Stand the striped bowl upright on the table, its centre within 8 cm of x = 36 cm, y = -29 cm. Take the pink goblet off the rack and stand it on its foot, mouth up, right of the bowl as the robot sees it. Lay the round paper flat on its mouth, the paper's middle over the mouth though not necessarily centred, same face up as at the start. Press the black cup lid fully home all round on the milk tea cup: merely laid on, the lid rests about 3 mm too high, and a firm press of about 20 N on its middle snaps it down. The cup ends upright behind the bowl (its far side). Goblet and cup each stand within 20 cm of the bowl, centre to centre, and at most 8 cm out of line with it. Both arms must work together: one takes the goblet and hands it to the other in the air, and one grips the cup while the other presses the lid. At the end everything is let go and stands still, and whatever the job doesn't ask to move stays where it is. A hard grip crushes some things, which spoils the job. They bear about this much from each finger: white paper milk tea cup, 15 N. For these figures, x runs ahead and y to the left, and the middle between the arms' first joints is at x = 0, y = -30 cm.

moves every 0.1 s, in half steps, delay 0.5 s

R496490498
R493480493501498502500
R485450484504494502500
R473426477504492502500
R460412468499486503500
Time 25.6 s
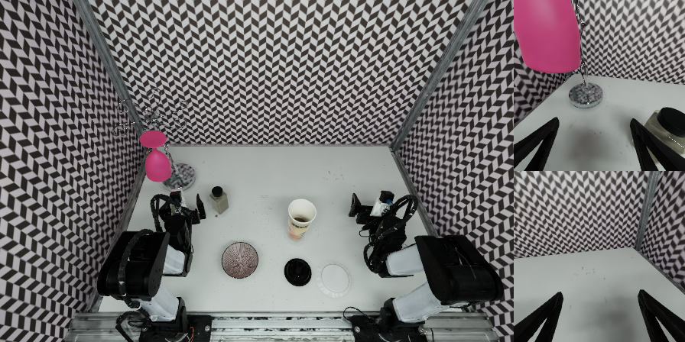C551 R598687374507510599600504493094 L438688373484512598599500517095

R455414465493484504500
R449424462482482505500
R442438459474478505500
R435454452463474502500
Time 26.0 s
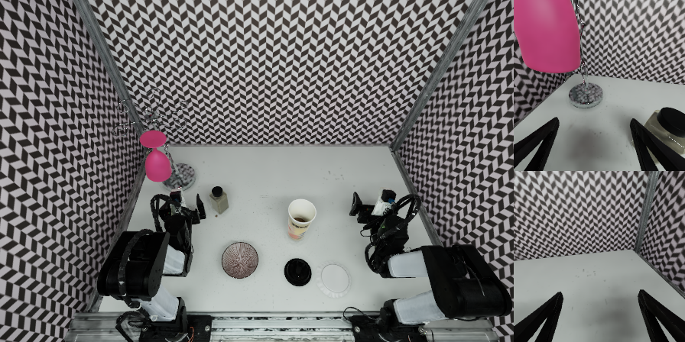C551 R597681372506507600600505494094 L438688373484512598599500517095

R432466444456472502500
R424482435447468499500
R418490425442464495500
R414518415430460488500
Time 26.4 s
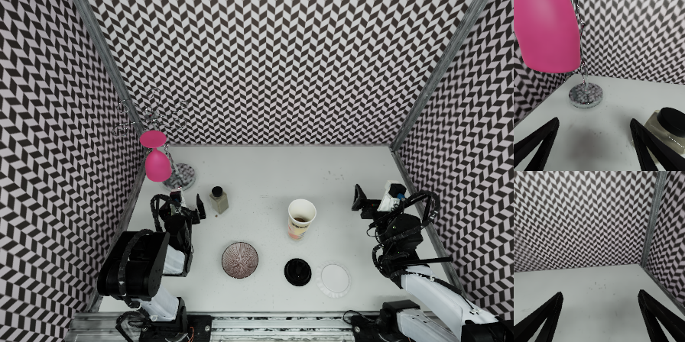C551 R590660366497499600600507503094 L438688373484512598599500517095

R413538406424458482500
R415574402415458472500
R418604400409460463500
R430632403408464455500
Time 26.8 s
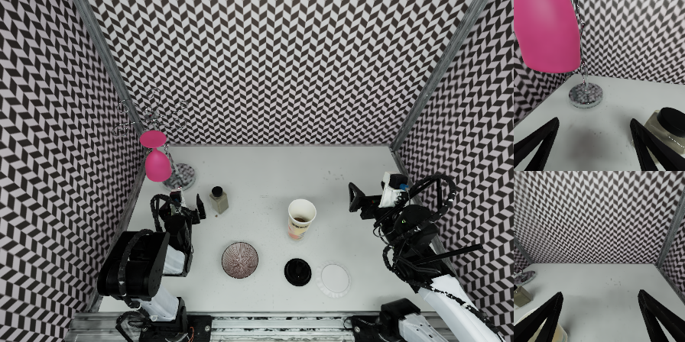C551 R578646357481511597598509518094 L438688373484512598599500517095

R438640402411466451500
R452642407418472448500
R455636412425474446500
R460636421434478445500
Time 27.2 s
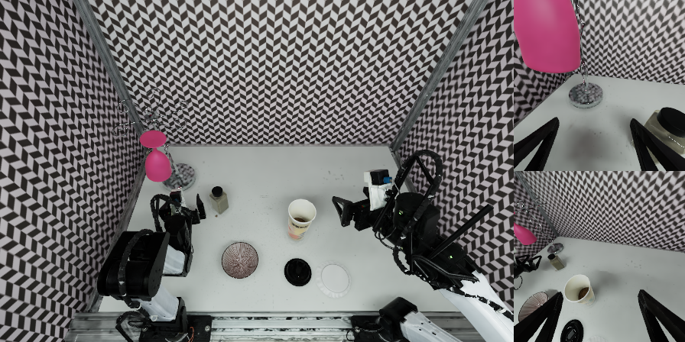C551 R561645345460542582591510540094 L438688373484512598599500517095

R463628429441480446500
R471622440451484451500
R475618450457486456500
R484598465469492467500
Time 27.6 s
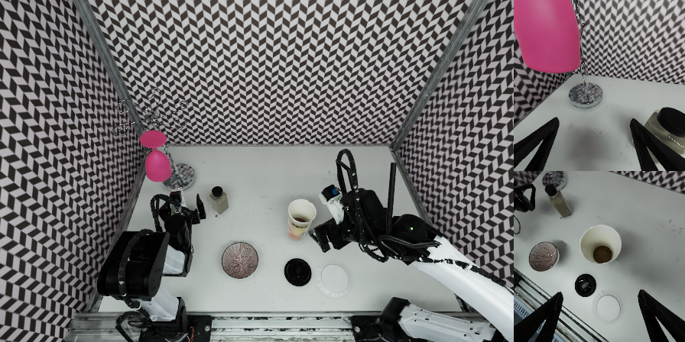C551 R548668333464582544584507554094 L438688373484512598599500517095

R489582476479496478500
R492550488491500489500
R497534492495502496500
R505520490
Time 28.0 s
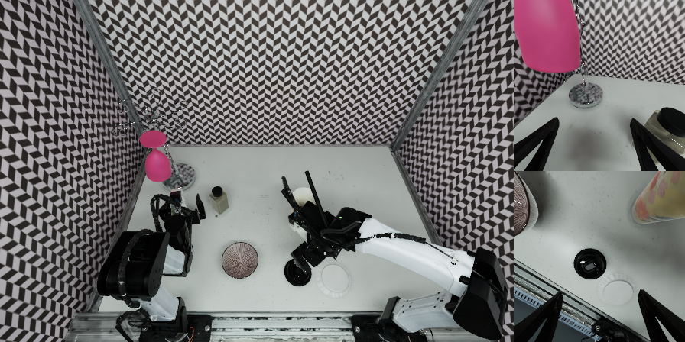C551 R541692323489599512577501564094 L438688373484512598599500517095

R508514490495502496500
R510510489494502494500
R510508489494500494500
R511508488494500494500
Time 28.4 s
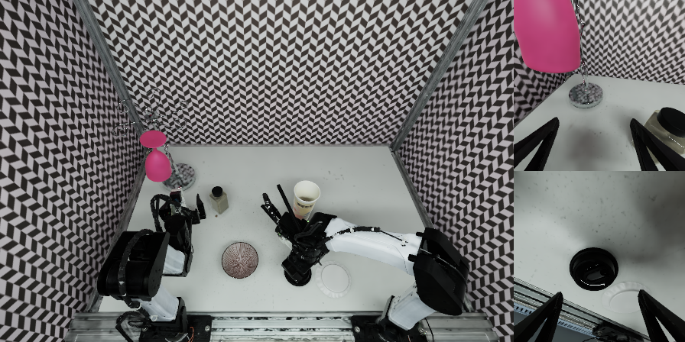C551 R538705321499600502575500566094 L438688373484512598599500517095

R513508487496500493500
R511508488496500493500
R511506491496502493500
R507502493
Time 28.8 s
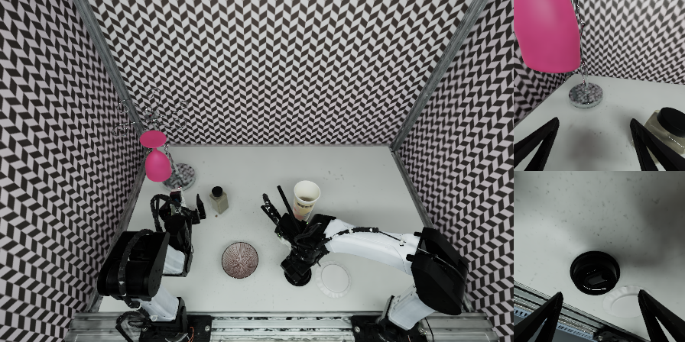C551 R537705321498600502575500566094 L438688373484512598599500517095

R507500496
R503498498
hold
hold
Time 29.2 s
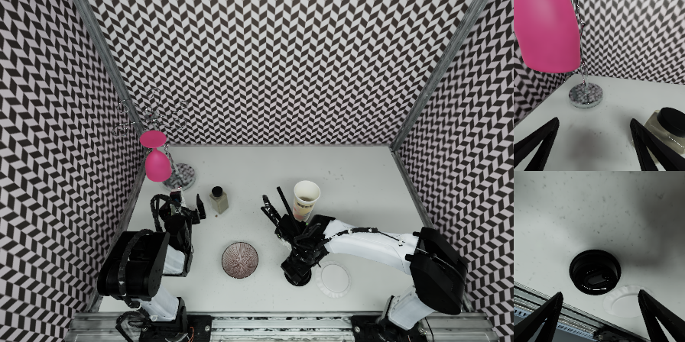C551 R538706320499600501575500566094 L438688373484512598599500517095

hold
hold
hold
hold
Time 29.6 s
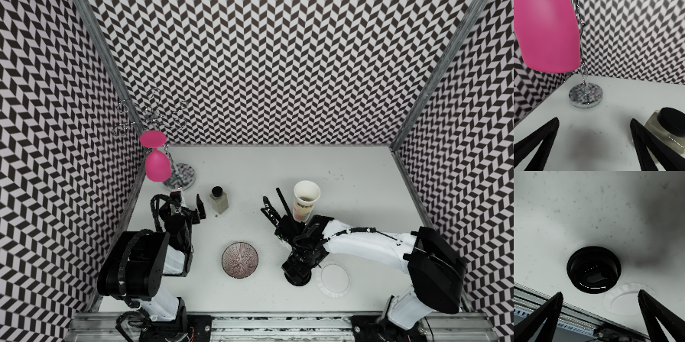C551 R539707319501600500576499566094 L438688373484512598599500517095

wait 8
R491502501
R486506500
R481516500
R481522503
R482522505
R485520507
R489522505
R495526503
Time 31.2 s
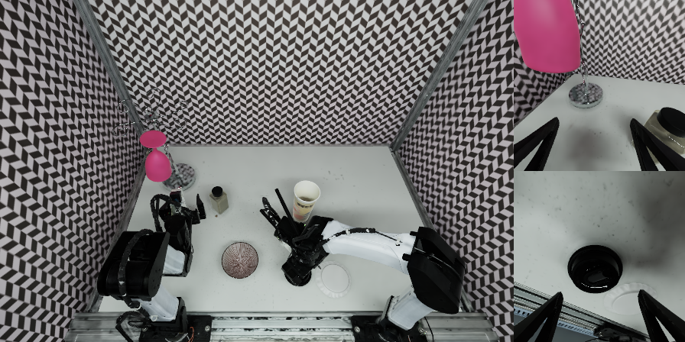C551 R538707318502600499575499566094 L438688373484512598599500517095

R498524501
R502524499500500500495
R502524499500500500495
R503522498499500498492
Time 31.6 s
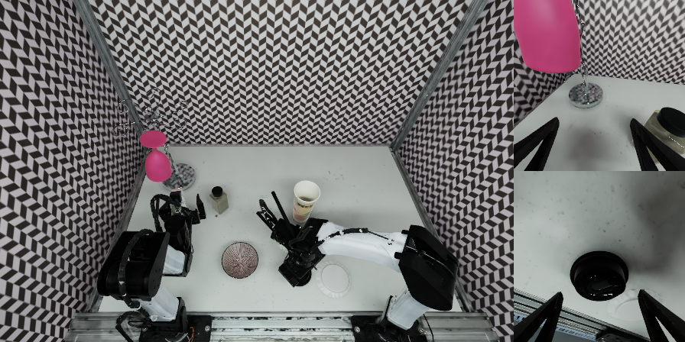C551 R536710319501600500575499566094 L438688373484512598599500517095

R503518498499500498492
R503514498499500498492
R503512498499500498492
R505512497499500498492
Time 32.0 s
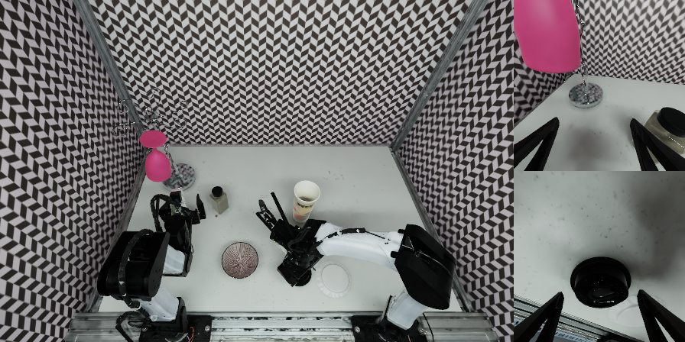C551 R535712319500600500575500566090 L438688373484512598599500517095

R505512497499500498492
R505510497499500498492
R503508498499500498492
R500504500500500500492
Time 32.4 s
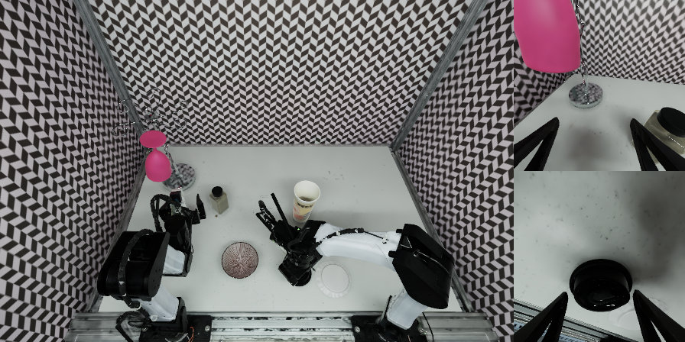C551 R535712319500600500575500566080 L438688373484512598599500517095

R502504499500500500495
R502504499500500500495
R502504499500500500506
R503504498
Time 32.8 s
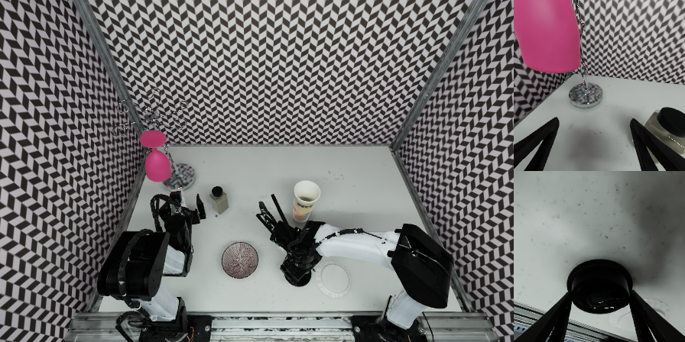C551 R536713319501600500575499566070 L438688373484512598599500517095

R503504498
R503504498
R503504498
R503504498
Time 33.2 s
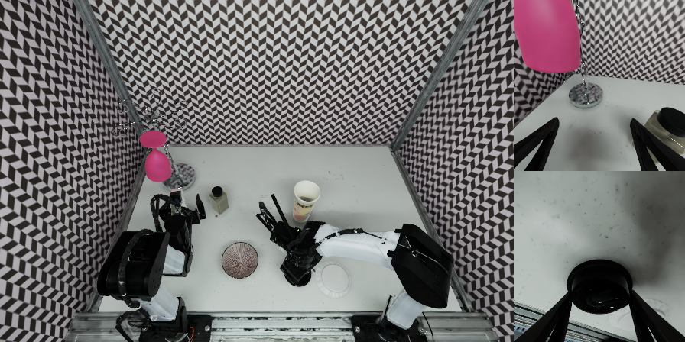C551 R536713319501600500575499566070 L438688373484512598599500517095

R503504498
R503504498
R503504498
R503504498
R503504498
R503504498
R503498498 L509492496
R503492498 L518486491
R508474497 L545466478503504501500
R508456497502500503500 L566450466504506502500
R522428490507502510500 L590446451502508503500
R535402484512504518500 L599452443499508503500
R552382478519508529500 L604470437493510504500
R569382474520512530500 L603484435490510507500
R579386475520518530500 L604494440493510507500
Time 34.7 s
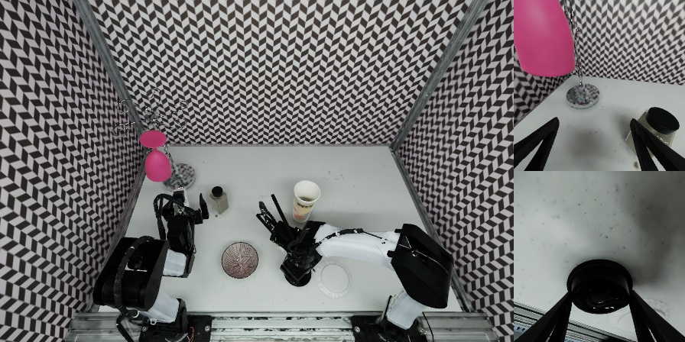C551 R536713319501600500575499566070 L443684372486511598599500514095

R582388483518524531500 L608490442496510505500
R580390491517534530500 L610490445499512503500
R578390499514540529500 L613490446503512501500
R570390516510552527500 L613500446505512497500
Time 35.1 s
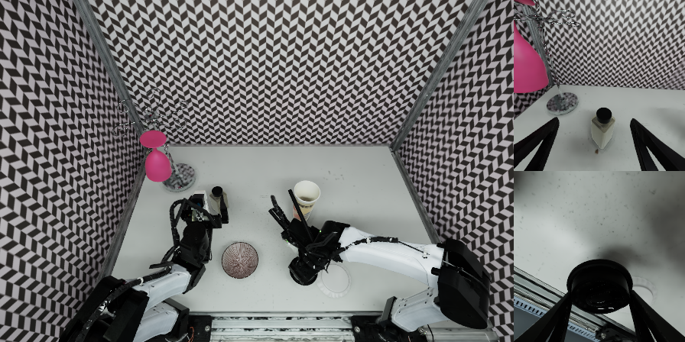C551 R540700316489599507576503565070 L465672363500505600600499500095

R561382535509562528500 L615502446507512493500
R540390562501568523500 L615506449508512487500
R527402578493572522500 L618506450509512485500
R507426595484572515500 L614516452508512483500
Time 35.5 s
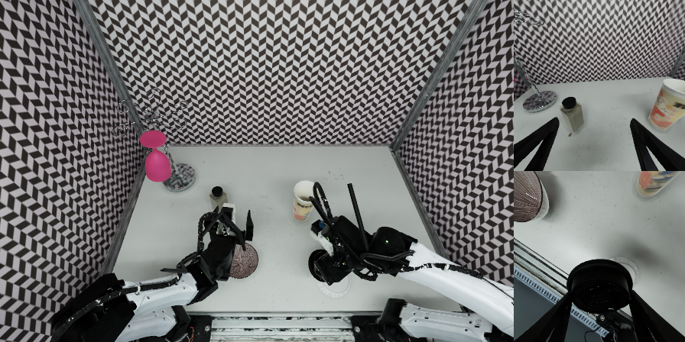C551 R552682313474594521582511556070 L487673351515508599599503485095

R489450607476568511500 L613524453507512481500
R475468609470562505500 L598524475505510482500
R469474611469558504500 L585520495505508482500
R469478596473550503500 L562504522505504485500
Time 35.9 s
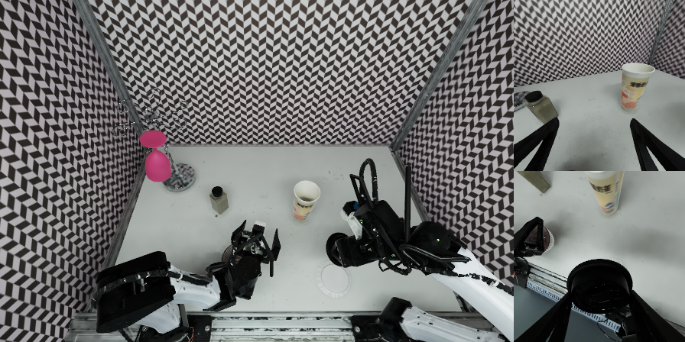C551 R561666320471589534594520527070 L508680341527510596596508472095

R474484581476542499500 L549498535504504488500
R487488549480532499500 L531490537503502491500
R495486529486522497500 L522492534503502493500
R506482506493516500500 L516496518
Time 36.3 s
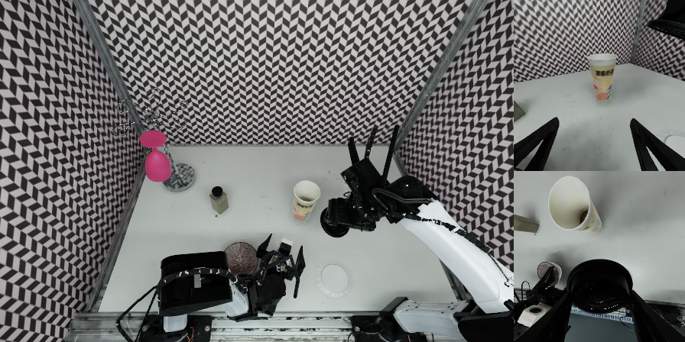C551 R557662339481595526597522491070 L526688333536508593593507464095

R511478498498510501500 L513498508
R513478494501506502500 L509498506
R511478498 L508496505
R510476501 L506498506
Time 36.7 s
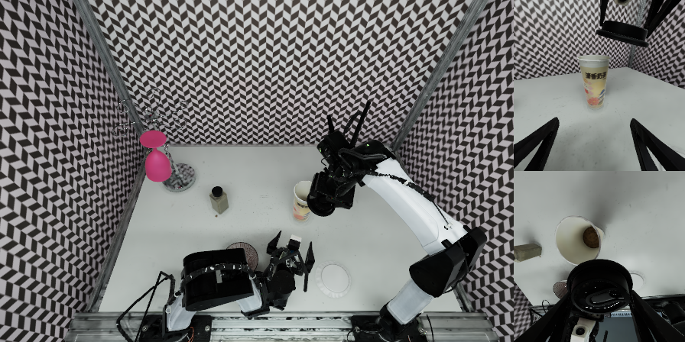C551 R550663354486598517594518470070 L533689338536505593593502464095

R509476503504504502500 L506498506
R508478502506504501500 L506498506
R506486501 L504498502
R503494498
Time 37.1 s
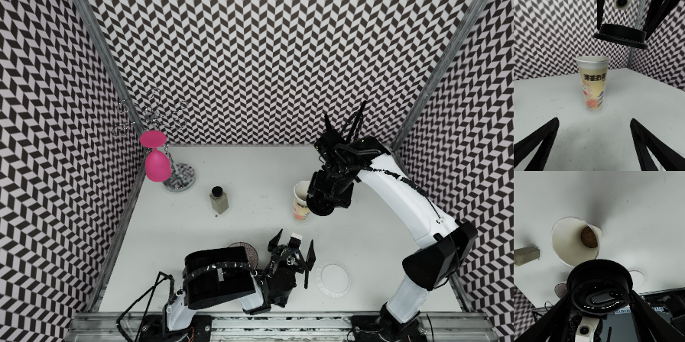C551 R550663354488598514593516466070 L534689339537505593593501463095

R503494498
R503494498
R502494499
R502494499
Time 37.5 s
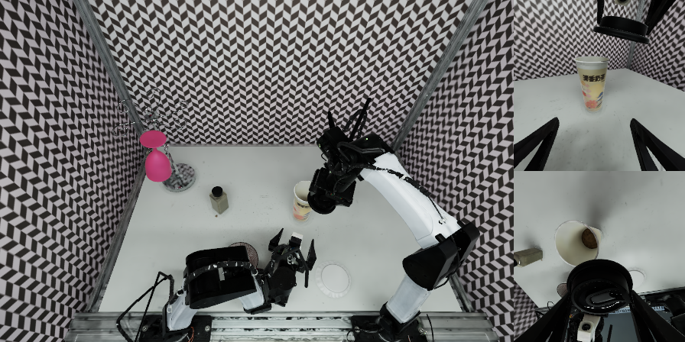C551 R551661355487598515592517464070 L534689339537504593593501462095

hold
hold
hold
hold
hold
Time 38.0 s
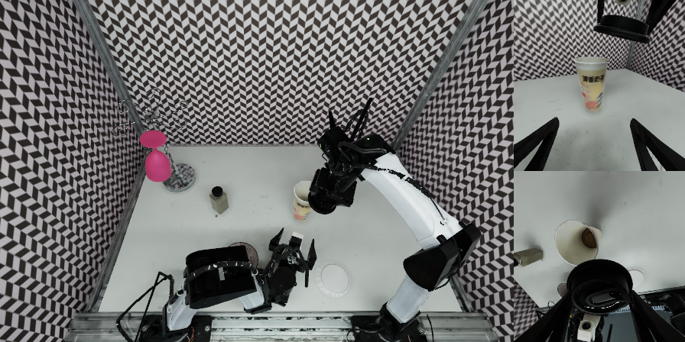C551 R551660354487598515592518464070 L534689339538504593593501462095

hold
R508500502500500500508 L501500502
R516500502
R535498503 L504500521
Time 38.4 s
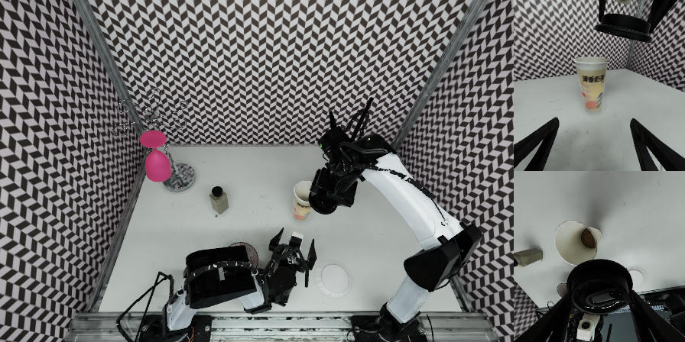C551 R552660354488598515592517464070 L534689339538504593593501462095

R557498503500500500500 L507500541
R573500503499500498500 L511500564
R578502499 L515502574
R571502499498496497500 L520506575497504507500
R565504498496494498500 L524508573497506507500
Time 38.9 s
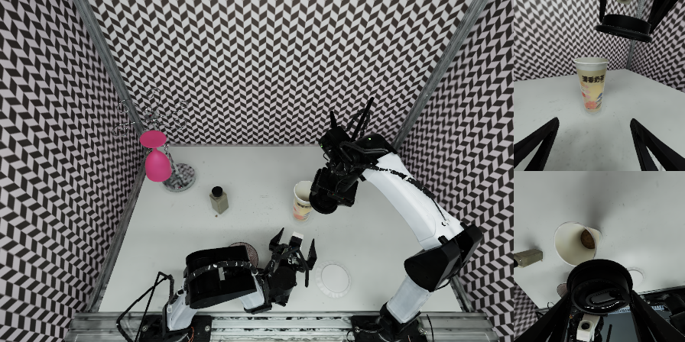C551 R553660355488598516591517463070 L535689339538504593593501462095

R546506497497492499500 L526512562495506508500
R532508494496490501500 L527516552495506508500
R512510492494490502500 L528516546495506508500
R501510494495492503500 L526516543497506507500
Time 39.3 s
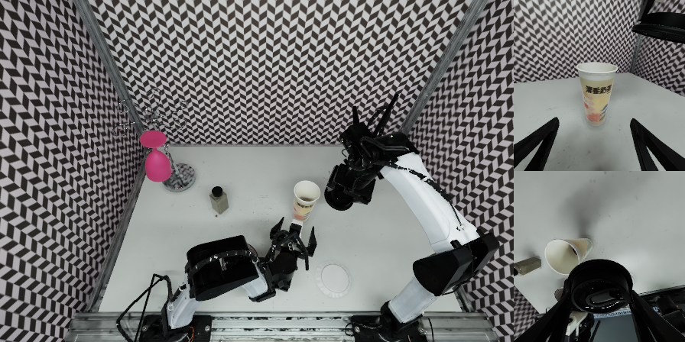C551 R567658357490598519589517459070 L536687352535502594594499465095

R497510495495492503500 L518514531497506507500
R495510496495494503500 L515512526496504505500
R495510496495494503500 L514510522496504505500
R495510496495496503500 L514508525
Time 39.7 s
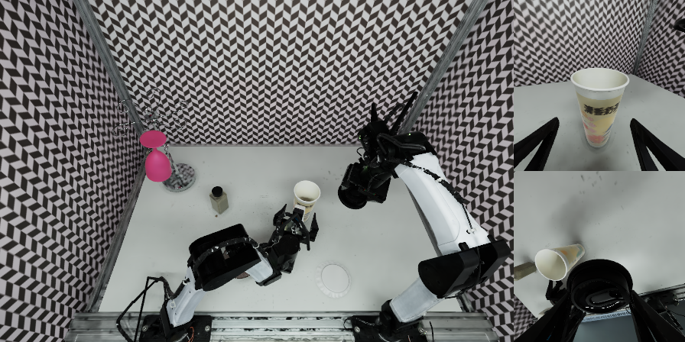C551 R574657357492598520590516459070 L539687362535503593594500465095

R497510495495496503500 L510510522
R498508497 L508512519
R499506498 L508512516
L509510518
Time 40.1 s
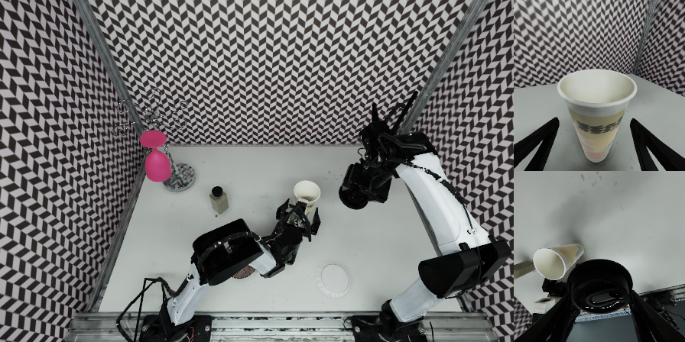C551 R574657357492598519590515460070 L541688367536503593593500464095

L508508519
L504508514
L503508508
L501508502
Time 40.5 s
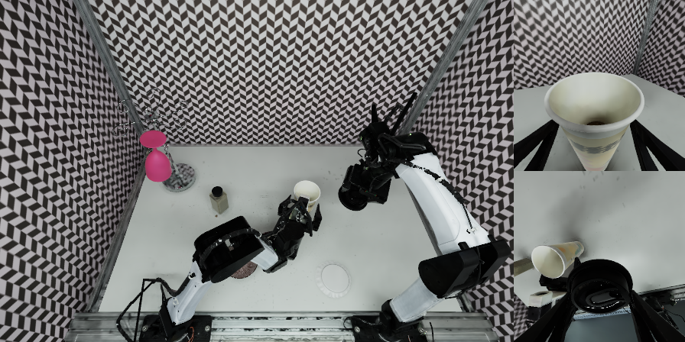C551 R574658356490598517591516461070 L543688371537504593593500463095

L501508502
L501508502
L501508502498500501495
L501506502498500501495
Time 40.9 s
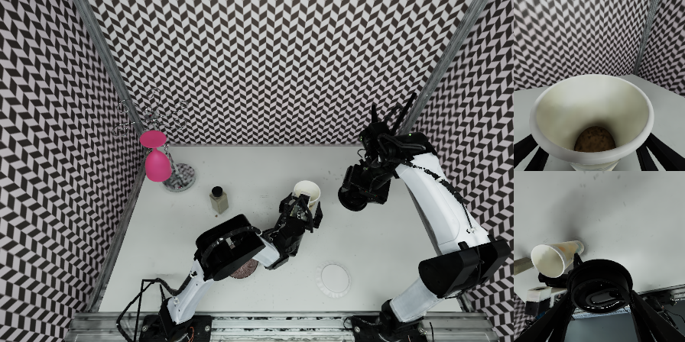C551 R574658356490598517591516462070 L544688373537504593593501463095

L501504502498500501495
L501500502500500500495
L500498500500500500495
L500498500500500500495
L500498500500500500495
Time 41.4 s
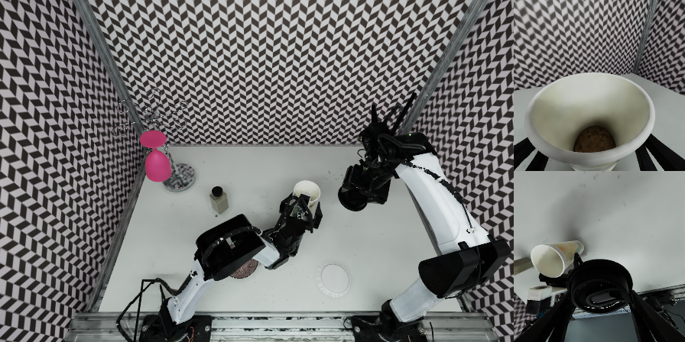C551 R574658356490598517591516462070 L544689373537505593593501463090

L498498501502500499495
L500498500502500499495
L500498500502500499495
hold
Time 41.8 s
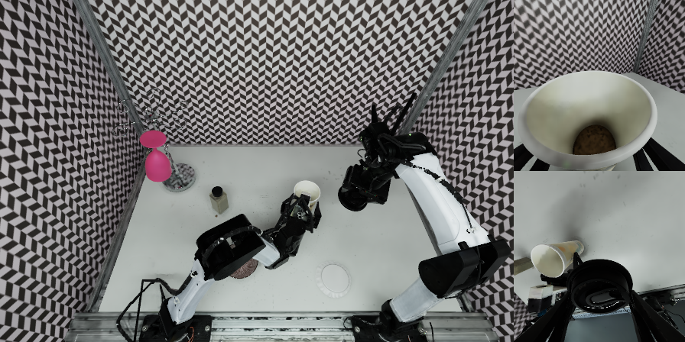C551 R574658356490598517591516462070 L544689373537505593593502462084

hold
hold
hold
L500498500500500500495
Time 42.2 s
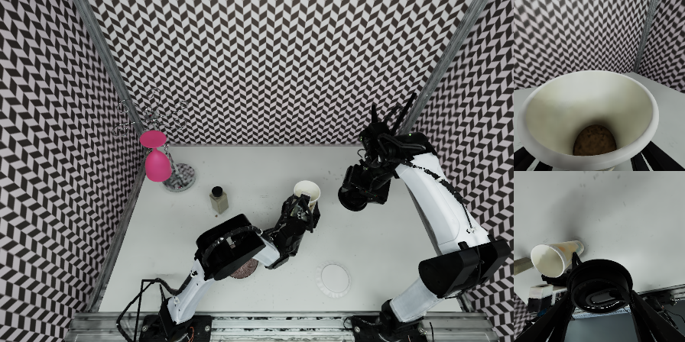C551 R574658356490598517591516462070 L544689373537506593593502462077

L500498500500500500495
L500498500500500500495
L500498500500500500508
hold
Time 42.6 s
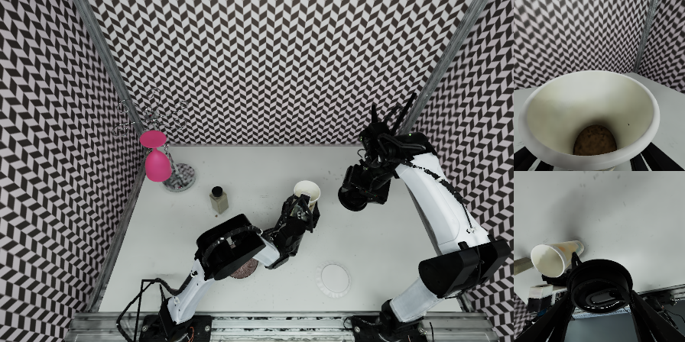C551 R574658356490598517591516462070 L544689373537505593593502462076

hold
hold
hold
hold
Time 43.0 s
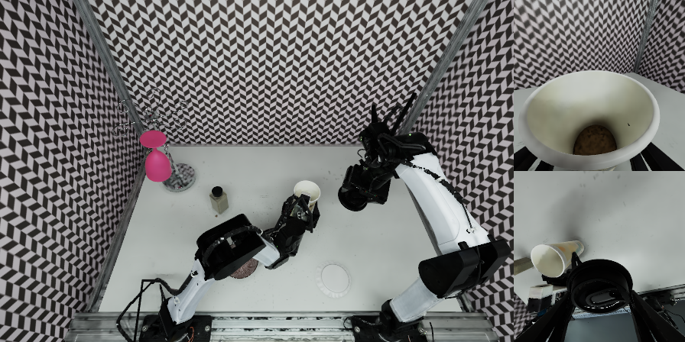C551 R574658356490598517591516462070 L544689373537505593593502462076

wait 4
L500492500
L500488500
L502474496
L503462493
L513458480
L521456470501502497500
L533458455504502495500
L543458441505504492500
L545460440505502492500
L536462448503500491500
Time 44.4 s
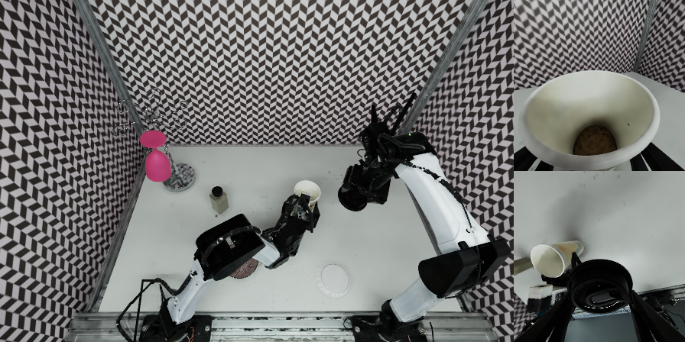C551 R574658356490598517591516462070 L544689373537507593593503462076

L525462465505498490500
L514472477505496490500
L510478482505496490500
L509480485503496491500
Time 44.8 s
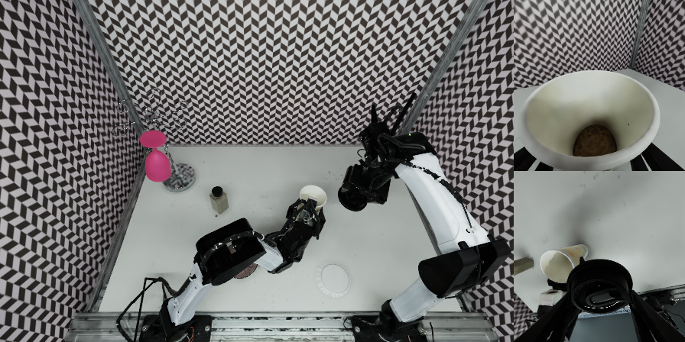C551 R574658356490598517591516462070 L549689366540509591591505460076

L508486487503496491500
L507494493503496491500
L505496497503496491500
L503498498503496491500
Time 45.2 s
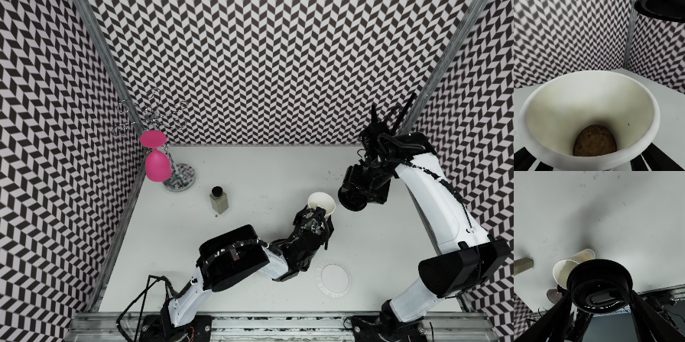C551 R574658356490598517591516462070 L554688360542508590591505458076

L502500496503498491500
L504500495502498492500
L504502495503500493500
L504502495
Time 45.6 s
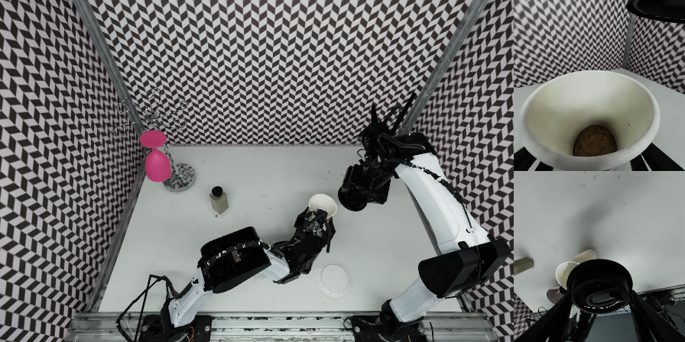C551 R574658356490598517591516462070 L554689359541508591591505458076

L504502495
L504502495
L504502495
L504502495
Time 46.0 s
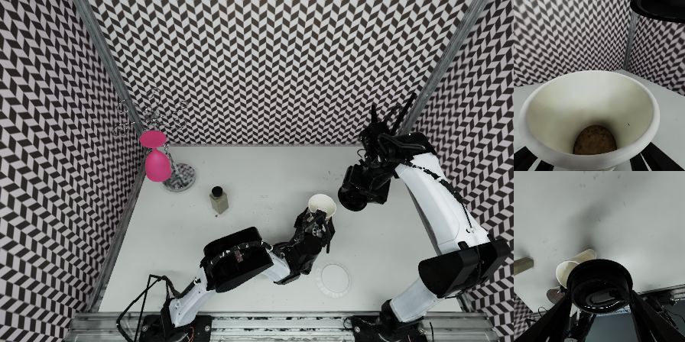C551 R574658356490598517591516462070 L554689359540506591591503459076

L504502495
L504502495
L502502496
L502502496
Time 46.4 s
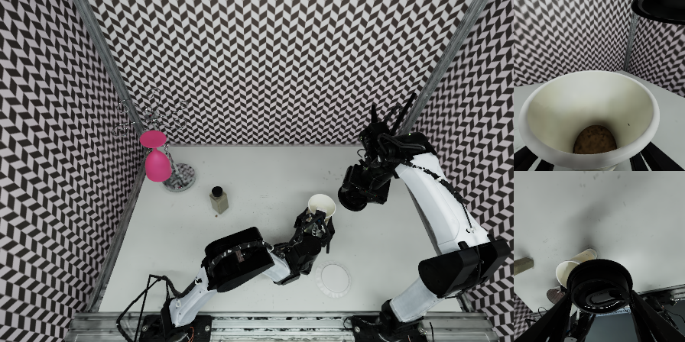C551 R574658356490598517591516462070 L554689359540505591591502460076

L503502498
hold
hold
hold
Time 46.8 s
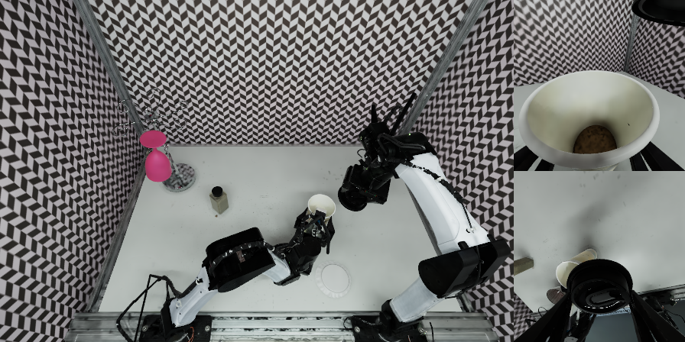C551 R574658356490598517591516462070 L554689359540504592592502460076

R496500501500500500506
R491502501
R477508501497500499500
R462512501496500498500
R446516502495500496500
R437516503495502496500
R437512503495504496500
R441506505
R457500504500506500500
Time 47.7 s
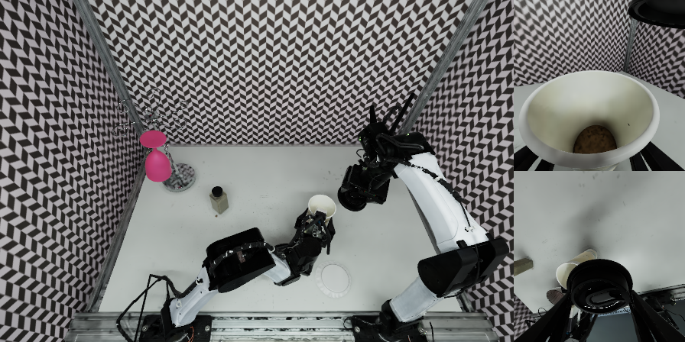C551 R573659356490598516591515461070 L554689359540504592592502460076

R466498503499504498500
R469496504
R471498502499502498500
R473498499
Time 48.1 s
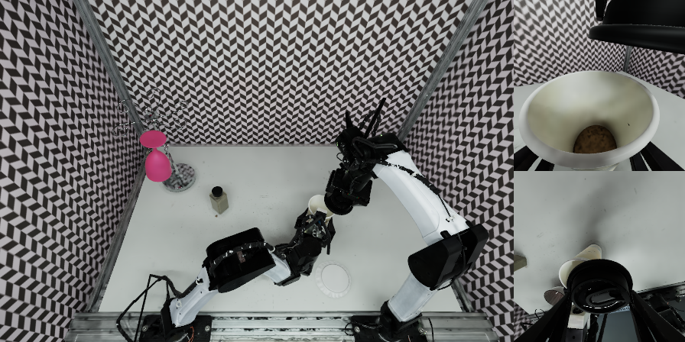C551 R563664356493599510592510462070 L554689359540504592592502460076

R483494499
R484494498499502498500
R483496496
R481500496498500497500
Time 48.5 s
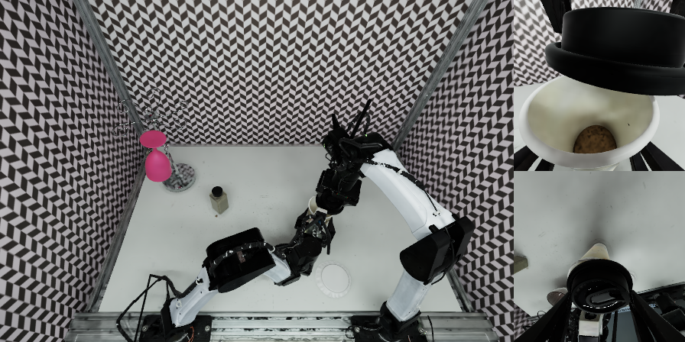C551 R558666357494599509592509461070 L554689359540504592592502460076

R486500493
R490498495498500497500
R494496494
R497492495
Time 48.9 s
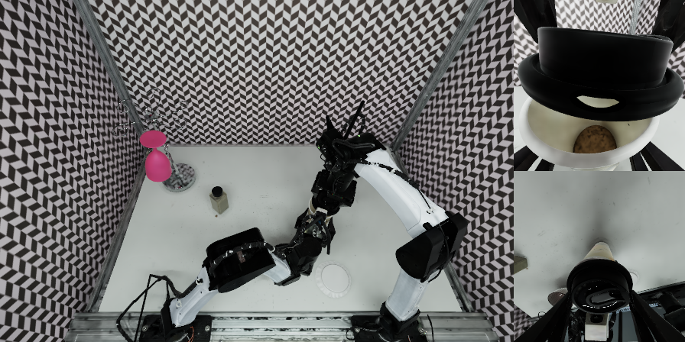C551 R555668358495600508591508460070 L555689359540504591591502460076

R496492493
R496492493
R496492493
R496492493
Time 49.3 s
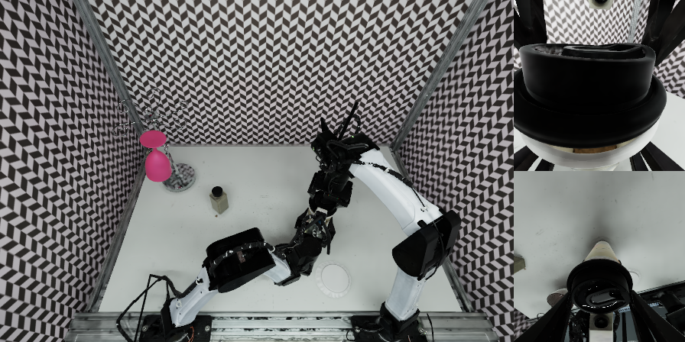C551 R553669357496600506592506460070 L555689359540504591591502460076

R496492493
R497492495
R498492497
R500494500
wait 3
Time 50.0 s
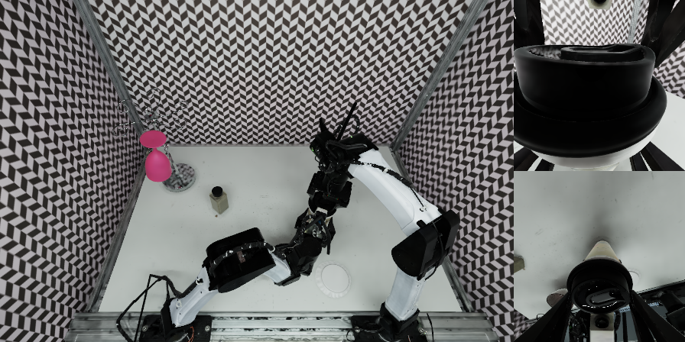C551 R553669357497600506592506460070 L555689359540504591591502460076

hold
hold
hold
hold
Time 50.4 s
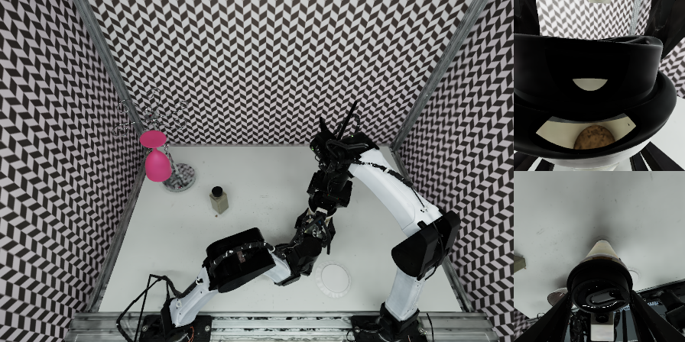C551 R553668357497600506592505460070 L555689359540504591591502460076

R501502502497500499500
R501504502
R503510501493500497500
R504514499491500497500
R503516498492500498500
R502518499494500499500
R502512496
R502518496494500499500
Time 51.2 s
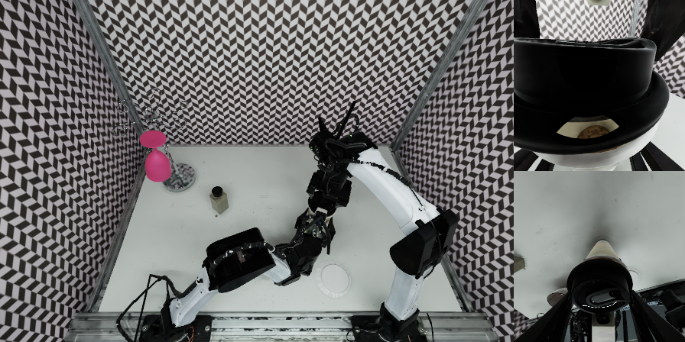C551 R553669357497600505592504460070 L555689359540504591591502460076

R502524496
R502524496
R503522498
R500520500
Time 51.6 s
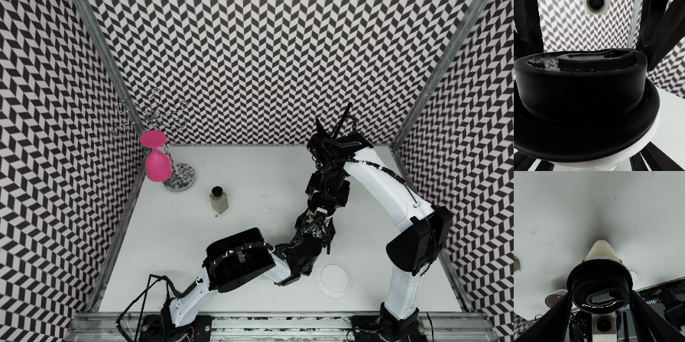C551 R553670357499600503592502460070 L555689359540504591591502460076

R498518501
R498514501
R498514501
R500514500
R500514500
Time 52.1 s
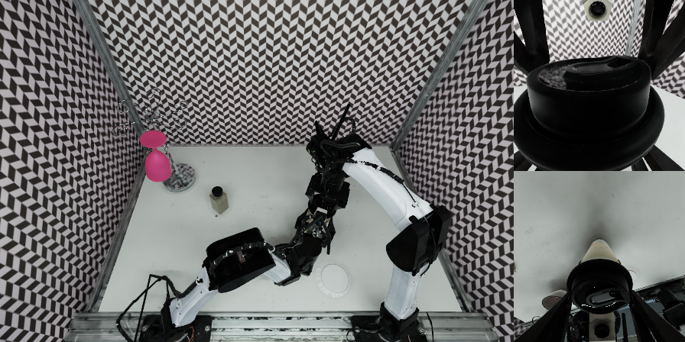C551 R553672357500600501592500460070 L555689359540504591591502460076

R500514500
R499512498
R499508498
R501508497
R501508497
R500506500497500499514
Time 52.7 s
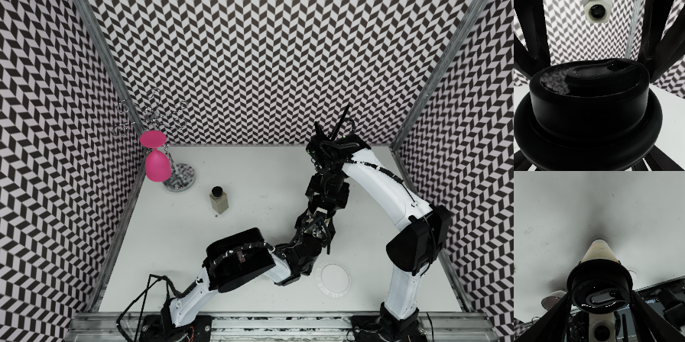C551 R553672357500600501592500460070 L555689359540504591592502460076

R500506500498500501509
R498502501500500500513
R500498500500500500506
R500478500505500504505
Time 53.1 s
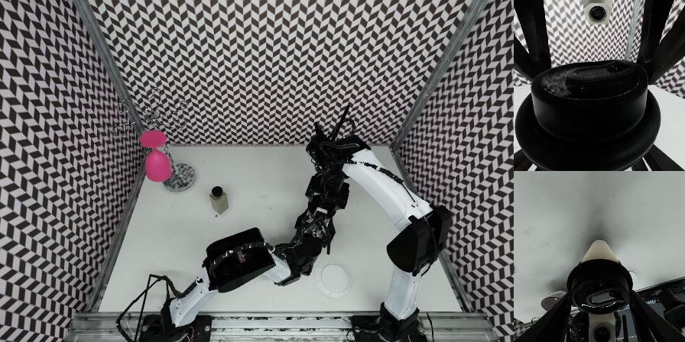C551 R553673357500600501592501460070 L555689359540504591591502460076

R501462502509500506500
R499440503515500509500
R501418504520500513500
R503420501520500513467
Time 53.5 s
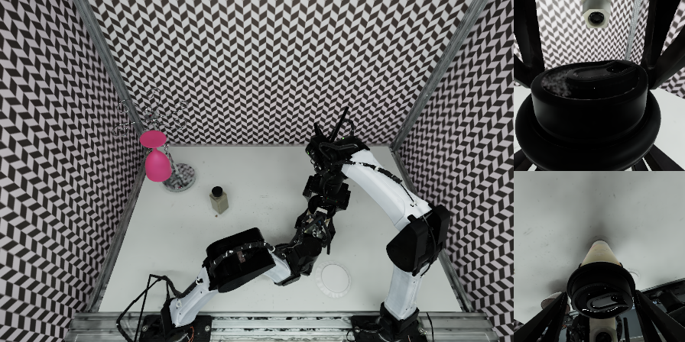C551 R553674357500600501592501460084 L555689359540504591591502460076

R506430494515500512467
R505450492510500508460
R501462494507498507460
R502468492506498506463
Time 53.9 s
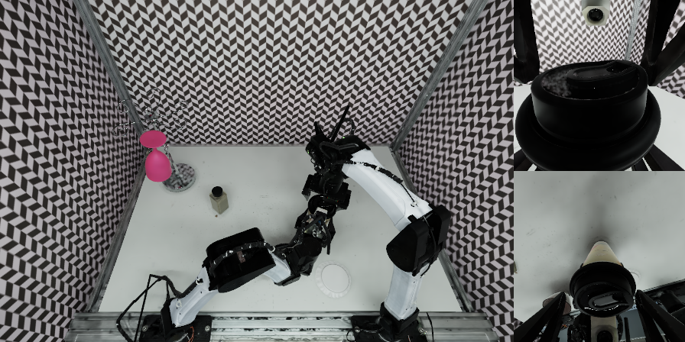C551 R552672358499600504592503460087 L555689359540504591591502460076

R502470492505498504482
R503470493505498504500
R503470493506498506500
R503472493505498504500
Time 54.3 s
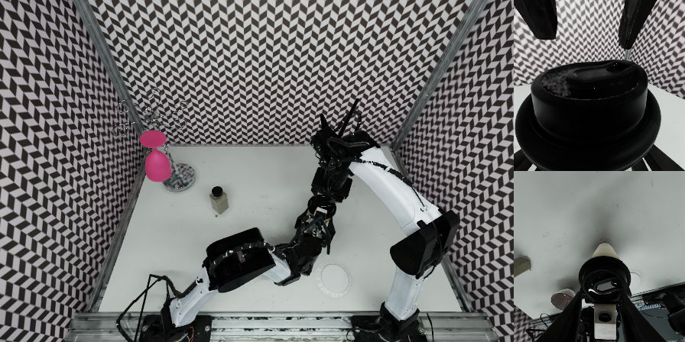C551 R553666359496599509591508460034 L554689359540504591592501460076

R501478494
R501488497
hold
R500514500494500499500
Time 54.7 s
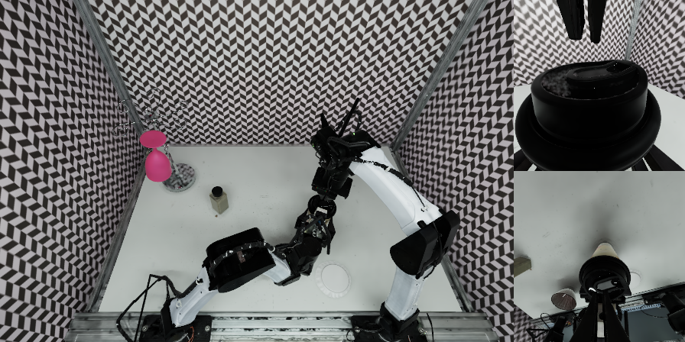C551 R553666359495599509591508460005 L555689359540504591591501460076

R500524500493500497500
R500538500490500495500
R500550500486500493500
R498558501486500493500
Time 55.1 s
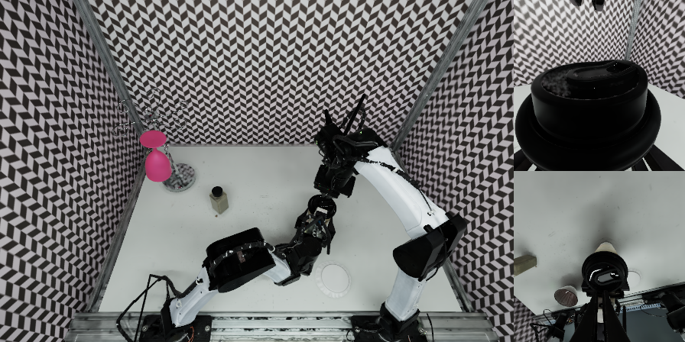C551 R553662358494599512591511461005 L555689359540504591591502460076

R498564504486502493500
R497568507488502493500
R497566509491502494500
R495564510492502495500
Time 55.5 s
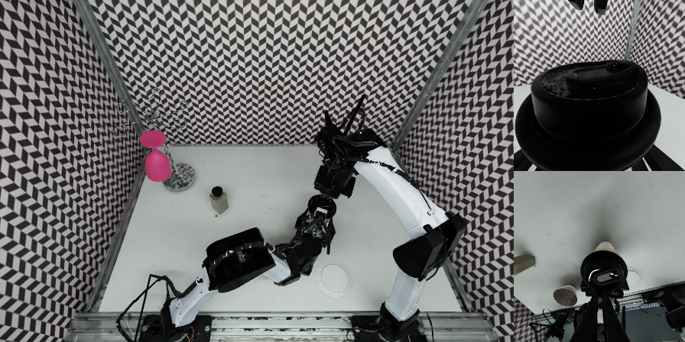C551 R553663357494599510592509461005 L555689359540504591591502460076

R495562510495502496500
R495562510495502496500
R495570508492502495500
R497572507490502495500
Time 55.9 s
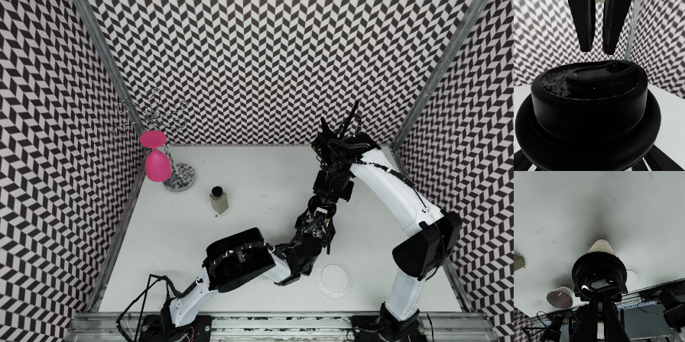C551 R554668356496600505592506460005 L555689359540504591591502460076

R497578507488502493500
R497584507486502493500
R497590507485502491500
R497594507482502490500
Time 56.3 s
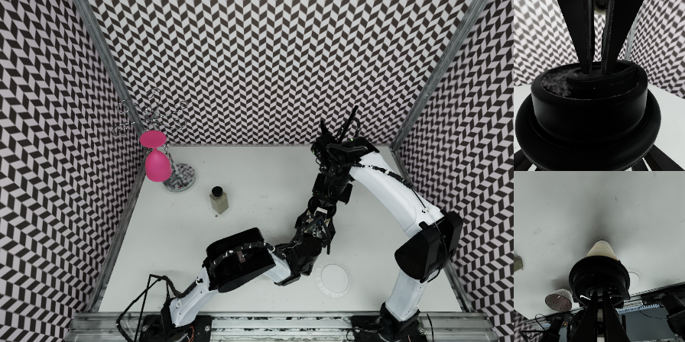C551 R554671356496600507592507461005 L555689359540504591591502460076

R497598507481502489500
R497604507481502489500
R497604507480502487500
R495602508480502487500
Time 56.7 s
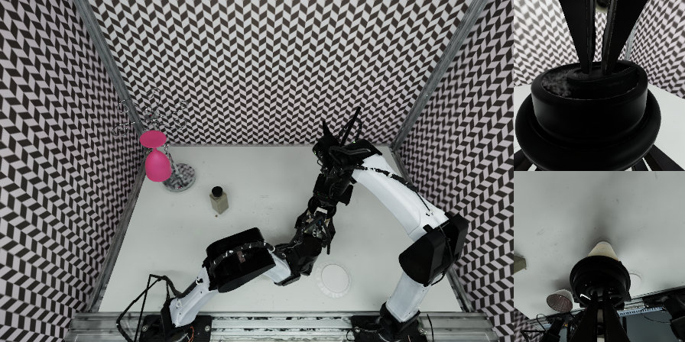C551 R554671356494599510592509461005 L555689359540504591591502460076

R495600508480502487500
R497604507478502488500
R497604507478502488500
R497602507478502488500
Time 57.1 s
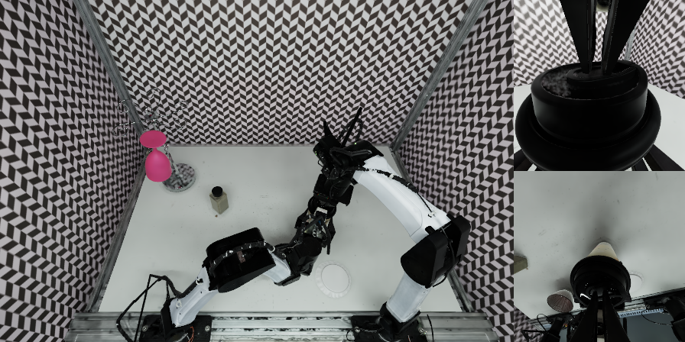C551 R554671356493599511591510461005 L555689359540504591591502460076

R495600508480502487500
R495600508480502487500
R497594507480502487500
R497588507480502487500
R498572504481502489500
R499554503482502490500
R500528500485502491500
R500504500491502494500
R512482497499502498500
R526460495507502503500
R554448484517500508500
R576436477528498513500
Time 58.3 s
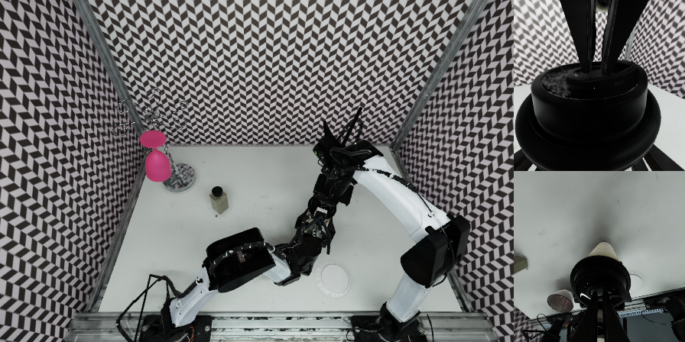C551 R554671356494599510591510461005 L555689359540504591591501460076

R587446453535488510508 L499492498
R581462440539478508508 L499484498
R561490422543456496522 L498462501
R546504413546442487517 L497440502
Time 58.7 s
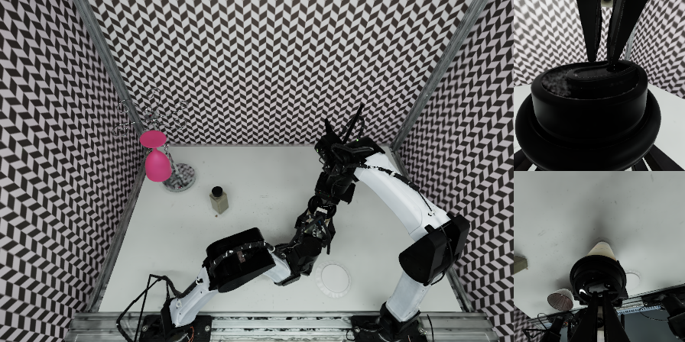C551 R557667356493599511591511460005 L555689359540504591591501460076

R534518409547428477524 L483428521499494498500
R529520412547422469516 L468418542503488493500
R523528425541416461515 L447416573506480487500
R519534433536414453507 L429414601508472483500
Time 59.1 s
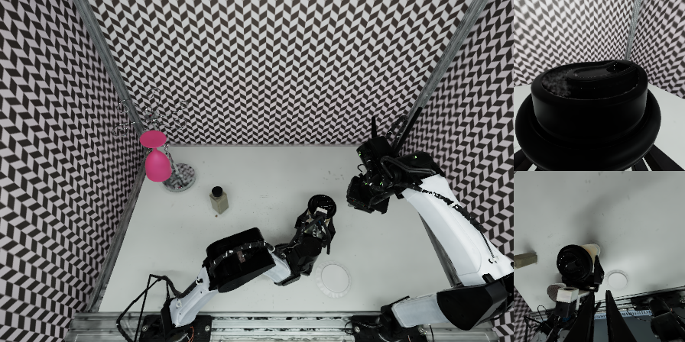C551 R571658345487595527591522466016 L555689359540505591591502459076

R514538445531412449500 L417412618510468479500
R513546451523414444500 L417408621512466478500
R513552461516414444500 L420406616515468479500
R510554467512414442500 L425404613516470477500
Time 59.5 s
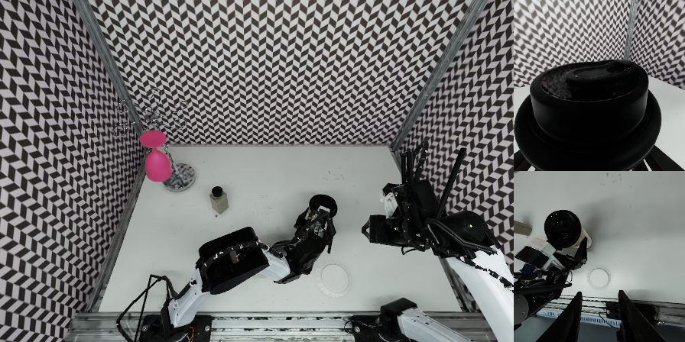C551 R580660323482587546598516508047 L553689360540512591591509459076

R505556478507416441500 L425404613516470477500
R499558484504414440500 L427408615517472479500
R495560496500416441500 L427418612516472480500
R495562503497418440500 L428430609515474483500
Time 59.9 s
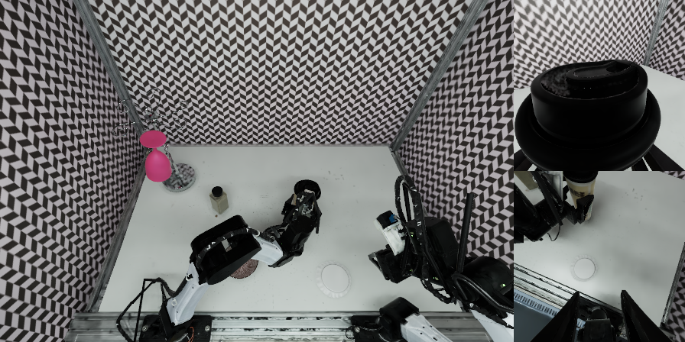C551 R582665312479584551585490552050 L540688377525514596596510474076

R488566515491418439500 L442456588515478486500
R484572523487418437500 L456470569513484487500
R477574534481420438500 L475484542513490487500
R471574543480422439500 L488486529516494485500
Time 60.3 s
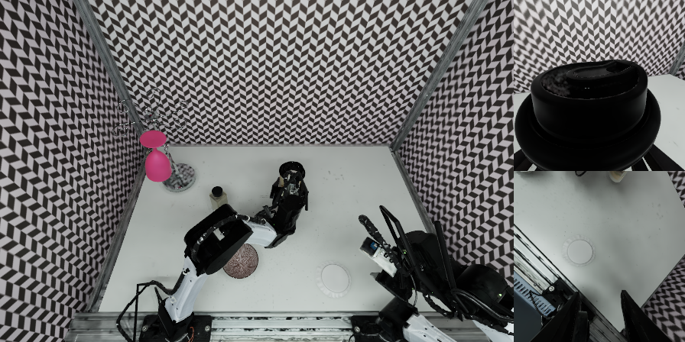C551 R582672308481587545555472579050 L530683391513512599599508486076

R467576552475428443500 L494482523518494484500
R468580557472432446500 L493478522520494480500
R474576552476446456500 L491480520520494482500
R481568548481456467500 L491488520516496485500
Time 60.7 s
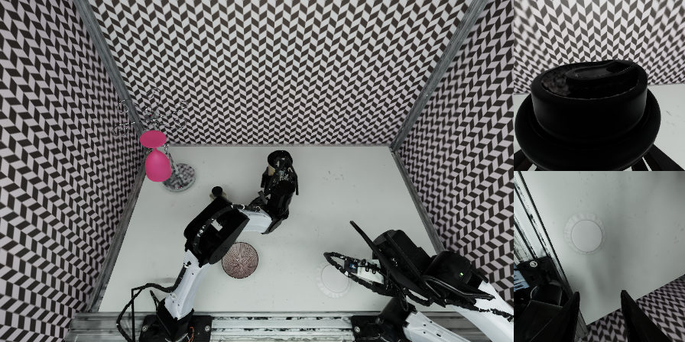C551 R581681308492594532509469595050 L521685403503512599600509496076

R488546536494470483500 L492494517513496487500
R495534525499482491500 L492500517510496489500
R500522514501490494500 L492502517506498491500
R506518506498494494500 L494504516505498492500
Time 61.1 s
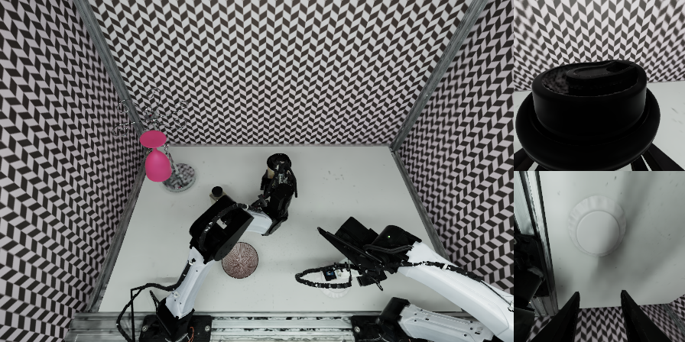C551 R576693315514598515469490595050 L521689403502511599600508497076

R511518498497498492500 L494504516503498493500
R511518495495498492500 L494504516504498495500
R513518494495500492500 L493504514
R513518494495500492500 L494504516
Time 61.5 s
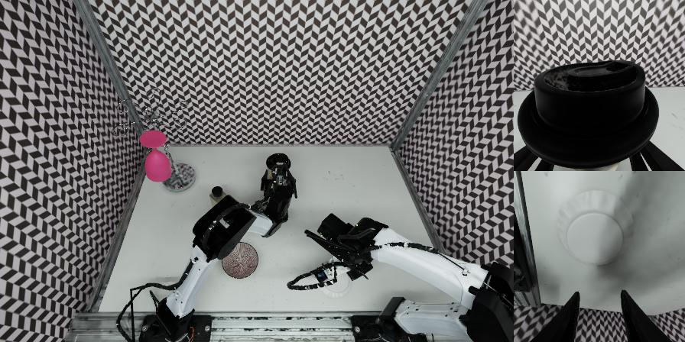C551 R573699321520597513455498589050 L521689404502507600600504498076

R511516495496500493500 L494504516
R505508497 L494504513
L495504508
L496504505
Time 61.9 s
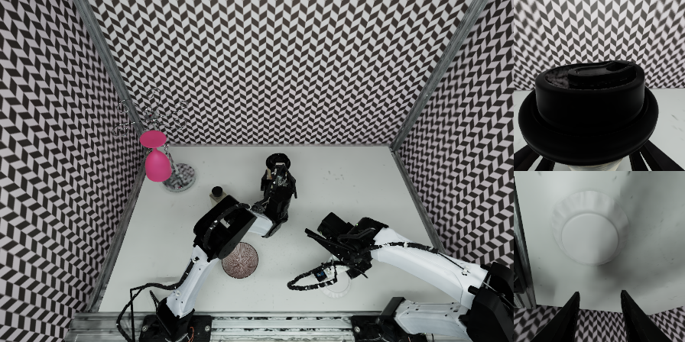C551 R572700322520597514453497588050 L521689404501505600600504499076

L497506502
L497506502
L497506499
L497506499
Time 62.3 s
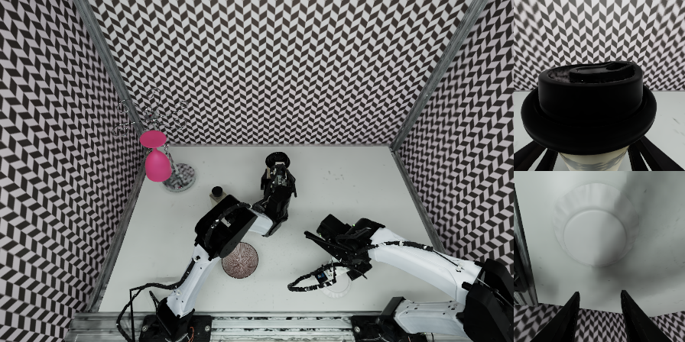C551 R574702321523597512453500588050 L521689405501504600600502499076

L497506499
L499506498
L499506498
L499504498
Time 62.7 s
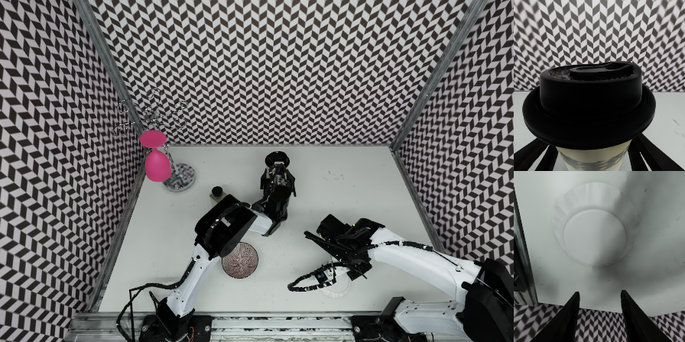C551 R574702321523597512453500588050 L520689406501503600600501499076

L499504498
L497504499
L499506498
L499504498
L499504498
L499504498
L499504498
L499504498
L499504498
L499504498498500501514
L499504498498500501509
L499492498502500499513
L500470500506500494507
L501468483506500494505
L502466466506500494500
L503462438506500494500
L501458428507498493500
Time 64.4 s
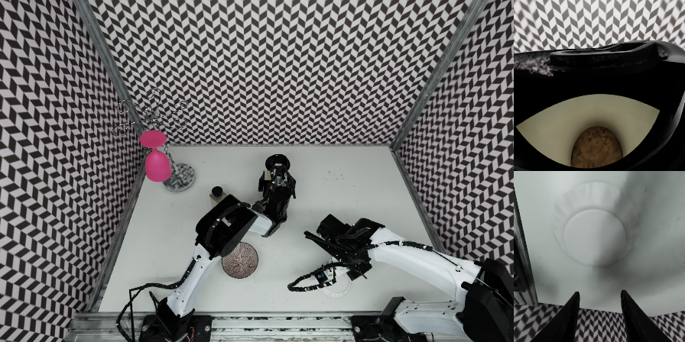C551 R574702321523597512453500588050 L520693406501507600600504499089

L504452433509498492500
L505444445512498490500
L503422457518496484500
L503406465520496480500
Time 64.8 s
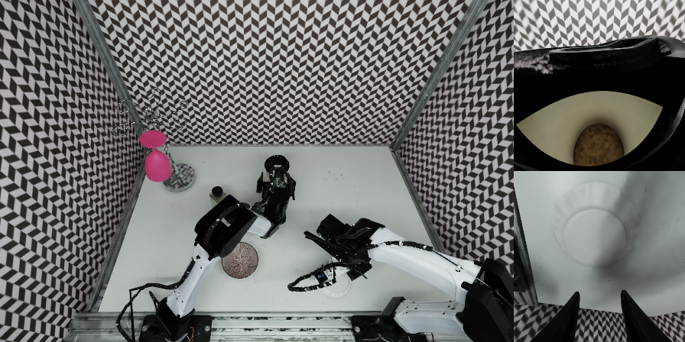C551 R574702321523597512453500588050 L519694403501508600600505499094

L505402471522496479500
L505408475522498479500
L506414480520498480500
L506418480519498481500
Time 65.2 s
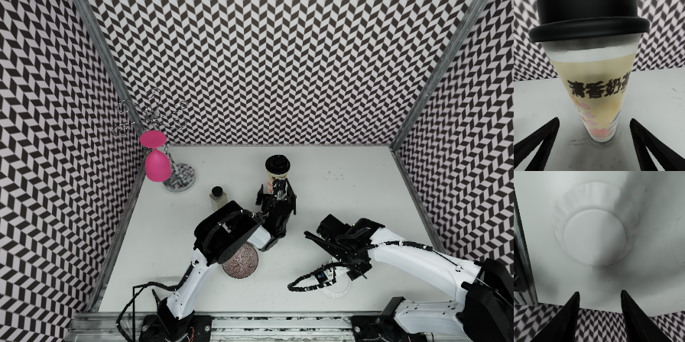C551 R574702321523597512453500588050 L519699391501514599599511497094

L507416481519498481500
L507416481517498479500
L506418484517498479500
L507422488517498479500
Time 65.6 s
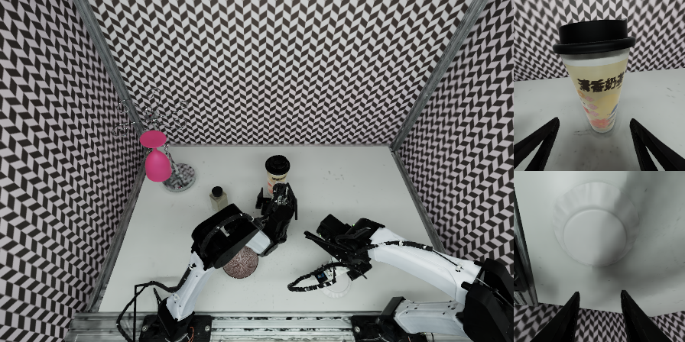C551 R574702321523597512453500588050 L518697387501513599599511498094

L507424493517498479500
L507426496517500479500
L507426496517500479500
L507426496517500479500
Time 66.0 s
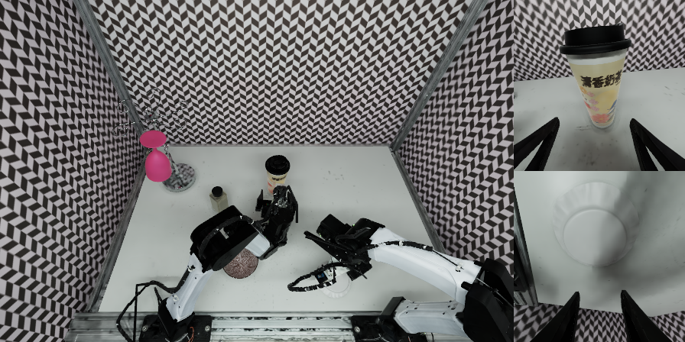C551 R574702321523597512453500588050 L519696385500513599599511498094

L508432497517500482500
L506452498513500487500
L503478501506500494500
L501496502
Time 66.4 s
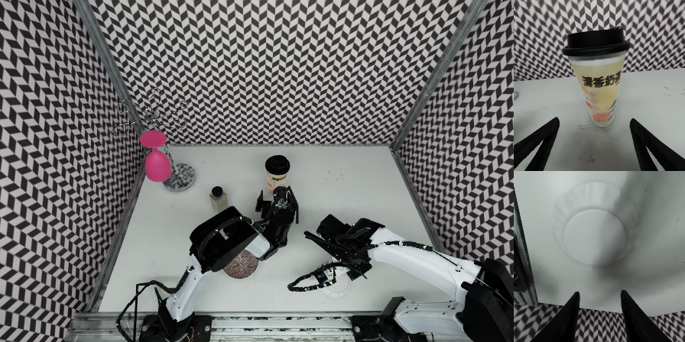C551 R574702321523597512453500588050 L518695384500512599599510499094

hold
hold
L504508495494502506500
L504514488490506511500
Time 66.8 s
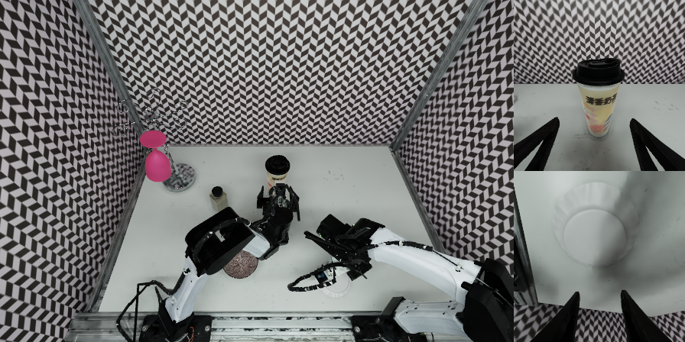C551 R574702321523597512453500588050 L519686384501504600600501499094

L507532467478514524500
L507548445465522535500
L505566420450530547500
L502576408442534554500
L492582396436534559487
L480588389433534562487
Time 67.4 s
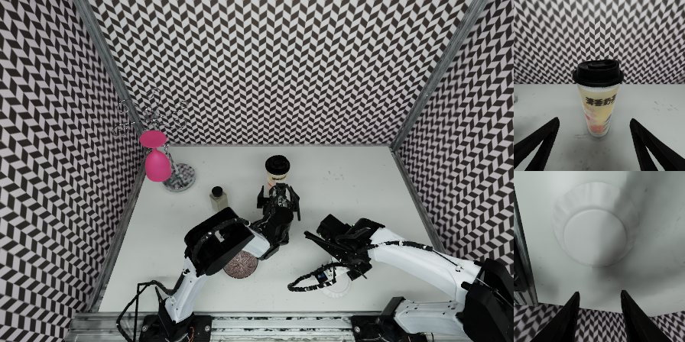C551 R574702321523597512453500588050 L519686383501506600600503499094

L466588379432532564476
L452584371431530566482
L439574363431528566478
L433558357434526567487
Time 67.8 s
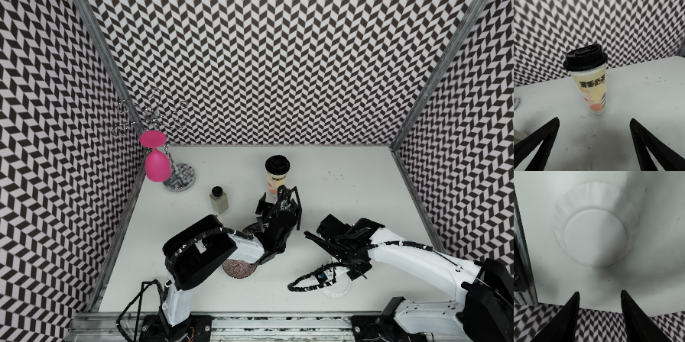C551 R574702321523597512453500588050 L521688372512525596597519483091

L428536353435526566490
L421522349438526566500
L408512343442526569500
L396504341444526572500
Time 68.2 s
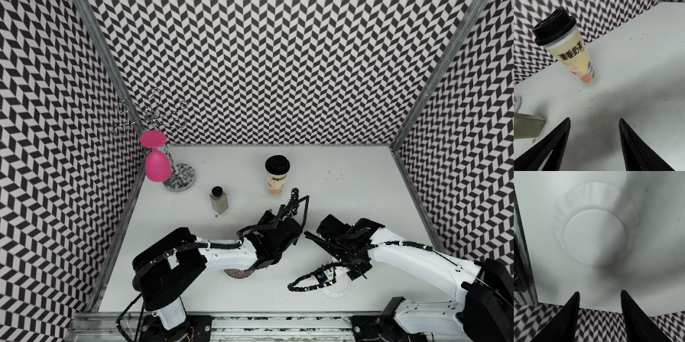C551 R574702321523597512453500588050 L520693355518553583585534460061

L391502351452526569500
L389498367458524568500
L398508402468518557500
L413514432476512547500
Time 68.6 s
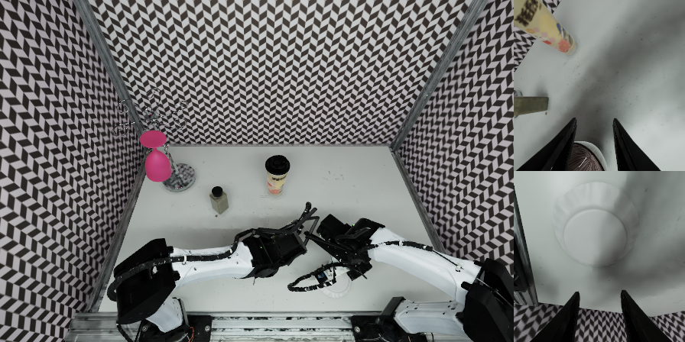C551 R574702321523597512453500588050 L514695334513577563566541437048

L435518466486504533500
L450522485491500523500
L458522491493500519500
L465516494495500515500
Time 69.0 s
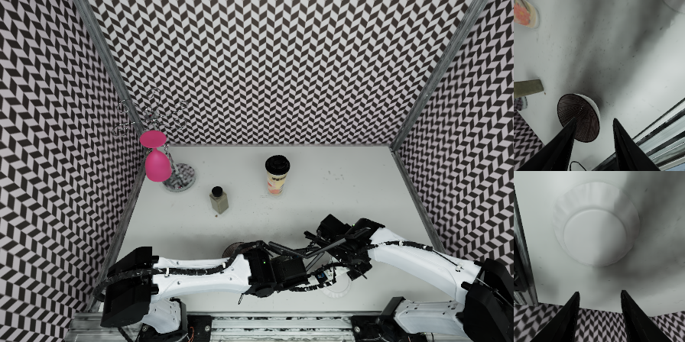C551 R574702321523597512453500588050 L503694310497590543538540417048

L472510494495500515500
L473508496497500514500
L473508496497500514500
L473508496497500514500
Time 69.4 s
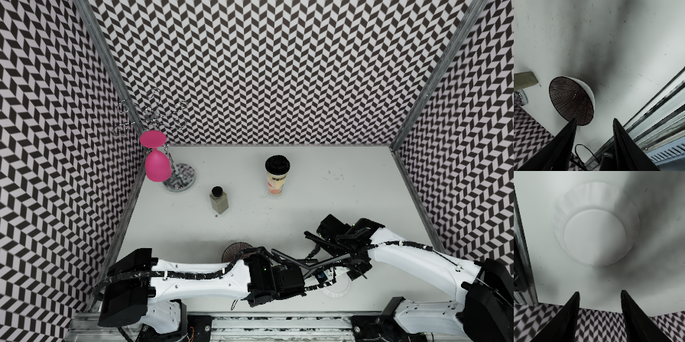C551 R574702321523597512453500588050 L499696307491592539534539415048

L478508495496500512500
L481506496498500511500
L486504497498500508500
L492504498
L496504501
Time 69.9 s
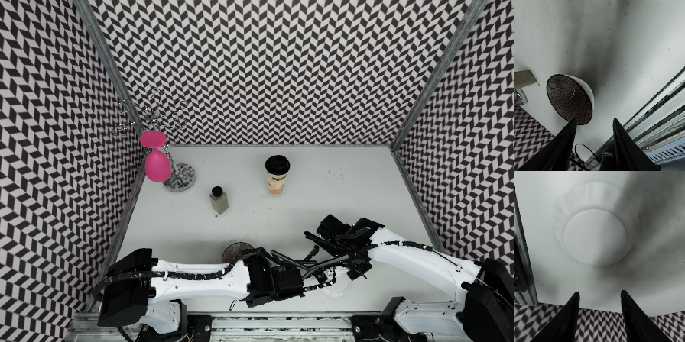C551 R574702321523597512453500588050 L498697307490592538533539414048

hold
hold
hold
hold
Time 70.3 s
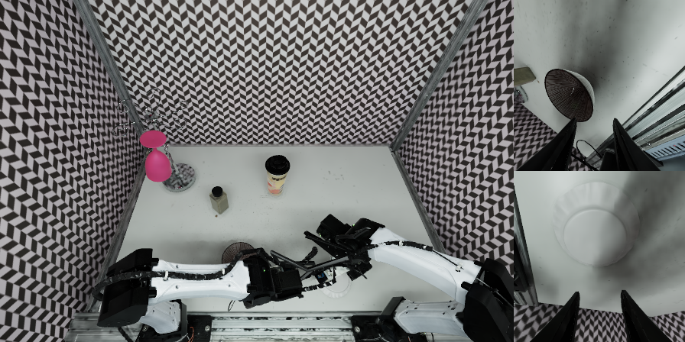C551 R574702321523597512453500588050 L495697306487592538532540414048

hold
L501506504
L501512509
L502526518
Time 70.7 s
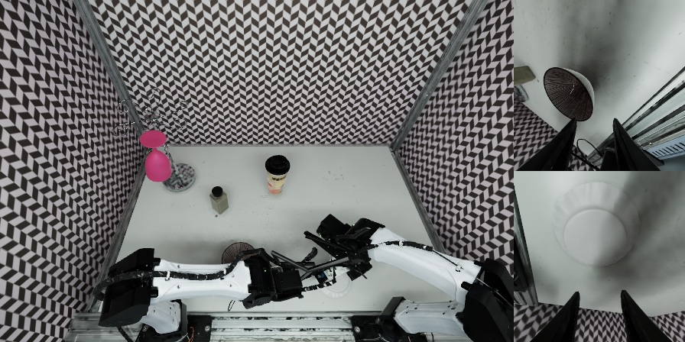C551 R574702321523597512453500588050 L495697306486592537531540414048

L504534521
L506530520
L509526518501500494500
L513520516502500492500
L511518514503500493500
L510518512503500493500
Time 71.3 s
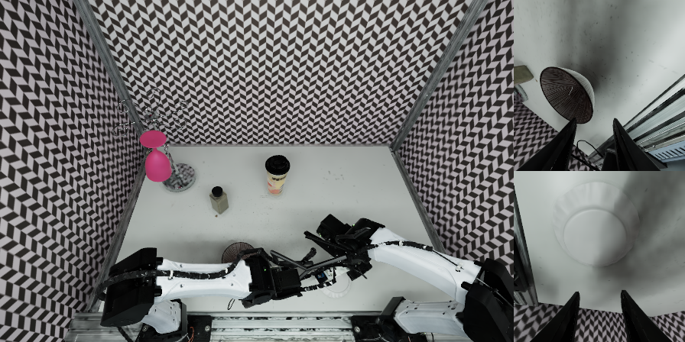C551 R574702321523597512453500588050 L493701308483592537530540414048

L510516512
L509512513
L508510512
L508510512
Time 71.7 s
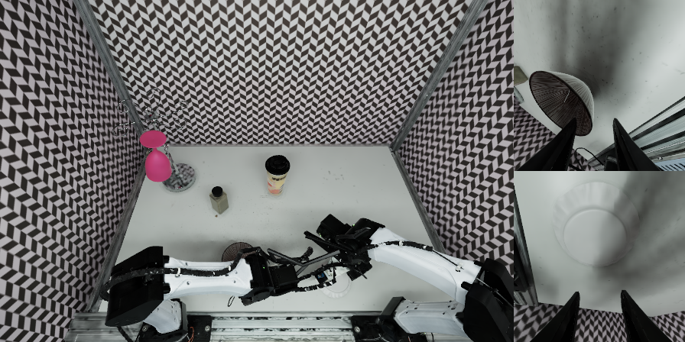C551 R574702321523597512453500588050 L493705309483592536531540414048

L507508510502500496464
L508504509502500496464
L507500507502500496482
L506500506
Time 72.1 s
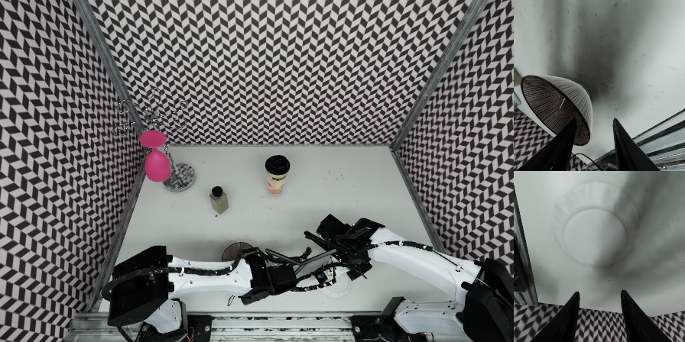C551 R574702321523597512453500588050 L493707310484592536531540414048

L506500506
L506500506
L506500506501500497488
L505500504502500499488
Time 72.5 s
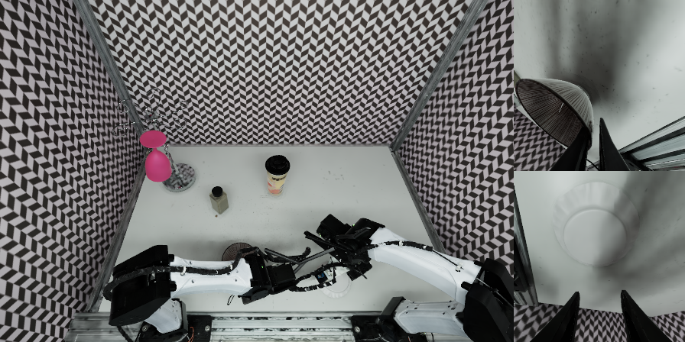C551 R574702321523597512453500588050 L493708311484592536530540413013

hold
hold
hold
hold
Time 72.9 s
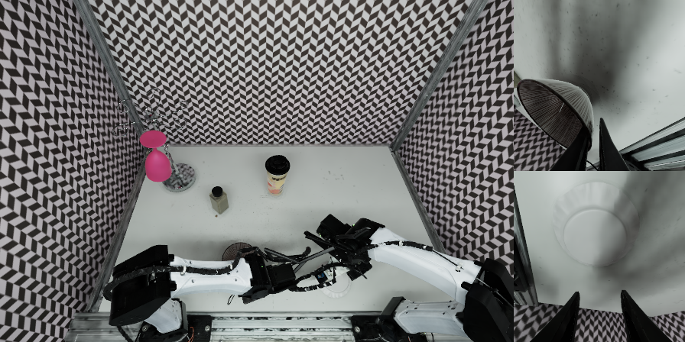C551 R574702321523597512453500588050 L493708311485592537531540414009

hold
hold
hold
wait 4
L503488498
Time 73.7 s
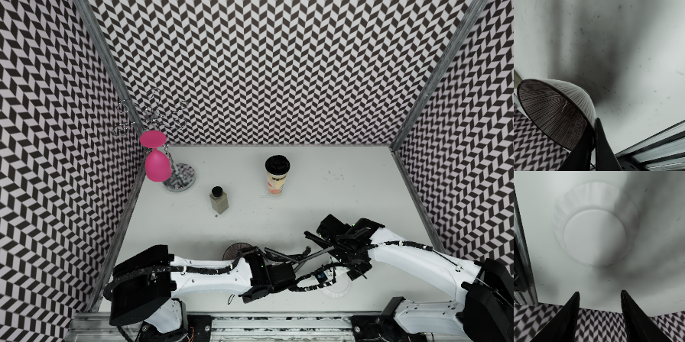C551 R574702321523597512453500588050 L493708312485592537531540414004

L503476498
R509508503 L503448501
R519516507 L505418504
R536532512500502500500 L517410530499502498497
R549546516 L523412554499504498497
R545550518503498501500 L534436590498512501497
R533546521506496501500 L546460611499520506497
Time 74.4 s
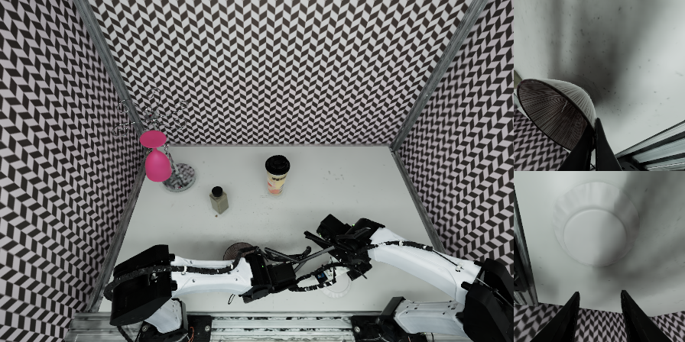C551 R574702321523597512453500588050 L494708312485592537531540414004

R514540522507492503500 L558476622497532507497
R503538519507492503500 L572474625501538502497
R499534513506492501500 L582468630505546497497
R498530508506494501500 L585464631508550497497
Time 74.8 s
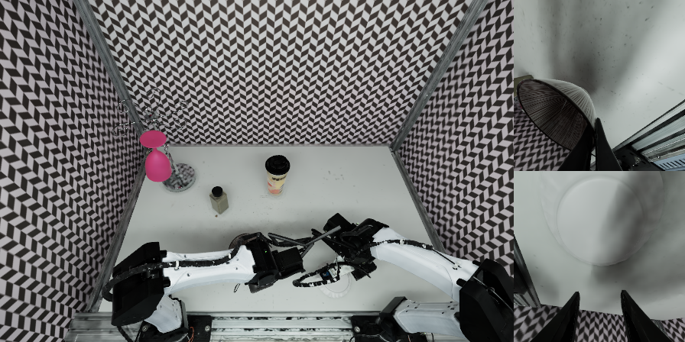C551 R582708321525597507458504591050 L500696319488593535533537413004

R497524507504496499500 L573476612508546497497
R496524505 L561490594509540499497
R491520501 L538510554508530497497
R488516496 L525524531508520497497
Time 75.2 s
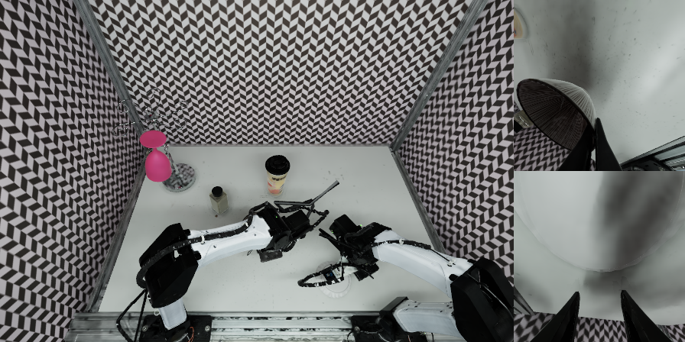C551 R583713323524597509457502590050 L509696339489594534521535409004

R482510490 L516526518507512496497
R478510488 L510530512506506494497
R474510486 L508526512506504494497
R472510482 L508518512506502494497
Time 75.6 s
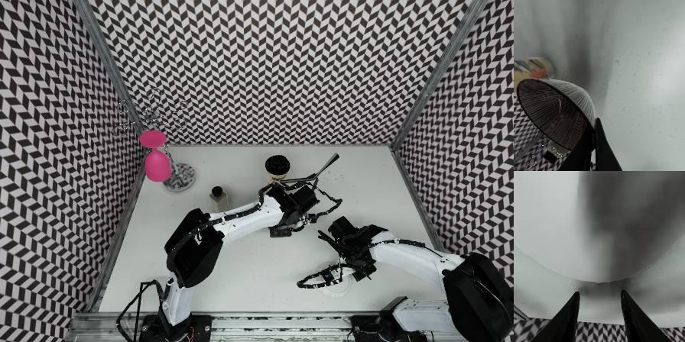C551 R582716324523597510456501590050 L518699354495593536504536407004

R457508478496496505500 L510508515507500493497
R442508473494494509500 L510506515507500493497
R426508467493490512500 L506502513506500494514
R421508466492490513500 L502504511
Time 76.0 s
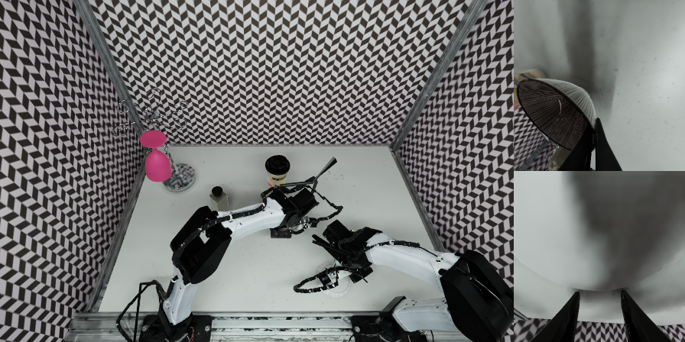C551 R580716323525596512455500589050 L519705354496593536499536407004

R417508464490488514500 L499502506503500498523
R417506464490490514500 L495502503500500500513
R415506465490488514500 L494502502500500500517
R415506465490488514500 L494500502500500500511
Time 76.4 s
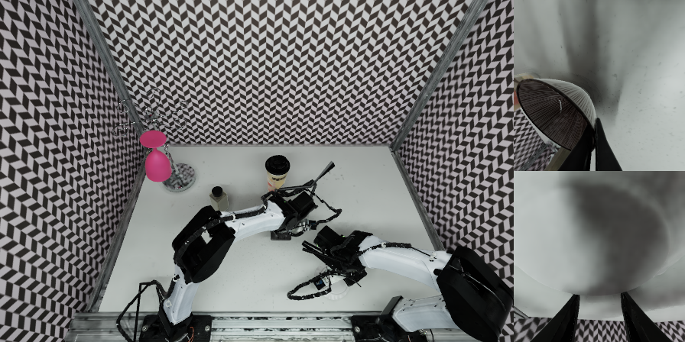C551 R575716321526595515451500587050 L520708355498593537499537407005

R416506466492488513500 L494500502500500500505
R417506468492488513500 L493500500
R426504474492486510500
R436504482494484509500
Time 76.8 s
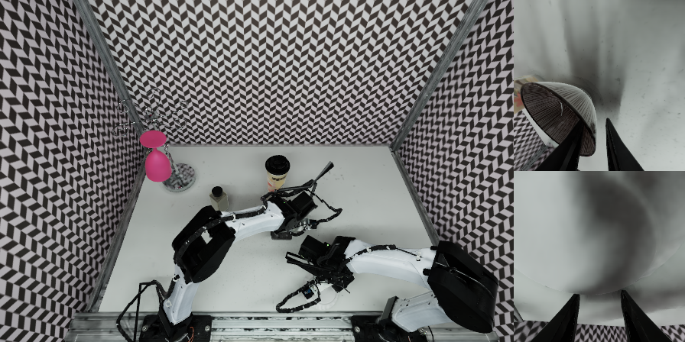C551 R561716316521597514443500582050 L521708356499592539500539408034

R444504487495480508500 L502494499
R447504489497476507500 L502494499
R454504492498478504500 L502494499
R461504495498480504500 L502494499
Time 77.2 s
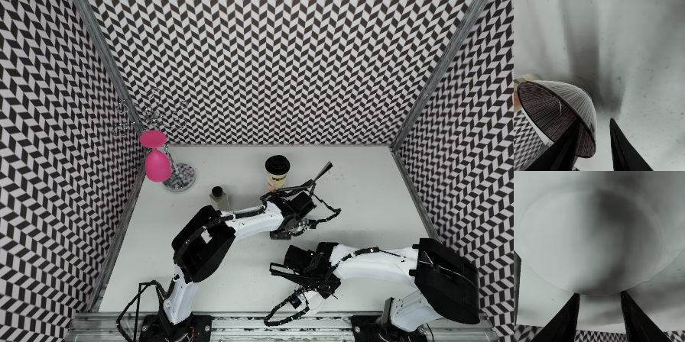C551 R551716312518597513437501577050 L520709356499592538500538408040

R472504497498486504500 L502494499
R482504498498488504500 L502494499
R484506498498492504500 L502494499
R486506497498492504500 L503494501
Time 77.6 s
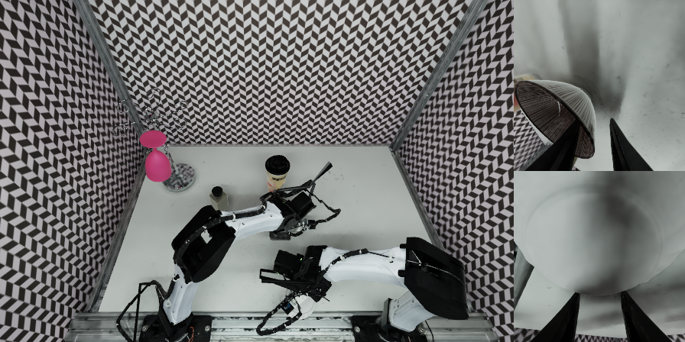C551 R543716310515598514429501571050 L520709356499592538499538408040

R487504499498494504500 L501494502
R487506499498494504500 L502496499
R487506499498494504500 L502496499
R487504499 L500496500
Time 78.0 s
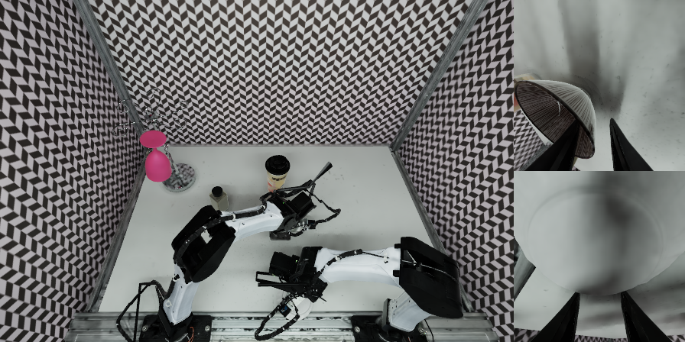C551 R541716310515598514427501568050 L520709356499592538499538408040

R490504499
R492504498
R493504497
R494504499
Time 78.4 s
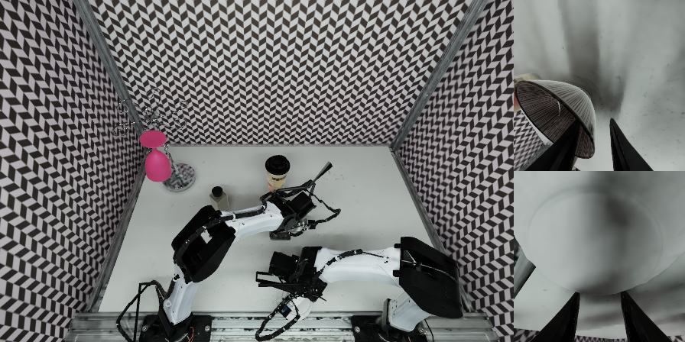C551 R541716310514598514426501567050 L520709356499592538499538408040

R494504499
R494504494 L502496499
R492504491 L501490497
R490504488 L502474492
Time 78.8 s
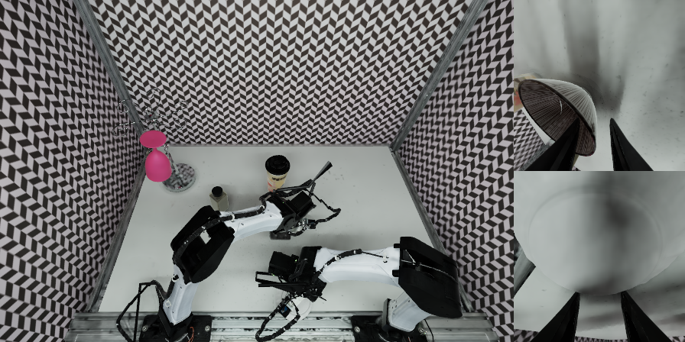C551 R540716310514598514425501566050 L520708356499592539500539408040

R487504484 L501460487
R491502489 L501442483
R498498494 L504430483
R506474498 L507418481
R510450501 L505414478
R512420504 L489418479502494496508
R515396505 L472424482505490492508
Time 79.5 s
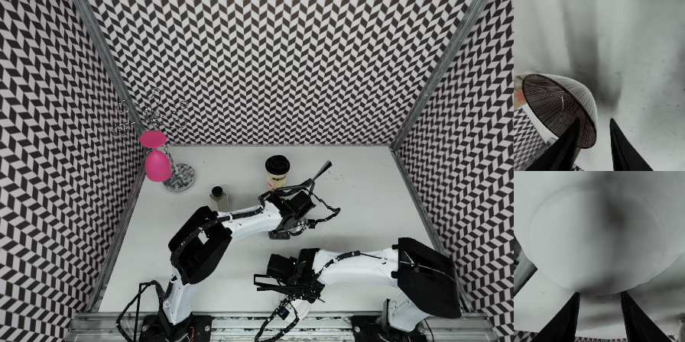C551 R539716309513598515424500564050 L519706355499592538499538408040

R522402505 L438438493512482478522
R532420501500504493500 L413454502517474467518
R539452498501504490500 L383472514522464453528
R539472498501504490500 L380472535530458440519
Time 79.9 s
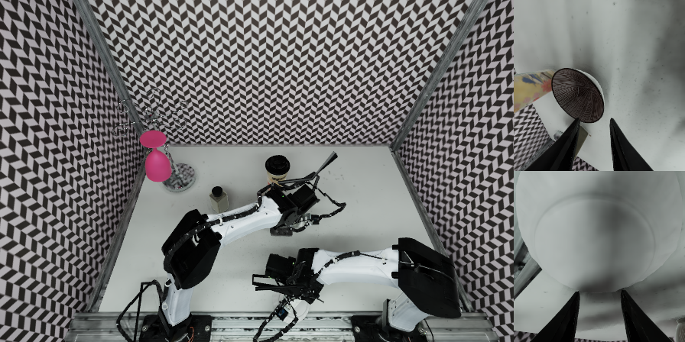C551 R537713308511599513423500564050 L520693353501592540499540408043

R532478501500504493500 L382468546535456429519
R525480503501504494500 L388460551540456426510
R522480505 L393454555544458424507
R520480506 L393454553545458426500
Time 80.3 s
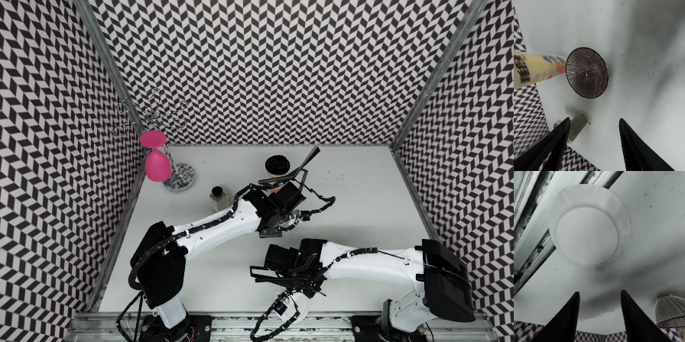C551 R536701309509599513423498564050 L506685350508588546513545412074

R515482505 L391452552547462429500
R510486505 L391448552549466432500
R505494504 L390444550552474437500
L388440549556480442500
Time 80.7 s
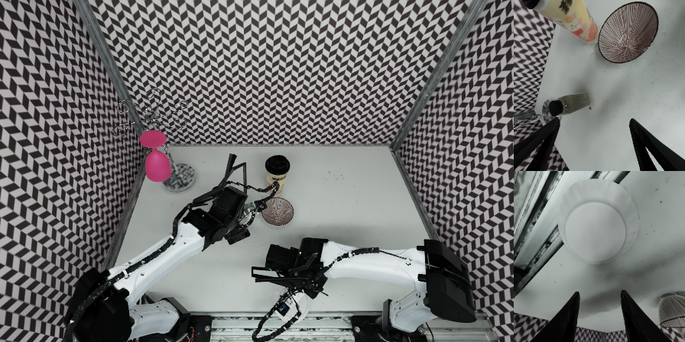C551 R538701308512599512423501564050 L479683354518574564551549429093

L387436547555490450500
L386432545556498454500
L388432544555512460500
L389432541552522466500
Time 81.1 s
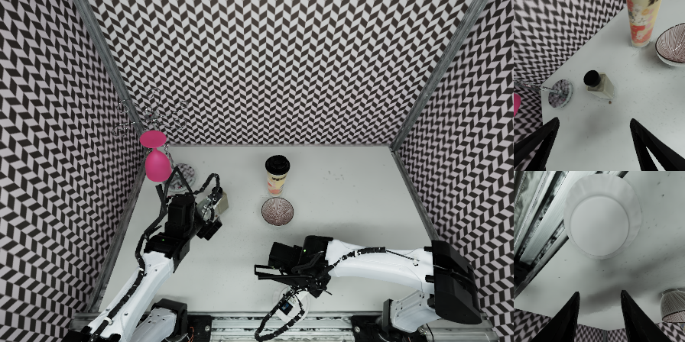C551 R539699308512599512424501565050 L458681359517556581579541454094

L403432534547534474500
L415424531546540482500
L444418527541540493500
L469432518531536499500
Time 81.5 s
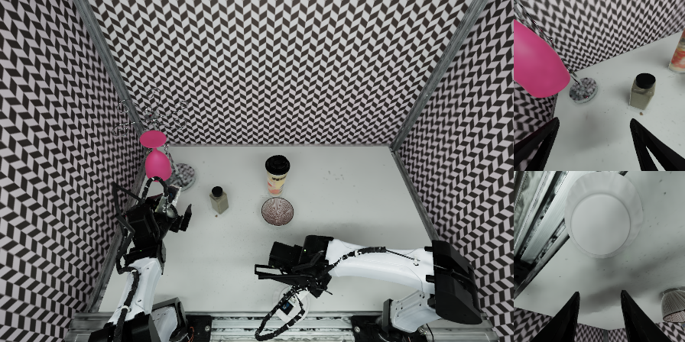C551 R539698308512598512424501565050 L433678364512534593594527478094

L497454509520528501500
L503472505512518500500
L502486503506512498500
L496492505503506498500
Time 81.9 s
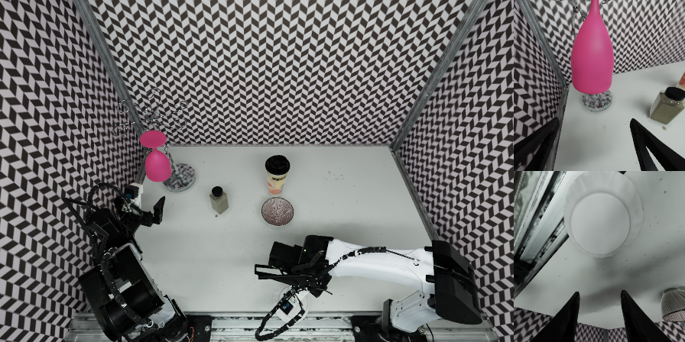C551 R540698309513598513424501565050 L410674370523513597596512476094

L494496506
L491498508
L490498507
L493496504
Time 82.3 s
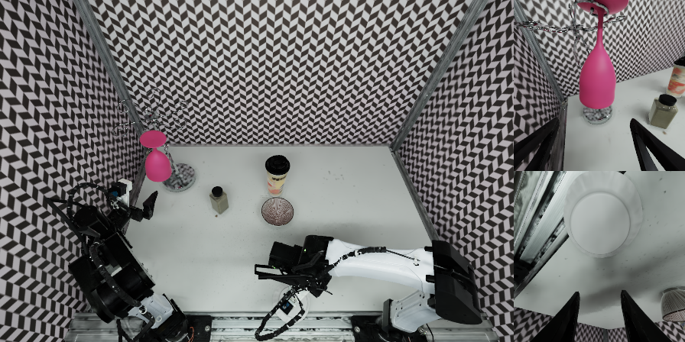C551 R540698309513598513424501565050 L410668370532505595593515468094

L497498502
hold
hold
hold
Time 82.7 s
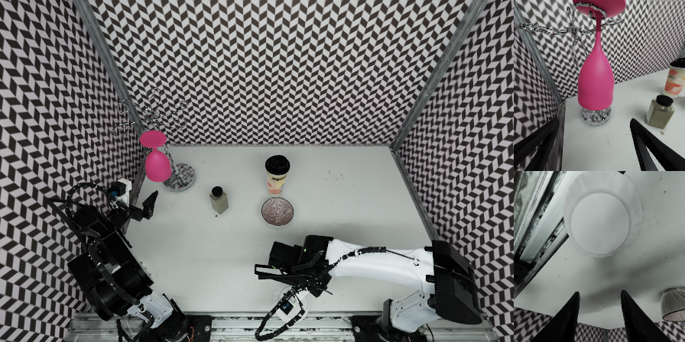C551 R539698309512598513424501565050 L410668370534504594593514466094

hold
hold
L503504508501500502500
L505508516504500502500
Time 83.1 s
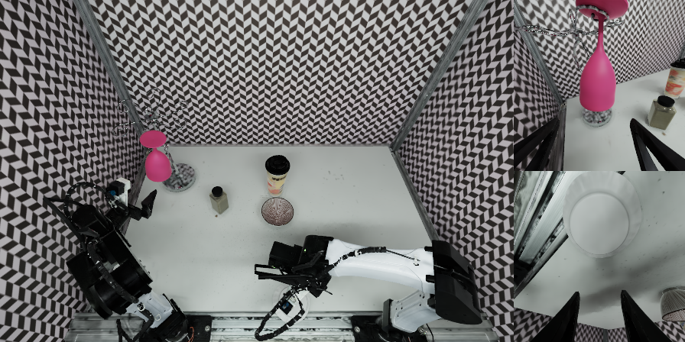C551 R539698309512598513424501565050 L410668371534504594593515466094

L511514531507500503500
L517516544510500505500
L520510553515498505500
L517500556518496505500
L514490555521494503500
L512482552522494500500
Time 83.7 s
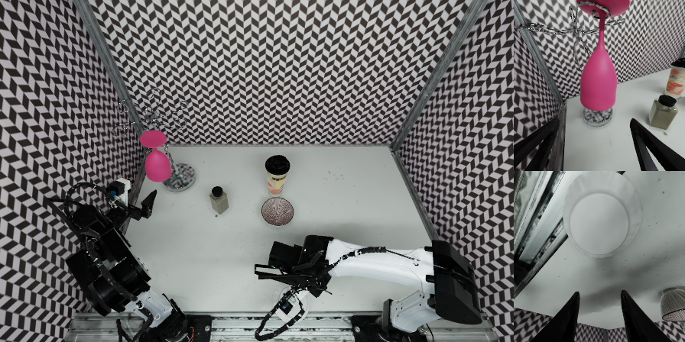C551 R539698309512598513424501565050 L410669372534504594593515466094

L508480538517494501500
L506480532516494499500
L506482527514494500500
L507490529511496498500
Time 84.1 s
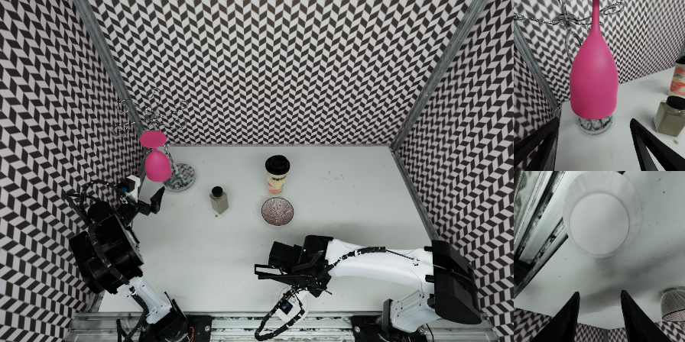C551 R539699309512598513424501565050 L413674380536500593592516464094

L509496525508496497500
L506494520508496497500
L505496518508496497500
L506496520507496496500
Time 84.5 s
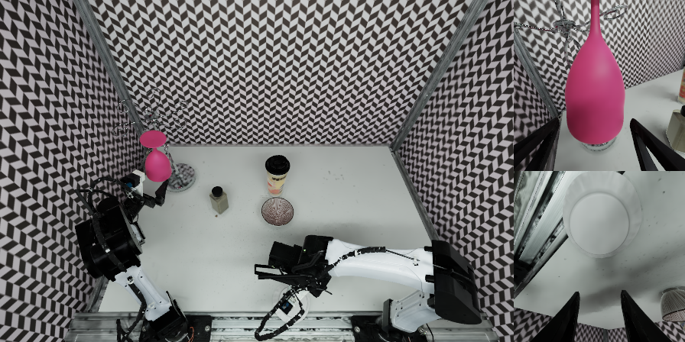C551 R539699309512598513424501565050 L415672386536493593592520466094

L508498519507496496500
L507496515505496497500
L504498509
L501498504
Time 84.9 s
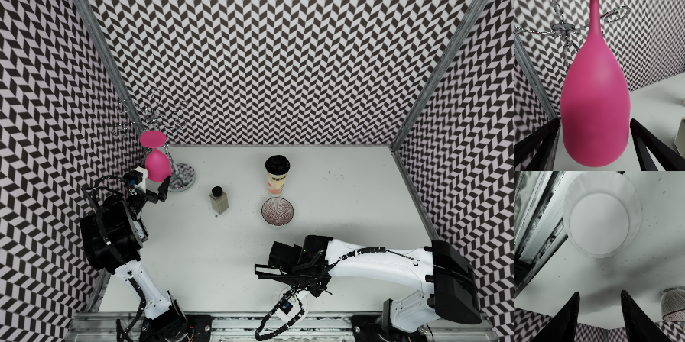C551 R539699309512598513424501565050 L416672389535489593592520467094

L501500504
L502502503
L502502503
L502504503
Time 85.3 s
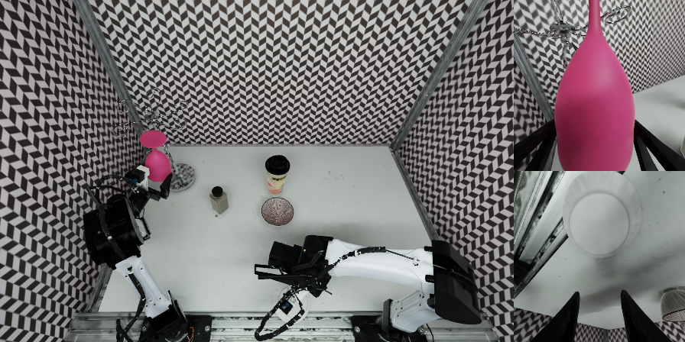C551 R539699309512598513424501565050 L417671392535486593593520468094

L501504502
L500504500
hold
hold
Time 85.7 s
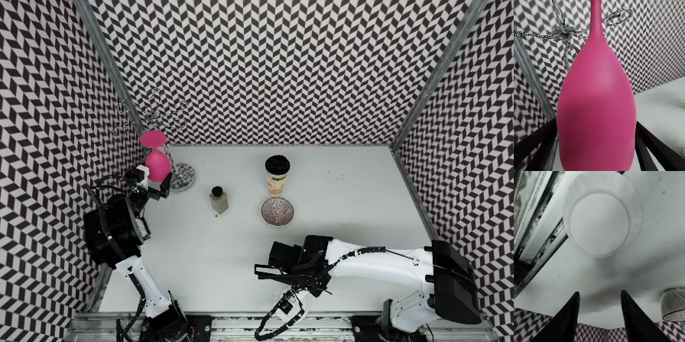C551 R539699309512598513424501565050 L417671392534485593593521469094

hold
L502502499500500500495
L502502499500500500495
L502502499498500501493
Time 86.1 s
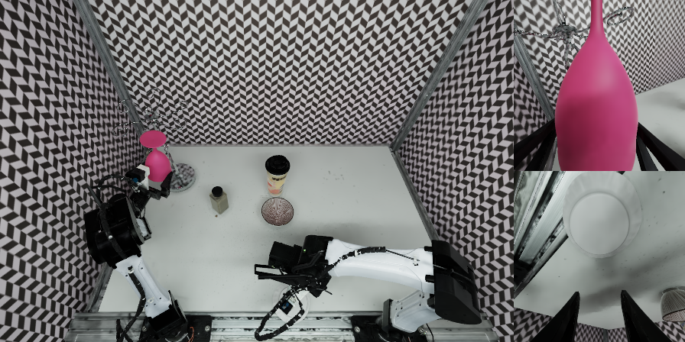C551 R539699309512598513424501565050 L417671392533485593593520470094

hold
hold
L502504499
hold
hold
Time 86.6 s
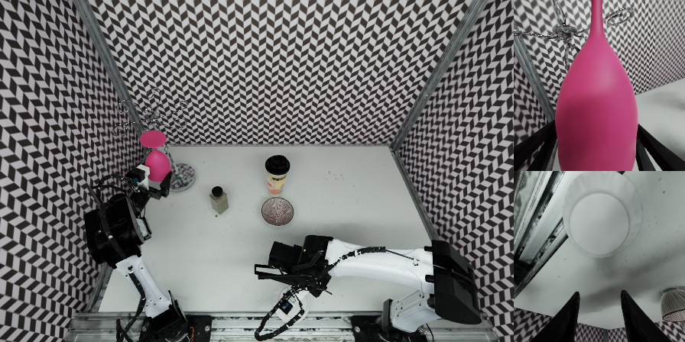C551 R539699309512598513424501565050 L417671392533485593593520470089

L500500500500500500495
L500498500500500500495
L500496500501500502492
L500496500501500502492
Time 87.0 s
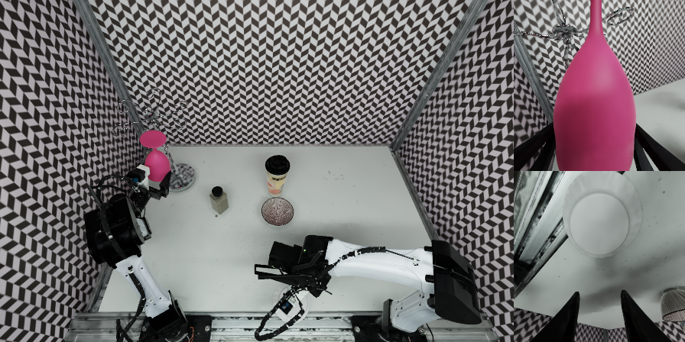C551 R539699309512598513424501565050 L417671392533485593593520470086

L500496500500500500495
L500496500500500500495
L500496500500500500506
hold
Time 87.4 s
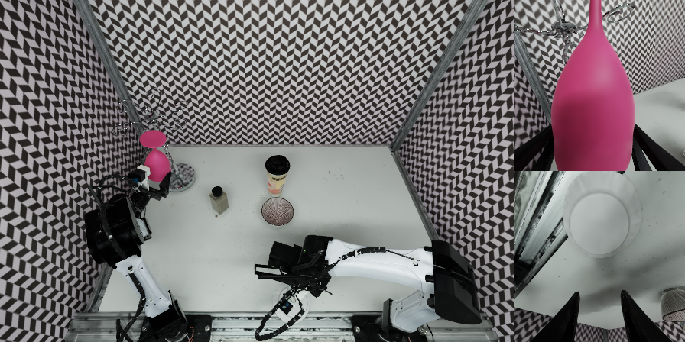C551 R539699309512598513424501565050 L417672392533486593593519470082

hold
hold
hold
L502496499
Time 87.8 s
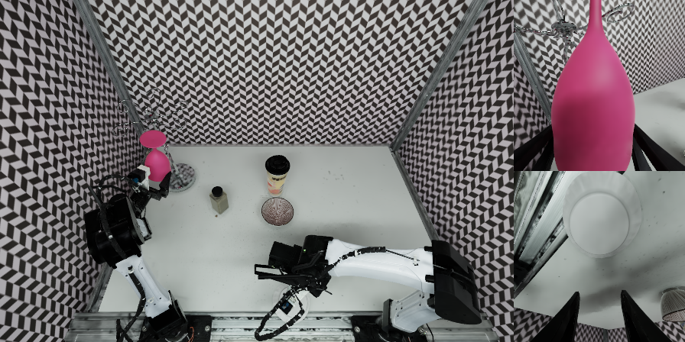C551 R539699309512598513424501565050 L417672392533486593593519470082

L502494499
L507484496498504497500
L512474492497504495500
L516464487495506492500
L520462487492508488500
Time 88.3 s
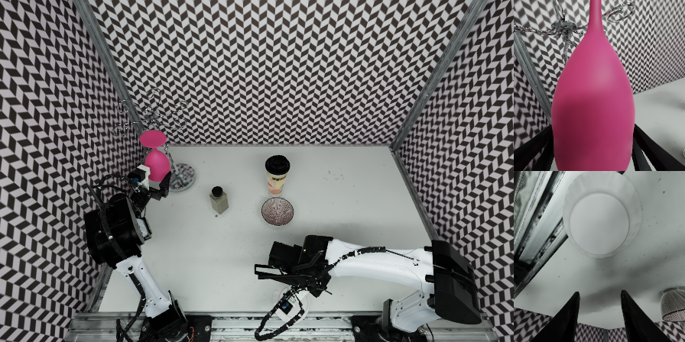C551 R539699309512598513424501565050 L417672392533486593593519470082

L521474484489510483500
L520490482487512480500
L520504480483514478500
L520508480482514476500
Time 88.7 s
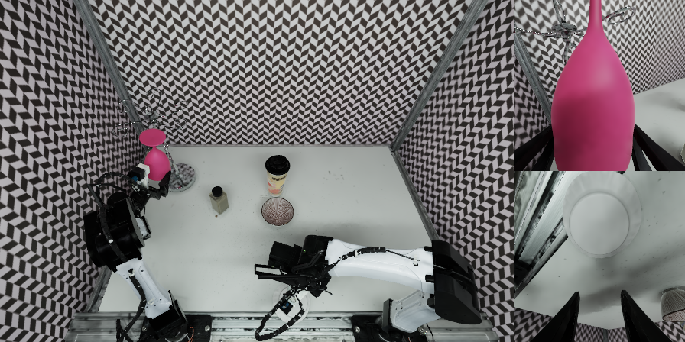C551 R539699309512598513424501565050 L417669392533487594593518469082

L519504478485514477500
L518500476488514477500
L515498483491510482500
L513496484492510484500
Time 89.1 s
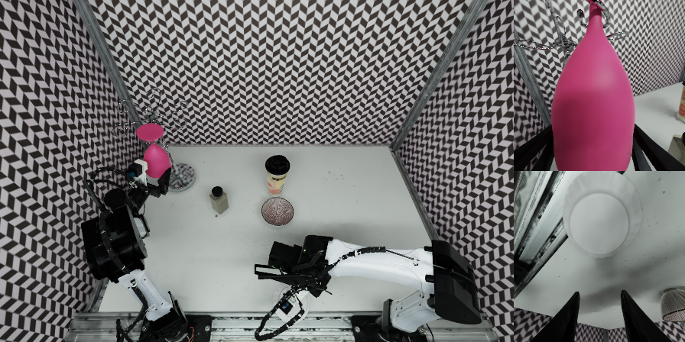C551 R539699309512598513424501565050 L420664390535489593593512466082

L512494482492512484500
L511494483494510487500
L510496482493510485500
L509494480492510484500
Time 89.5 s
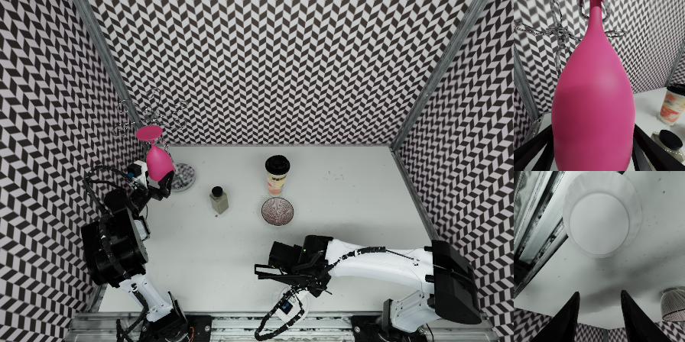C551 R539699309512598513424501565050 L423666387539492592592498461082

L507492481495510484500
L505492482496510486500
L501492487499506491500
L499490491499504496500
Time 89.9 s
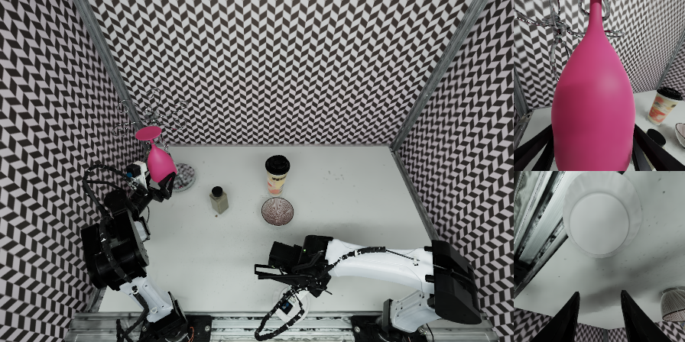C551 R539699309512598513424501565050 L425666386542494591590489458082

L497490492
L497488492
L496490493
L497494495
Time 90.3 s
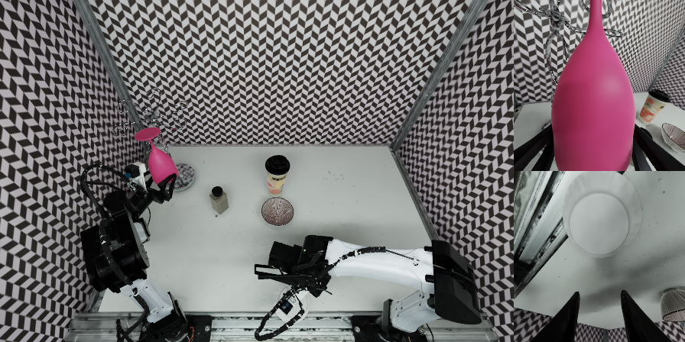C551 R539699309512598513424501565050 L426666384545495589587479455082

L498494497
L501494497
L499494498
L500494500
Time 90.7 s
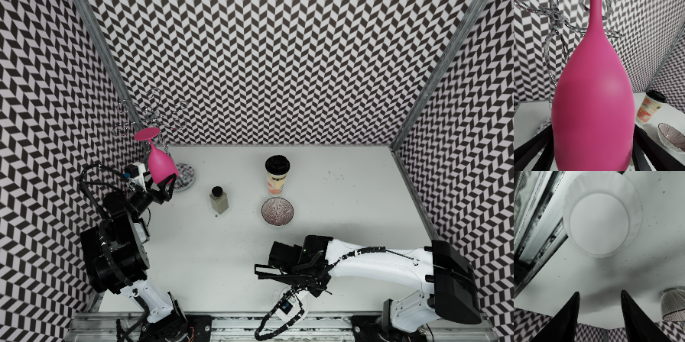C551 R539699309512598513424501565050 L426666383546494589586478454082

L500494500
L500496500
L500496500
L500496500
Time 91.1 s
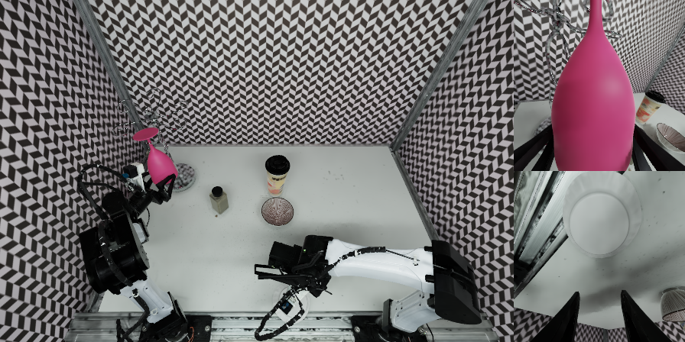C551 R539699309512598513424501565050 L426666383546495589586477454082

L500496500
hold
hold
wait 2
L497500499
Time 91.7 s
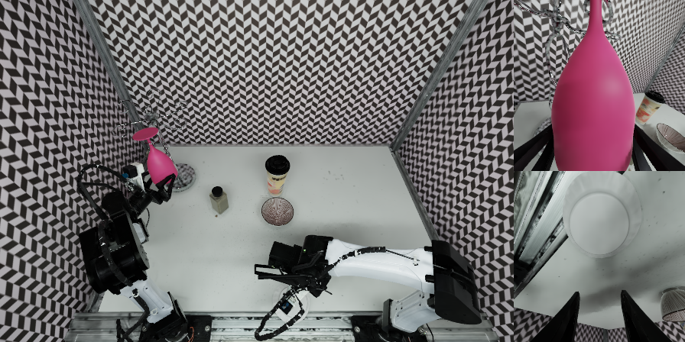C551 R539699309512598513424501565050 L426665383546494589586478454082

L496502501
L489502502
L485502503
L483502506
L480502510
L480502518
L482506524
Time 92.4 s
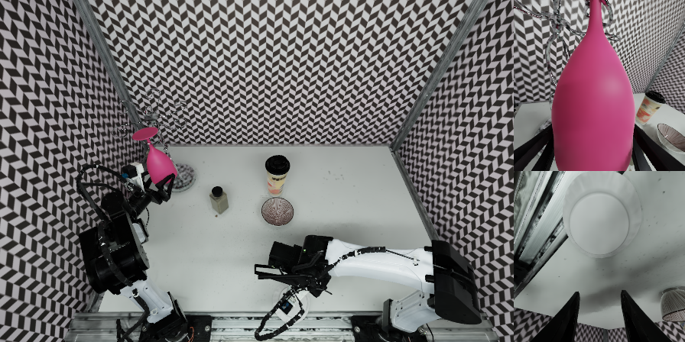C551 R539699309512598513424501565050 L425665383546493589586479454082

L484510523
L485516521494500494500
L489518517493500493500
L489518517493500493500
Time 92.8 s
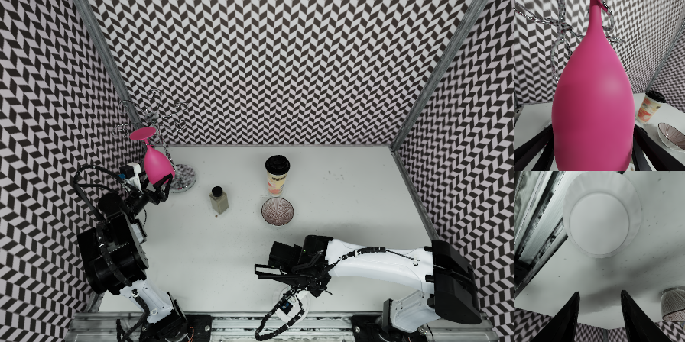C551 R539699309512598513424501565050 L424664382546493588586480453082

L490518514493500493500
L490518514491500494500
L492518513490498492500
L490518514490498492500
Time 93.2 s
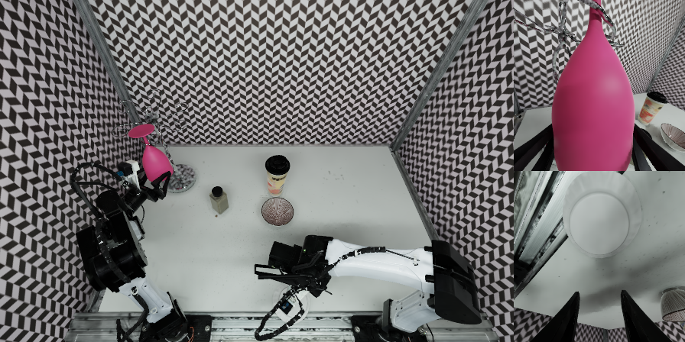C551 R539699309512598513424501565050 L423662384547492588586483453082

L490520511490498492500
L494518509491498494500
L496512505494498494500
L497504502
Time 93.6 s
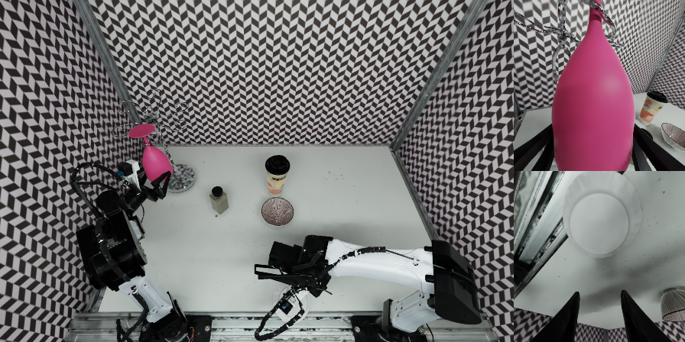C551 R539699309512598513424501565050 L423662384547491588586484452082

hold
hold
hold
hold
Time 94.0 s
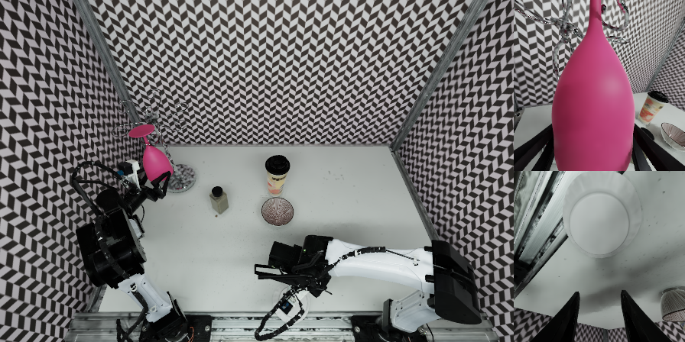C551 R539699309512598513424501565050 L422664385547493588586481452082

hold
L501498502
L501498504
L499496510
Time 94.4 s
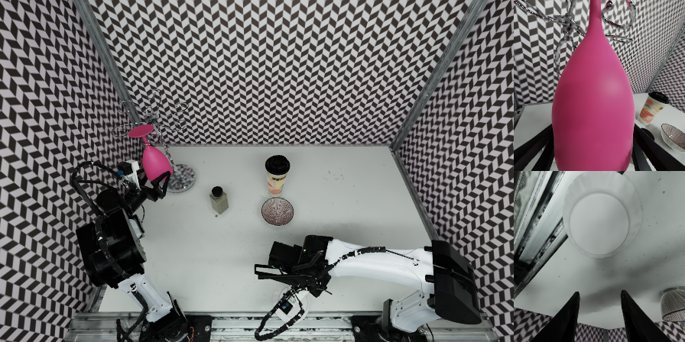C551 R539699309512598513424501565050 L421665385546493588586479453082

L500496514
L503498519
L510500522
L512504526
L516504528
L517504527
L518504524
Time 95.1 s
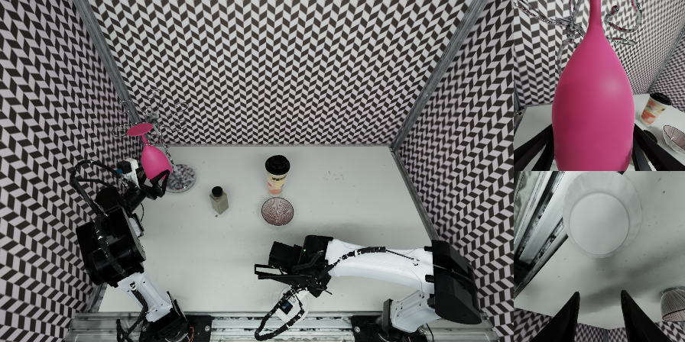C551 R539699309512598513424501565050 L420664387546493589586480454082

L515502519
L515502516
L516502513
L519502514
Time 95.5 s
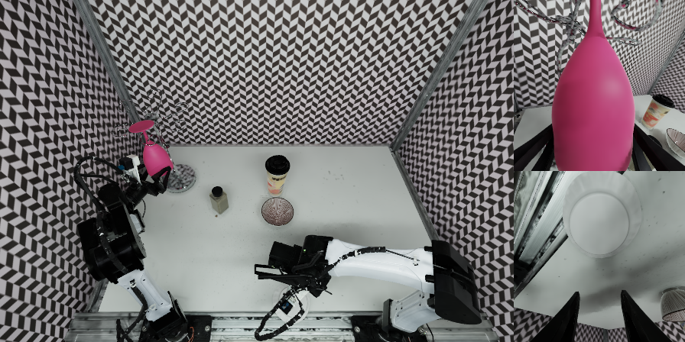C551 R539699309512598513424501565050 L421664391546493589586479454082

L518502512
L517502511
L517502511
L514502507
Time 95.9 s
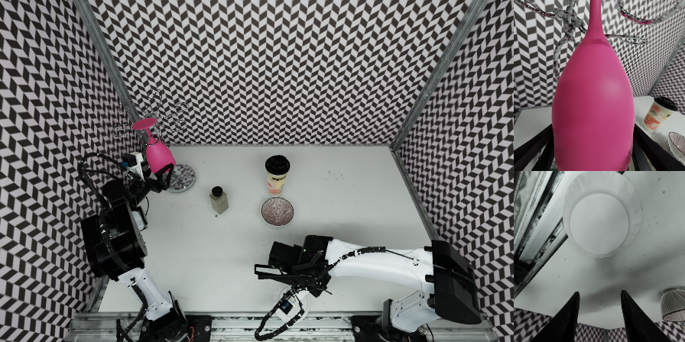C551 R539699309512598513424501565050 L423664393545493589586478454082

L512502507
L509500503
L509500503
L508500502
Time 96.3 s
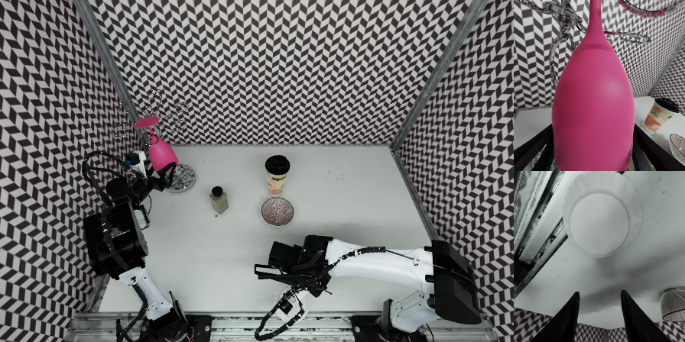C551 R539699309512598513424501565050 L424664395545493589586477455082

L510500501
L508500502
L506498501
hold
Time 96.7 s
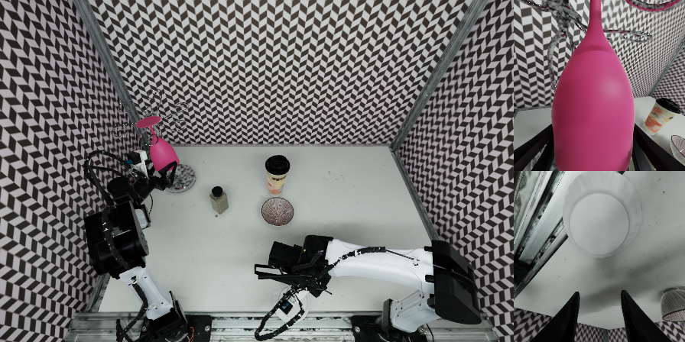C551 R539699309512598513424501565050 L425665396545493589586477455082

hold
hold
hold
R501500504502504506505 L503500498
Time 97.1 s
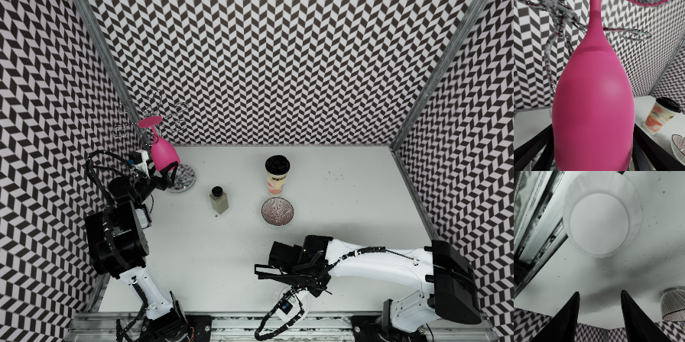C551 R539699309512598513424501565050 L426665396546493589586479454082

R499498510503506512505 L505500497
R499494527508512531514 L513500494
R497490540513518546512 L521500491
R493476559519522566522 L531500485
R479466571523524580516 L536500479
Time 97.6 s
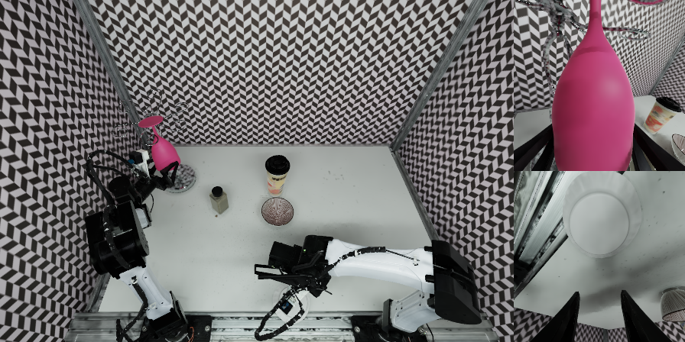C551 R539699309512598513424501565051 L426665396546494589586479454082

R470456582528520587518 L539494472
R460446586533514591510 L541486471
R455430592538504592508 L543484467508498502500
R451414594544496593500 L545486466510498501500
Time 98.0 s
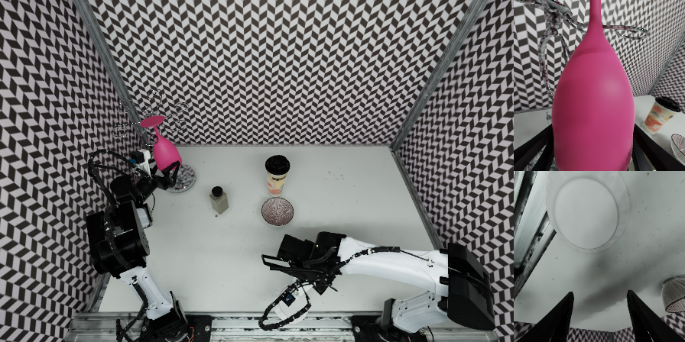C551 R541698314501599517431489571070 L428665396546494588586479453082

R449394598554484591500 L542486458513498501500
R448380596562476588500 L539480453514496500500
R449364590573464579500 L531474442517496501500
R453348585581456574500 L527470432517498501500
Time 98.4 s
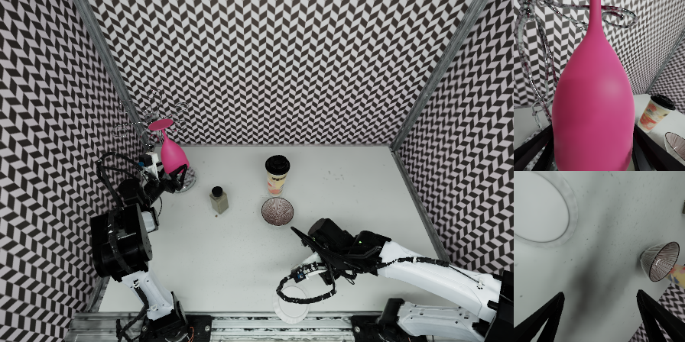C551 R544694325469590531455457578091 L434667394547495588585477453082

R456338579588446562500 L532468429512504492500
R461336568593440552500 L545466430506510484500
R466340551593438540500 L572462439492520469500
R468332540593438533500 L595464445480530458500
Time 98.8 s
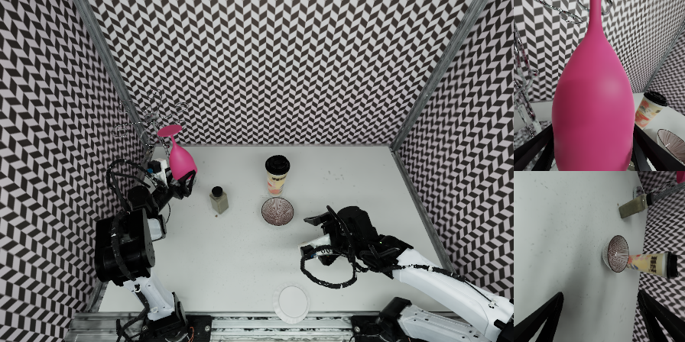C551 R543685340440564548479429568093 L441668389547494588585478453082

R474350519580448524500 L610466452465536449500
R481382503563458516500 L613478457451538443500
R486426485544472509500 L614492459440540444500
R492454484529482505500 L613494465434540445500
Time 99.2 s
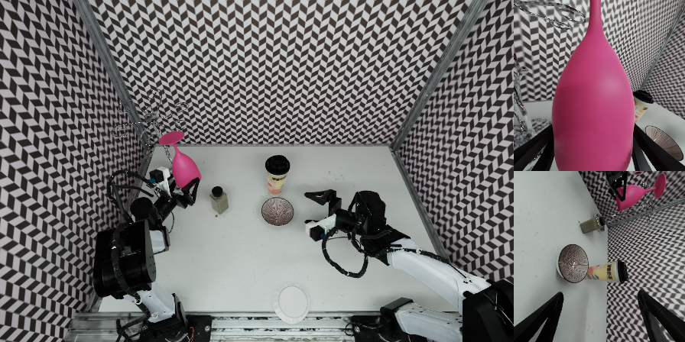C551 R540672356418530550493409542093 L447666379549490587583476450082

R496470486521490503500 L611490469430538448500
R497476492517494504500 L610480471431536452500
R499476496517496504500 L609474470430536455500
R499478498514498503500 L609474470429536458500
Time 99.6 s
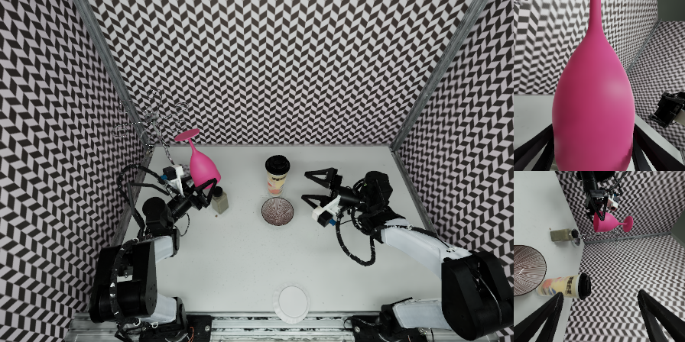C551 R537655363407506536498401512093 L466658372564488576564454439082

R499482498511498502500 L611474469426534463500
R500488500508498502500 L612474470425534465500
R500490500 L604480473427530471500
R500494500 L594488479430526476500
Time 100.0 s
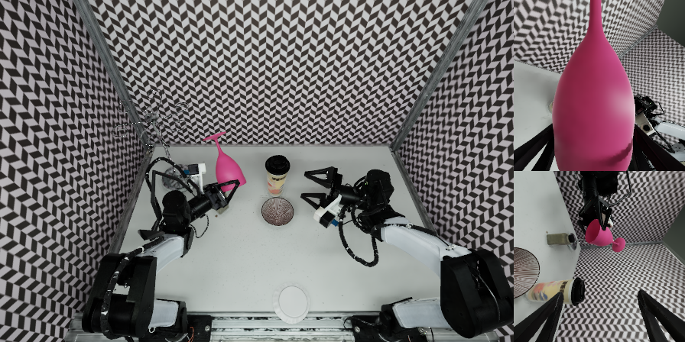C551 R536652362405503532499400507093 L486657367578494562536423448082

L565496486441516483500
L542496492456510488500
L518496498473504491500
L506496501484500494500
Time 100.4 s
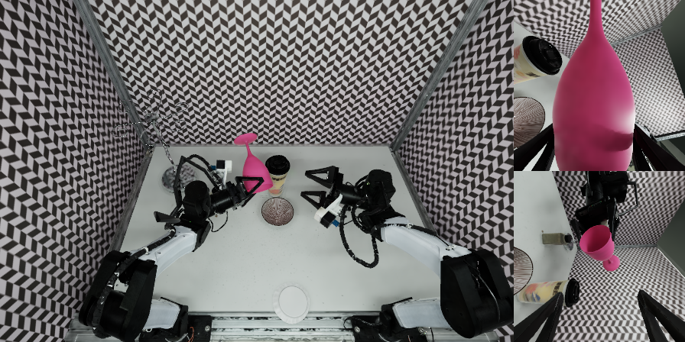C551 R536650361405501531500400501093 L506652362589497545511405471082

L501494502492500495500
L500492500
L502490499
L502490499
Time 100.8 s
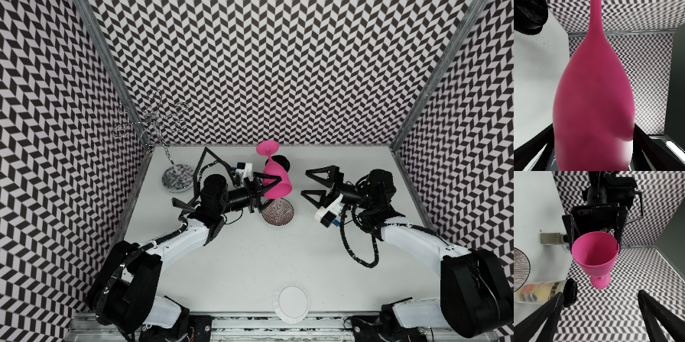C551 R536650361405500530500400500093 L518651359593501536502400496082

L500490500
L500492500
L500494500
L500494500
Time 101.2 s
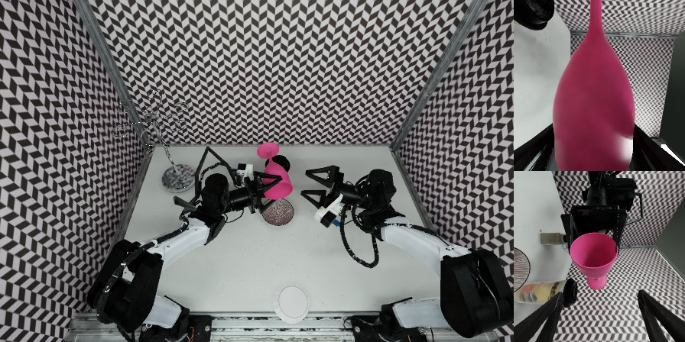C551 R536650361405500530500400500093 L518652359593502536501400502082

L500494500
L500496500
L500496500
hold
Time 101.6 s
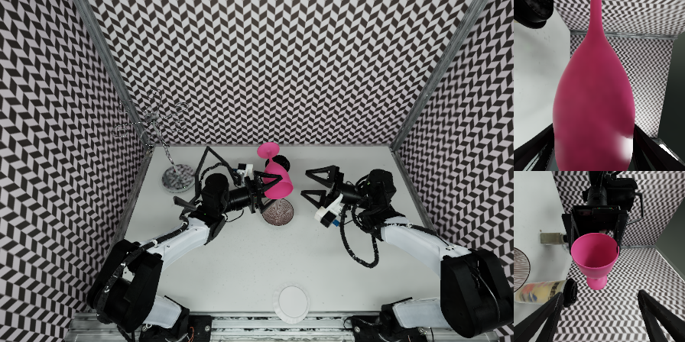C551 R536650361405500530500400500093 L518651359593501536501400502082

R491502504
R483504506497498499500
R467506515494496499500
R453510519494494499500
R445510522494496499500
R445510522
R447506520
R451502520
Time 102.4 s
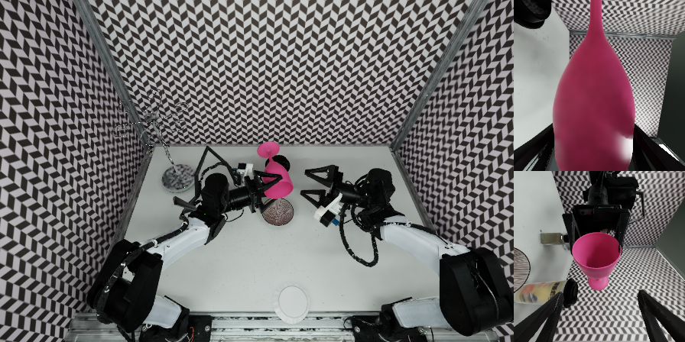C551 R535650362404501529500400501093 L518650359593501536500400502082

R463502517
R470502517
R474502515
R474502515
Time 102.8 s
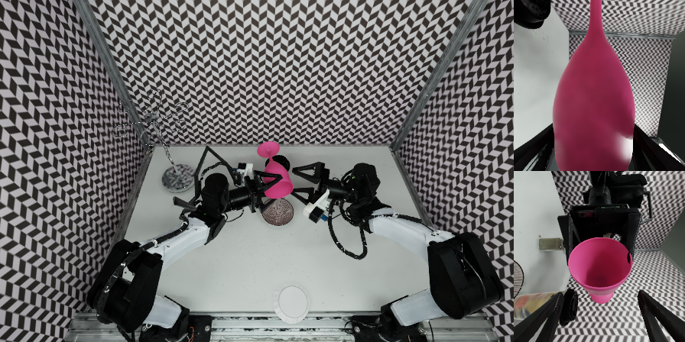C551 R525651365403502525499400503093 L518650359593501536500400502082

R477504512
R479502511
R484502508
R484502508
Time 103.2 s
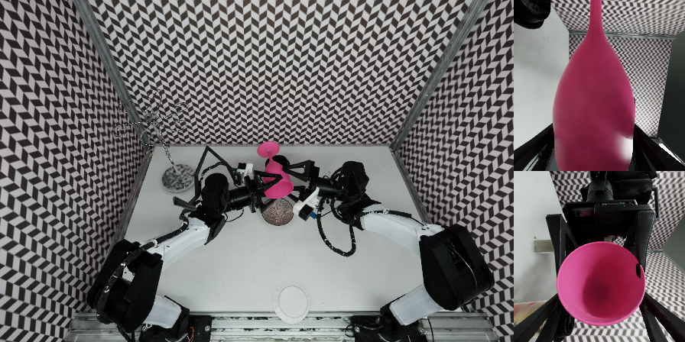C551 R520651366403502526499400503093 L518650359593501536500400502082

R484504508
R484504508
R489504505498502501495
R493502504498502501495
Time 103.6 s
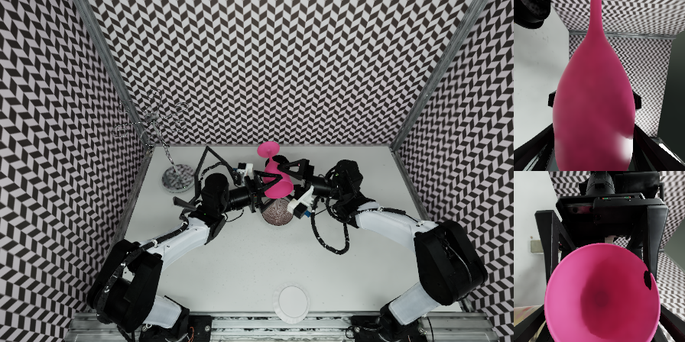C551 R517651368403502526499400503093 L518650359593501536500400502082

R495502503498502501492
R495500503498502501492
R495502503498502501492
R495500503498502501492
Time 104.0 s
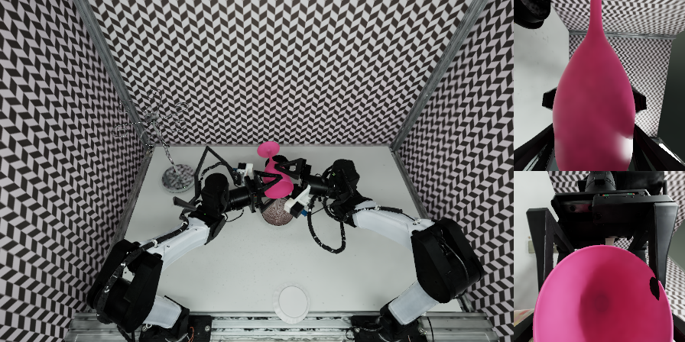C551 R515652368404502526498400503092 L518650359593501536500400502082

R497504502498502501492
R497504499497500499494
R497504499497500499495
R497504499497500499495
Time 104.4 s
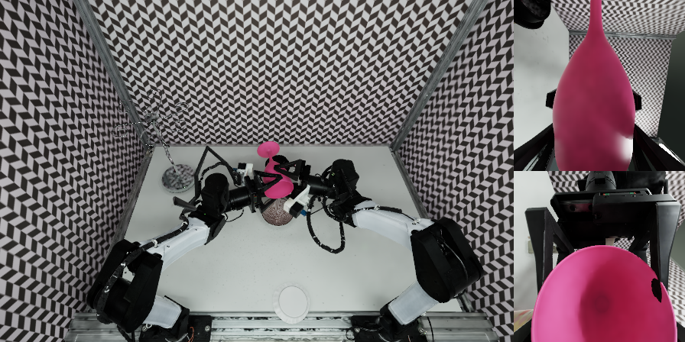C551 R515651368404502527499400503082 L518650360593501536500400502082

R497504499497500499506
R497504499
R498504501
hold
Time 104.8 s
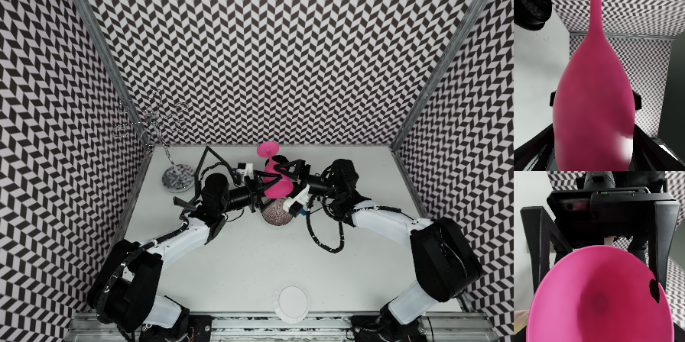C551 R515651369404502527499400503078 L518651360593501537500400502082

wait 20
L501500497500500500514
L501500497500500500513
L500500500498500501508
R504488499508502502500 L496500505
R504486499508502502500 L496500505
R504488499508502502500 L496500505
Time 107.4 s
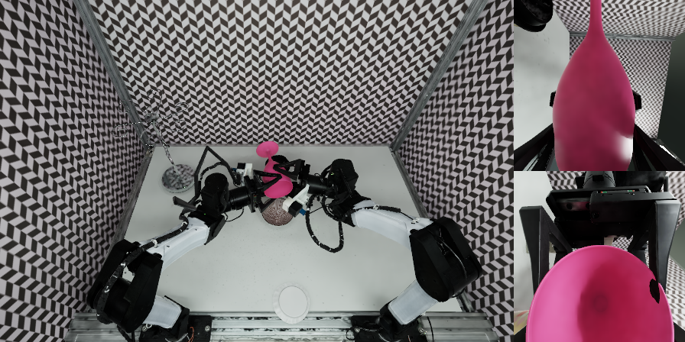C551 R515652369404502527499400504078 L518651360593501536500400502084

R504488499508500502500 L496500505
R504488499508500502500 L496500505
R504488499508500502500 L487500502
R504488499508500502500 L478500500
R504490499507500503500 L459500488
R502492499 L442502480
R508492495499502503500 L422508472
R517492494492504503500 L414512467
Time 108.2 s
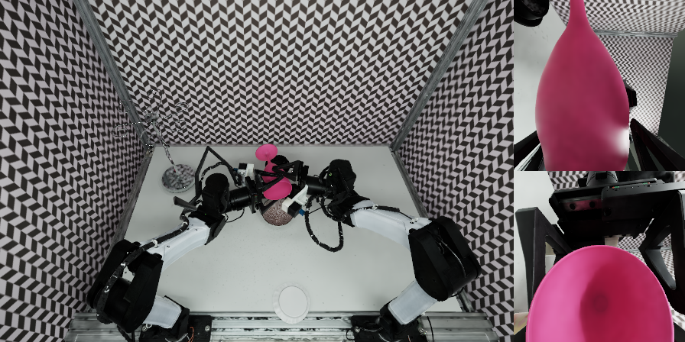C551 R514653369404504527498400508078 L519651359594501535500400501094

R543480482477506508500 L435532466495504510500
R565460472462510515500 L460558464491510520500
R584448464447514520500 L505602463486518538500
R591446460433514525500 L534634464486522552500
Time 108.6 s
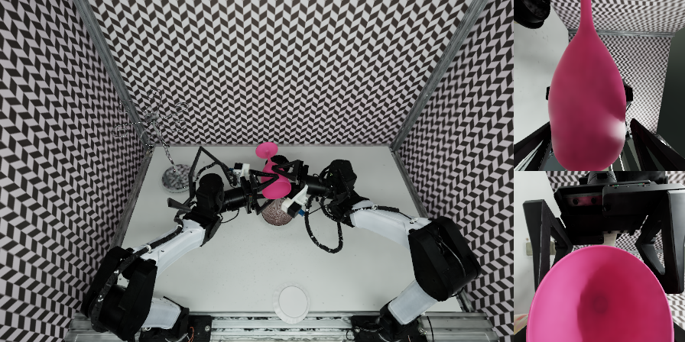C551 R513651368403501526500400503078 L512649357594500535500400500095

R590468466421514525500 L550650456489530564495
R585494473410516523500 L555654450495538573495
R576524484403516520500 L539662439499544579492
R570540490400516519500 L522670428500548581492
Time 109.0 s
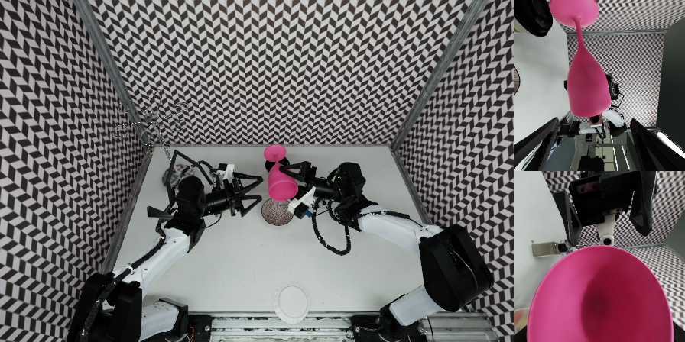C551 R520649365405501530503401512078 L504647353594501534503400495095

R563558497399516518500 L503670410500558581492
R557572503399518518500 L488666398499566579492
R549584509400518515500 L472656387497574573492
R545590514402518514500 L459644379496580567492
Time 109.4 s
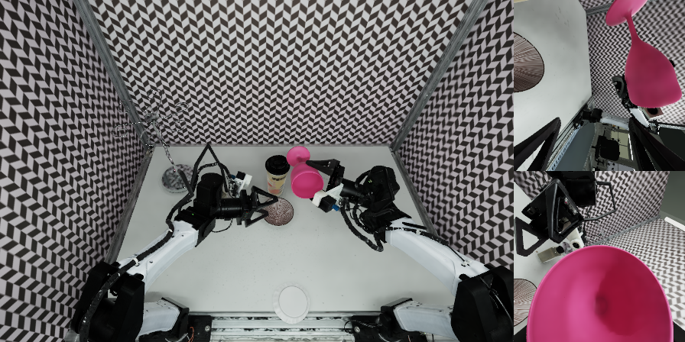C551 R537641361410501543519412543078 L515664346594530515532406490088

R537598521403516513500 L448628379493576559492
R534602530405516512500 L442610385492572550492
R523598532414512511500 L443582408490556540492
R516592528424508509500 L449560428490542533492
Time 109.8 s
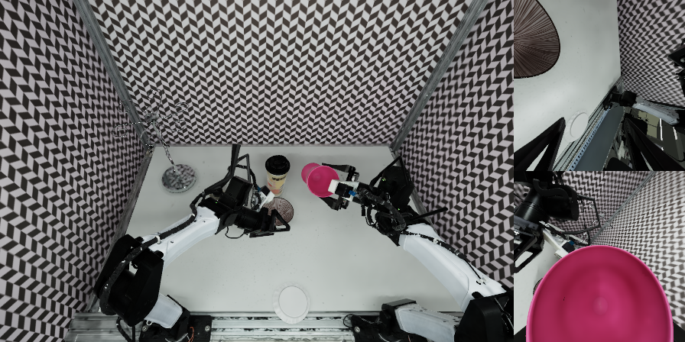C551 R547647362414512550531435569078 L520681336582557492553420474077

R506578517445504507500 L457540452489526524492
R502568506462502508500 L463528465490514518492
R497554499478500510500 L466524474489506517492
R496552498487498509500 L470522476489504517492
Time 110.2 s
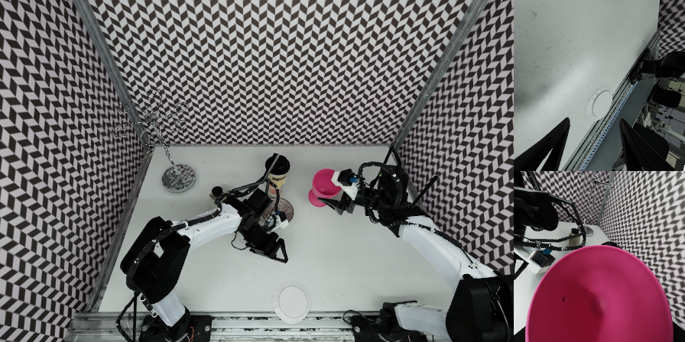C551 R555666368420535549543477587078 L518699319556575465556435449063

R498550497491498508500 L470522476488502518492
R496544498495498508500 L470520476487502516492
R497528499498498508500 L474518479488500515492
R496518501498498508500 L479514483490500511492
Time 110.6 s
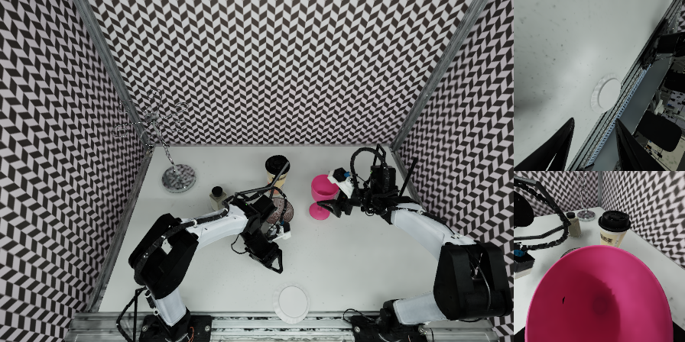C551 R556678370421545543545495589078 L516701316550577461553437443052

R496514501498498508500 L487510487493500507494
R496516501495498508500 L491508489494500506500
R496516498495498508500 L493506493
R495512496494498509500 L495504496
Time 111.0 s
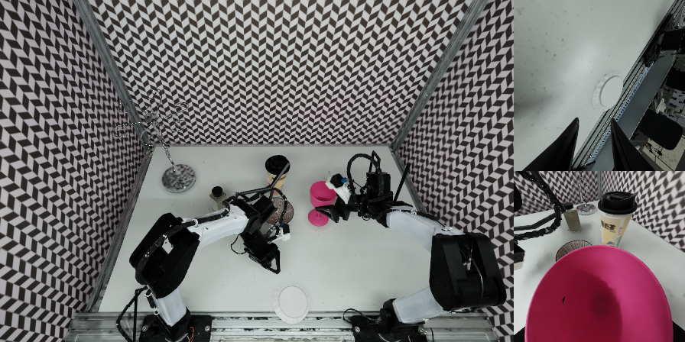C551 R556686370421546541546499589078 L515702315547578459554438443040

R497510495493498507500
R496510493493498507500
R496510493492498505500
R496510493492498505500
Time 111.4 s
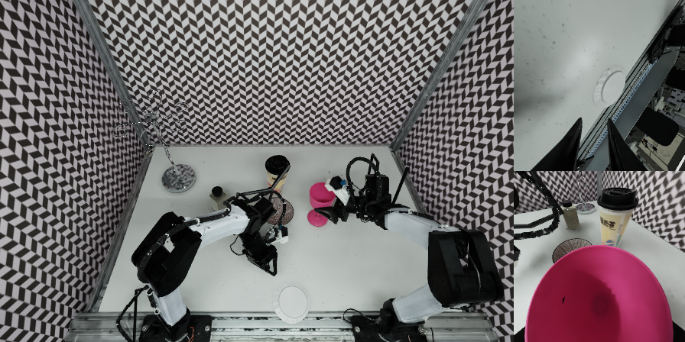C551 R556688370421545542546497589078 L513703314544579457556438445033

R497510492490498507500
R497510492492498505500
R497510492492498505500
R497508492492498503500
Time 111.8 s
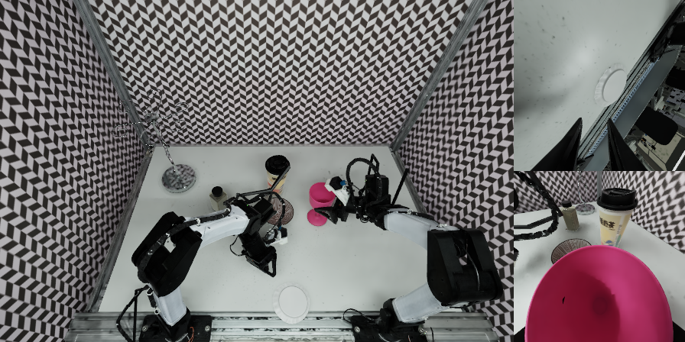C551 R556688371421544543546496589078 L513703313543579456557438446033

R498508494494498502500
R501508494
R501508494
R499506496
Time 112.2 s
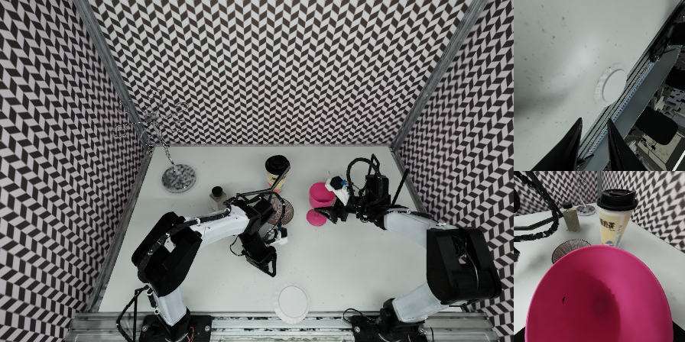C551 R556689371420543542545498589078 L513703313543579456557438446033

R499508496
R501506497
R501506497
R501506497
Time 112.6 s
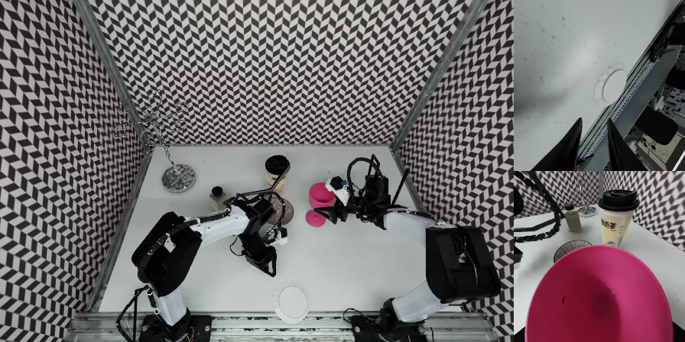C551 R556689370419542541545500589078 L513703313543579456557438446033

R501506497
R501504497
R501504497
R501504497
R502504499
R502504499
R502504499
R500504500
hold
R500504500497502499516
R500504500497502499516
R501496504504502499510
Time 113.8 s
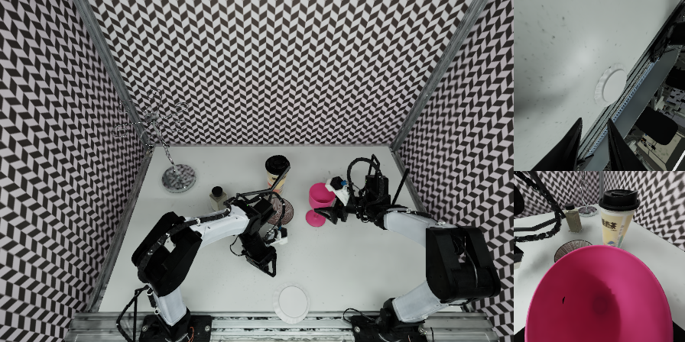C551 R556689370419542540544500590078 L513704313543579456557438446033

R500478514514502500500
R498472516517500501500
R498472516517500501500
R499474513516500502500
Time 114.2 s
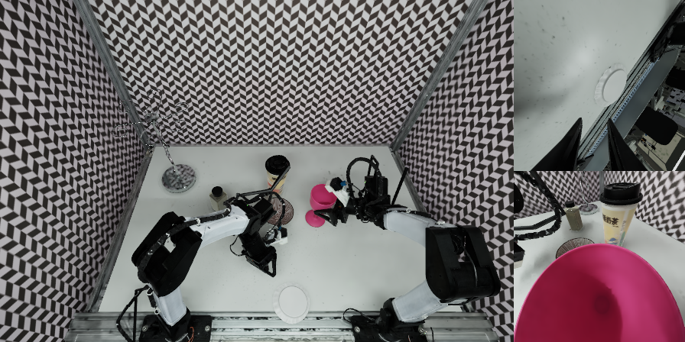C551 R556691369419545538545505589088 L513704313543579456557438446033

R499478510513500501500
R503480505510500501500
R508486497
R520486490
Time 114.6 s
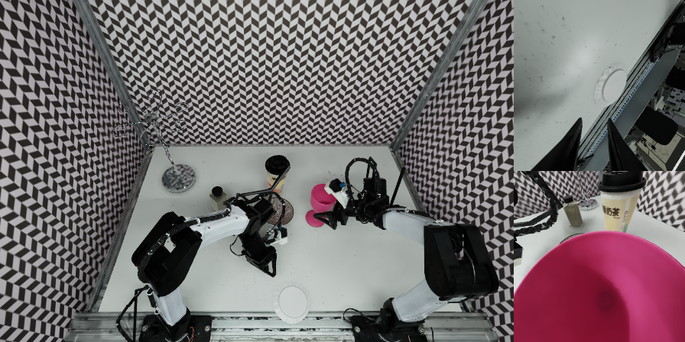C551 R556693368420546537545507589093 L513704313543579456557438446033

R531484482
R551476469
R560470456496494501500
R563468440491494501500
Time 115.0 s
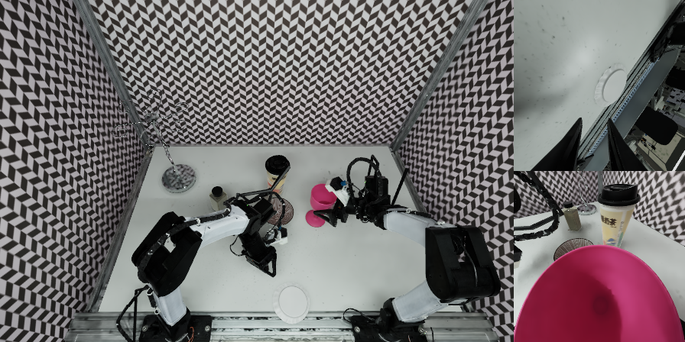C551 R556690370420544540545501589093 L513704313543579456557438446033

R559466429487494502500
R537480402476498496500
R518494381465502494500
R489516355452504488500
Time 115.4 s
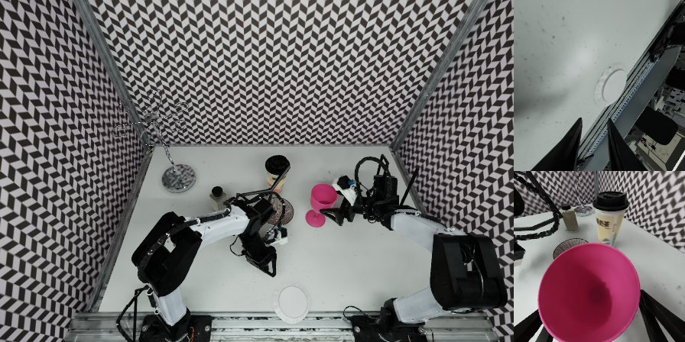C551 R563686369422544544548499587093 L513704313543579456557438446033

R478544338438510481500
R466566331429506472477
R461572330425502465477
R461574337428490456460
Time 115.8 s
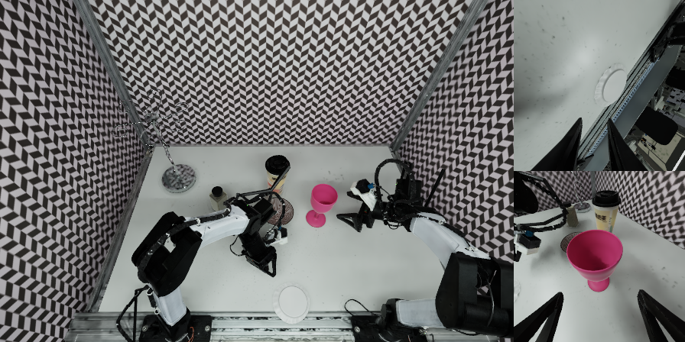C551 R573680358424548544551501586093 L513704313543579456557438446033

R461574341433482448466
R462570353446472439460
R463564366459466434469
R463556388478462433471
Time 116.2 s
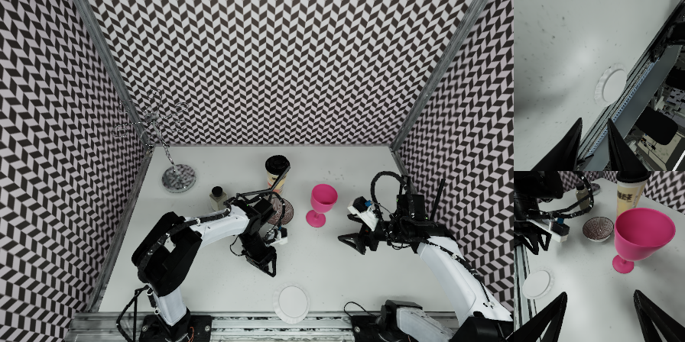C551 R568682338430562535552510585077 L513704313543579456557438446033

R462548408492462433485
R448542427509464437500
R432538437522464443500
R426534453532472453500
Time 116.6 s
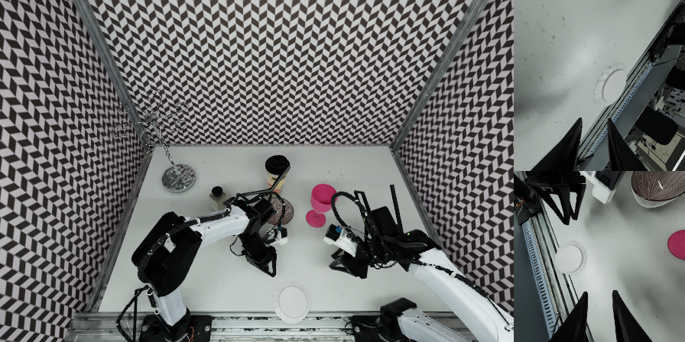C551 R556690314443582505538521590022 L513704313543579456557438446033

R422528467537480462500
R439518487533492474500
R458512498529498481500
R484504508518502488500
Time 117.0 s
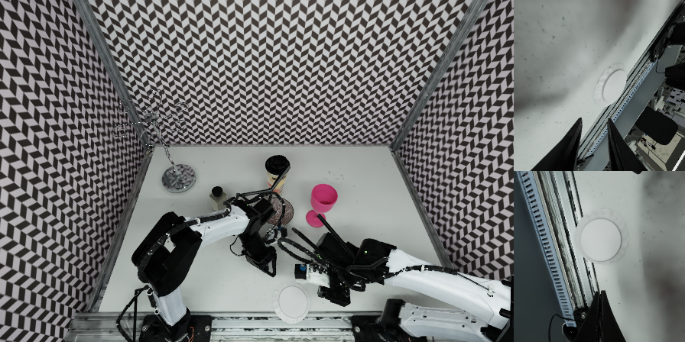C551 R546698295475596487513517598000 L513704313543579456557438446033

R499500513512504490500
R504498509506502491500
R506500506505500492500
R506500506505500492500
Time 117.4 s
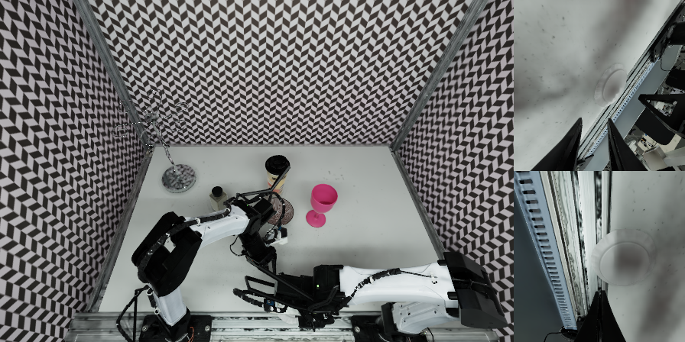C551 R533703287493600498498502600000 L513704313543579456557438446033

R505500504503500491500
R507500503502500492500
R507500500500500493500
R509500499
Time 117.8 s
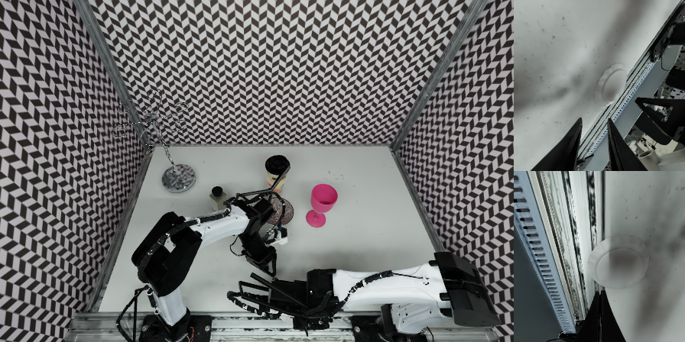C551 R531703288494600503500497600000 L513704313543579456557438446033

R507500500
hold
hold
hold
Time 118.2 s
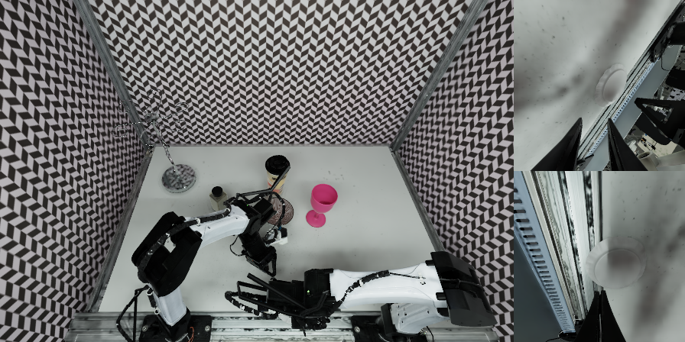C551 R531703288496600505500495600000 L513704313543579456557438446033

hold
R497510499501500502506 L503504498
R497520499 L506510494
R496538498 L511520488
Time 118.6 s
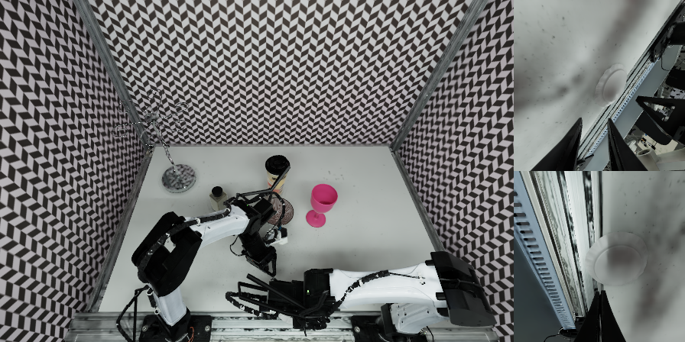C551 R532703288498600505500495600000 L513704313543579456557438446033

R498554497 L516530480
R502548496 L513526484
R501538497 L515526486
R496528498 L517526489
R499524498 L512522490
R503526498 L512522490
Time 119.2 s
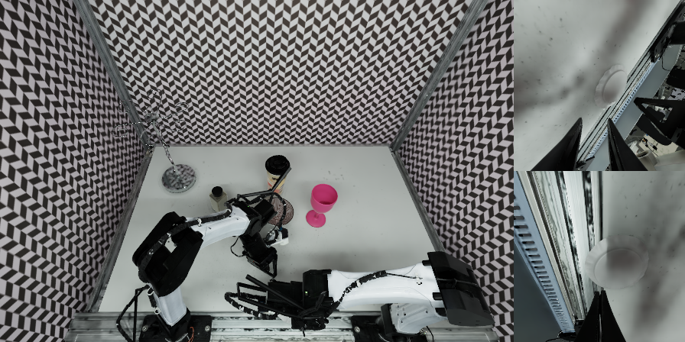C551 R531706288497600505500495600000 L514705313543579456556438445033

R506526498 L512520492
R506522498 L509518492
R507524500 L508516490
R506524498 L507516493
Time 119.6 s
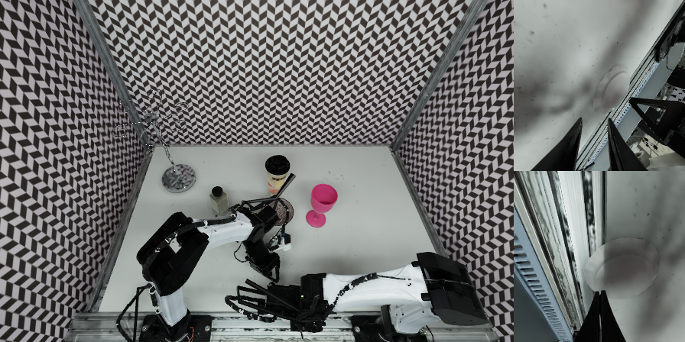C551 R531710288497600505500495600000 L516709310543579455556438444033

R509528499 L507516493
R509530499 L506518491
R507526500 L505516492
R506524498 L505512492
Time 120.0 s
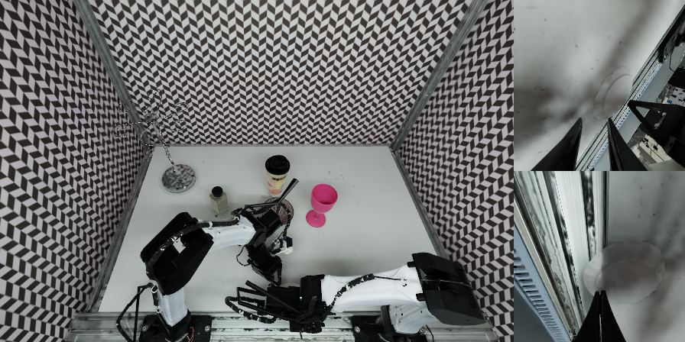C551 R530712288497600505500495600000 L517711309543579456556438445033

R509522499 L504508495
R509522499 L502508496
R509522499 L499508496
R509522499 L498508497
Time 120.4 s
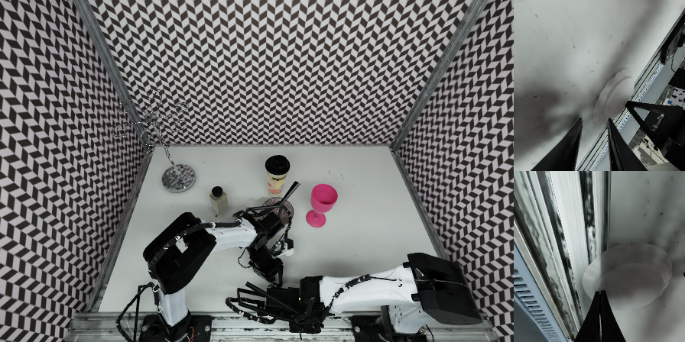C551 R530714288497600505500495600000 L518713308543579456556438445033

R509522499 L498506497
R509522499 L499506496
R509522499 L499506496
R509522499 L498506497
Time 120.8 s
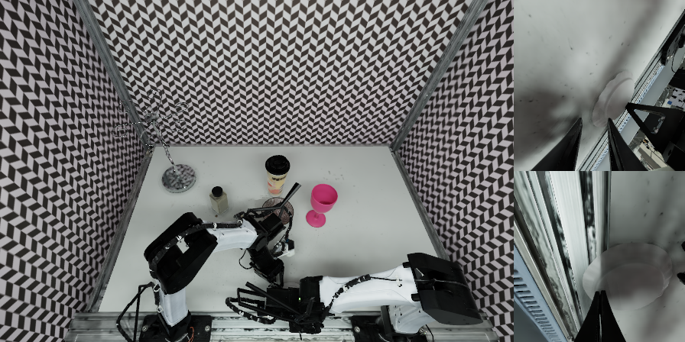C551 R530714288497600505500495600000 L519714308544579456556438445033

R509522499 L497506495
R509522499 L495506496
R509522499 L495506496
R509522499 L495506496
R509522499 L497506492
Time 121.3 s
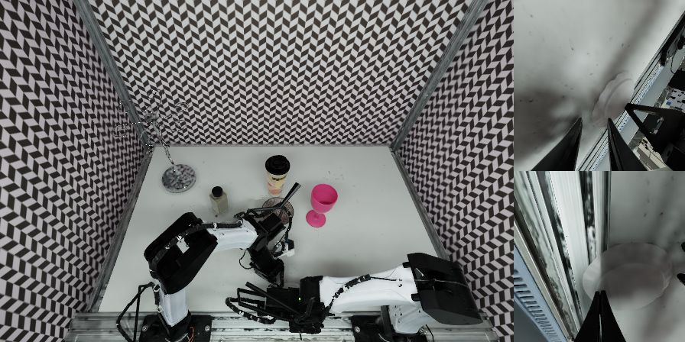C551 R530714288497600505500495600000 L519714308544578456556438446033

R509520499 L501506490
R509520499 L506504484
R509518499 L511504481501500502500
R509518499 L512504478498500501500
R509516499 L511502481494498499500
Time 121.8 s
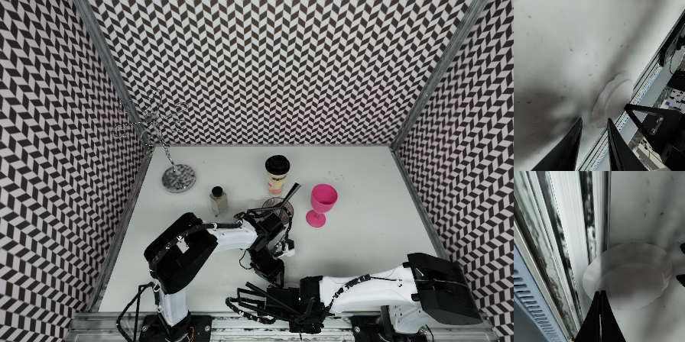C551 R530714288497600505500495600000 L519714308545578456556437446033

R509516499 L510502482494498499500
R509514499 L510502482493498497500
R509512499 L508502483492500495500
R509512499 L507500481491502494500
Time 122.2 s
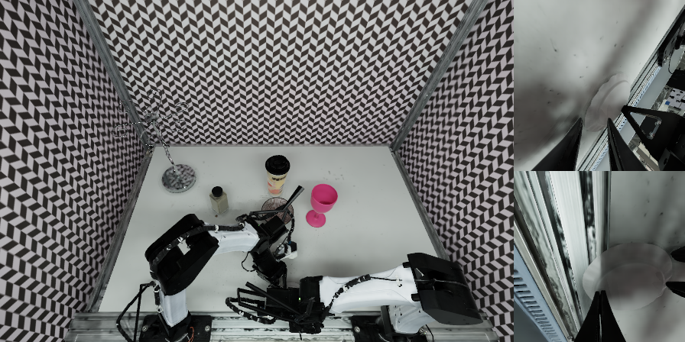C551 R530714288497600505500495600000 L522714305545577456555436446033

R509510499 L507496481485502488500
R507510500 L506490480478504481500
R508508502 L506484480469504475500
R508506502 L506478477465504468500
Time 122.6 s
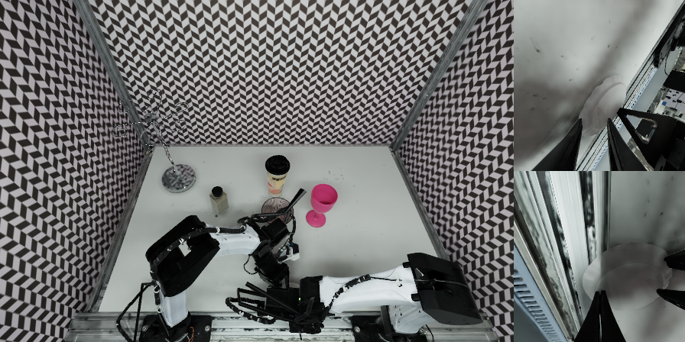C551 R530714288497600505500495600000 L523714304547576455555435448033

R506504501 L509474473463506465500
R506502501 L512468471463508462500
R504500502 L516466466463508462500
R502498503 L519462464463508462500
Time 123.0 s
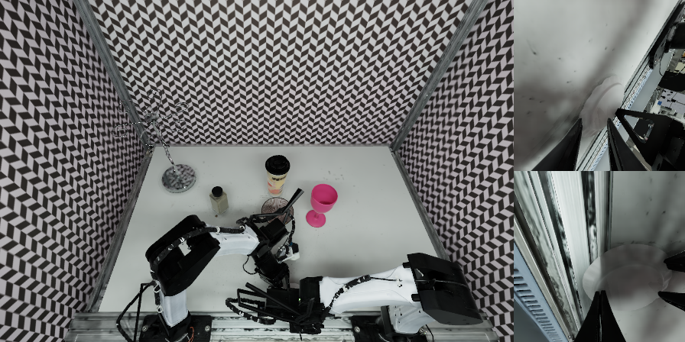C551 R531714287497600505500495600000 L524713304551572453553431451033

R500498507 L519460464464506464500
R497496509 L519458466464506464500
R493496512503500505500 L515460471470506472500
R493496512504500507500 L510466482480504480495
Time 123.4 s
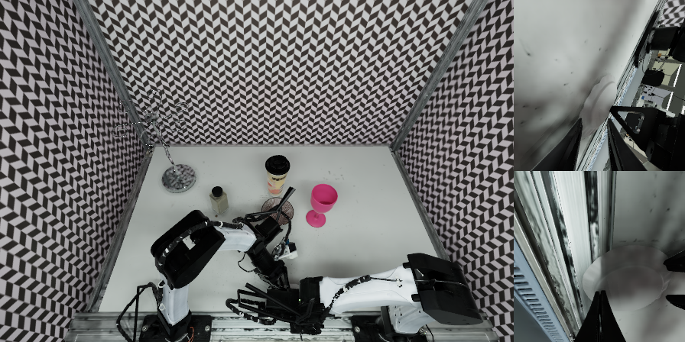C551 R531714287499600504499496600000 L525713304560559445544419461033

R493494512504500507500 L507474493489502486495
R492490510504502507500 L504480499492502488492
R494488509 L502486503493500490492
R498484504 L501488504495500492492
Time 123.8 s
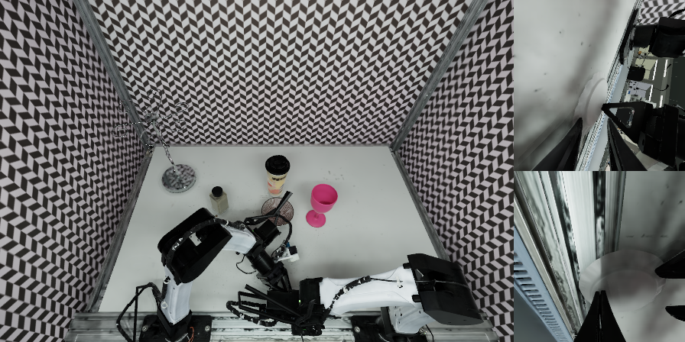C551 R532714286500600503499497600000 L527711300566542438532409472033

R498482501 L502486506496500491492
R497482499 L502484503497502492492
R499482498 L502484503499502491493
R502486499 L502484503499502491495
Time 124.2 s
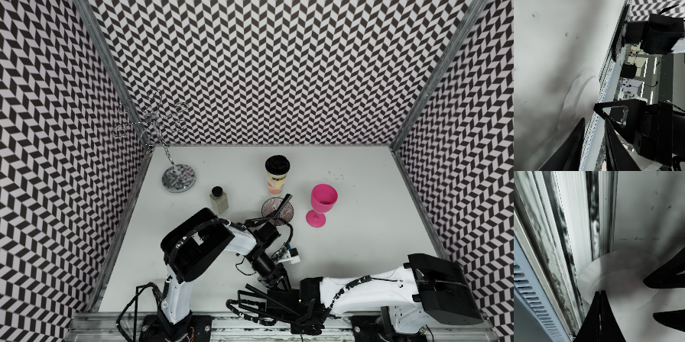C551 R532714287499600505499495600000 L527710298566536435528407477024

R503490498 L503484505499500491495
R503492498 L503484505498500494495
R503492498 L503488505
R503492498 L503490508
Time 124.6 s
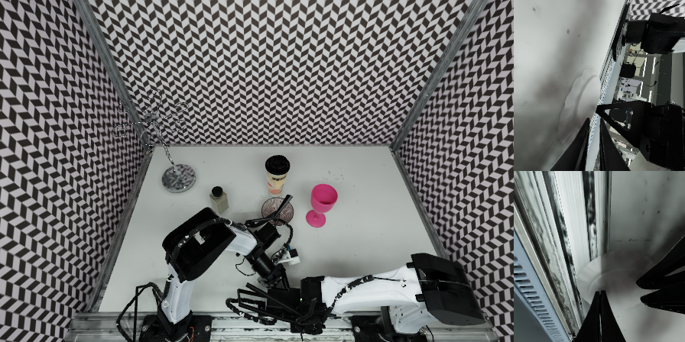C551 R531713287497600506500494600000 L527710298566535434528407478012

R503492498 L503492508
R502494499 L504494507
L502496503
hold
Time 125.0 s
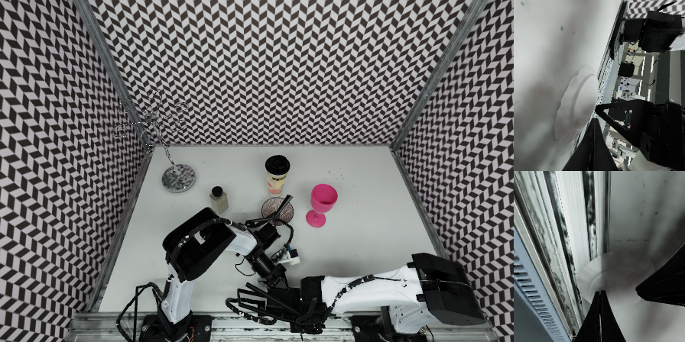C551 R531712287497600506500494600000 L527709298566533433526406479000

hold
hold
R500502488496500501500 L499496506505502504507
R501502480493500500500 L496494512511504510507
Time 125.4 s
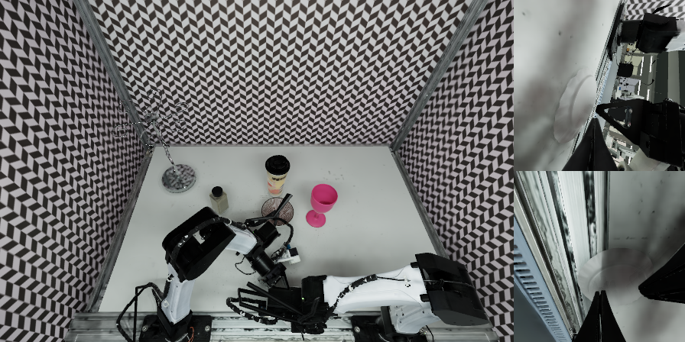C551 R531711287497600506500494600000 L527709298567533433525405479000

R504504462488498500500 L492490524522508519513
R506506446483500499500 L485492531530512528509
R508510440483500499500 L477496531537512535512
R512514442483502499500 L470500527539514541508
R513520461487502499500 L463514517539510546509
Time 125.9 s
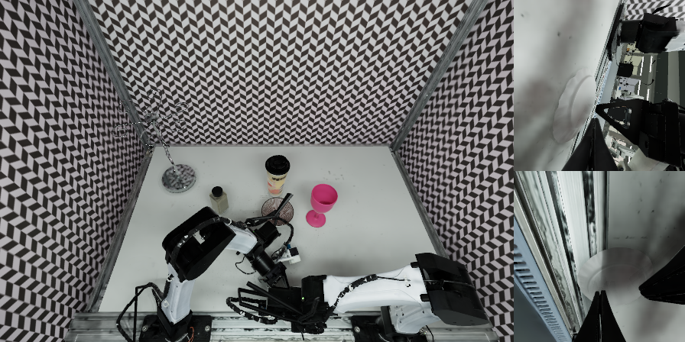C551 R531711287497600505500495600000 L528707299566533433525406478004

R512524475492502498500 L464524511539508546505
R507526486494502499500 L466530506542504547507
R507528488 L473532506544502545505
R508532490 L477528512546500544507
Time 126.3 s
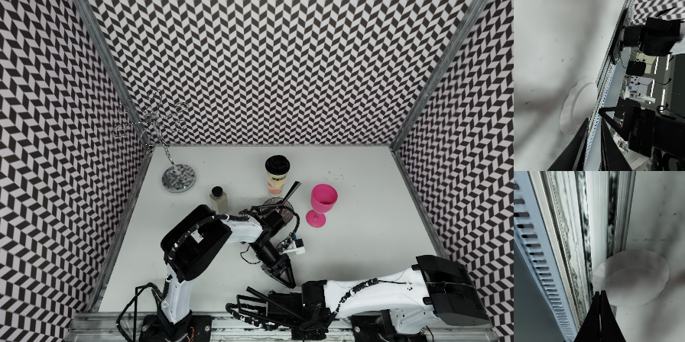C551 R531711282496600500499500600000 L529705305561547436531412464018

R509534492 L478526521547496543505
R509534492 L481524522540494536500
R510534493498500494500 L483522521534494530500
R511530498498500494500 L488522518523494521500
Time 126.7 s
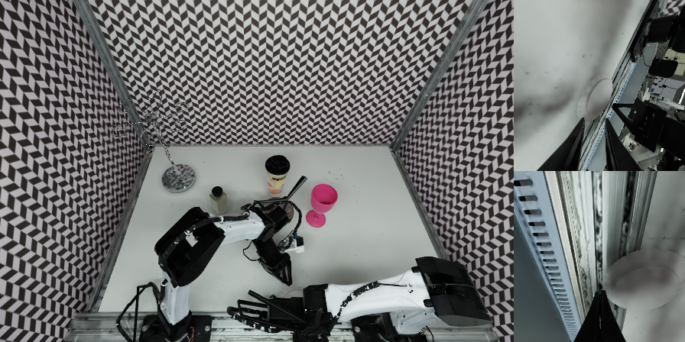C551 R531713279495600496499504600000 L525707307546571446545429446029

R512526504498500494500 L493520514517496515500
R514524510498500494500 L497518509511496510500
R514524515497500492500 L498520504510496508500
R515524516497498492500 L499524503507498507500
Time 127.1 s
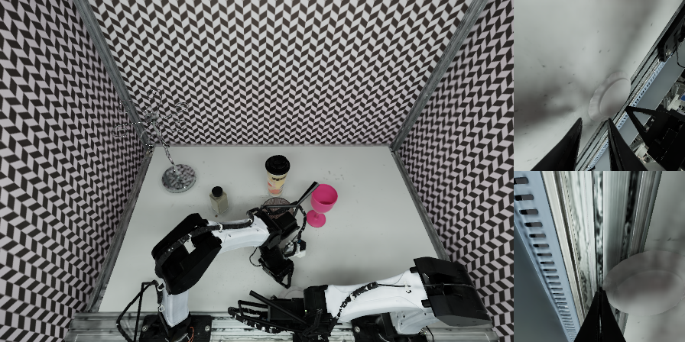C551 R531714279495600496499504600000 L523710307534584458554446435033

R514524515497496492500 L500528500507498507500
R513522513497496495500 L496530498505498508500
R510520512497496495500 L493532497504498509500
R510520508498496494500 L491532497504498509500
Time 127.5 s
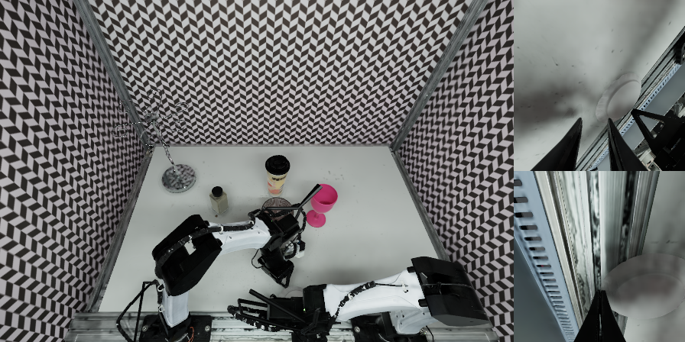C551 R531715280495600496501504600000 L523712308530588463557452433033

R511520502498494494500 L488532496502498511500
R511514491498494494500 L487530494502498511500
R510508486498496494500 L488528496502498511500
R510496486508496497500 L485528495502498511500
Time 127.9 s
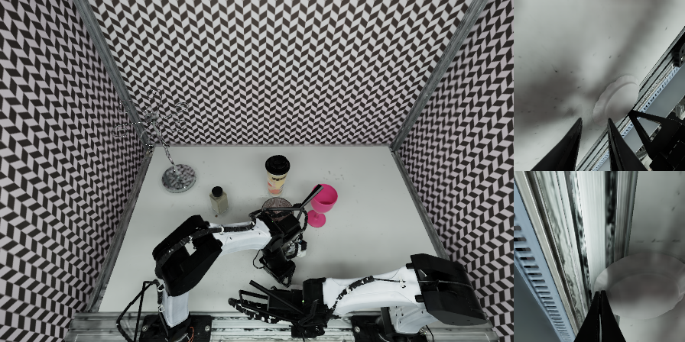C551 R531715283495600496502504600000 L524712309531588465556453432033

R511484488514498500500 L488524496502498511500
R512472500528498506500 L492514498502498506500
R511468514537502509500 L498506501
R513478520534504509500 L498506501
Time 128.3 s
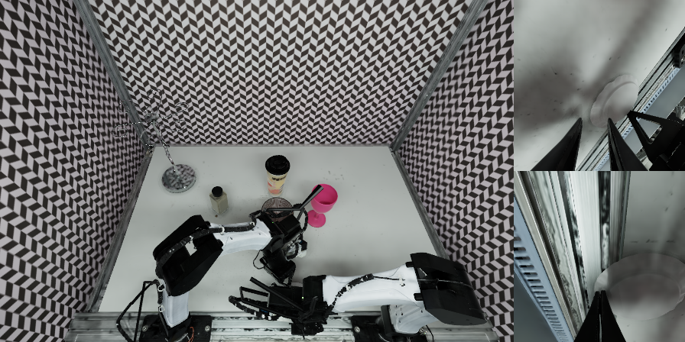C551 R531715284495600496501504600000 L524712309532588465556453432033

R517492527534504504500 L498506501
R521504529532504501500 L498506501
R521506529532502501500 L498506501
R517504527529502505500 L498506501
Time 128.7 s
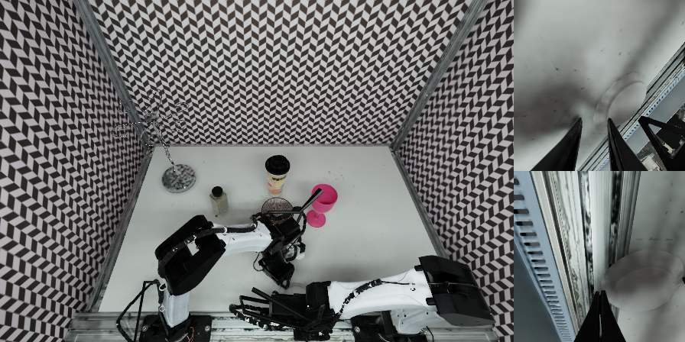C551 R531711282492600502498498600000 L523715308529589465558455433033

R512504523524502504500 L498506501
R510502522522502505500 L498506501
R505502523523502506500 L498506501
R506504517520500506500 L498506501
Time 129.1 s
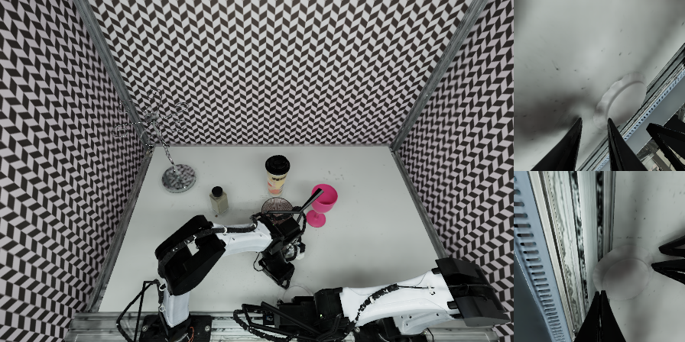C551 R532708284487598516498484599000 L523715308529589465559455433033

R504506514515502505500 L498506501
R504508509511502502500 L498506501
R503508508508502502500 L498506501
R503510505507502500500 L498506501
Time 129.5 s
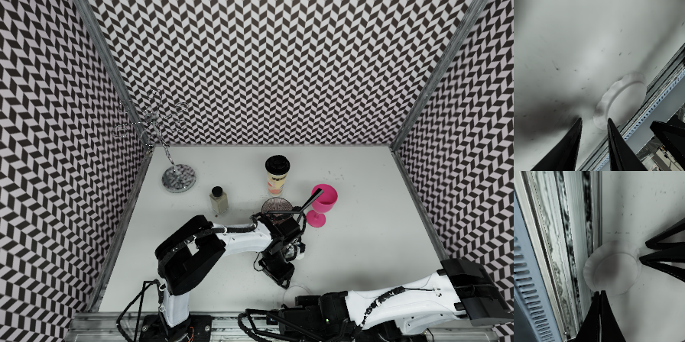C551 R534707287485596526498474596000 L523715308529589465559455433033

R505510504 L498506501
R504508502 L498506501
R502506503 L498506501
R498504501 L498506501
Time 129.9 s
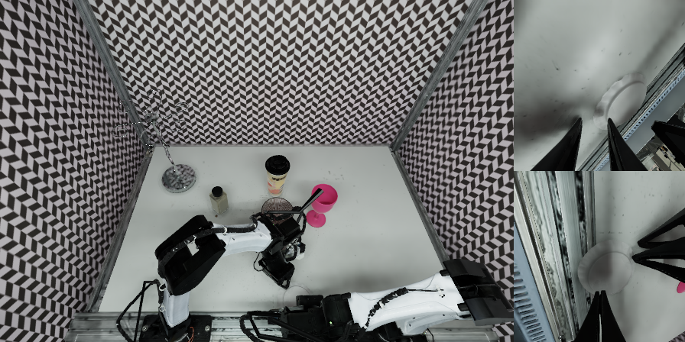C551 R534706288484594531499469595000 L523715308529589465559455433033

L498506501
R502504499 L498506501
R503504501 L498506501
R504504499 L498506501
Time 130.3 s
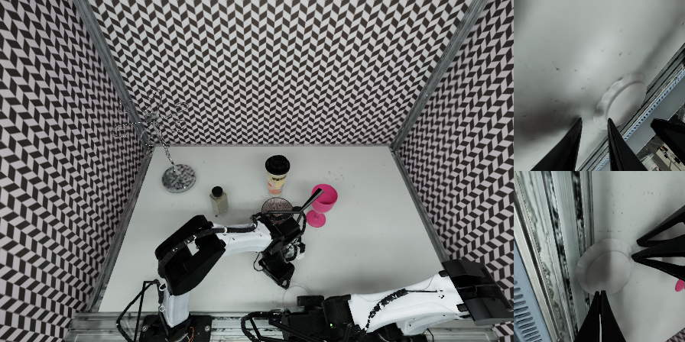C551 R534707289484593533499467594000 L523715308529589465559455433033

L498506501
L498506501
L498506501
L498506501
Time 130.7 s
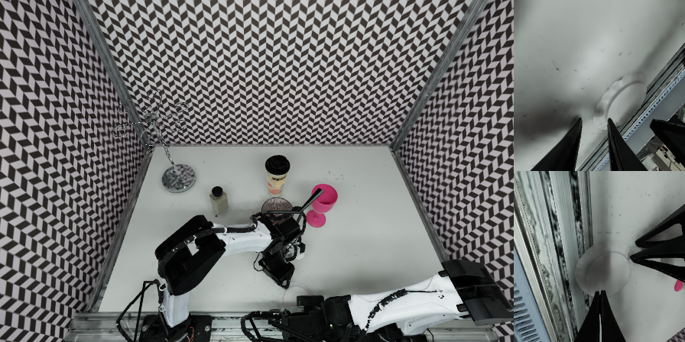C551 R534707289483593534500466594000 L523715308529589465559455433033

R501508497 L498506501
R501516497 L498506501
R501528497 L498506501
R498534497 L498506501
R495528496 L498506501
R491520497 L498506501
R490514495497500507500 L498506501
R491514497499500506500 L498506501
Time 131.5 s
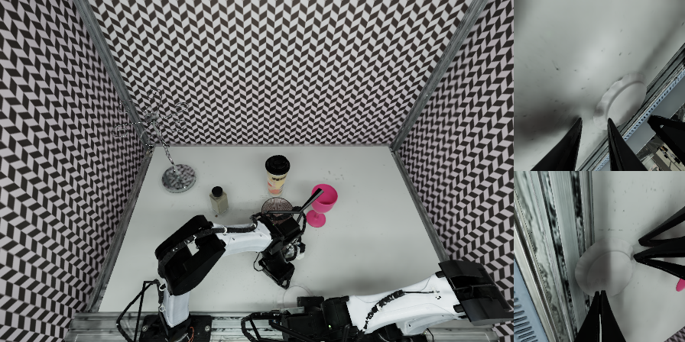C551 R535709289485593534499466594000 L523715308529589465559455433033

R499516496 L498506501
R503518493 L498506501
R506520491 L498506501
R511524491494502502500 L498506501
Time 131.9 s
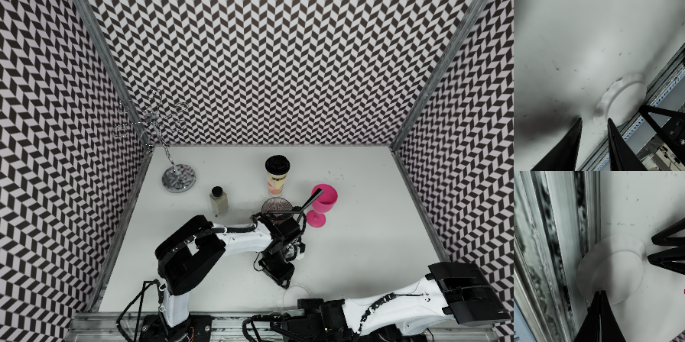C551 R536714289485593534499466594000 L523715308529589465559455433033

R514528489493502500500 L498506501
R515528490492502498500 L498506501
R516530487491502497500 L498506501
R520532487490502495500 L498506501
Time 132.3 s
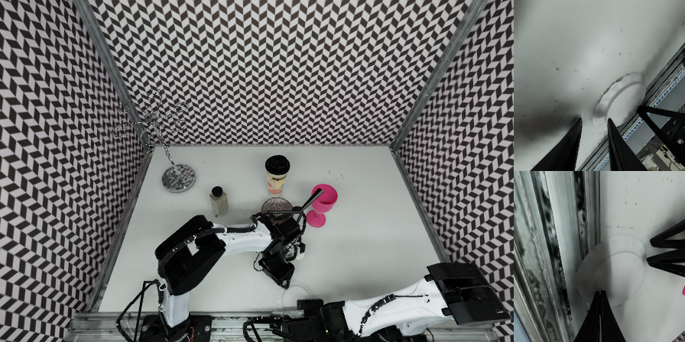C551 R535714289484592536499463593000 L523715308529589465559455433033

R520532487490502495500 L498506501
R520532487490500495500 L498506501
R517532486488500493500 L498506501
R520532487487500492500 L498506501
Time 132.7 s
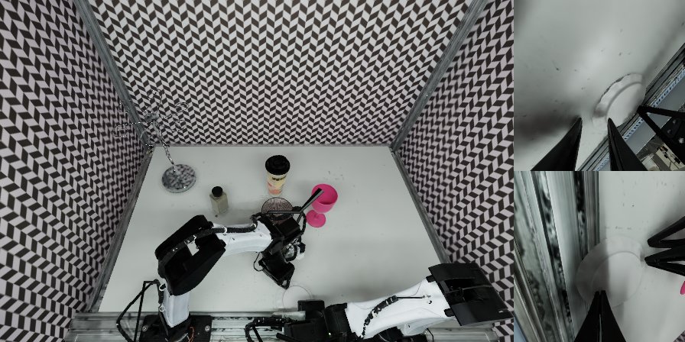C551 R535714289481591538499461592000 L523715308529589465559455433033

R520532487487500492500 L498506501
R519532485487500492500 L498506501
R520532487487500492500 L498506501
R520532487487500492500 L498506501
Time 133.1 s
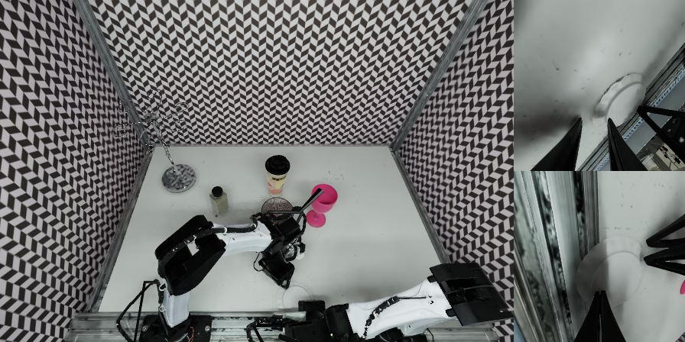C551 R535714289480590539500460592000 L523715308529589465559455433033

R519532485487500492500 L500506500504508502500
R519532485487500492500 L504506499505514504500
R520532487487500492500 L512506497509530506505
R520532487487500492500 L519506497512542507505
R520532487487500492500 L524506496512550507506
R520532487487500492500 L519506497512552507500
R500500500500500500500 L500500500500500500500
L500500500500500500500
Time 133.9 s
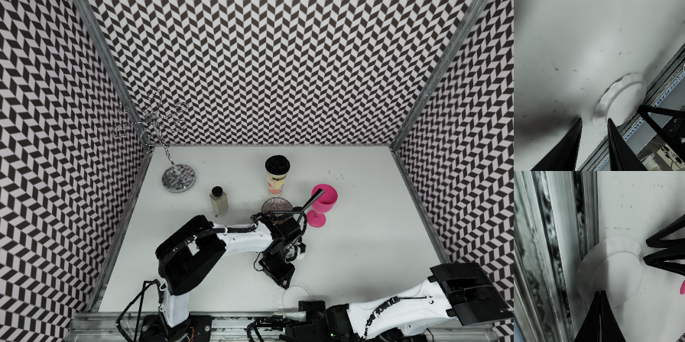C551 R535714289479590539500460592000 L523715308527590465558456431035

R502500499 L487502499497490499500
L492500498
L491500497
L491500497
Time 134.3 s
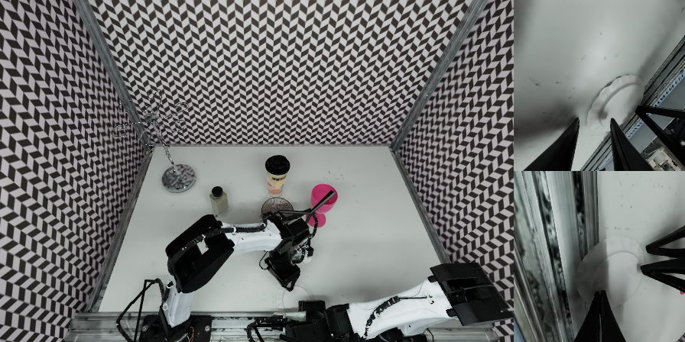C551 R535714289479590539500460592000 L527715307521591464549458423041

R503502498 L491500497498502504495
R503504498 L491500497498506504495
R505508497 L492498498501512504500
R507510496 L496496501502518503500
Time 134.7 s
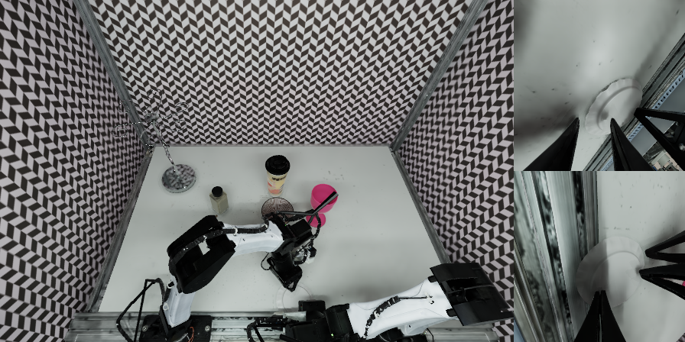C551 R535714289479590539500460592000 L527715307523591465549458423041

R508512495 L502494503505524504504
R510514493 L503494505505526504500
R510514493 L503496505507524503500
R510514493 L503500501506522501500
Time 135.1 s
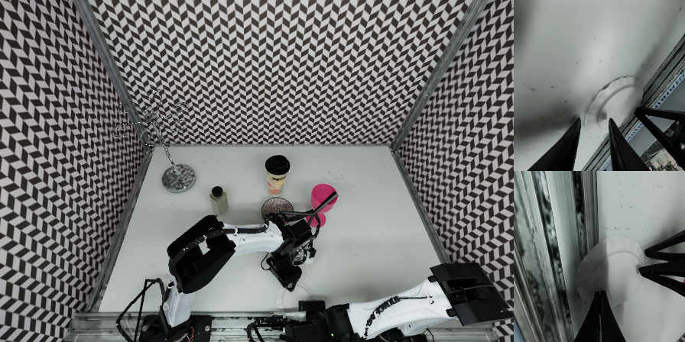C551 R535714289479590539500460592000 L526715307521591464549458423037

R510514493493500497500 L504502499506520501500
R510514493493500497500 L506506498506518501500
R510514493493500497500 L508506495506514501500
R510514493493500497500 L511506491504512499500
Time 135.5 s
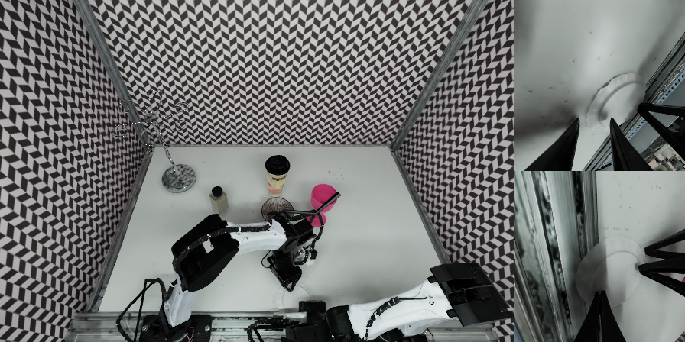C551 R535714289479589540500459591000 L526715307517591463544460420040

R510514493493500497500 L512506485502510499500
R510514493493500497500 L514506481502508499500
R510514493493500497500 L515506479501508497500
R510514493493500497500 L515504479
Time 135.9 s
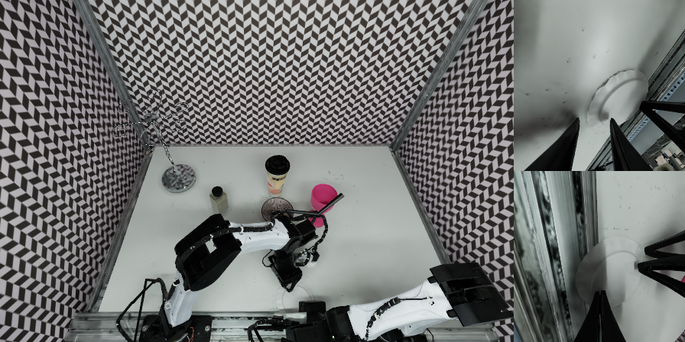C551 R535714289478589541501459591000 L526715307513592464539462416040

R510514493493500497500 L511504483
R510514493493500497500 L507504486
R510514493493500497500 L507504488491498497500
R510514493493500497500 L506502491484494494500
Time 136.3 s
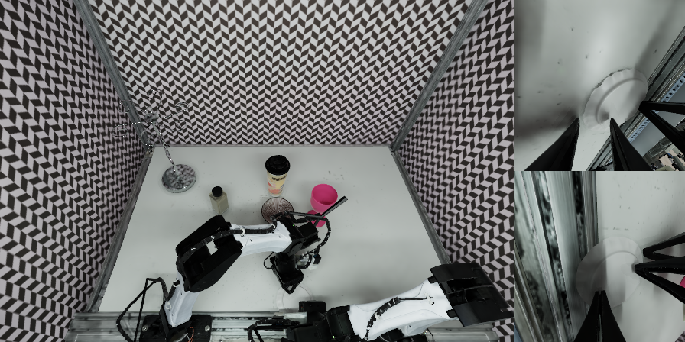C551 R535714289478589541501459591000 L526715306512593465537463415040

R510514493493500497500 L506498491475490488500
R510514493493500497500 L505496492466486484500
R510514493493500497500 L505494492462484482500
R510514493493500497500 L506494494461484480500
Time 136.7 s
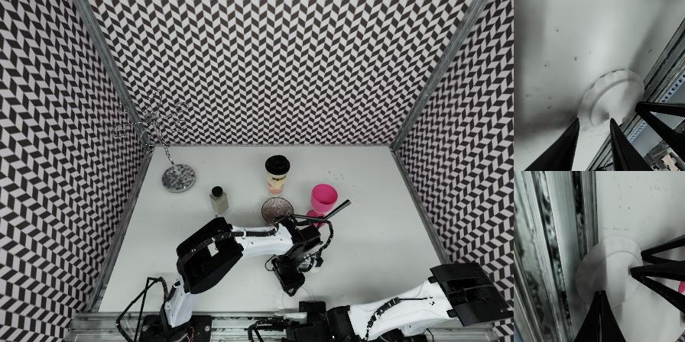C551 R535714289478589541501459591000 L527715304511593465535463414040

R510514493493500497500 L506492494461484480500
R510514493493500497500 L506492494461486480500
R510514493493500497500 L505490492464486478500
R510514493495500496500 L503488493466484477500
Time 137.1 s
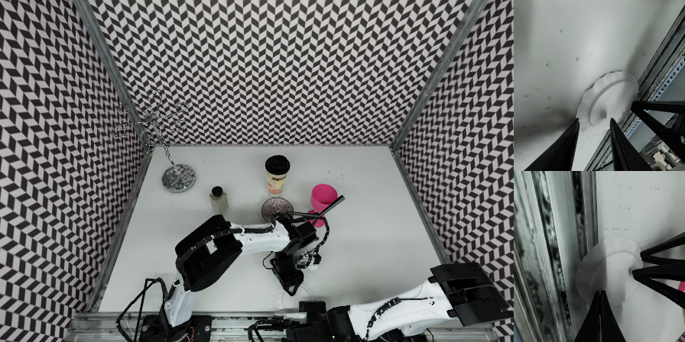C551 R535714289478589541501459591000 L527714304518589457538454420040

R510514493494500494500 L502486492466482477495
R510514493494500494500 L502484492468482476495
R510514493493500497500 L503484491470484479500
R510514493492500495500 L507480488474486481500
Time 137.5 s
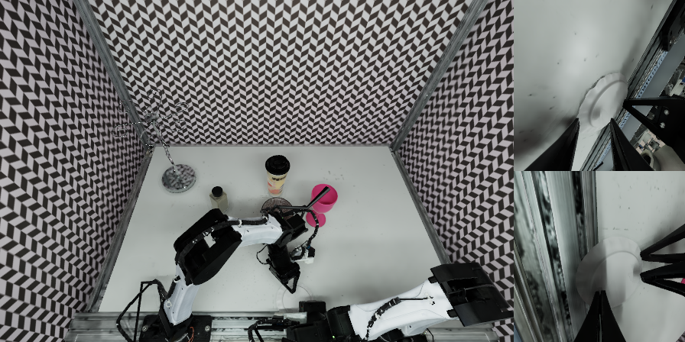C551 R535714289478589541501459591000 L528713305532576444541436436040

R510514493492500495500 L507482488482492488500
R510514493494500494500 L508482490486496490500
R509514492494500494500 L507484493490498492500
R509514492492500495500 L507484493493498493500
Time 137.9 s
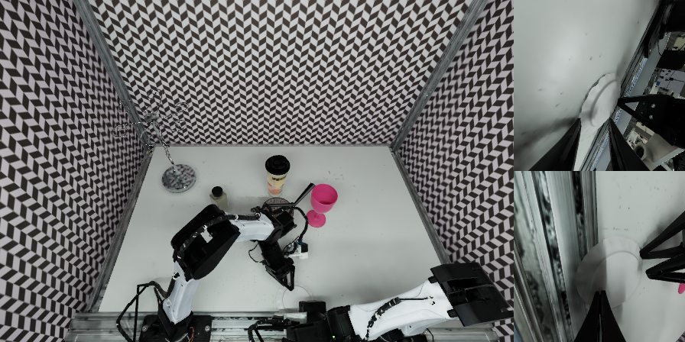C551 R535714289478589541501459591000 L527713306544566439540425448036

R510514493492500495500 L509484492493498493500
R510514493494500494500 L507484493493500493500
R509514492492500495500 L506484494494500494500
R509514492492500495500 L506484494496500493500
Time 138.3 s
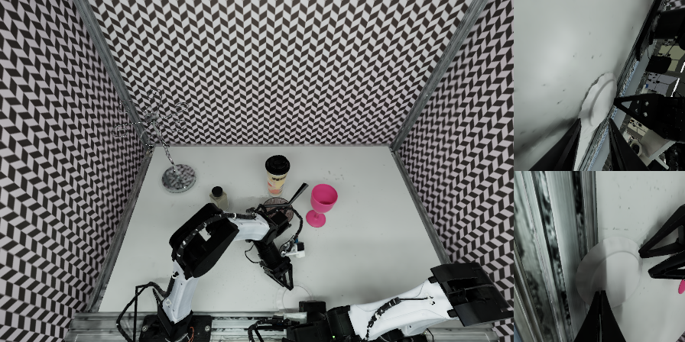C551 R535714289478589541501459591000 L527713306549561437540421454036

R508512495492500495500 L506484494496500493500
R507510493494500494500 L506486494496500493500
R506508494492500495500 L507484496492498491500
R504504495492500495500 L505482497489494486500
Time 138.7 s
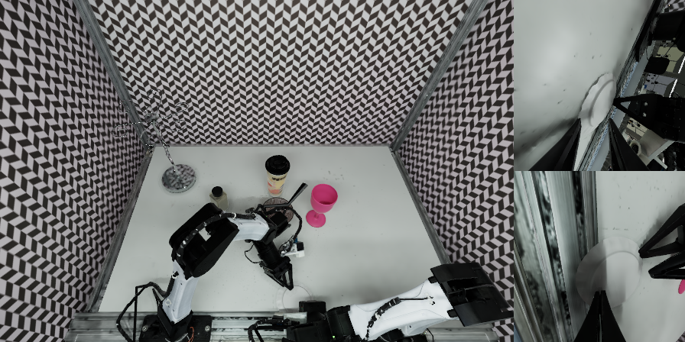C551 R535714289478589541501459591000 L527713306550560437540420456036

R504504495493500497500 L502482496485492484500
R504502495493500497500 L501484497484490482500
R504500495495500496500 L498494511490486485500
R504500495495500496500 L498498518494484487500
R501498494493500497500 L496500524497482488500
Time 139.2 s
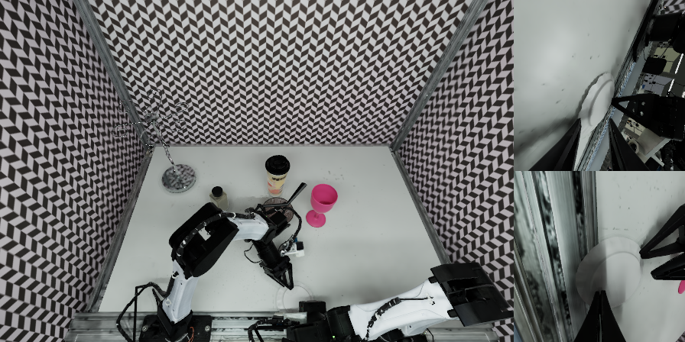C551 R535714289478589541501459591000 L527712306552557436539418458036

R501498494493500497500 L499498524500482488500
R501498494493500497500 L499500524503486491500
R501496494493500497500 L502504525506486494500
R501496494493500497500 L502508525511490498500
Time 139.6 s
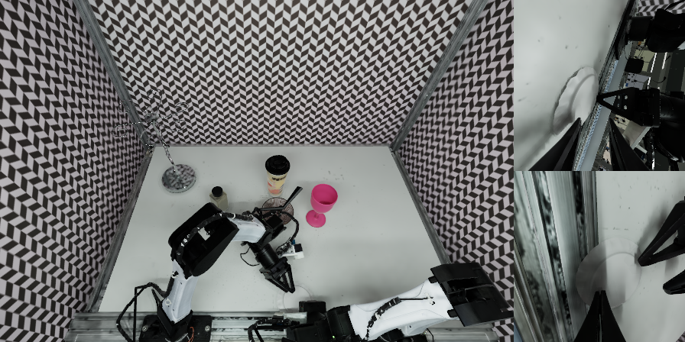C551 R535714289478589540501459591000 L527707302560540431531409474036

R499496496 L501514523513492501500
R499498496 L502516525517494504500
R498498497 L499518524516496506500
R496498498 L496520524516496506500
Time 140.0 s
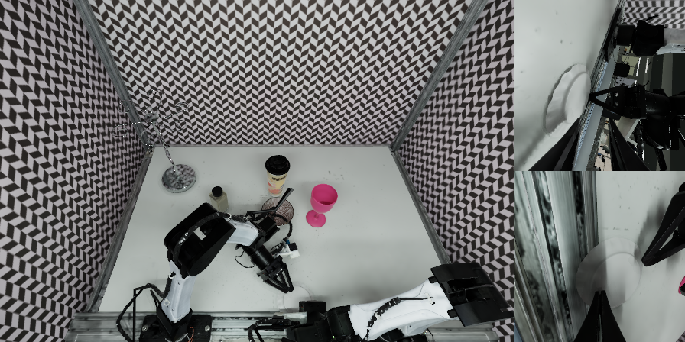C551 R535714289478589540501459591000 L527705302567529432526405485036

R496496501 L495520522517496508500
R496496501 L497520521517496508500
R496498501 L499520513516498506500
R496498501 L499518510513500506500
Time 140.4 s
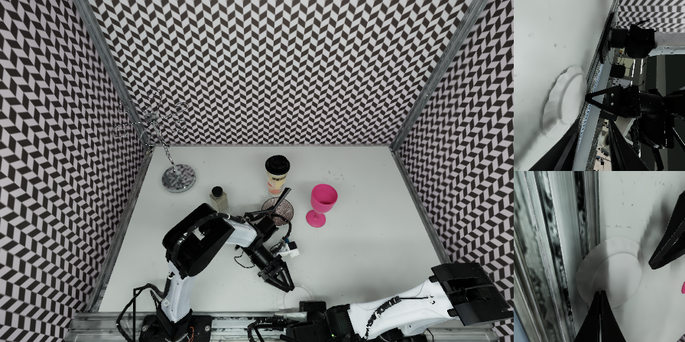C551 R536714288480590538500461592000 L527704302570525433523403487036

R496498501 L499514506509500506500
R496498501 L498510504505500504500
L499506503
hold
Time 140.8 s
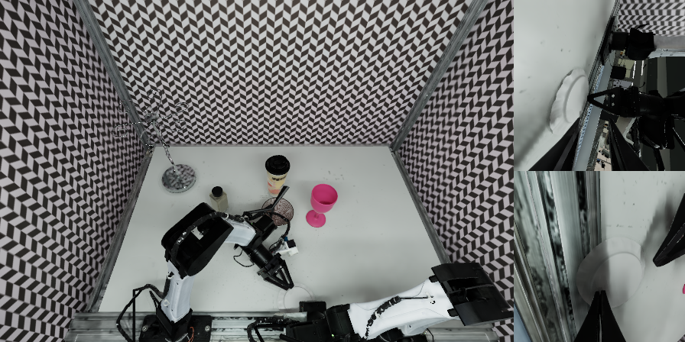C551 R536714288480591537500462592000 L527704304571527435524404486036

hold
hold
hold
R497494499495500496500 L501500504503502505500
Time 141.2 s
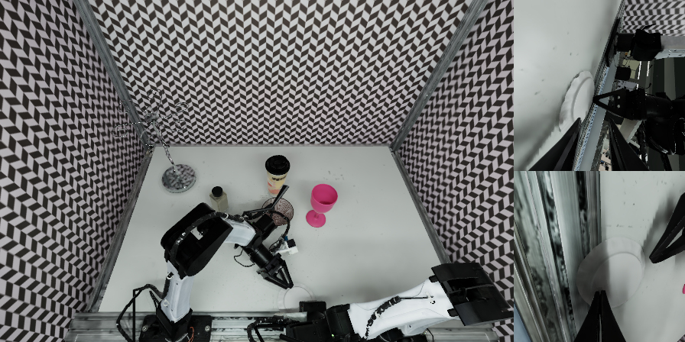C551 R536714288480591537500462592000 L527706305570532436526405481036

R498490497488502493500 L501500509508506509500
R497488488475502488500 L499500517519512519500
R500494478464502481500 L496506519525516527500
R504504466455500475500 L489512517529520534500
R509514456449498473500 L484520508528522539500
R513520451448498474500 L480528499528526539500
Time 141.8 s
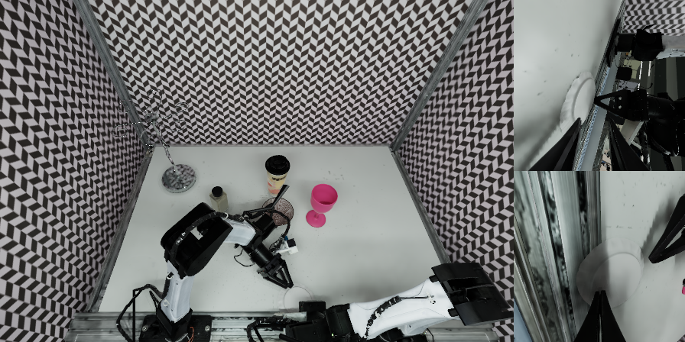C551 R535713288480591536500463593000 L527706306569534436526406478036

R514518448447498477500 L481534489528528539500
R513520458459496481500 L480538484530530538500
R511520466470496486500 L480540484531530537500
R512520475482496490500 L482536488533530536500
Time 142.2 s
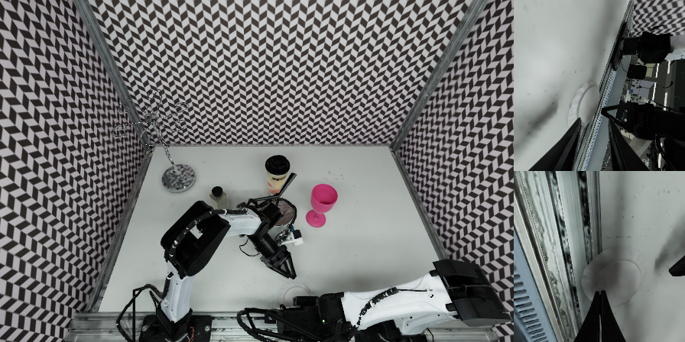C551 R532710287485596522502478597000 L529704312563549439531413463036

R512520485488498493500 L485536491535528535500
R511522491491500494500 L484534494535528535504
R510526493494500494500 L485534495535528535500
R511528495496500493500 L486534497530524531500
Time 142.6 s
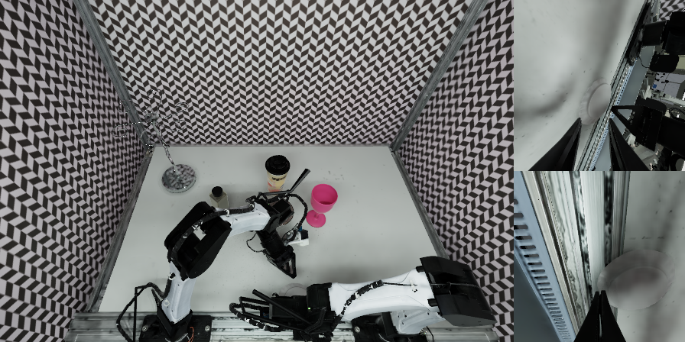C551 R531712282493600502501498600000 L529705312547567443536426444036

R512528497497500495500 L484534498525520527500
R516524502496500493500 L483536496516514521500
R517522508496500493500 L488534496508508516500
R518520512496500493500 L491530494503504512500
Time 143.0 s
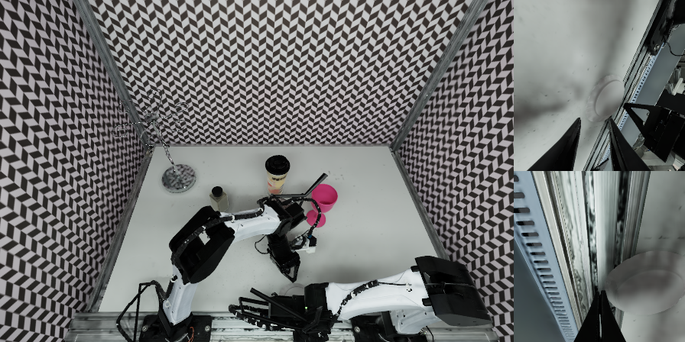C551 R532714281495600497500503600000 L529707311530582451535443426038

R519518514496498493500 L495528492501502509500
R519518514496498493500 L496524491501502509500
R519518514496498493500 L496524491500502507500
R518518512496498493500 L495522489498502508500
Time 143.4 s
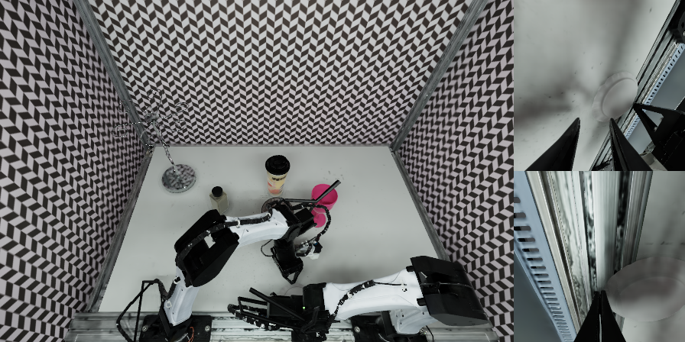C551 R531715281494600497500503600000 L528710312518590460532456416039

R517516511496496493500 L495522489498502508500
R518516505496496493500 L495522489498502508500
R516516499496498493500 L495522489498502508500
R515510490496498493500 L496518491497500507500
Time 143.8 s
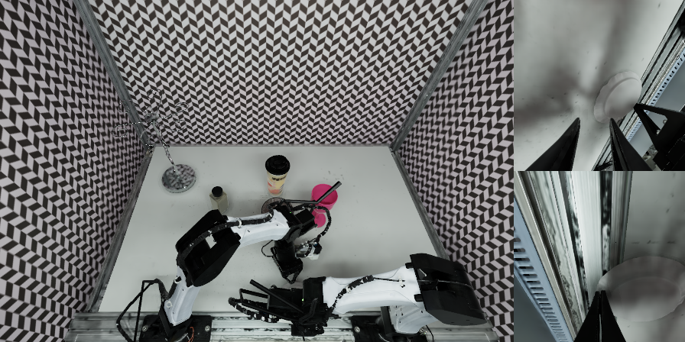C551 R531715285494600497501503600000 L528711312517591461532458415039

R515504483496498493500 L497510495
R514494481505498497500 L496504498
R513482484513500498500 L496502498
R512482490513502501500 L496502498
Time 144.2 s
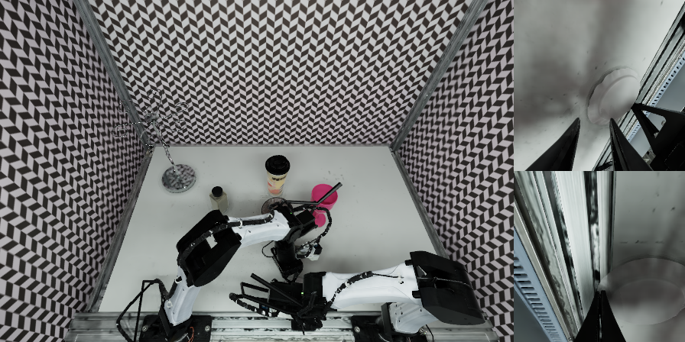C551 R531716287494600497500503600000 L527712311515591461532458415039

R512480504522504505500 L496502498
R514484515530506506500
R516488513529504505500
R519496521532504505500
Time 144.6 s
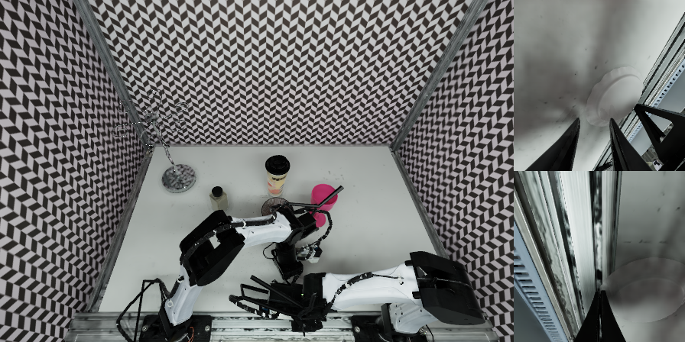C551 R531715286495600498498502600000 L527713311514591461532458415039

R519504529535506506500
R519506529536506508500
R512504526533504510500
R506500527531504511500
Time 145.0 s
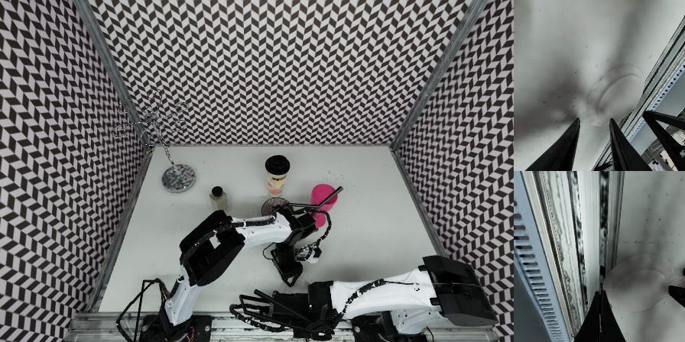C551 R531711285490599508497492600000 L527714310514591460533458415039

R503500522523504509500
R504502517516506506500
R506504513509506503500
R508504509507504503500
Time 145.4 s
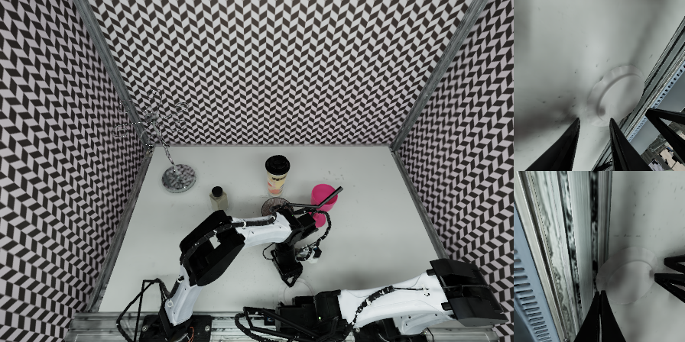C551 R533711287487597522496477597000 L527714310514591460533458415039

R510506505506504501500
R510506505
R509506503
R504502502
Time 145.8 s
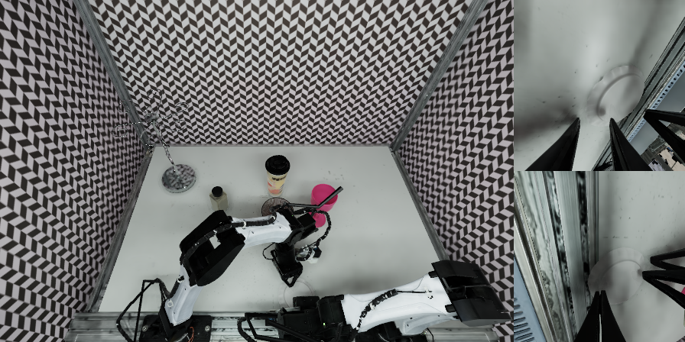C551 R532710289484594531497468595000 L527714310514591460533458415039

hold
hold
hold
hold
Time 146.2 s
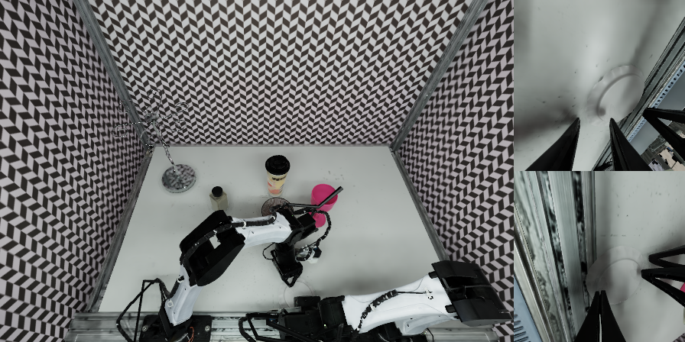C551 R533711289484593533498466594000 L527714310514591460533458415039

R500504500 L501500502
R500506500
R500510500 L503502501
R500514500 L504504502
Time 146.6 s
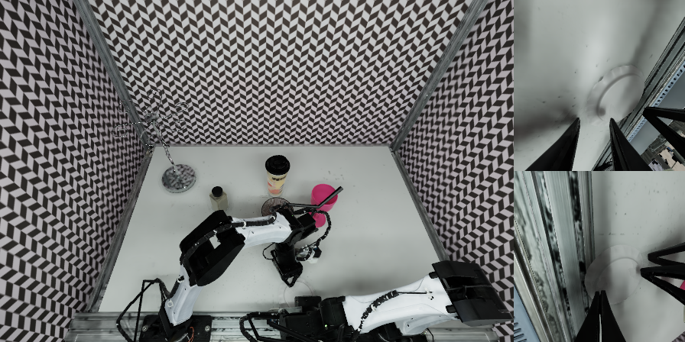C551 R533711290483593534500465594000 L527714310514591460533458415039

R500518500 L504506502
R501520502498500497500 L505508504502498499500
R501522502 L505508504
R503524501 L503510505
R505524497 L502508503
R506522494 L501510502
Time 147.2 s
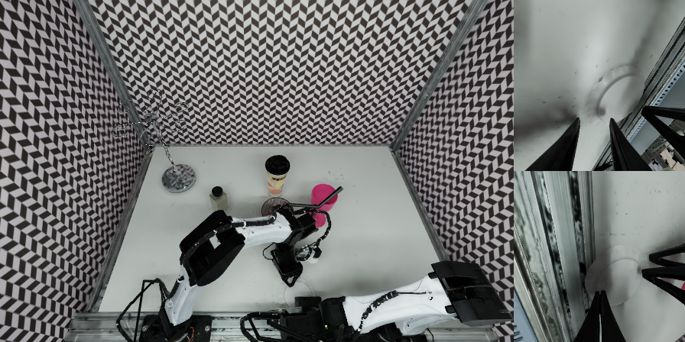C551 R533712290483592534500465594000 L527714310514591460533458415039

R505518492 L501510502
R507516493 L499510503
R507516493 L498510501
R508516495497500495500 L498508501
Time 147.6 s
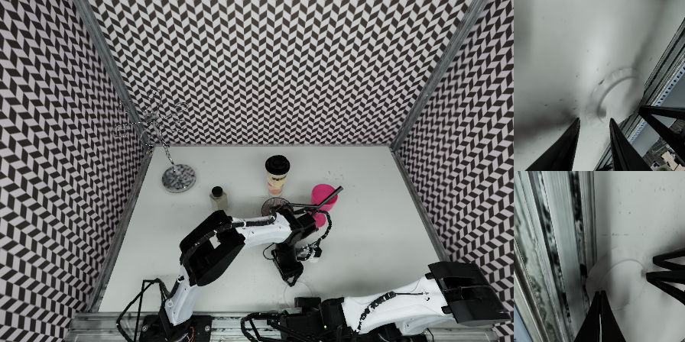C551 R533713290482592534500465594000 L528714311515591461533458415039

R508516497497500495500 L498508501
R508514497497500492500 L498506501
R508514497497500492500
R508514497496500493500
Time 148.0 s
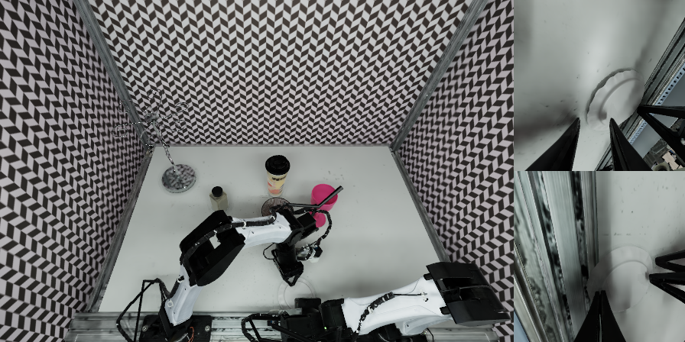C551 R533714289482592534500465594000 L528714311516591462532459415039

R508514497497500495500
R507514496497498495500
R508514495497498495500 L501502497497498499500
R508514497497500495500 L502502496494496499500
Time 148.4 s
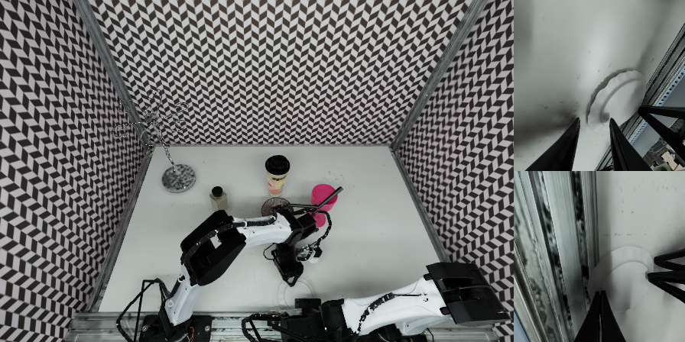C551 R533714289481592534501465594000 L528715311515591461533458415039

R508514497497500492500 L505500490487492494500
R508514497497500492500 L506500484480490491500
R508514497497500495500 L508498483474486489500
R508514497497500495500 L507498481471486488500
R509514496496500493500 L507498481467486486500
R508514497497500495500 L505498482466484484500
R508514497497500495500 L505498485466484484500
R508514495496498493500 L504498483466484484500
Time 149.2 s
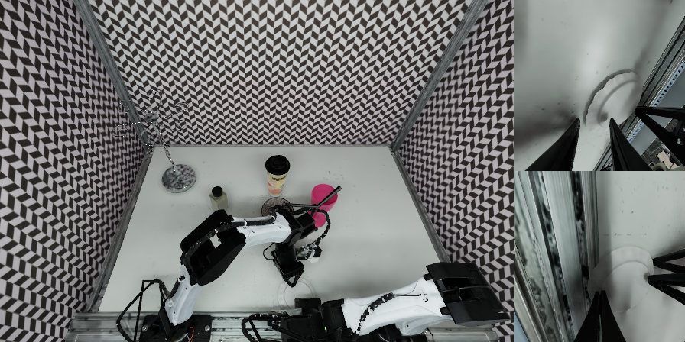C551 R533714289481592534501465594000 L528714310518589458535454418039

R509514496496500493500 L505498482467484483500
R508514497497500495500 L505498485466484481500
R508514497496500493500 L504498488469482482495
R508514495496498493500 L503498491469482482495
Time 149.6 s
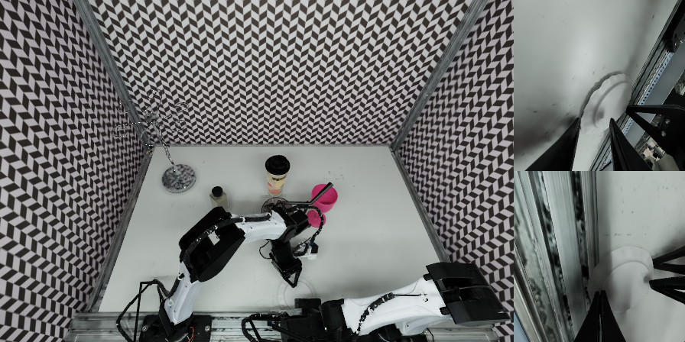C551 R533714289481592534501465594000 L529714310528581449537442428039

R508514495497498495500 L504498488473486484500
R508514495497498495500 L504496488477488486500
R508514497496500493500 L505498490485494491500
R508514497496500493500 L504498488488496493500
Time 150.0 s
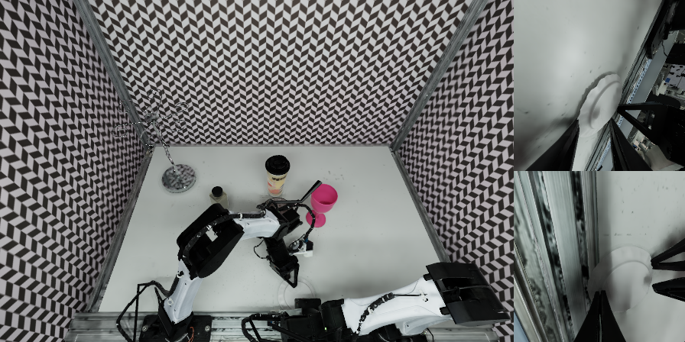C551 R533714289481592534501465594000 L529713309539570441538429441038

R508514497497500495500 L502500489492500495500
R508514495497498495500 L502500489492500495500
R508514495497498495500 L502500489493500497500
R509514496497500492500 L502500489493500497500
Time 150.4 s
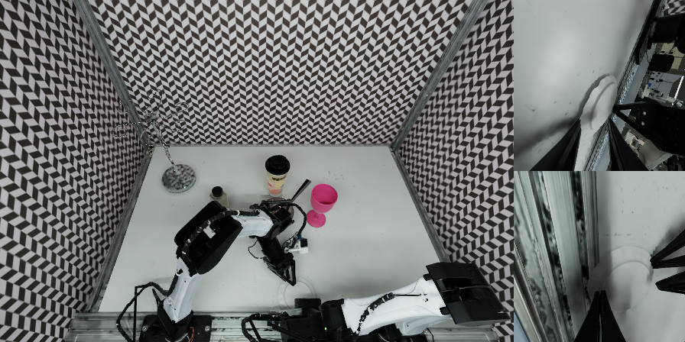C551 R533714289481592534501465594000 L529713309550560438537420453035

R508514497497500492500 L502500489494502499500
R508514497497500495500 L502500489
R508514497496500493500 L501500490
R508514497496500493500 L502498489492500495500
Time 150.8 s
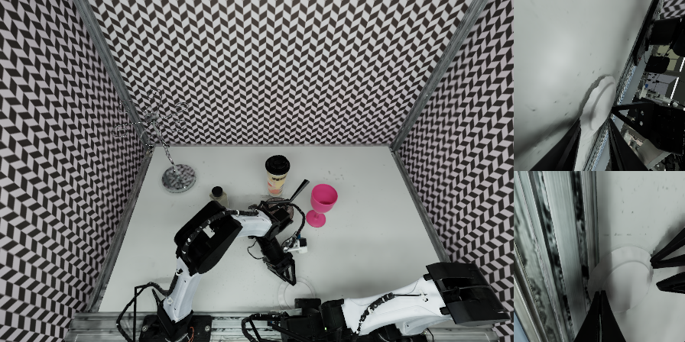C551 R533714289481592534501465594000 L529713309551559437537420454035

R508514495496498493500 L502496489491498494500
R508514495496498493500 L501492487486494490500
R508514495497498495500 L502488484481490486500
R507514496496498493500 L501482483477488484500
R507512496496498493500 L502478482477490484500
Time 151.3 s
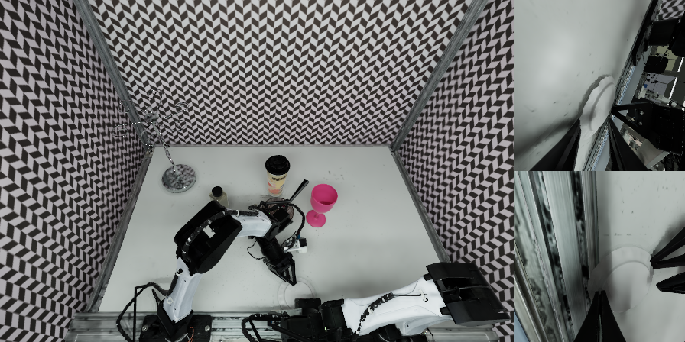C551 R533714289481592534501465594000 L529713309551559437537419455035

R508512497496500493500 L503474479479490483500
R507512496496498493500 L503470479478490481500
R507512496496498493500 L504466476479492483500
R507512496496498493500 L505464478482494483500
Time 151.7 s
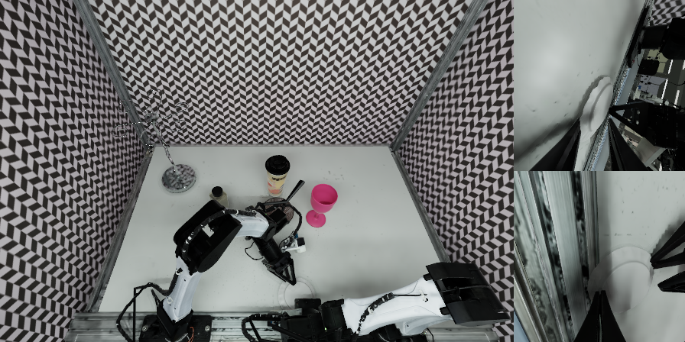C551 R533714289481592534501465594000 L529712309557552437534415461035

R507510496496500493500 L508464476485498488500
R508510497496500493500 L512464475489500490500
R508510497496500493500 L513464480495502492500
R508510497496500493500 L513464480497502492500
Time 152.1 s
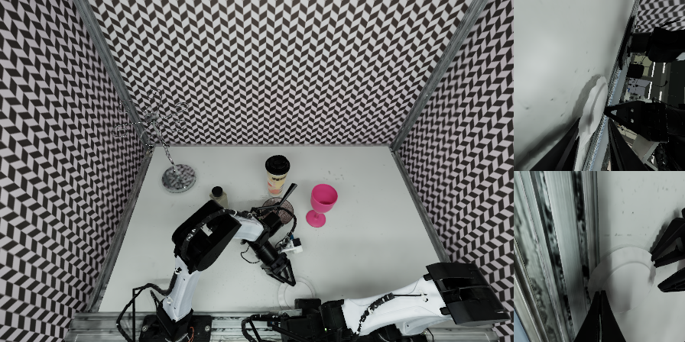C551 R533714289481592534500465594000 L529712308566540436528408472034

R508510497496500493500 L515464476497504492500
R508510497496500493500 L514464477497504492500
R508510497496500493500 L513464484499504491500
R508510497496500493500 L512464490502502492500
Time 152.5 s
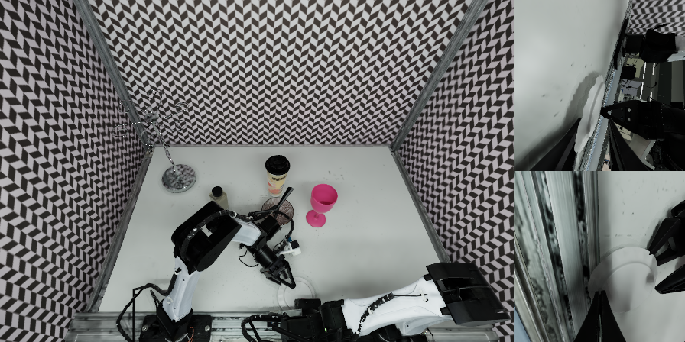C551 R533714289481592534500465594000 L529712306568536436527407477034

R508510497496500493500 L511464491502502492500
R508510497496500493500 L510466493502502492500
R508510497496500493500 L509466496503502491500
R508510497496500493500 L509466496503502491500
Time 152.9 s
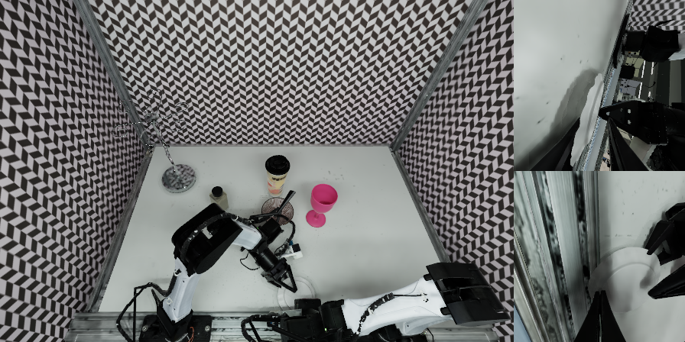C551 R533714289481592534500465594000 L530712303567535434528406479034

R508510497496500493500 L509464496503502491500
R508512497496500493500 L508466497503502491500
R508512497496500493500 L509468499503502491500
R508512497497500495500 L507476500502502492500
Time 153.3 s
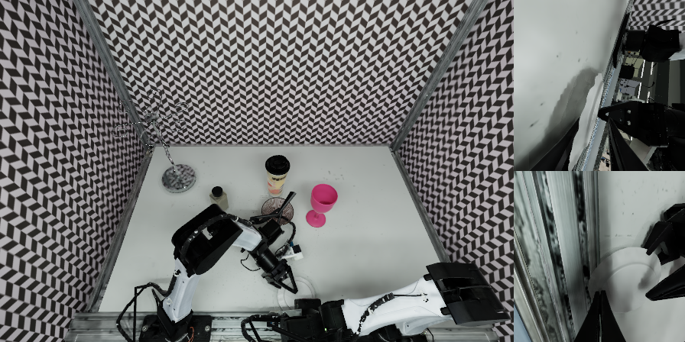C551 R533714289481592534500465594000 L530712302567534434528406480034

R508512497497500495500 L504484499
R508514497497500495500 L503490501
R508514497496500493500 L503492501
R508514497496500493500 L503492501
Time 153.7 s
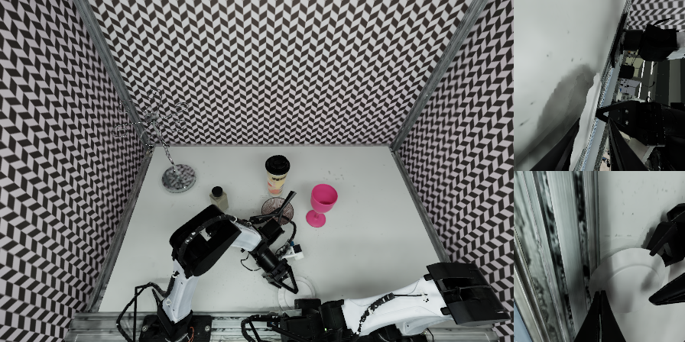C551 R533714289481592534500465594000 L531709302567534434526406478034

R506512498496500493500 L503492501
R506510498497500495500 L503494501
R504504499496500493500 L502496503499500498495
R503498498496500493500 L501500504500500500495
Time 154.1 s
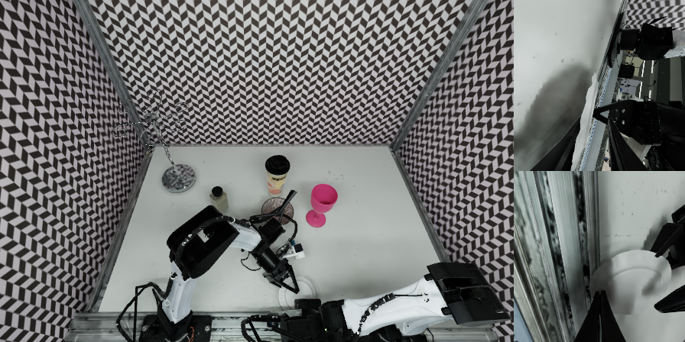C551 R533714289481592534500465594000 L531709302567534434525406477034

R503492498497500495500 L499504506500500500492
R501488497497500495500 L497512509504500502492
R499488498 L495516510505498504492
R498484497 L495520510508498505492
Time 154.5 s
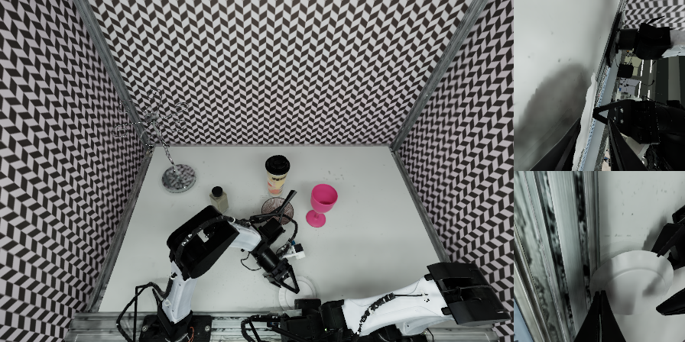C551 R533714289481592534500465594000 L531708301568532434524405479033

R497478495 L493526512509498506492
R495478496 L493526512509498506492
R492476495 L493528512509498506494
R491476494 L494528513510498508495
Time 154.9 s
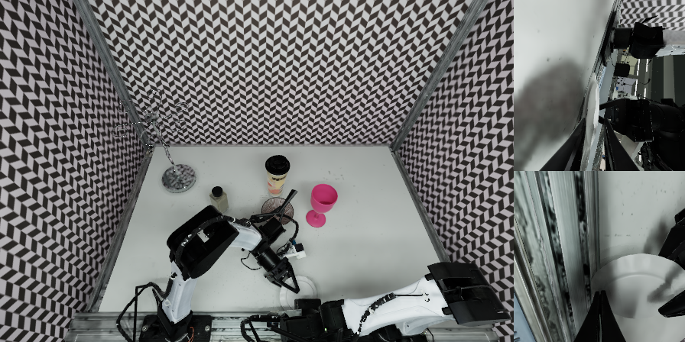C551 R533713289482592534500465594000 L532706301568529432522404481023

R491478494 L493528512508498509495
R491480497 L494528509507498510495
R491484497 L493522504501498509500
R489484498 L493520504500498507500
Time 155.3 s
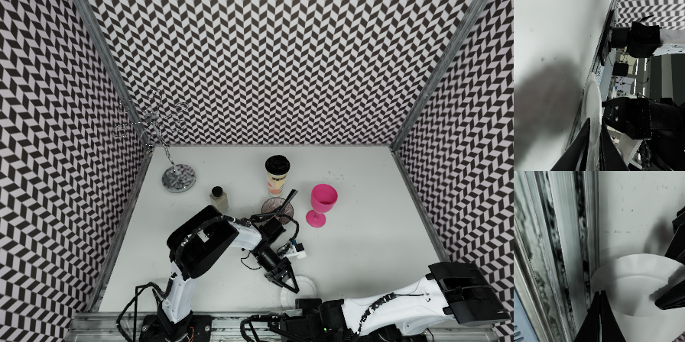C551 R534712289484593534499465594000 L532705301568528432520404481010

R489484498 L493520504500498507500
R489484498 L495518503503498508506
R491484497 L495516503503498508500
R491488497 L496516501504498507500
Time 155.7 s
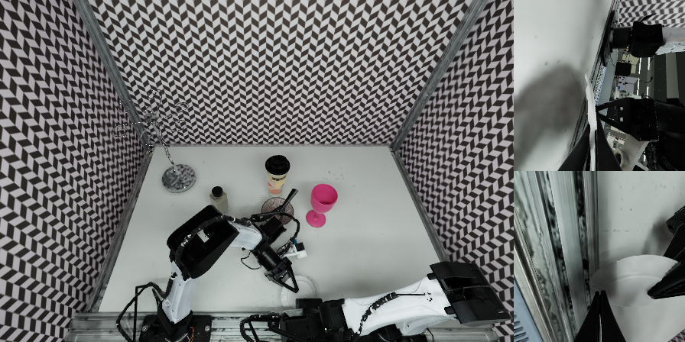C551 R534712289485593534499465594000 L532706301568530433520405478004

R496494498 L496514501504498507500
L496514501502498506500
L496514501502498506500
L494512499502498506500
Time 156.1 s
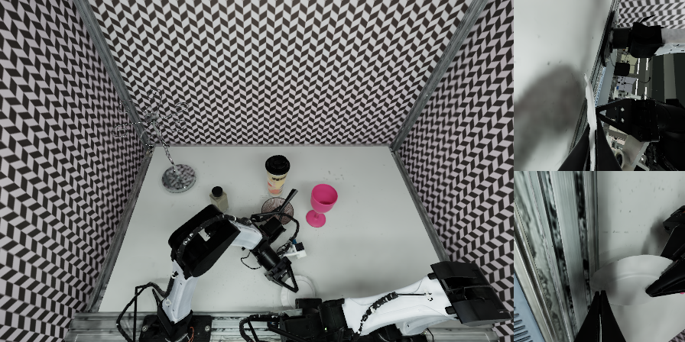C551 R534711288484593534499466594000 L532706302568529432520404479004

L494512499502498506500
L494512499502500506500
L497510499503500505500
L497510499503500505500
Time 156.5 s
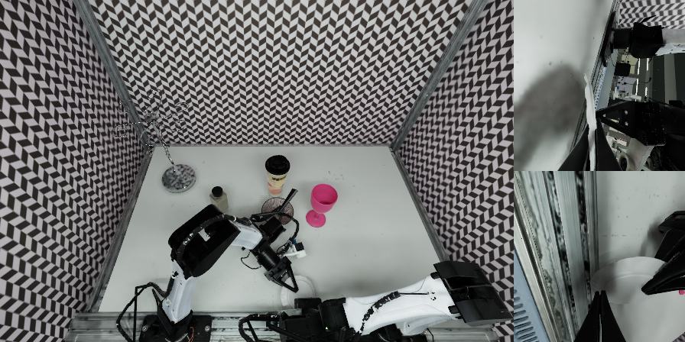C551 R533709288483593533499467594000 L532706302568529432521404479004

R500494500 L497510499
R503488501 L497510499
R507470496500500500514 L496508501
R510456493500498500505 L496504501
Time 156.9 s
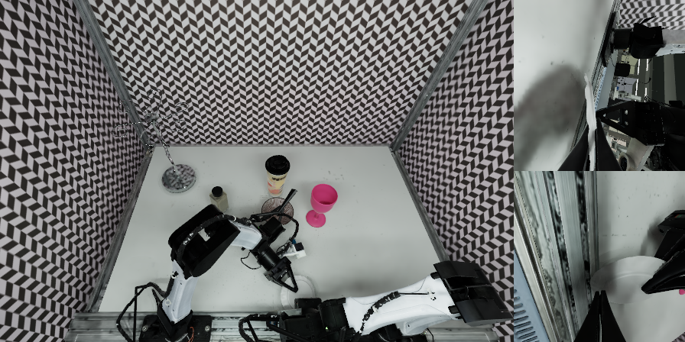C551 R533709288483593533499467594000 L532707302568529433521404480004

R523442480500494500506 L493490504
R536438467501490497500 L493476507
R554442448501484494523 L489452512503498505500
R566446436503480493518 L488428518505498504500
R568458436505480492524 L489406524513492506500
R567464445505484492515 L496388527519490504500
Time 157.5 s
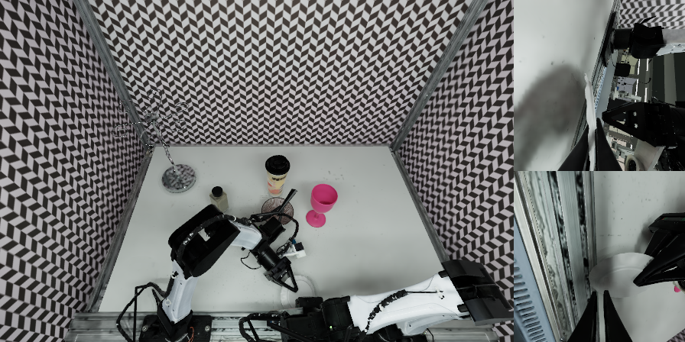C551 R533705287482593533499467594006 L532707302568529433521404480004

R550474467506492494513 L503370527525478503500
R537482483507496496505 L509364532529470505500
R522490500506502498500 L510368534531456504500
R512494507506504498500 L511378536529450500500
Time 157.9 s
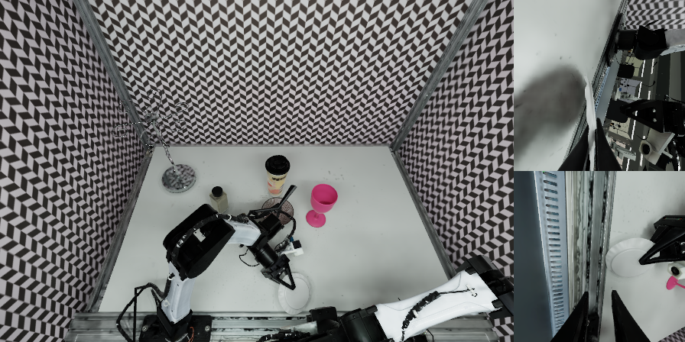C551 R539695277476593528488468594030 L529705304566537435530407477004

R504496509506504501500 L514384536525442491500
R501496509506502501500 L514392532522440483500
R500496507506502501500 L516394532518438472500
R500496507 L520386537515438461500
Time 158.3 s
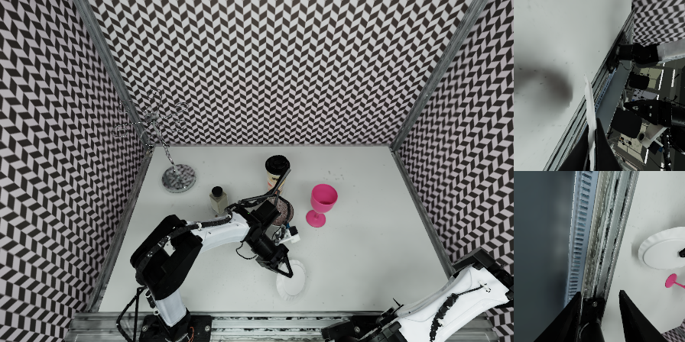C551 R546691269476594526479469593046 L527692310568555452543417465004

R499496506 L522380541513440451500
R498498504 L522376541511442443500
L523372540510446434500
L522366538508450428500
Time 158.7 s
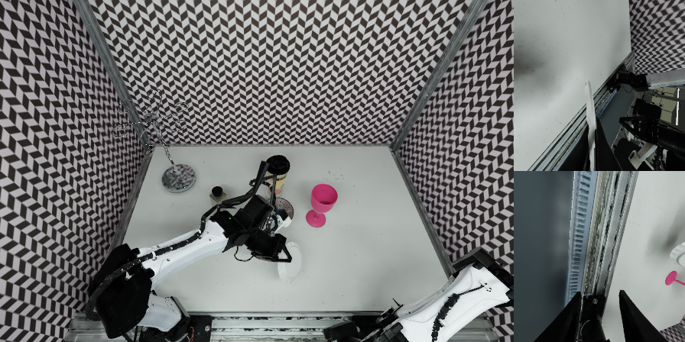C551 R547690269477594527479469593046 L525681317575564486558425467004

L522362541506456422500
L519356540506460417500
L515350545507464412500
L513346546508466409500
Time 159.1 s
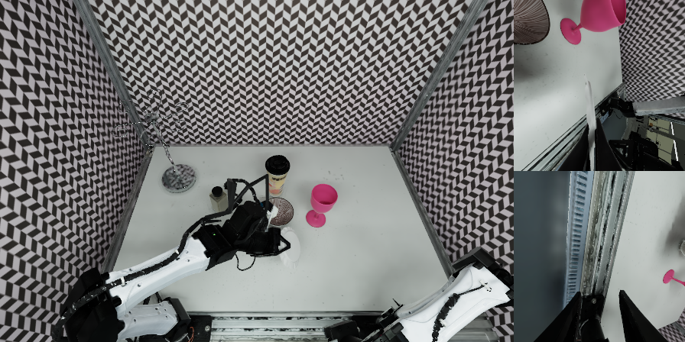C551 R547690270477593528480467592046 L525673325581556519559421482004

L518352550509474415500
L528366554510480424500
L542392549511492440500
L554400543513500451500
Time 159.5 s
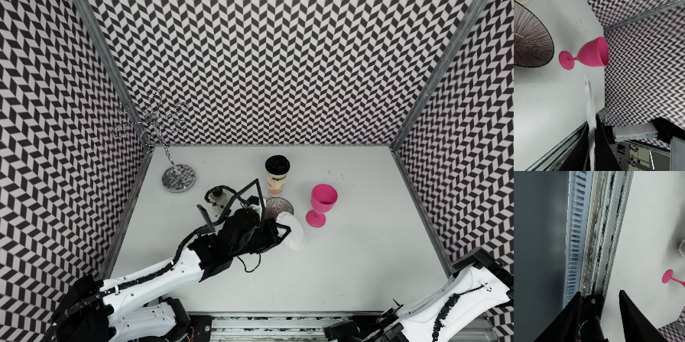C551 R547690270477593529480467592046 L525665334581536546542409496004

L563402538516508459500
L566404531518512462500
L560420518520516468500
L557436511518516472500
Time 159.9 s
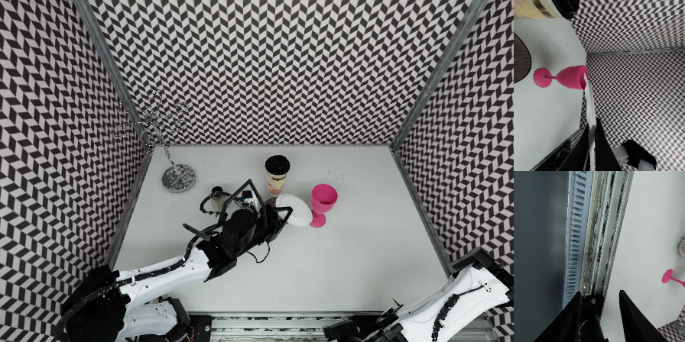C551 R547690270477593529480466592046 L526657345576515564517401503004

L550444503519518474500
L546446501519518474500
L543442496520518475500
L540440495520518475500
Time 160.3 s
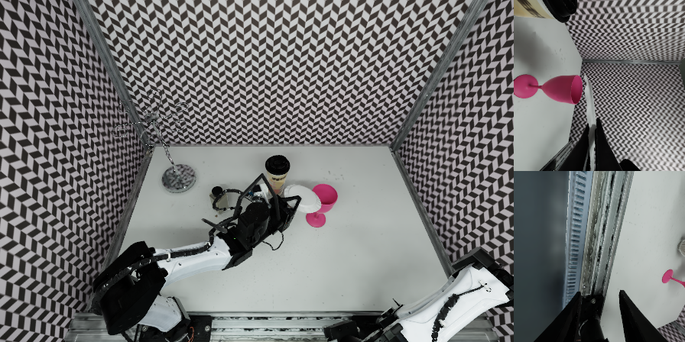C551 R547690270477593529480466592046 L533658355572510568508400505004

L536428493520518475500
L534424490518518476500
L529418486518518476500
L525418484518518476500
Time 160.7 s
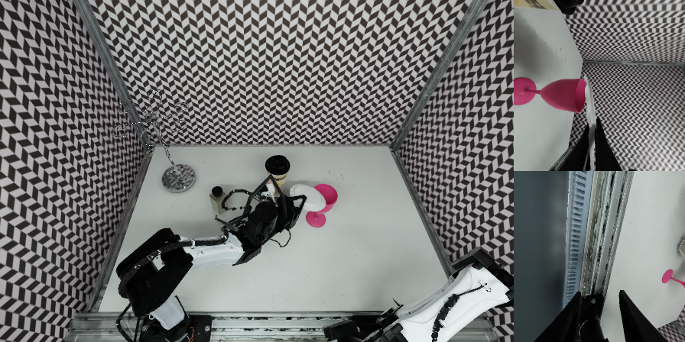C551 R547690270477593529480466592046 L538664359572509569508400505004

L524422482516520477500
L524424482516520480500
L524428482514520481500
L526428481514520481500
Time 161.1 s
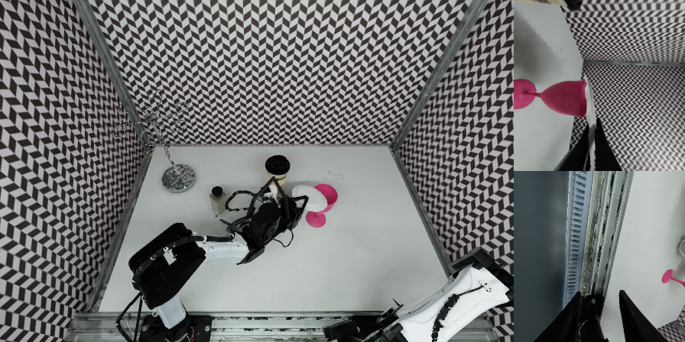C551 R547690270477593529480466592046 L540666360572508569506400505004

L523434480512518482500
L519450481511516488500
L512470482507514493500
L507482486504510495500
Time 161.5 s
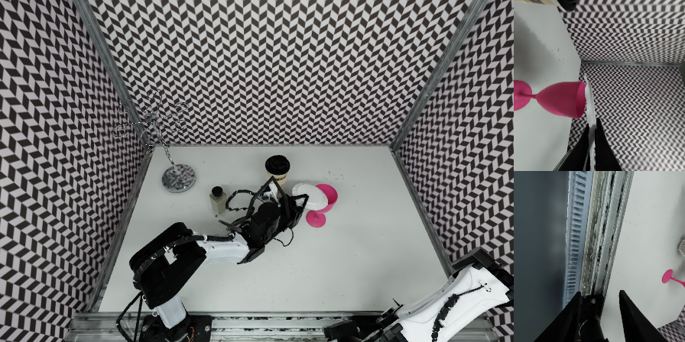C551 R547690270477593529480466592046 L540665361572505569505400503004

L503488491503506498500
L501490494
L498494497
L497494499
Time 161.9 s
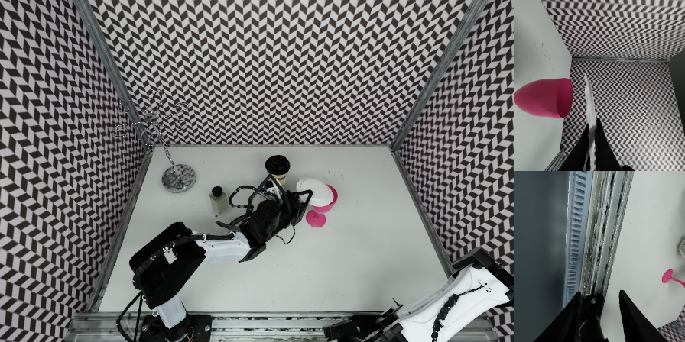C551 R547690270477593529480466592046 L542659360575498566498400499004

hold
hold
L498506501
L500506500
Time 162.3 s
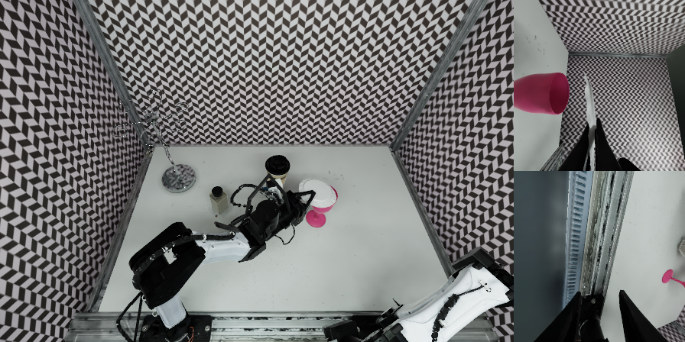C551 R547690270477593529480466592046 L543657358578496563497400497004

L500504500
L498506501
L498504501
L498504501
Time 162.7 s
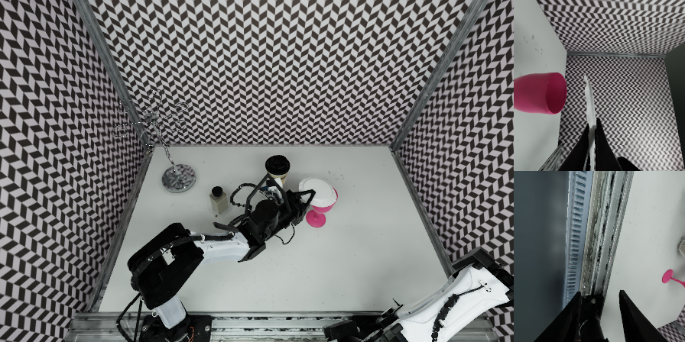C551 R547690270477593529480466592046 L543656358578495563496400497004

L500504500
L500504500
L500504500
L505508504
L509510506
L518516517
L529524526
L539534534
L540540536
L538536537
L537530538501498497500
L524520530
L518524524
L514526522
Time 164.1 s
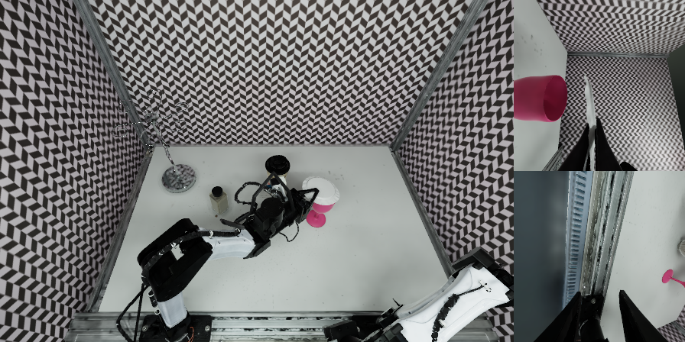C551 R547690270477593529480466592046 L547658361578496563497400497004

L513524520
L509530518
L504530514
L504526514
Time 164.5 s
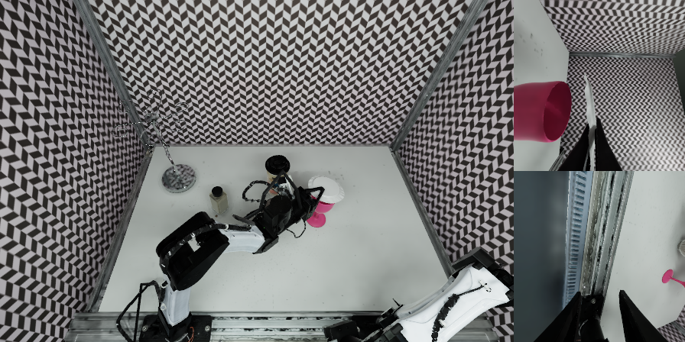C551 R547690270477593529480466592046 L552662365578496563497400497004

L503528512
L502528511
L500526512
L499528510499498498508
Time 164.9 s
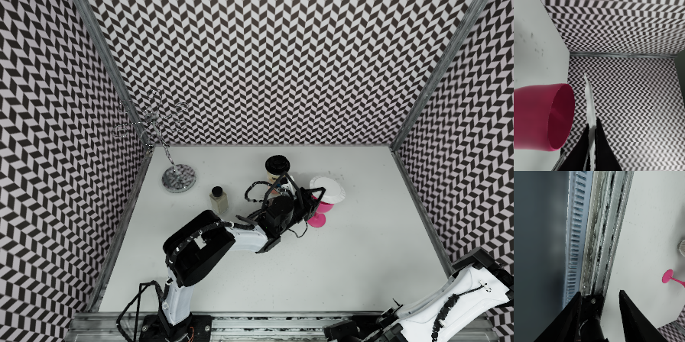C551 R547690270477593529480466592046 L554665367578496563497400497004

L499530510
L498526508498500501514
L498524508498500501507
L498522508498500501506
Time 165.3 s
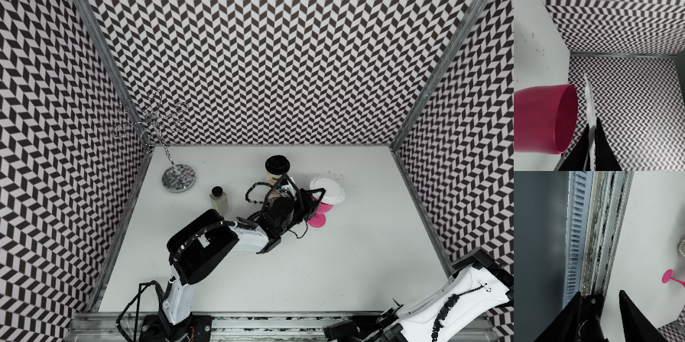C551 R547690270477593529480466592046 L554666367578495563496400496004

L500522507
L500522507
L500522507
L501520504
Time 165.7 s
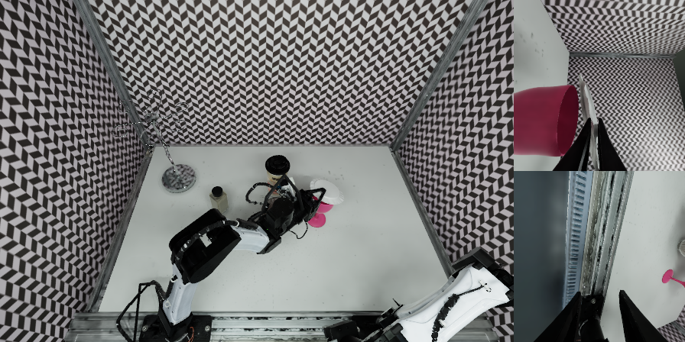C551 R547690270477593529480466592046 L554667367577494563495400496012

L501514502
L502506499
hold
hold
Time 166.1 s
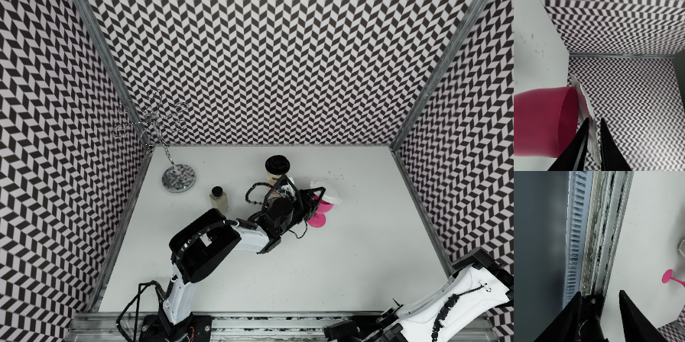C551 R547690270477593529480466592046 L554667368577494563495400496015

hold
hold
L498502497
L494502494
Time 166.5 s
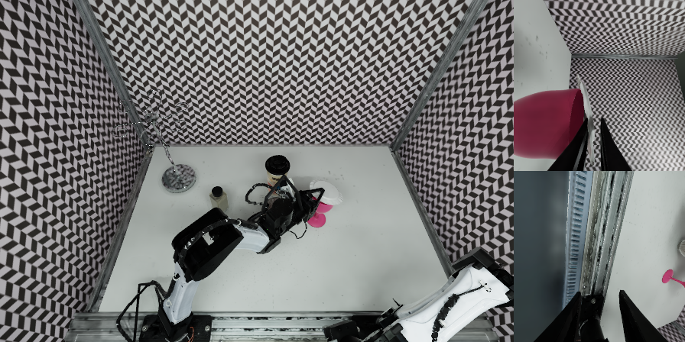C551 R547690270477593529480466592046 L554669368577494564496400496015

L486500490
L479500483
L474494479
L471486478
L470482476
L468476476
L462468470
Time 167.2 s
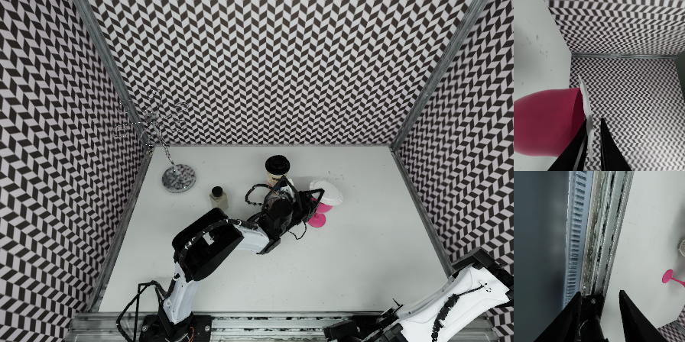C551 R547690270477593529480466592046 L554670368577494563496400496015

L458462468
L457456466504498495506
L462456470504498495506
L466460474
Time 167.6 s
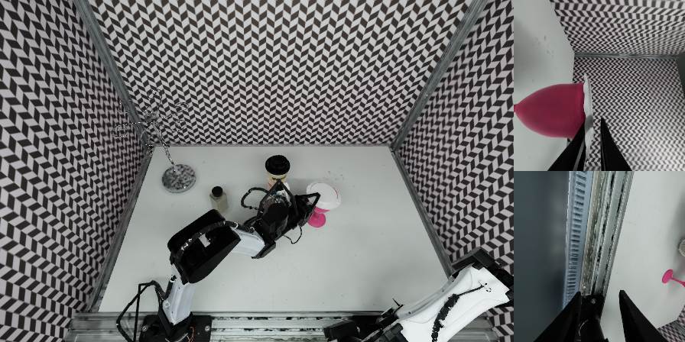C551 R547690270477593529480466592046 L550672364577497563498400498015

L471466478
L475474480
L480480484
L481482486499498498527
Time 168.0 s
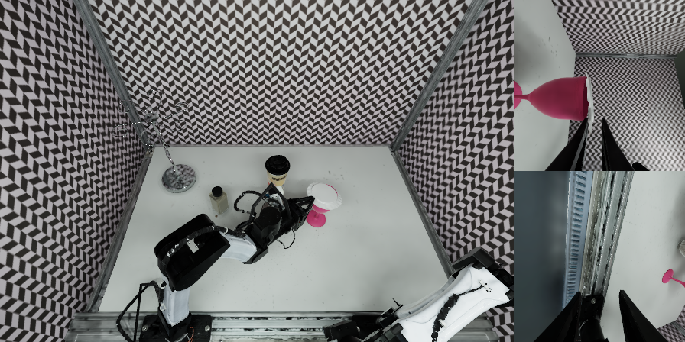C551 R547690270477593529480466592046 L544670360577497563498400498019

L481482486499498498527
L479480483500498500514
L480482484
L485486488
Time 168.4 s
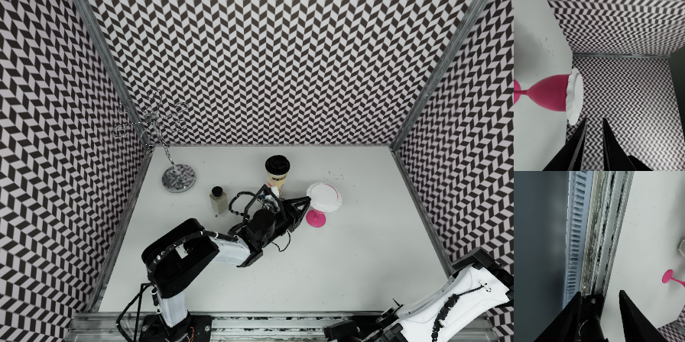C551 R547690270477593529480466592046 L541667358577495563496400497021

L490492492
L491496494
L491496494
L491496494
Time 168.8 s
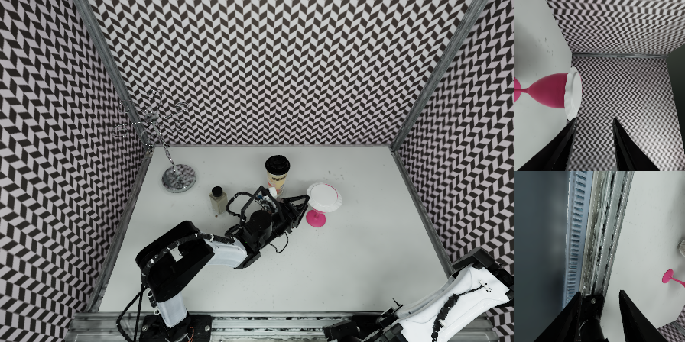C551 R547690270477593529480466592046 L539665356577494563496400496047

L494494494
L498496497
hold
hold
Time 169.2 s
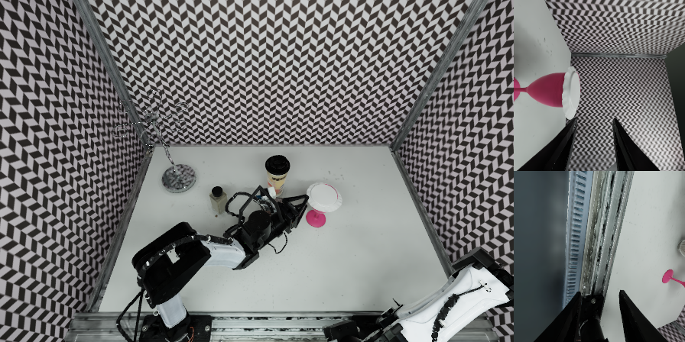C551 R547690270477593529480466592046 L539664356577494563496400496047

hold
hold
hold
hold
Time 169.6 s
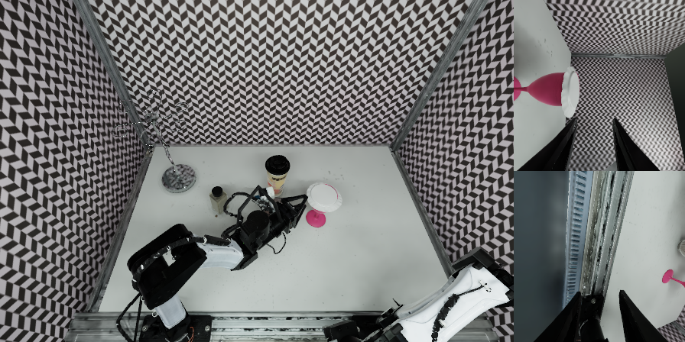C551 R547690270477593529480466592046 L538663355577495564496400496047

hold
hold
hold
hold
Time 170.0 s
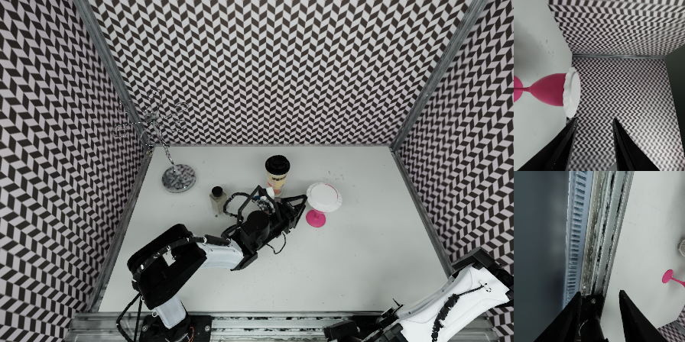C551 R547690270477593529480466592046 L537664355577495564496400497047

hold
hold
hold
hold
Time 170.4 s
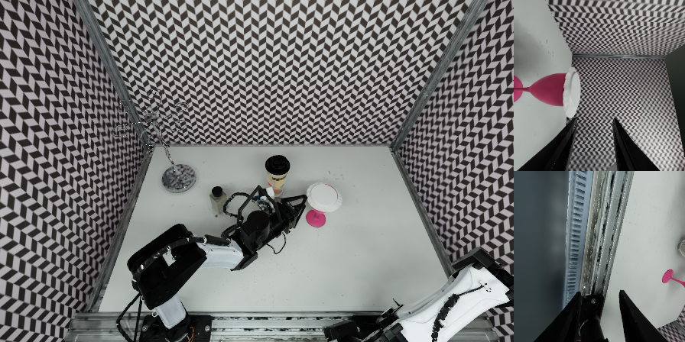C551 R547690270477593529480466592046 L537664355577495564496400497047

hold
hold
hold
hold
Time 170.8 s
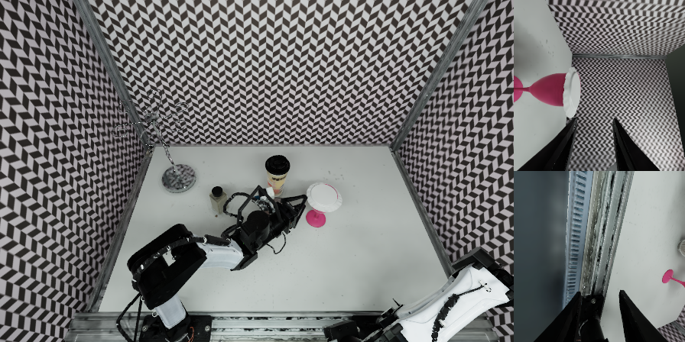C551 R547690270477593529480466592046 L537664355577495564496400497047

done
